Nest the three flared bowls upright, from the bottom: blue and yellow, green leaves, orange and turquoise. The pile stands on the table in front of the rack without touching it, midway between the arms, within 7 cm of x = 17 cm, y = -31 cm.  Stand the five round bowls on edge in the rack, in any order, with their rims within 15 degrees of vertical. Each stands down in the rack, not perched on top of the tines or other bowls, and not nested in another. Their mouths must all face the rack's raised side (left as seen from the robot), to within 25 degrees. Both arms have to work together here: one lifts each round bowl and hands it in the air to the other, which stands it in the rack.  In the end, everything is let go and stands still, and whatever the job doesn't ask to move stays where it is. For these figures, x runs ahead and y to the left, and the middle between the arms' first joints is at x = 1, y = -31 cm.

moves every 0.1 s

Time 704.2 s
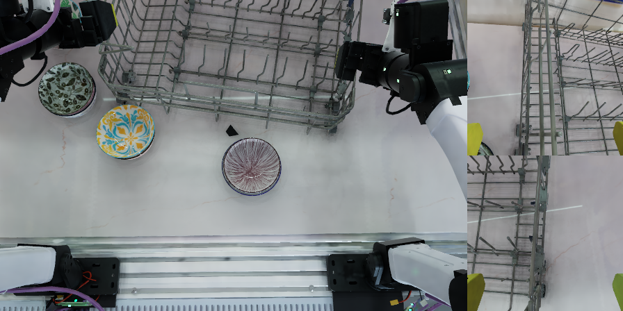C572 R566664346500580559599508489093 L441648361532560573594471482093

L512494493499503503500
L524489486497505506500
L533482480496507508500
L527477484499507508500
L524480482500506509500
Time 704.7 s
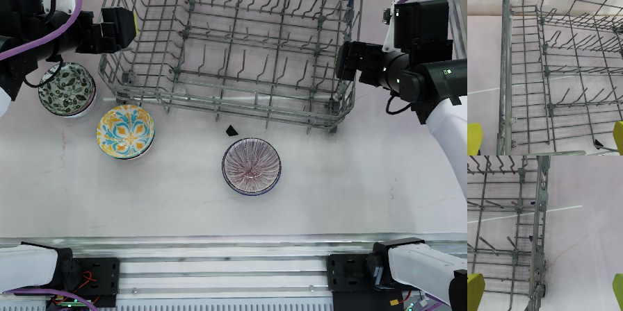C572 R566664346500580559599508489093 L451646356535565567594474477093

L523489478498506511500
L530491473497508512500
L530492471499509512489
L525498471499508512489
L522504469499507512494
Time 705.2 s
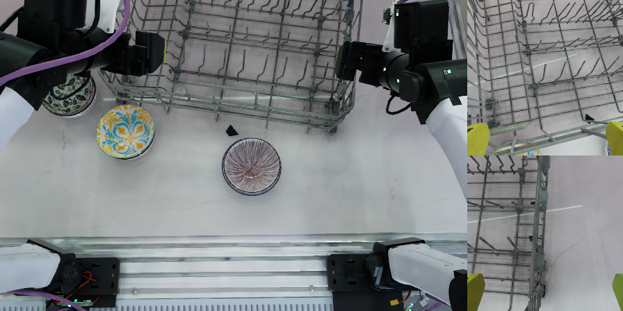C572 R566664346500580559599508489093 L465648345534574558593484466082

L513501476500505510500
L513503475500505510491
L514507473500505510492
L520511467499507511500
L514507473499505509500
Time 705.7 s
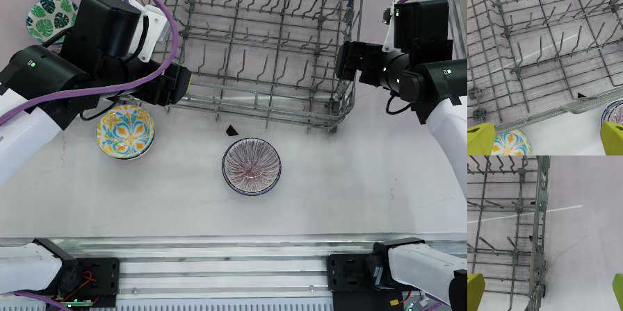C572 R566664346500580559599508489093 L475653335531580552590493456074

L512506475500504508491
L513508475499504508491
L519513469498505510500
L514510475498503508500
L513514477497502509492
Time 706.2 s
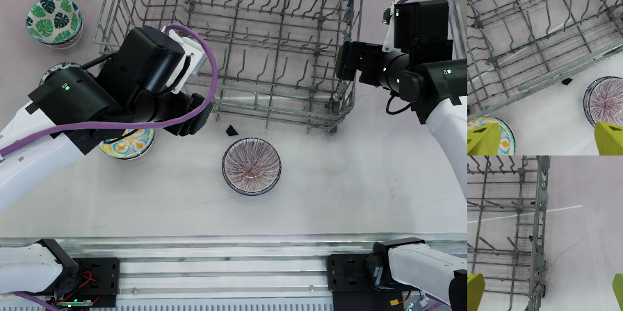C572 R566664346500580559599508489093 L484656325530583547585500447064

L514519477496502510492
L520522472496504512500
L515516478497503510500
L513514479497503509492
L515512479498503509492
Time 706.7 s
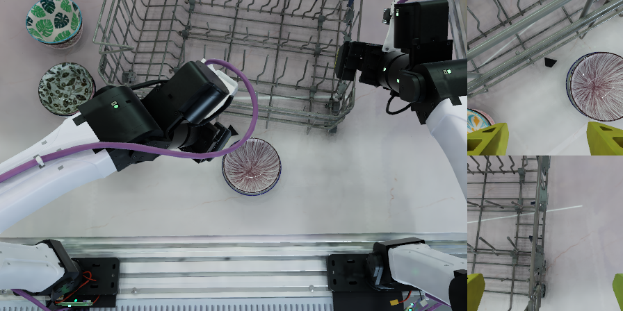C572 R566664346500580559599508489093 L491664316524588540580505440054

L522513474498504510500
L518508480499503508500
L517505482499503508491
L517505481499503508491
L522507477499504509500
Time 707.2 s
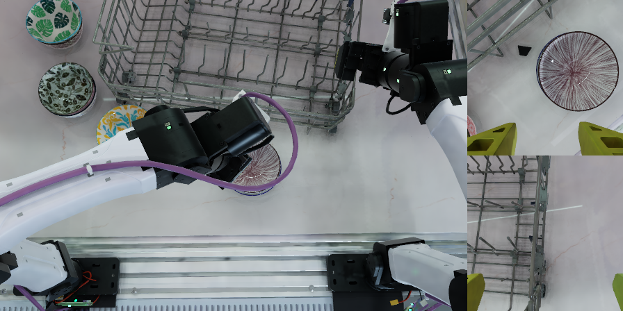C572 R566664346500580559599508489093 L502671305518593533572511431042

L518507479499503508500
L513506483499502508492
L509503487500501507492
L509501488500501506500
L508501489500502506500
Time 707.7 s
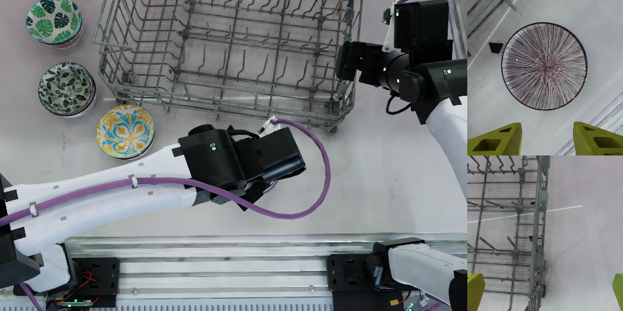C572 R566664346500580559599508489093 L509676297513595529567513427034

L506500491501501506500
L504500493501501505500
L502499493501500505500
L502499494501500504500
L503498495501500504500
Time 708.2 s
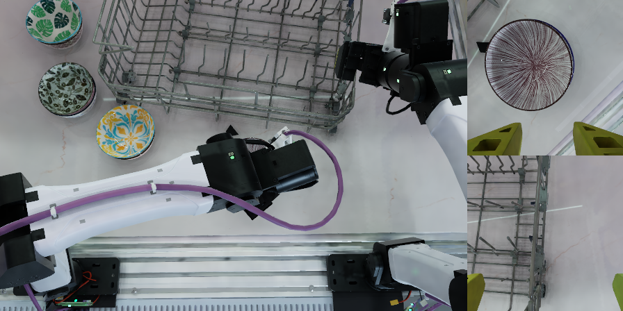C572 R566664346500580559599508489093 L512678294511595528564514425034

L503499495501500504500
L501498496501500504500
L499497497501500504500
L497496499501499503500
L498495499502499503500
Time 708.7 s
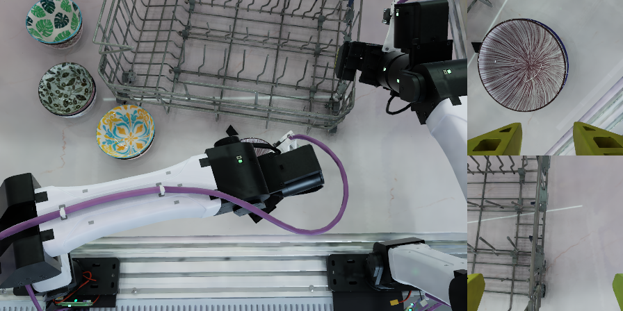C572 R566664346500580559599508489093 L513679293510596527563515424034

L498495499502499503500
L498495500502499503500
L497496500
L496499501
L497500500
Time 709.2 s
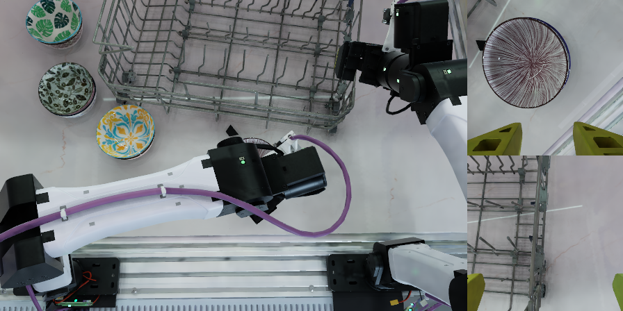C572 R566664346500580559599508489093 L512677293508596529564517425034

hold
hold
hold
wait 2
L511510503500501498500
L522521505
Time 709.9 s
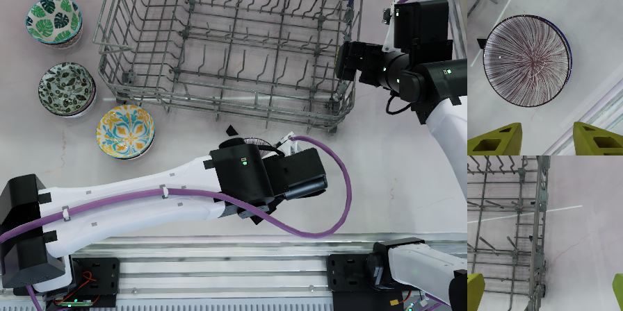C572 R566664346500580559599508489093 L513679293506596529563519425034

L525524506
L528526507500501496500
L527522507501501494500
L526516506501501493500
L521516507501501494500
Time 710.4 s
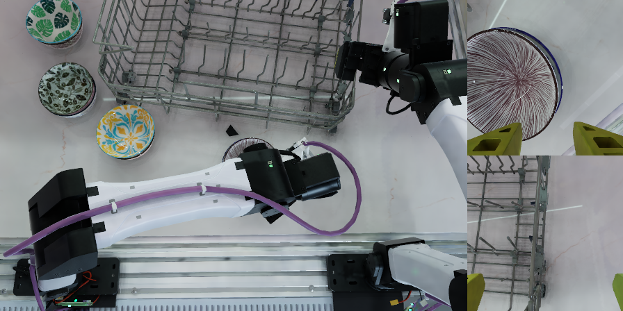C572 R566664346500580559599508489093 L519689295504596528563519425034

L516515507501501495500
L513514507501501495500
L510512506500501496500
L506513505
L502516505
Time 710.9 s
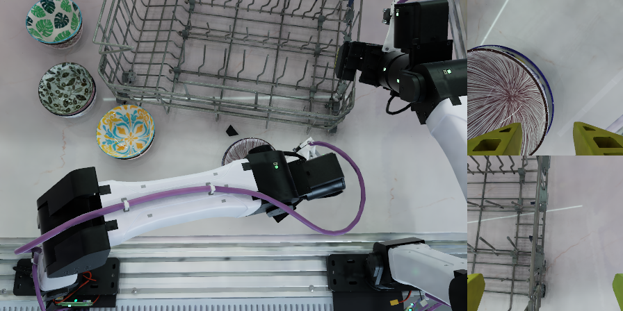C572 R566664346500580559599508489093 L522692296508595529564518425034

L501517505
L500519505
L500519505
L499517505
L499514505
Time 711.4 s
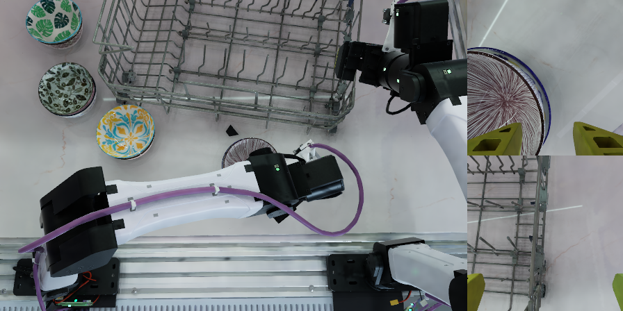C572 R566664346500580559599508489093 L523694296508595529564518425034

L499512505
L499511504
L498511504
L497511504
L498509503
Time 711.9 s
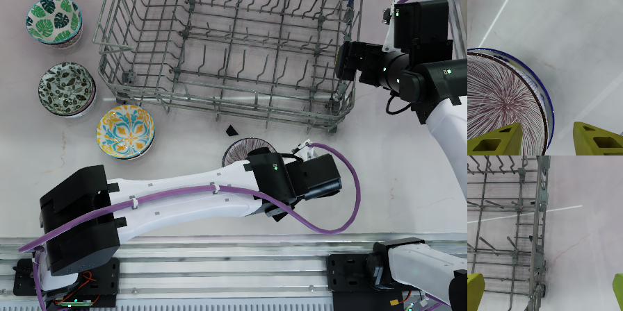C572 R566664346500580559599508489093 L522696297508595530564518425034

L500505501
L502502499
L502500498
L501500498
hold
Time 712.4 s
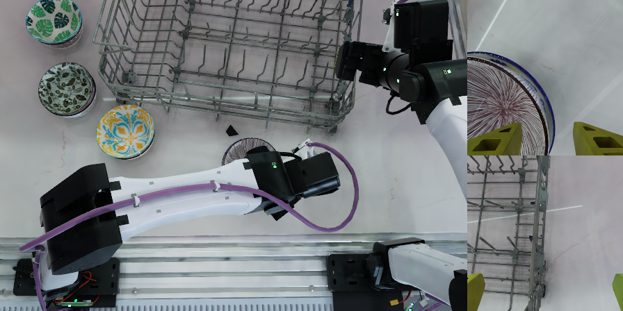C572 R566664346500580559599508489093 L523697297509595529563517424034

hold
hold
hold
L499500500500500501466
L499500500500500501466
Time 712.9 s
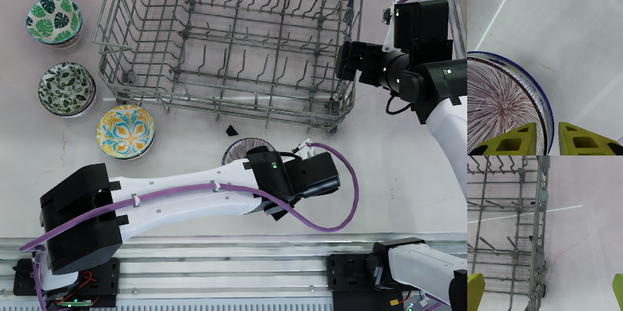C572 R566664346500580559599508489093 L523697297509595529563517424009

L499500500500500501487
hold
hold
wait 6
R495496499503493499500 L498489499500500501497
R490491497507486499500 L495480498499500502497
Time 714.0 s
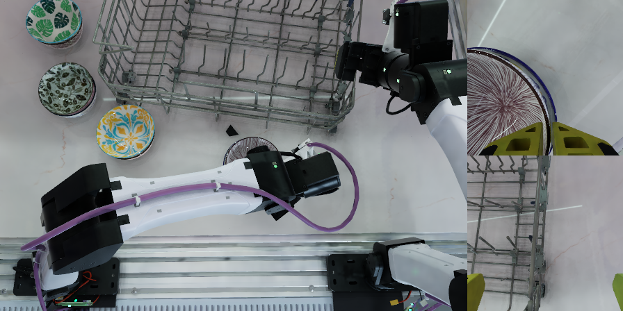C572 R566664346499581559599508491093 L522697297508596528562517424004

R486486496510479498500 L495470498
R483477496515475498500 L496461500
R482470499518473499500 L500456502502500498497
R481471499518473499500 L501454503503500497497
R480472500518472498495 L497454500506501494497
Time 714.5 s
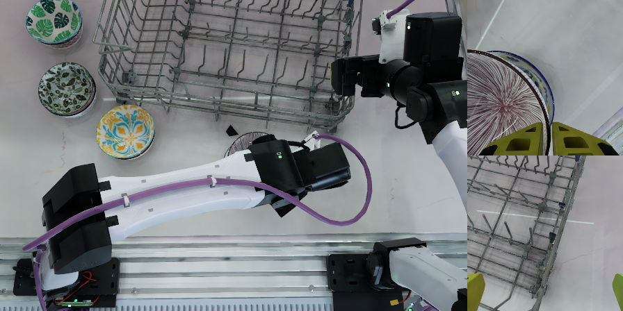C572 R561661343483574565598506518092 L524687297509596527562515423002

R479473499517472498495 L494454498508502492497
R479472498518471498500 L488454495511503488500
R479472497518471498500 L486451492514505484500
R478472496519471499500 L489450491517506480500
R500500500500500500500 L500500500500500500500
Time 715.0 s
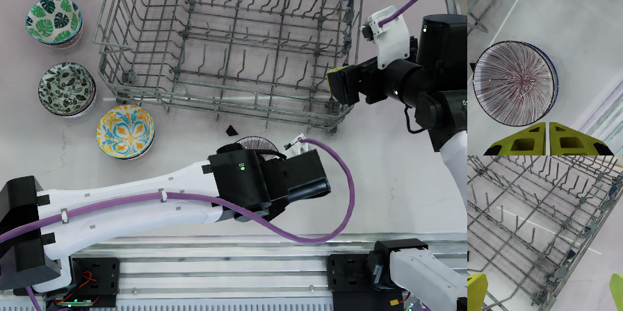C572 R556656342466567566589500546089 L519677293519593532560515422000

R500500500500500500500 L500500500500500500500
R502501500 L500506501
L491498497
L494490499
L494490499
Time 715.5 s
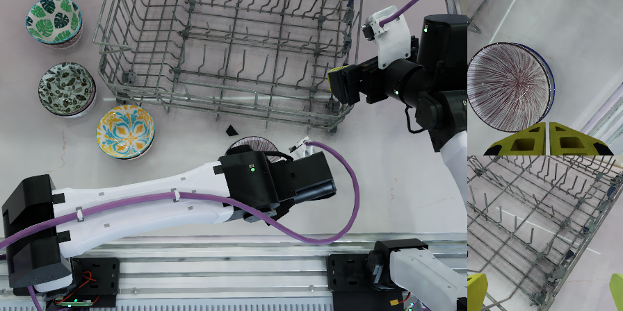C572 R556656342467567567590500545089 L520681294516594531559516421000

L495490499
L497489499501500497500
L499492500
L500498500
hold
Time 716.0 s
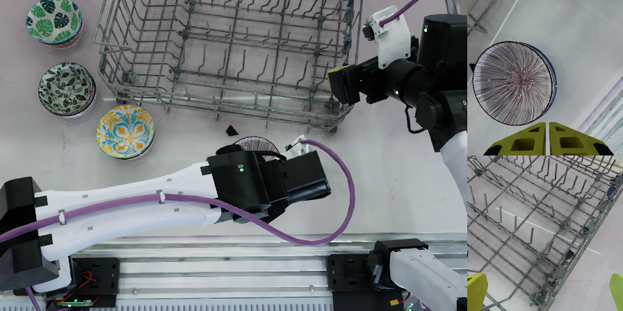C572 R556656342467567567590500545089 L519677293518593532560515421000

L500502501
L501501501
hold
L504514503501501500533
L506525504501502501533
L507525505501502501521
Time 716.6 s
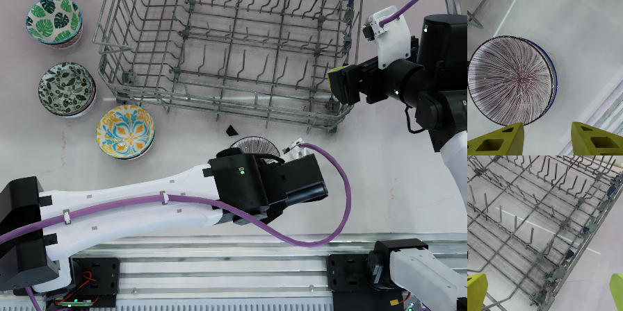C572 R556656342467567567590500545089 L518681293517593531559516421032

L510523507
L511524509
L508525509
L507526509
L507524509
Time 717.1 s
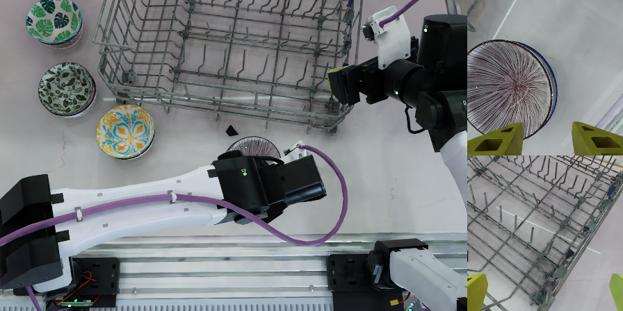C572 R556656342467567566590500545089 L519686294518593532559516421033

L508523509
L506520507
L506519507
L505519506
L505521506
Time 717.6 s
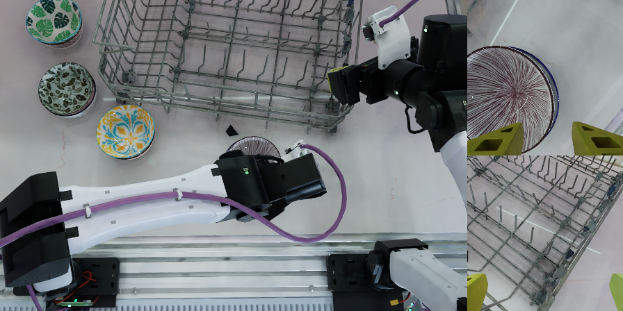C572 R556656342467567566590500545089 L520688296519593533559516421033

L504523506499501503500
L504522506499501503500
L504518505
L504515504
L503514503
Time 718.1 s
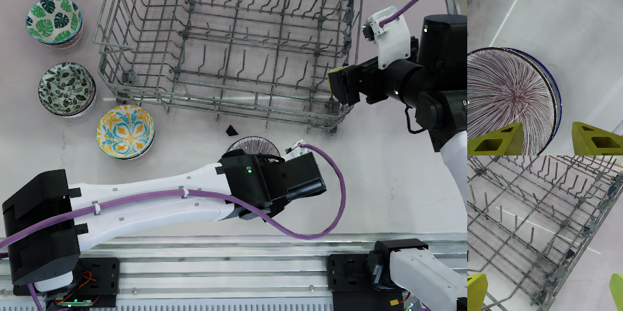C572 R556656342467567566589500545089 L520691297518593533558516420033

L503513502
L503514502
L502512502
L501507501
L501502501
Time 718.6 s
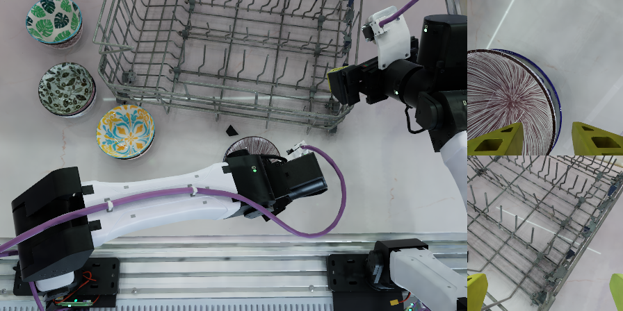C572 R556656342467567566589500545089 L521694297517593532558517420033

hold
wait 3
L501502500
L502505500
L503507500
L503508500
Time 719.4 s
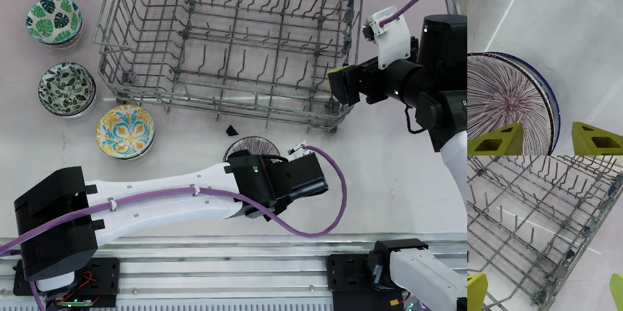C572 R556656342467567566589500545089 L522695298517593532558517420033

L502506499
L501504499
L501502499500500500467
L501502499500500500467
L500502499500500500488
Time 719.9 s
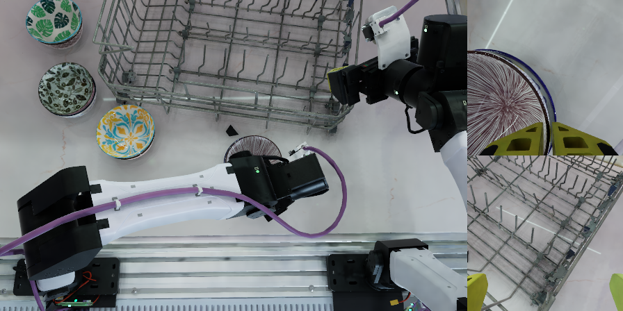C572 R556656342467567566589500545089 L522696298517593531557516420003

hold
hold
hold
hold
hold
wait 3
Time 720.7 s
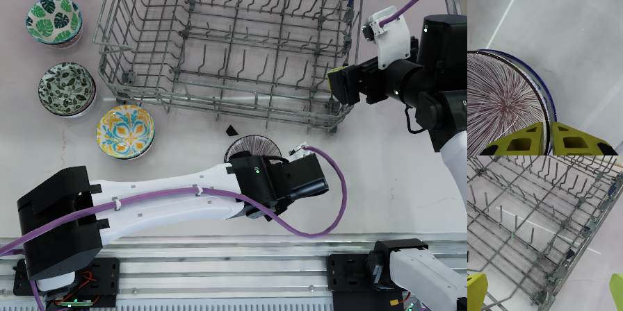C572 R556656342467567566589500545089 L522696298517593532558517420003

hold
R496495499503494500487 L496489498499499502498
R491491497506487499487 L492478497499499504498
R487487496509481498493 L493466498499499503498
R486483496512479498500 L497453499
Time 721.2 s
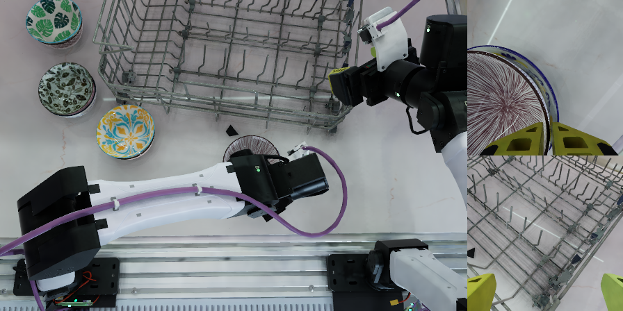C572 R554655341459564565584499554076 L521695297514594531557517420003

R485481496513477498500 L501444501502500497498
R484480496514476498500 L503440502504500493498
R483478497515476498500 L495441500508502488498
R483476497515475498500 L490434498512504483498
R483474497516475498500 L487428498516506477498
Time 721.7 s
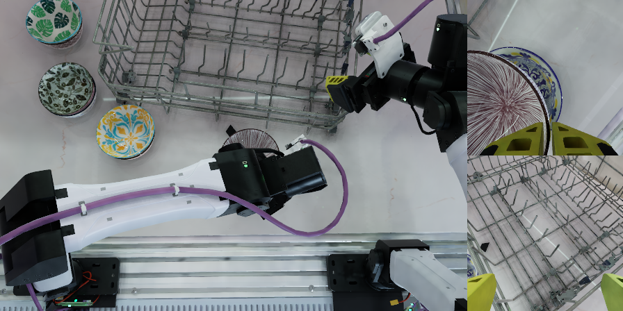C572 R549651339444557560567489573076 L518684297521592533557516419003

R483474498515475498500 L492427500519507473498
R483478498514475498500 L498430503521507471498
R483482498512475499500 L502432505523507471498
R484484497512476499500 L504432509523507470498
R484484495511476499500 L505429512524507469498
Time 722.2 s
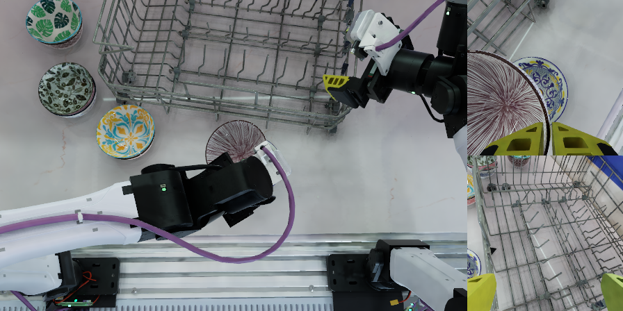C572 R543643338429549551544475586076 L512672295545578543553515417003

R484483495512475499500 L506426516524507467498
R484483495511475499500 L506423520525507466498
R484485494511475499500 L507422525525507465498
R489491494507482499500 L510429520520505471498
R488492493507482500500 L512427519520507470498
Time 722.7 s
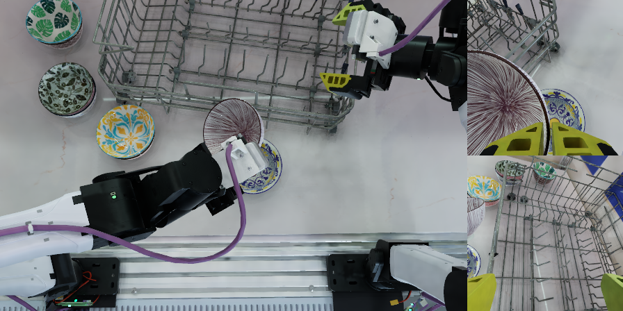C572 R538637337419545538521462590076 L510663301564556552552518416003

R487491492507480500500 L512424520521509468498
R485487494508478500500 L507422524522509465498
R488491494505483500500 L507425518520507469498
R490497492502488501500 L510427507517507474498
R490498491501487501500 L508422514520505473498
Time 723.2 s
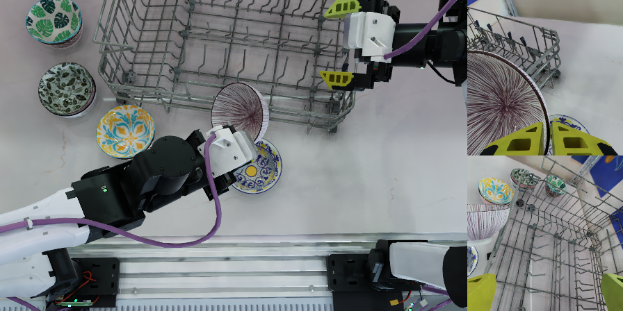C572 R536634336414543528505452588076 L511659305577541550548516414003

R491498494500489501500 L506425514518503475498
R489495495502487501500 L502426518520503474498
R489496494502487501500 L500426522521502473498
R490496494500489501500 L499432519519501476498
R491497494500490502500 L498437517518500479497
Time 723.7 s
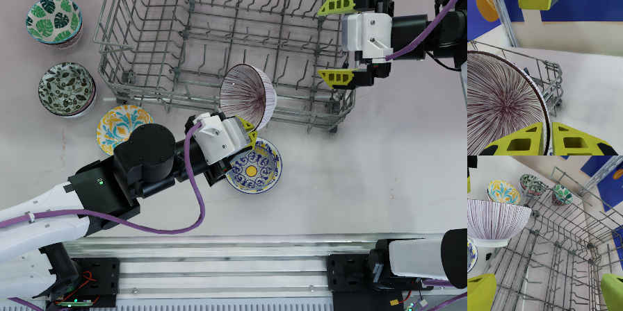C572 R534631335412543521494447584076 L512651310584523548546515413003

R491498494499490502500 L498440517517499480498
R491497495499490502500 L498444513516501481498
R491497495499490502500 L501446508516503482498
R492498495498491502500 L502446505516504482498
R492498494498491502500 L502445503516505482498
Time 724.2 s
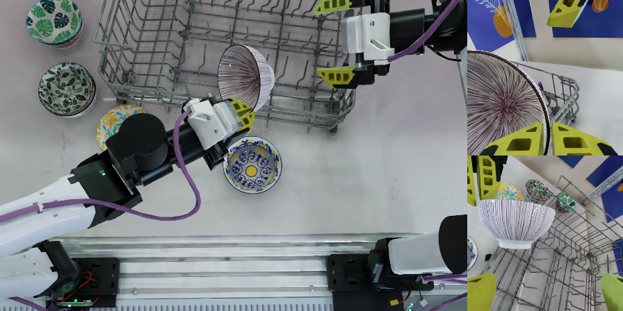C572 R533630335411543515487443581076 L512648316585513552550516415003

R491498495498492502500 L501445503516505482498
R492499495497493502500 L500446501515504484498
R493500496496495502500 L500448498514504485498
R495501497495496502500 L500450496513503487498
R495502497495497502500 L500453496512503488498
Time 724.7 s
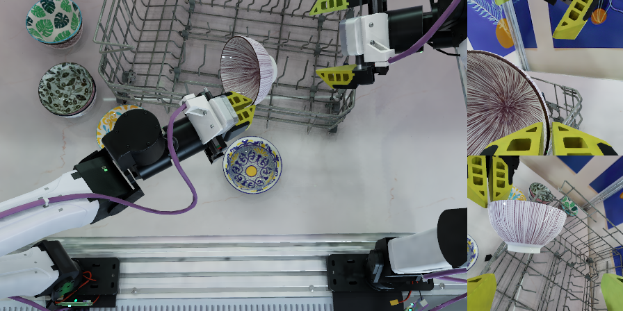C572 R532629334411543512483442579076 L512645317586507551549516414003

R495501498495497502500 L500455496512502489498
R495501498495497502500 L500455496512502489498
R496501499496498502500 L499457497511502489498
R498501498497499502500 L499461497510501490498
R499500498 L498466498508501492498
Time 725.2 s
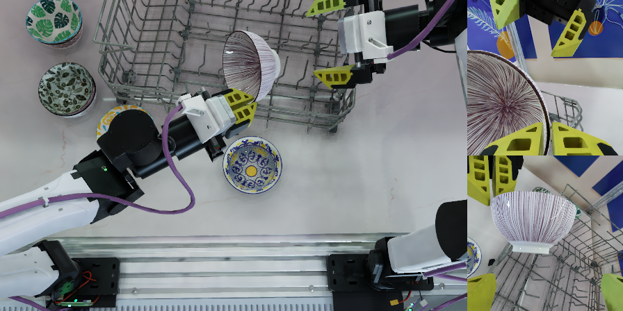C572 R531630333410542509482444581076 L512641317587500549548519414003

L498472499506500494498
L498479499504500495498
L499487499502500497498
L499497500
L500503501
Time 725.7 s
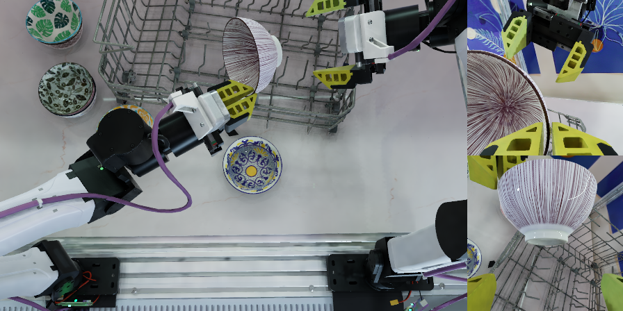C572 R530629333409541509482444581076 L512633316587492548549520415003

L500505501
L501505501
L501505500
L501504500
L501505500
L501504500
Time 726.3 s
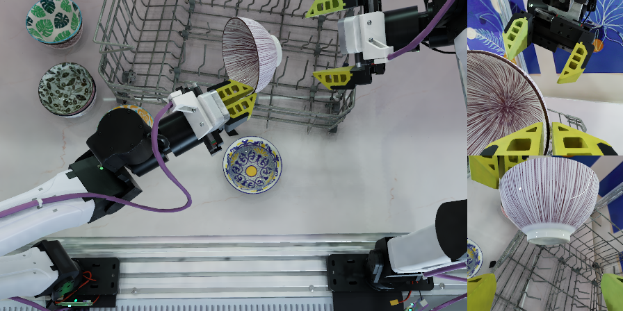C572 R530630333409542508482445582076 L512633316587492548549520415003

L501504500
L501504501
L501503500
L500503500
L500502500
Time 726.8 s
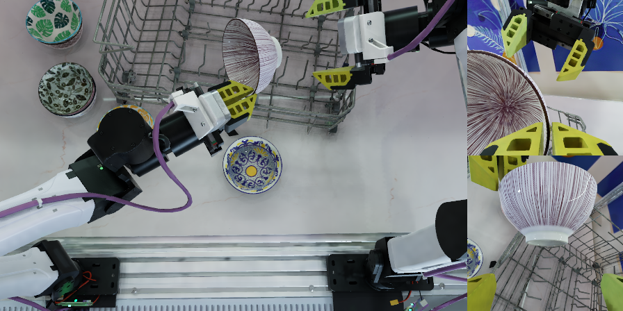C572 R530630333409542508482445582076 L512634317587493549549520415003

hold
hold
R491503503500496506495
R482508505500493512495
R477512507499491515493
R477513510499492514495
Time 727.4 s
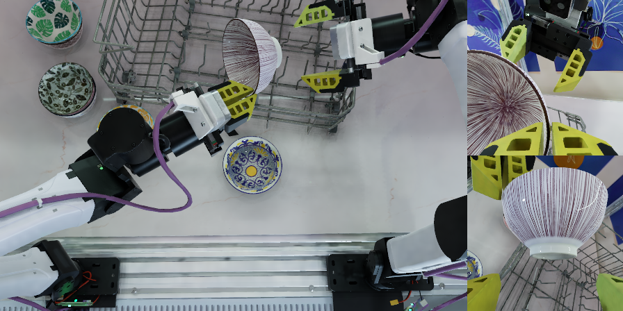C572 R526633332406534501482446582068 L512634317587493549549520415003

R483508511500495511500
R486505509500497508500
R487503508499498506500
R488503507498499504500
R490502506498499503500
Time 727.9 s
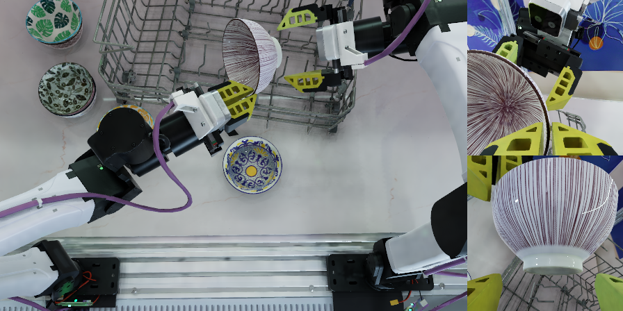C572 R520636334404526497482444581067 L512634317587493549549520415003

R492502505
R492501504
R491502503
R491500502
R493497502
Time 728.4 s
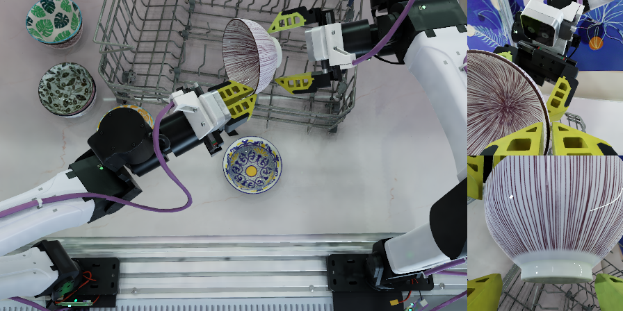C572 R517639334403525495482447583067 L512634317587493549549520415003

R497495502
R499493501
R500492501
R500493500
R500492500
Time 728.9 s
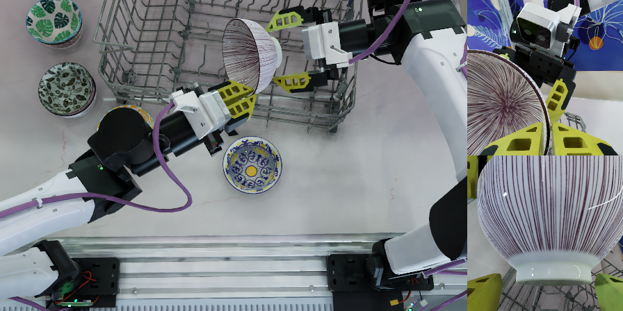C572 R516639335403525495482447583067 L512634317587493549549520415003

R500493499
R500496499
hold
hold
hold
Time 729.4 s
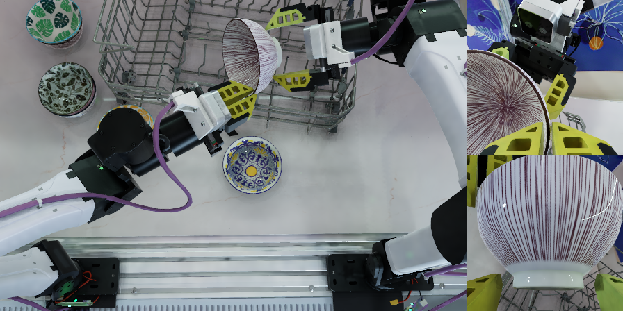C572 R516637334403524496483445582067 L512634317587493549549520415003

hold
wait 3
R500501501500500500460
R500501501500500500460
R500500499500500500460
R499500498499499500460
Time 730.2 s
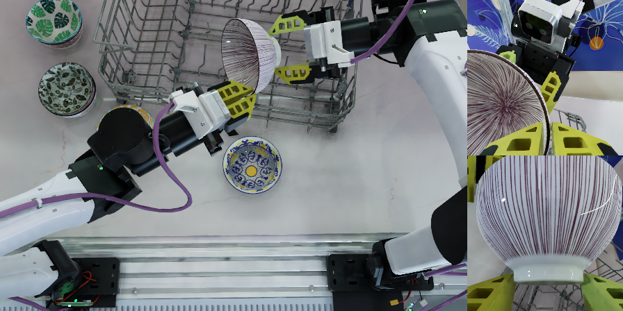C572 R516637335403525497483445582047 L512634317587493549549520415003

R499500498499499500460
R499500498499499500460
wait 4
L501500500500500500520
L501501500500500500520
L500501500500500500514
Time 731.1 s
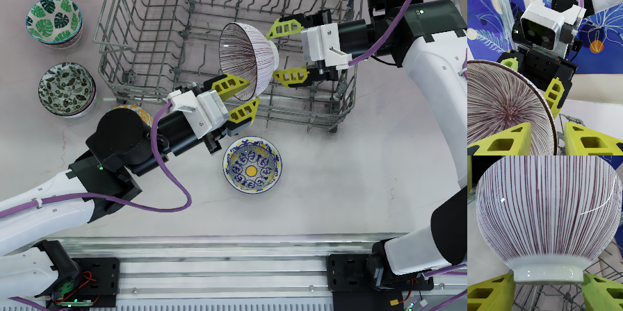C572 R516638333403526495482446582047 L512633317587491549549520416021

R502498504 L500505501
R503497506 L501507501498500503500
R503497506 L501508501498500503500
R502498505 L488509493498500503500
R501499504 L475511486498500503500
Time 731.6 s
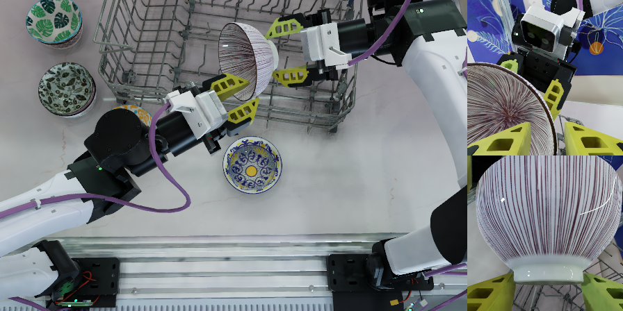C572 R515637333403526495482446582047 L510632315587490548549521415022

R501499503 L470512483498500503500
R501499502 L475521485497499510500
R501499502 L485532487495499517500
R497503509501503496490 L495546490493499525500
R493508516502506492490 L502554492492499531500
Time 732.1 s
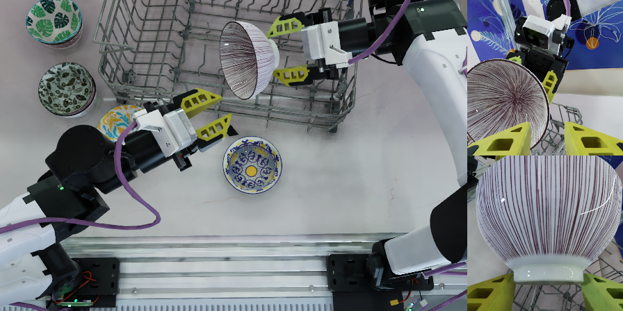C572 R516638335404527497482446582047 L502633309588497548547524415022

R490513523503509487490 L506556493492498535500
R488516526503511485490 L506549493494497535500
R486517527503512484490 L504544495495496535500
R486517529503513483490 L503549497495496536500
R487516531503513483490 L501552498495495537505
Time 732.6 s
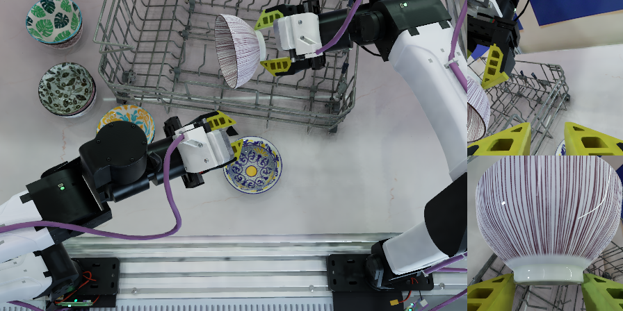C572 R512644343410543507481448583047 L506645305584530546536534413023

R488516532504513483490 L499552497496495537505
R489516532505514483490 L497549496496496537500
R490516531505514483490 L496546496497496537500
R490515531505514483490 L495544496497496537500
R490514532505514483490 L494544494498496537500
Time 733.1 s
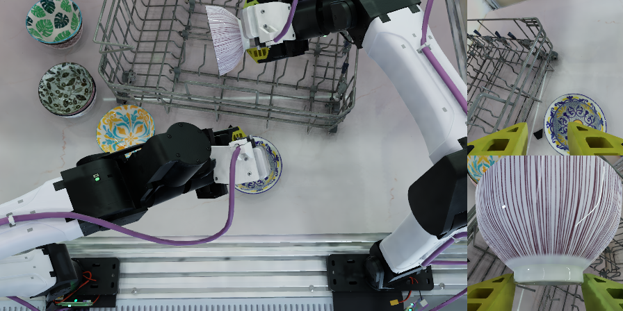C572 R507650352422560518481449584047 L510657302566560544523540411026

R491515531505515483490 L492544494498497537500
R492516529504515482490 L490544493498497537500
R494517528503515482490 L488542494498497537505
R494516528504516482490 L487541493498497537505
R498512521503513486490 L485531495499497529500
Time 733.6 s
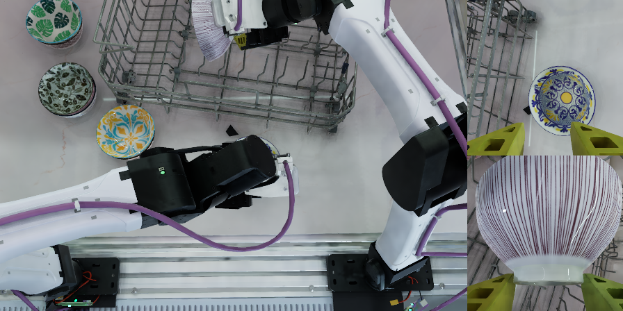C572 R502656362438573529481450585047 L514668299541581542508542410031

R499510519503512487490 L483529495499497527500
R500508518503512488490 L482527495499497526500
R498506519504511488490 L487526495500497526500
R499506514504509491490 L486523496500497522500
R499505512503508491490 L483521496500497520500
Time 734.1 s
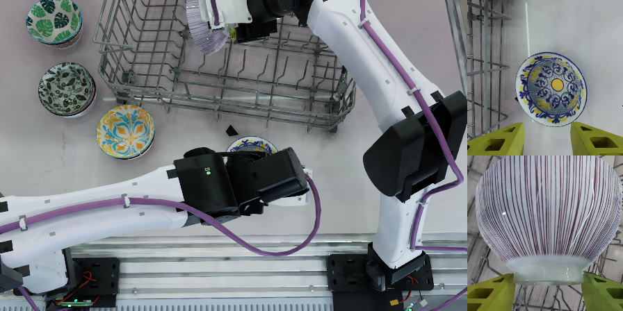C572 R501659367449579534482452586047 L514675297525588540499542409031

R501504511503508492490 L482517497500497519500
R499503513504508492490 L485516497500497519500
R498504511504508492490 L486518496500497519500
R498504511504508492490 L485520496500497520500
R498503512504508493490 L483519496500498520500
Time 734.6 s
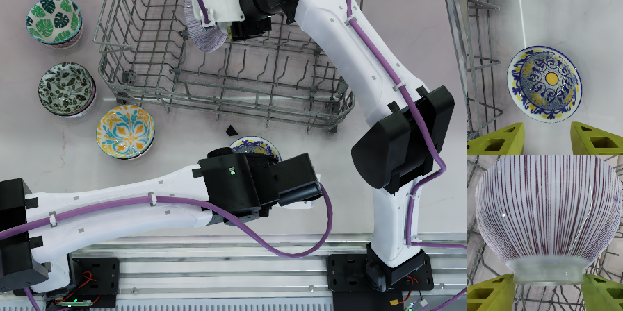C572 R500661370456582536482452586047 L515678296515591539495540408031

R500501510504507494490 L483515497501498517500
R501500508504506496490 L482512498501498514500
R501499506504505496490 L482510499502498513500
R500498506504504497490 L484509499502498512500
R500498505504504497490 L484509500502498511500
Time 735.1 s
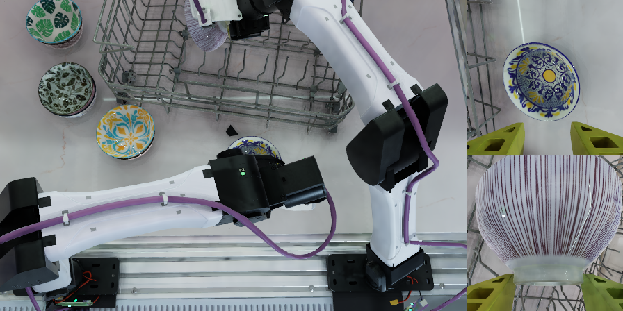C572 R500662371459583537482453586047 L514679296511592539494540408031

R499497505504504498490 L485509499502499511500
R499498505503503498490 L486508499501499510500
R499497505503503499490 L488506499500499508500
R500497505502502500490 L492502500500499505500
R500498504 L495500500
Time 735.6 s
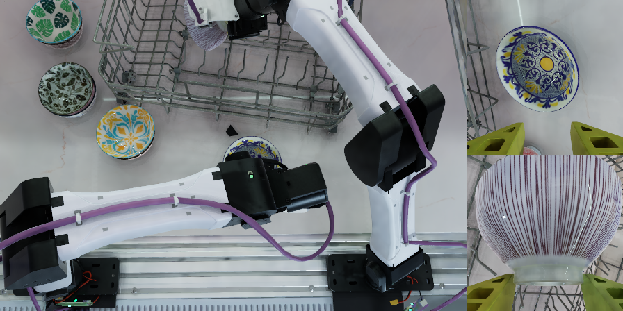C572 R500662371463584540484451586047 L511681296502592540492540409031

R499498503 L498499500
R499499502
hold
hold
hold
R501502507502501501490 L504509497500500498500
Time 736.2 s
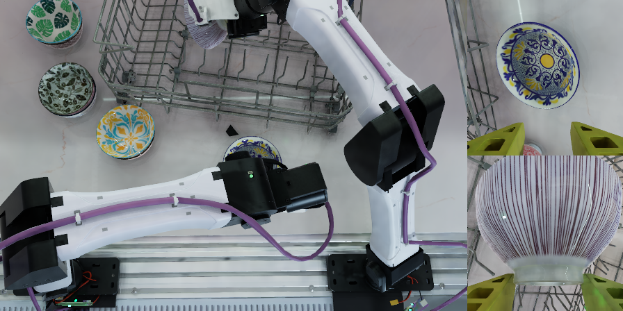C572 R500662372463583541484451586047 L511681296501592540492540409031

R502505512502501502490 L508517494500500497500
R501512511 L509526491500500497500
R501521507500501499490 L507533490
R500528504498501497490 L506534492
R500529502497501495490 L507530495
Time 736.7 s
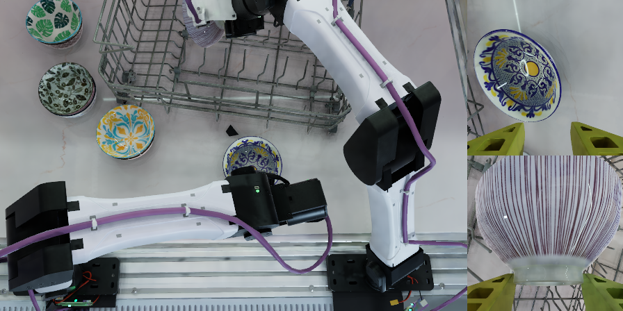C572 R499665374462582543485449585047 L512689292501592540491540409031

R498527503498501495490 L507526498500500497500
R497526502498501494490 L506524500
R496526499498501496490 L504522503
R496526497498500497490 L503521504
R498523496496502499490 L502520506
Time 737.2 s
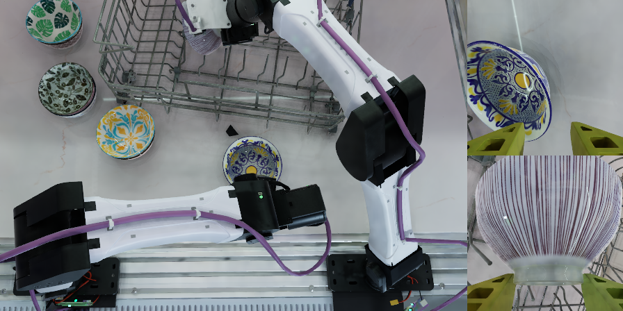C572 R498673375466585541483452586047 L513695292502592540492540409031

R500521496493503500490 L501520507
R500518497492505501490 L500520508500501500500
R500518496490505502490 L499520508
R500511496492504502490 L498517508
R501506495492503503490 L497516508
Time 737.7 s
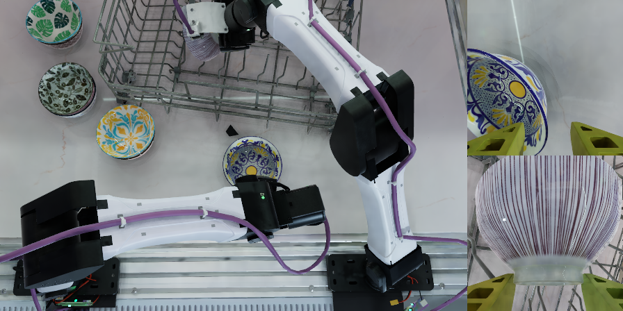C572 R497679375468587538488457590047 L514699293502592540492540409031

R501504494492502504490 L497516508
R500505495492502505490 L497517508
R500508495491503506490 L497515506
R501510496491503506490 L497512505
R501508496492503506490 L497510504
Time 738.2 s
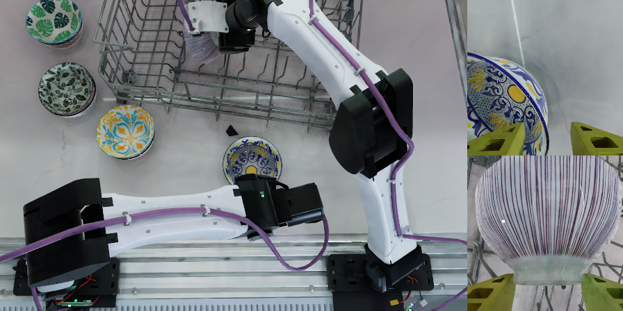C572 R498681375466588534493462592047 L514701294503591540493540409031

R500507496494501504490 L497509504
R499505496495501503490 L496509504
R499505496495500503490 L496509504
R499505496495500503490 L497508503
R499505496496500503490 L500504502
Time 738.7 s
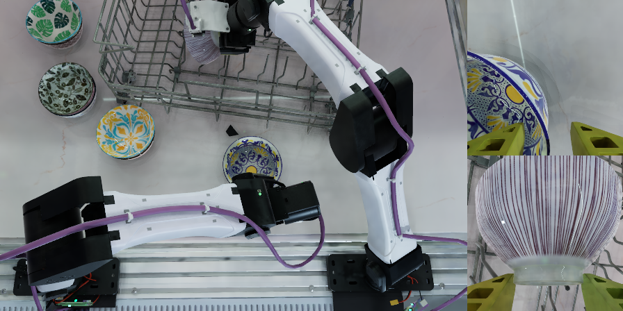C572 R498682374465588532495464593047 L513703295502591540491540409031

R499503497497500502490 L501502500
R499502497
R499502497
R499501498
R500501498
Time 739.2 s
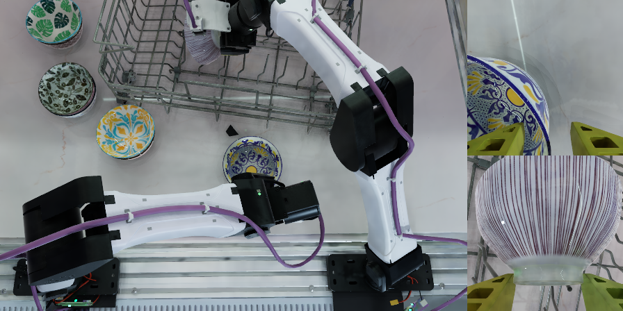C572 R498682374463588531496466594047 L513703295503591541491541409031

hold
hold
hold
hold
hold
hold
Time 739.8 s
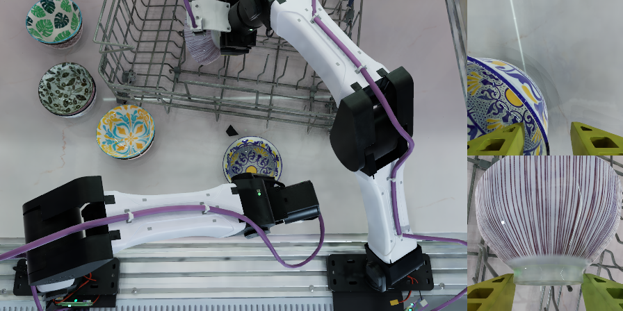C572 R498682374463588530496466594047 L513703295503592540491540409031

R501501499500499499514 L499500500500500500469
R501501499500499499508 L499500500500500500469
R501501499500499499507 L500500500500500500489
R502503497 L500502496
R503503497 L499502496
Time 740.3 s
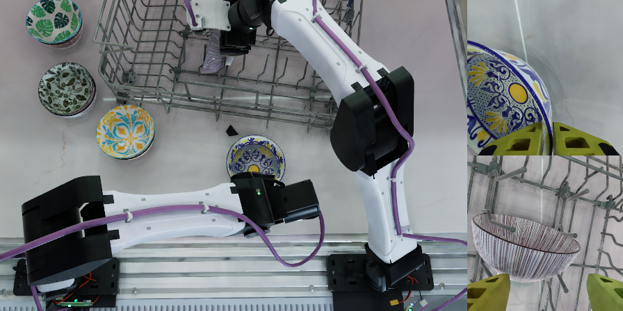C572 R497681375462587531497465594055 L513702296503591542491542410004

R503503498 L499502496
R503503498 L500502496
R503503497 L500502496
R503503498 L500502496
R503503498 L500502496
R503503498 L500502497
R502503498 L500502497
R502502499 L500502497
R501502499 L500502497
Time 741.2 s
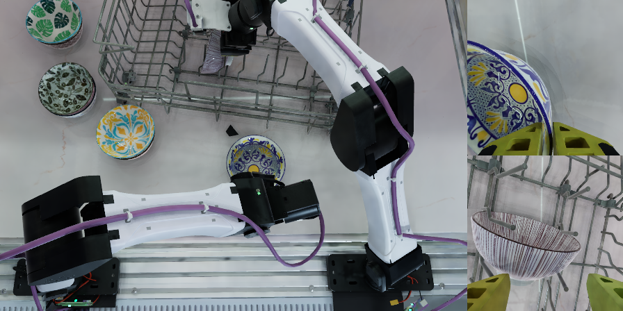C572 R498682375463587531496465594055 L513702296503591542491543410004

R501502499 L500502497
L500502497
L500502498
L499502498
L500502498
L500502497
R504490496 L498492492498500501496
R508480492 L496483487
R512471489 L484482479
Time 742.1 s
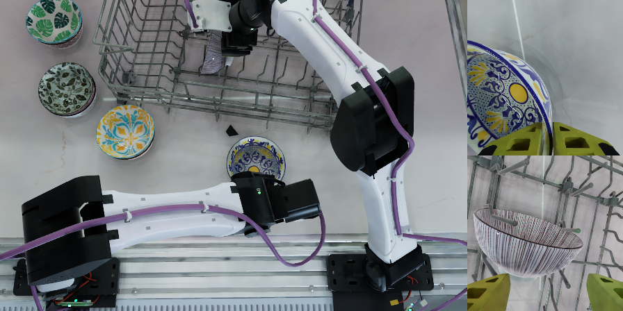C572 R498682374464588530495466594055 L513702295503591540492541409004

R515463487 L475481474499499501496
R514462488 L473482476
R512458492503501503500 L471484482502498502496
R508455497506501505500 L474486491504497501496
R506454500507501506500 L474487494506497501496
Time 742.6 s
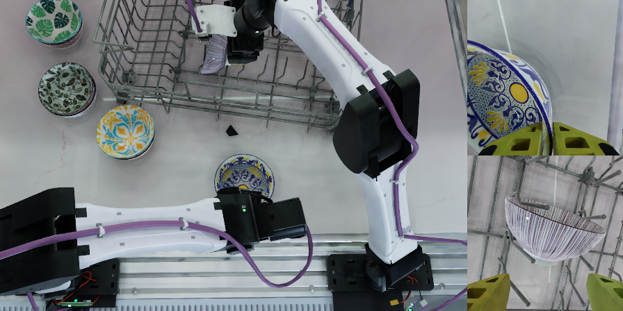C572 R502680369467592524493473596055 L507701285503594534491534407004

R506454502507501506500 L476487496506498501497
R506457503507501506500 L479487498507498501497
R506459503507501506500 L481488500507498501496
R505462502507501506500 L482488501507498501497
R505461502507501506500 L482488501507498501497
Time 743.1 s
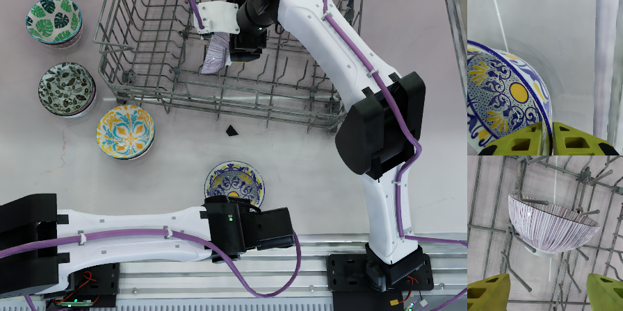C572 R503677368468592524494473596055 L502700282503594533490533406004

R504460502507500506500 L483489501507498501497
R504461503507500506500 L483489502507498501497
R504462504507501506500 L485489504507498501497
R503464504507501506500 L488489505507498501497
R503466504507501506500 L489489506508498501497
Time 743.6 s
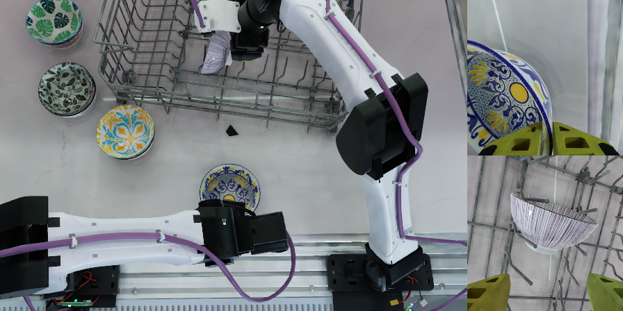C572 R503676367468592524493473596055 L500700281503594533490533406004

R502466504507501506500 L489489507508498501497
R502466504508501506500 L489489507508498501497
R501468504507501506500 L489489507508498501497
R500476503505500505500 L492489507507498501497
R497490503503500503500 L495489509507498500497
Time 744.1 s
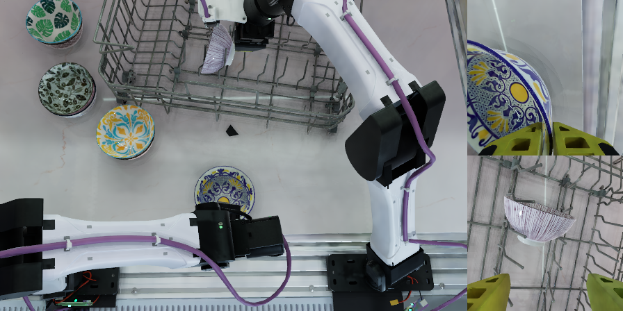C572 R505666368464588530496467594055 L497700280500594533490533406004

R497502503 L500490510507499499497
R497507503 L503490510507499498497
R497506503 L506490510506500497497
R497507502 L507491509506500496497
R498507502 L508492507504500496497
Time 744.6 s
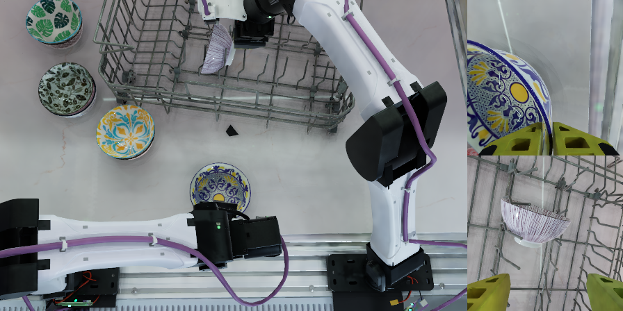C572 R504665368463588531496465594055 L496699281499593536491535407004

R499507501 L508495505503500497497
R500508500 L507497503502500497497
R500508500 L507498502
R500508499 L507499501
R500507499 L506499500
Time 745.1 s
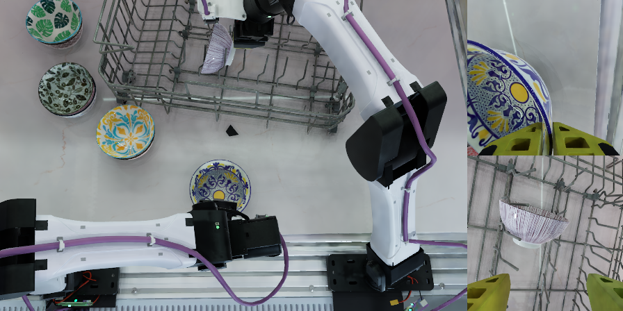C572 R504665369463587531496465594055 L496698282499592538491538408004

R500507500 L506499500
R500505500 L505499500
R500505500 L504499500
R500504500 L503499500
R500504501 L502499500
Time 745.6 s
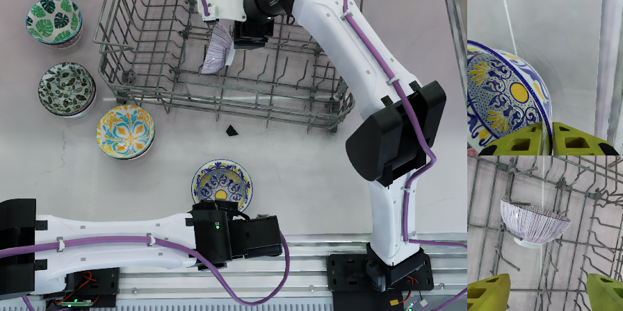C572 R504666369463588531496466594055 L497698282501592539492539408004

R500503501
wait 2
R500497500
R500497500
R500497500
R501497500
R501497500
R500497500
R500497499 L501504501501501499497
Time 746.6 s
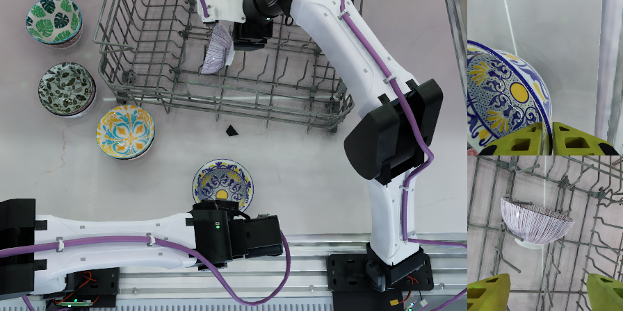C572 R504668369464588530496467594055 L497698282501592539492539408004

R500497500 L502507502502501497497
R501497500 L501509502503501497497
R500497500 L496512502504501498497
R500497500 L492514502504501500497
R500497500 L491513502504501500497
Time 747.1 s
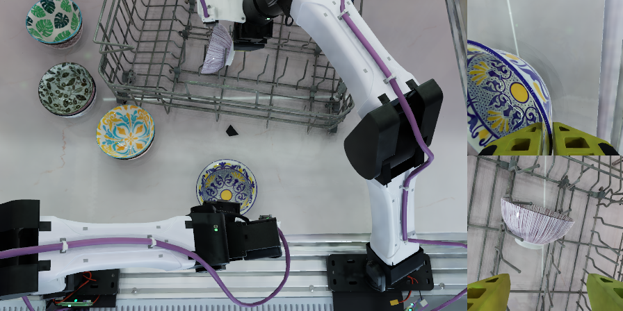C572 R504668369464588530496467594055 L499700283505591541493541409004

R501497500 L492510502504500500497
R501498500 L493507502503500500497
R501499499 L493504501
L493504501
L492504501
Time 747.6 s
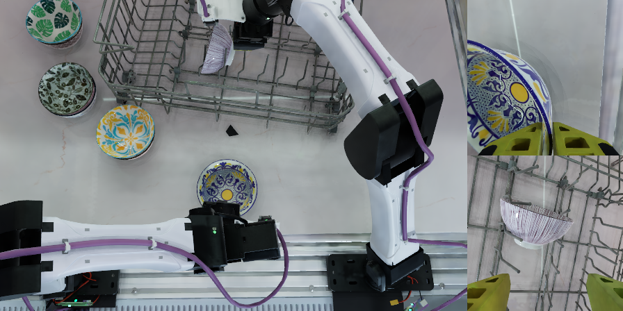C572 R504667369463588530496466594055 L499701283507590542493543410004

L491504501
L492503500
L495501500
hold
hold
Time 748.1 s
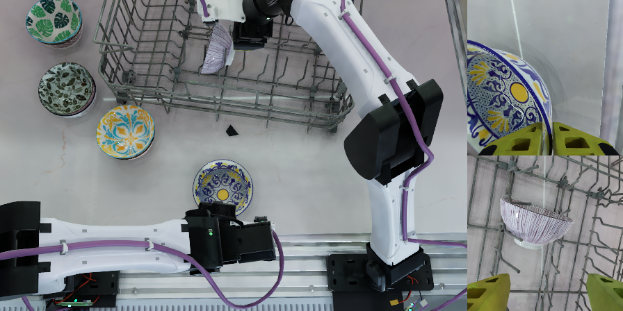C572 R504667369463588530496466594055 L497702283506590543493544410004

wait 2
L500501500500500500514
L500501500500500500513
L500501500500500500509
R500498500 L499503498
R500497500 L499504498
R500497500 L498504498
R500497500 L496487491
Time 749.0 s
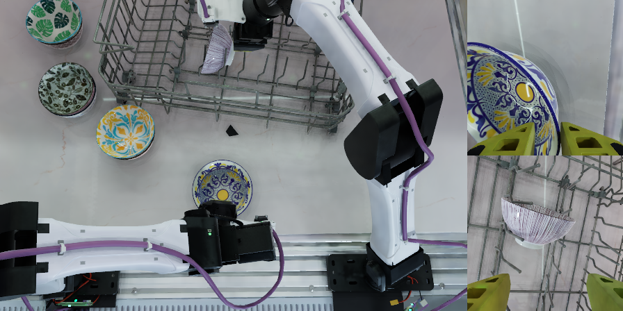C572 R504668369464588530496467594055 L497701283507589545493545411016

R500497500 L494470483
R500497500 L484460491499497500500
R500497500 L475455504500494498500
R500497500 L465465520500490499500
R500498500 L460476527501489501500
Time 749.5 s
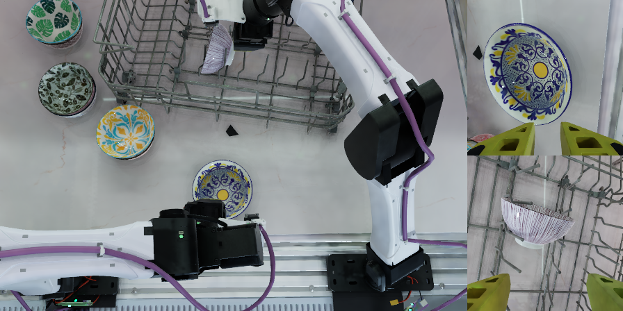C572 R504668369464588530496467594055 L493687283512588546501546411016

R500498500 L457486531501489502500
L465495520500493505500
L466495520500495505500
L466493522500496504500
L460490527500494503500
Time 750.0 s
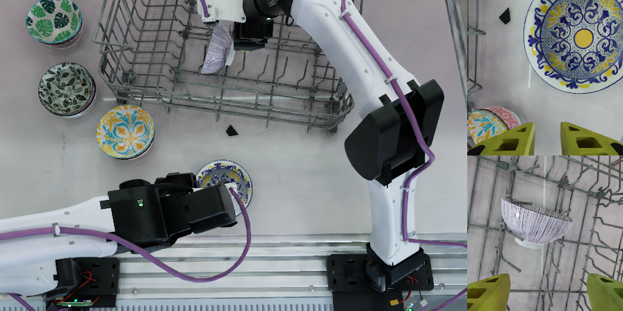C572 R504667369463588530496466594055 L481683294508587549515547413016

L469492520500497503500
L472493517499498503500
L469495518498498503500
L464493523498496502500
L473495516498498502500
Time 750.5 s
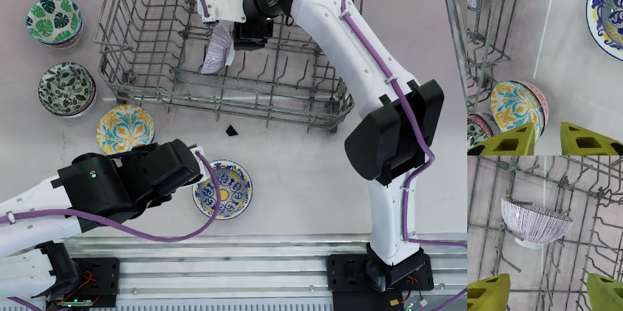C572 R504667369463588530496466594055 L469677304504585553527550418016

L476496514497499501500
L475497516496499501500
L469494521496497499500
L479495514497500499500
L483493515498501498500
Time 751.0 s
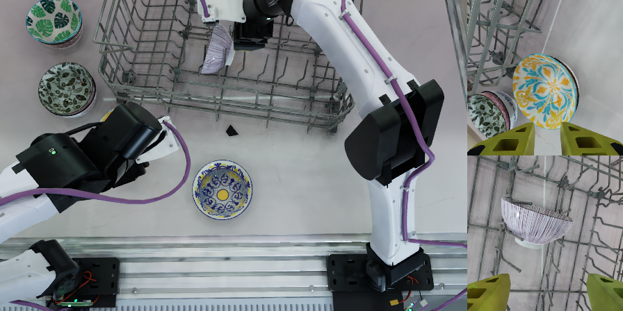C572 R504667369463588530496466594055 L457674312499585553535550421016

L483491518498500497500
L477488525499498496500
L486486521500500495500
L490481523502501493500
L490477528503501492500
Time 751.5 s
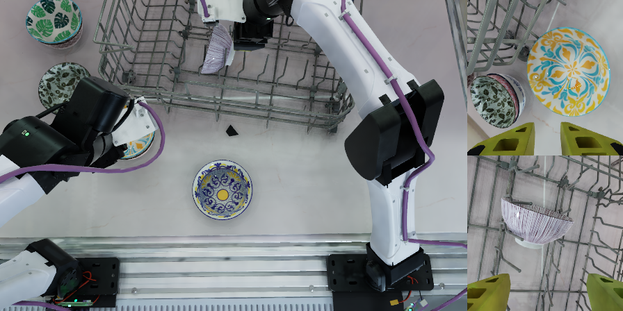C572 R504667369463588530496466594055 L446673319495586550543548423016

L483474534504498492500
L491478528504500493500
L492482529503501494500
L489484531502501494500
L482481537503499493500
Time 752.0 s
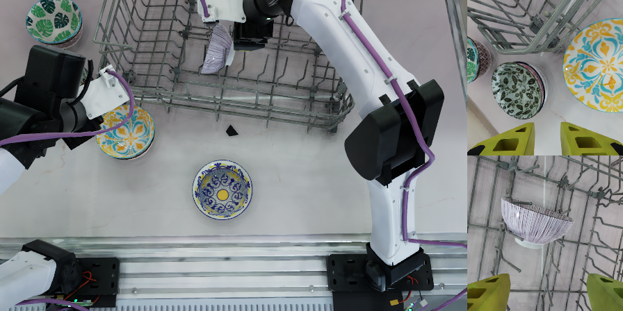C572 R504667369463588530496466594055 L436668328493585552553547429016

L489482531504500494500
L490482531504501494500
L487482533504500493500
L480480539504498493500
L486483532504500494500
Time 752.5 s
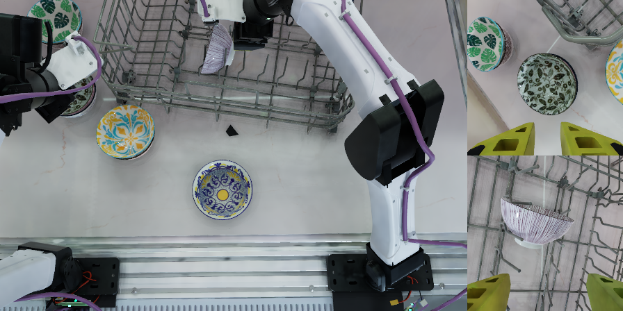C572 R504667369463588530496466594055 L425663337491584553562547437016

L488485533504501494500
L486486536504500493500
L481486540505498493500
L481493544505496493500
L484500546506496493500
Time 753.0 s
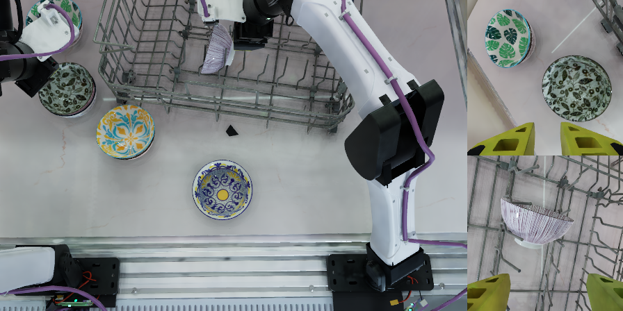C572 R504667369463588530496466594055 L417661346490584553568545443016

L489502543506497493500
L492509543507495493511
L496513544508494492511
L496516546508493492506
L497511537507495493500
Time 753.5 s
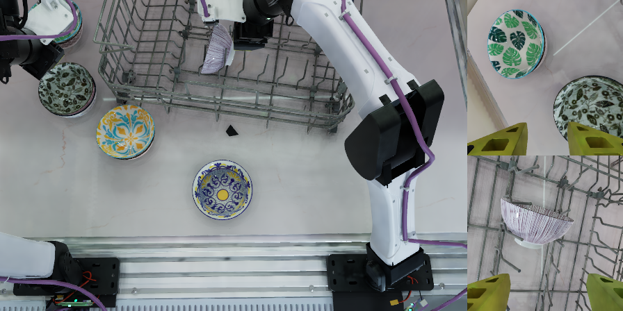C572 R504667369463588530496466594055 L414668357489584554574543449026

L497510533507495494507
L497508530507495494507
L497511529506496495500
L497514527504496495500
L497512524504497496500
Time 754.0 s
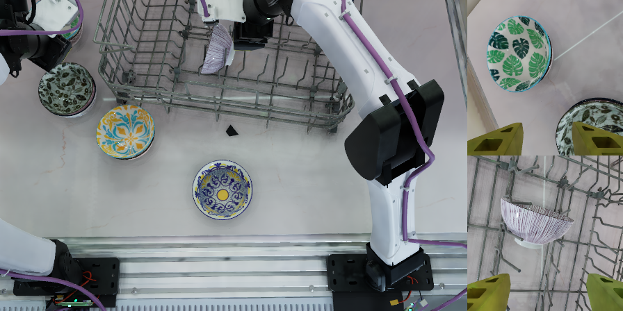C572 R504667369463588530496466594055 L413674365489582555579541455033

L497509521504497496500
L497508520504498496500
L498508519504498497500
L497510518503498497500
L497511518503498497500
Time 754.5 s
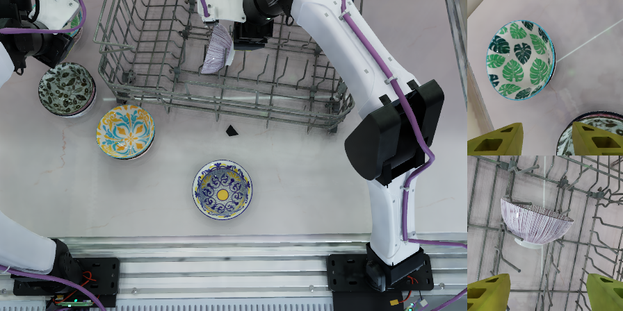C572 R504667369463588530496466594055 L413676368489581557581541458033

L497510516502498497500
L497508513502499498500
L497506512
L498504511
L498505510
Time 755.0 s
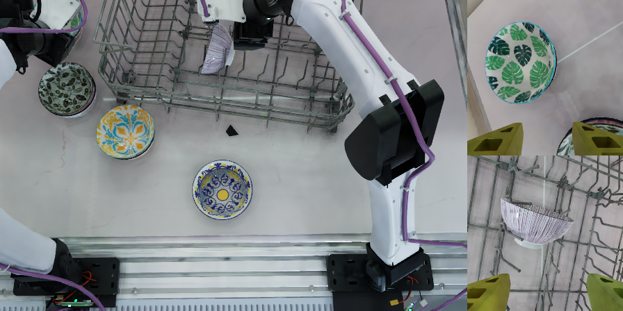C572 R504667369463588530496466594055 L413677369489581558582540459033

L497505510
L498504509
L498501507
L499497505
L500495504
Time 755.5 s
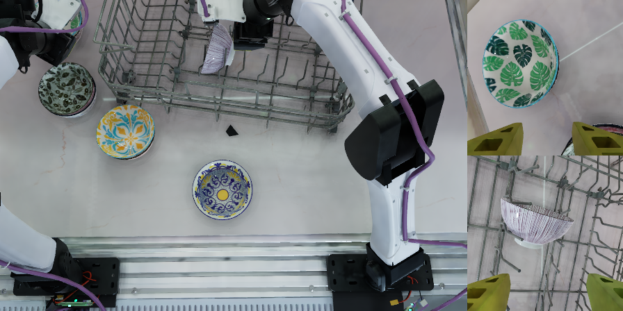C572 R504667369463588530496466594055 L412679371488581557582540460033

L501495503
L502496502
L502497502
L502498501
hold
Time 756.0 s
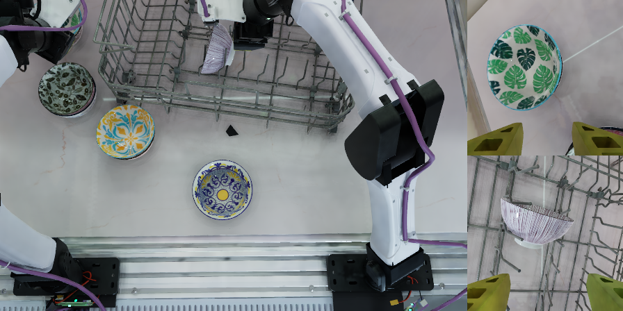C572 R504667369463588530496466594055 L412678372488580559582541461033

hold
hold
hold
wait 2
L505509510501497500500
L509517522503494501500
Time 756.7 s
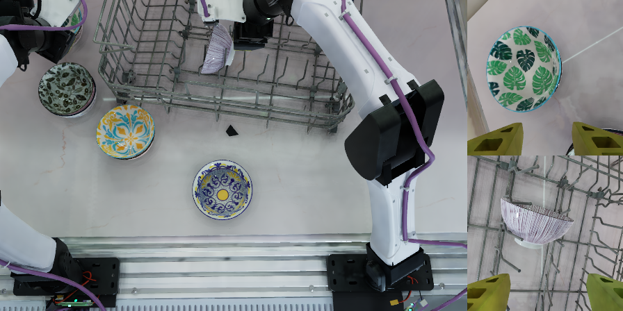C572 R504667369463588530496466594055 L413679373489580559583540462033

L509518523503494501500
L511519525504494503500
L510514524505495503500
L507509524506495504500
L504509521505495504500
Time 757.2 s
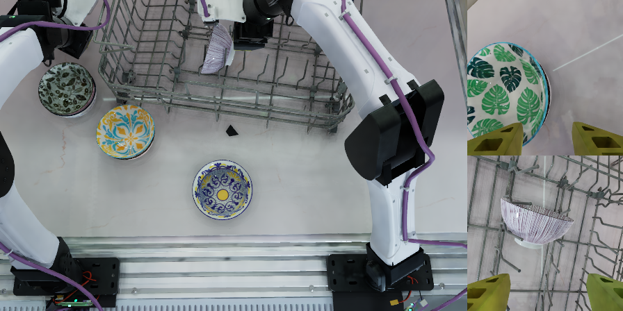C572 R504667369463588530496466594055 L417688381487580559585539465033

L501508518504496504500
L499507516503497504500
L499505512503497504500
L499504510502498503500
L499504508502498503500
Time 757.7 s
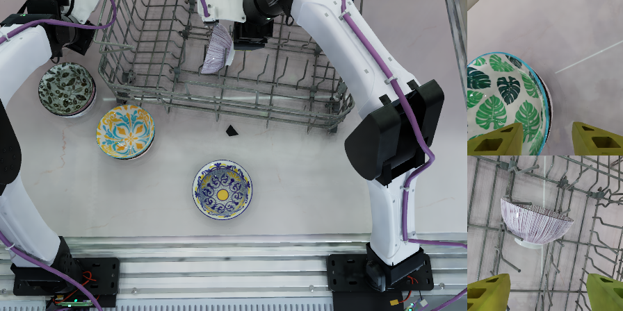C572 R504667369463588530496466594055 L417692385485579560586541468033

L498505509502499503500
L498506508501499503500
L497507508501499503500
L497504507501499503500
L497502504501499503500
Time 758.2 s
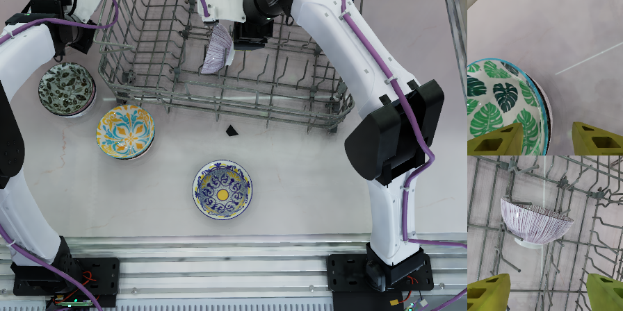C572 R504667369463588530496466594055 L417694387485579560586541468033

L498500503501499503500
L498499503501499503500
L498499502501499503500
L497500502501499503500
L497501501501499503500
L498501501
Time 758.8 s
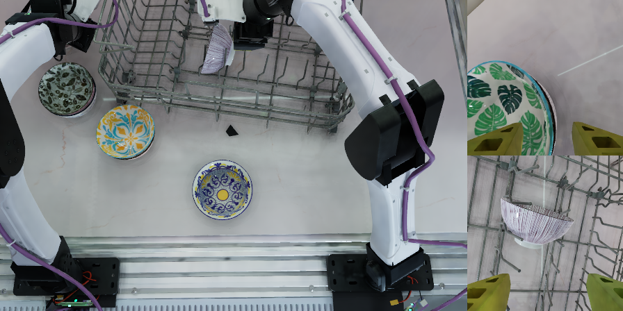C572 R504667369463588530496466594055 L416694388483577561585542470033

L499502500
L501503499
L502502498
L502502498
L502502498
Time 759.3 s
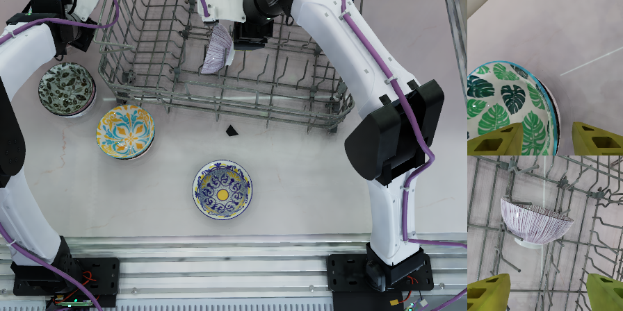C572 R504667369463588530496466594055 L416694388482577561585543471033

L502502498
L501502498
L501502498
L500502498
L501502498
L501502498499500500467
L500502498499500500467
L500502498499500500488
L499502498
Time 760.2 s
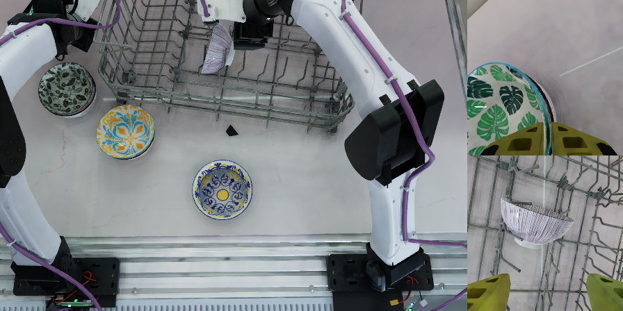C572 R504667369463588530496466594055 L416694388482577561585543470003

L499502498
L499502498
L499502498
L500502498
L500502498
L499502498
L499502498
L500502498
L500502498
L500501498
L500501498
L500501498
L500502498
L500501498
L500501498
L500501498499500500514
L500501499499500500508
hold
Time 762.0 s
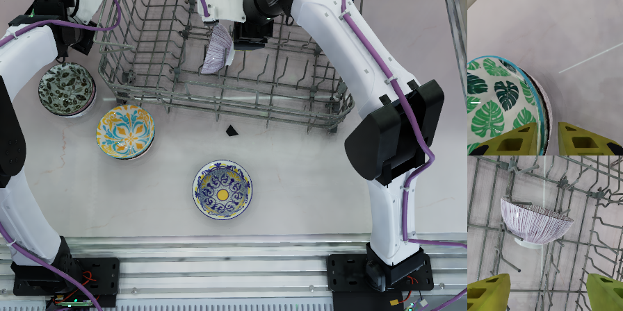C572 R504667369463588530496466594055 L416695387482578560585543469011

L500496503
L500495504
L500495504
L500495504
L499497504
L499498504
L499498504502500500490
L499498504502500500490
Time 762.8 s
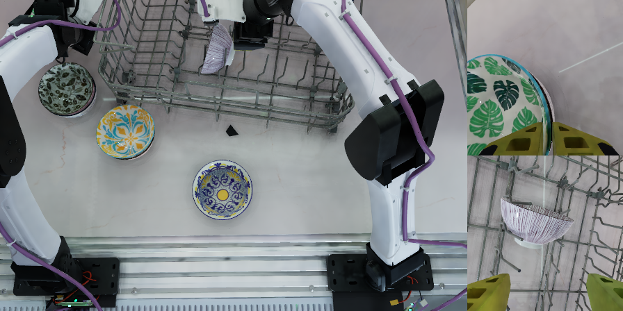C572 R504667369463588530496466594055 L416695387482578560585543469004

L500498504
L500498504
L500498504
L500498504
L500498504
L501498504
L501498504
L501498504
L500498504
L500498503
L500498503
L500498503
L500498503
L500498502
hold
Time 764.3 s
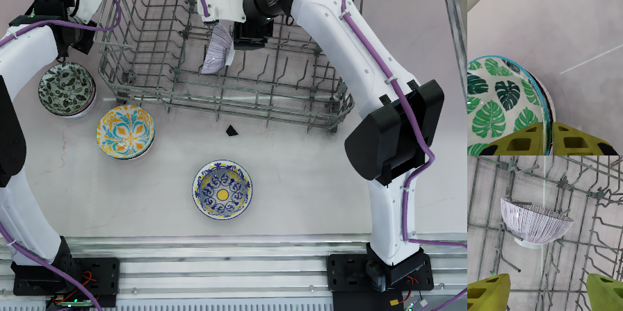C572 R504667369463588530496466594055 L416695388482577561585544470004

hold
L498489499498501500497
L497480496496501500497
L496469496496501500497
L494462496497501500498
L492455493499500501498
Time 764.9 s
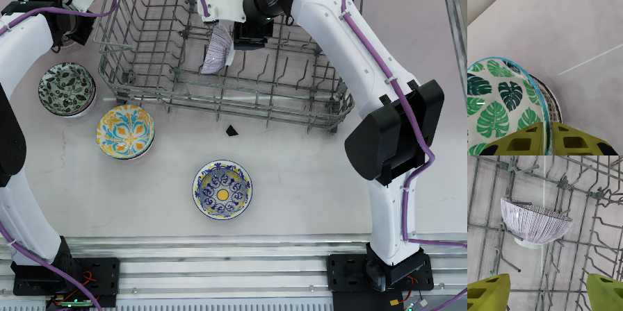C572 R504667369463588530496466594055 L417690389484578560585542468003

L490450490501500501498
L492447469501501501498
L494441451501503501498
L495445456502503501498
L496452455502503501498
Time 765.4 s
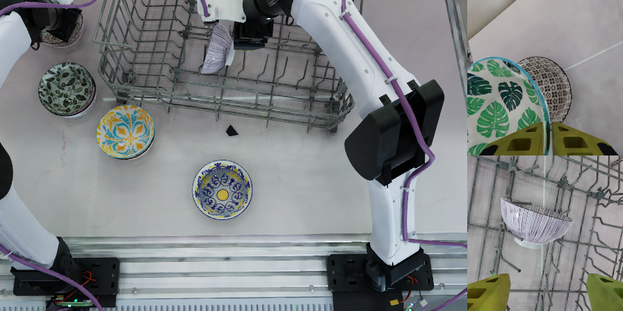C572 R504667369463588530496466594055 L415674382484577561585543468003

L497466456
L497477446496503501498
L497480454496502501498
L498474454499503501498
L499471452500503501498
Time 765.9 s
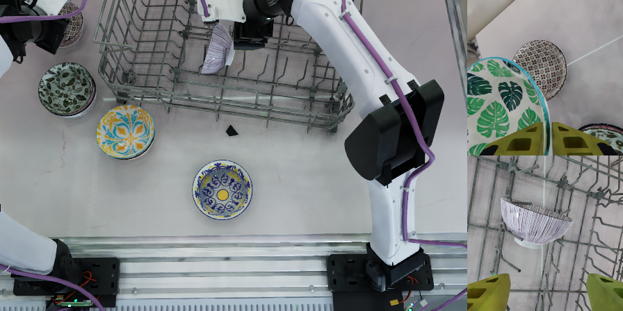C572 R504667369463588530496466594055 L415667370486578561584542465003

L500472445499503501498
L499476456
L502479456499503500498
L505484452497503500498
L508485445496503500498
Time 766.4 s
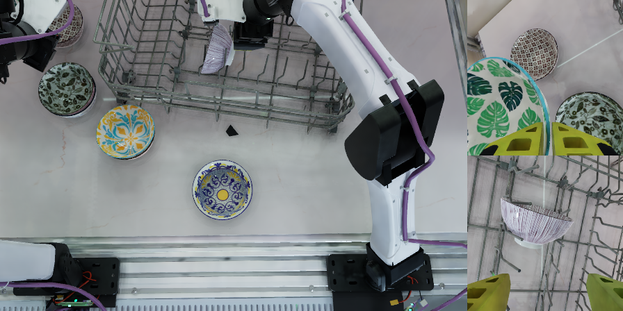C572 R504667369463588530496466594055 L416660357488578561583542463003

L512483442497504501498
L516484442498504501498
L520489444497504501498
L523494445497504500498
L522498445496502501498
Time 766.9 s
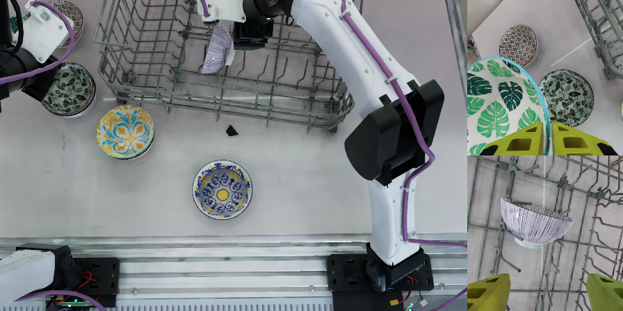C572 R504667369463588530496466594055 L424653341494578562580541456003

L521500445496500501498
L520501447497498501498
L519502448497497501498
L517504449497496502498
L507505459498494502498
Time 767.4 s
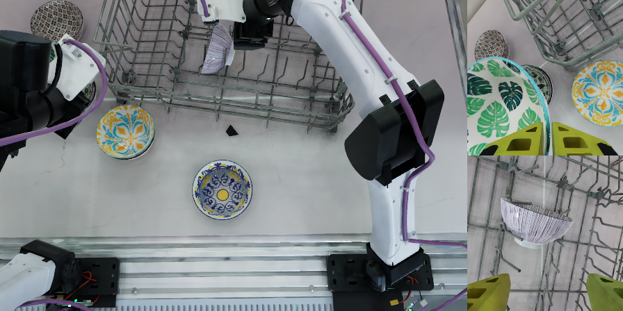C572 R504667369463588530496466594055 L438652326500579561576539449003

L504506461498493503498
L505506460498493503498
L511505455498495504498
L503504462499494503498
L498504463500492504498
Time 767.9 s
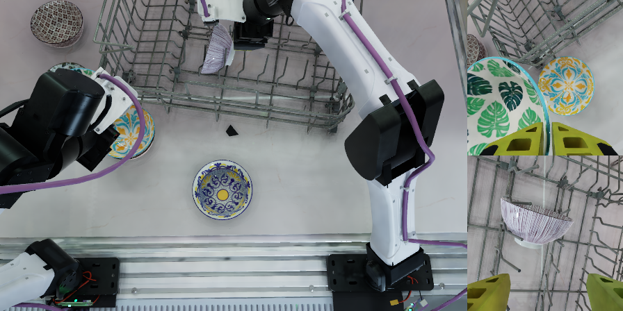C572 R504667369463588530496466594055 L450653314503581559574538445003

L498503463500491504498
L504503459500493505498
L496502468501492504498
L494500472502491505498
L496498472503491505498
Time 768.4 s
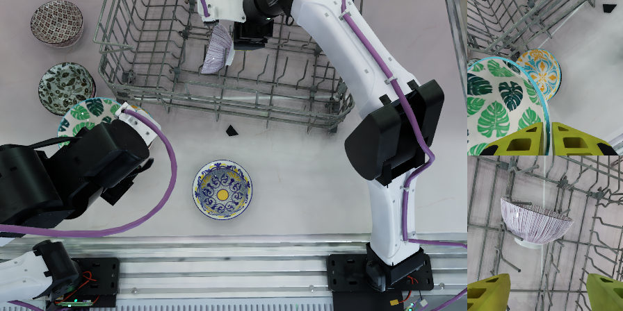C572 R504667369463588530496466594055 L460656301504582557573536442003

L503497468503493505498
L496494477504492504498
L494493480505491505498
L495493478505492505498
L501493473505495506498
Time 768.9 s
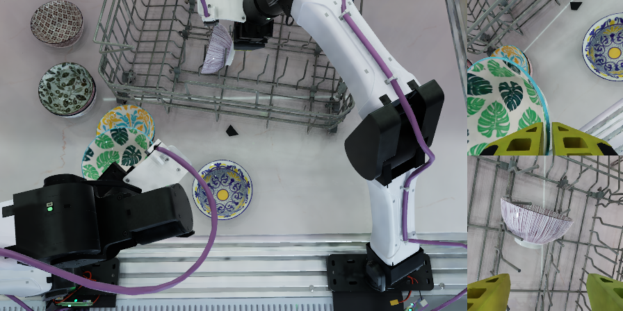C572 R504667369463588530496466594055 L469657289505584555573534441003

L494493482506494505498
L494494487507494506498
L497496488507495506498
L503496486507497507498
L508501490507498506498
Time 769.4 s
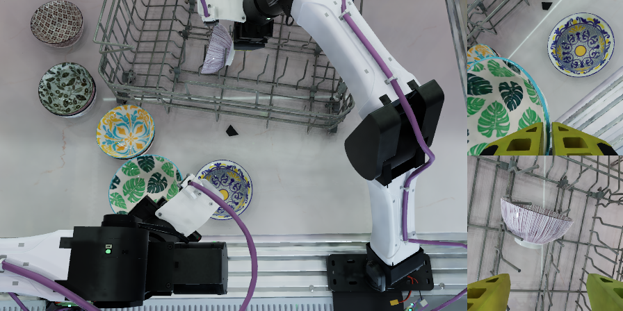C572 R504667369463588530496466594055 L480659278507585553572532439003

L510504496507498506498
L507503501507498505498
L513506506507500503498
L517509510507501502498
L518510512507502502498
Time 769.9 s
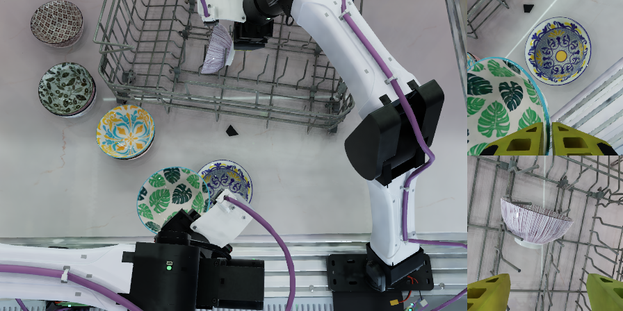C572 R504667369463588530496466594055 L492667275505585553572534439003

L519514517507502503498
L519515522506503503498
L518516525506503504498
L510511521506503504498
L507510517505503505498
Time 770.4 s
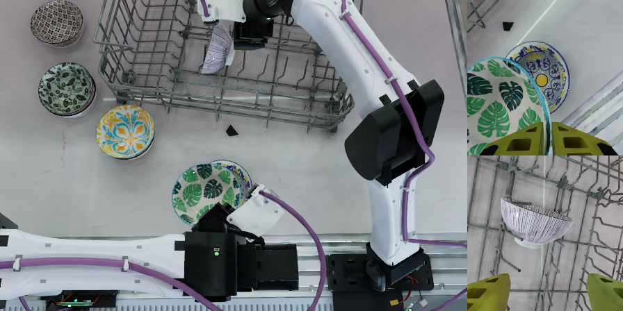C572 R504667369463588530496466594055 L504676279508584553571532437003

L504508516505503505498
L502508516505503506498
L500507515505502506498
L498504512504502506498
L495502511504501506498
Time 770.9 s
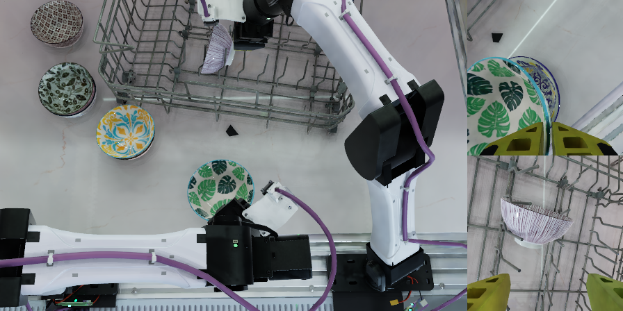C572 R504667369463588530496466594055 L509681282509584554569533436003

L494500511504501505498
L494498510504501505498
L494498510504501505498
L494499510504501505498
L492498509504500505498
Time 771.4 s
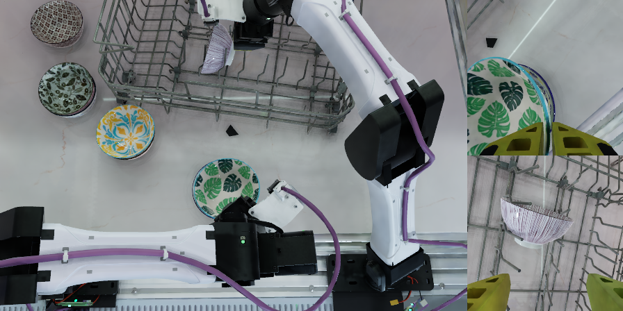C572 R504667369463588530496466594055 L512684283510584554568534435003

L490495508504500505498
L488494507503500505498
L488493507504500506498
L487493507504500506498
L487493507504500506498
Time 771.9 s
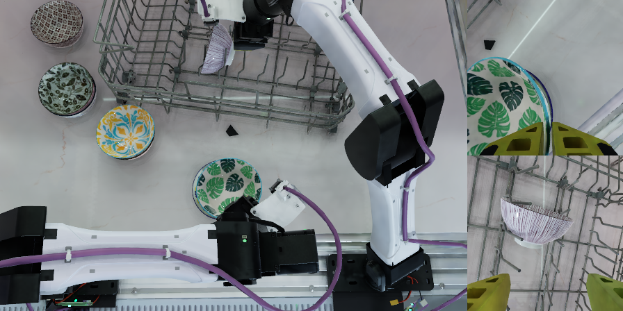C572 R504667369463588530496466594055 L513684284511584554568533435003

L487494507504500505498
L488494507504499505498
L489494505503499504498
L492494504502499503498
L495495502
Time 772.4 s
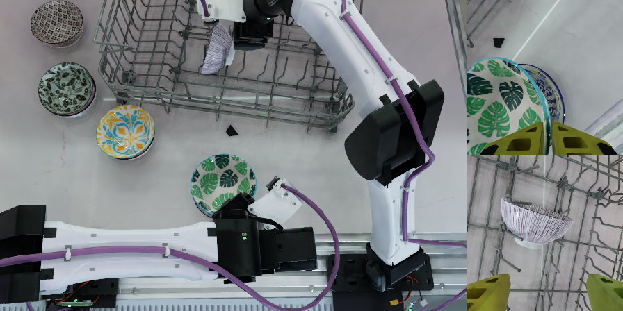C572 R504667369463588530496466594055 L510683285507583555567537436003

L498496501
L499497500
L500498500
L501498499
L501498499
L501498499
L501498500
L501498500
L501498500
L501498500
hold
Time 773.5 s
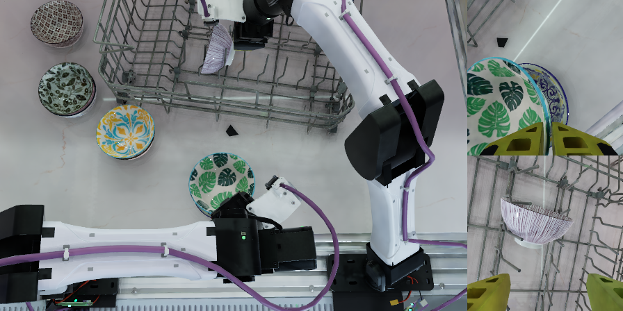C572 R504667369463588530496466594055 L510683286506583556566539436003

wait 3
L502509502502500501498
L503519504504500502498
L503526504504500503498
L502533504504500505498
L499535503503500506498
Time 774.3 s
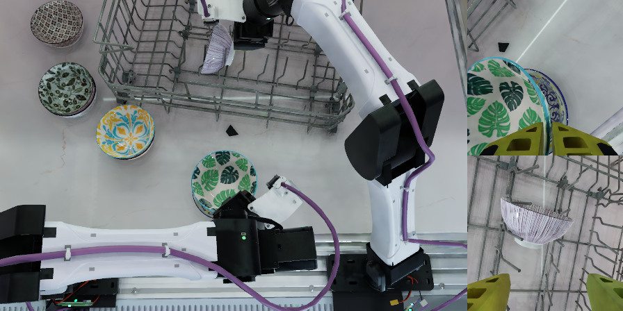C572 R504667369463588530496466594055 L511684287507581558567539437003

L498538501502500507498
L497536500502501506498
L497534500502501506498
L497530500501501505498
L497530500501501506498
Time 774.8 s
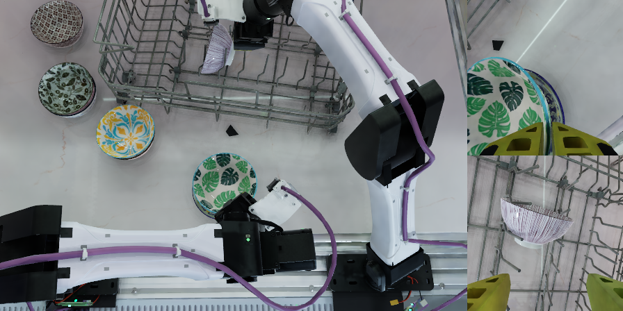C572 R504667369463588530496466594055 L511688287507581559567540438003

L496530500501501506498
L495533500501501507498
L494533500501501507498
L494530499501501507498
L495527499501501506498
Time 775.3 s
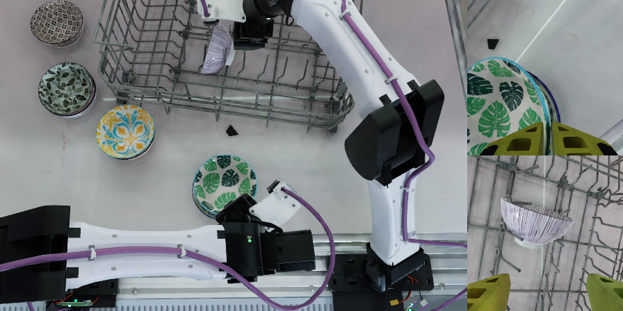C572 R504667369463588530496466594055 L511691287506581559567540438003

L495524500501501506498
L494524500501501506498
L493524499501501507498
L493524499501501507498
L494521499501501506498
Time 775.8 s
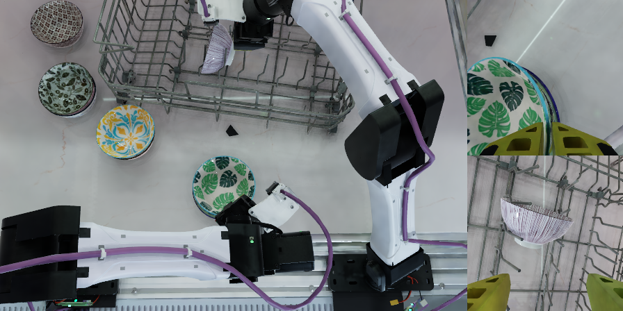C572 R504667369463588530496466594055 L510695287503580559565543438003

L497512500500500503498
L501503500
hold
L501502499
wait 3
L500501499
L500501499
hold
L501501498
L501501498
L501501499499500500514
L500501499499500500514
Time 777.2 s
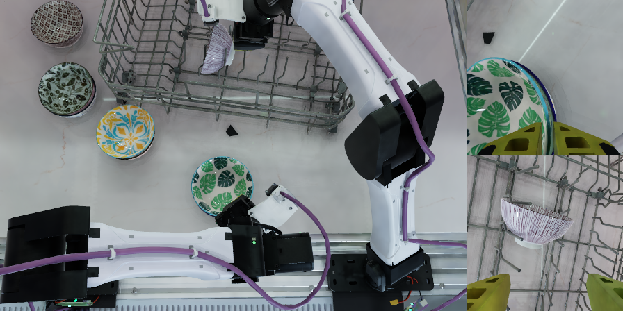C572 R504667369463588530496466594055 L509697288502580560565545438010

L500501499499500500510
L501499499
L501498499
L501498499
L499484488
L498469478
L486462484
L471461494498500499500
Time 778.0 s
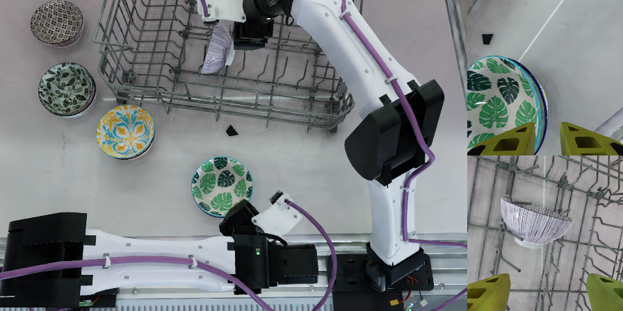C572 R504667369463588530496466594055 L510692283504580560564544437015

L466469503
L459478511
L455489518497500504500
L449493522497502506500
L462491517497502503500
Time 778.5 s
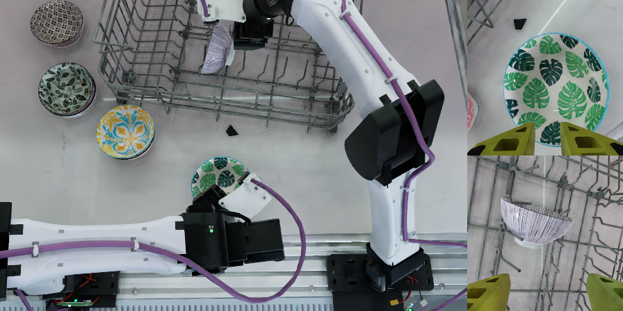C572 R504667369463588530496466594055 L496685290502582558566543438015

L468489515497504501500
L468490516497504501500
L461492520497504501500
L470491516498504500500
L472491515498505499500
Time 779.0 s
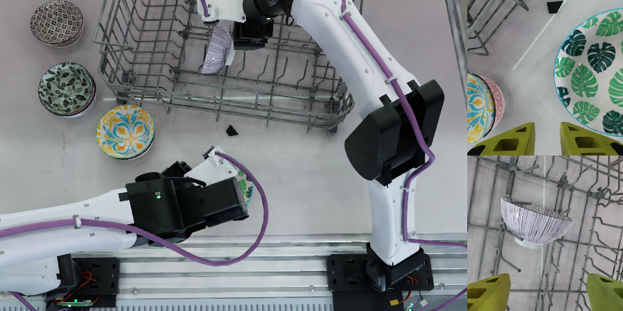C572 R504667369463588530496466594055 L483682298501583555565542436015

L472492516497506499500
L466493519497505499500
L474493514498505499500
L476493513498506499500
L474494515497507499500
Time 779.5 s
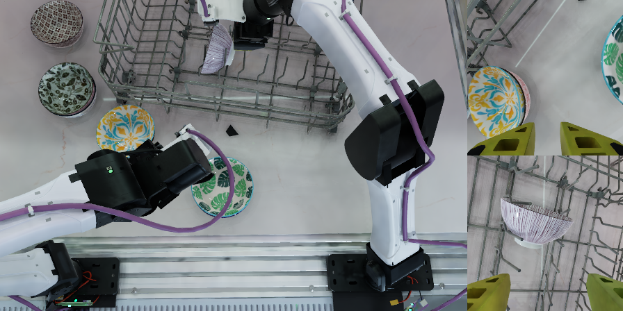C572 R504667369463588530496466594055 L471679306501585552564540434015

L467493519497506499500
L476493514498506498500
L479493512499508498500
L477494514498508498500
L471493519498507498500
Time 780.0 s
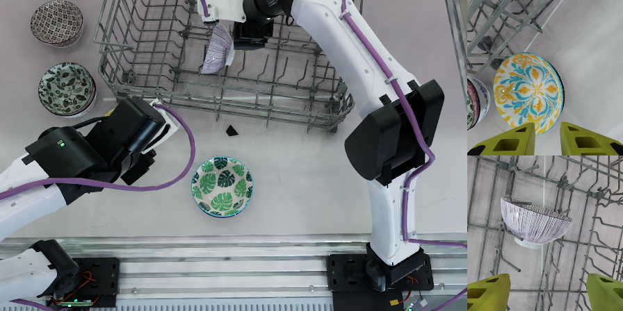C572 R504667369463588530496466594055 L459677313500587549564538433015

L479493514499507497500
L483491514500509497500
L481488517500509496500
L475485522501508495500
L483483519503507495500
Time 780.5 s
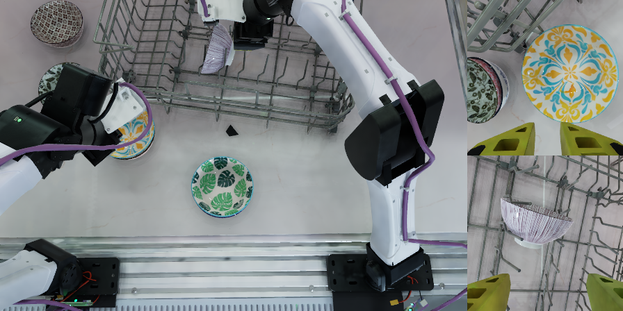C572 R504667369463588530496466594055 L442677321498590543565534432015

L487481521503509495500
L485482523502509496500
L477482528501508496500
L484486521501508497500
L485488518501509497500
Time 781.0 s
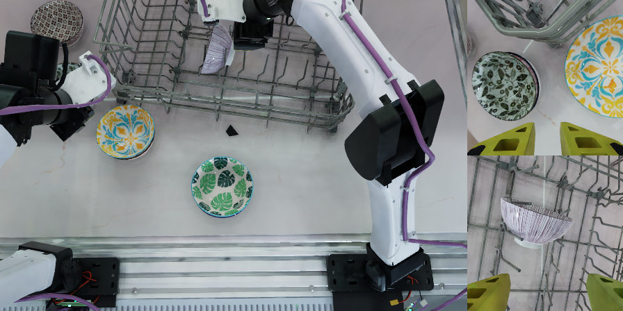C572 R504667369463588530496466594055 L432673329501590543564533430015

L482488518500509497500
L475486523499508497500
L482488518499507497500
L484489516499508497500
L482489515498508497500
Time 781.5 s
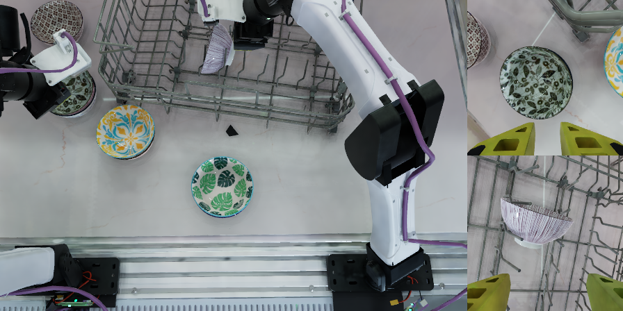C572 R504667369463588530496466594055 L421670338502591541562531428015

L475488519498507497500
L481490514499506497500
L485493515498507497500
L486495519497507496500
L482495525498506496500
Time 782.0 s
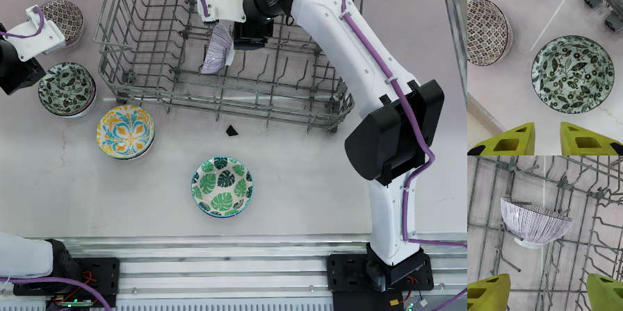C572 R504667369463588530496466594055 L409668348503592539560530426015

L483500529498506497505
L489504530497506497505
L494505530497506496500
L498510531497505496507
L501513531497504496507
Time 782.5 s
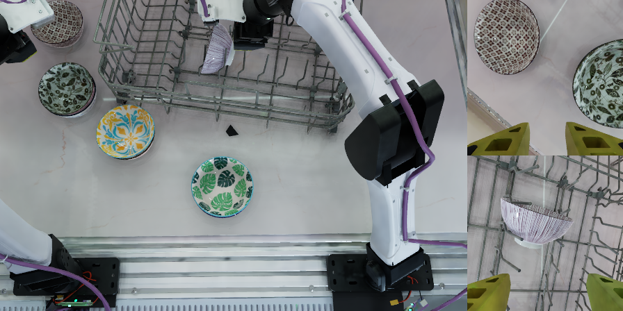C572 R504667369463588530496466594055 L402672363503593536558527423025

L503514532497504496500
L506511523498504496500
L507509518498503496507
L508506516498503496507
L509505518499504497500
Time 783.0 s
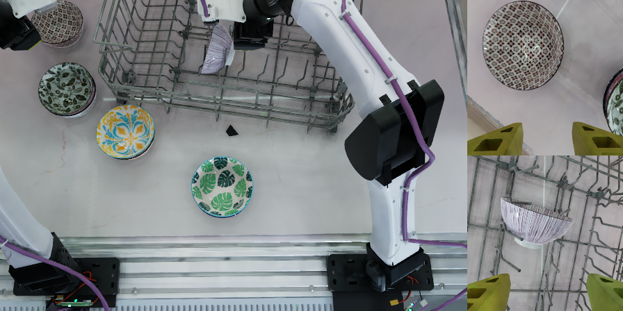C572 R504667369463588530496466594055 L400677373504594534558526423033

L511507515498504496500
L512508510497504496500
L512506508498503497500
L512505506498503497500
L512504506498503497500
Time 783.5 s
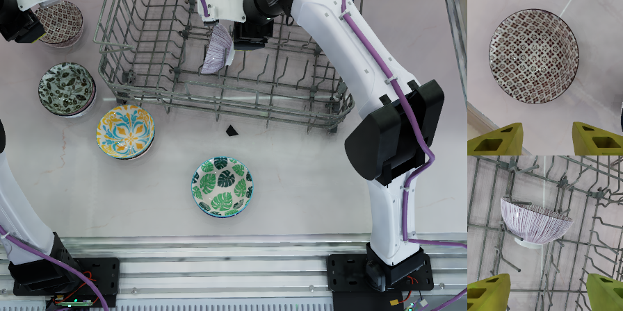C572 R504667369463588530496466594055 L400680378504594533557525422033

L511503507498503497500
L510505506498503497500
L510505503498502497500
L511504500497502497500
L511502499498502497500
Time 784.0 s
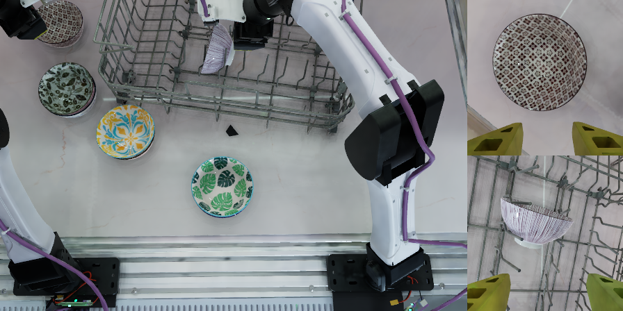C572 R504667369463588530496466594055 L400681381504594533557525422033

L511500499498502497500
L510501498498502497500
L510501498498502497500
L509501499499502497500
L507502499499502497500
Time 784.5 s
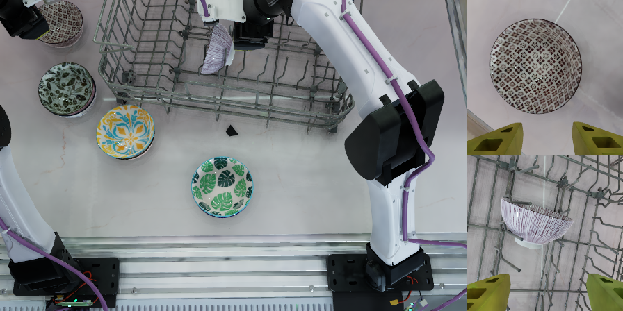C572 R504667369463588530496466594055 L401681380506595532556523421033

L505501500
L502500500
hold
hold
hold
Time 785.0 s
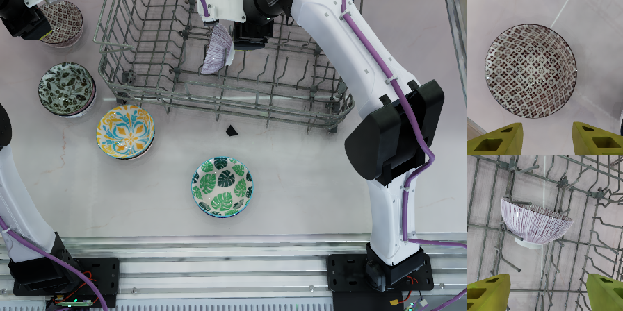C572 R504667369463588530496466594055 L403681380508595531556522420033

hold
hold
L508510500502499501500
L518520501503499501500
L523528498503499501500
L521517503506498502500
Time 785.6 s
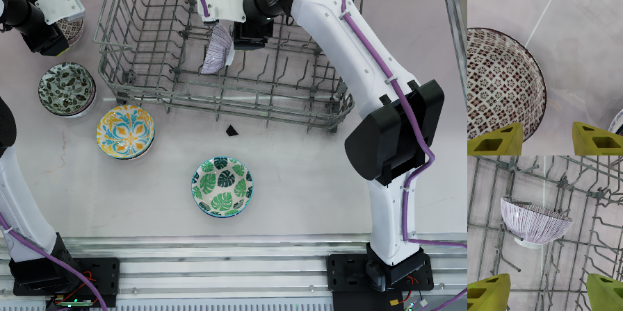C572 R504667369463588530496466594055 L409694377511597523554514417033

L509495509510496503500
L499487514512495503500
L495489513510495503500
L495491509508496503500
L496496508506496503500
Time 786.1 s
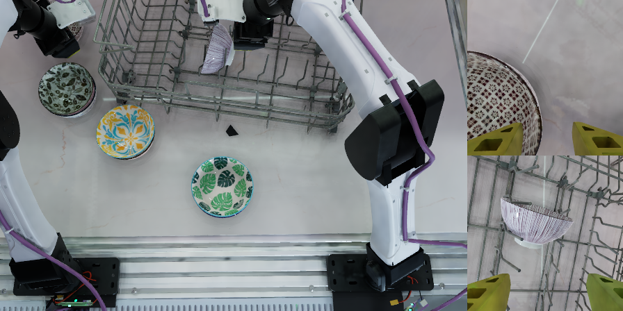C572 R504667369463588530496466594055 L412697379511595528553519418033

L496499507505496502500
L496502507504496502500
L497503505503496502500
L497506504502496502500
L497509504502496502500
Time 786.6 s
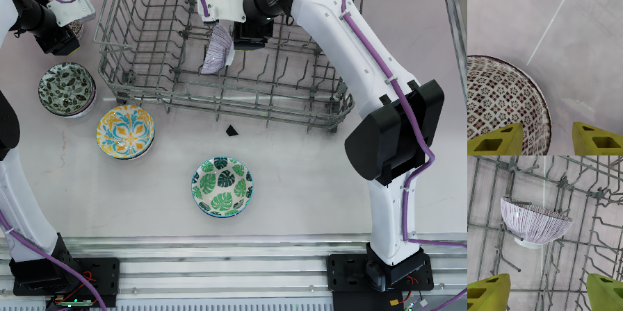C572 R504667369463588530496466594055 L411696381510594531554521418033

L498512504501496502500
L498515504501496502500
L498516503500496502500
L497515502500496502500
L497513501500496502500
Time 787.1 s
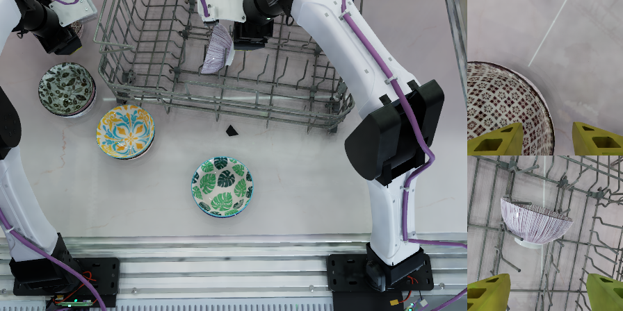C572 R504667369463588530496466594055 L412698382510594532553522418033

L496511500500496502500
L496511500500496502500
L496511499499496502500
L497508500499496502500
L497504501500497502500
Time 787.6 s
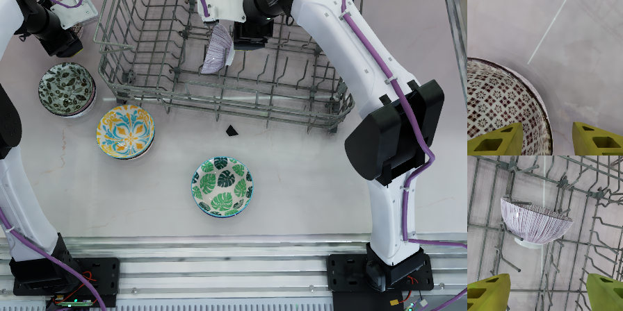C572 R504667369463588530496466594055 L411700382508594532555522420033

L498502501
hold
hold
hold
hold
hold
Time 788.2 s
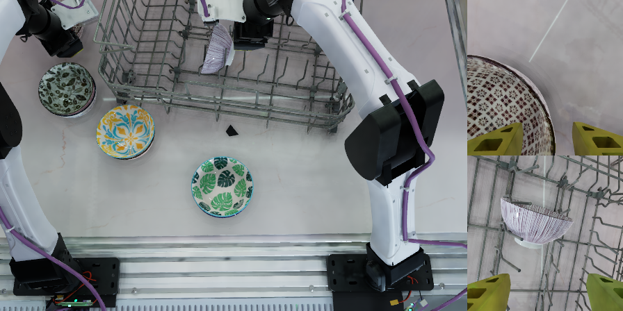C572 R504667369463588530496466594055 L411701382507594532556523421033

L500500499500501499467
L500500499500501499467
L501500499500501499488
L502501498
L502501497
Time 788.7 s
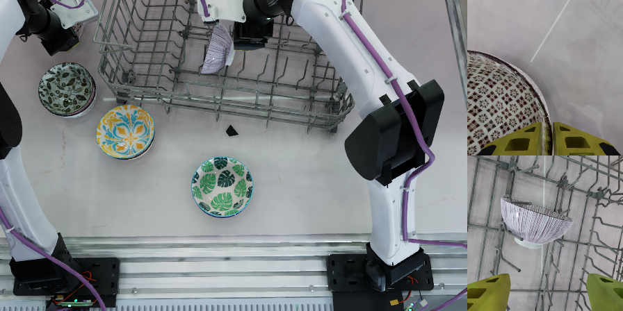C572 R504667369463588530496466594055 L410700383506594533556524421005

L502501498
L502501498
L502501498
L502501498
L502501498
L502501498
L502501498
L502501498
L501500498
L501500499
R506492492501497504500 L502489495498501499496
R512484484502493508500 L503479492496501499496
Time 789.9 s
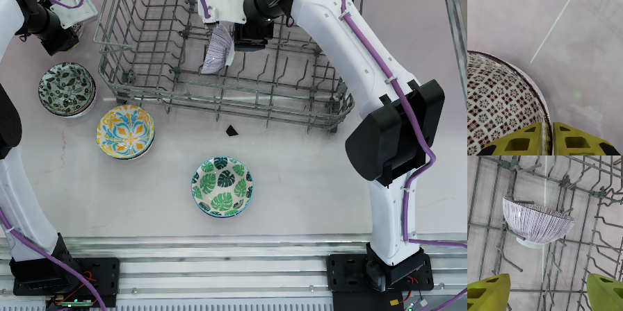C572 R505669367464589528495468595055 L411700383508594532556523421005

R515475478503491512500 L505464490497502497496
R514459481507489516500 L504452492500502496496
R505459489509490515500 L500452499504502498496
R501466489508490514507 L497443505510501498496
R500476488506490512507 L492433507514501498496
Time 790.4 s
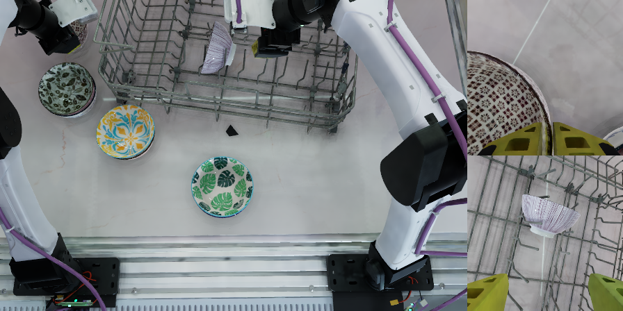C572 R512660360451583527493465594059 L415695377517596523555510417005

R503480484505489512500 L489422508517500498496
R502481490505492510500 L488425510518500501496
R499480494506493508500 L490429511518500502496
R498477492506493509500 L494425508518501501496
R502477487505492510500 L495420504518501498496
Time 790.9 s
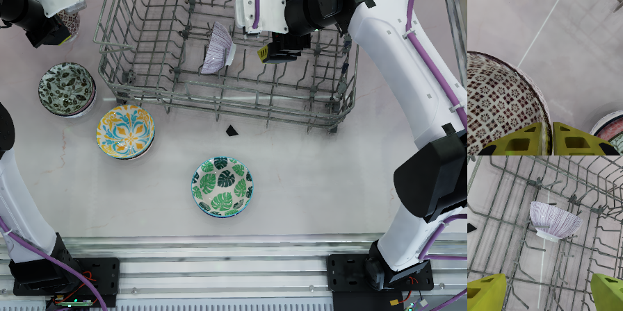C572 R514657357443579524490464593061 L414685377523593527556510418005

R503479489505493509500 L493426504517501499496
R504476488506492510500 L493419502518501498496
R500481490505493508500 L494429503517501501496
R499486491504494507500 L496438503515501501496
R501483489504493508505 L499433498516501500496
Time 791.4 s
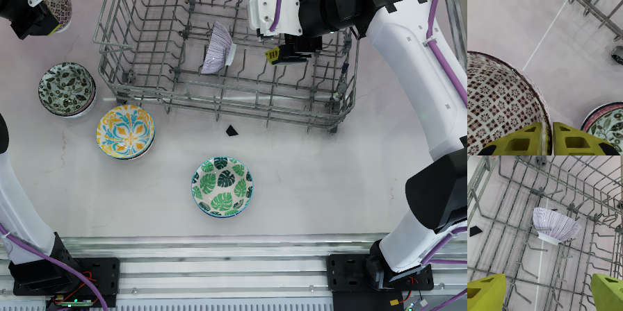C572 R517653354437574523488461591062 L414675376529591531556510418005

R505479485505492510505 L501423495517502497496
R505479487505493509500 L500426497518501499496
R505477485505492510500 L501420496519501498496
R504476482505491511500 L507420491519502497496
R508477478504490512500 L512418487520503495496
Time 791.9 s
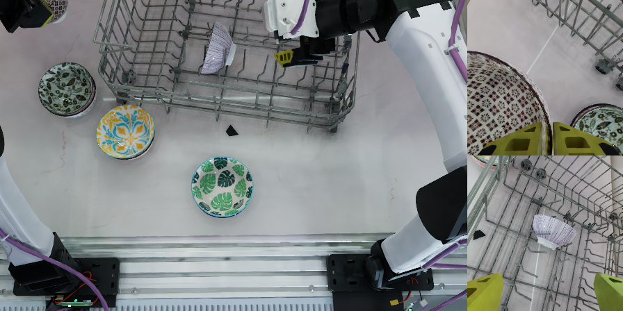C572 R520648351430568523487457589066 L416664373536586535556510418005

R505481480503491509500 L509428489518502497496
R504481479502491509500 L510430488518501497496
R504482476501490510505 L515433486518501496496
R508480473501489511505 L521433482518501494496
R510478472501490511500 L525433479518501493496
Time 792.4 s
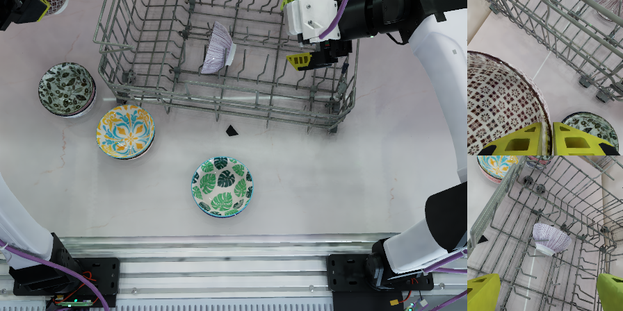C572 R524642347423560520485452586070 L421651367544580540555511417005

R509477470501489512500 L530435479518501492496
R507478469501489512500 L534439480519501492496
R508478469501489512500 L539443481519502492496
R504482473500490510500 L530448490519501494496
R504481473500490510505 L528447492520501494496
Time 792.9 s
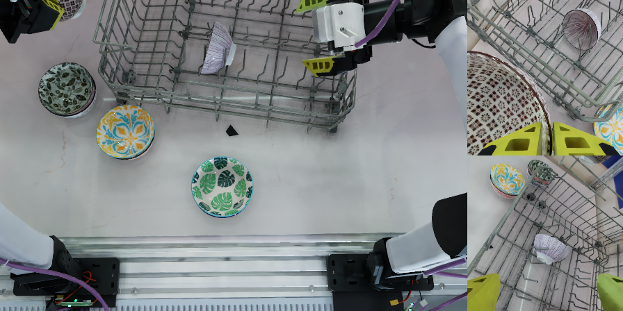C572 R529637341416552515483448584071 L433642358553573543554509417005

R505479473500490511505 L529446491521500493496
R507474472501490512500 L534446486520500492496
R505477476501492511500 L529446489520500494496
R500482481500494509500 L529443489522500493496
R497488485499495507500 L529444489522500492496
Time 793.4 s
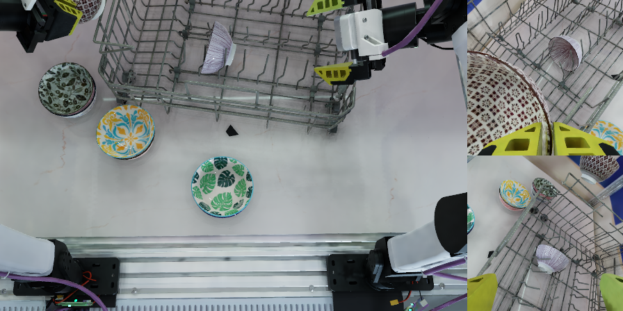C572 R532633336412546511481445581075 L443636352559567546554509416005

R497489488499496505500 L534444485521500491496
R498490490499497505500 L528446489521500492496
R498490491498498505500 L528443489522500491496
R498493493498499504500 L528442488522499491496
R499495495 L533441485523500490496
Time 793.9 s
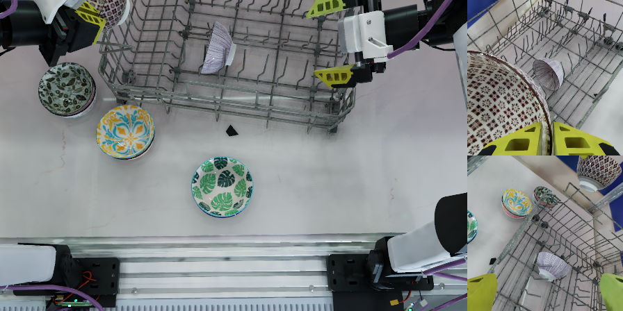C572 R531631334410542508481445581075 L456631344566558547553508415005

R499496497 L526443488522499491496
R500497498 L524442489523498491496
R500498499 L525441489523497490496
L531441486524497489496
L521443490523496490496
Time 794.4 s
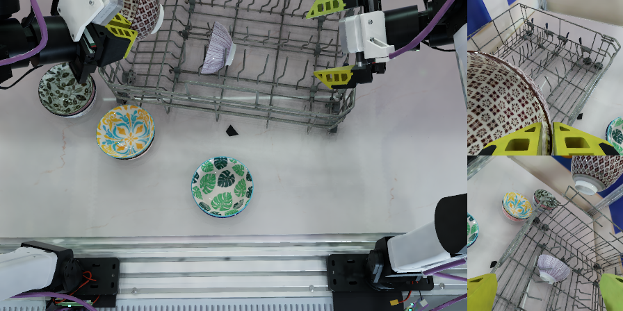C572 R531630333409541507482445582075 L470626335574550545549507413005

L520443492524495489496
L522444493525494487496
L527446490525494486496
L530448488525495484496
L529447491527493482496
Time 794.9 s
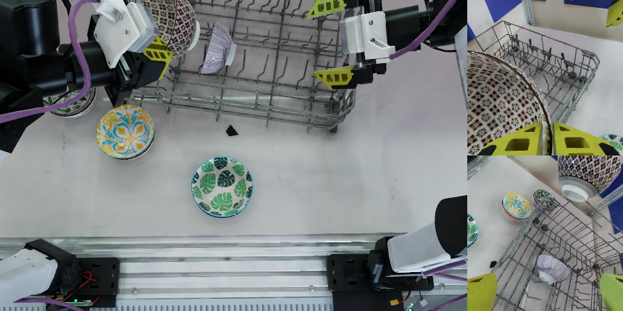C572 R531630333409541507482445581075 L483627327579543544545508411005

L525447495527492481496
L524450497527492479496
L523450499528491477496
L523450499528491476496
L523450500528492474496
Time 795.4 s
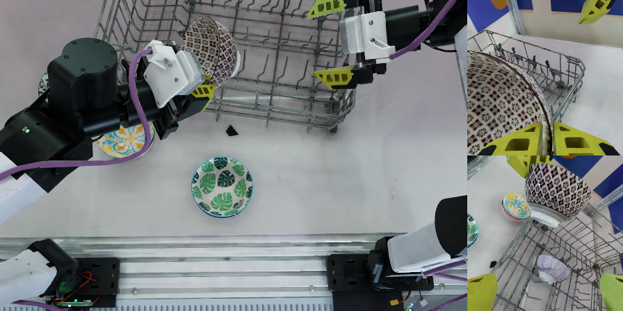C572 R531630333409541507482445581075 L498638320583536543542511410005

L522447502528491472496
L520447504528491471496
L514441506525491472496
L512440509524491473496
L510440510522491474496
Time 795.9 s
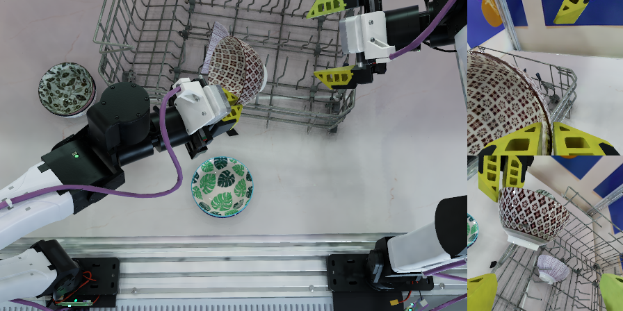C572 R531630333409541507482445582075 L507645317586524545542516411005

L509442507521491474496
L507444506519492476496
L503442506518492476496
L501440508517491477496
L499439508516491477496
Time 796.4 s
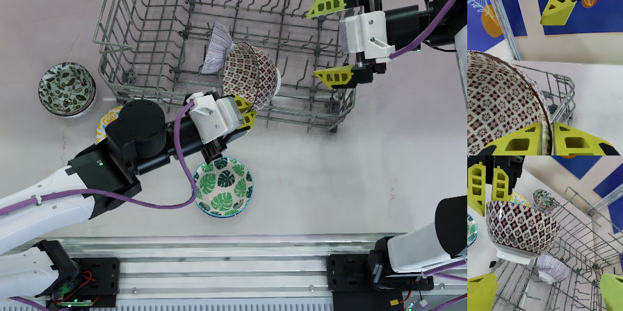C572 R531630333409541508482445581075 L513648316587517546543519411005

L500441507516492478496
L499443506515492478496
L499445506514492478496
L497444506514492479496
L495443507513492480496
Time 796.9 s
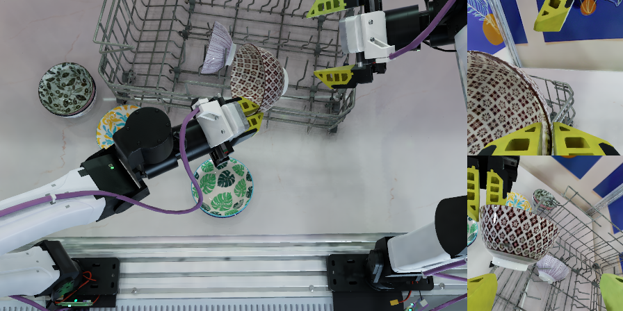C572 R531630333409541508482445581075 L515648316588512546543520412005

L493443507512492481496
L492443507512492481496
L492444507512492482496
L492444507511492482496
L493446506511493482496
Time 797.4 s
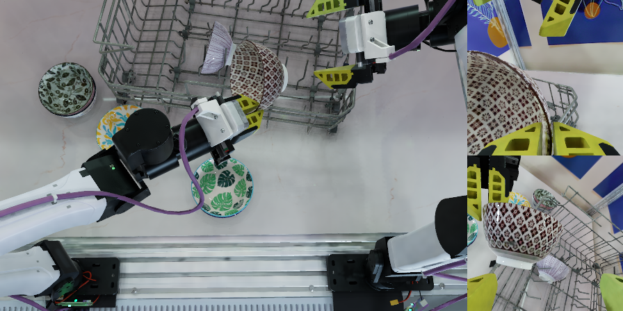C572 R531630333409542508482445581075 L515647317587509548546520413005

L493449504511494484496
L494453502510496485496
L495459501509498488496
L496466499507499490496
L498476499506500493496
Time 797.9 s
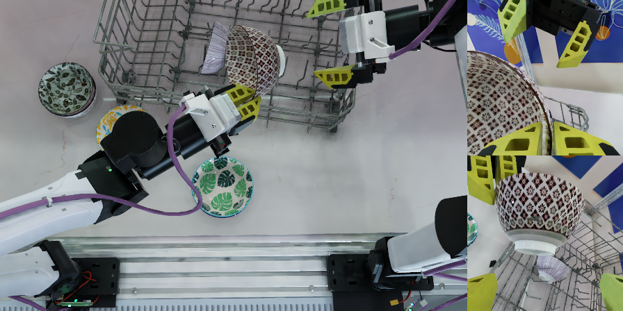C572 R531630333409542508482445581075 L513638318585497553552520417005

L500484500504500496496
L501491500502501498496
L502496500
L501498500
hold
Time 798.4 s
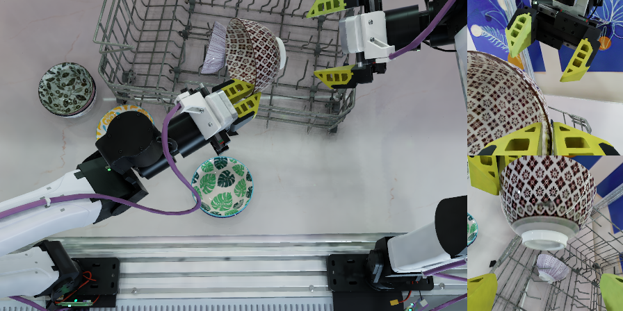C572 R531630333409542508482445581075 L513634318585492553553521418005

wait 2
L501502500
L501502501
L501502500
L501503500
L501504500
L501504500
R490505502500501501493 L501504500
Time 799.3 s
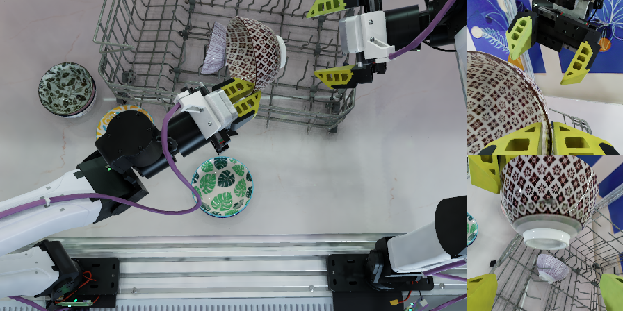C572 R531630334409541508482445582073 L513634318585492552553521418005

R483509504500503502493 L501504500
R480511504500503503500 L501504500
R480507504500503502500 L501504500
R483504506501502502500 L500504500
R485505505 L500503501
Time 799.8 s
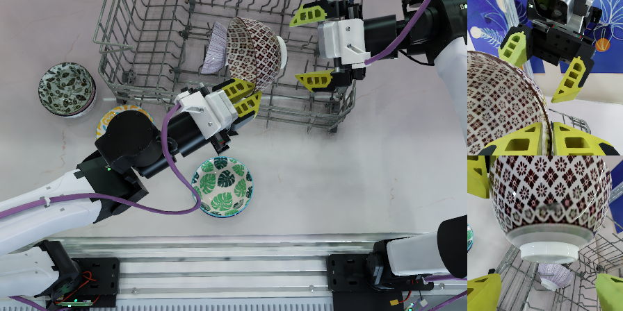C572 R524634334409540509485447583068 L514634317585492552552521417005

R488505504 L500504501
R490504503501501500494 L501504500
R490502501502501500494 L501503500
R490503500 L500503500
R490503499 L500503501
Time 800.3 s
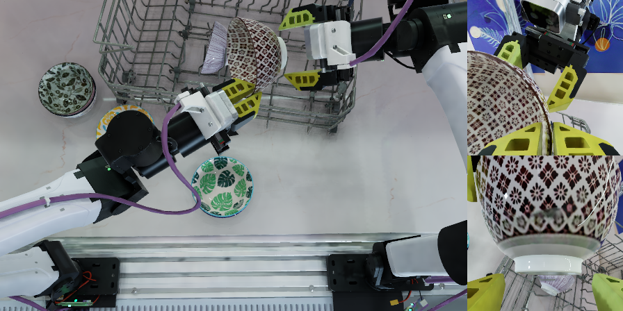C572 R521636334409540509486447584063 L514634317585492552552521417005

R491503500 L500503501
R494502501 L500502500
R496501500
R497500500
R497501499
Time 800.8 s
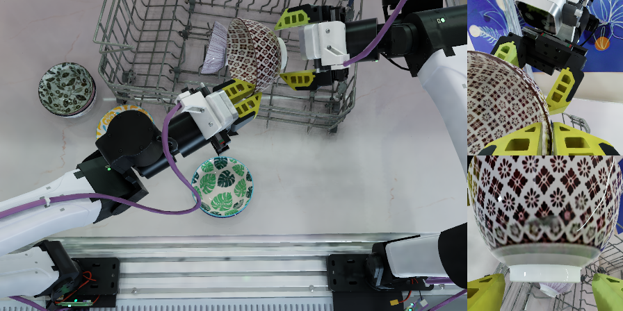C572 R519636335409540510486447584063 L514634317585492552552521417005

R497501499
R498501498
R498500499
hold
hold
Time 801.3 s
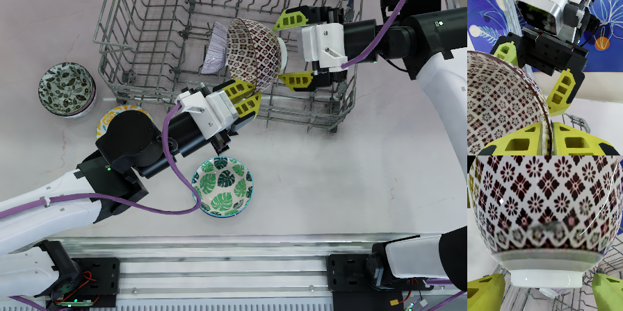C572 R519636334409539510486446583063 L514634317585492552552521417005

hold
hold
hold
hold
R500501500499499500460
R500501500499499500460
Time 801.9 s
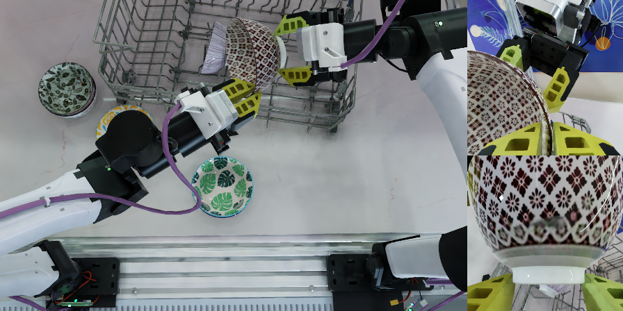C572 R519637335409540511486446583048 L514634318585492552553521418005

R500500499499499500460
R500500499500499500460
R500500499500499500460
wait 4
L500501500500500500518
L500501500500500500518
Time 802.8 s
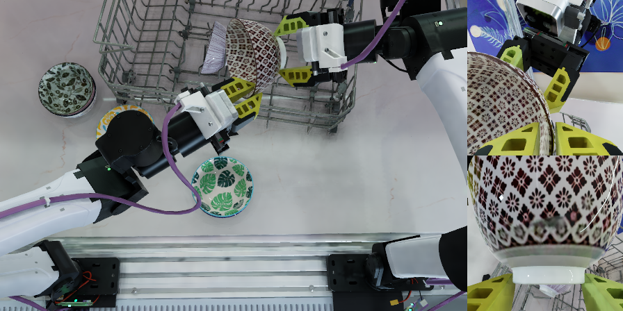C572 R519637334409540510485446583048 L514634318585492552553521418014

L500501500500500500513
R499497503 L500503500
R499497503 L501504500
R499497503 L501504500
R499497502 L487506493
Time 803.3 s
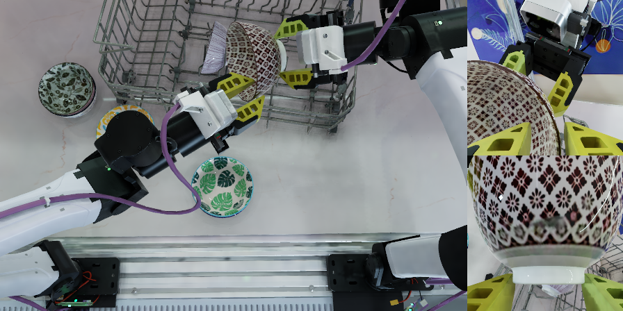C572 R519637334409541510485446583048 L513633317585491552553521418021

R499497502 L474508486
R499497502 L469509482
R499497502 L464513488497500505500
R499497502 L462522496493499510500
R499498502 L463533499490499514500
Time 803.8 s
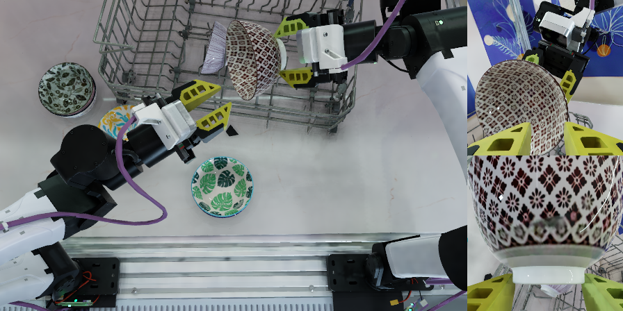C572 R519637334409541510485446583048 L502630313584487553554522419021

R500503507499502498490 L464542501488500517500
R500507512499504494490 L466548503486501519500
R501512517498506491490 L464553506485502521500
R502512513498505491490 L476548501486503518500
R503514513498506490490 L476546498486504517500
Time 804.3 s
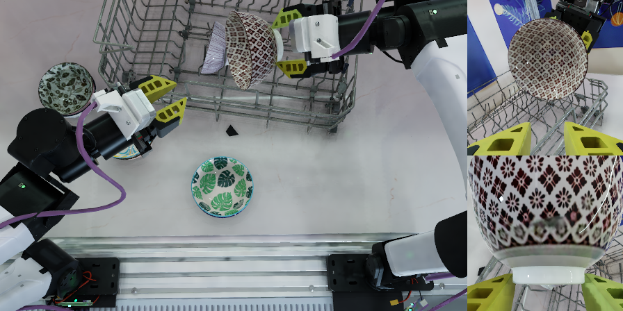C572 R519638339412545513485447583048 L485638318582505557555522420021

R504515513497507489490 L473542498486504517500
R504517514496508487490 L464538501487503517500
R505516510496507489490 L474528498490503513500
R506517510495507489490 L476523495490505513506
R507518510495507488490 L474523494490505513506
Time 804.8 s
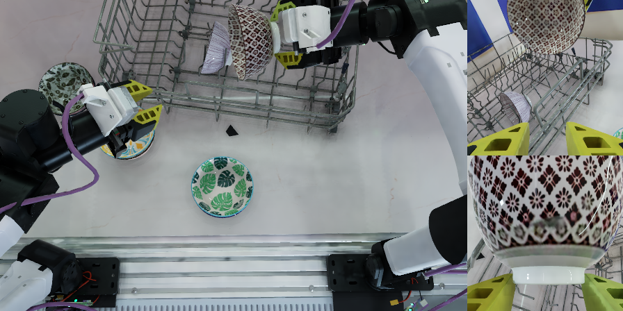C572 R519642345418554519486449585048 L472648321578525557553522418025

R506519514495508487490 L465524499489504514500
R505517509495507489490 L475523496490504512500
R506518509495507488490 L477528494488506512500
R507518510495508487490 L474530493487506512500
R507518514495508486490 L466529497486504513500
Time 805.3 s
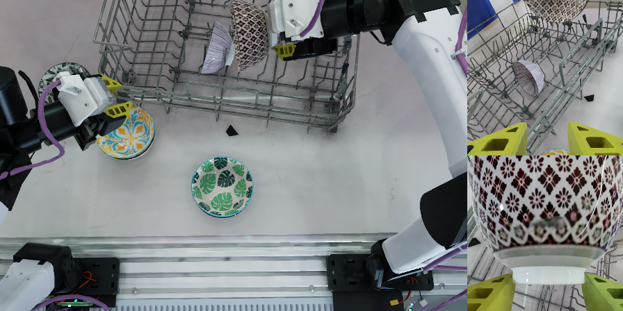C572 R519646351426563523486452587048 L458653325572540557552524418027

R508516509496507488490 L475525494488504510500
R509517509496507488490 L477525491488505510500
R509518509495508487490 L475526491487505510500
R508518513496508486490 L467527495486504511500
R507516510496507488490 L476522492488504508500
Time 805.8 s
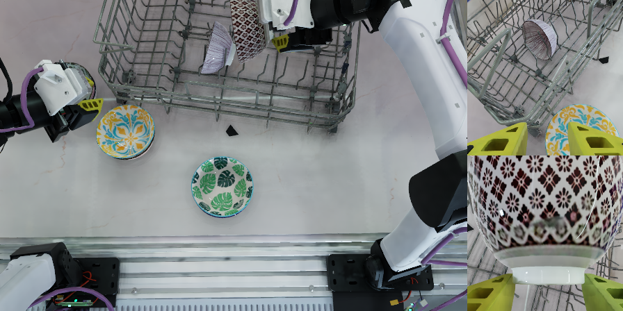C572 R519649356434571526487456589048 L445659329564554555550524417027

R509518509496508487490 L478523489487505508500
R510518510496508486490 L475523489487504509500
R510518513496509485490 L466526494486503511500
R510516510496507487490 L474523491487502508500
R511517509496508487490 L475524490486502509506
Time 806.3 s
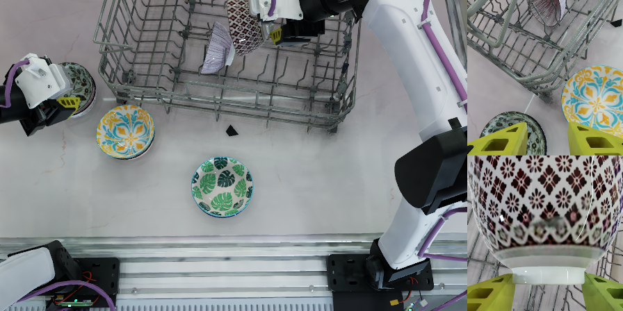C572 R519654362445579529489459591048 L432666332556566550546525415028

R512518509496508486490 L472525490485502510506
R511517511496508485490 L467526493484501511500
R511516509497507487490 L473524490485501508500
R512516507496507487490 L479522487486501507500
R513515504496507488490 L483519486486501506500
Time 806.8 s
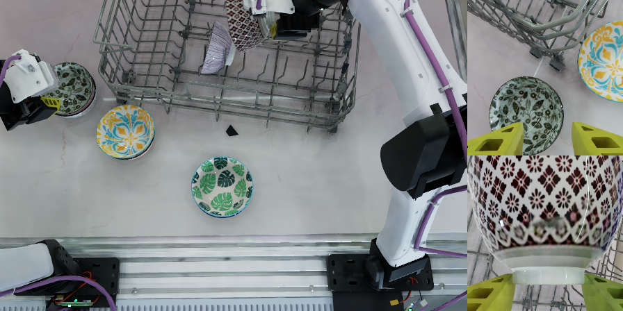C572 R520658367456584530491462592048 L420672335546576545544525414032

R511512505497506489490 L484517487487501505500
R511512503497505489490 L486516487487501503500
R511511502497504490490 L489515486487500502500
R511511501497504491490 L492514485488500501500
R511511499497504491490 L495513485488500500500
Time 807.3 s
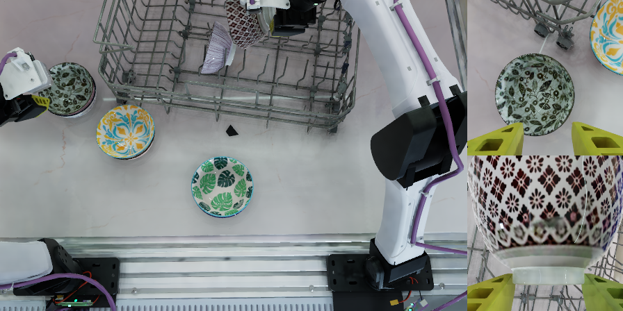C572 R521660370461587531492464593048 L413674337540581543542525413032

R511510499497504491490 L495512485488500500500
R510509500498503491490 L495512486488500500500
R509509500498503492490 L495512485488500500500
R510509499498503492490 L498512484488500499500
R510508498498503493490 L501510483489501498500
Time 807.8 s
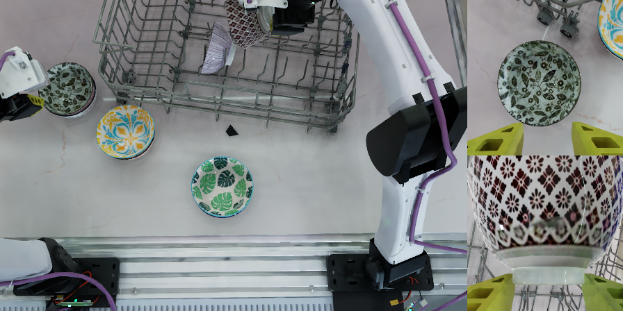C572 R521661371464588531493465593048 L410676337536583542542525413032

R510507497498502493490 L503509483489501497500
R509507497498502494490 L504508483490501496500
R509507497498502494490 L504508483490500496500
R508506498498501495490 L505509483490500496500
R506505498499501496490 L505508484490500496500
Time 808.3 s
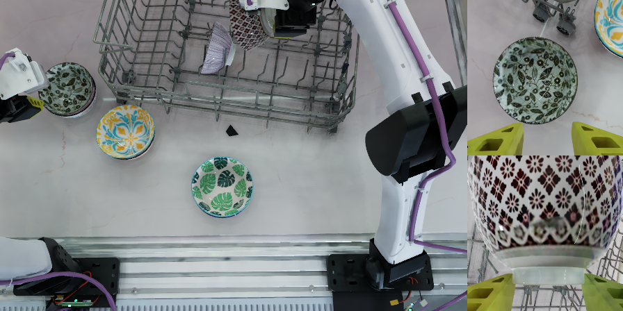C572 R523662371469590530493466594048 L410677336537584539541523412032

R503503499 L505506486492500497500
L504503489494500498500
L503501492496500498500
L502500495
L501500498
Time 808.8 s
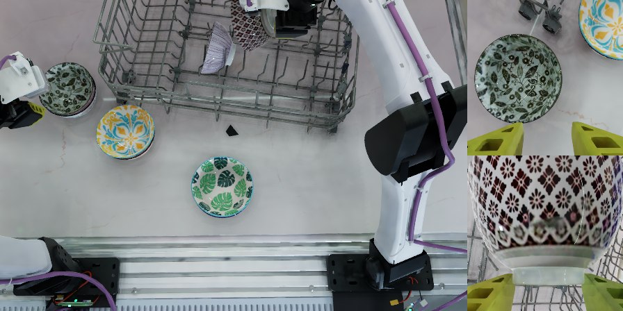C572 R523662371470591530493466594048 L411678333539586534542516411032

hold
hold
hold
R499506500500500499490 L506506506505495500500
R498512502500501498490 L512513512509490499500
R497516502501501497490 L519520511510487498500
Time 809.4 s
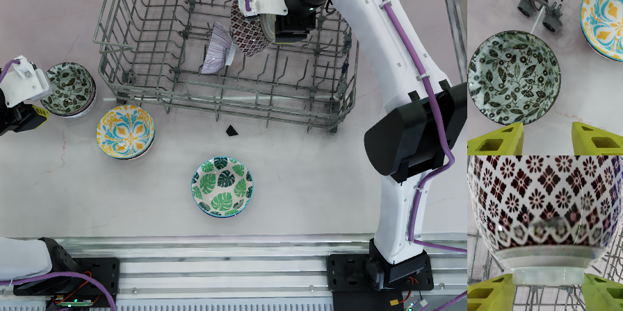C572 R523666369472592527492470595048 L412682332539585535546515412032

R496515505502501496490 L524517512512487498500
R493512508503501496490 L521512515513488499500
R491509511505502497490 L517510517513489499500
R491513511504502498490 L512509518511490500500
R491519511503502499490 L509508518510492500500
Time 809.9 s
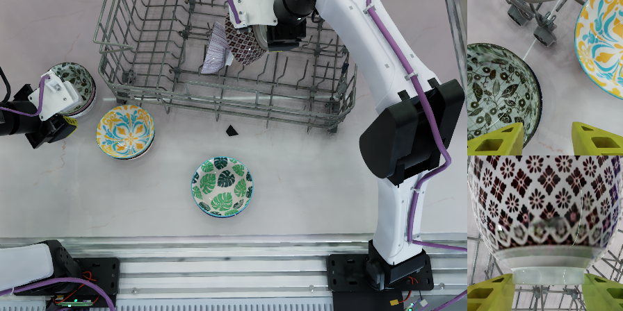C572 R521671368477594527489470595048 L421691333537582543554518418032

R494522510501503500490 L507506518509494501500
R495522510500503501490 L506506517508496501500
R497519509498504503490 L506507516506497501500
R498517509498505505490 L506510514504497500500
R498512508498504505490 L505511511503498500500
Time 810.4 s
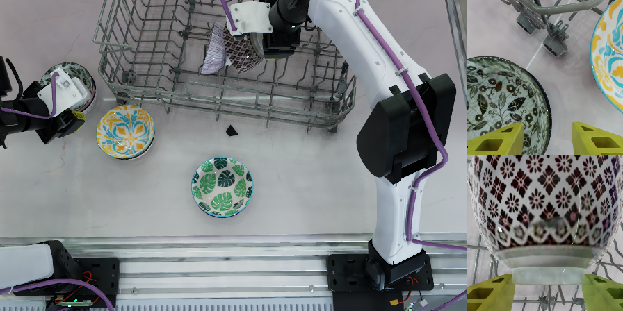C572 R520677368478594524491473596048 L423693337536581547556522420032

R498512507498504506490 L503508507503498500500
R497510507498504508490 L502505505503498500500
R498511507497504508490 L503504504503498500500
R499511506497503509490 L503504504502498500500
R498509505497503509490 L503504503
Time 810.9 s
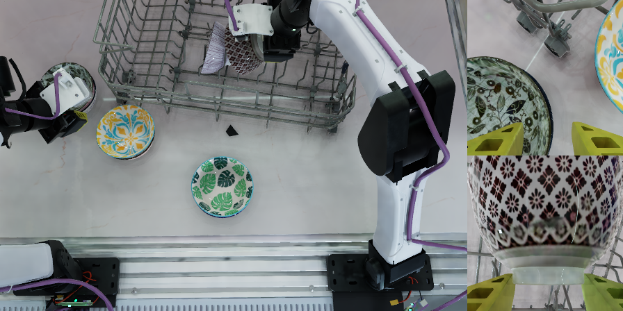C572 R520681368475594522496476597048 L423695337535581548557522421032

R499511505497503509490 L502502503
R498507505498503508490 L501501504
R497504504498502507490 L500499503
R497502503499501505490 L500499502
R498502503499501505490
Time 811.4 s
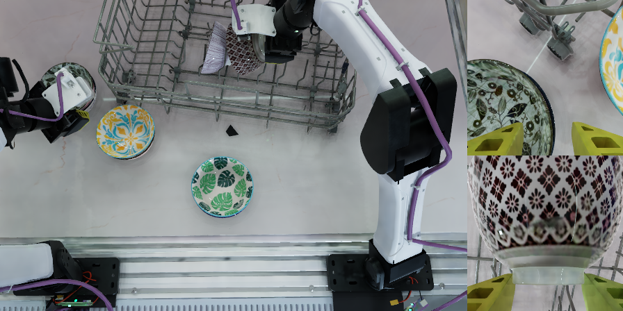C572 R521683369472594521499478597048 L424695339534580550558524422032

R498502503499501504490
R497502503499501504490
R497502503499501504490
R498502503500500503490
R498503502
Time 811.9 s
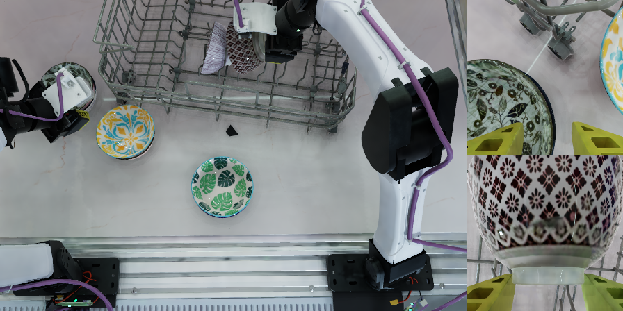C572 R521683369469593520501479598048 L424695339534580550558524422032

R498502502
R499502501
R499502501
R500502501
R500502501
R500502501
hold
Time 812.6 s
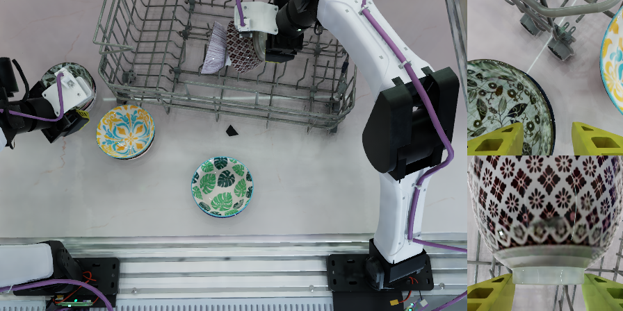C572 R521683369468593521501479598048 L424695339534580550558524422032

hold
hold
R500501500500500499514 L500500499500500500467
R500501500500500499508 L500500499500500500467
R500501500500500499506 L500500499500500500488
R500503496
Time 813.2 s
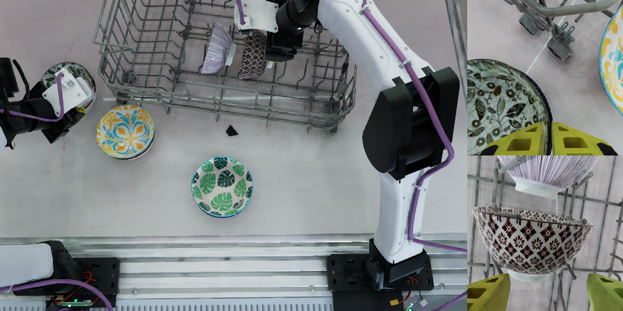C572 R520682371468592523502477597055 L424695338534580550558524422003

R501503495
R502503494497500498500
R503502495497500498500
R503502495497500498500
R503502495497500498500
R502502496
R502501496
R502501496
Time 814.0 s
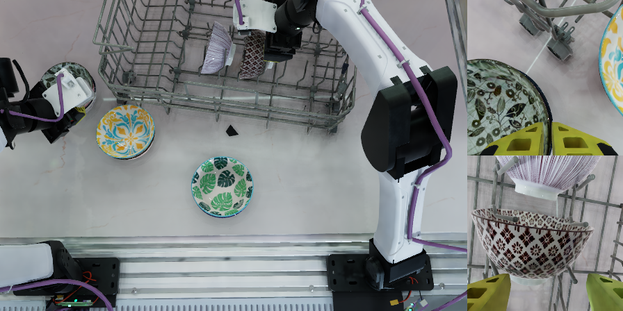C572 R520683371468592522501477597055 L424695338534580550558524422003

R502501496
R502501496
R502501497
R501501497
R501501497
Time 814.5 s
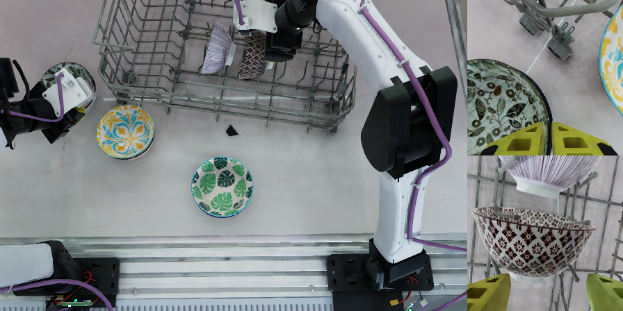C572 R520683371468592522501477597054 L424695338534580550558524422003

R501501497
R501501498
R501501498
R501501498
R501501498
R501501498
R501501498
R501501498
R504490495 L501489496498500499498
R508479493 L502479492496500499498
R510469489501499502500 L502466494497501499498
R511461490503498505500 L502455500
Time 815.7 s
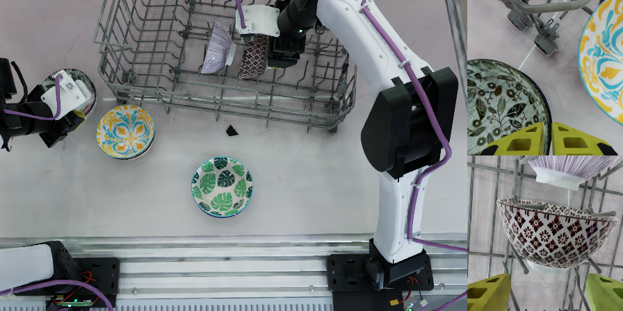C572 R522683366472595514500485599054 L425692334535582544558518421003

R508451494509495510500 L498445506506501499498
R505442493513493515500 L495441506510501498498
R504442494515493517505 L496445493512503494498
R502447495515493517505 L497450482512505490498
R498453499515493517500 L500453474513508488498
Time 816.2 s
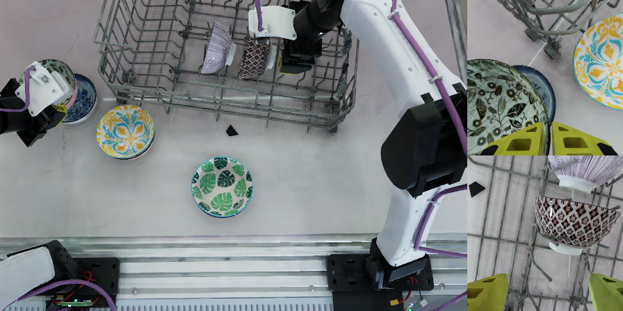C572 R525673358462592513495485599059 L421677330537578550561520423003

R496462505514494514500 L505463482511509490498
R497461505515494514500 L514464482512510488498
R498458503516493515500 L519463479513511486498
R499454501517493516500 L520459476514511485498
R498450502518493517505 L528459478515510484498
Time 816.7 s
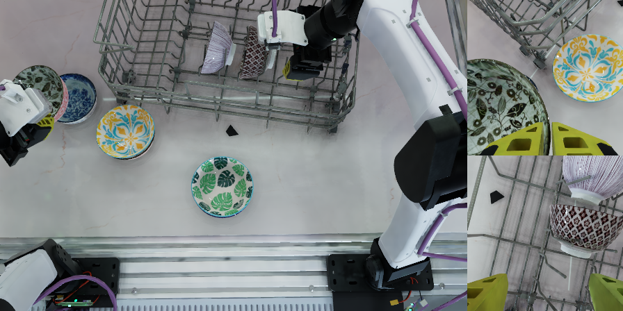C572 R526669353453588510491484598060 L423667320548569555560520422003

R497450502518493518505 L538461481514511482498
R497452502518493517500 L543462483514511481498
R498454501518493517500 L546463486513510481498
R498454501518493517500 L549464489512510480498
R498454500518493517500 L550463491512509480498
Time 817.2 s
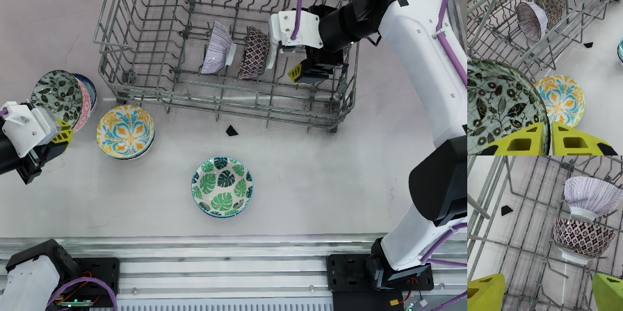C572 R527661348442581511488478597063 L438659311563554556556519419003

R498458503517494515500 L537466498511506483498
R498458502517494514500 L535463501512505484498
R498458500517494514500 L535461502512505484498
R500457497517493515500 L540459500514506483498
R500459498516494514500 L531461503513504486498
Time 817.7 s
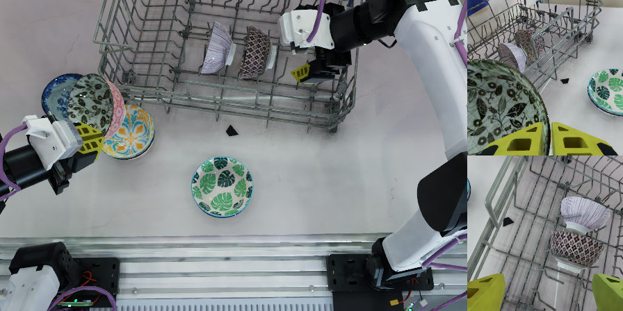C572 R527655346434574512485472595063 L453653306575539553552515416003

R500459497516494514506 L529459505514502487498
R500460494515494514506 L530457506515501487498
R501459491514494514500 L536456504516501486498
R501461493514495513500 L527458506515499487498
R501461492514494513500 L526452509517497486498
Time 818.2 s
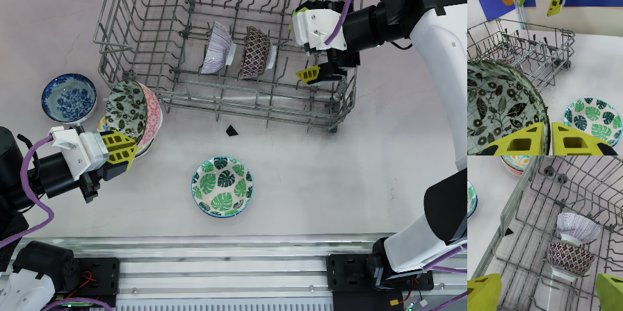C572 R528649343426567511483466592069 L467649302583528548547512412003

R501461491514494514500 L529449511518496484498
R502460489514493515500 L536448508519498482498
R501463491514494513500 L526449509518497483498
R501462489514494513505 L525448516519495481498
R501460488514494514505 L529449520519495479498
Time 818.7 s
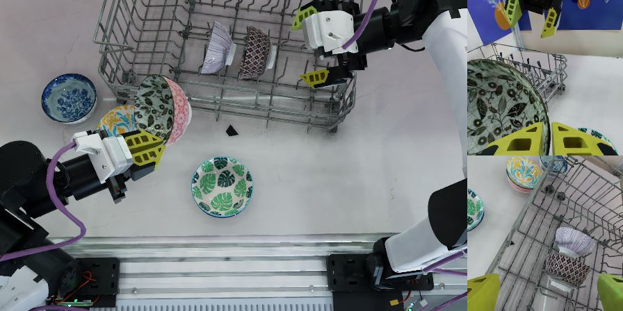C572 R528644339420559508481462590072 L480645301587516546544514411003

R503458486514493515500 L538449519520497478498
R503457485515493515500 L541449520520499476498
R503456484515493515500 L538443524522497473498
R502455485516493515500 L535440525523497471498
R502457488516495513500 L525436518522498472498
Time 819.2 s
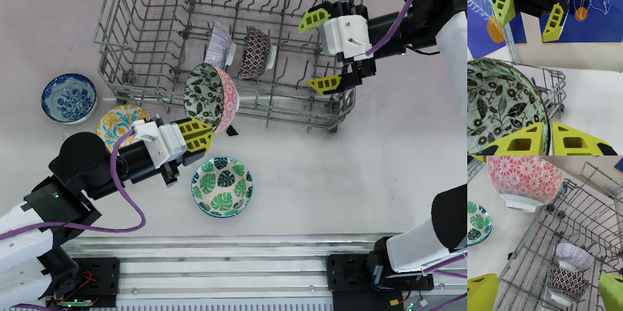C572 R530639334414550504479458588073 L498649308590507544542514410003

R501461492516496511500 L519435514522498472498
R501466495515498509500 L516435511521499473498
R501469498514499508500 L517439510520500475498
R501470499514500507500 L514442508518500477498
R501471499513500507500 L511440507517499478498
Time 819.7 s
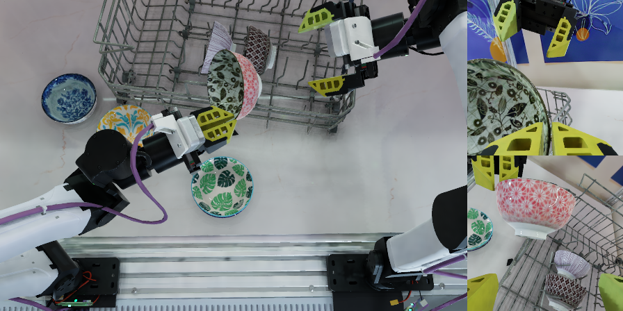C572 R529637332412547502479456587073 L505647312590493542543516411003

R502471499513500506500 L509442507516499479498
R501475500513500505500 L508443506515499480498
R500483502510500504500 L508444506515499481498
R499493504506500502500 L507445505514499481498
R500500506 L507447505514499481498
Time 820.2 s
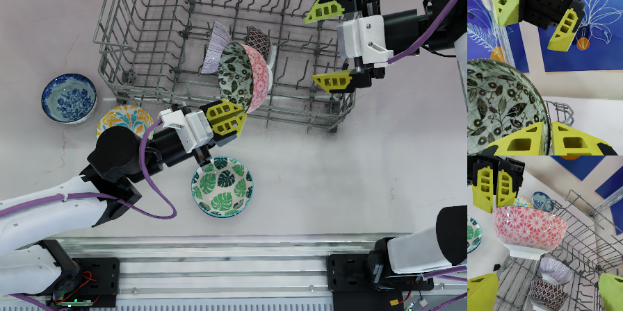C572 R530629331409542507481446582073 L509646314590487541543516411003

R500503506 L505448504514499482498
R501504504 L503449503513498483498
R500504503 L500448501513498484498
R500504502 L500449501512498484498
R500505502 L499451501512498485498
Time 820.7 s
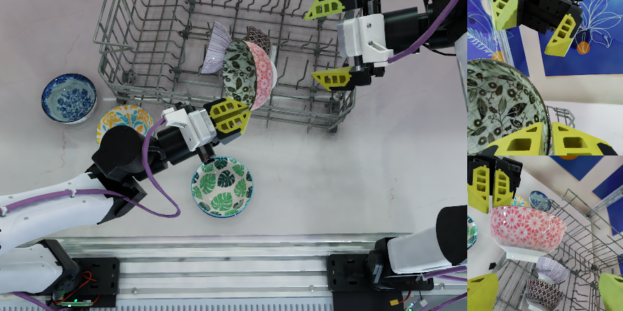C572 R530629332409541508482444581073 L510645315590484541543517411003

R500504501 L499452501512498485498
R500505501 L498456500511499486498
R500504501 L497466499509499489498
R500504501 L496477498506499492498
R500504501 L497486498504500494498
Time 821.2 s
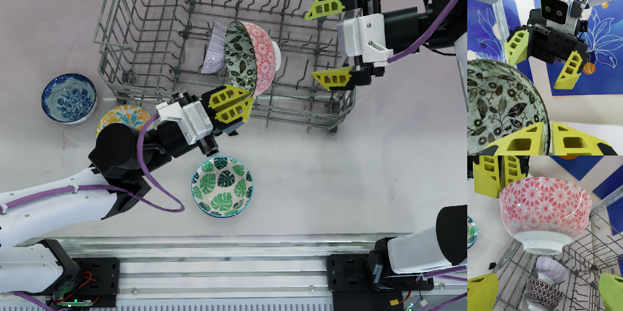C572 R530629332409541508482444581073 L511635316587471540546519413003

R500504501 L498491498503500496498
R500503501 L499495498
R500503500 L499497499
R500502500
hold
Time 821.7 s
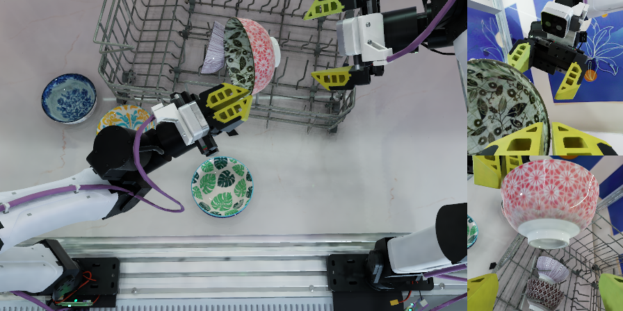C572 R530629332409542508482445581073 L510633315586468539547520414003

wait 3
R490506503499499503495
R482510506499498505495
R479509506499498506500
R477502504502498506500
R479496503503498506500
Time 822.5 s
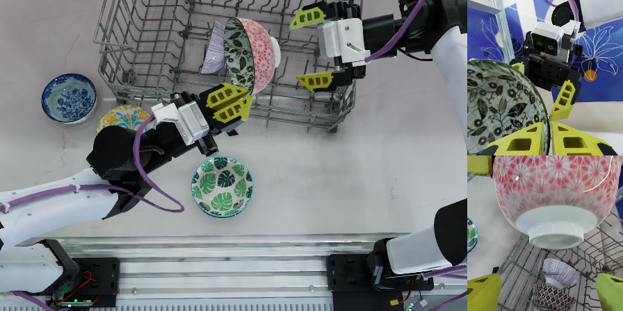C572 R525637334409541505482450584069 L510633315586468539547520414003

R481493501503498506500
R485489499504498506500
R487489497504498505494
R488488496505498504494
R488487494505498504500
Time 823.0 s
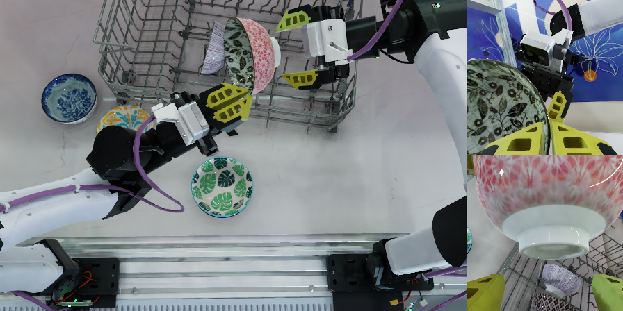C572 R520640336408539504483450585063 L510633315586468539547520414003

R488487494505498504500
R489487493505498503500
R492485493506498503500
R495484493506499503500
R497484493506499503500
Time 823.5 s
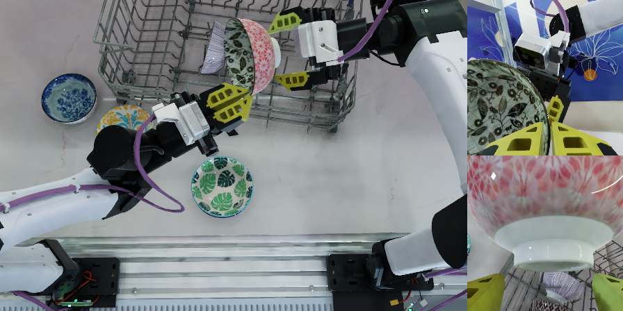C572 R517641336408538504483451586063 L510633316586468540547520414003

R497484493506499502500
R497483493506498502500
R497483493506498502500
R498485494506499502500
R499488496505499502500
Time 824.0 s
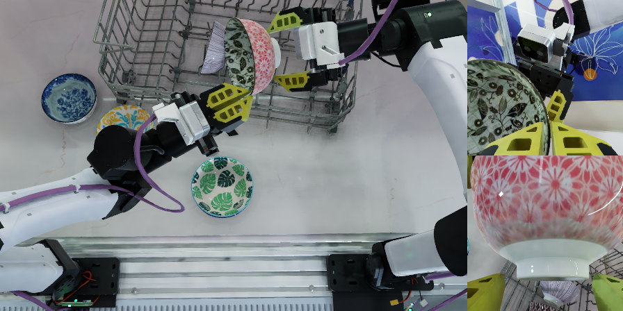C572 R517638334407537505483447583063 L510633316586468540547520414003

R499493499503499501500
hold
hold
hold
hold
hold
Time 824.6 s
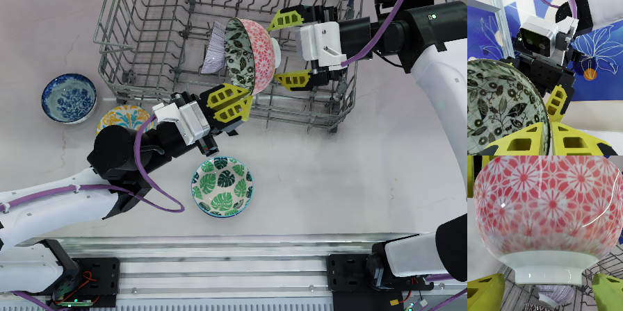C572 R517636334407536505483445582063 L510633316586468540547520414003

hold
R500503501
R500504501
R500504500
R500503499
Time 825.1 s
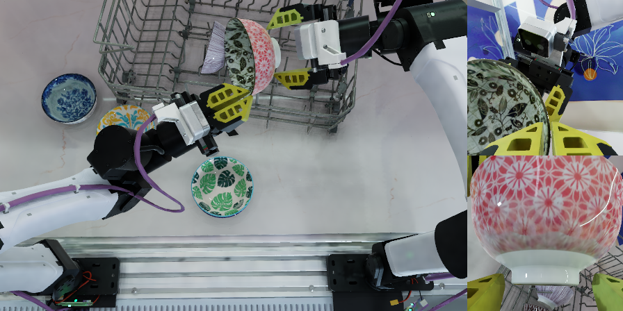C572 R517636335407536505483445582063 L510633316586468540547520414003

hold
hold
R500501499499500500460
R500501499499500500460
R500501500499500500460
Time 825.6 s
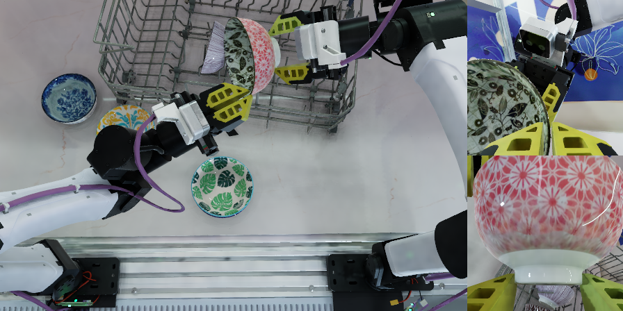C572 R517636334407536505483446582045 L510633316586468540547519414003

R500501500500500500460
R500501500500500500460
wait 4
L500500500500500500520
L500500500500500500520
L500501500500500500514
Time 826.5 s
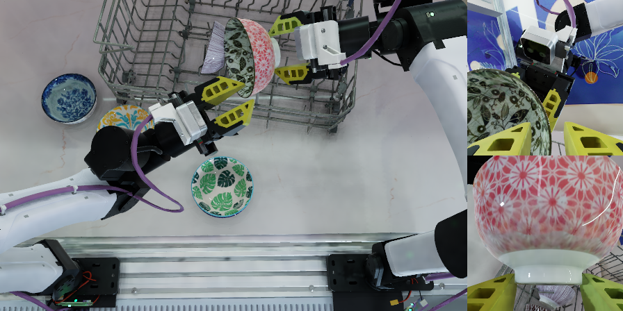C572 R517637334407536504483446583045 L510631315585466539547520414021

L502506501
L503510502498500503500
L503510502498500503500
L490516497497500503500
L477521491497500503500
L471523487497501504500
L464523490497500507500
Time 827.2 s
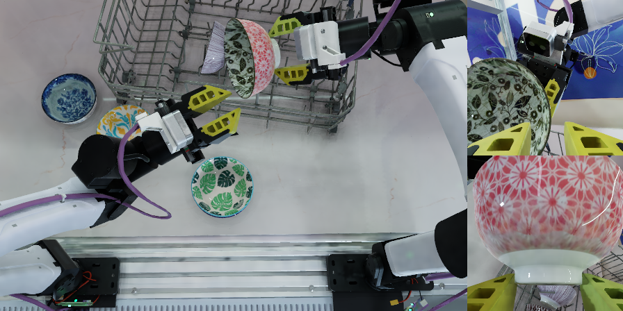C572 R517637334407537504483447583045 L504634313586468540548521415021

L462521495496501511500
L473524498495501512500
R503503506500503496490 L476535503491502519500
R505507511500505492490 L477548507487502526500
R505506511500505493490 L481548507487502524500
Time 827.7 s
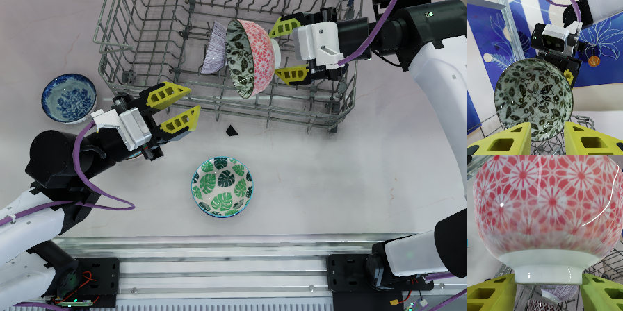C572 R517639335408540506483448584045 L489634315587477543548527417021

R506506515500506491490 L479547507487502525500
R507504517501506489490 L478548507486503527500
R506501515502505491490 L481539506488502522500
R507503515502506490490 L478535504489503523500
R508505516501506489490 L475539503488504525500
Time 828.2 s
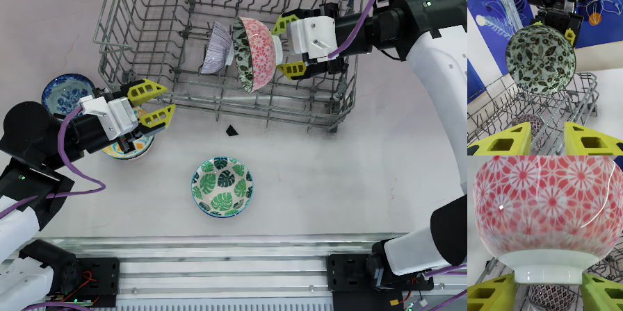C572 R519643340414550511482451585045 L479642319589503545542531415021

R506502514502505491490 L478534502489503521500
R506503517502506490490 L475535500489503521505
R507505516502507489490 L473540498487505524505
R506502515502505491490 L478533497489504519500
R508503517502506490490 L475536498488504520500
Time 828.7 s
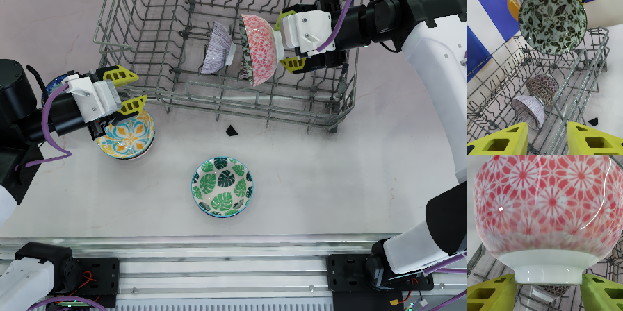C572 R521647344422560515481453586045 L467647325584527548537537415026

R509504518501507489490 L472542495486504522500
R507502516501506491490 L477535496487504518500
R507503516501507490490 L474535495487504520500
R508504518501508489490 L471538494486503522500
R507501516501507491490 L474533495487502518500
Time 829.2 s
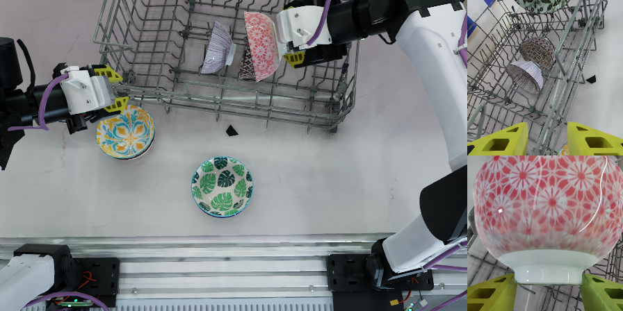C572 R523650348429568518479455587045 L458653328576547545528538412026

R508502518501508490490 L470535496487501520500
R510504519501509489490 L467536495486501522500
R508501516501508491490 L473530495487501518500
R509503518501509490490 L469532495487501520500
R510504519501510489490 L466534493486501522500
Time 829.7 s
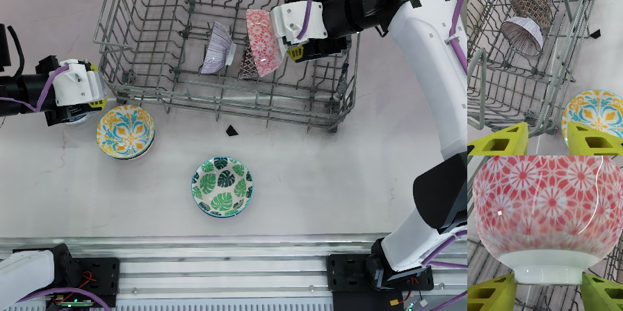C572 R526653353439576522479458588045 L447660332563565543520539410026

R508501517501509491490 L472529493487500518500
R509503519501509490490 L469530494486500519505
R511503520501510488490 L465532494486500521505
R509501518502509490490 L471527494487500517500
R511502518502510489490 L467530493486500519500
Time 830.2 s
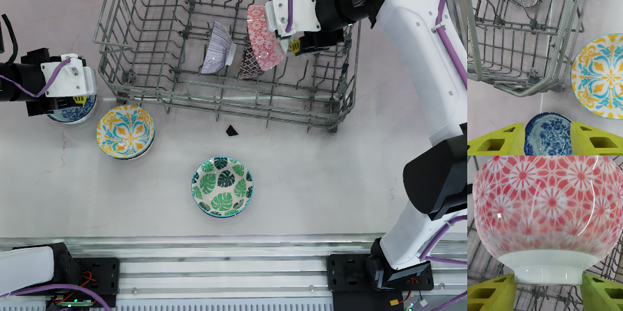C572 R528657358451584525479461590045 L435667336542581540512538409030

R512504519501510488490 L465530493485500522500
R510501518502509491490 L470526492486500518500
R511502519502509490490 L469527492486499518500
R512502517502510490490 L469526490486499517500
R511500518502509490490 L469526492486499517500
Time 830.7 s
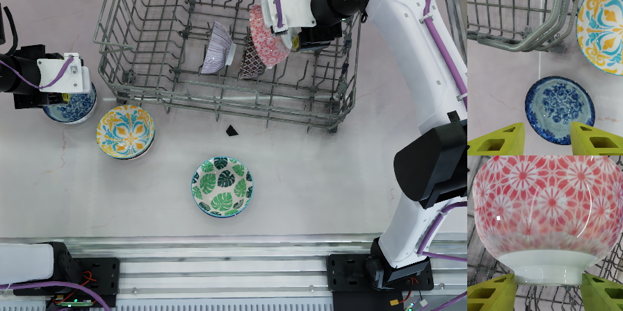C572 R530660362462589527481464591045 L424672340522591536506536407030

R509499515502508492490 L477522489487500513500
R509498513502508493490 L480521488487500511500
R509498512502507494490 L482519487488500510500
R508498512503507494490 L483519488488500510500
R508497513503507494490 L484518487488500509500
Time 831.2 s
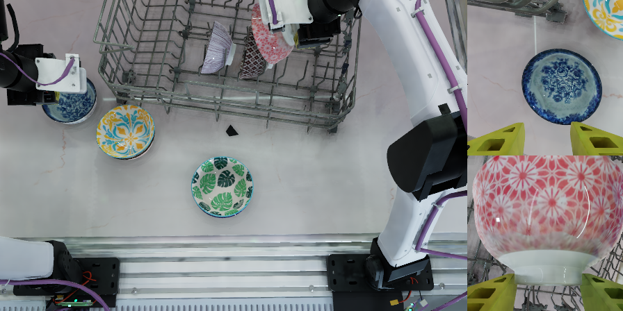C572 R531662365469591528481466592045 L418675341509594533502533406030

R507497512503507494490 L486517488489500508500
R507496512503506495490 L487516488489500507500
R507496511503506495490 L487516488489500506500
R507496511503506495490 L488517488489500506500
R507496511503506496490 L489516487489500505500
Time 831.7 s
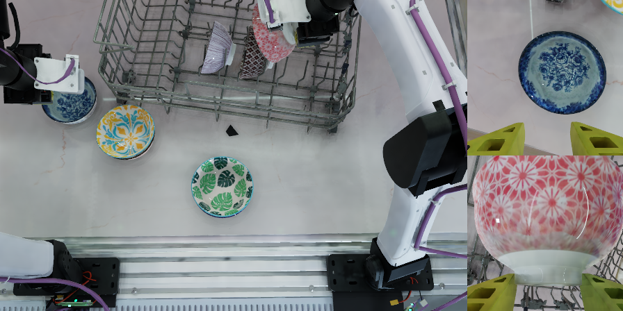C572 R532663366473592528482466592045 L414677342503595531501531405030

R506495510503506497490 L492514487490500504500
R506495509503505497490 L494513487490500503500
R506494508503505497490 L496512487491500502500
R505494508503505498490 L497512487491500501500
R505494508503505498490 L497513486490500501500
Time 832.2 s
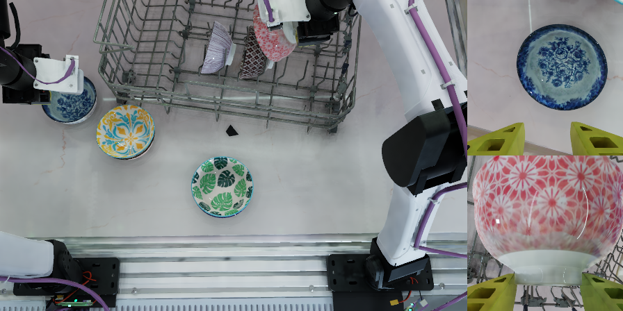C572 R532663366475592529483466593045 L413677342500595530501530405030

R504495507503504498490 L497513486490500501500
R503497505502502499490 L498511488492500501500
R502499503 L499507489494501500500
R500500502 L499503491496501500500
L499503494497500500500
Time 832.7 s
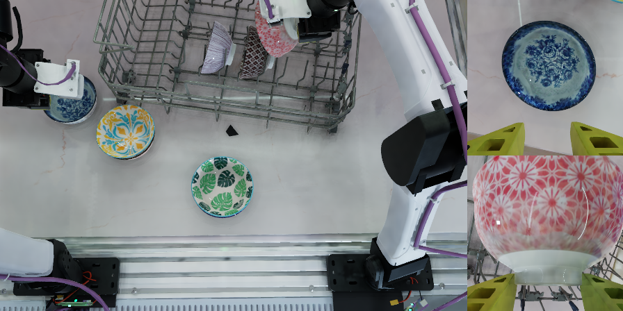C572 R533662368477592531485465592045 L412680340499597524500524403030

L500502496
L501501499
hold
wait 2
R500504501500501494490 L503508496501500499500
R500509502499501488490 L505515492502500499500
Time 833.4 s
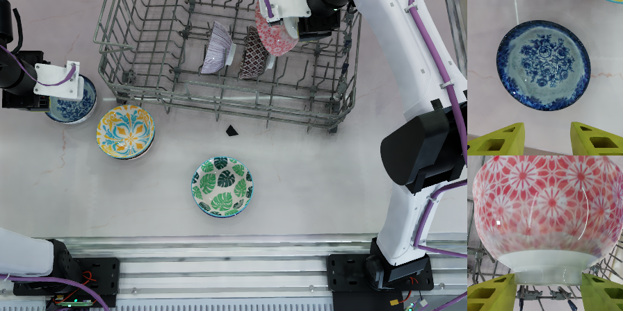C572 R533662369479592532485464592045 L412682338499598521500521402030

R496513502499501486490 L507522486
R495517500498501485490 L508521485504500499500
R496519498497501488490 L507513491507499500500
R496518500498501490490 L507510496509499500500
R497518500499501493490 L507510500509499500500
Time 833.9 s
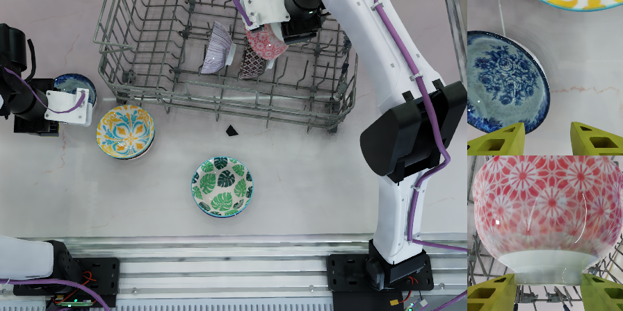C572 R528668370490594531479467592045 L414692330500599517500517401030

R497518500500501495490 L507511502508499499500
R498519500 L505510506507499499500
R498522501500501499490 L504508509507499499500
R500519502501501502490 L505509510507499499500
R500514503503501504490 L505512509505499499500
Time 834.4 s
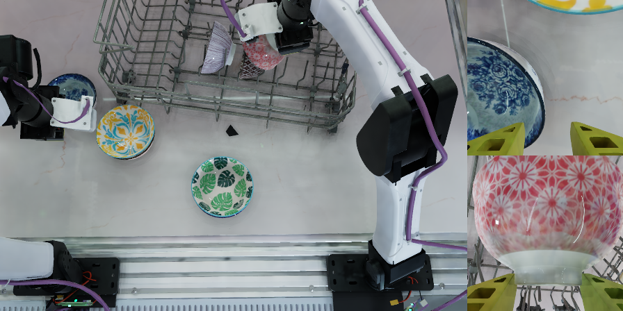C572 R527677370493596528478471593045 L414696330500598520500520402030

R501510502504500506490 L505515508504499499500
R501502502505500509490 L505516508503499499500
R501492502507500511490 L505517506
R504491501506500511490 L506515506
R504491501505500510490 L506514505
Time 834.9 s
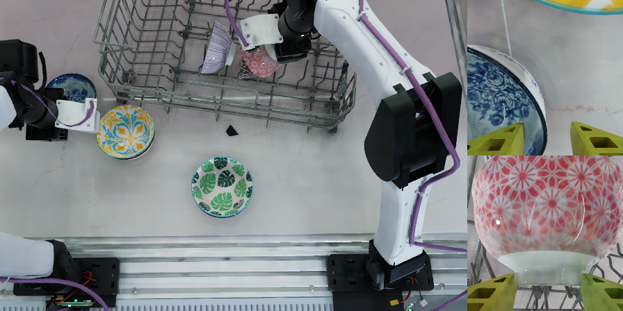C572 R527683369486595529480469593045 L414701331500598520499520402030

R505492500505500509490 L505510505
R506493499504501508490 L505507504
R507496497504501507490 L505505503
R507497496502500506490 L505505502
R505497496502500504490 L505505501
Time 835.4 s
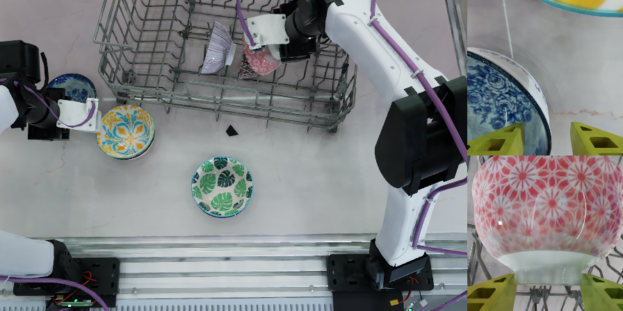C572 R528683370479592532484464592045 L414702332500598521499521402030

R504497495501500503490 L505505501
R503497495 L504504501
R503497495 L502501502
R503497495 L501500502
R503497496
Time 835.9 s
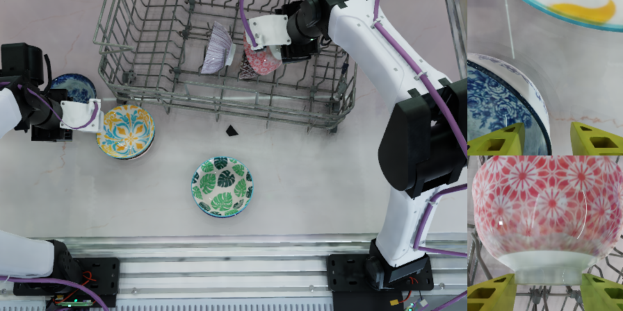C572 R528683370478592533485463592045 L415703332500597523501523403030

R502497496
R501498496
R501498496
R500498497
R500498498
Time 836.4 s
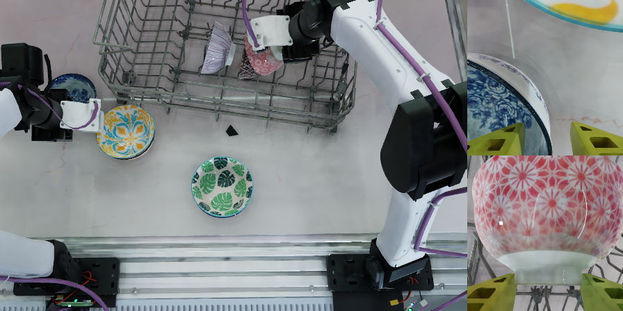C572 R529683369477591533485463592045 L415703332500597523501523403030

R500498498
R500498498
R500498498
R500498498
R500498498
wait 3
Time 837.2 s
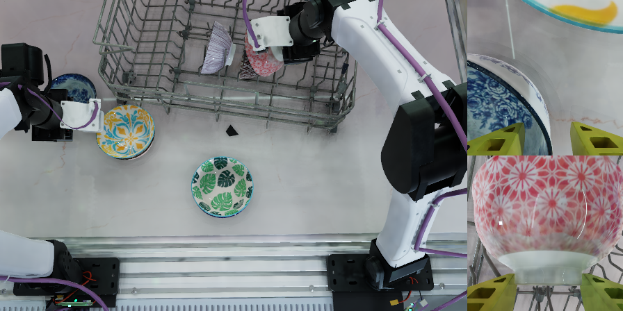C572 R529682369477592533485463592045 L415703332500597523501523403030

hold
hold
R500499502500499500514 L500500499499500500469
R500499501500499500508 L500500499500500500469
R499499502500500500506 L500500500500500500489
R500503500
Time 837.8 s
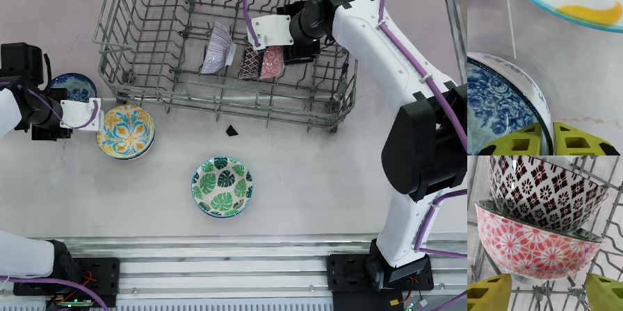C572 R529681368477592533485463592053 L415703333500597524501524403005

R500503502
R501503502
R501503502
R500503502
R500503502
R501504501
R501505501
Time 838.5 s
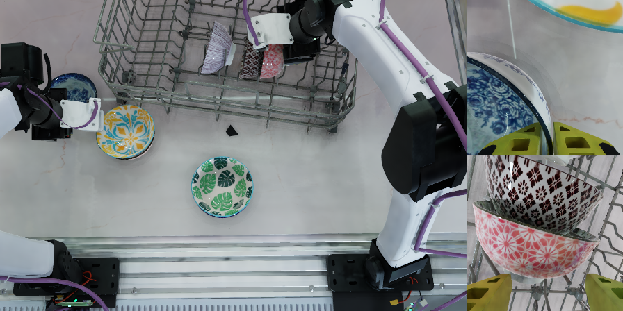C572 R529681369476591533485463592053 L415703333500597524501524403005

R501506500
R501506500
R501506500
R501506500
R501506500
R501505500
R501505500
R501505500
R501503500
R501502500
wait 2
R503490495 L502490494497501499496
R506479491 L503478490495501498496
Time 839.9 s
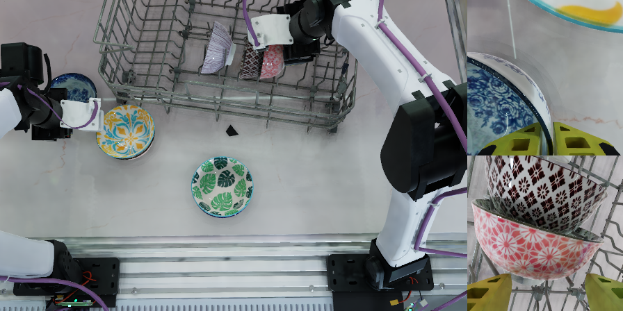C572 R529682369477592533485464592053 L415703333500597523501523403005

R507469486500498502500 L505465482496501494496
R508458482501497505500 L507454477498502491496
R506452480503495508500 L502446476505500489496
R501448478504494512500 L496442479510498489496
R497450479505492513500 L492445481512497490496
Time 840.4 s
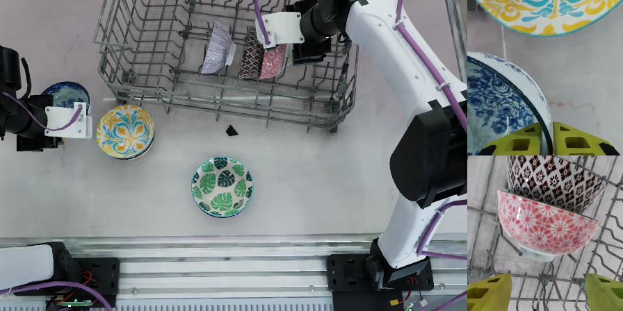C572 R532674365474591531485464592053 L416691322511597520505520402005

R495457477504491514505 L502450480511499489496
R496463475502491514506 L512453478510500487496
R496467474501491514500 L517455480509501486496
R495466474501491514500 L525456484509500485496
R494464473502491515500 L531456489509500484496
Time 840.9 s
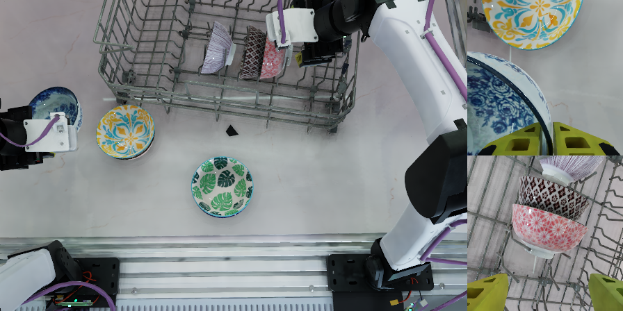C572 R532666360460587530483461591058 L420679312525593526512523403005

R494463473502491515500 L537455493510499484496
R495463473503491515505 L541454497510498484496
R495464473503490514505 L544454498510497483496
R495466472502490514500 L544454500510496483496
R494470476502492512500 L532460502509495486496
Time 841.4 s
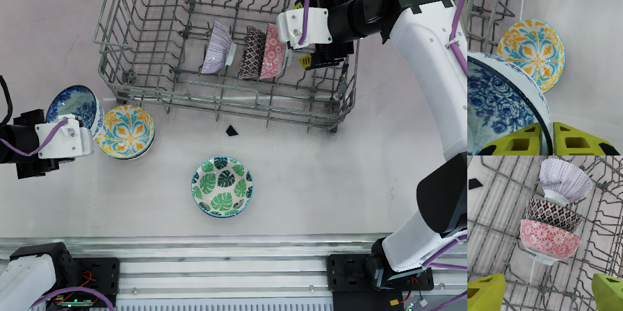C572 R532658355448581527482458589063 L435670308539587529515525405005

R494470475502492512500 L532459503509495486496
R494469474502492513500 L534458503510495485496
R496466473502491514500 L541454503511495483496
R496469475502492512500 L533456506512495485496
R495468474503492512505 L533454510513494485496
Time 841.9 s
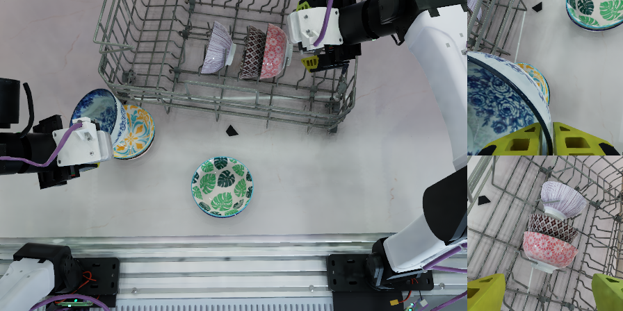C572 R531653351438575524481456588064 L448664303549582530521522405005

R494467473503492513505 L534452512514494484496
R495464472503492514500 L540448512516494482496
R496468474502493513500 L531450515517494485496
R495469473502492513500 L530450516517492484496
R495468472502491513500 L532449517516491484496
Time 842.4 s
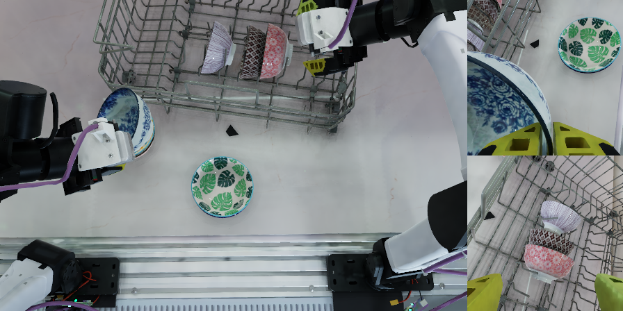C572 R531648347430568521481453586067 L461657300559574531525520405005

R495466471502491514500 L537445516517491482496
R496467473503492512500 L529448518517491483496
R495464472504492513506 L530447521517490482496
R495461471504492514506 L534445523518489480496
R496458470504492515500 L542442521519490478496
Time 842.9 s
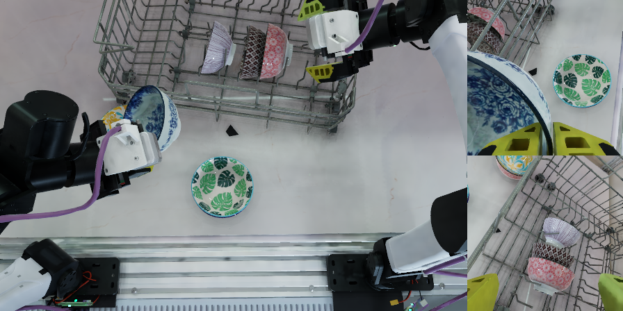C572 R531643342422561516480452585072 L474651298566567535529521406005

R496463474504493513500 L531447523517490480496
R495462473504493514500 L532450529516489479496
R495459472505492515500 L536453533516489478496
R496456470505491516500 L544452533516490476496
R496460473505493513500 L548451534517491474496
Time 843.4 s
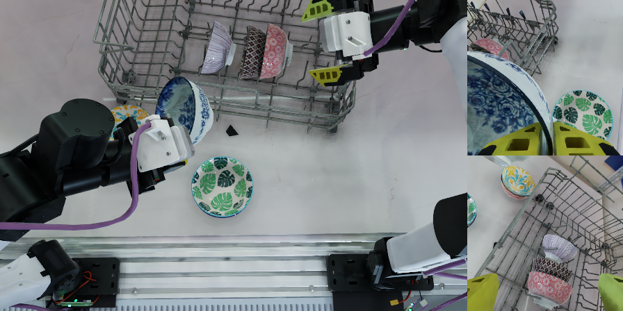C572 R531638338416552512480449584072 L488648301572558539534521408005

R496466477504494510500 L547448538517490472496
R496472480504496508500 L545446540518490471496
R496474482504497507500 L535445535517490473496
R497476484503498507500 L531443532517491473496
R497476484503498506500 L527442529517492474496
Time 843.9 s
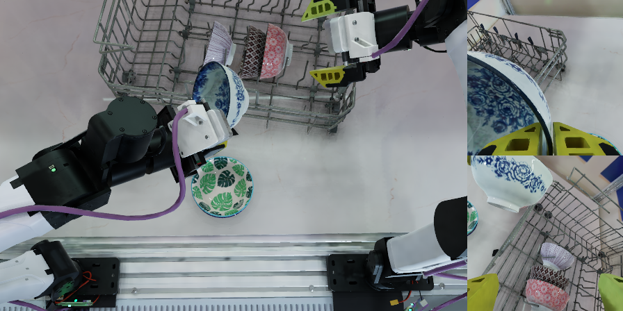C572 R530634335413549510480447583073 L502649309576546545541519411005

R498480486503498505500 L526444528516492475496
R499486491502499504500 L522447525515493477496
R499494497 L518447522514493479496
L514447520514494480496
R500502501 L513448519514494481496
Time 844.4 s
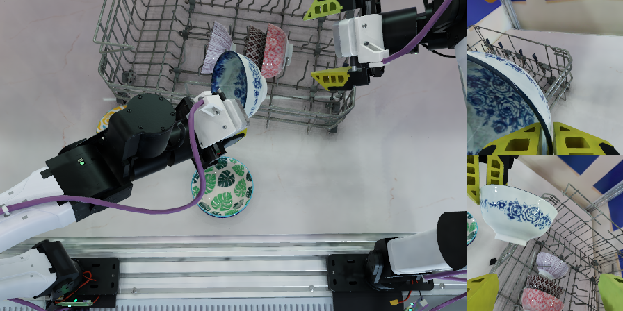C572 R530629332411544510482444581073 L508648312579539548544519412005

R500503502 L512448518514494481496
R500503502 L512448518514494481496
R500503502 L511448517513494481496
R500503502 L509448516513494482496
R500503502 L506448515513494483496
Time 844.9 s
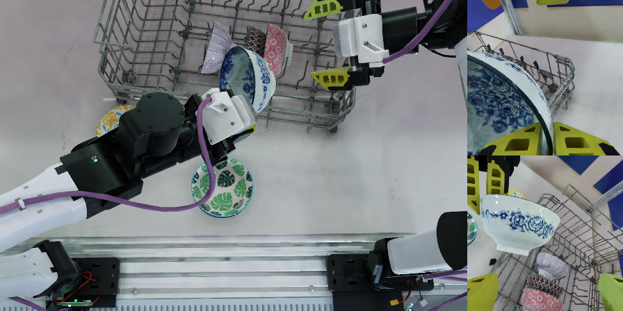C572 R530629332411544510482444581073 L512648314580536549545518413005

R500503502 L504448514513494483496
R500503501 L503448513512494483496
R500502501 L503449513512495484496
R500503501 L502451512512495485496
R500502501 L502453511511496485496
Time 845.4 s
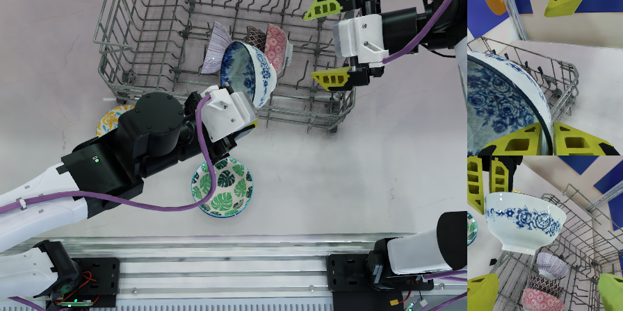C572 R530629332411544510482444581073 L512646316579532552548519414005

R500502501 L503456509510497486496
L503461507509498488496
L502466505507499490496
L502471503506499492496
L501479502504500494496
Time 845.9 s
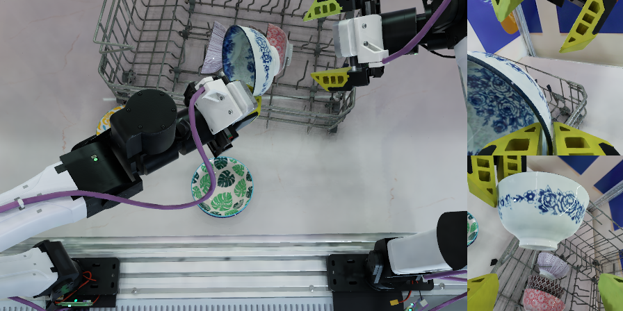C572 R530629332411544510482445581073 L513637318580521555552520417005

L500488500503500496496
L499495499
hold
L498502499
L498502499
L498502499
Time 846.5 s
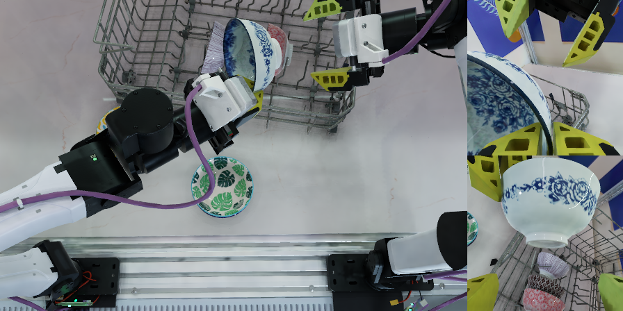C572 R530629332411544510482445581073 L514635318581517556553521418005

L499502498
L500504498
L500505499
L500505500
L500505500
R489506502499500501496 L500505499
R481510504499501503500 L500505499
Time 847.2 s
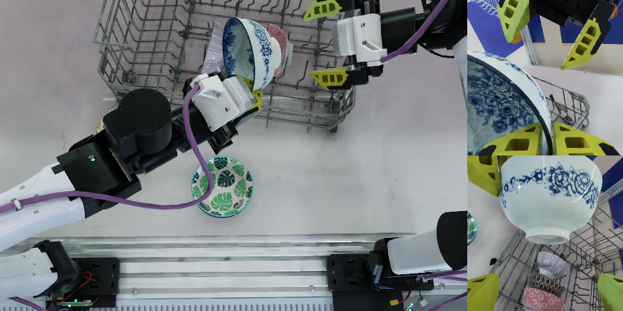C572 R529631333411544510482446582070 L513634318581517556553521418005

R479510504499501503500 L500505499
R479502501502501503500 L500505500
R482493501505502503500 L500505500
R484493498505501503500 L500505500
R488493499504501502500 L500504499
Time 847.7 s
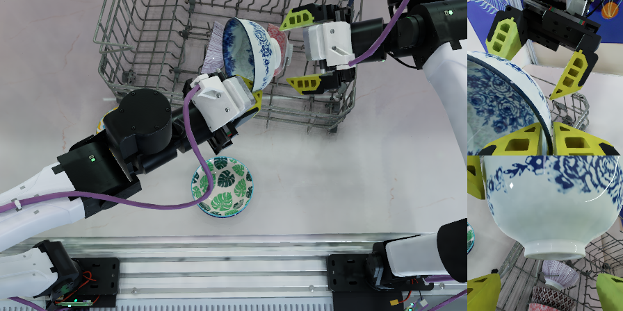C572 R521637334410543509484449585069 L513634318581517556553521418005

R490494499504501502493 L500504500
R491494498504500501493 L500502500
R490495497504500501500
R490493497504500501500
R490495496504500501500
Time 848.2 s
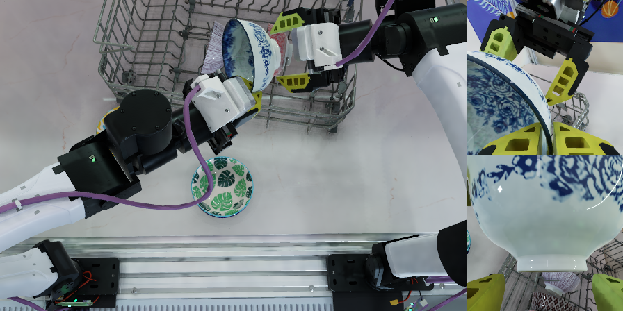C572 R518639334410542509485450585063 L513635318581517556553521417005

R494493496504500501500
R496491496505500501500
R498489497505500501500
R498490496505499500500
R498490495504499500500
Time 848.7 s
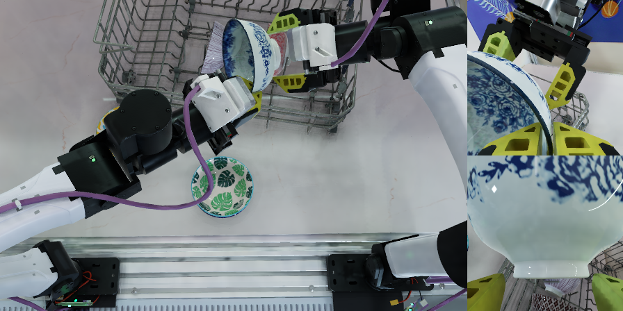C572 R517639335410542510485450585063 L513635318581517556553521417005

R498490495504499501500
R499490495504499501500
R500491497504499501500
R500495499
hold
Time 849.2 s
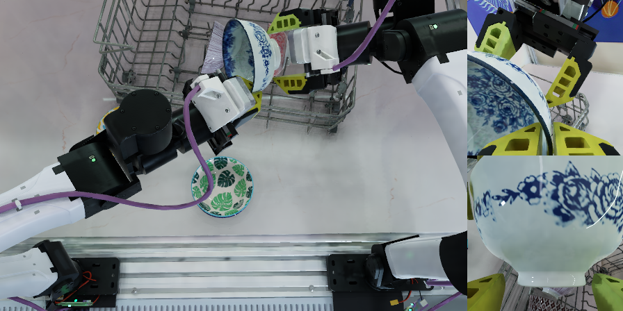C572 R517637333410542510485447584063 L513635318581517556553521417005

hold
hold
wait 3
R499499501500500500460
R499499501500500500460
R499500500500500500460
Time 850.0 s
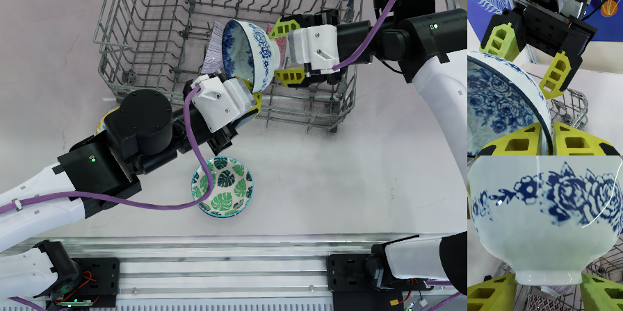C572 R517637333410542511485446583045 L513635318581518556552520417005

R499500500500500500460
R499500500500500500460
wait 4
L500500500500500500518
L500500500500500500518
L500500500500500500513
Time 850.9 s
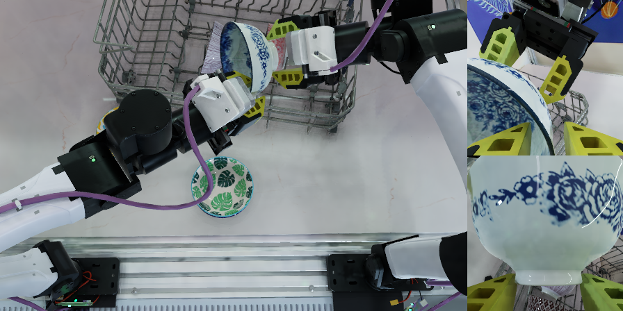C572 R516637333410542510484446583045 L513635318581517556553520417021

R502499501
R502499502 L500502500
R502499502 L500502500
R502499502 L488500492
L475498483499500502500
L471500480
L467514482496500509500
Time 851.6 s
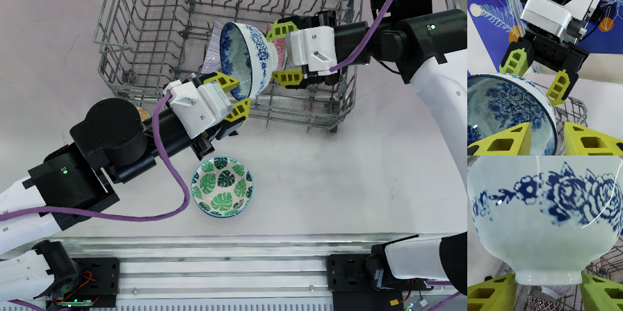C572 R516637333410542510484446583045 L507626313582510556554521418021

L467532487493500517500
R507502509498503496490 L465551493490499526500
R514505518496506491490 L464560495489500532500
R520509525495509486490 L465563495488501535500
R524516525492511482490 L464558494488502535500
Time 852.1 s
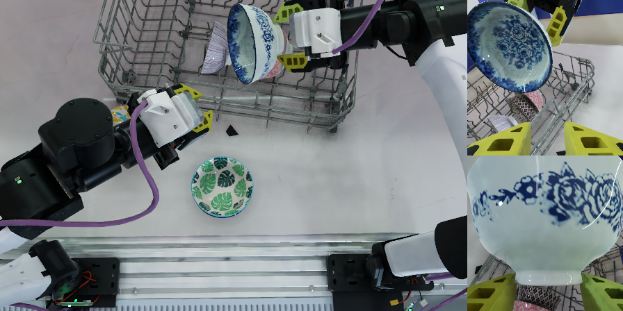C572 R519635340413547516486446583045 L493637312574533558551528419021

R525522521490511480490 L463549492489503533505
R526524520489511480490 L461543490490503532505
R526526518489511480490 L460542489490503532500
R526529517489511479490 L459542488490503532500
R526531516489511479490 L457543489490503532500
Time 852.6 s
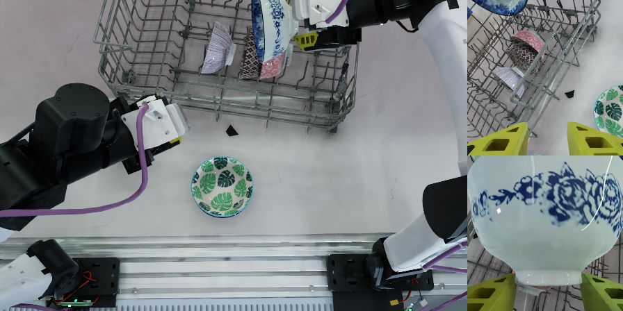C572 R527640351428565524488454588045 L480648312559559555540538416026

R526531516489512479490 L456543491489502532500
R526533515489512479490 L455544491489501533500
R526534514489513479490 L455543492489501534500
R526535514488514479490 L454543492489501534505
R526536514488514479490 L452542492489500534505
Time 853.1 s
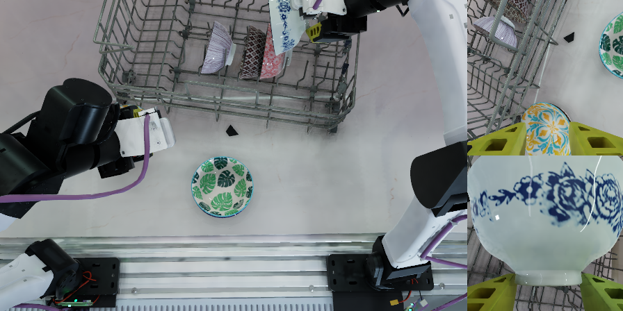C572 R535648360447580528491462592045 L466660311536579550526542413029

R524534513489514480490 L453538492489500533500
R523531509490512482490 L457534491490500530500
R519527505491511484490 L461531491490500527500
R514519500492508488490 L470524491491500521500
R511517499493507489490 L472524490491499519500
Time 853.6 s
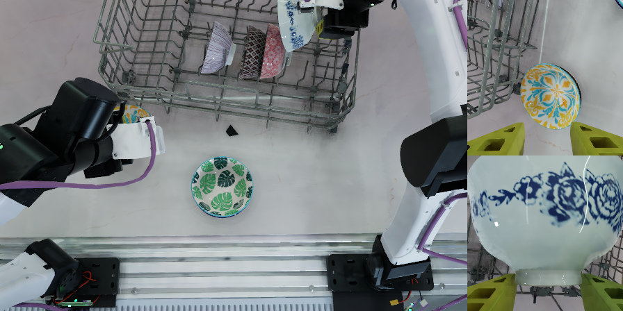C572 R541656366463588528497468595045 L456666312516587547516545412030

R509516498493505490490 L473524489491499518500
R508516498493505490490 L473524489491499517500
R508517497493505491490 L474525488490499517500
R507516496493504491490 L475526487489499516500
R507515496493504491490 L475527486488499516500
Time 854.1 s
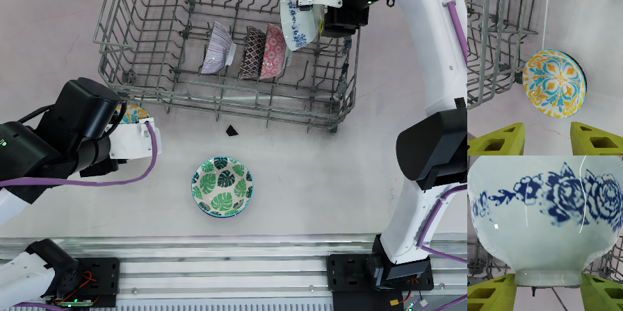C572 R543658368469591528499470595045 L453667313509587548513546412030

R507515496493504491490 L475527486488499516500
R507515496493504491490 L476527485489499516500
R506514494493503492490 L478525485489500514500
R505511493494502494490 L480523485489500513500
R504510491494502494490 L483520486490500511500
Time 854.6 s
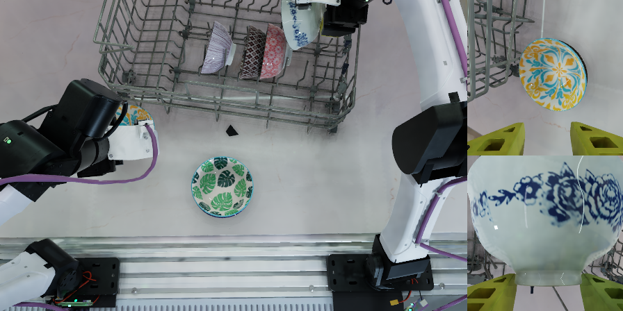C572 R544660369473592528500471596045 L450669313504588547511546412030

R503510491494502495490 L483520485490499511500
R503509491495502495490 L484520485490499510500
R503509491495501495490 L484520485490499510500
R502509492495501495490 L486517486490500509500
R503508494496501497490 L489511489493500507500
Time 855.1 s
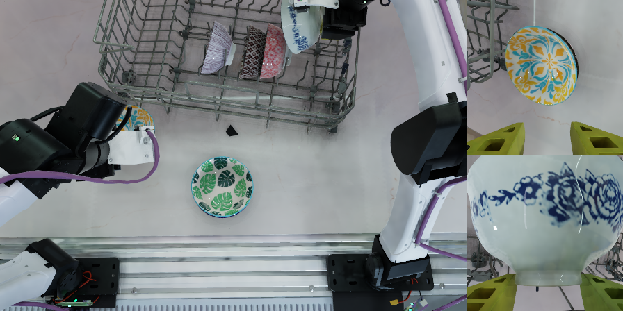C572 R544661368476594525500474597045 L448673310498591541508541409030

R502506497497501498490 L493505493496500504500
R502503499 L496502496
R501502500 L498501498
hold
hold
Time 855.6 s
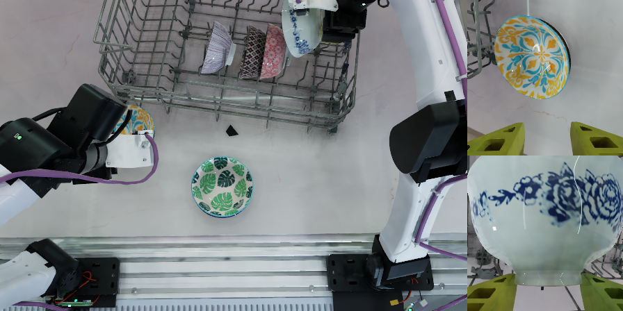C572 R545662367478595524501476597045 L446674309495592539507539408030

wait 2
R498506503501500499490 L506510502501500497500
R497512505502500497490 L510520503501500494500
R495518504502500495490 L513527504501500492500
R492520505502500495490 L518525507502500489500
R491517507503500495490 L520521510504500488500
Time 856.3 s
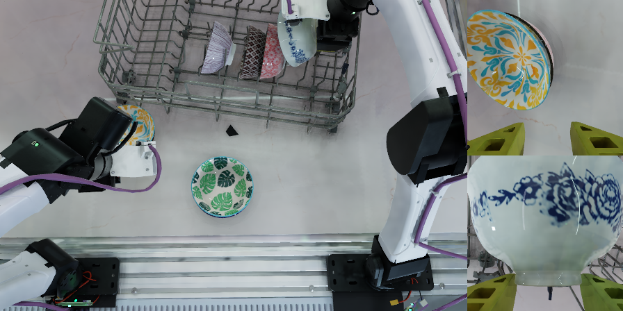C572 R544669366482596520499479598045 L445685307494594535506535407030

R491514509504500496490 L520519511504500488500
R493517509504500497490 L519516513504500489500
R494521508503500499490 L517513514503499490500
R496521507503500500490 L516512515503499491500
R497517508504500502490 L515511515503500493500
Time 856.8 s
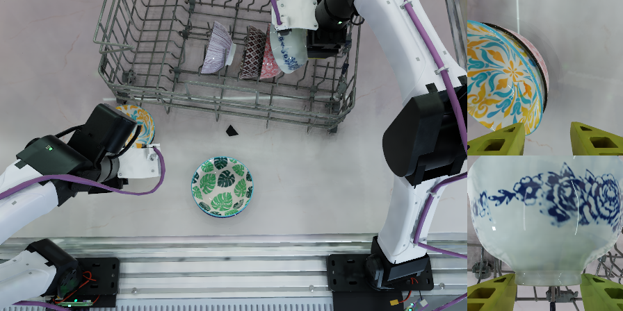C572 R541676366485597520498480598045 L446693308497594535509535407030

R498513506505500504490 L514510514503500493500
R499509506505500505490 L513509513503500493500
R499501507506500506490 L512507511502501494500
R499495506507500507490 L512503509502501494500
R501495502506500507490 L513500508502502494500
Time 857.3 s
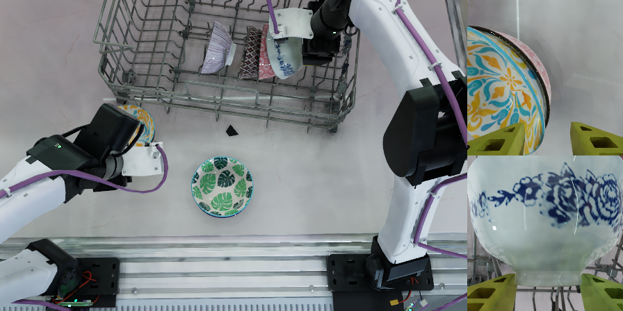C572 R540683367481596520498479598046 L447696310498594535510535407030

R503496500505500507490 L512499507502501494500
R503496498504500506490 L511499506502501494500
R501496496502499505490 L511499506502501495500
R500495496502499504490 L510499505501501495500
R500495496501499504490 L509499504501501495500
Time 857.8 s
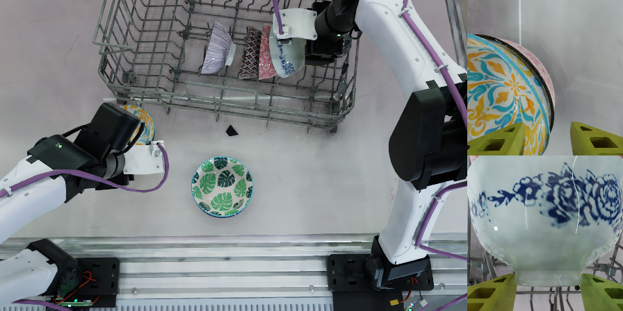C572 R541684368479595523500477597046 L448696311500593536510536407030

R500495496501499503490 L507499503501501496500
R500495496501499503490 L504499502
R499495496501499503490 L502499501
R499495497501499503490
R499496497
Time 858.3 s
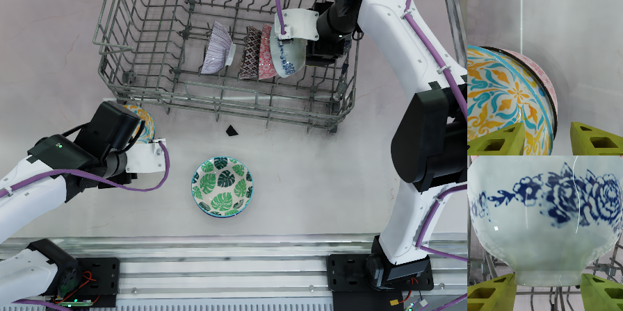C572 R541684368477594524501476597046 L450696312503593537511536407030

R499496497
R499496497
R499496498
R500496499
R500497499
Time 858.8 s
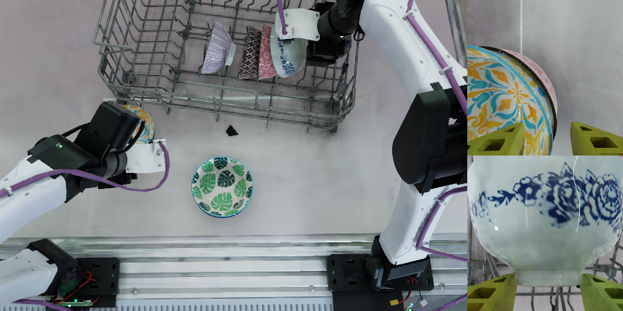C572 R541683367476594524501476597046 L450696312503593537511536407030

R500497500
R500497500
R500497500
R501497501
R501498501
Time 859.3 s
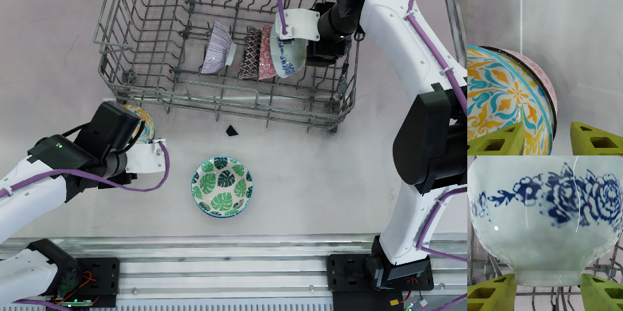C572 R541683367475594524501476597046 L450696312503593537511536407030

R501498501
R500498501
R500498501
R501498502
R501499502
R500499502501500500514 L499500500500500501469
R500499502501500500508 L499500500500500501469
R500499502501500500506 L499500500500500501489
R501503500
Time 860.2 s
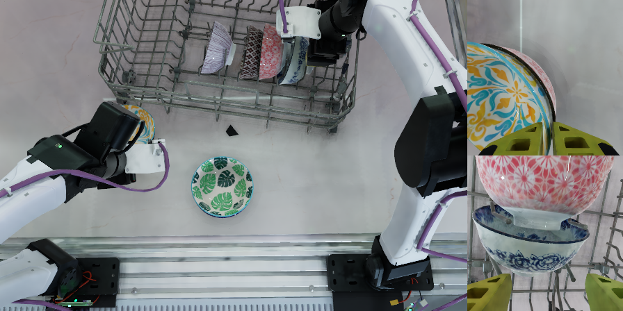C572 R541681367475593526501474596053 L450696312503593537511536407004

R500506500
R500506500
R500506500
R501506500
R501506500
R500506500
R500506500
R500506500
R501506500
R500506500
R500506500
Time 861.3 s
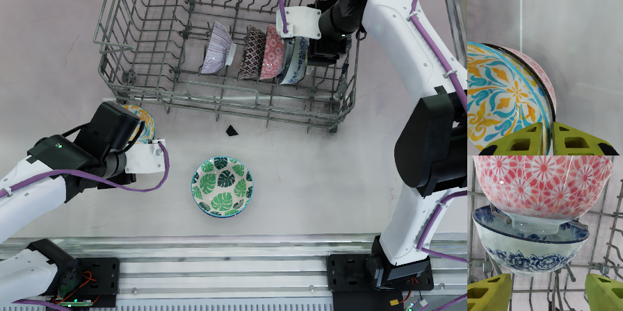C572 R541681367475593525501474597053 L450696312503593537511536407004

R500505499
R501504500
hold
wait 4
R503489497 L498491491498499501497
R506478494 L495482482496499502497
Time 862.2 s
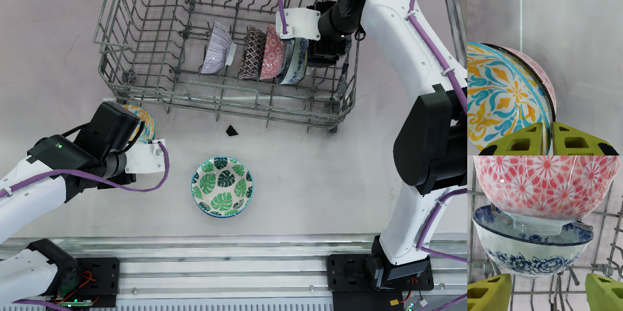C572 R541682367475594524500475597053 L450696311502593536511536407004

R508467491 L494471478496498502497
R510459490 L495462475498498501497
R511455488 L499456479501498499497
R512452485 L502453485504498497497
R509460486 L510453487504499498497
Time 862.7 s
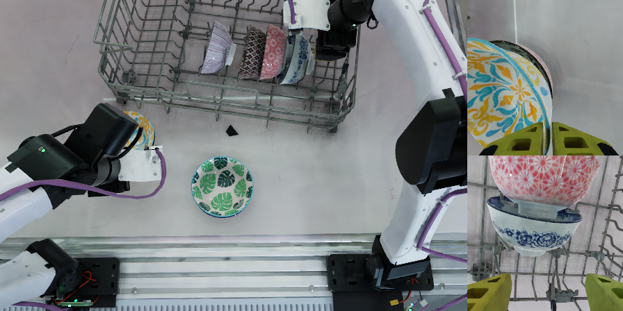C572 R544674366476594523500477597053 L450686305503594533507533406004

R506468488 L516454486504501499497
R503476489 L516459486504501500497
R502477492503500501500 L519471485504500501497
R501477494504500501500 L523481484503500503497
R501476495505500501500 L529487483503501504497
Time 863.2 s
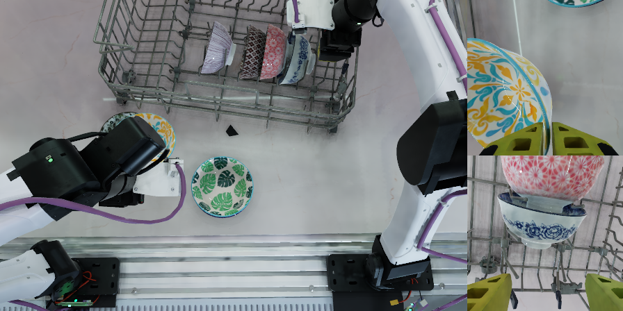C572 R545671364476595521500479598053 L463675297507594534495534406004

R501478496505500501500 L532487485504501502497
R500483498504500501500 L532487488506500500497
R500493500 L533487489506500500497
L522488494506497499497
R500506500 L524488495506498499497
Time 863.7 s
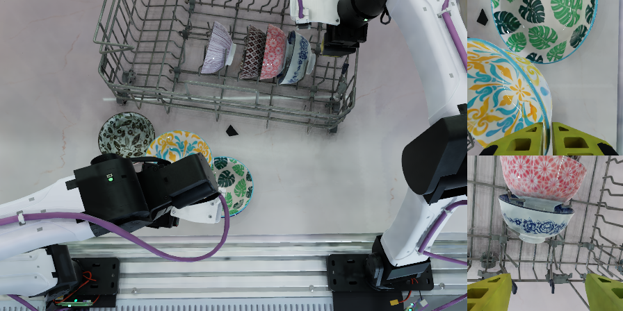C572 R545665363476593526500474596053 L477676290507594533485533407003

R500506500 L527489493507499499497
R500506500 L534489492507501499497
R500506500 L527489494506500499497
R500505500 L520494499506499498497
R500505500 L515496501506498497497
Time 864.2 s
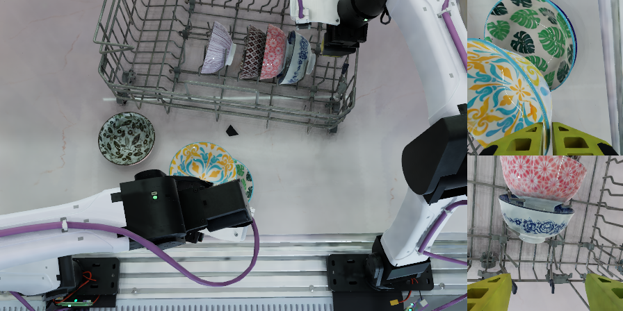C572 R545665363475593526500474596053 L487678285506594533477533409003

R500505500 L515498501506499497497
R500505500 L516498502506499496497
R500505500 L515498503506498496497
R500505500 L513497504507498496497
R500504501 L512496503506498496497
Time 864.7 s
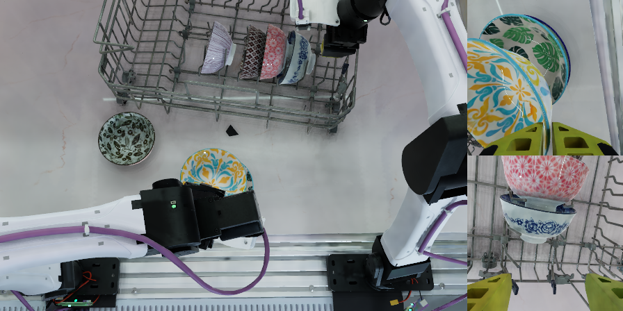C572 R545665363476594525500474597053 L491681283506594533474534409003

R500503501 L511496503506498496497
R500503501 L510497504506498497497
R500502501 L510497504506498497497
R500502501 L508495504506497497497
R500502500 L505493505506497497497
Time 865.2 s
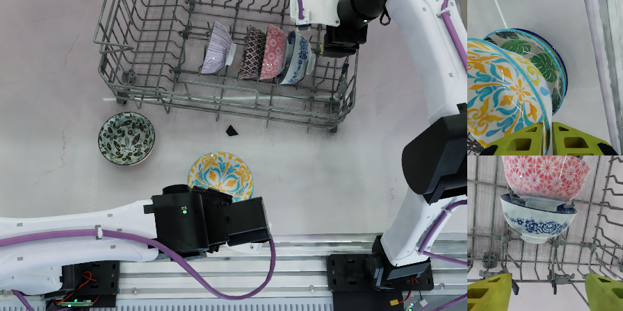C572 R545666363476594525500475597053 L494683282507594533472534410003

R499502501 L504491506506497496497
L503491506506497496497
L503491506505497497497
L502491506505496497497
L501492505504497497497
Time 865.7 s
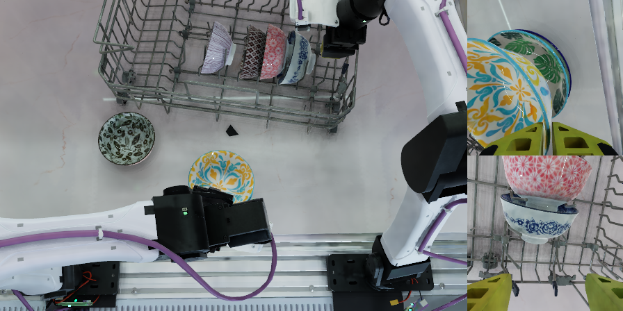C572 R545666363476594524500475597053 L494683283507593536474536411003

L502493504503498497497
L502493502502499498497
L502494501
L502495500
L502495500
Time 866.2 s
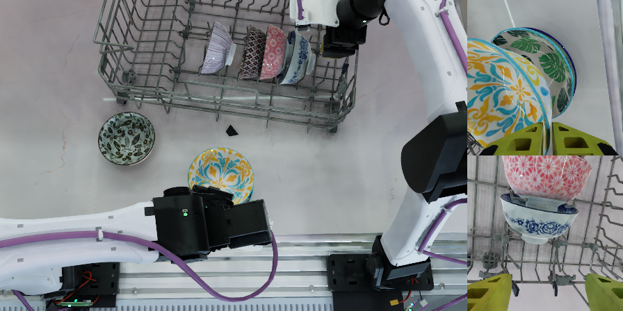C572 R545666363476594524500475597053 L495682284507592538475539411003

L501495500
L501496500
L500497500
L499498500
L499499500
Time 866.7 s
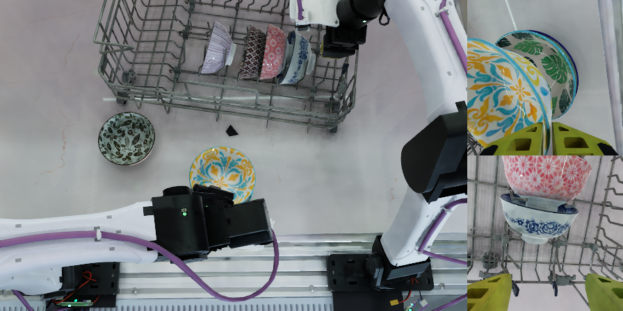C572 R545666363476594524500475597053 L495681284509592538476539411003

hold
hold
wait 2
L501508500502500496497
L504516500505499491497
L502524499505500491497
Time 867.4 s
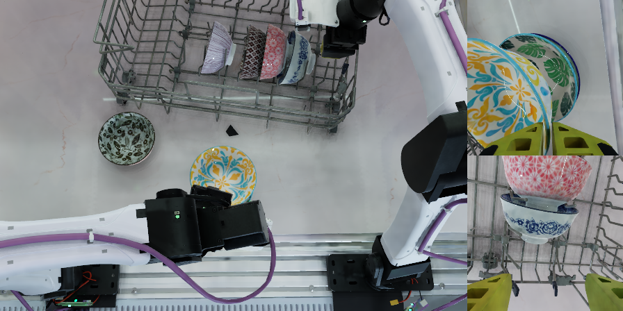C572 R545666363476594524500475597053 L495682283513591540477542412003

L501528498504499494497
L504521500503499496497
L505518501503499496497
L503517502502499498497
L500519501
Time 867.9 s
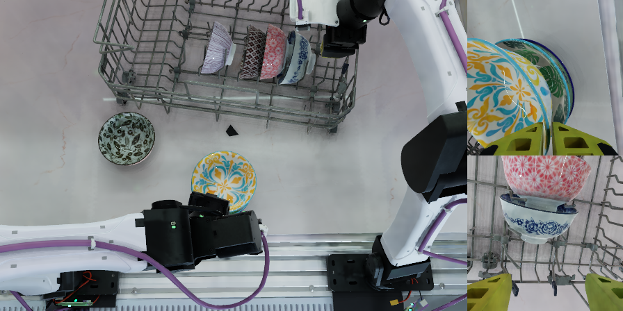C572 R545666363476594524500475597053 L496687283517589542479545413003

L498517501
L498518501
L497520500
L496521500
L497521500
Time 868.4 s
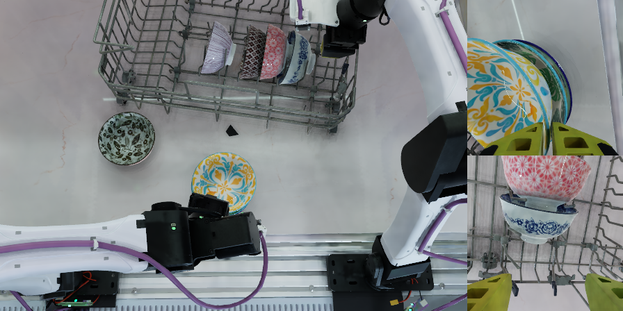C572 R545666363476594524500475597053 L496689283518589542479545413003

L497519500
L498516501
L497516501
L497515500
L496516500500499503497
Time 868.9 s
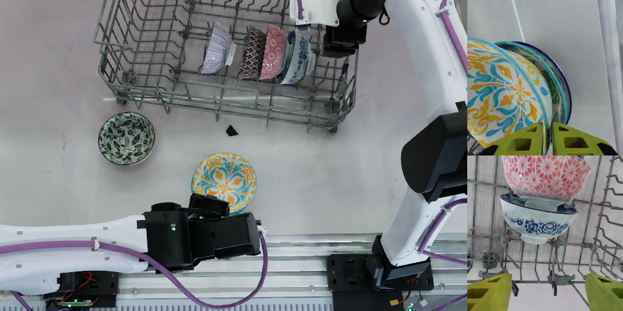C572 R545666363476594524500475597053 L496690283518589542480546413003

L496515500500499503497
L496514500500499503497
L498510500
L500506500
L501502500
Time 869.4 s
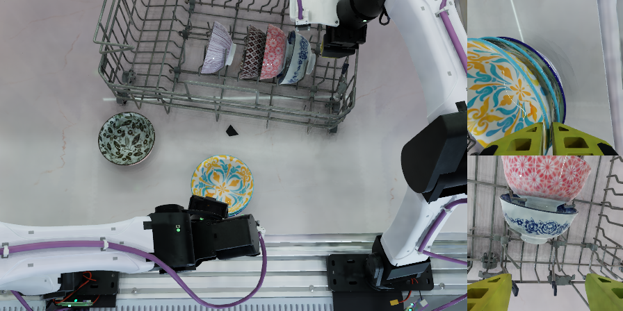C572 R545666363476594524500475597053 L495694283516589543479545413003

hold
hold
hold
L499500500500500501514
L499500500500500500513
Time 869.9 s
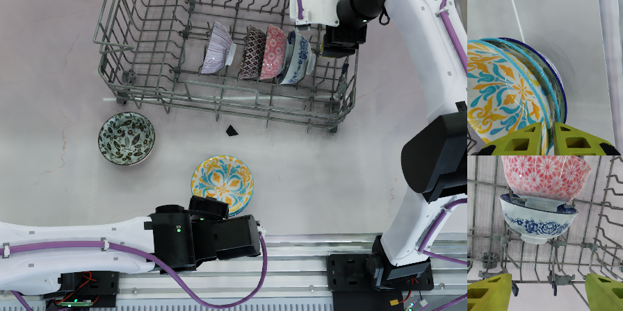C572 R545666363476594524500475597053 L495694284516589544480546414010

L499500499500500500510
L499501498
L498502497
L498502498
L494487490
L490471483
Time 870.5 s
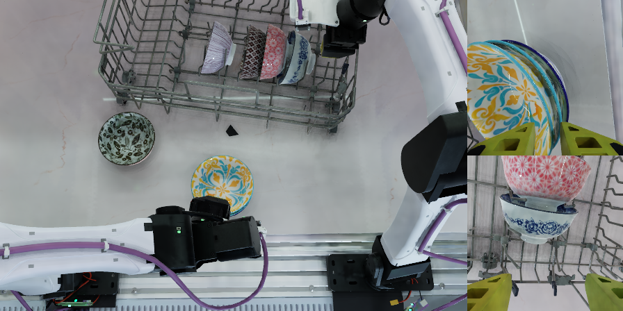C572 R545666363476594524500475597053 L496693283517588544480547414015

L479464490497500502500
L470459502496498501500
L462470516495497502505
L457482522494498504505
L457492523493501506500
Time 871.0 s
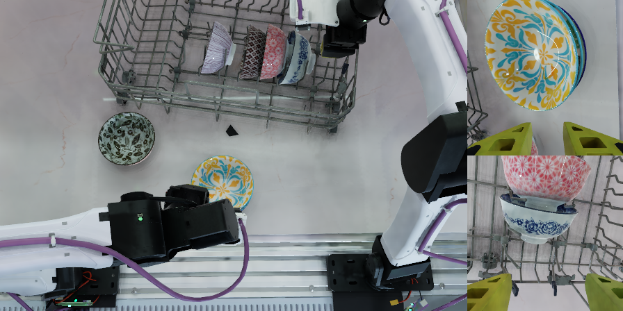C572 R545666363476594524500475597053 L487683286516589544485546412020

L456498520492503507500
L455501518491505507500
L457501517490506507500
L459500516490507506507
L461500515490507505507
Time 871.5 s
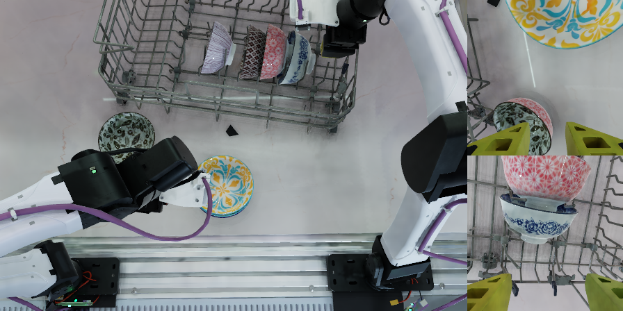C572 R545666363476594524500475597053 L469681300508592539488539409025

L462501514490507504500
L463500514490508504500
L464500513490508503500
L468498512491509502500
L480497506492509501500
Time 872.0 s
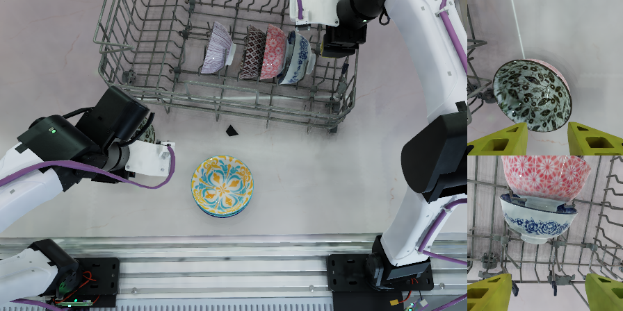C572 R545666363476594524500475597053 L455682309502595532490533406026

L486495504493509500507
L489494505493508499507
L489494507494507499500
L490494506494506499500
L494494503495506498500
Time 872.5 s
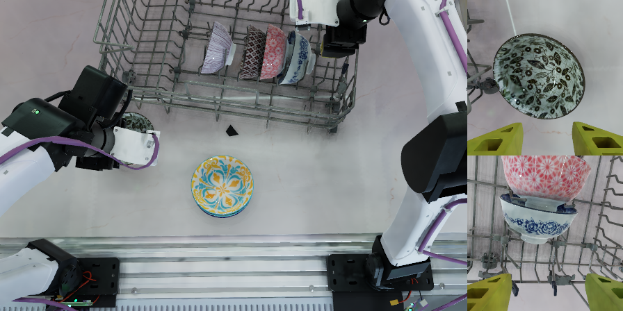C572 R545666363476594524500475597053 L447682314500596528486528405033

L496494501495506498500
L496494501495505498500
L497494501495505498500
L496494501495504497500
L497494500496504497500
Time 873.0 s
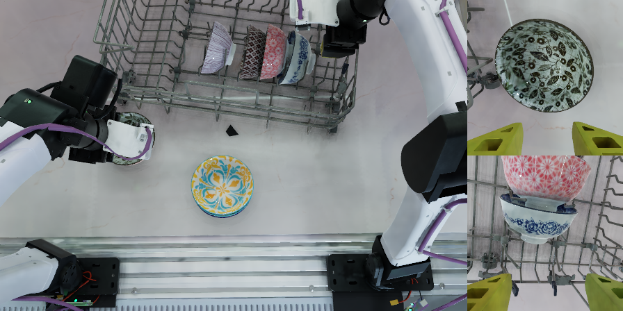C572 R545666363476594524500475597053 L444682316500596526486526405033

L499494498496504497500
L502495497496504497500
L503495496496504497500
L503495496496504497500
L503494496496503497500
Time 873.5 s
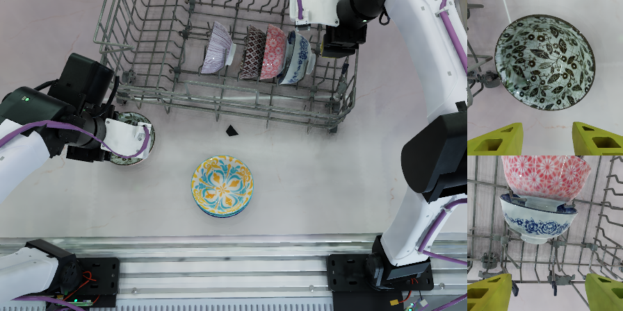C572 R545666363476594524500475597053 L444682317500597526484525405033

L503494496497503497500
L502495497497503497500
L501498496498502498500
L501499497
hold
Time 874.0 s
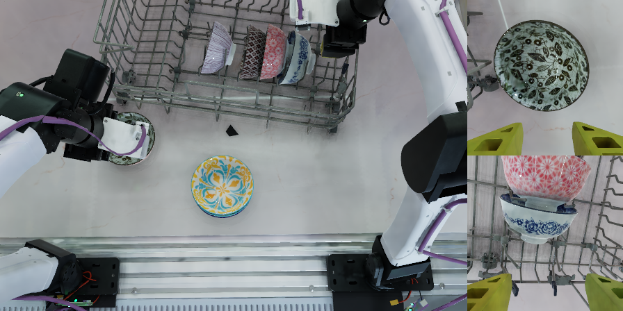C572 R545666363476594524500475597053 L444681316503597523483523404033

hold
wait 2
L503511492
L505523484502499500500
L505533478
L505535480503498499500
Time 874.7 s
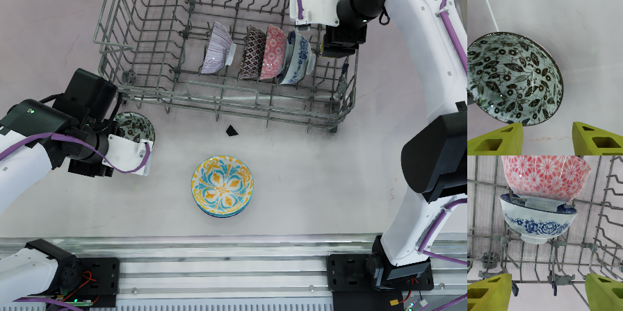C572 R545666363476594524500475597053 L445688309503598519480519404033

L503522494505496499500
L503518503506496499500
L503518508506496499500
L501517506505497500500
L500518506504497500500
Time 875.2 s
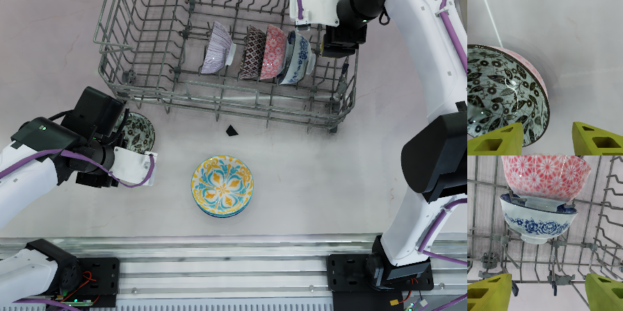C572 R545666363476594524500475597053 L446694307504598520481521404033

L500518507504497500500
L500520507503497501500
L499517505502497501500
L499515505502497501500
L498515504502497501500
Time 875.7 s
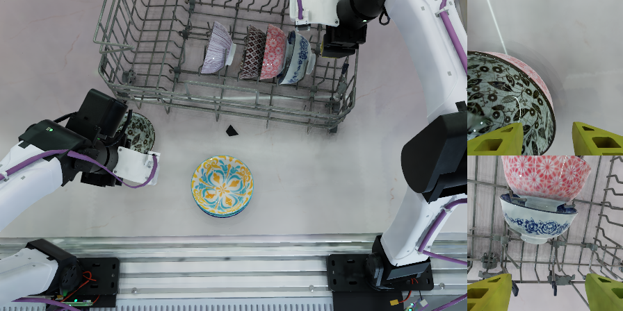C572 R545666363476594524500475597053 L447697309505597522481522404033

L497517503501497502500
L497518502501497502500
L497517503501497502500
L496514502502497502500
L496512502502497501500
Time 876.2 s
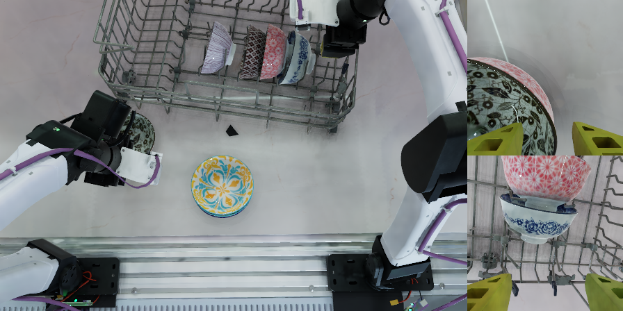C572 R545666363476594524500475597053 L447700309505598521481522404033

L496510501502497501500
L496509501502497502500
L496508501501497502500
L495508500501497502500
L496507500501497501500
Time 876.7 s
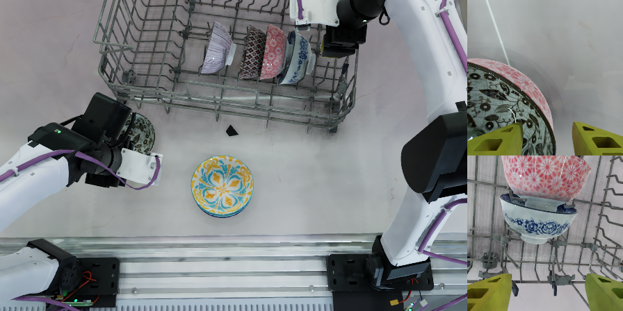C572 R545666363476594524500475597053 L447702309505598522482522404033

L497505501
L498502502
L499500502
hold
hold
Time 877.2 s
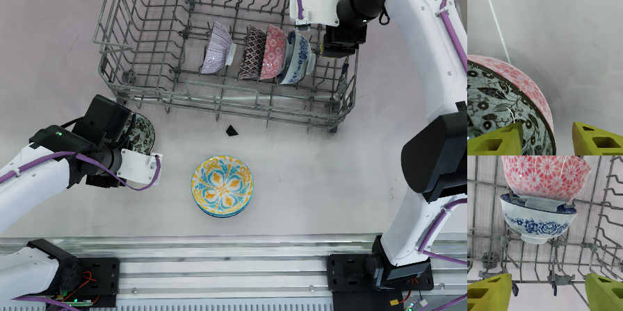C572 R545666363476594524500475597053 L446703310504597523483523404033

hold
hold
L500500499499500501467
L500500499499500501467
L500500499499500500488
L500501497
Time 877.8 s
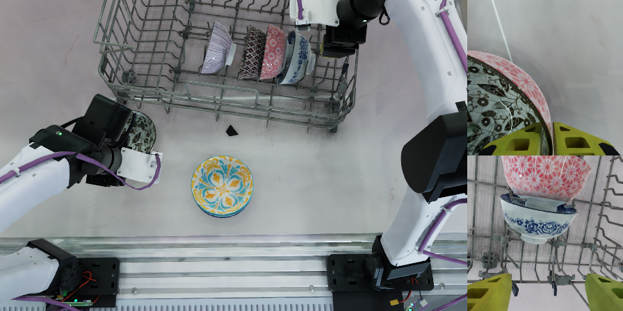C572 R545666363476594524500475597053 L446702311503597525484525404005

L500501497
L500501497
L500501497
L500501497
L501501497
L501501497
L501501497
L500501497
L500501497
L500501497
L501501497
L501501497
L500501498
L500501498
L500501498
L501501497
L501501497
R497492493501497504500 L499491488497500501496
R493484486503494509500 L496482479495499502496
R489476479504491512505 L499471475496498499496
R488469473506489515505 L503461477500497496496
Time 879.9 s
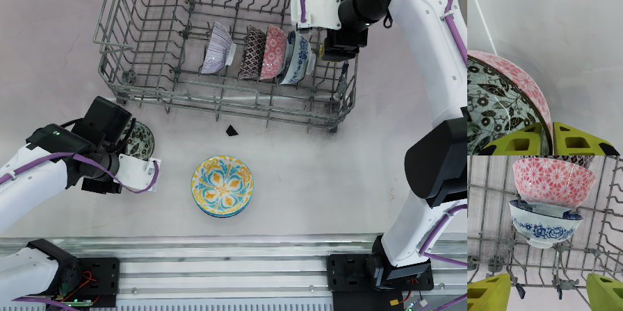C572 R544664360470592523498475597056 L445700303502599514482514403005

R486465475508488516506 L513452489507496490496
R486468476507488516500 L522443504515495484496
R487476482506490513500 L523448512517494484496
R487479482505490513500 L526450511516493482496
R487479481505489513500 L529450509515492480496
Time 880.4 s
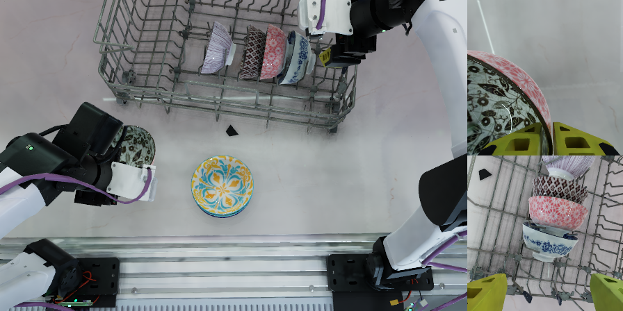C572 R541655353454585525492468595060 L450688297514598516487518402005

R488479483505490512500 L529452510514492480496
R488476481506490513505 L533448514515491477496
R487475478506490513505 L537446518516491475496
R489478479505491512500 L536449519516491477496
R489476479505490513500 L540445523517491475496
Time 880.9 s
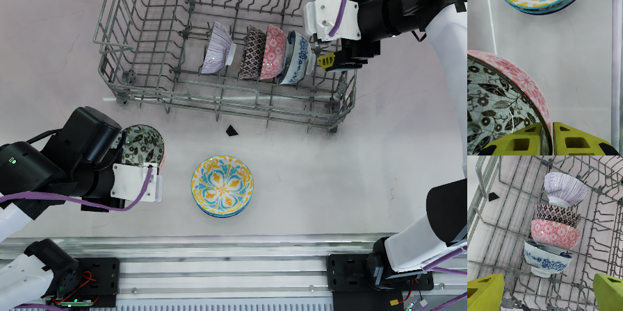C572 R537647348442577525488461591064 L459679293529594517496519402005

R488476478505490513500 L544442527518490473496
R489480478503490512500 L544441530519491473496
R488479475503490512506 L548436533520491470496
R491484480502492510506 L539443532520492474496
R491482478502492511500 L543439532520491472496
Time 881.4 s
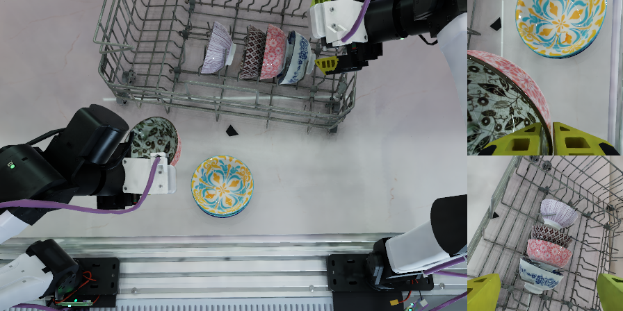C572 R534640344432569524485455588070 L468673294541589521506521402005

R492483478502492510500 L541439531520492473496
R494488481501494508500 L536441529520493475496
R492485478501493510500 L540435531520492473496
R494489481500494508500 L535439529519493475496
R492484478501493510500 L542432530520492472496
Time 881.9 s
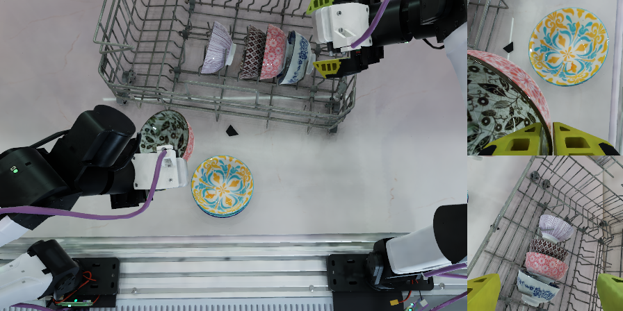C572 R533636341426563522483451586070 L475668296550583525514522403005

R494487481501494508500 L536437530520493475496
R494486480501494508500 L536436530520493474496
R496490483500495507505 L529440530519493477496
R494487480501493509505 L536432530520492473496
R495489482500494508500 L533435528520493475496
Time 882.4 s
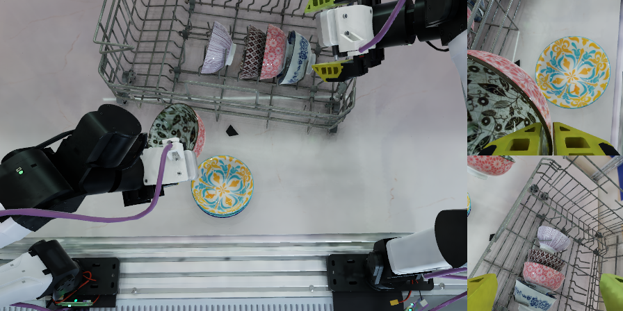C572 R531633338421558520482448583074 L481665297557578528518521404005

R496491483500495506500 L529437527520493477496
R494487480501494508500 L534429530521491473496
R495488482500495507500 L530431530520491475496
R496490483500496507500 L527433529520492476496
R497493486499497505500 L520436528520492478496
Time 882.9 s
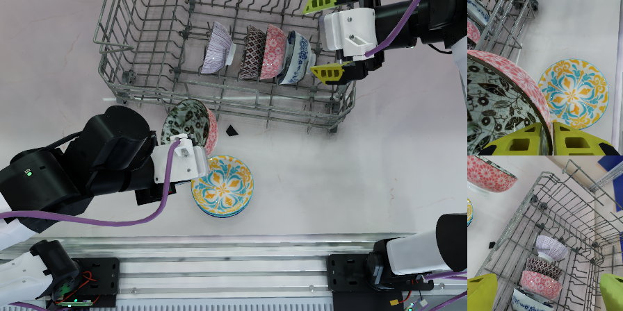C572 R530630335418554518481446582074 L487662298562573530522521405005

R496492485500496506500 L524433528520492477496
R497492486500497506500 L523435527520492477496
R497493487500497505500 L521436526520493478496
R498494488499497504500 L530427528520491473496
R498495490499498504500 L528429527520491474496
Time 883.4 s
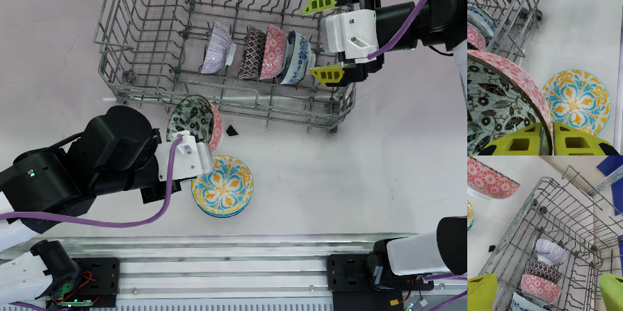C572 R530629334417553517481445581074 L490660298565570532524521405005

R498496490499498504500 L525431526519492476496
R498495491499498504500 L519432526519492477496
R499496492499498503500 L516434526519492479496
R500497494 L527425528520490473496
R500499496 L526425527520491474496
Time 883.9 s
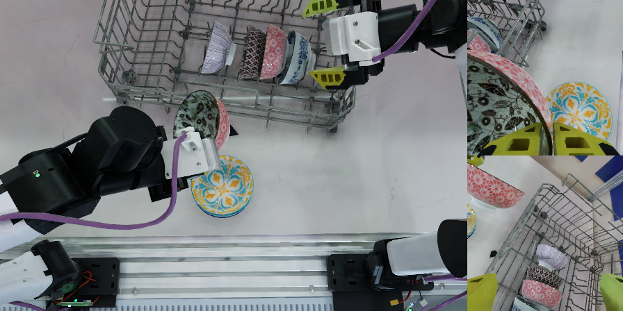C572 R529628332415550515482445581074 L493657300567565535527522406005

R500500497 L524430525519492475496
L522435523517492476496
L530435528517491472496
L528438526516492473496
L532435530517491470496
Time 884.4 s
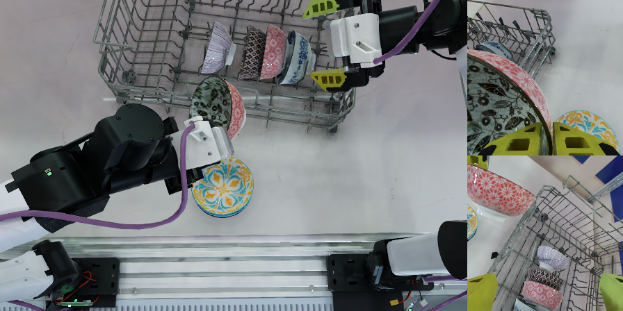C572 R529628332415550514482445581074 L500652303572556540533522408005

L530434530517491470496
L530437531517491470496
L527441530516491471496
L522443528515492472496
L518445526515492474496
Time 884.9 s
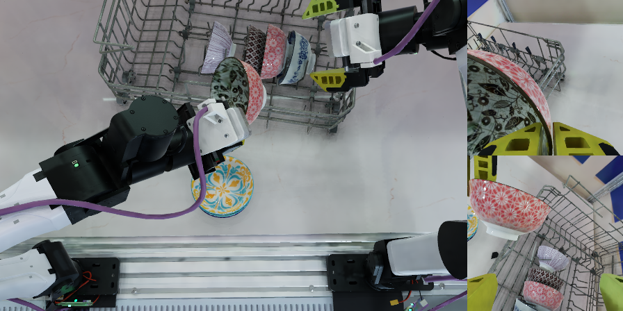C572 R529628332415550514482445581074 L508648309578544545540521411005

L514448523514492476496
L511451522514493477496
L509453521514493478496
L509454521513493478496
L509453520513493479496
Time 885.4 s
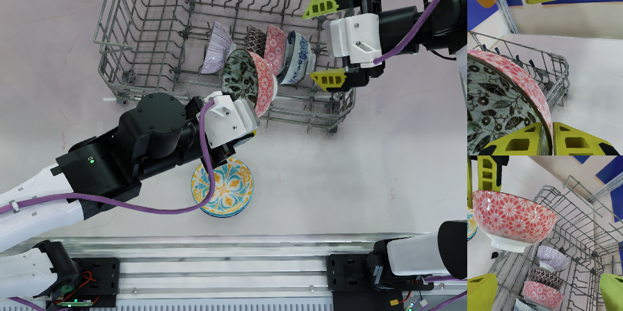C572 R529628332415550514482445581074 L513647312580538547543519412005

L506453518513493480496
L503452515513493481496
L501452514513493482496
L500454514512493483496
L499455514512493483496
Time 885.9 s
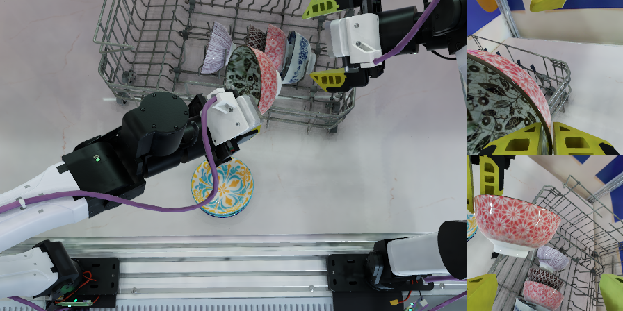C572 R529628332415550514482445581074 L514646314580536548544518412005

L500456514512493483496
L500457511512495484496
L501459509511496485496
L502461506510498486496
L502464504509499488496
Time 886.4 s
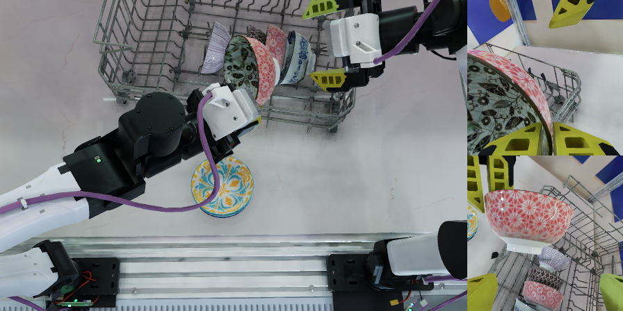C572 R529628332415550514482445581074 L514643316580529553549520415005

L502469502508500490496
L501475501506500492496
L501481501505500493496
L501487500503500496496
L501494500
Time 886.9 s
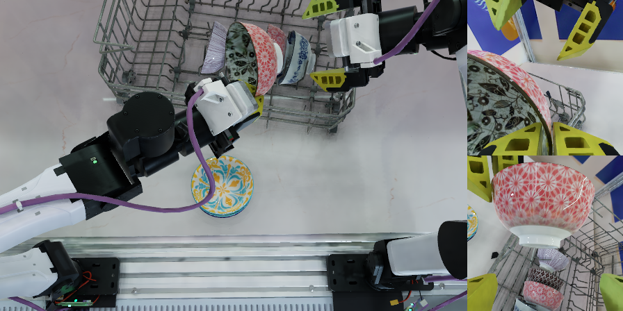C572 R529628332415550514482445581074 L514636317581519555552521417005

hold
hold
hold
R490508503500502502494
R483513504499503505494
R481511506501503505500
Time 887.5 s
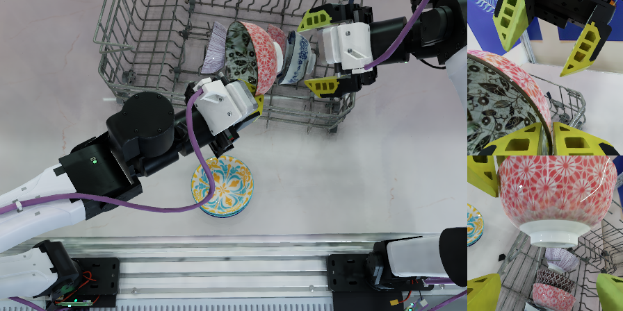C572 R527634330414550512483450585069 L514635317581518555552521417005

R481501509504503505500
R483495510506503505500
R484495508506502504500
R486494507505502504500
R488493507505502503493
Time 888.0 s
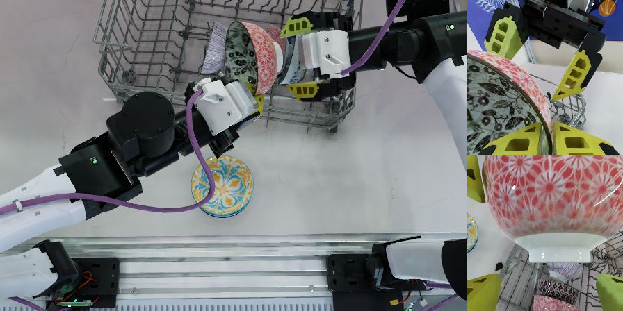C572 R522638332413548513486450586068 L514635317581518555552521417005

R489493506505502503493
R489492505505501502500
R489492504505501502500
R489493505505500502500
R492493504505501502500
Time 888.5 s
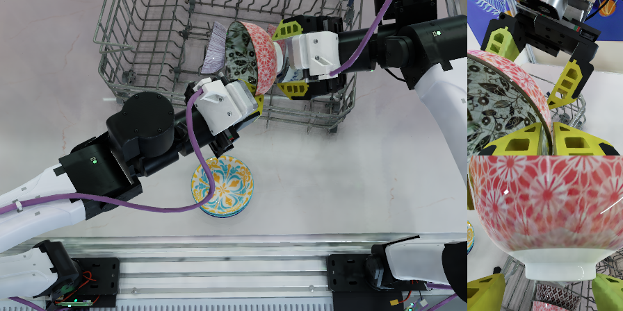C572 R519639332413548514486450585063 L514635317581518555552521417005

R494492504505501502500
R496491504505501502500
R496489503505500502500
R496489503505500502500
R496489503505500502500
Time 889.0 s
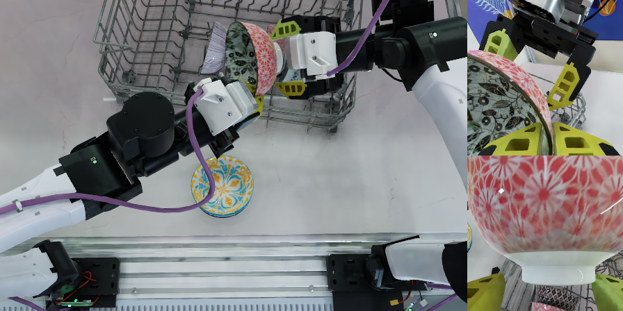C572 R518640333413547514486449585063 L514636317581519555552521417005

R497490502504500502500
R498491502503500501500
R499494501
R499496501
R500496501
R500496501
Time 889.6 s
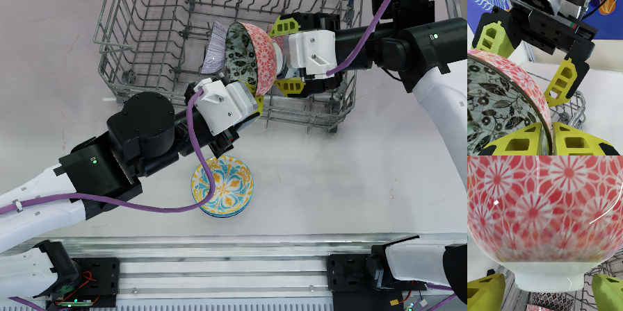C572 R517638333413546515487447584063 L514636317581519555552521417005

R500497501
hold
hold
hold
hold
hold
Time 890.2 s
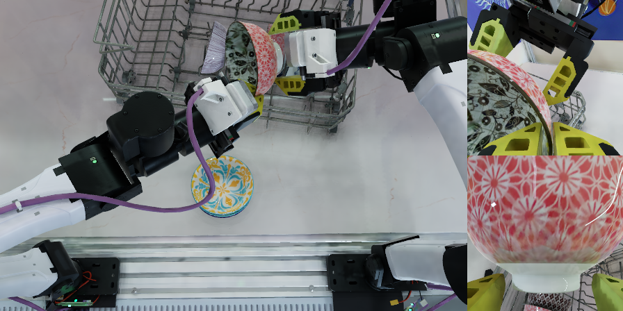C572 R517637333412546516487446583063 L514636317581519555552521417005

hold
hold
R500501500500500500460
R500501500500500500460
R500501500500500500460
R500501500500500500460
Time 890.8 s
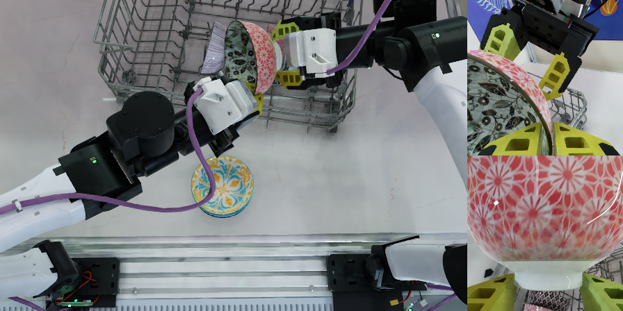C572 R517637333413546516487446583045 L514635317581519556552521417005

R500501500500500500460
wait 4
L500501500500501500518
L500501500500501500518
L500501499500501500513
L500505499
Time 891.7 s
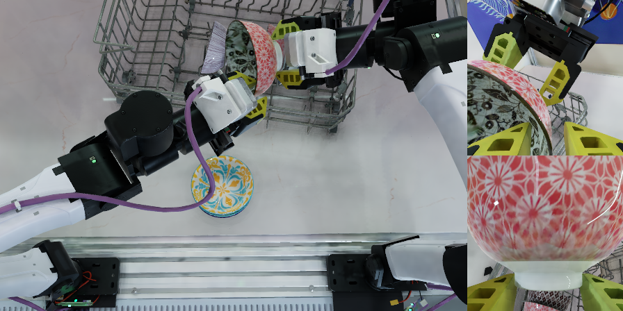C572 R518638334413547517487446583045 L514634317581517556552521417021

R499499498 L500507499
R499499498 L500507499
R499499498 L490505493
R499499498 L481503488
R499499498 L472502482
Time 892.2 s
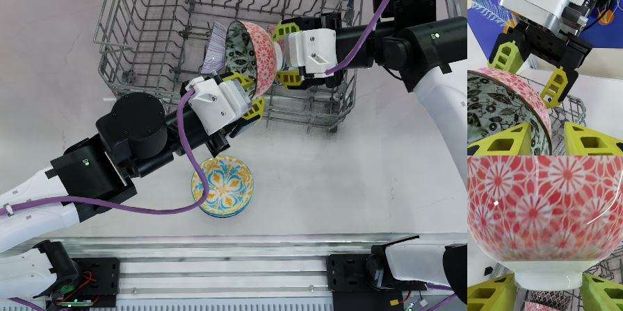C572 R518638334413547517487446583045 L512630315582513555552521417021

R499499499 L468508479498500503500
R508504507498503495490 L467516480496500506500
R517510515497506488490 L467523481494500508500
R526516524496510482490 L466525482494499509500
R532521530496512478490 L465525482494500509500
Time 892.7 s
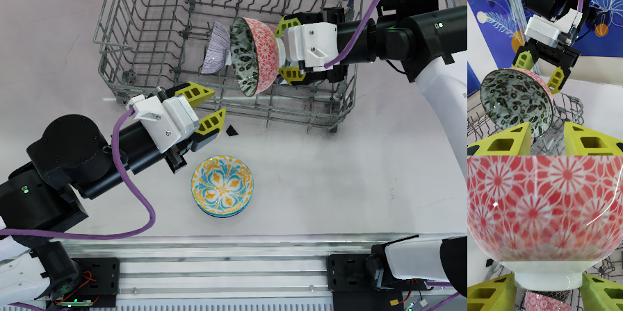C572 R520638337418553519487449585045 L498623307582508556554521418021

R537528531494514475490 L464525482494500509500
R538530529493514474490 L464526482493500510500
R539530528493514474490 L466527481493501510500
R540529528493514473490 L467528481493501511500
R542529528493514473490 L467529481493501511500
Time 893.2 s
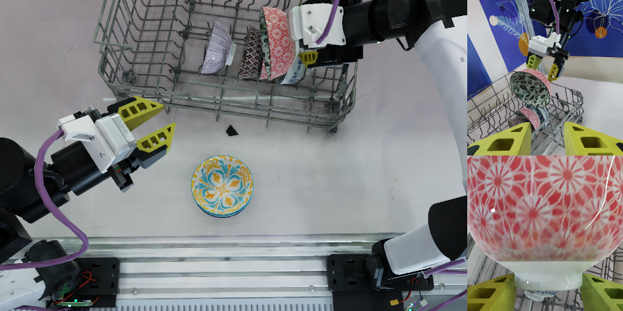C572 R531646347438574527488457590045 L483619300582507557555521419021

R543528528493514473490 L467528481493501511500
R544528527493514473490 L479528486493502510500
R545528526493514472490 L492527492493503509500
R536521518494511478490 L501525496493503508500
R535520516494511480490 L502523498494502508500
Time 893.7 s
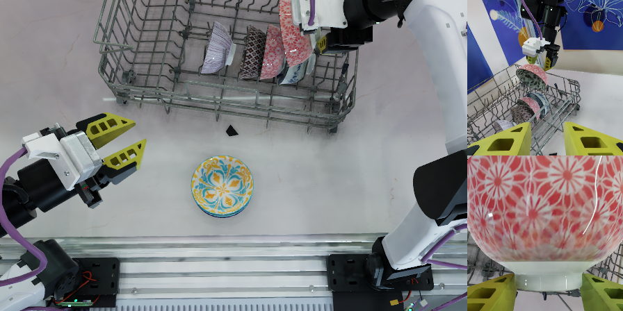C572 R541654357462588529489464593045 L475621296582510556554521418021

R534518514493511481490 L502520500495501507500
R534517515494511481490 L502518500496501506500
R529516511494510485490 L502515501496500505500
R528516507494509486490 L501511501497500504500
R526513507495509487490 L501508501
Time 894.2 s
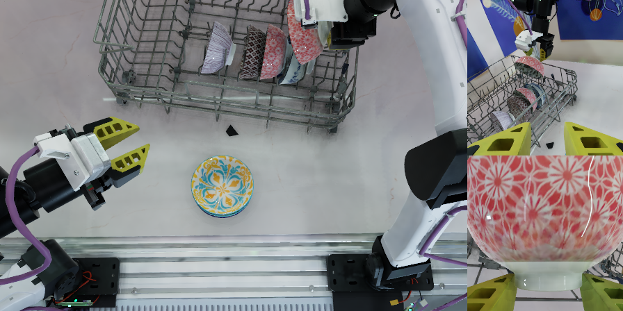C572 R546657361476593528491469595045 L475625296582517555552520417021

R526511509496508487490 L500504501
R525511509496508487490
R524512507495508488490
R524512506495508488490
R524512505495507488490
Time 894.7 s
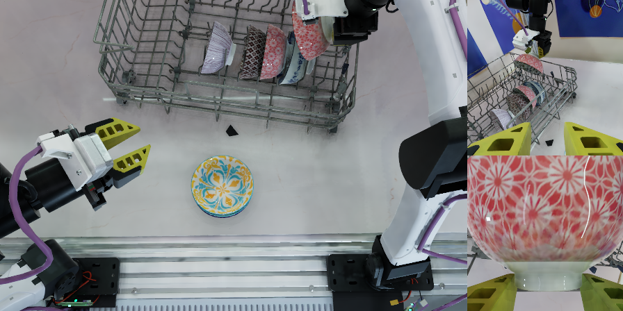C572 R549659364484595528493470595045 L475626296582518555552520417021

R523511505495507489490
R520509503496506491490
R518508501496505492490
R518508500496505492490
R517507500496505493490
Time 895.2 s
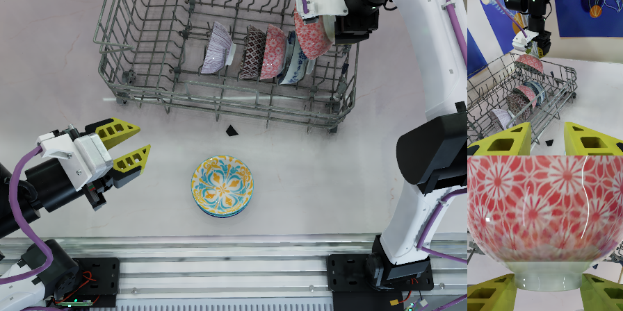C572 R551660365488595528494472596045 L475626296582518555552520417021

R517507501496505493490
R514507500497504494490
R510505499498502496490
R506502499499501497490
R502501499
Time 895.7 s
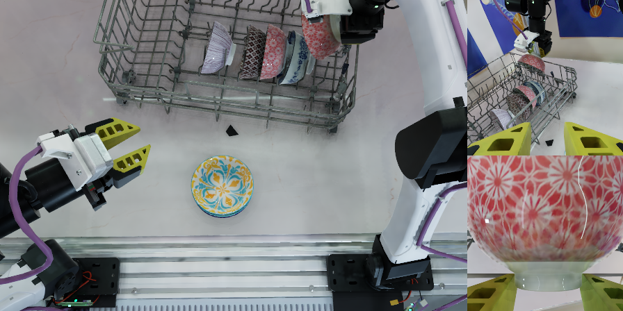C572 R555661366494596526496474596045 L475626296582518555552520417021

hold
hold
hold
hold
hold
hold
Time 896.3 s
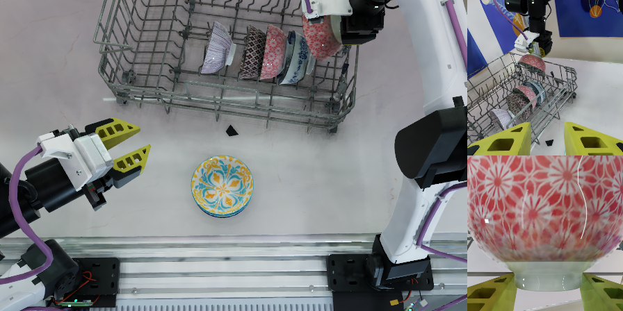C572 R555661365495597526496474597045 L475626296581518555552520417021

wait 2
R499505500499502495490
R499510499497503489490
R496514501497504486490
R490516501497502486490
R489517500498501489490
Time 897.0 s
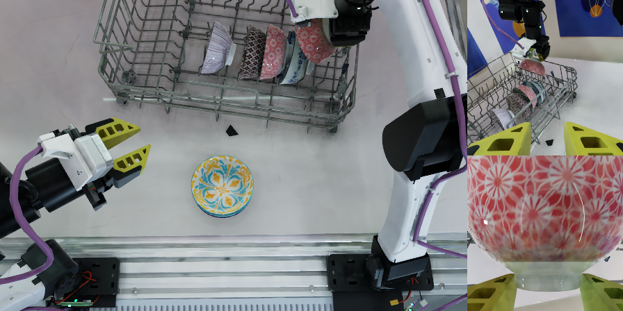C572 R552666367505597523495477597045 L475626296581518555552520417021

R491516501499501491490
R495516501500501494490
R495520501500500496490
R496523500500500498490
R496522502501500500490
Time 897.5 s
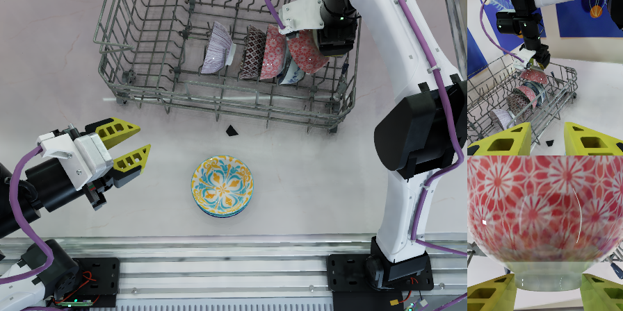C572 R550674366510598519494482598045 L475626296581517555552520417021

R497516503504499503490
R498511503505499505490
R498502503505499505490
R497492504507499507490
R499489502507499509490
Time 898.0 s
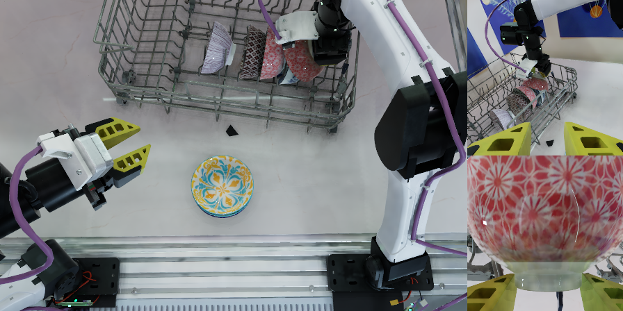C572 R550682366508598517495483598045 L475626296581517555552520417021

R501491499507499509490
R502491499507499509490
R502492499506498508490
R502493500506498508490
R502494499505497506490
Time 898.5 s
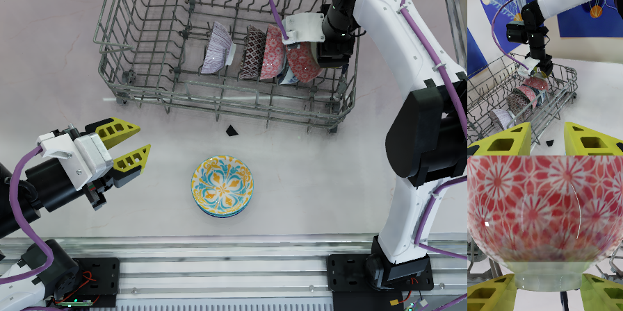C572 R551683366500598520499480598045 L475626296581517555552520417021

R501493498504497504490
R501493497503497503490
R500493497503497502490
R500493497503498502490
R500493497503498502490
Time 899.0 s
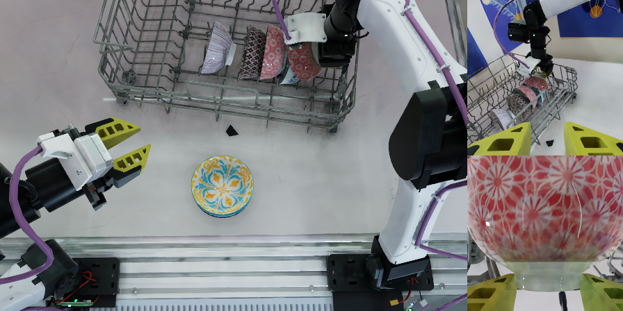C572 R551684366498598521499479598045 L475626296581517555552520417021

R500493497502498502490
R500494497
R499494498
R499495499
R499496500
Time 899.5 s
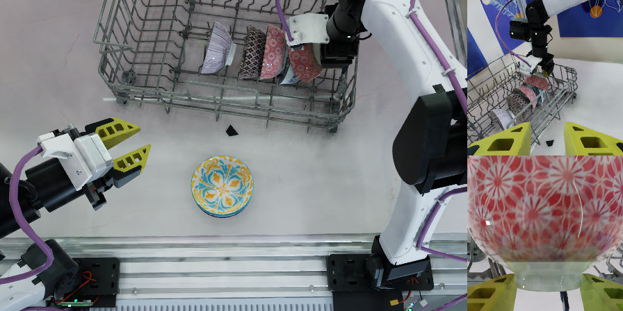C572 R551682365496597522497478597045 L475626296581517555552520417021

R499497500
hold
hold
R500499500500500500514
R500499500500500500508
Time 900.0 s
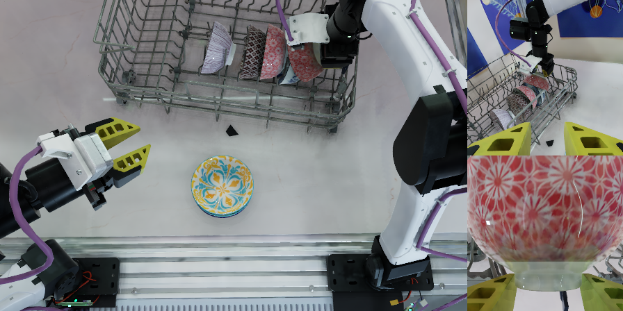C572 R551682365496597523497477597050 L475626296581517555552520417021

R500499500500500500506
hold
R500504500
R500504500
R500504500
R500504501
R500504501
R500504501
R500504501
R500504501
R500504501
R500504501
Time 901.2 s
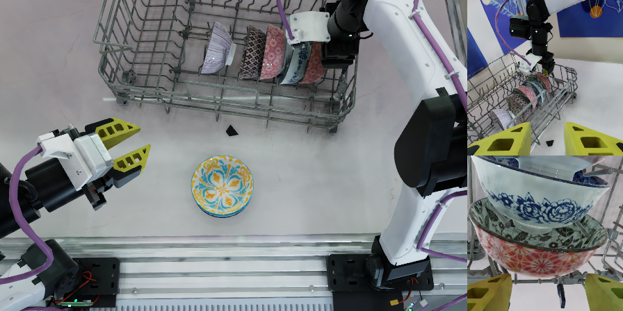C572 R551680365496597524497476597052 L475626296581517555552520417021

R500504501
R500505500
R501505500
R501504500
R501504499
R500504499
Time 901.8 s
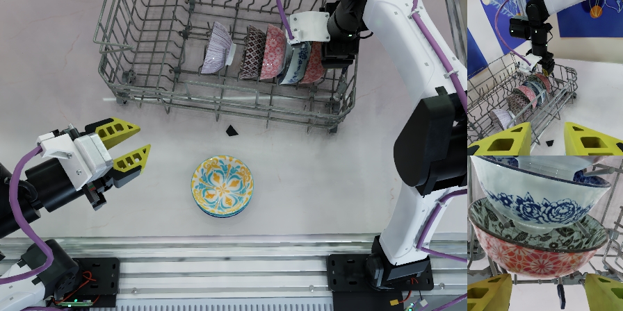C572 R551681365496597523497476597052 L475626296581517555552520417021

R500503500
R500503500
R500502500
hold
hold
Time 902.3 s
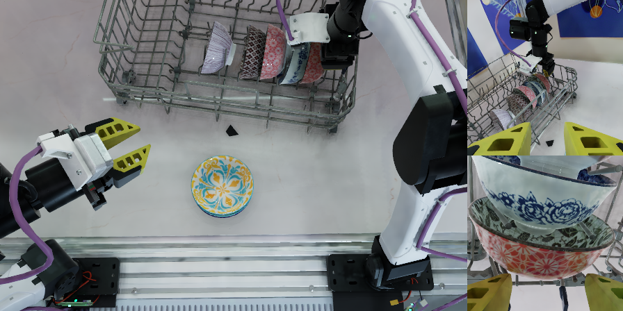C572 R551682365496597522497477597052 L475626296581517555552520417021

hold
R501482496
R501465492
R502449488
R503442482
R505460479
R505478479496500499500
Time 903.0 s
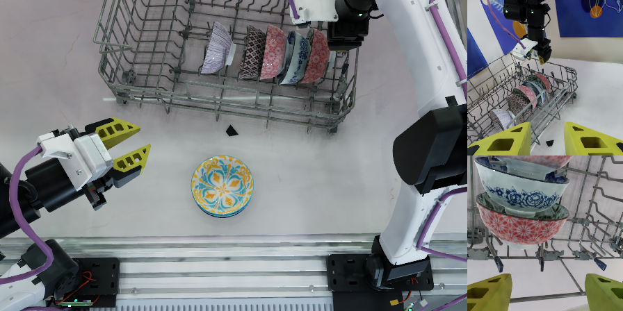C572 R551666366495596528498472596052 L475626296581517555552520417021

R505494480494500498500
R504495484496500499500
R503494487
R503493490
R502493491
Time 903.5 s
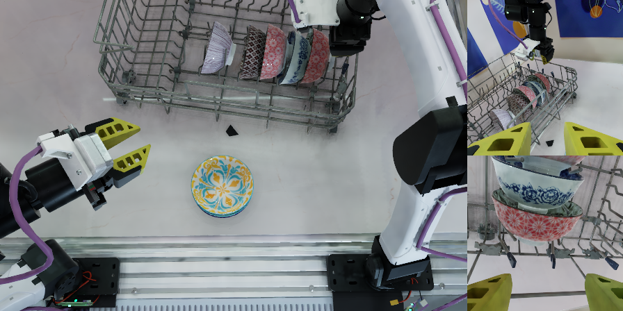C572 R551667363496597523497477597052 L475626296581517555552520417021

R502493493
R501492495
R501492497
R501494498
R501498499
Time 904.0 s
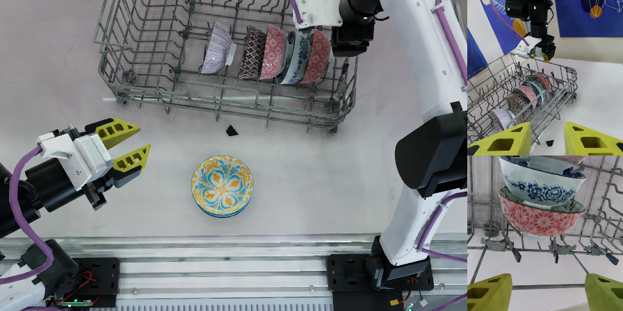C572 R552664362496597524497476597052 L475626296581517555552520417021

hold
R500503500
R499502501
hold
hold
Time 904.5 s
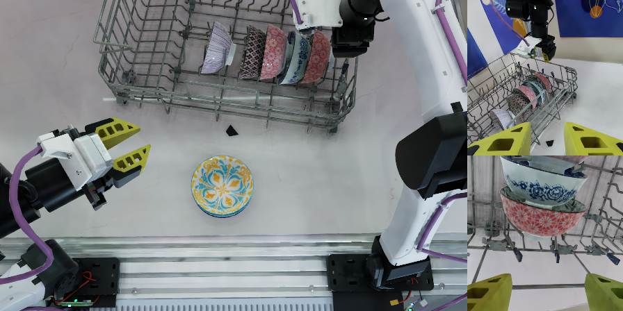C572 R552664361496597523497477597052 L475626296581517555552520417021

hold
hold
hold
hold
hold
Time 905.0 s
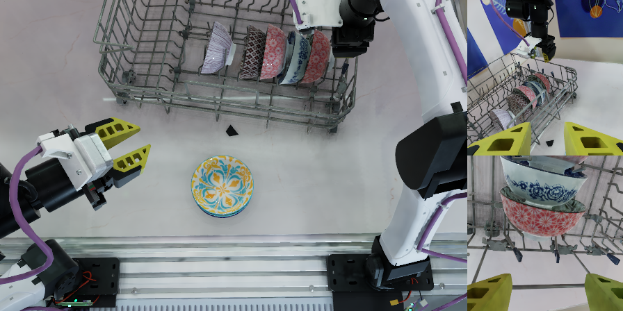C572 R552664361496597523497477597052 L475626296581517555552520417021

hold
hold
hold
hold
hold
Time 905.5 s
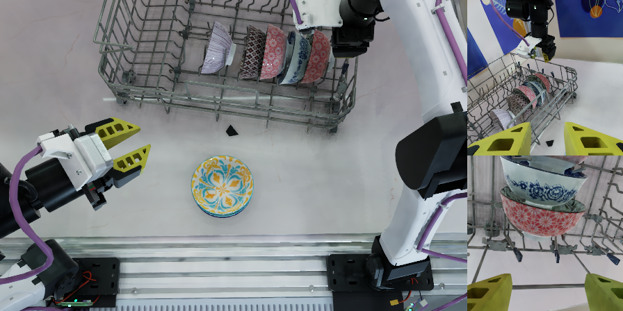C572 R552664361496597523497477597052 L475626296581517555552520417021

done
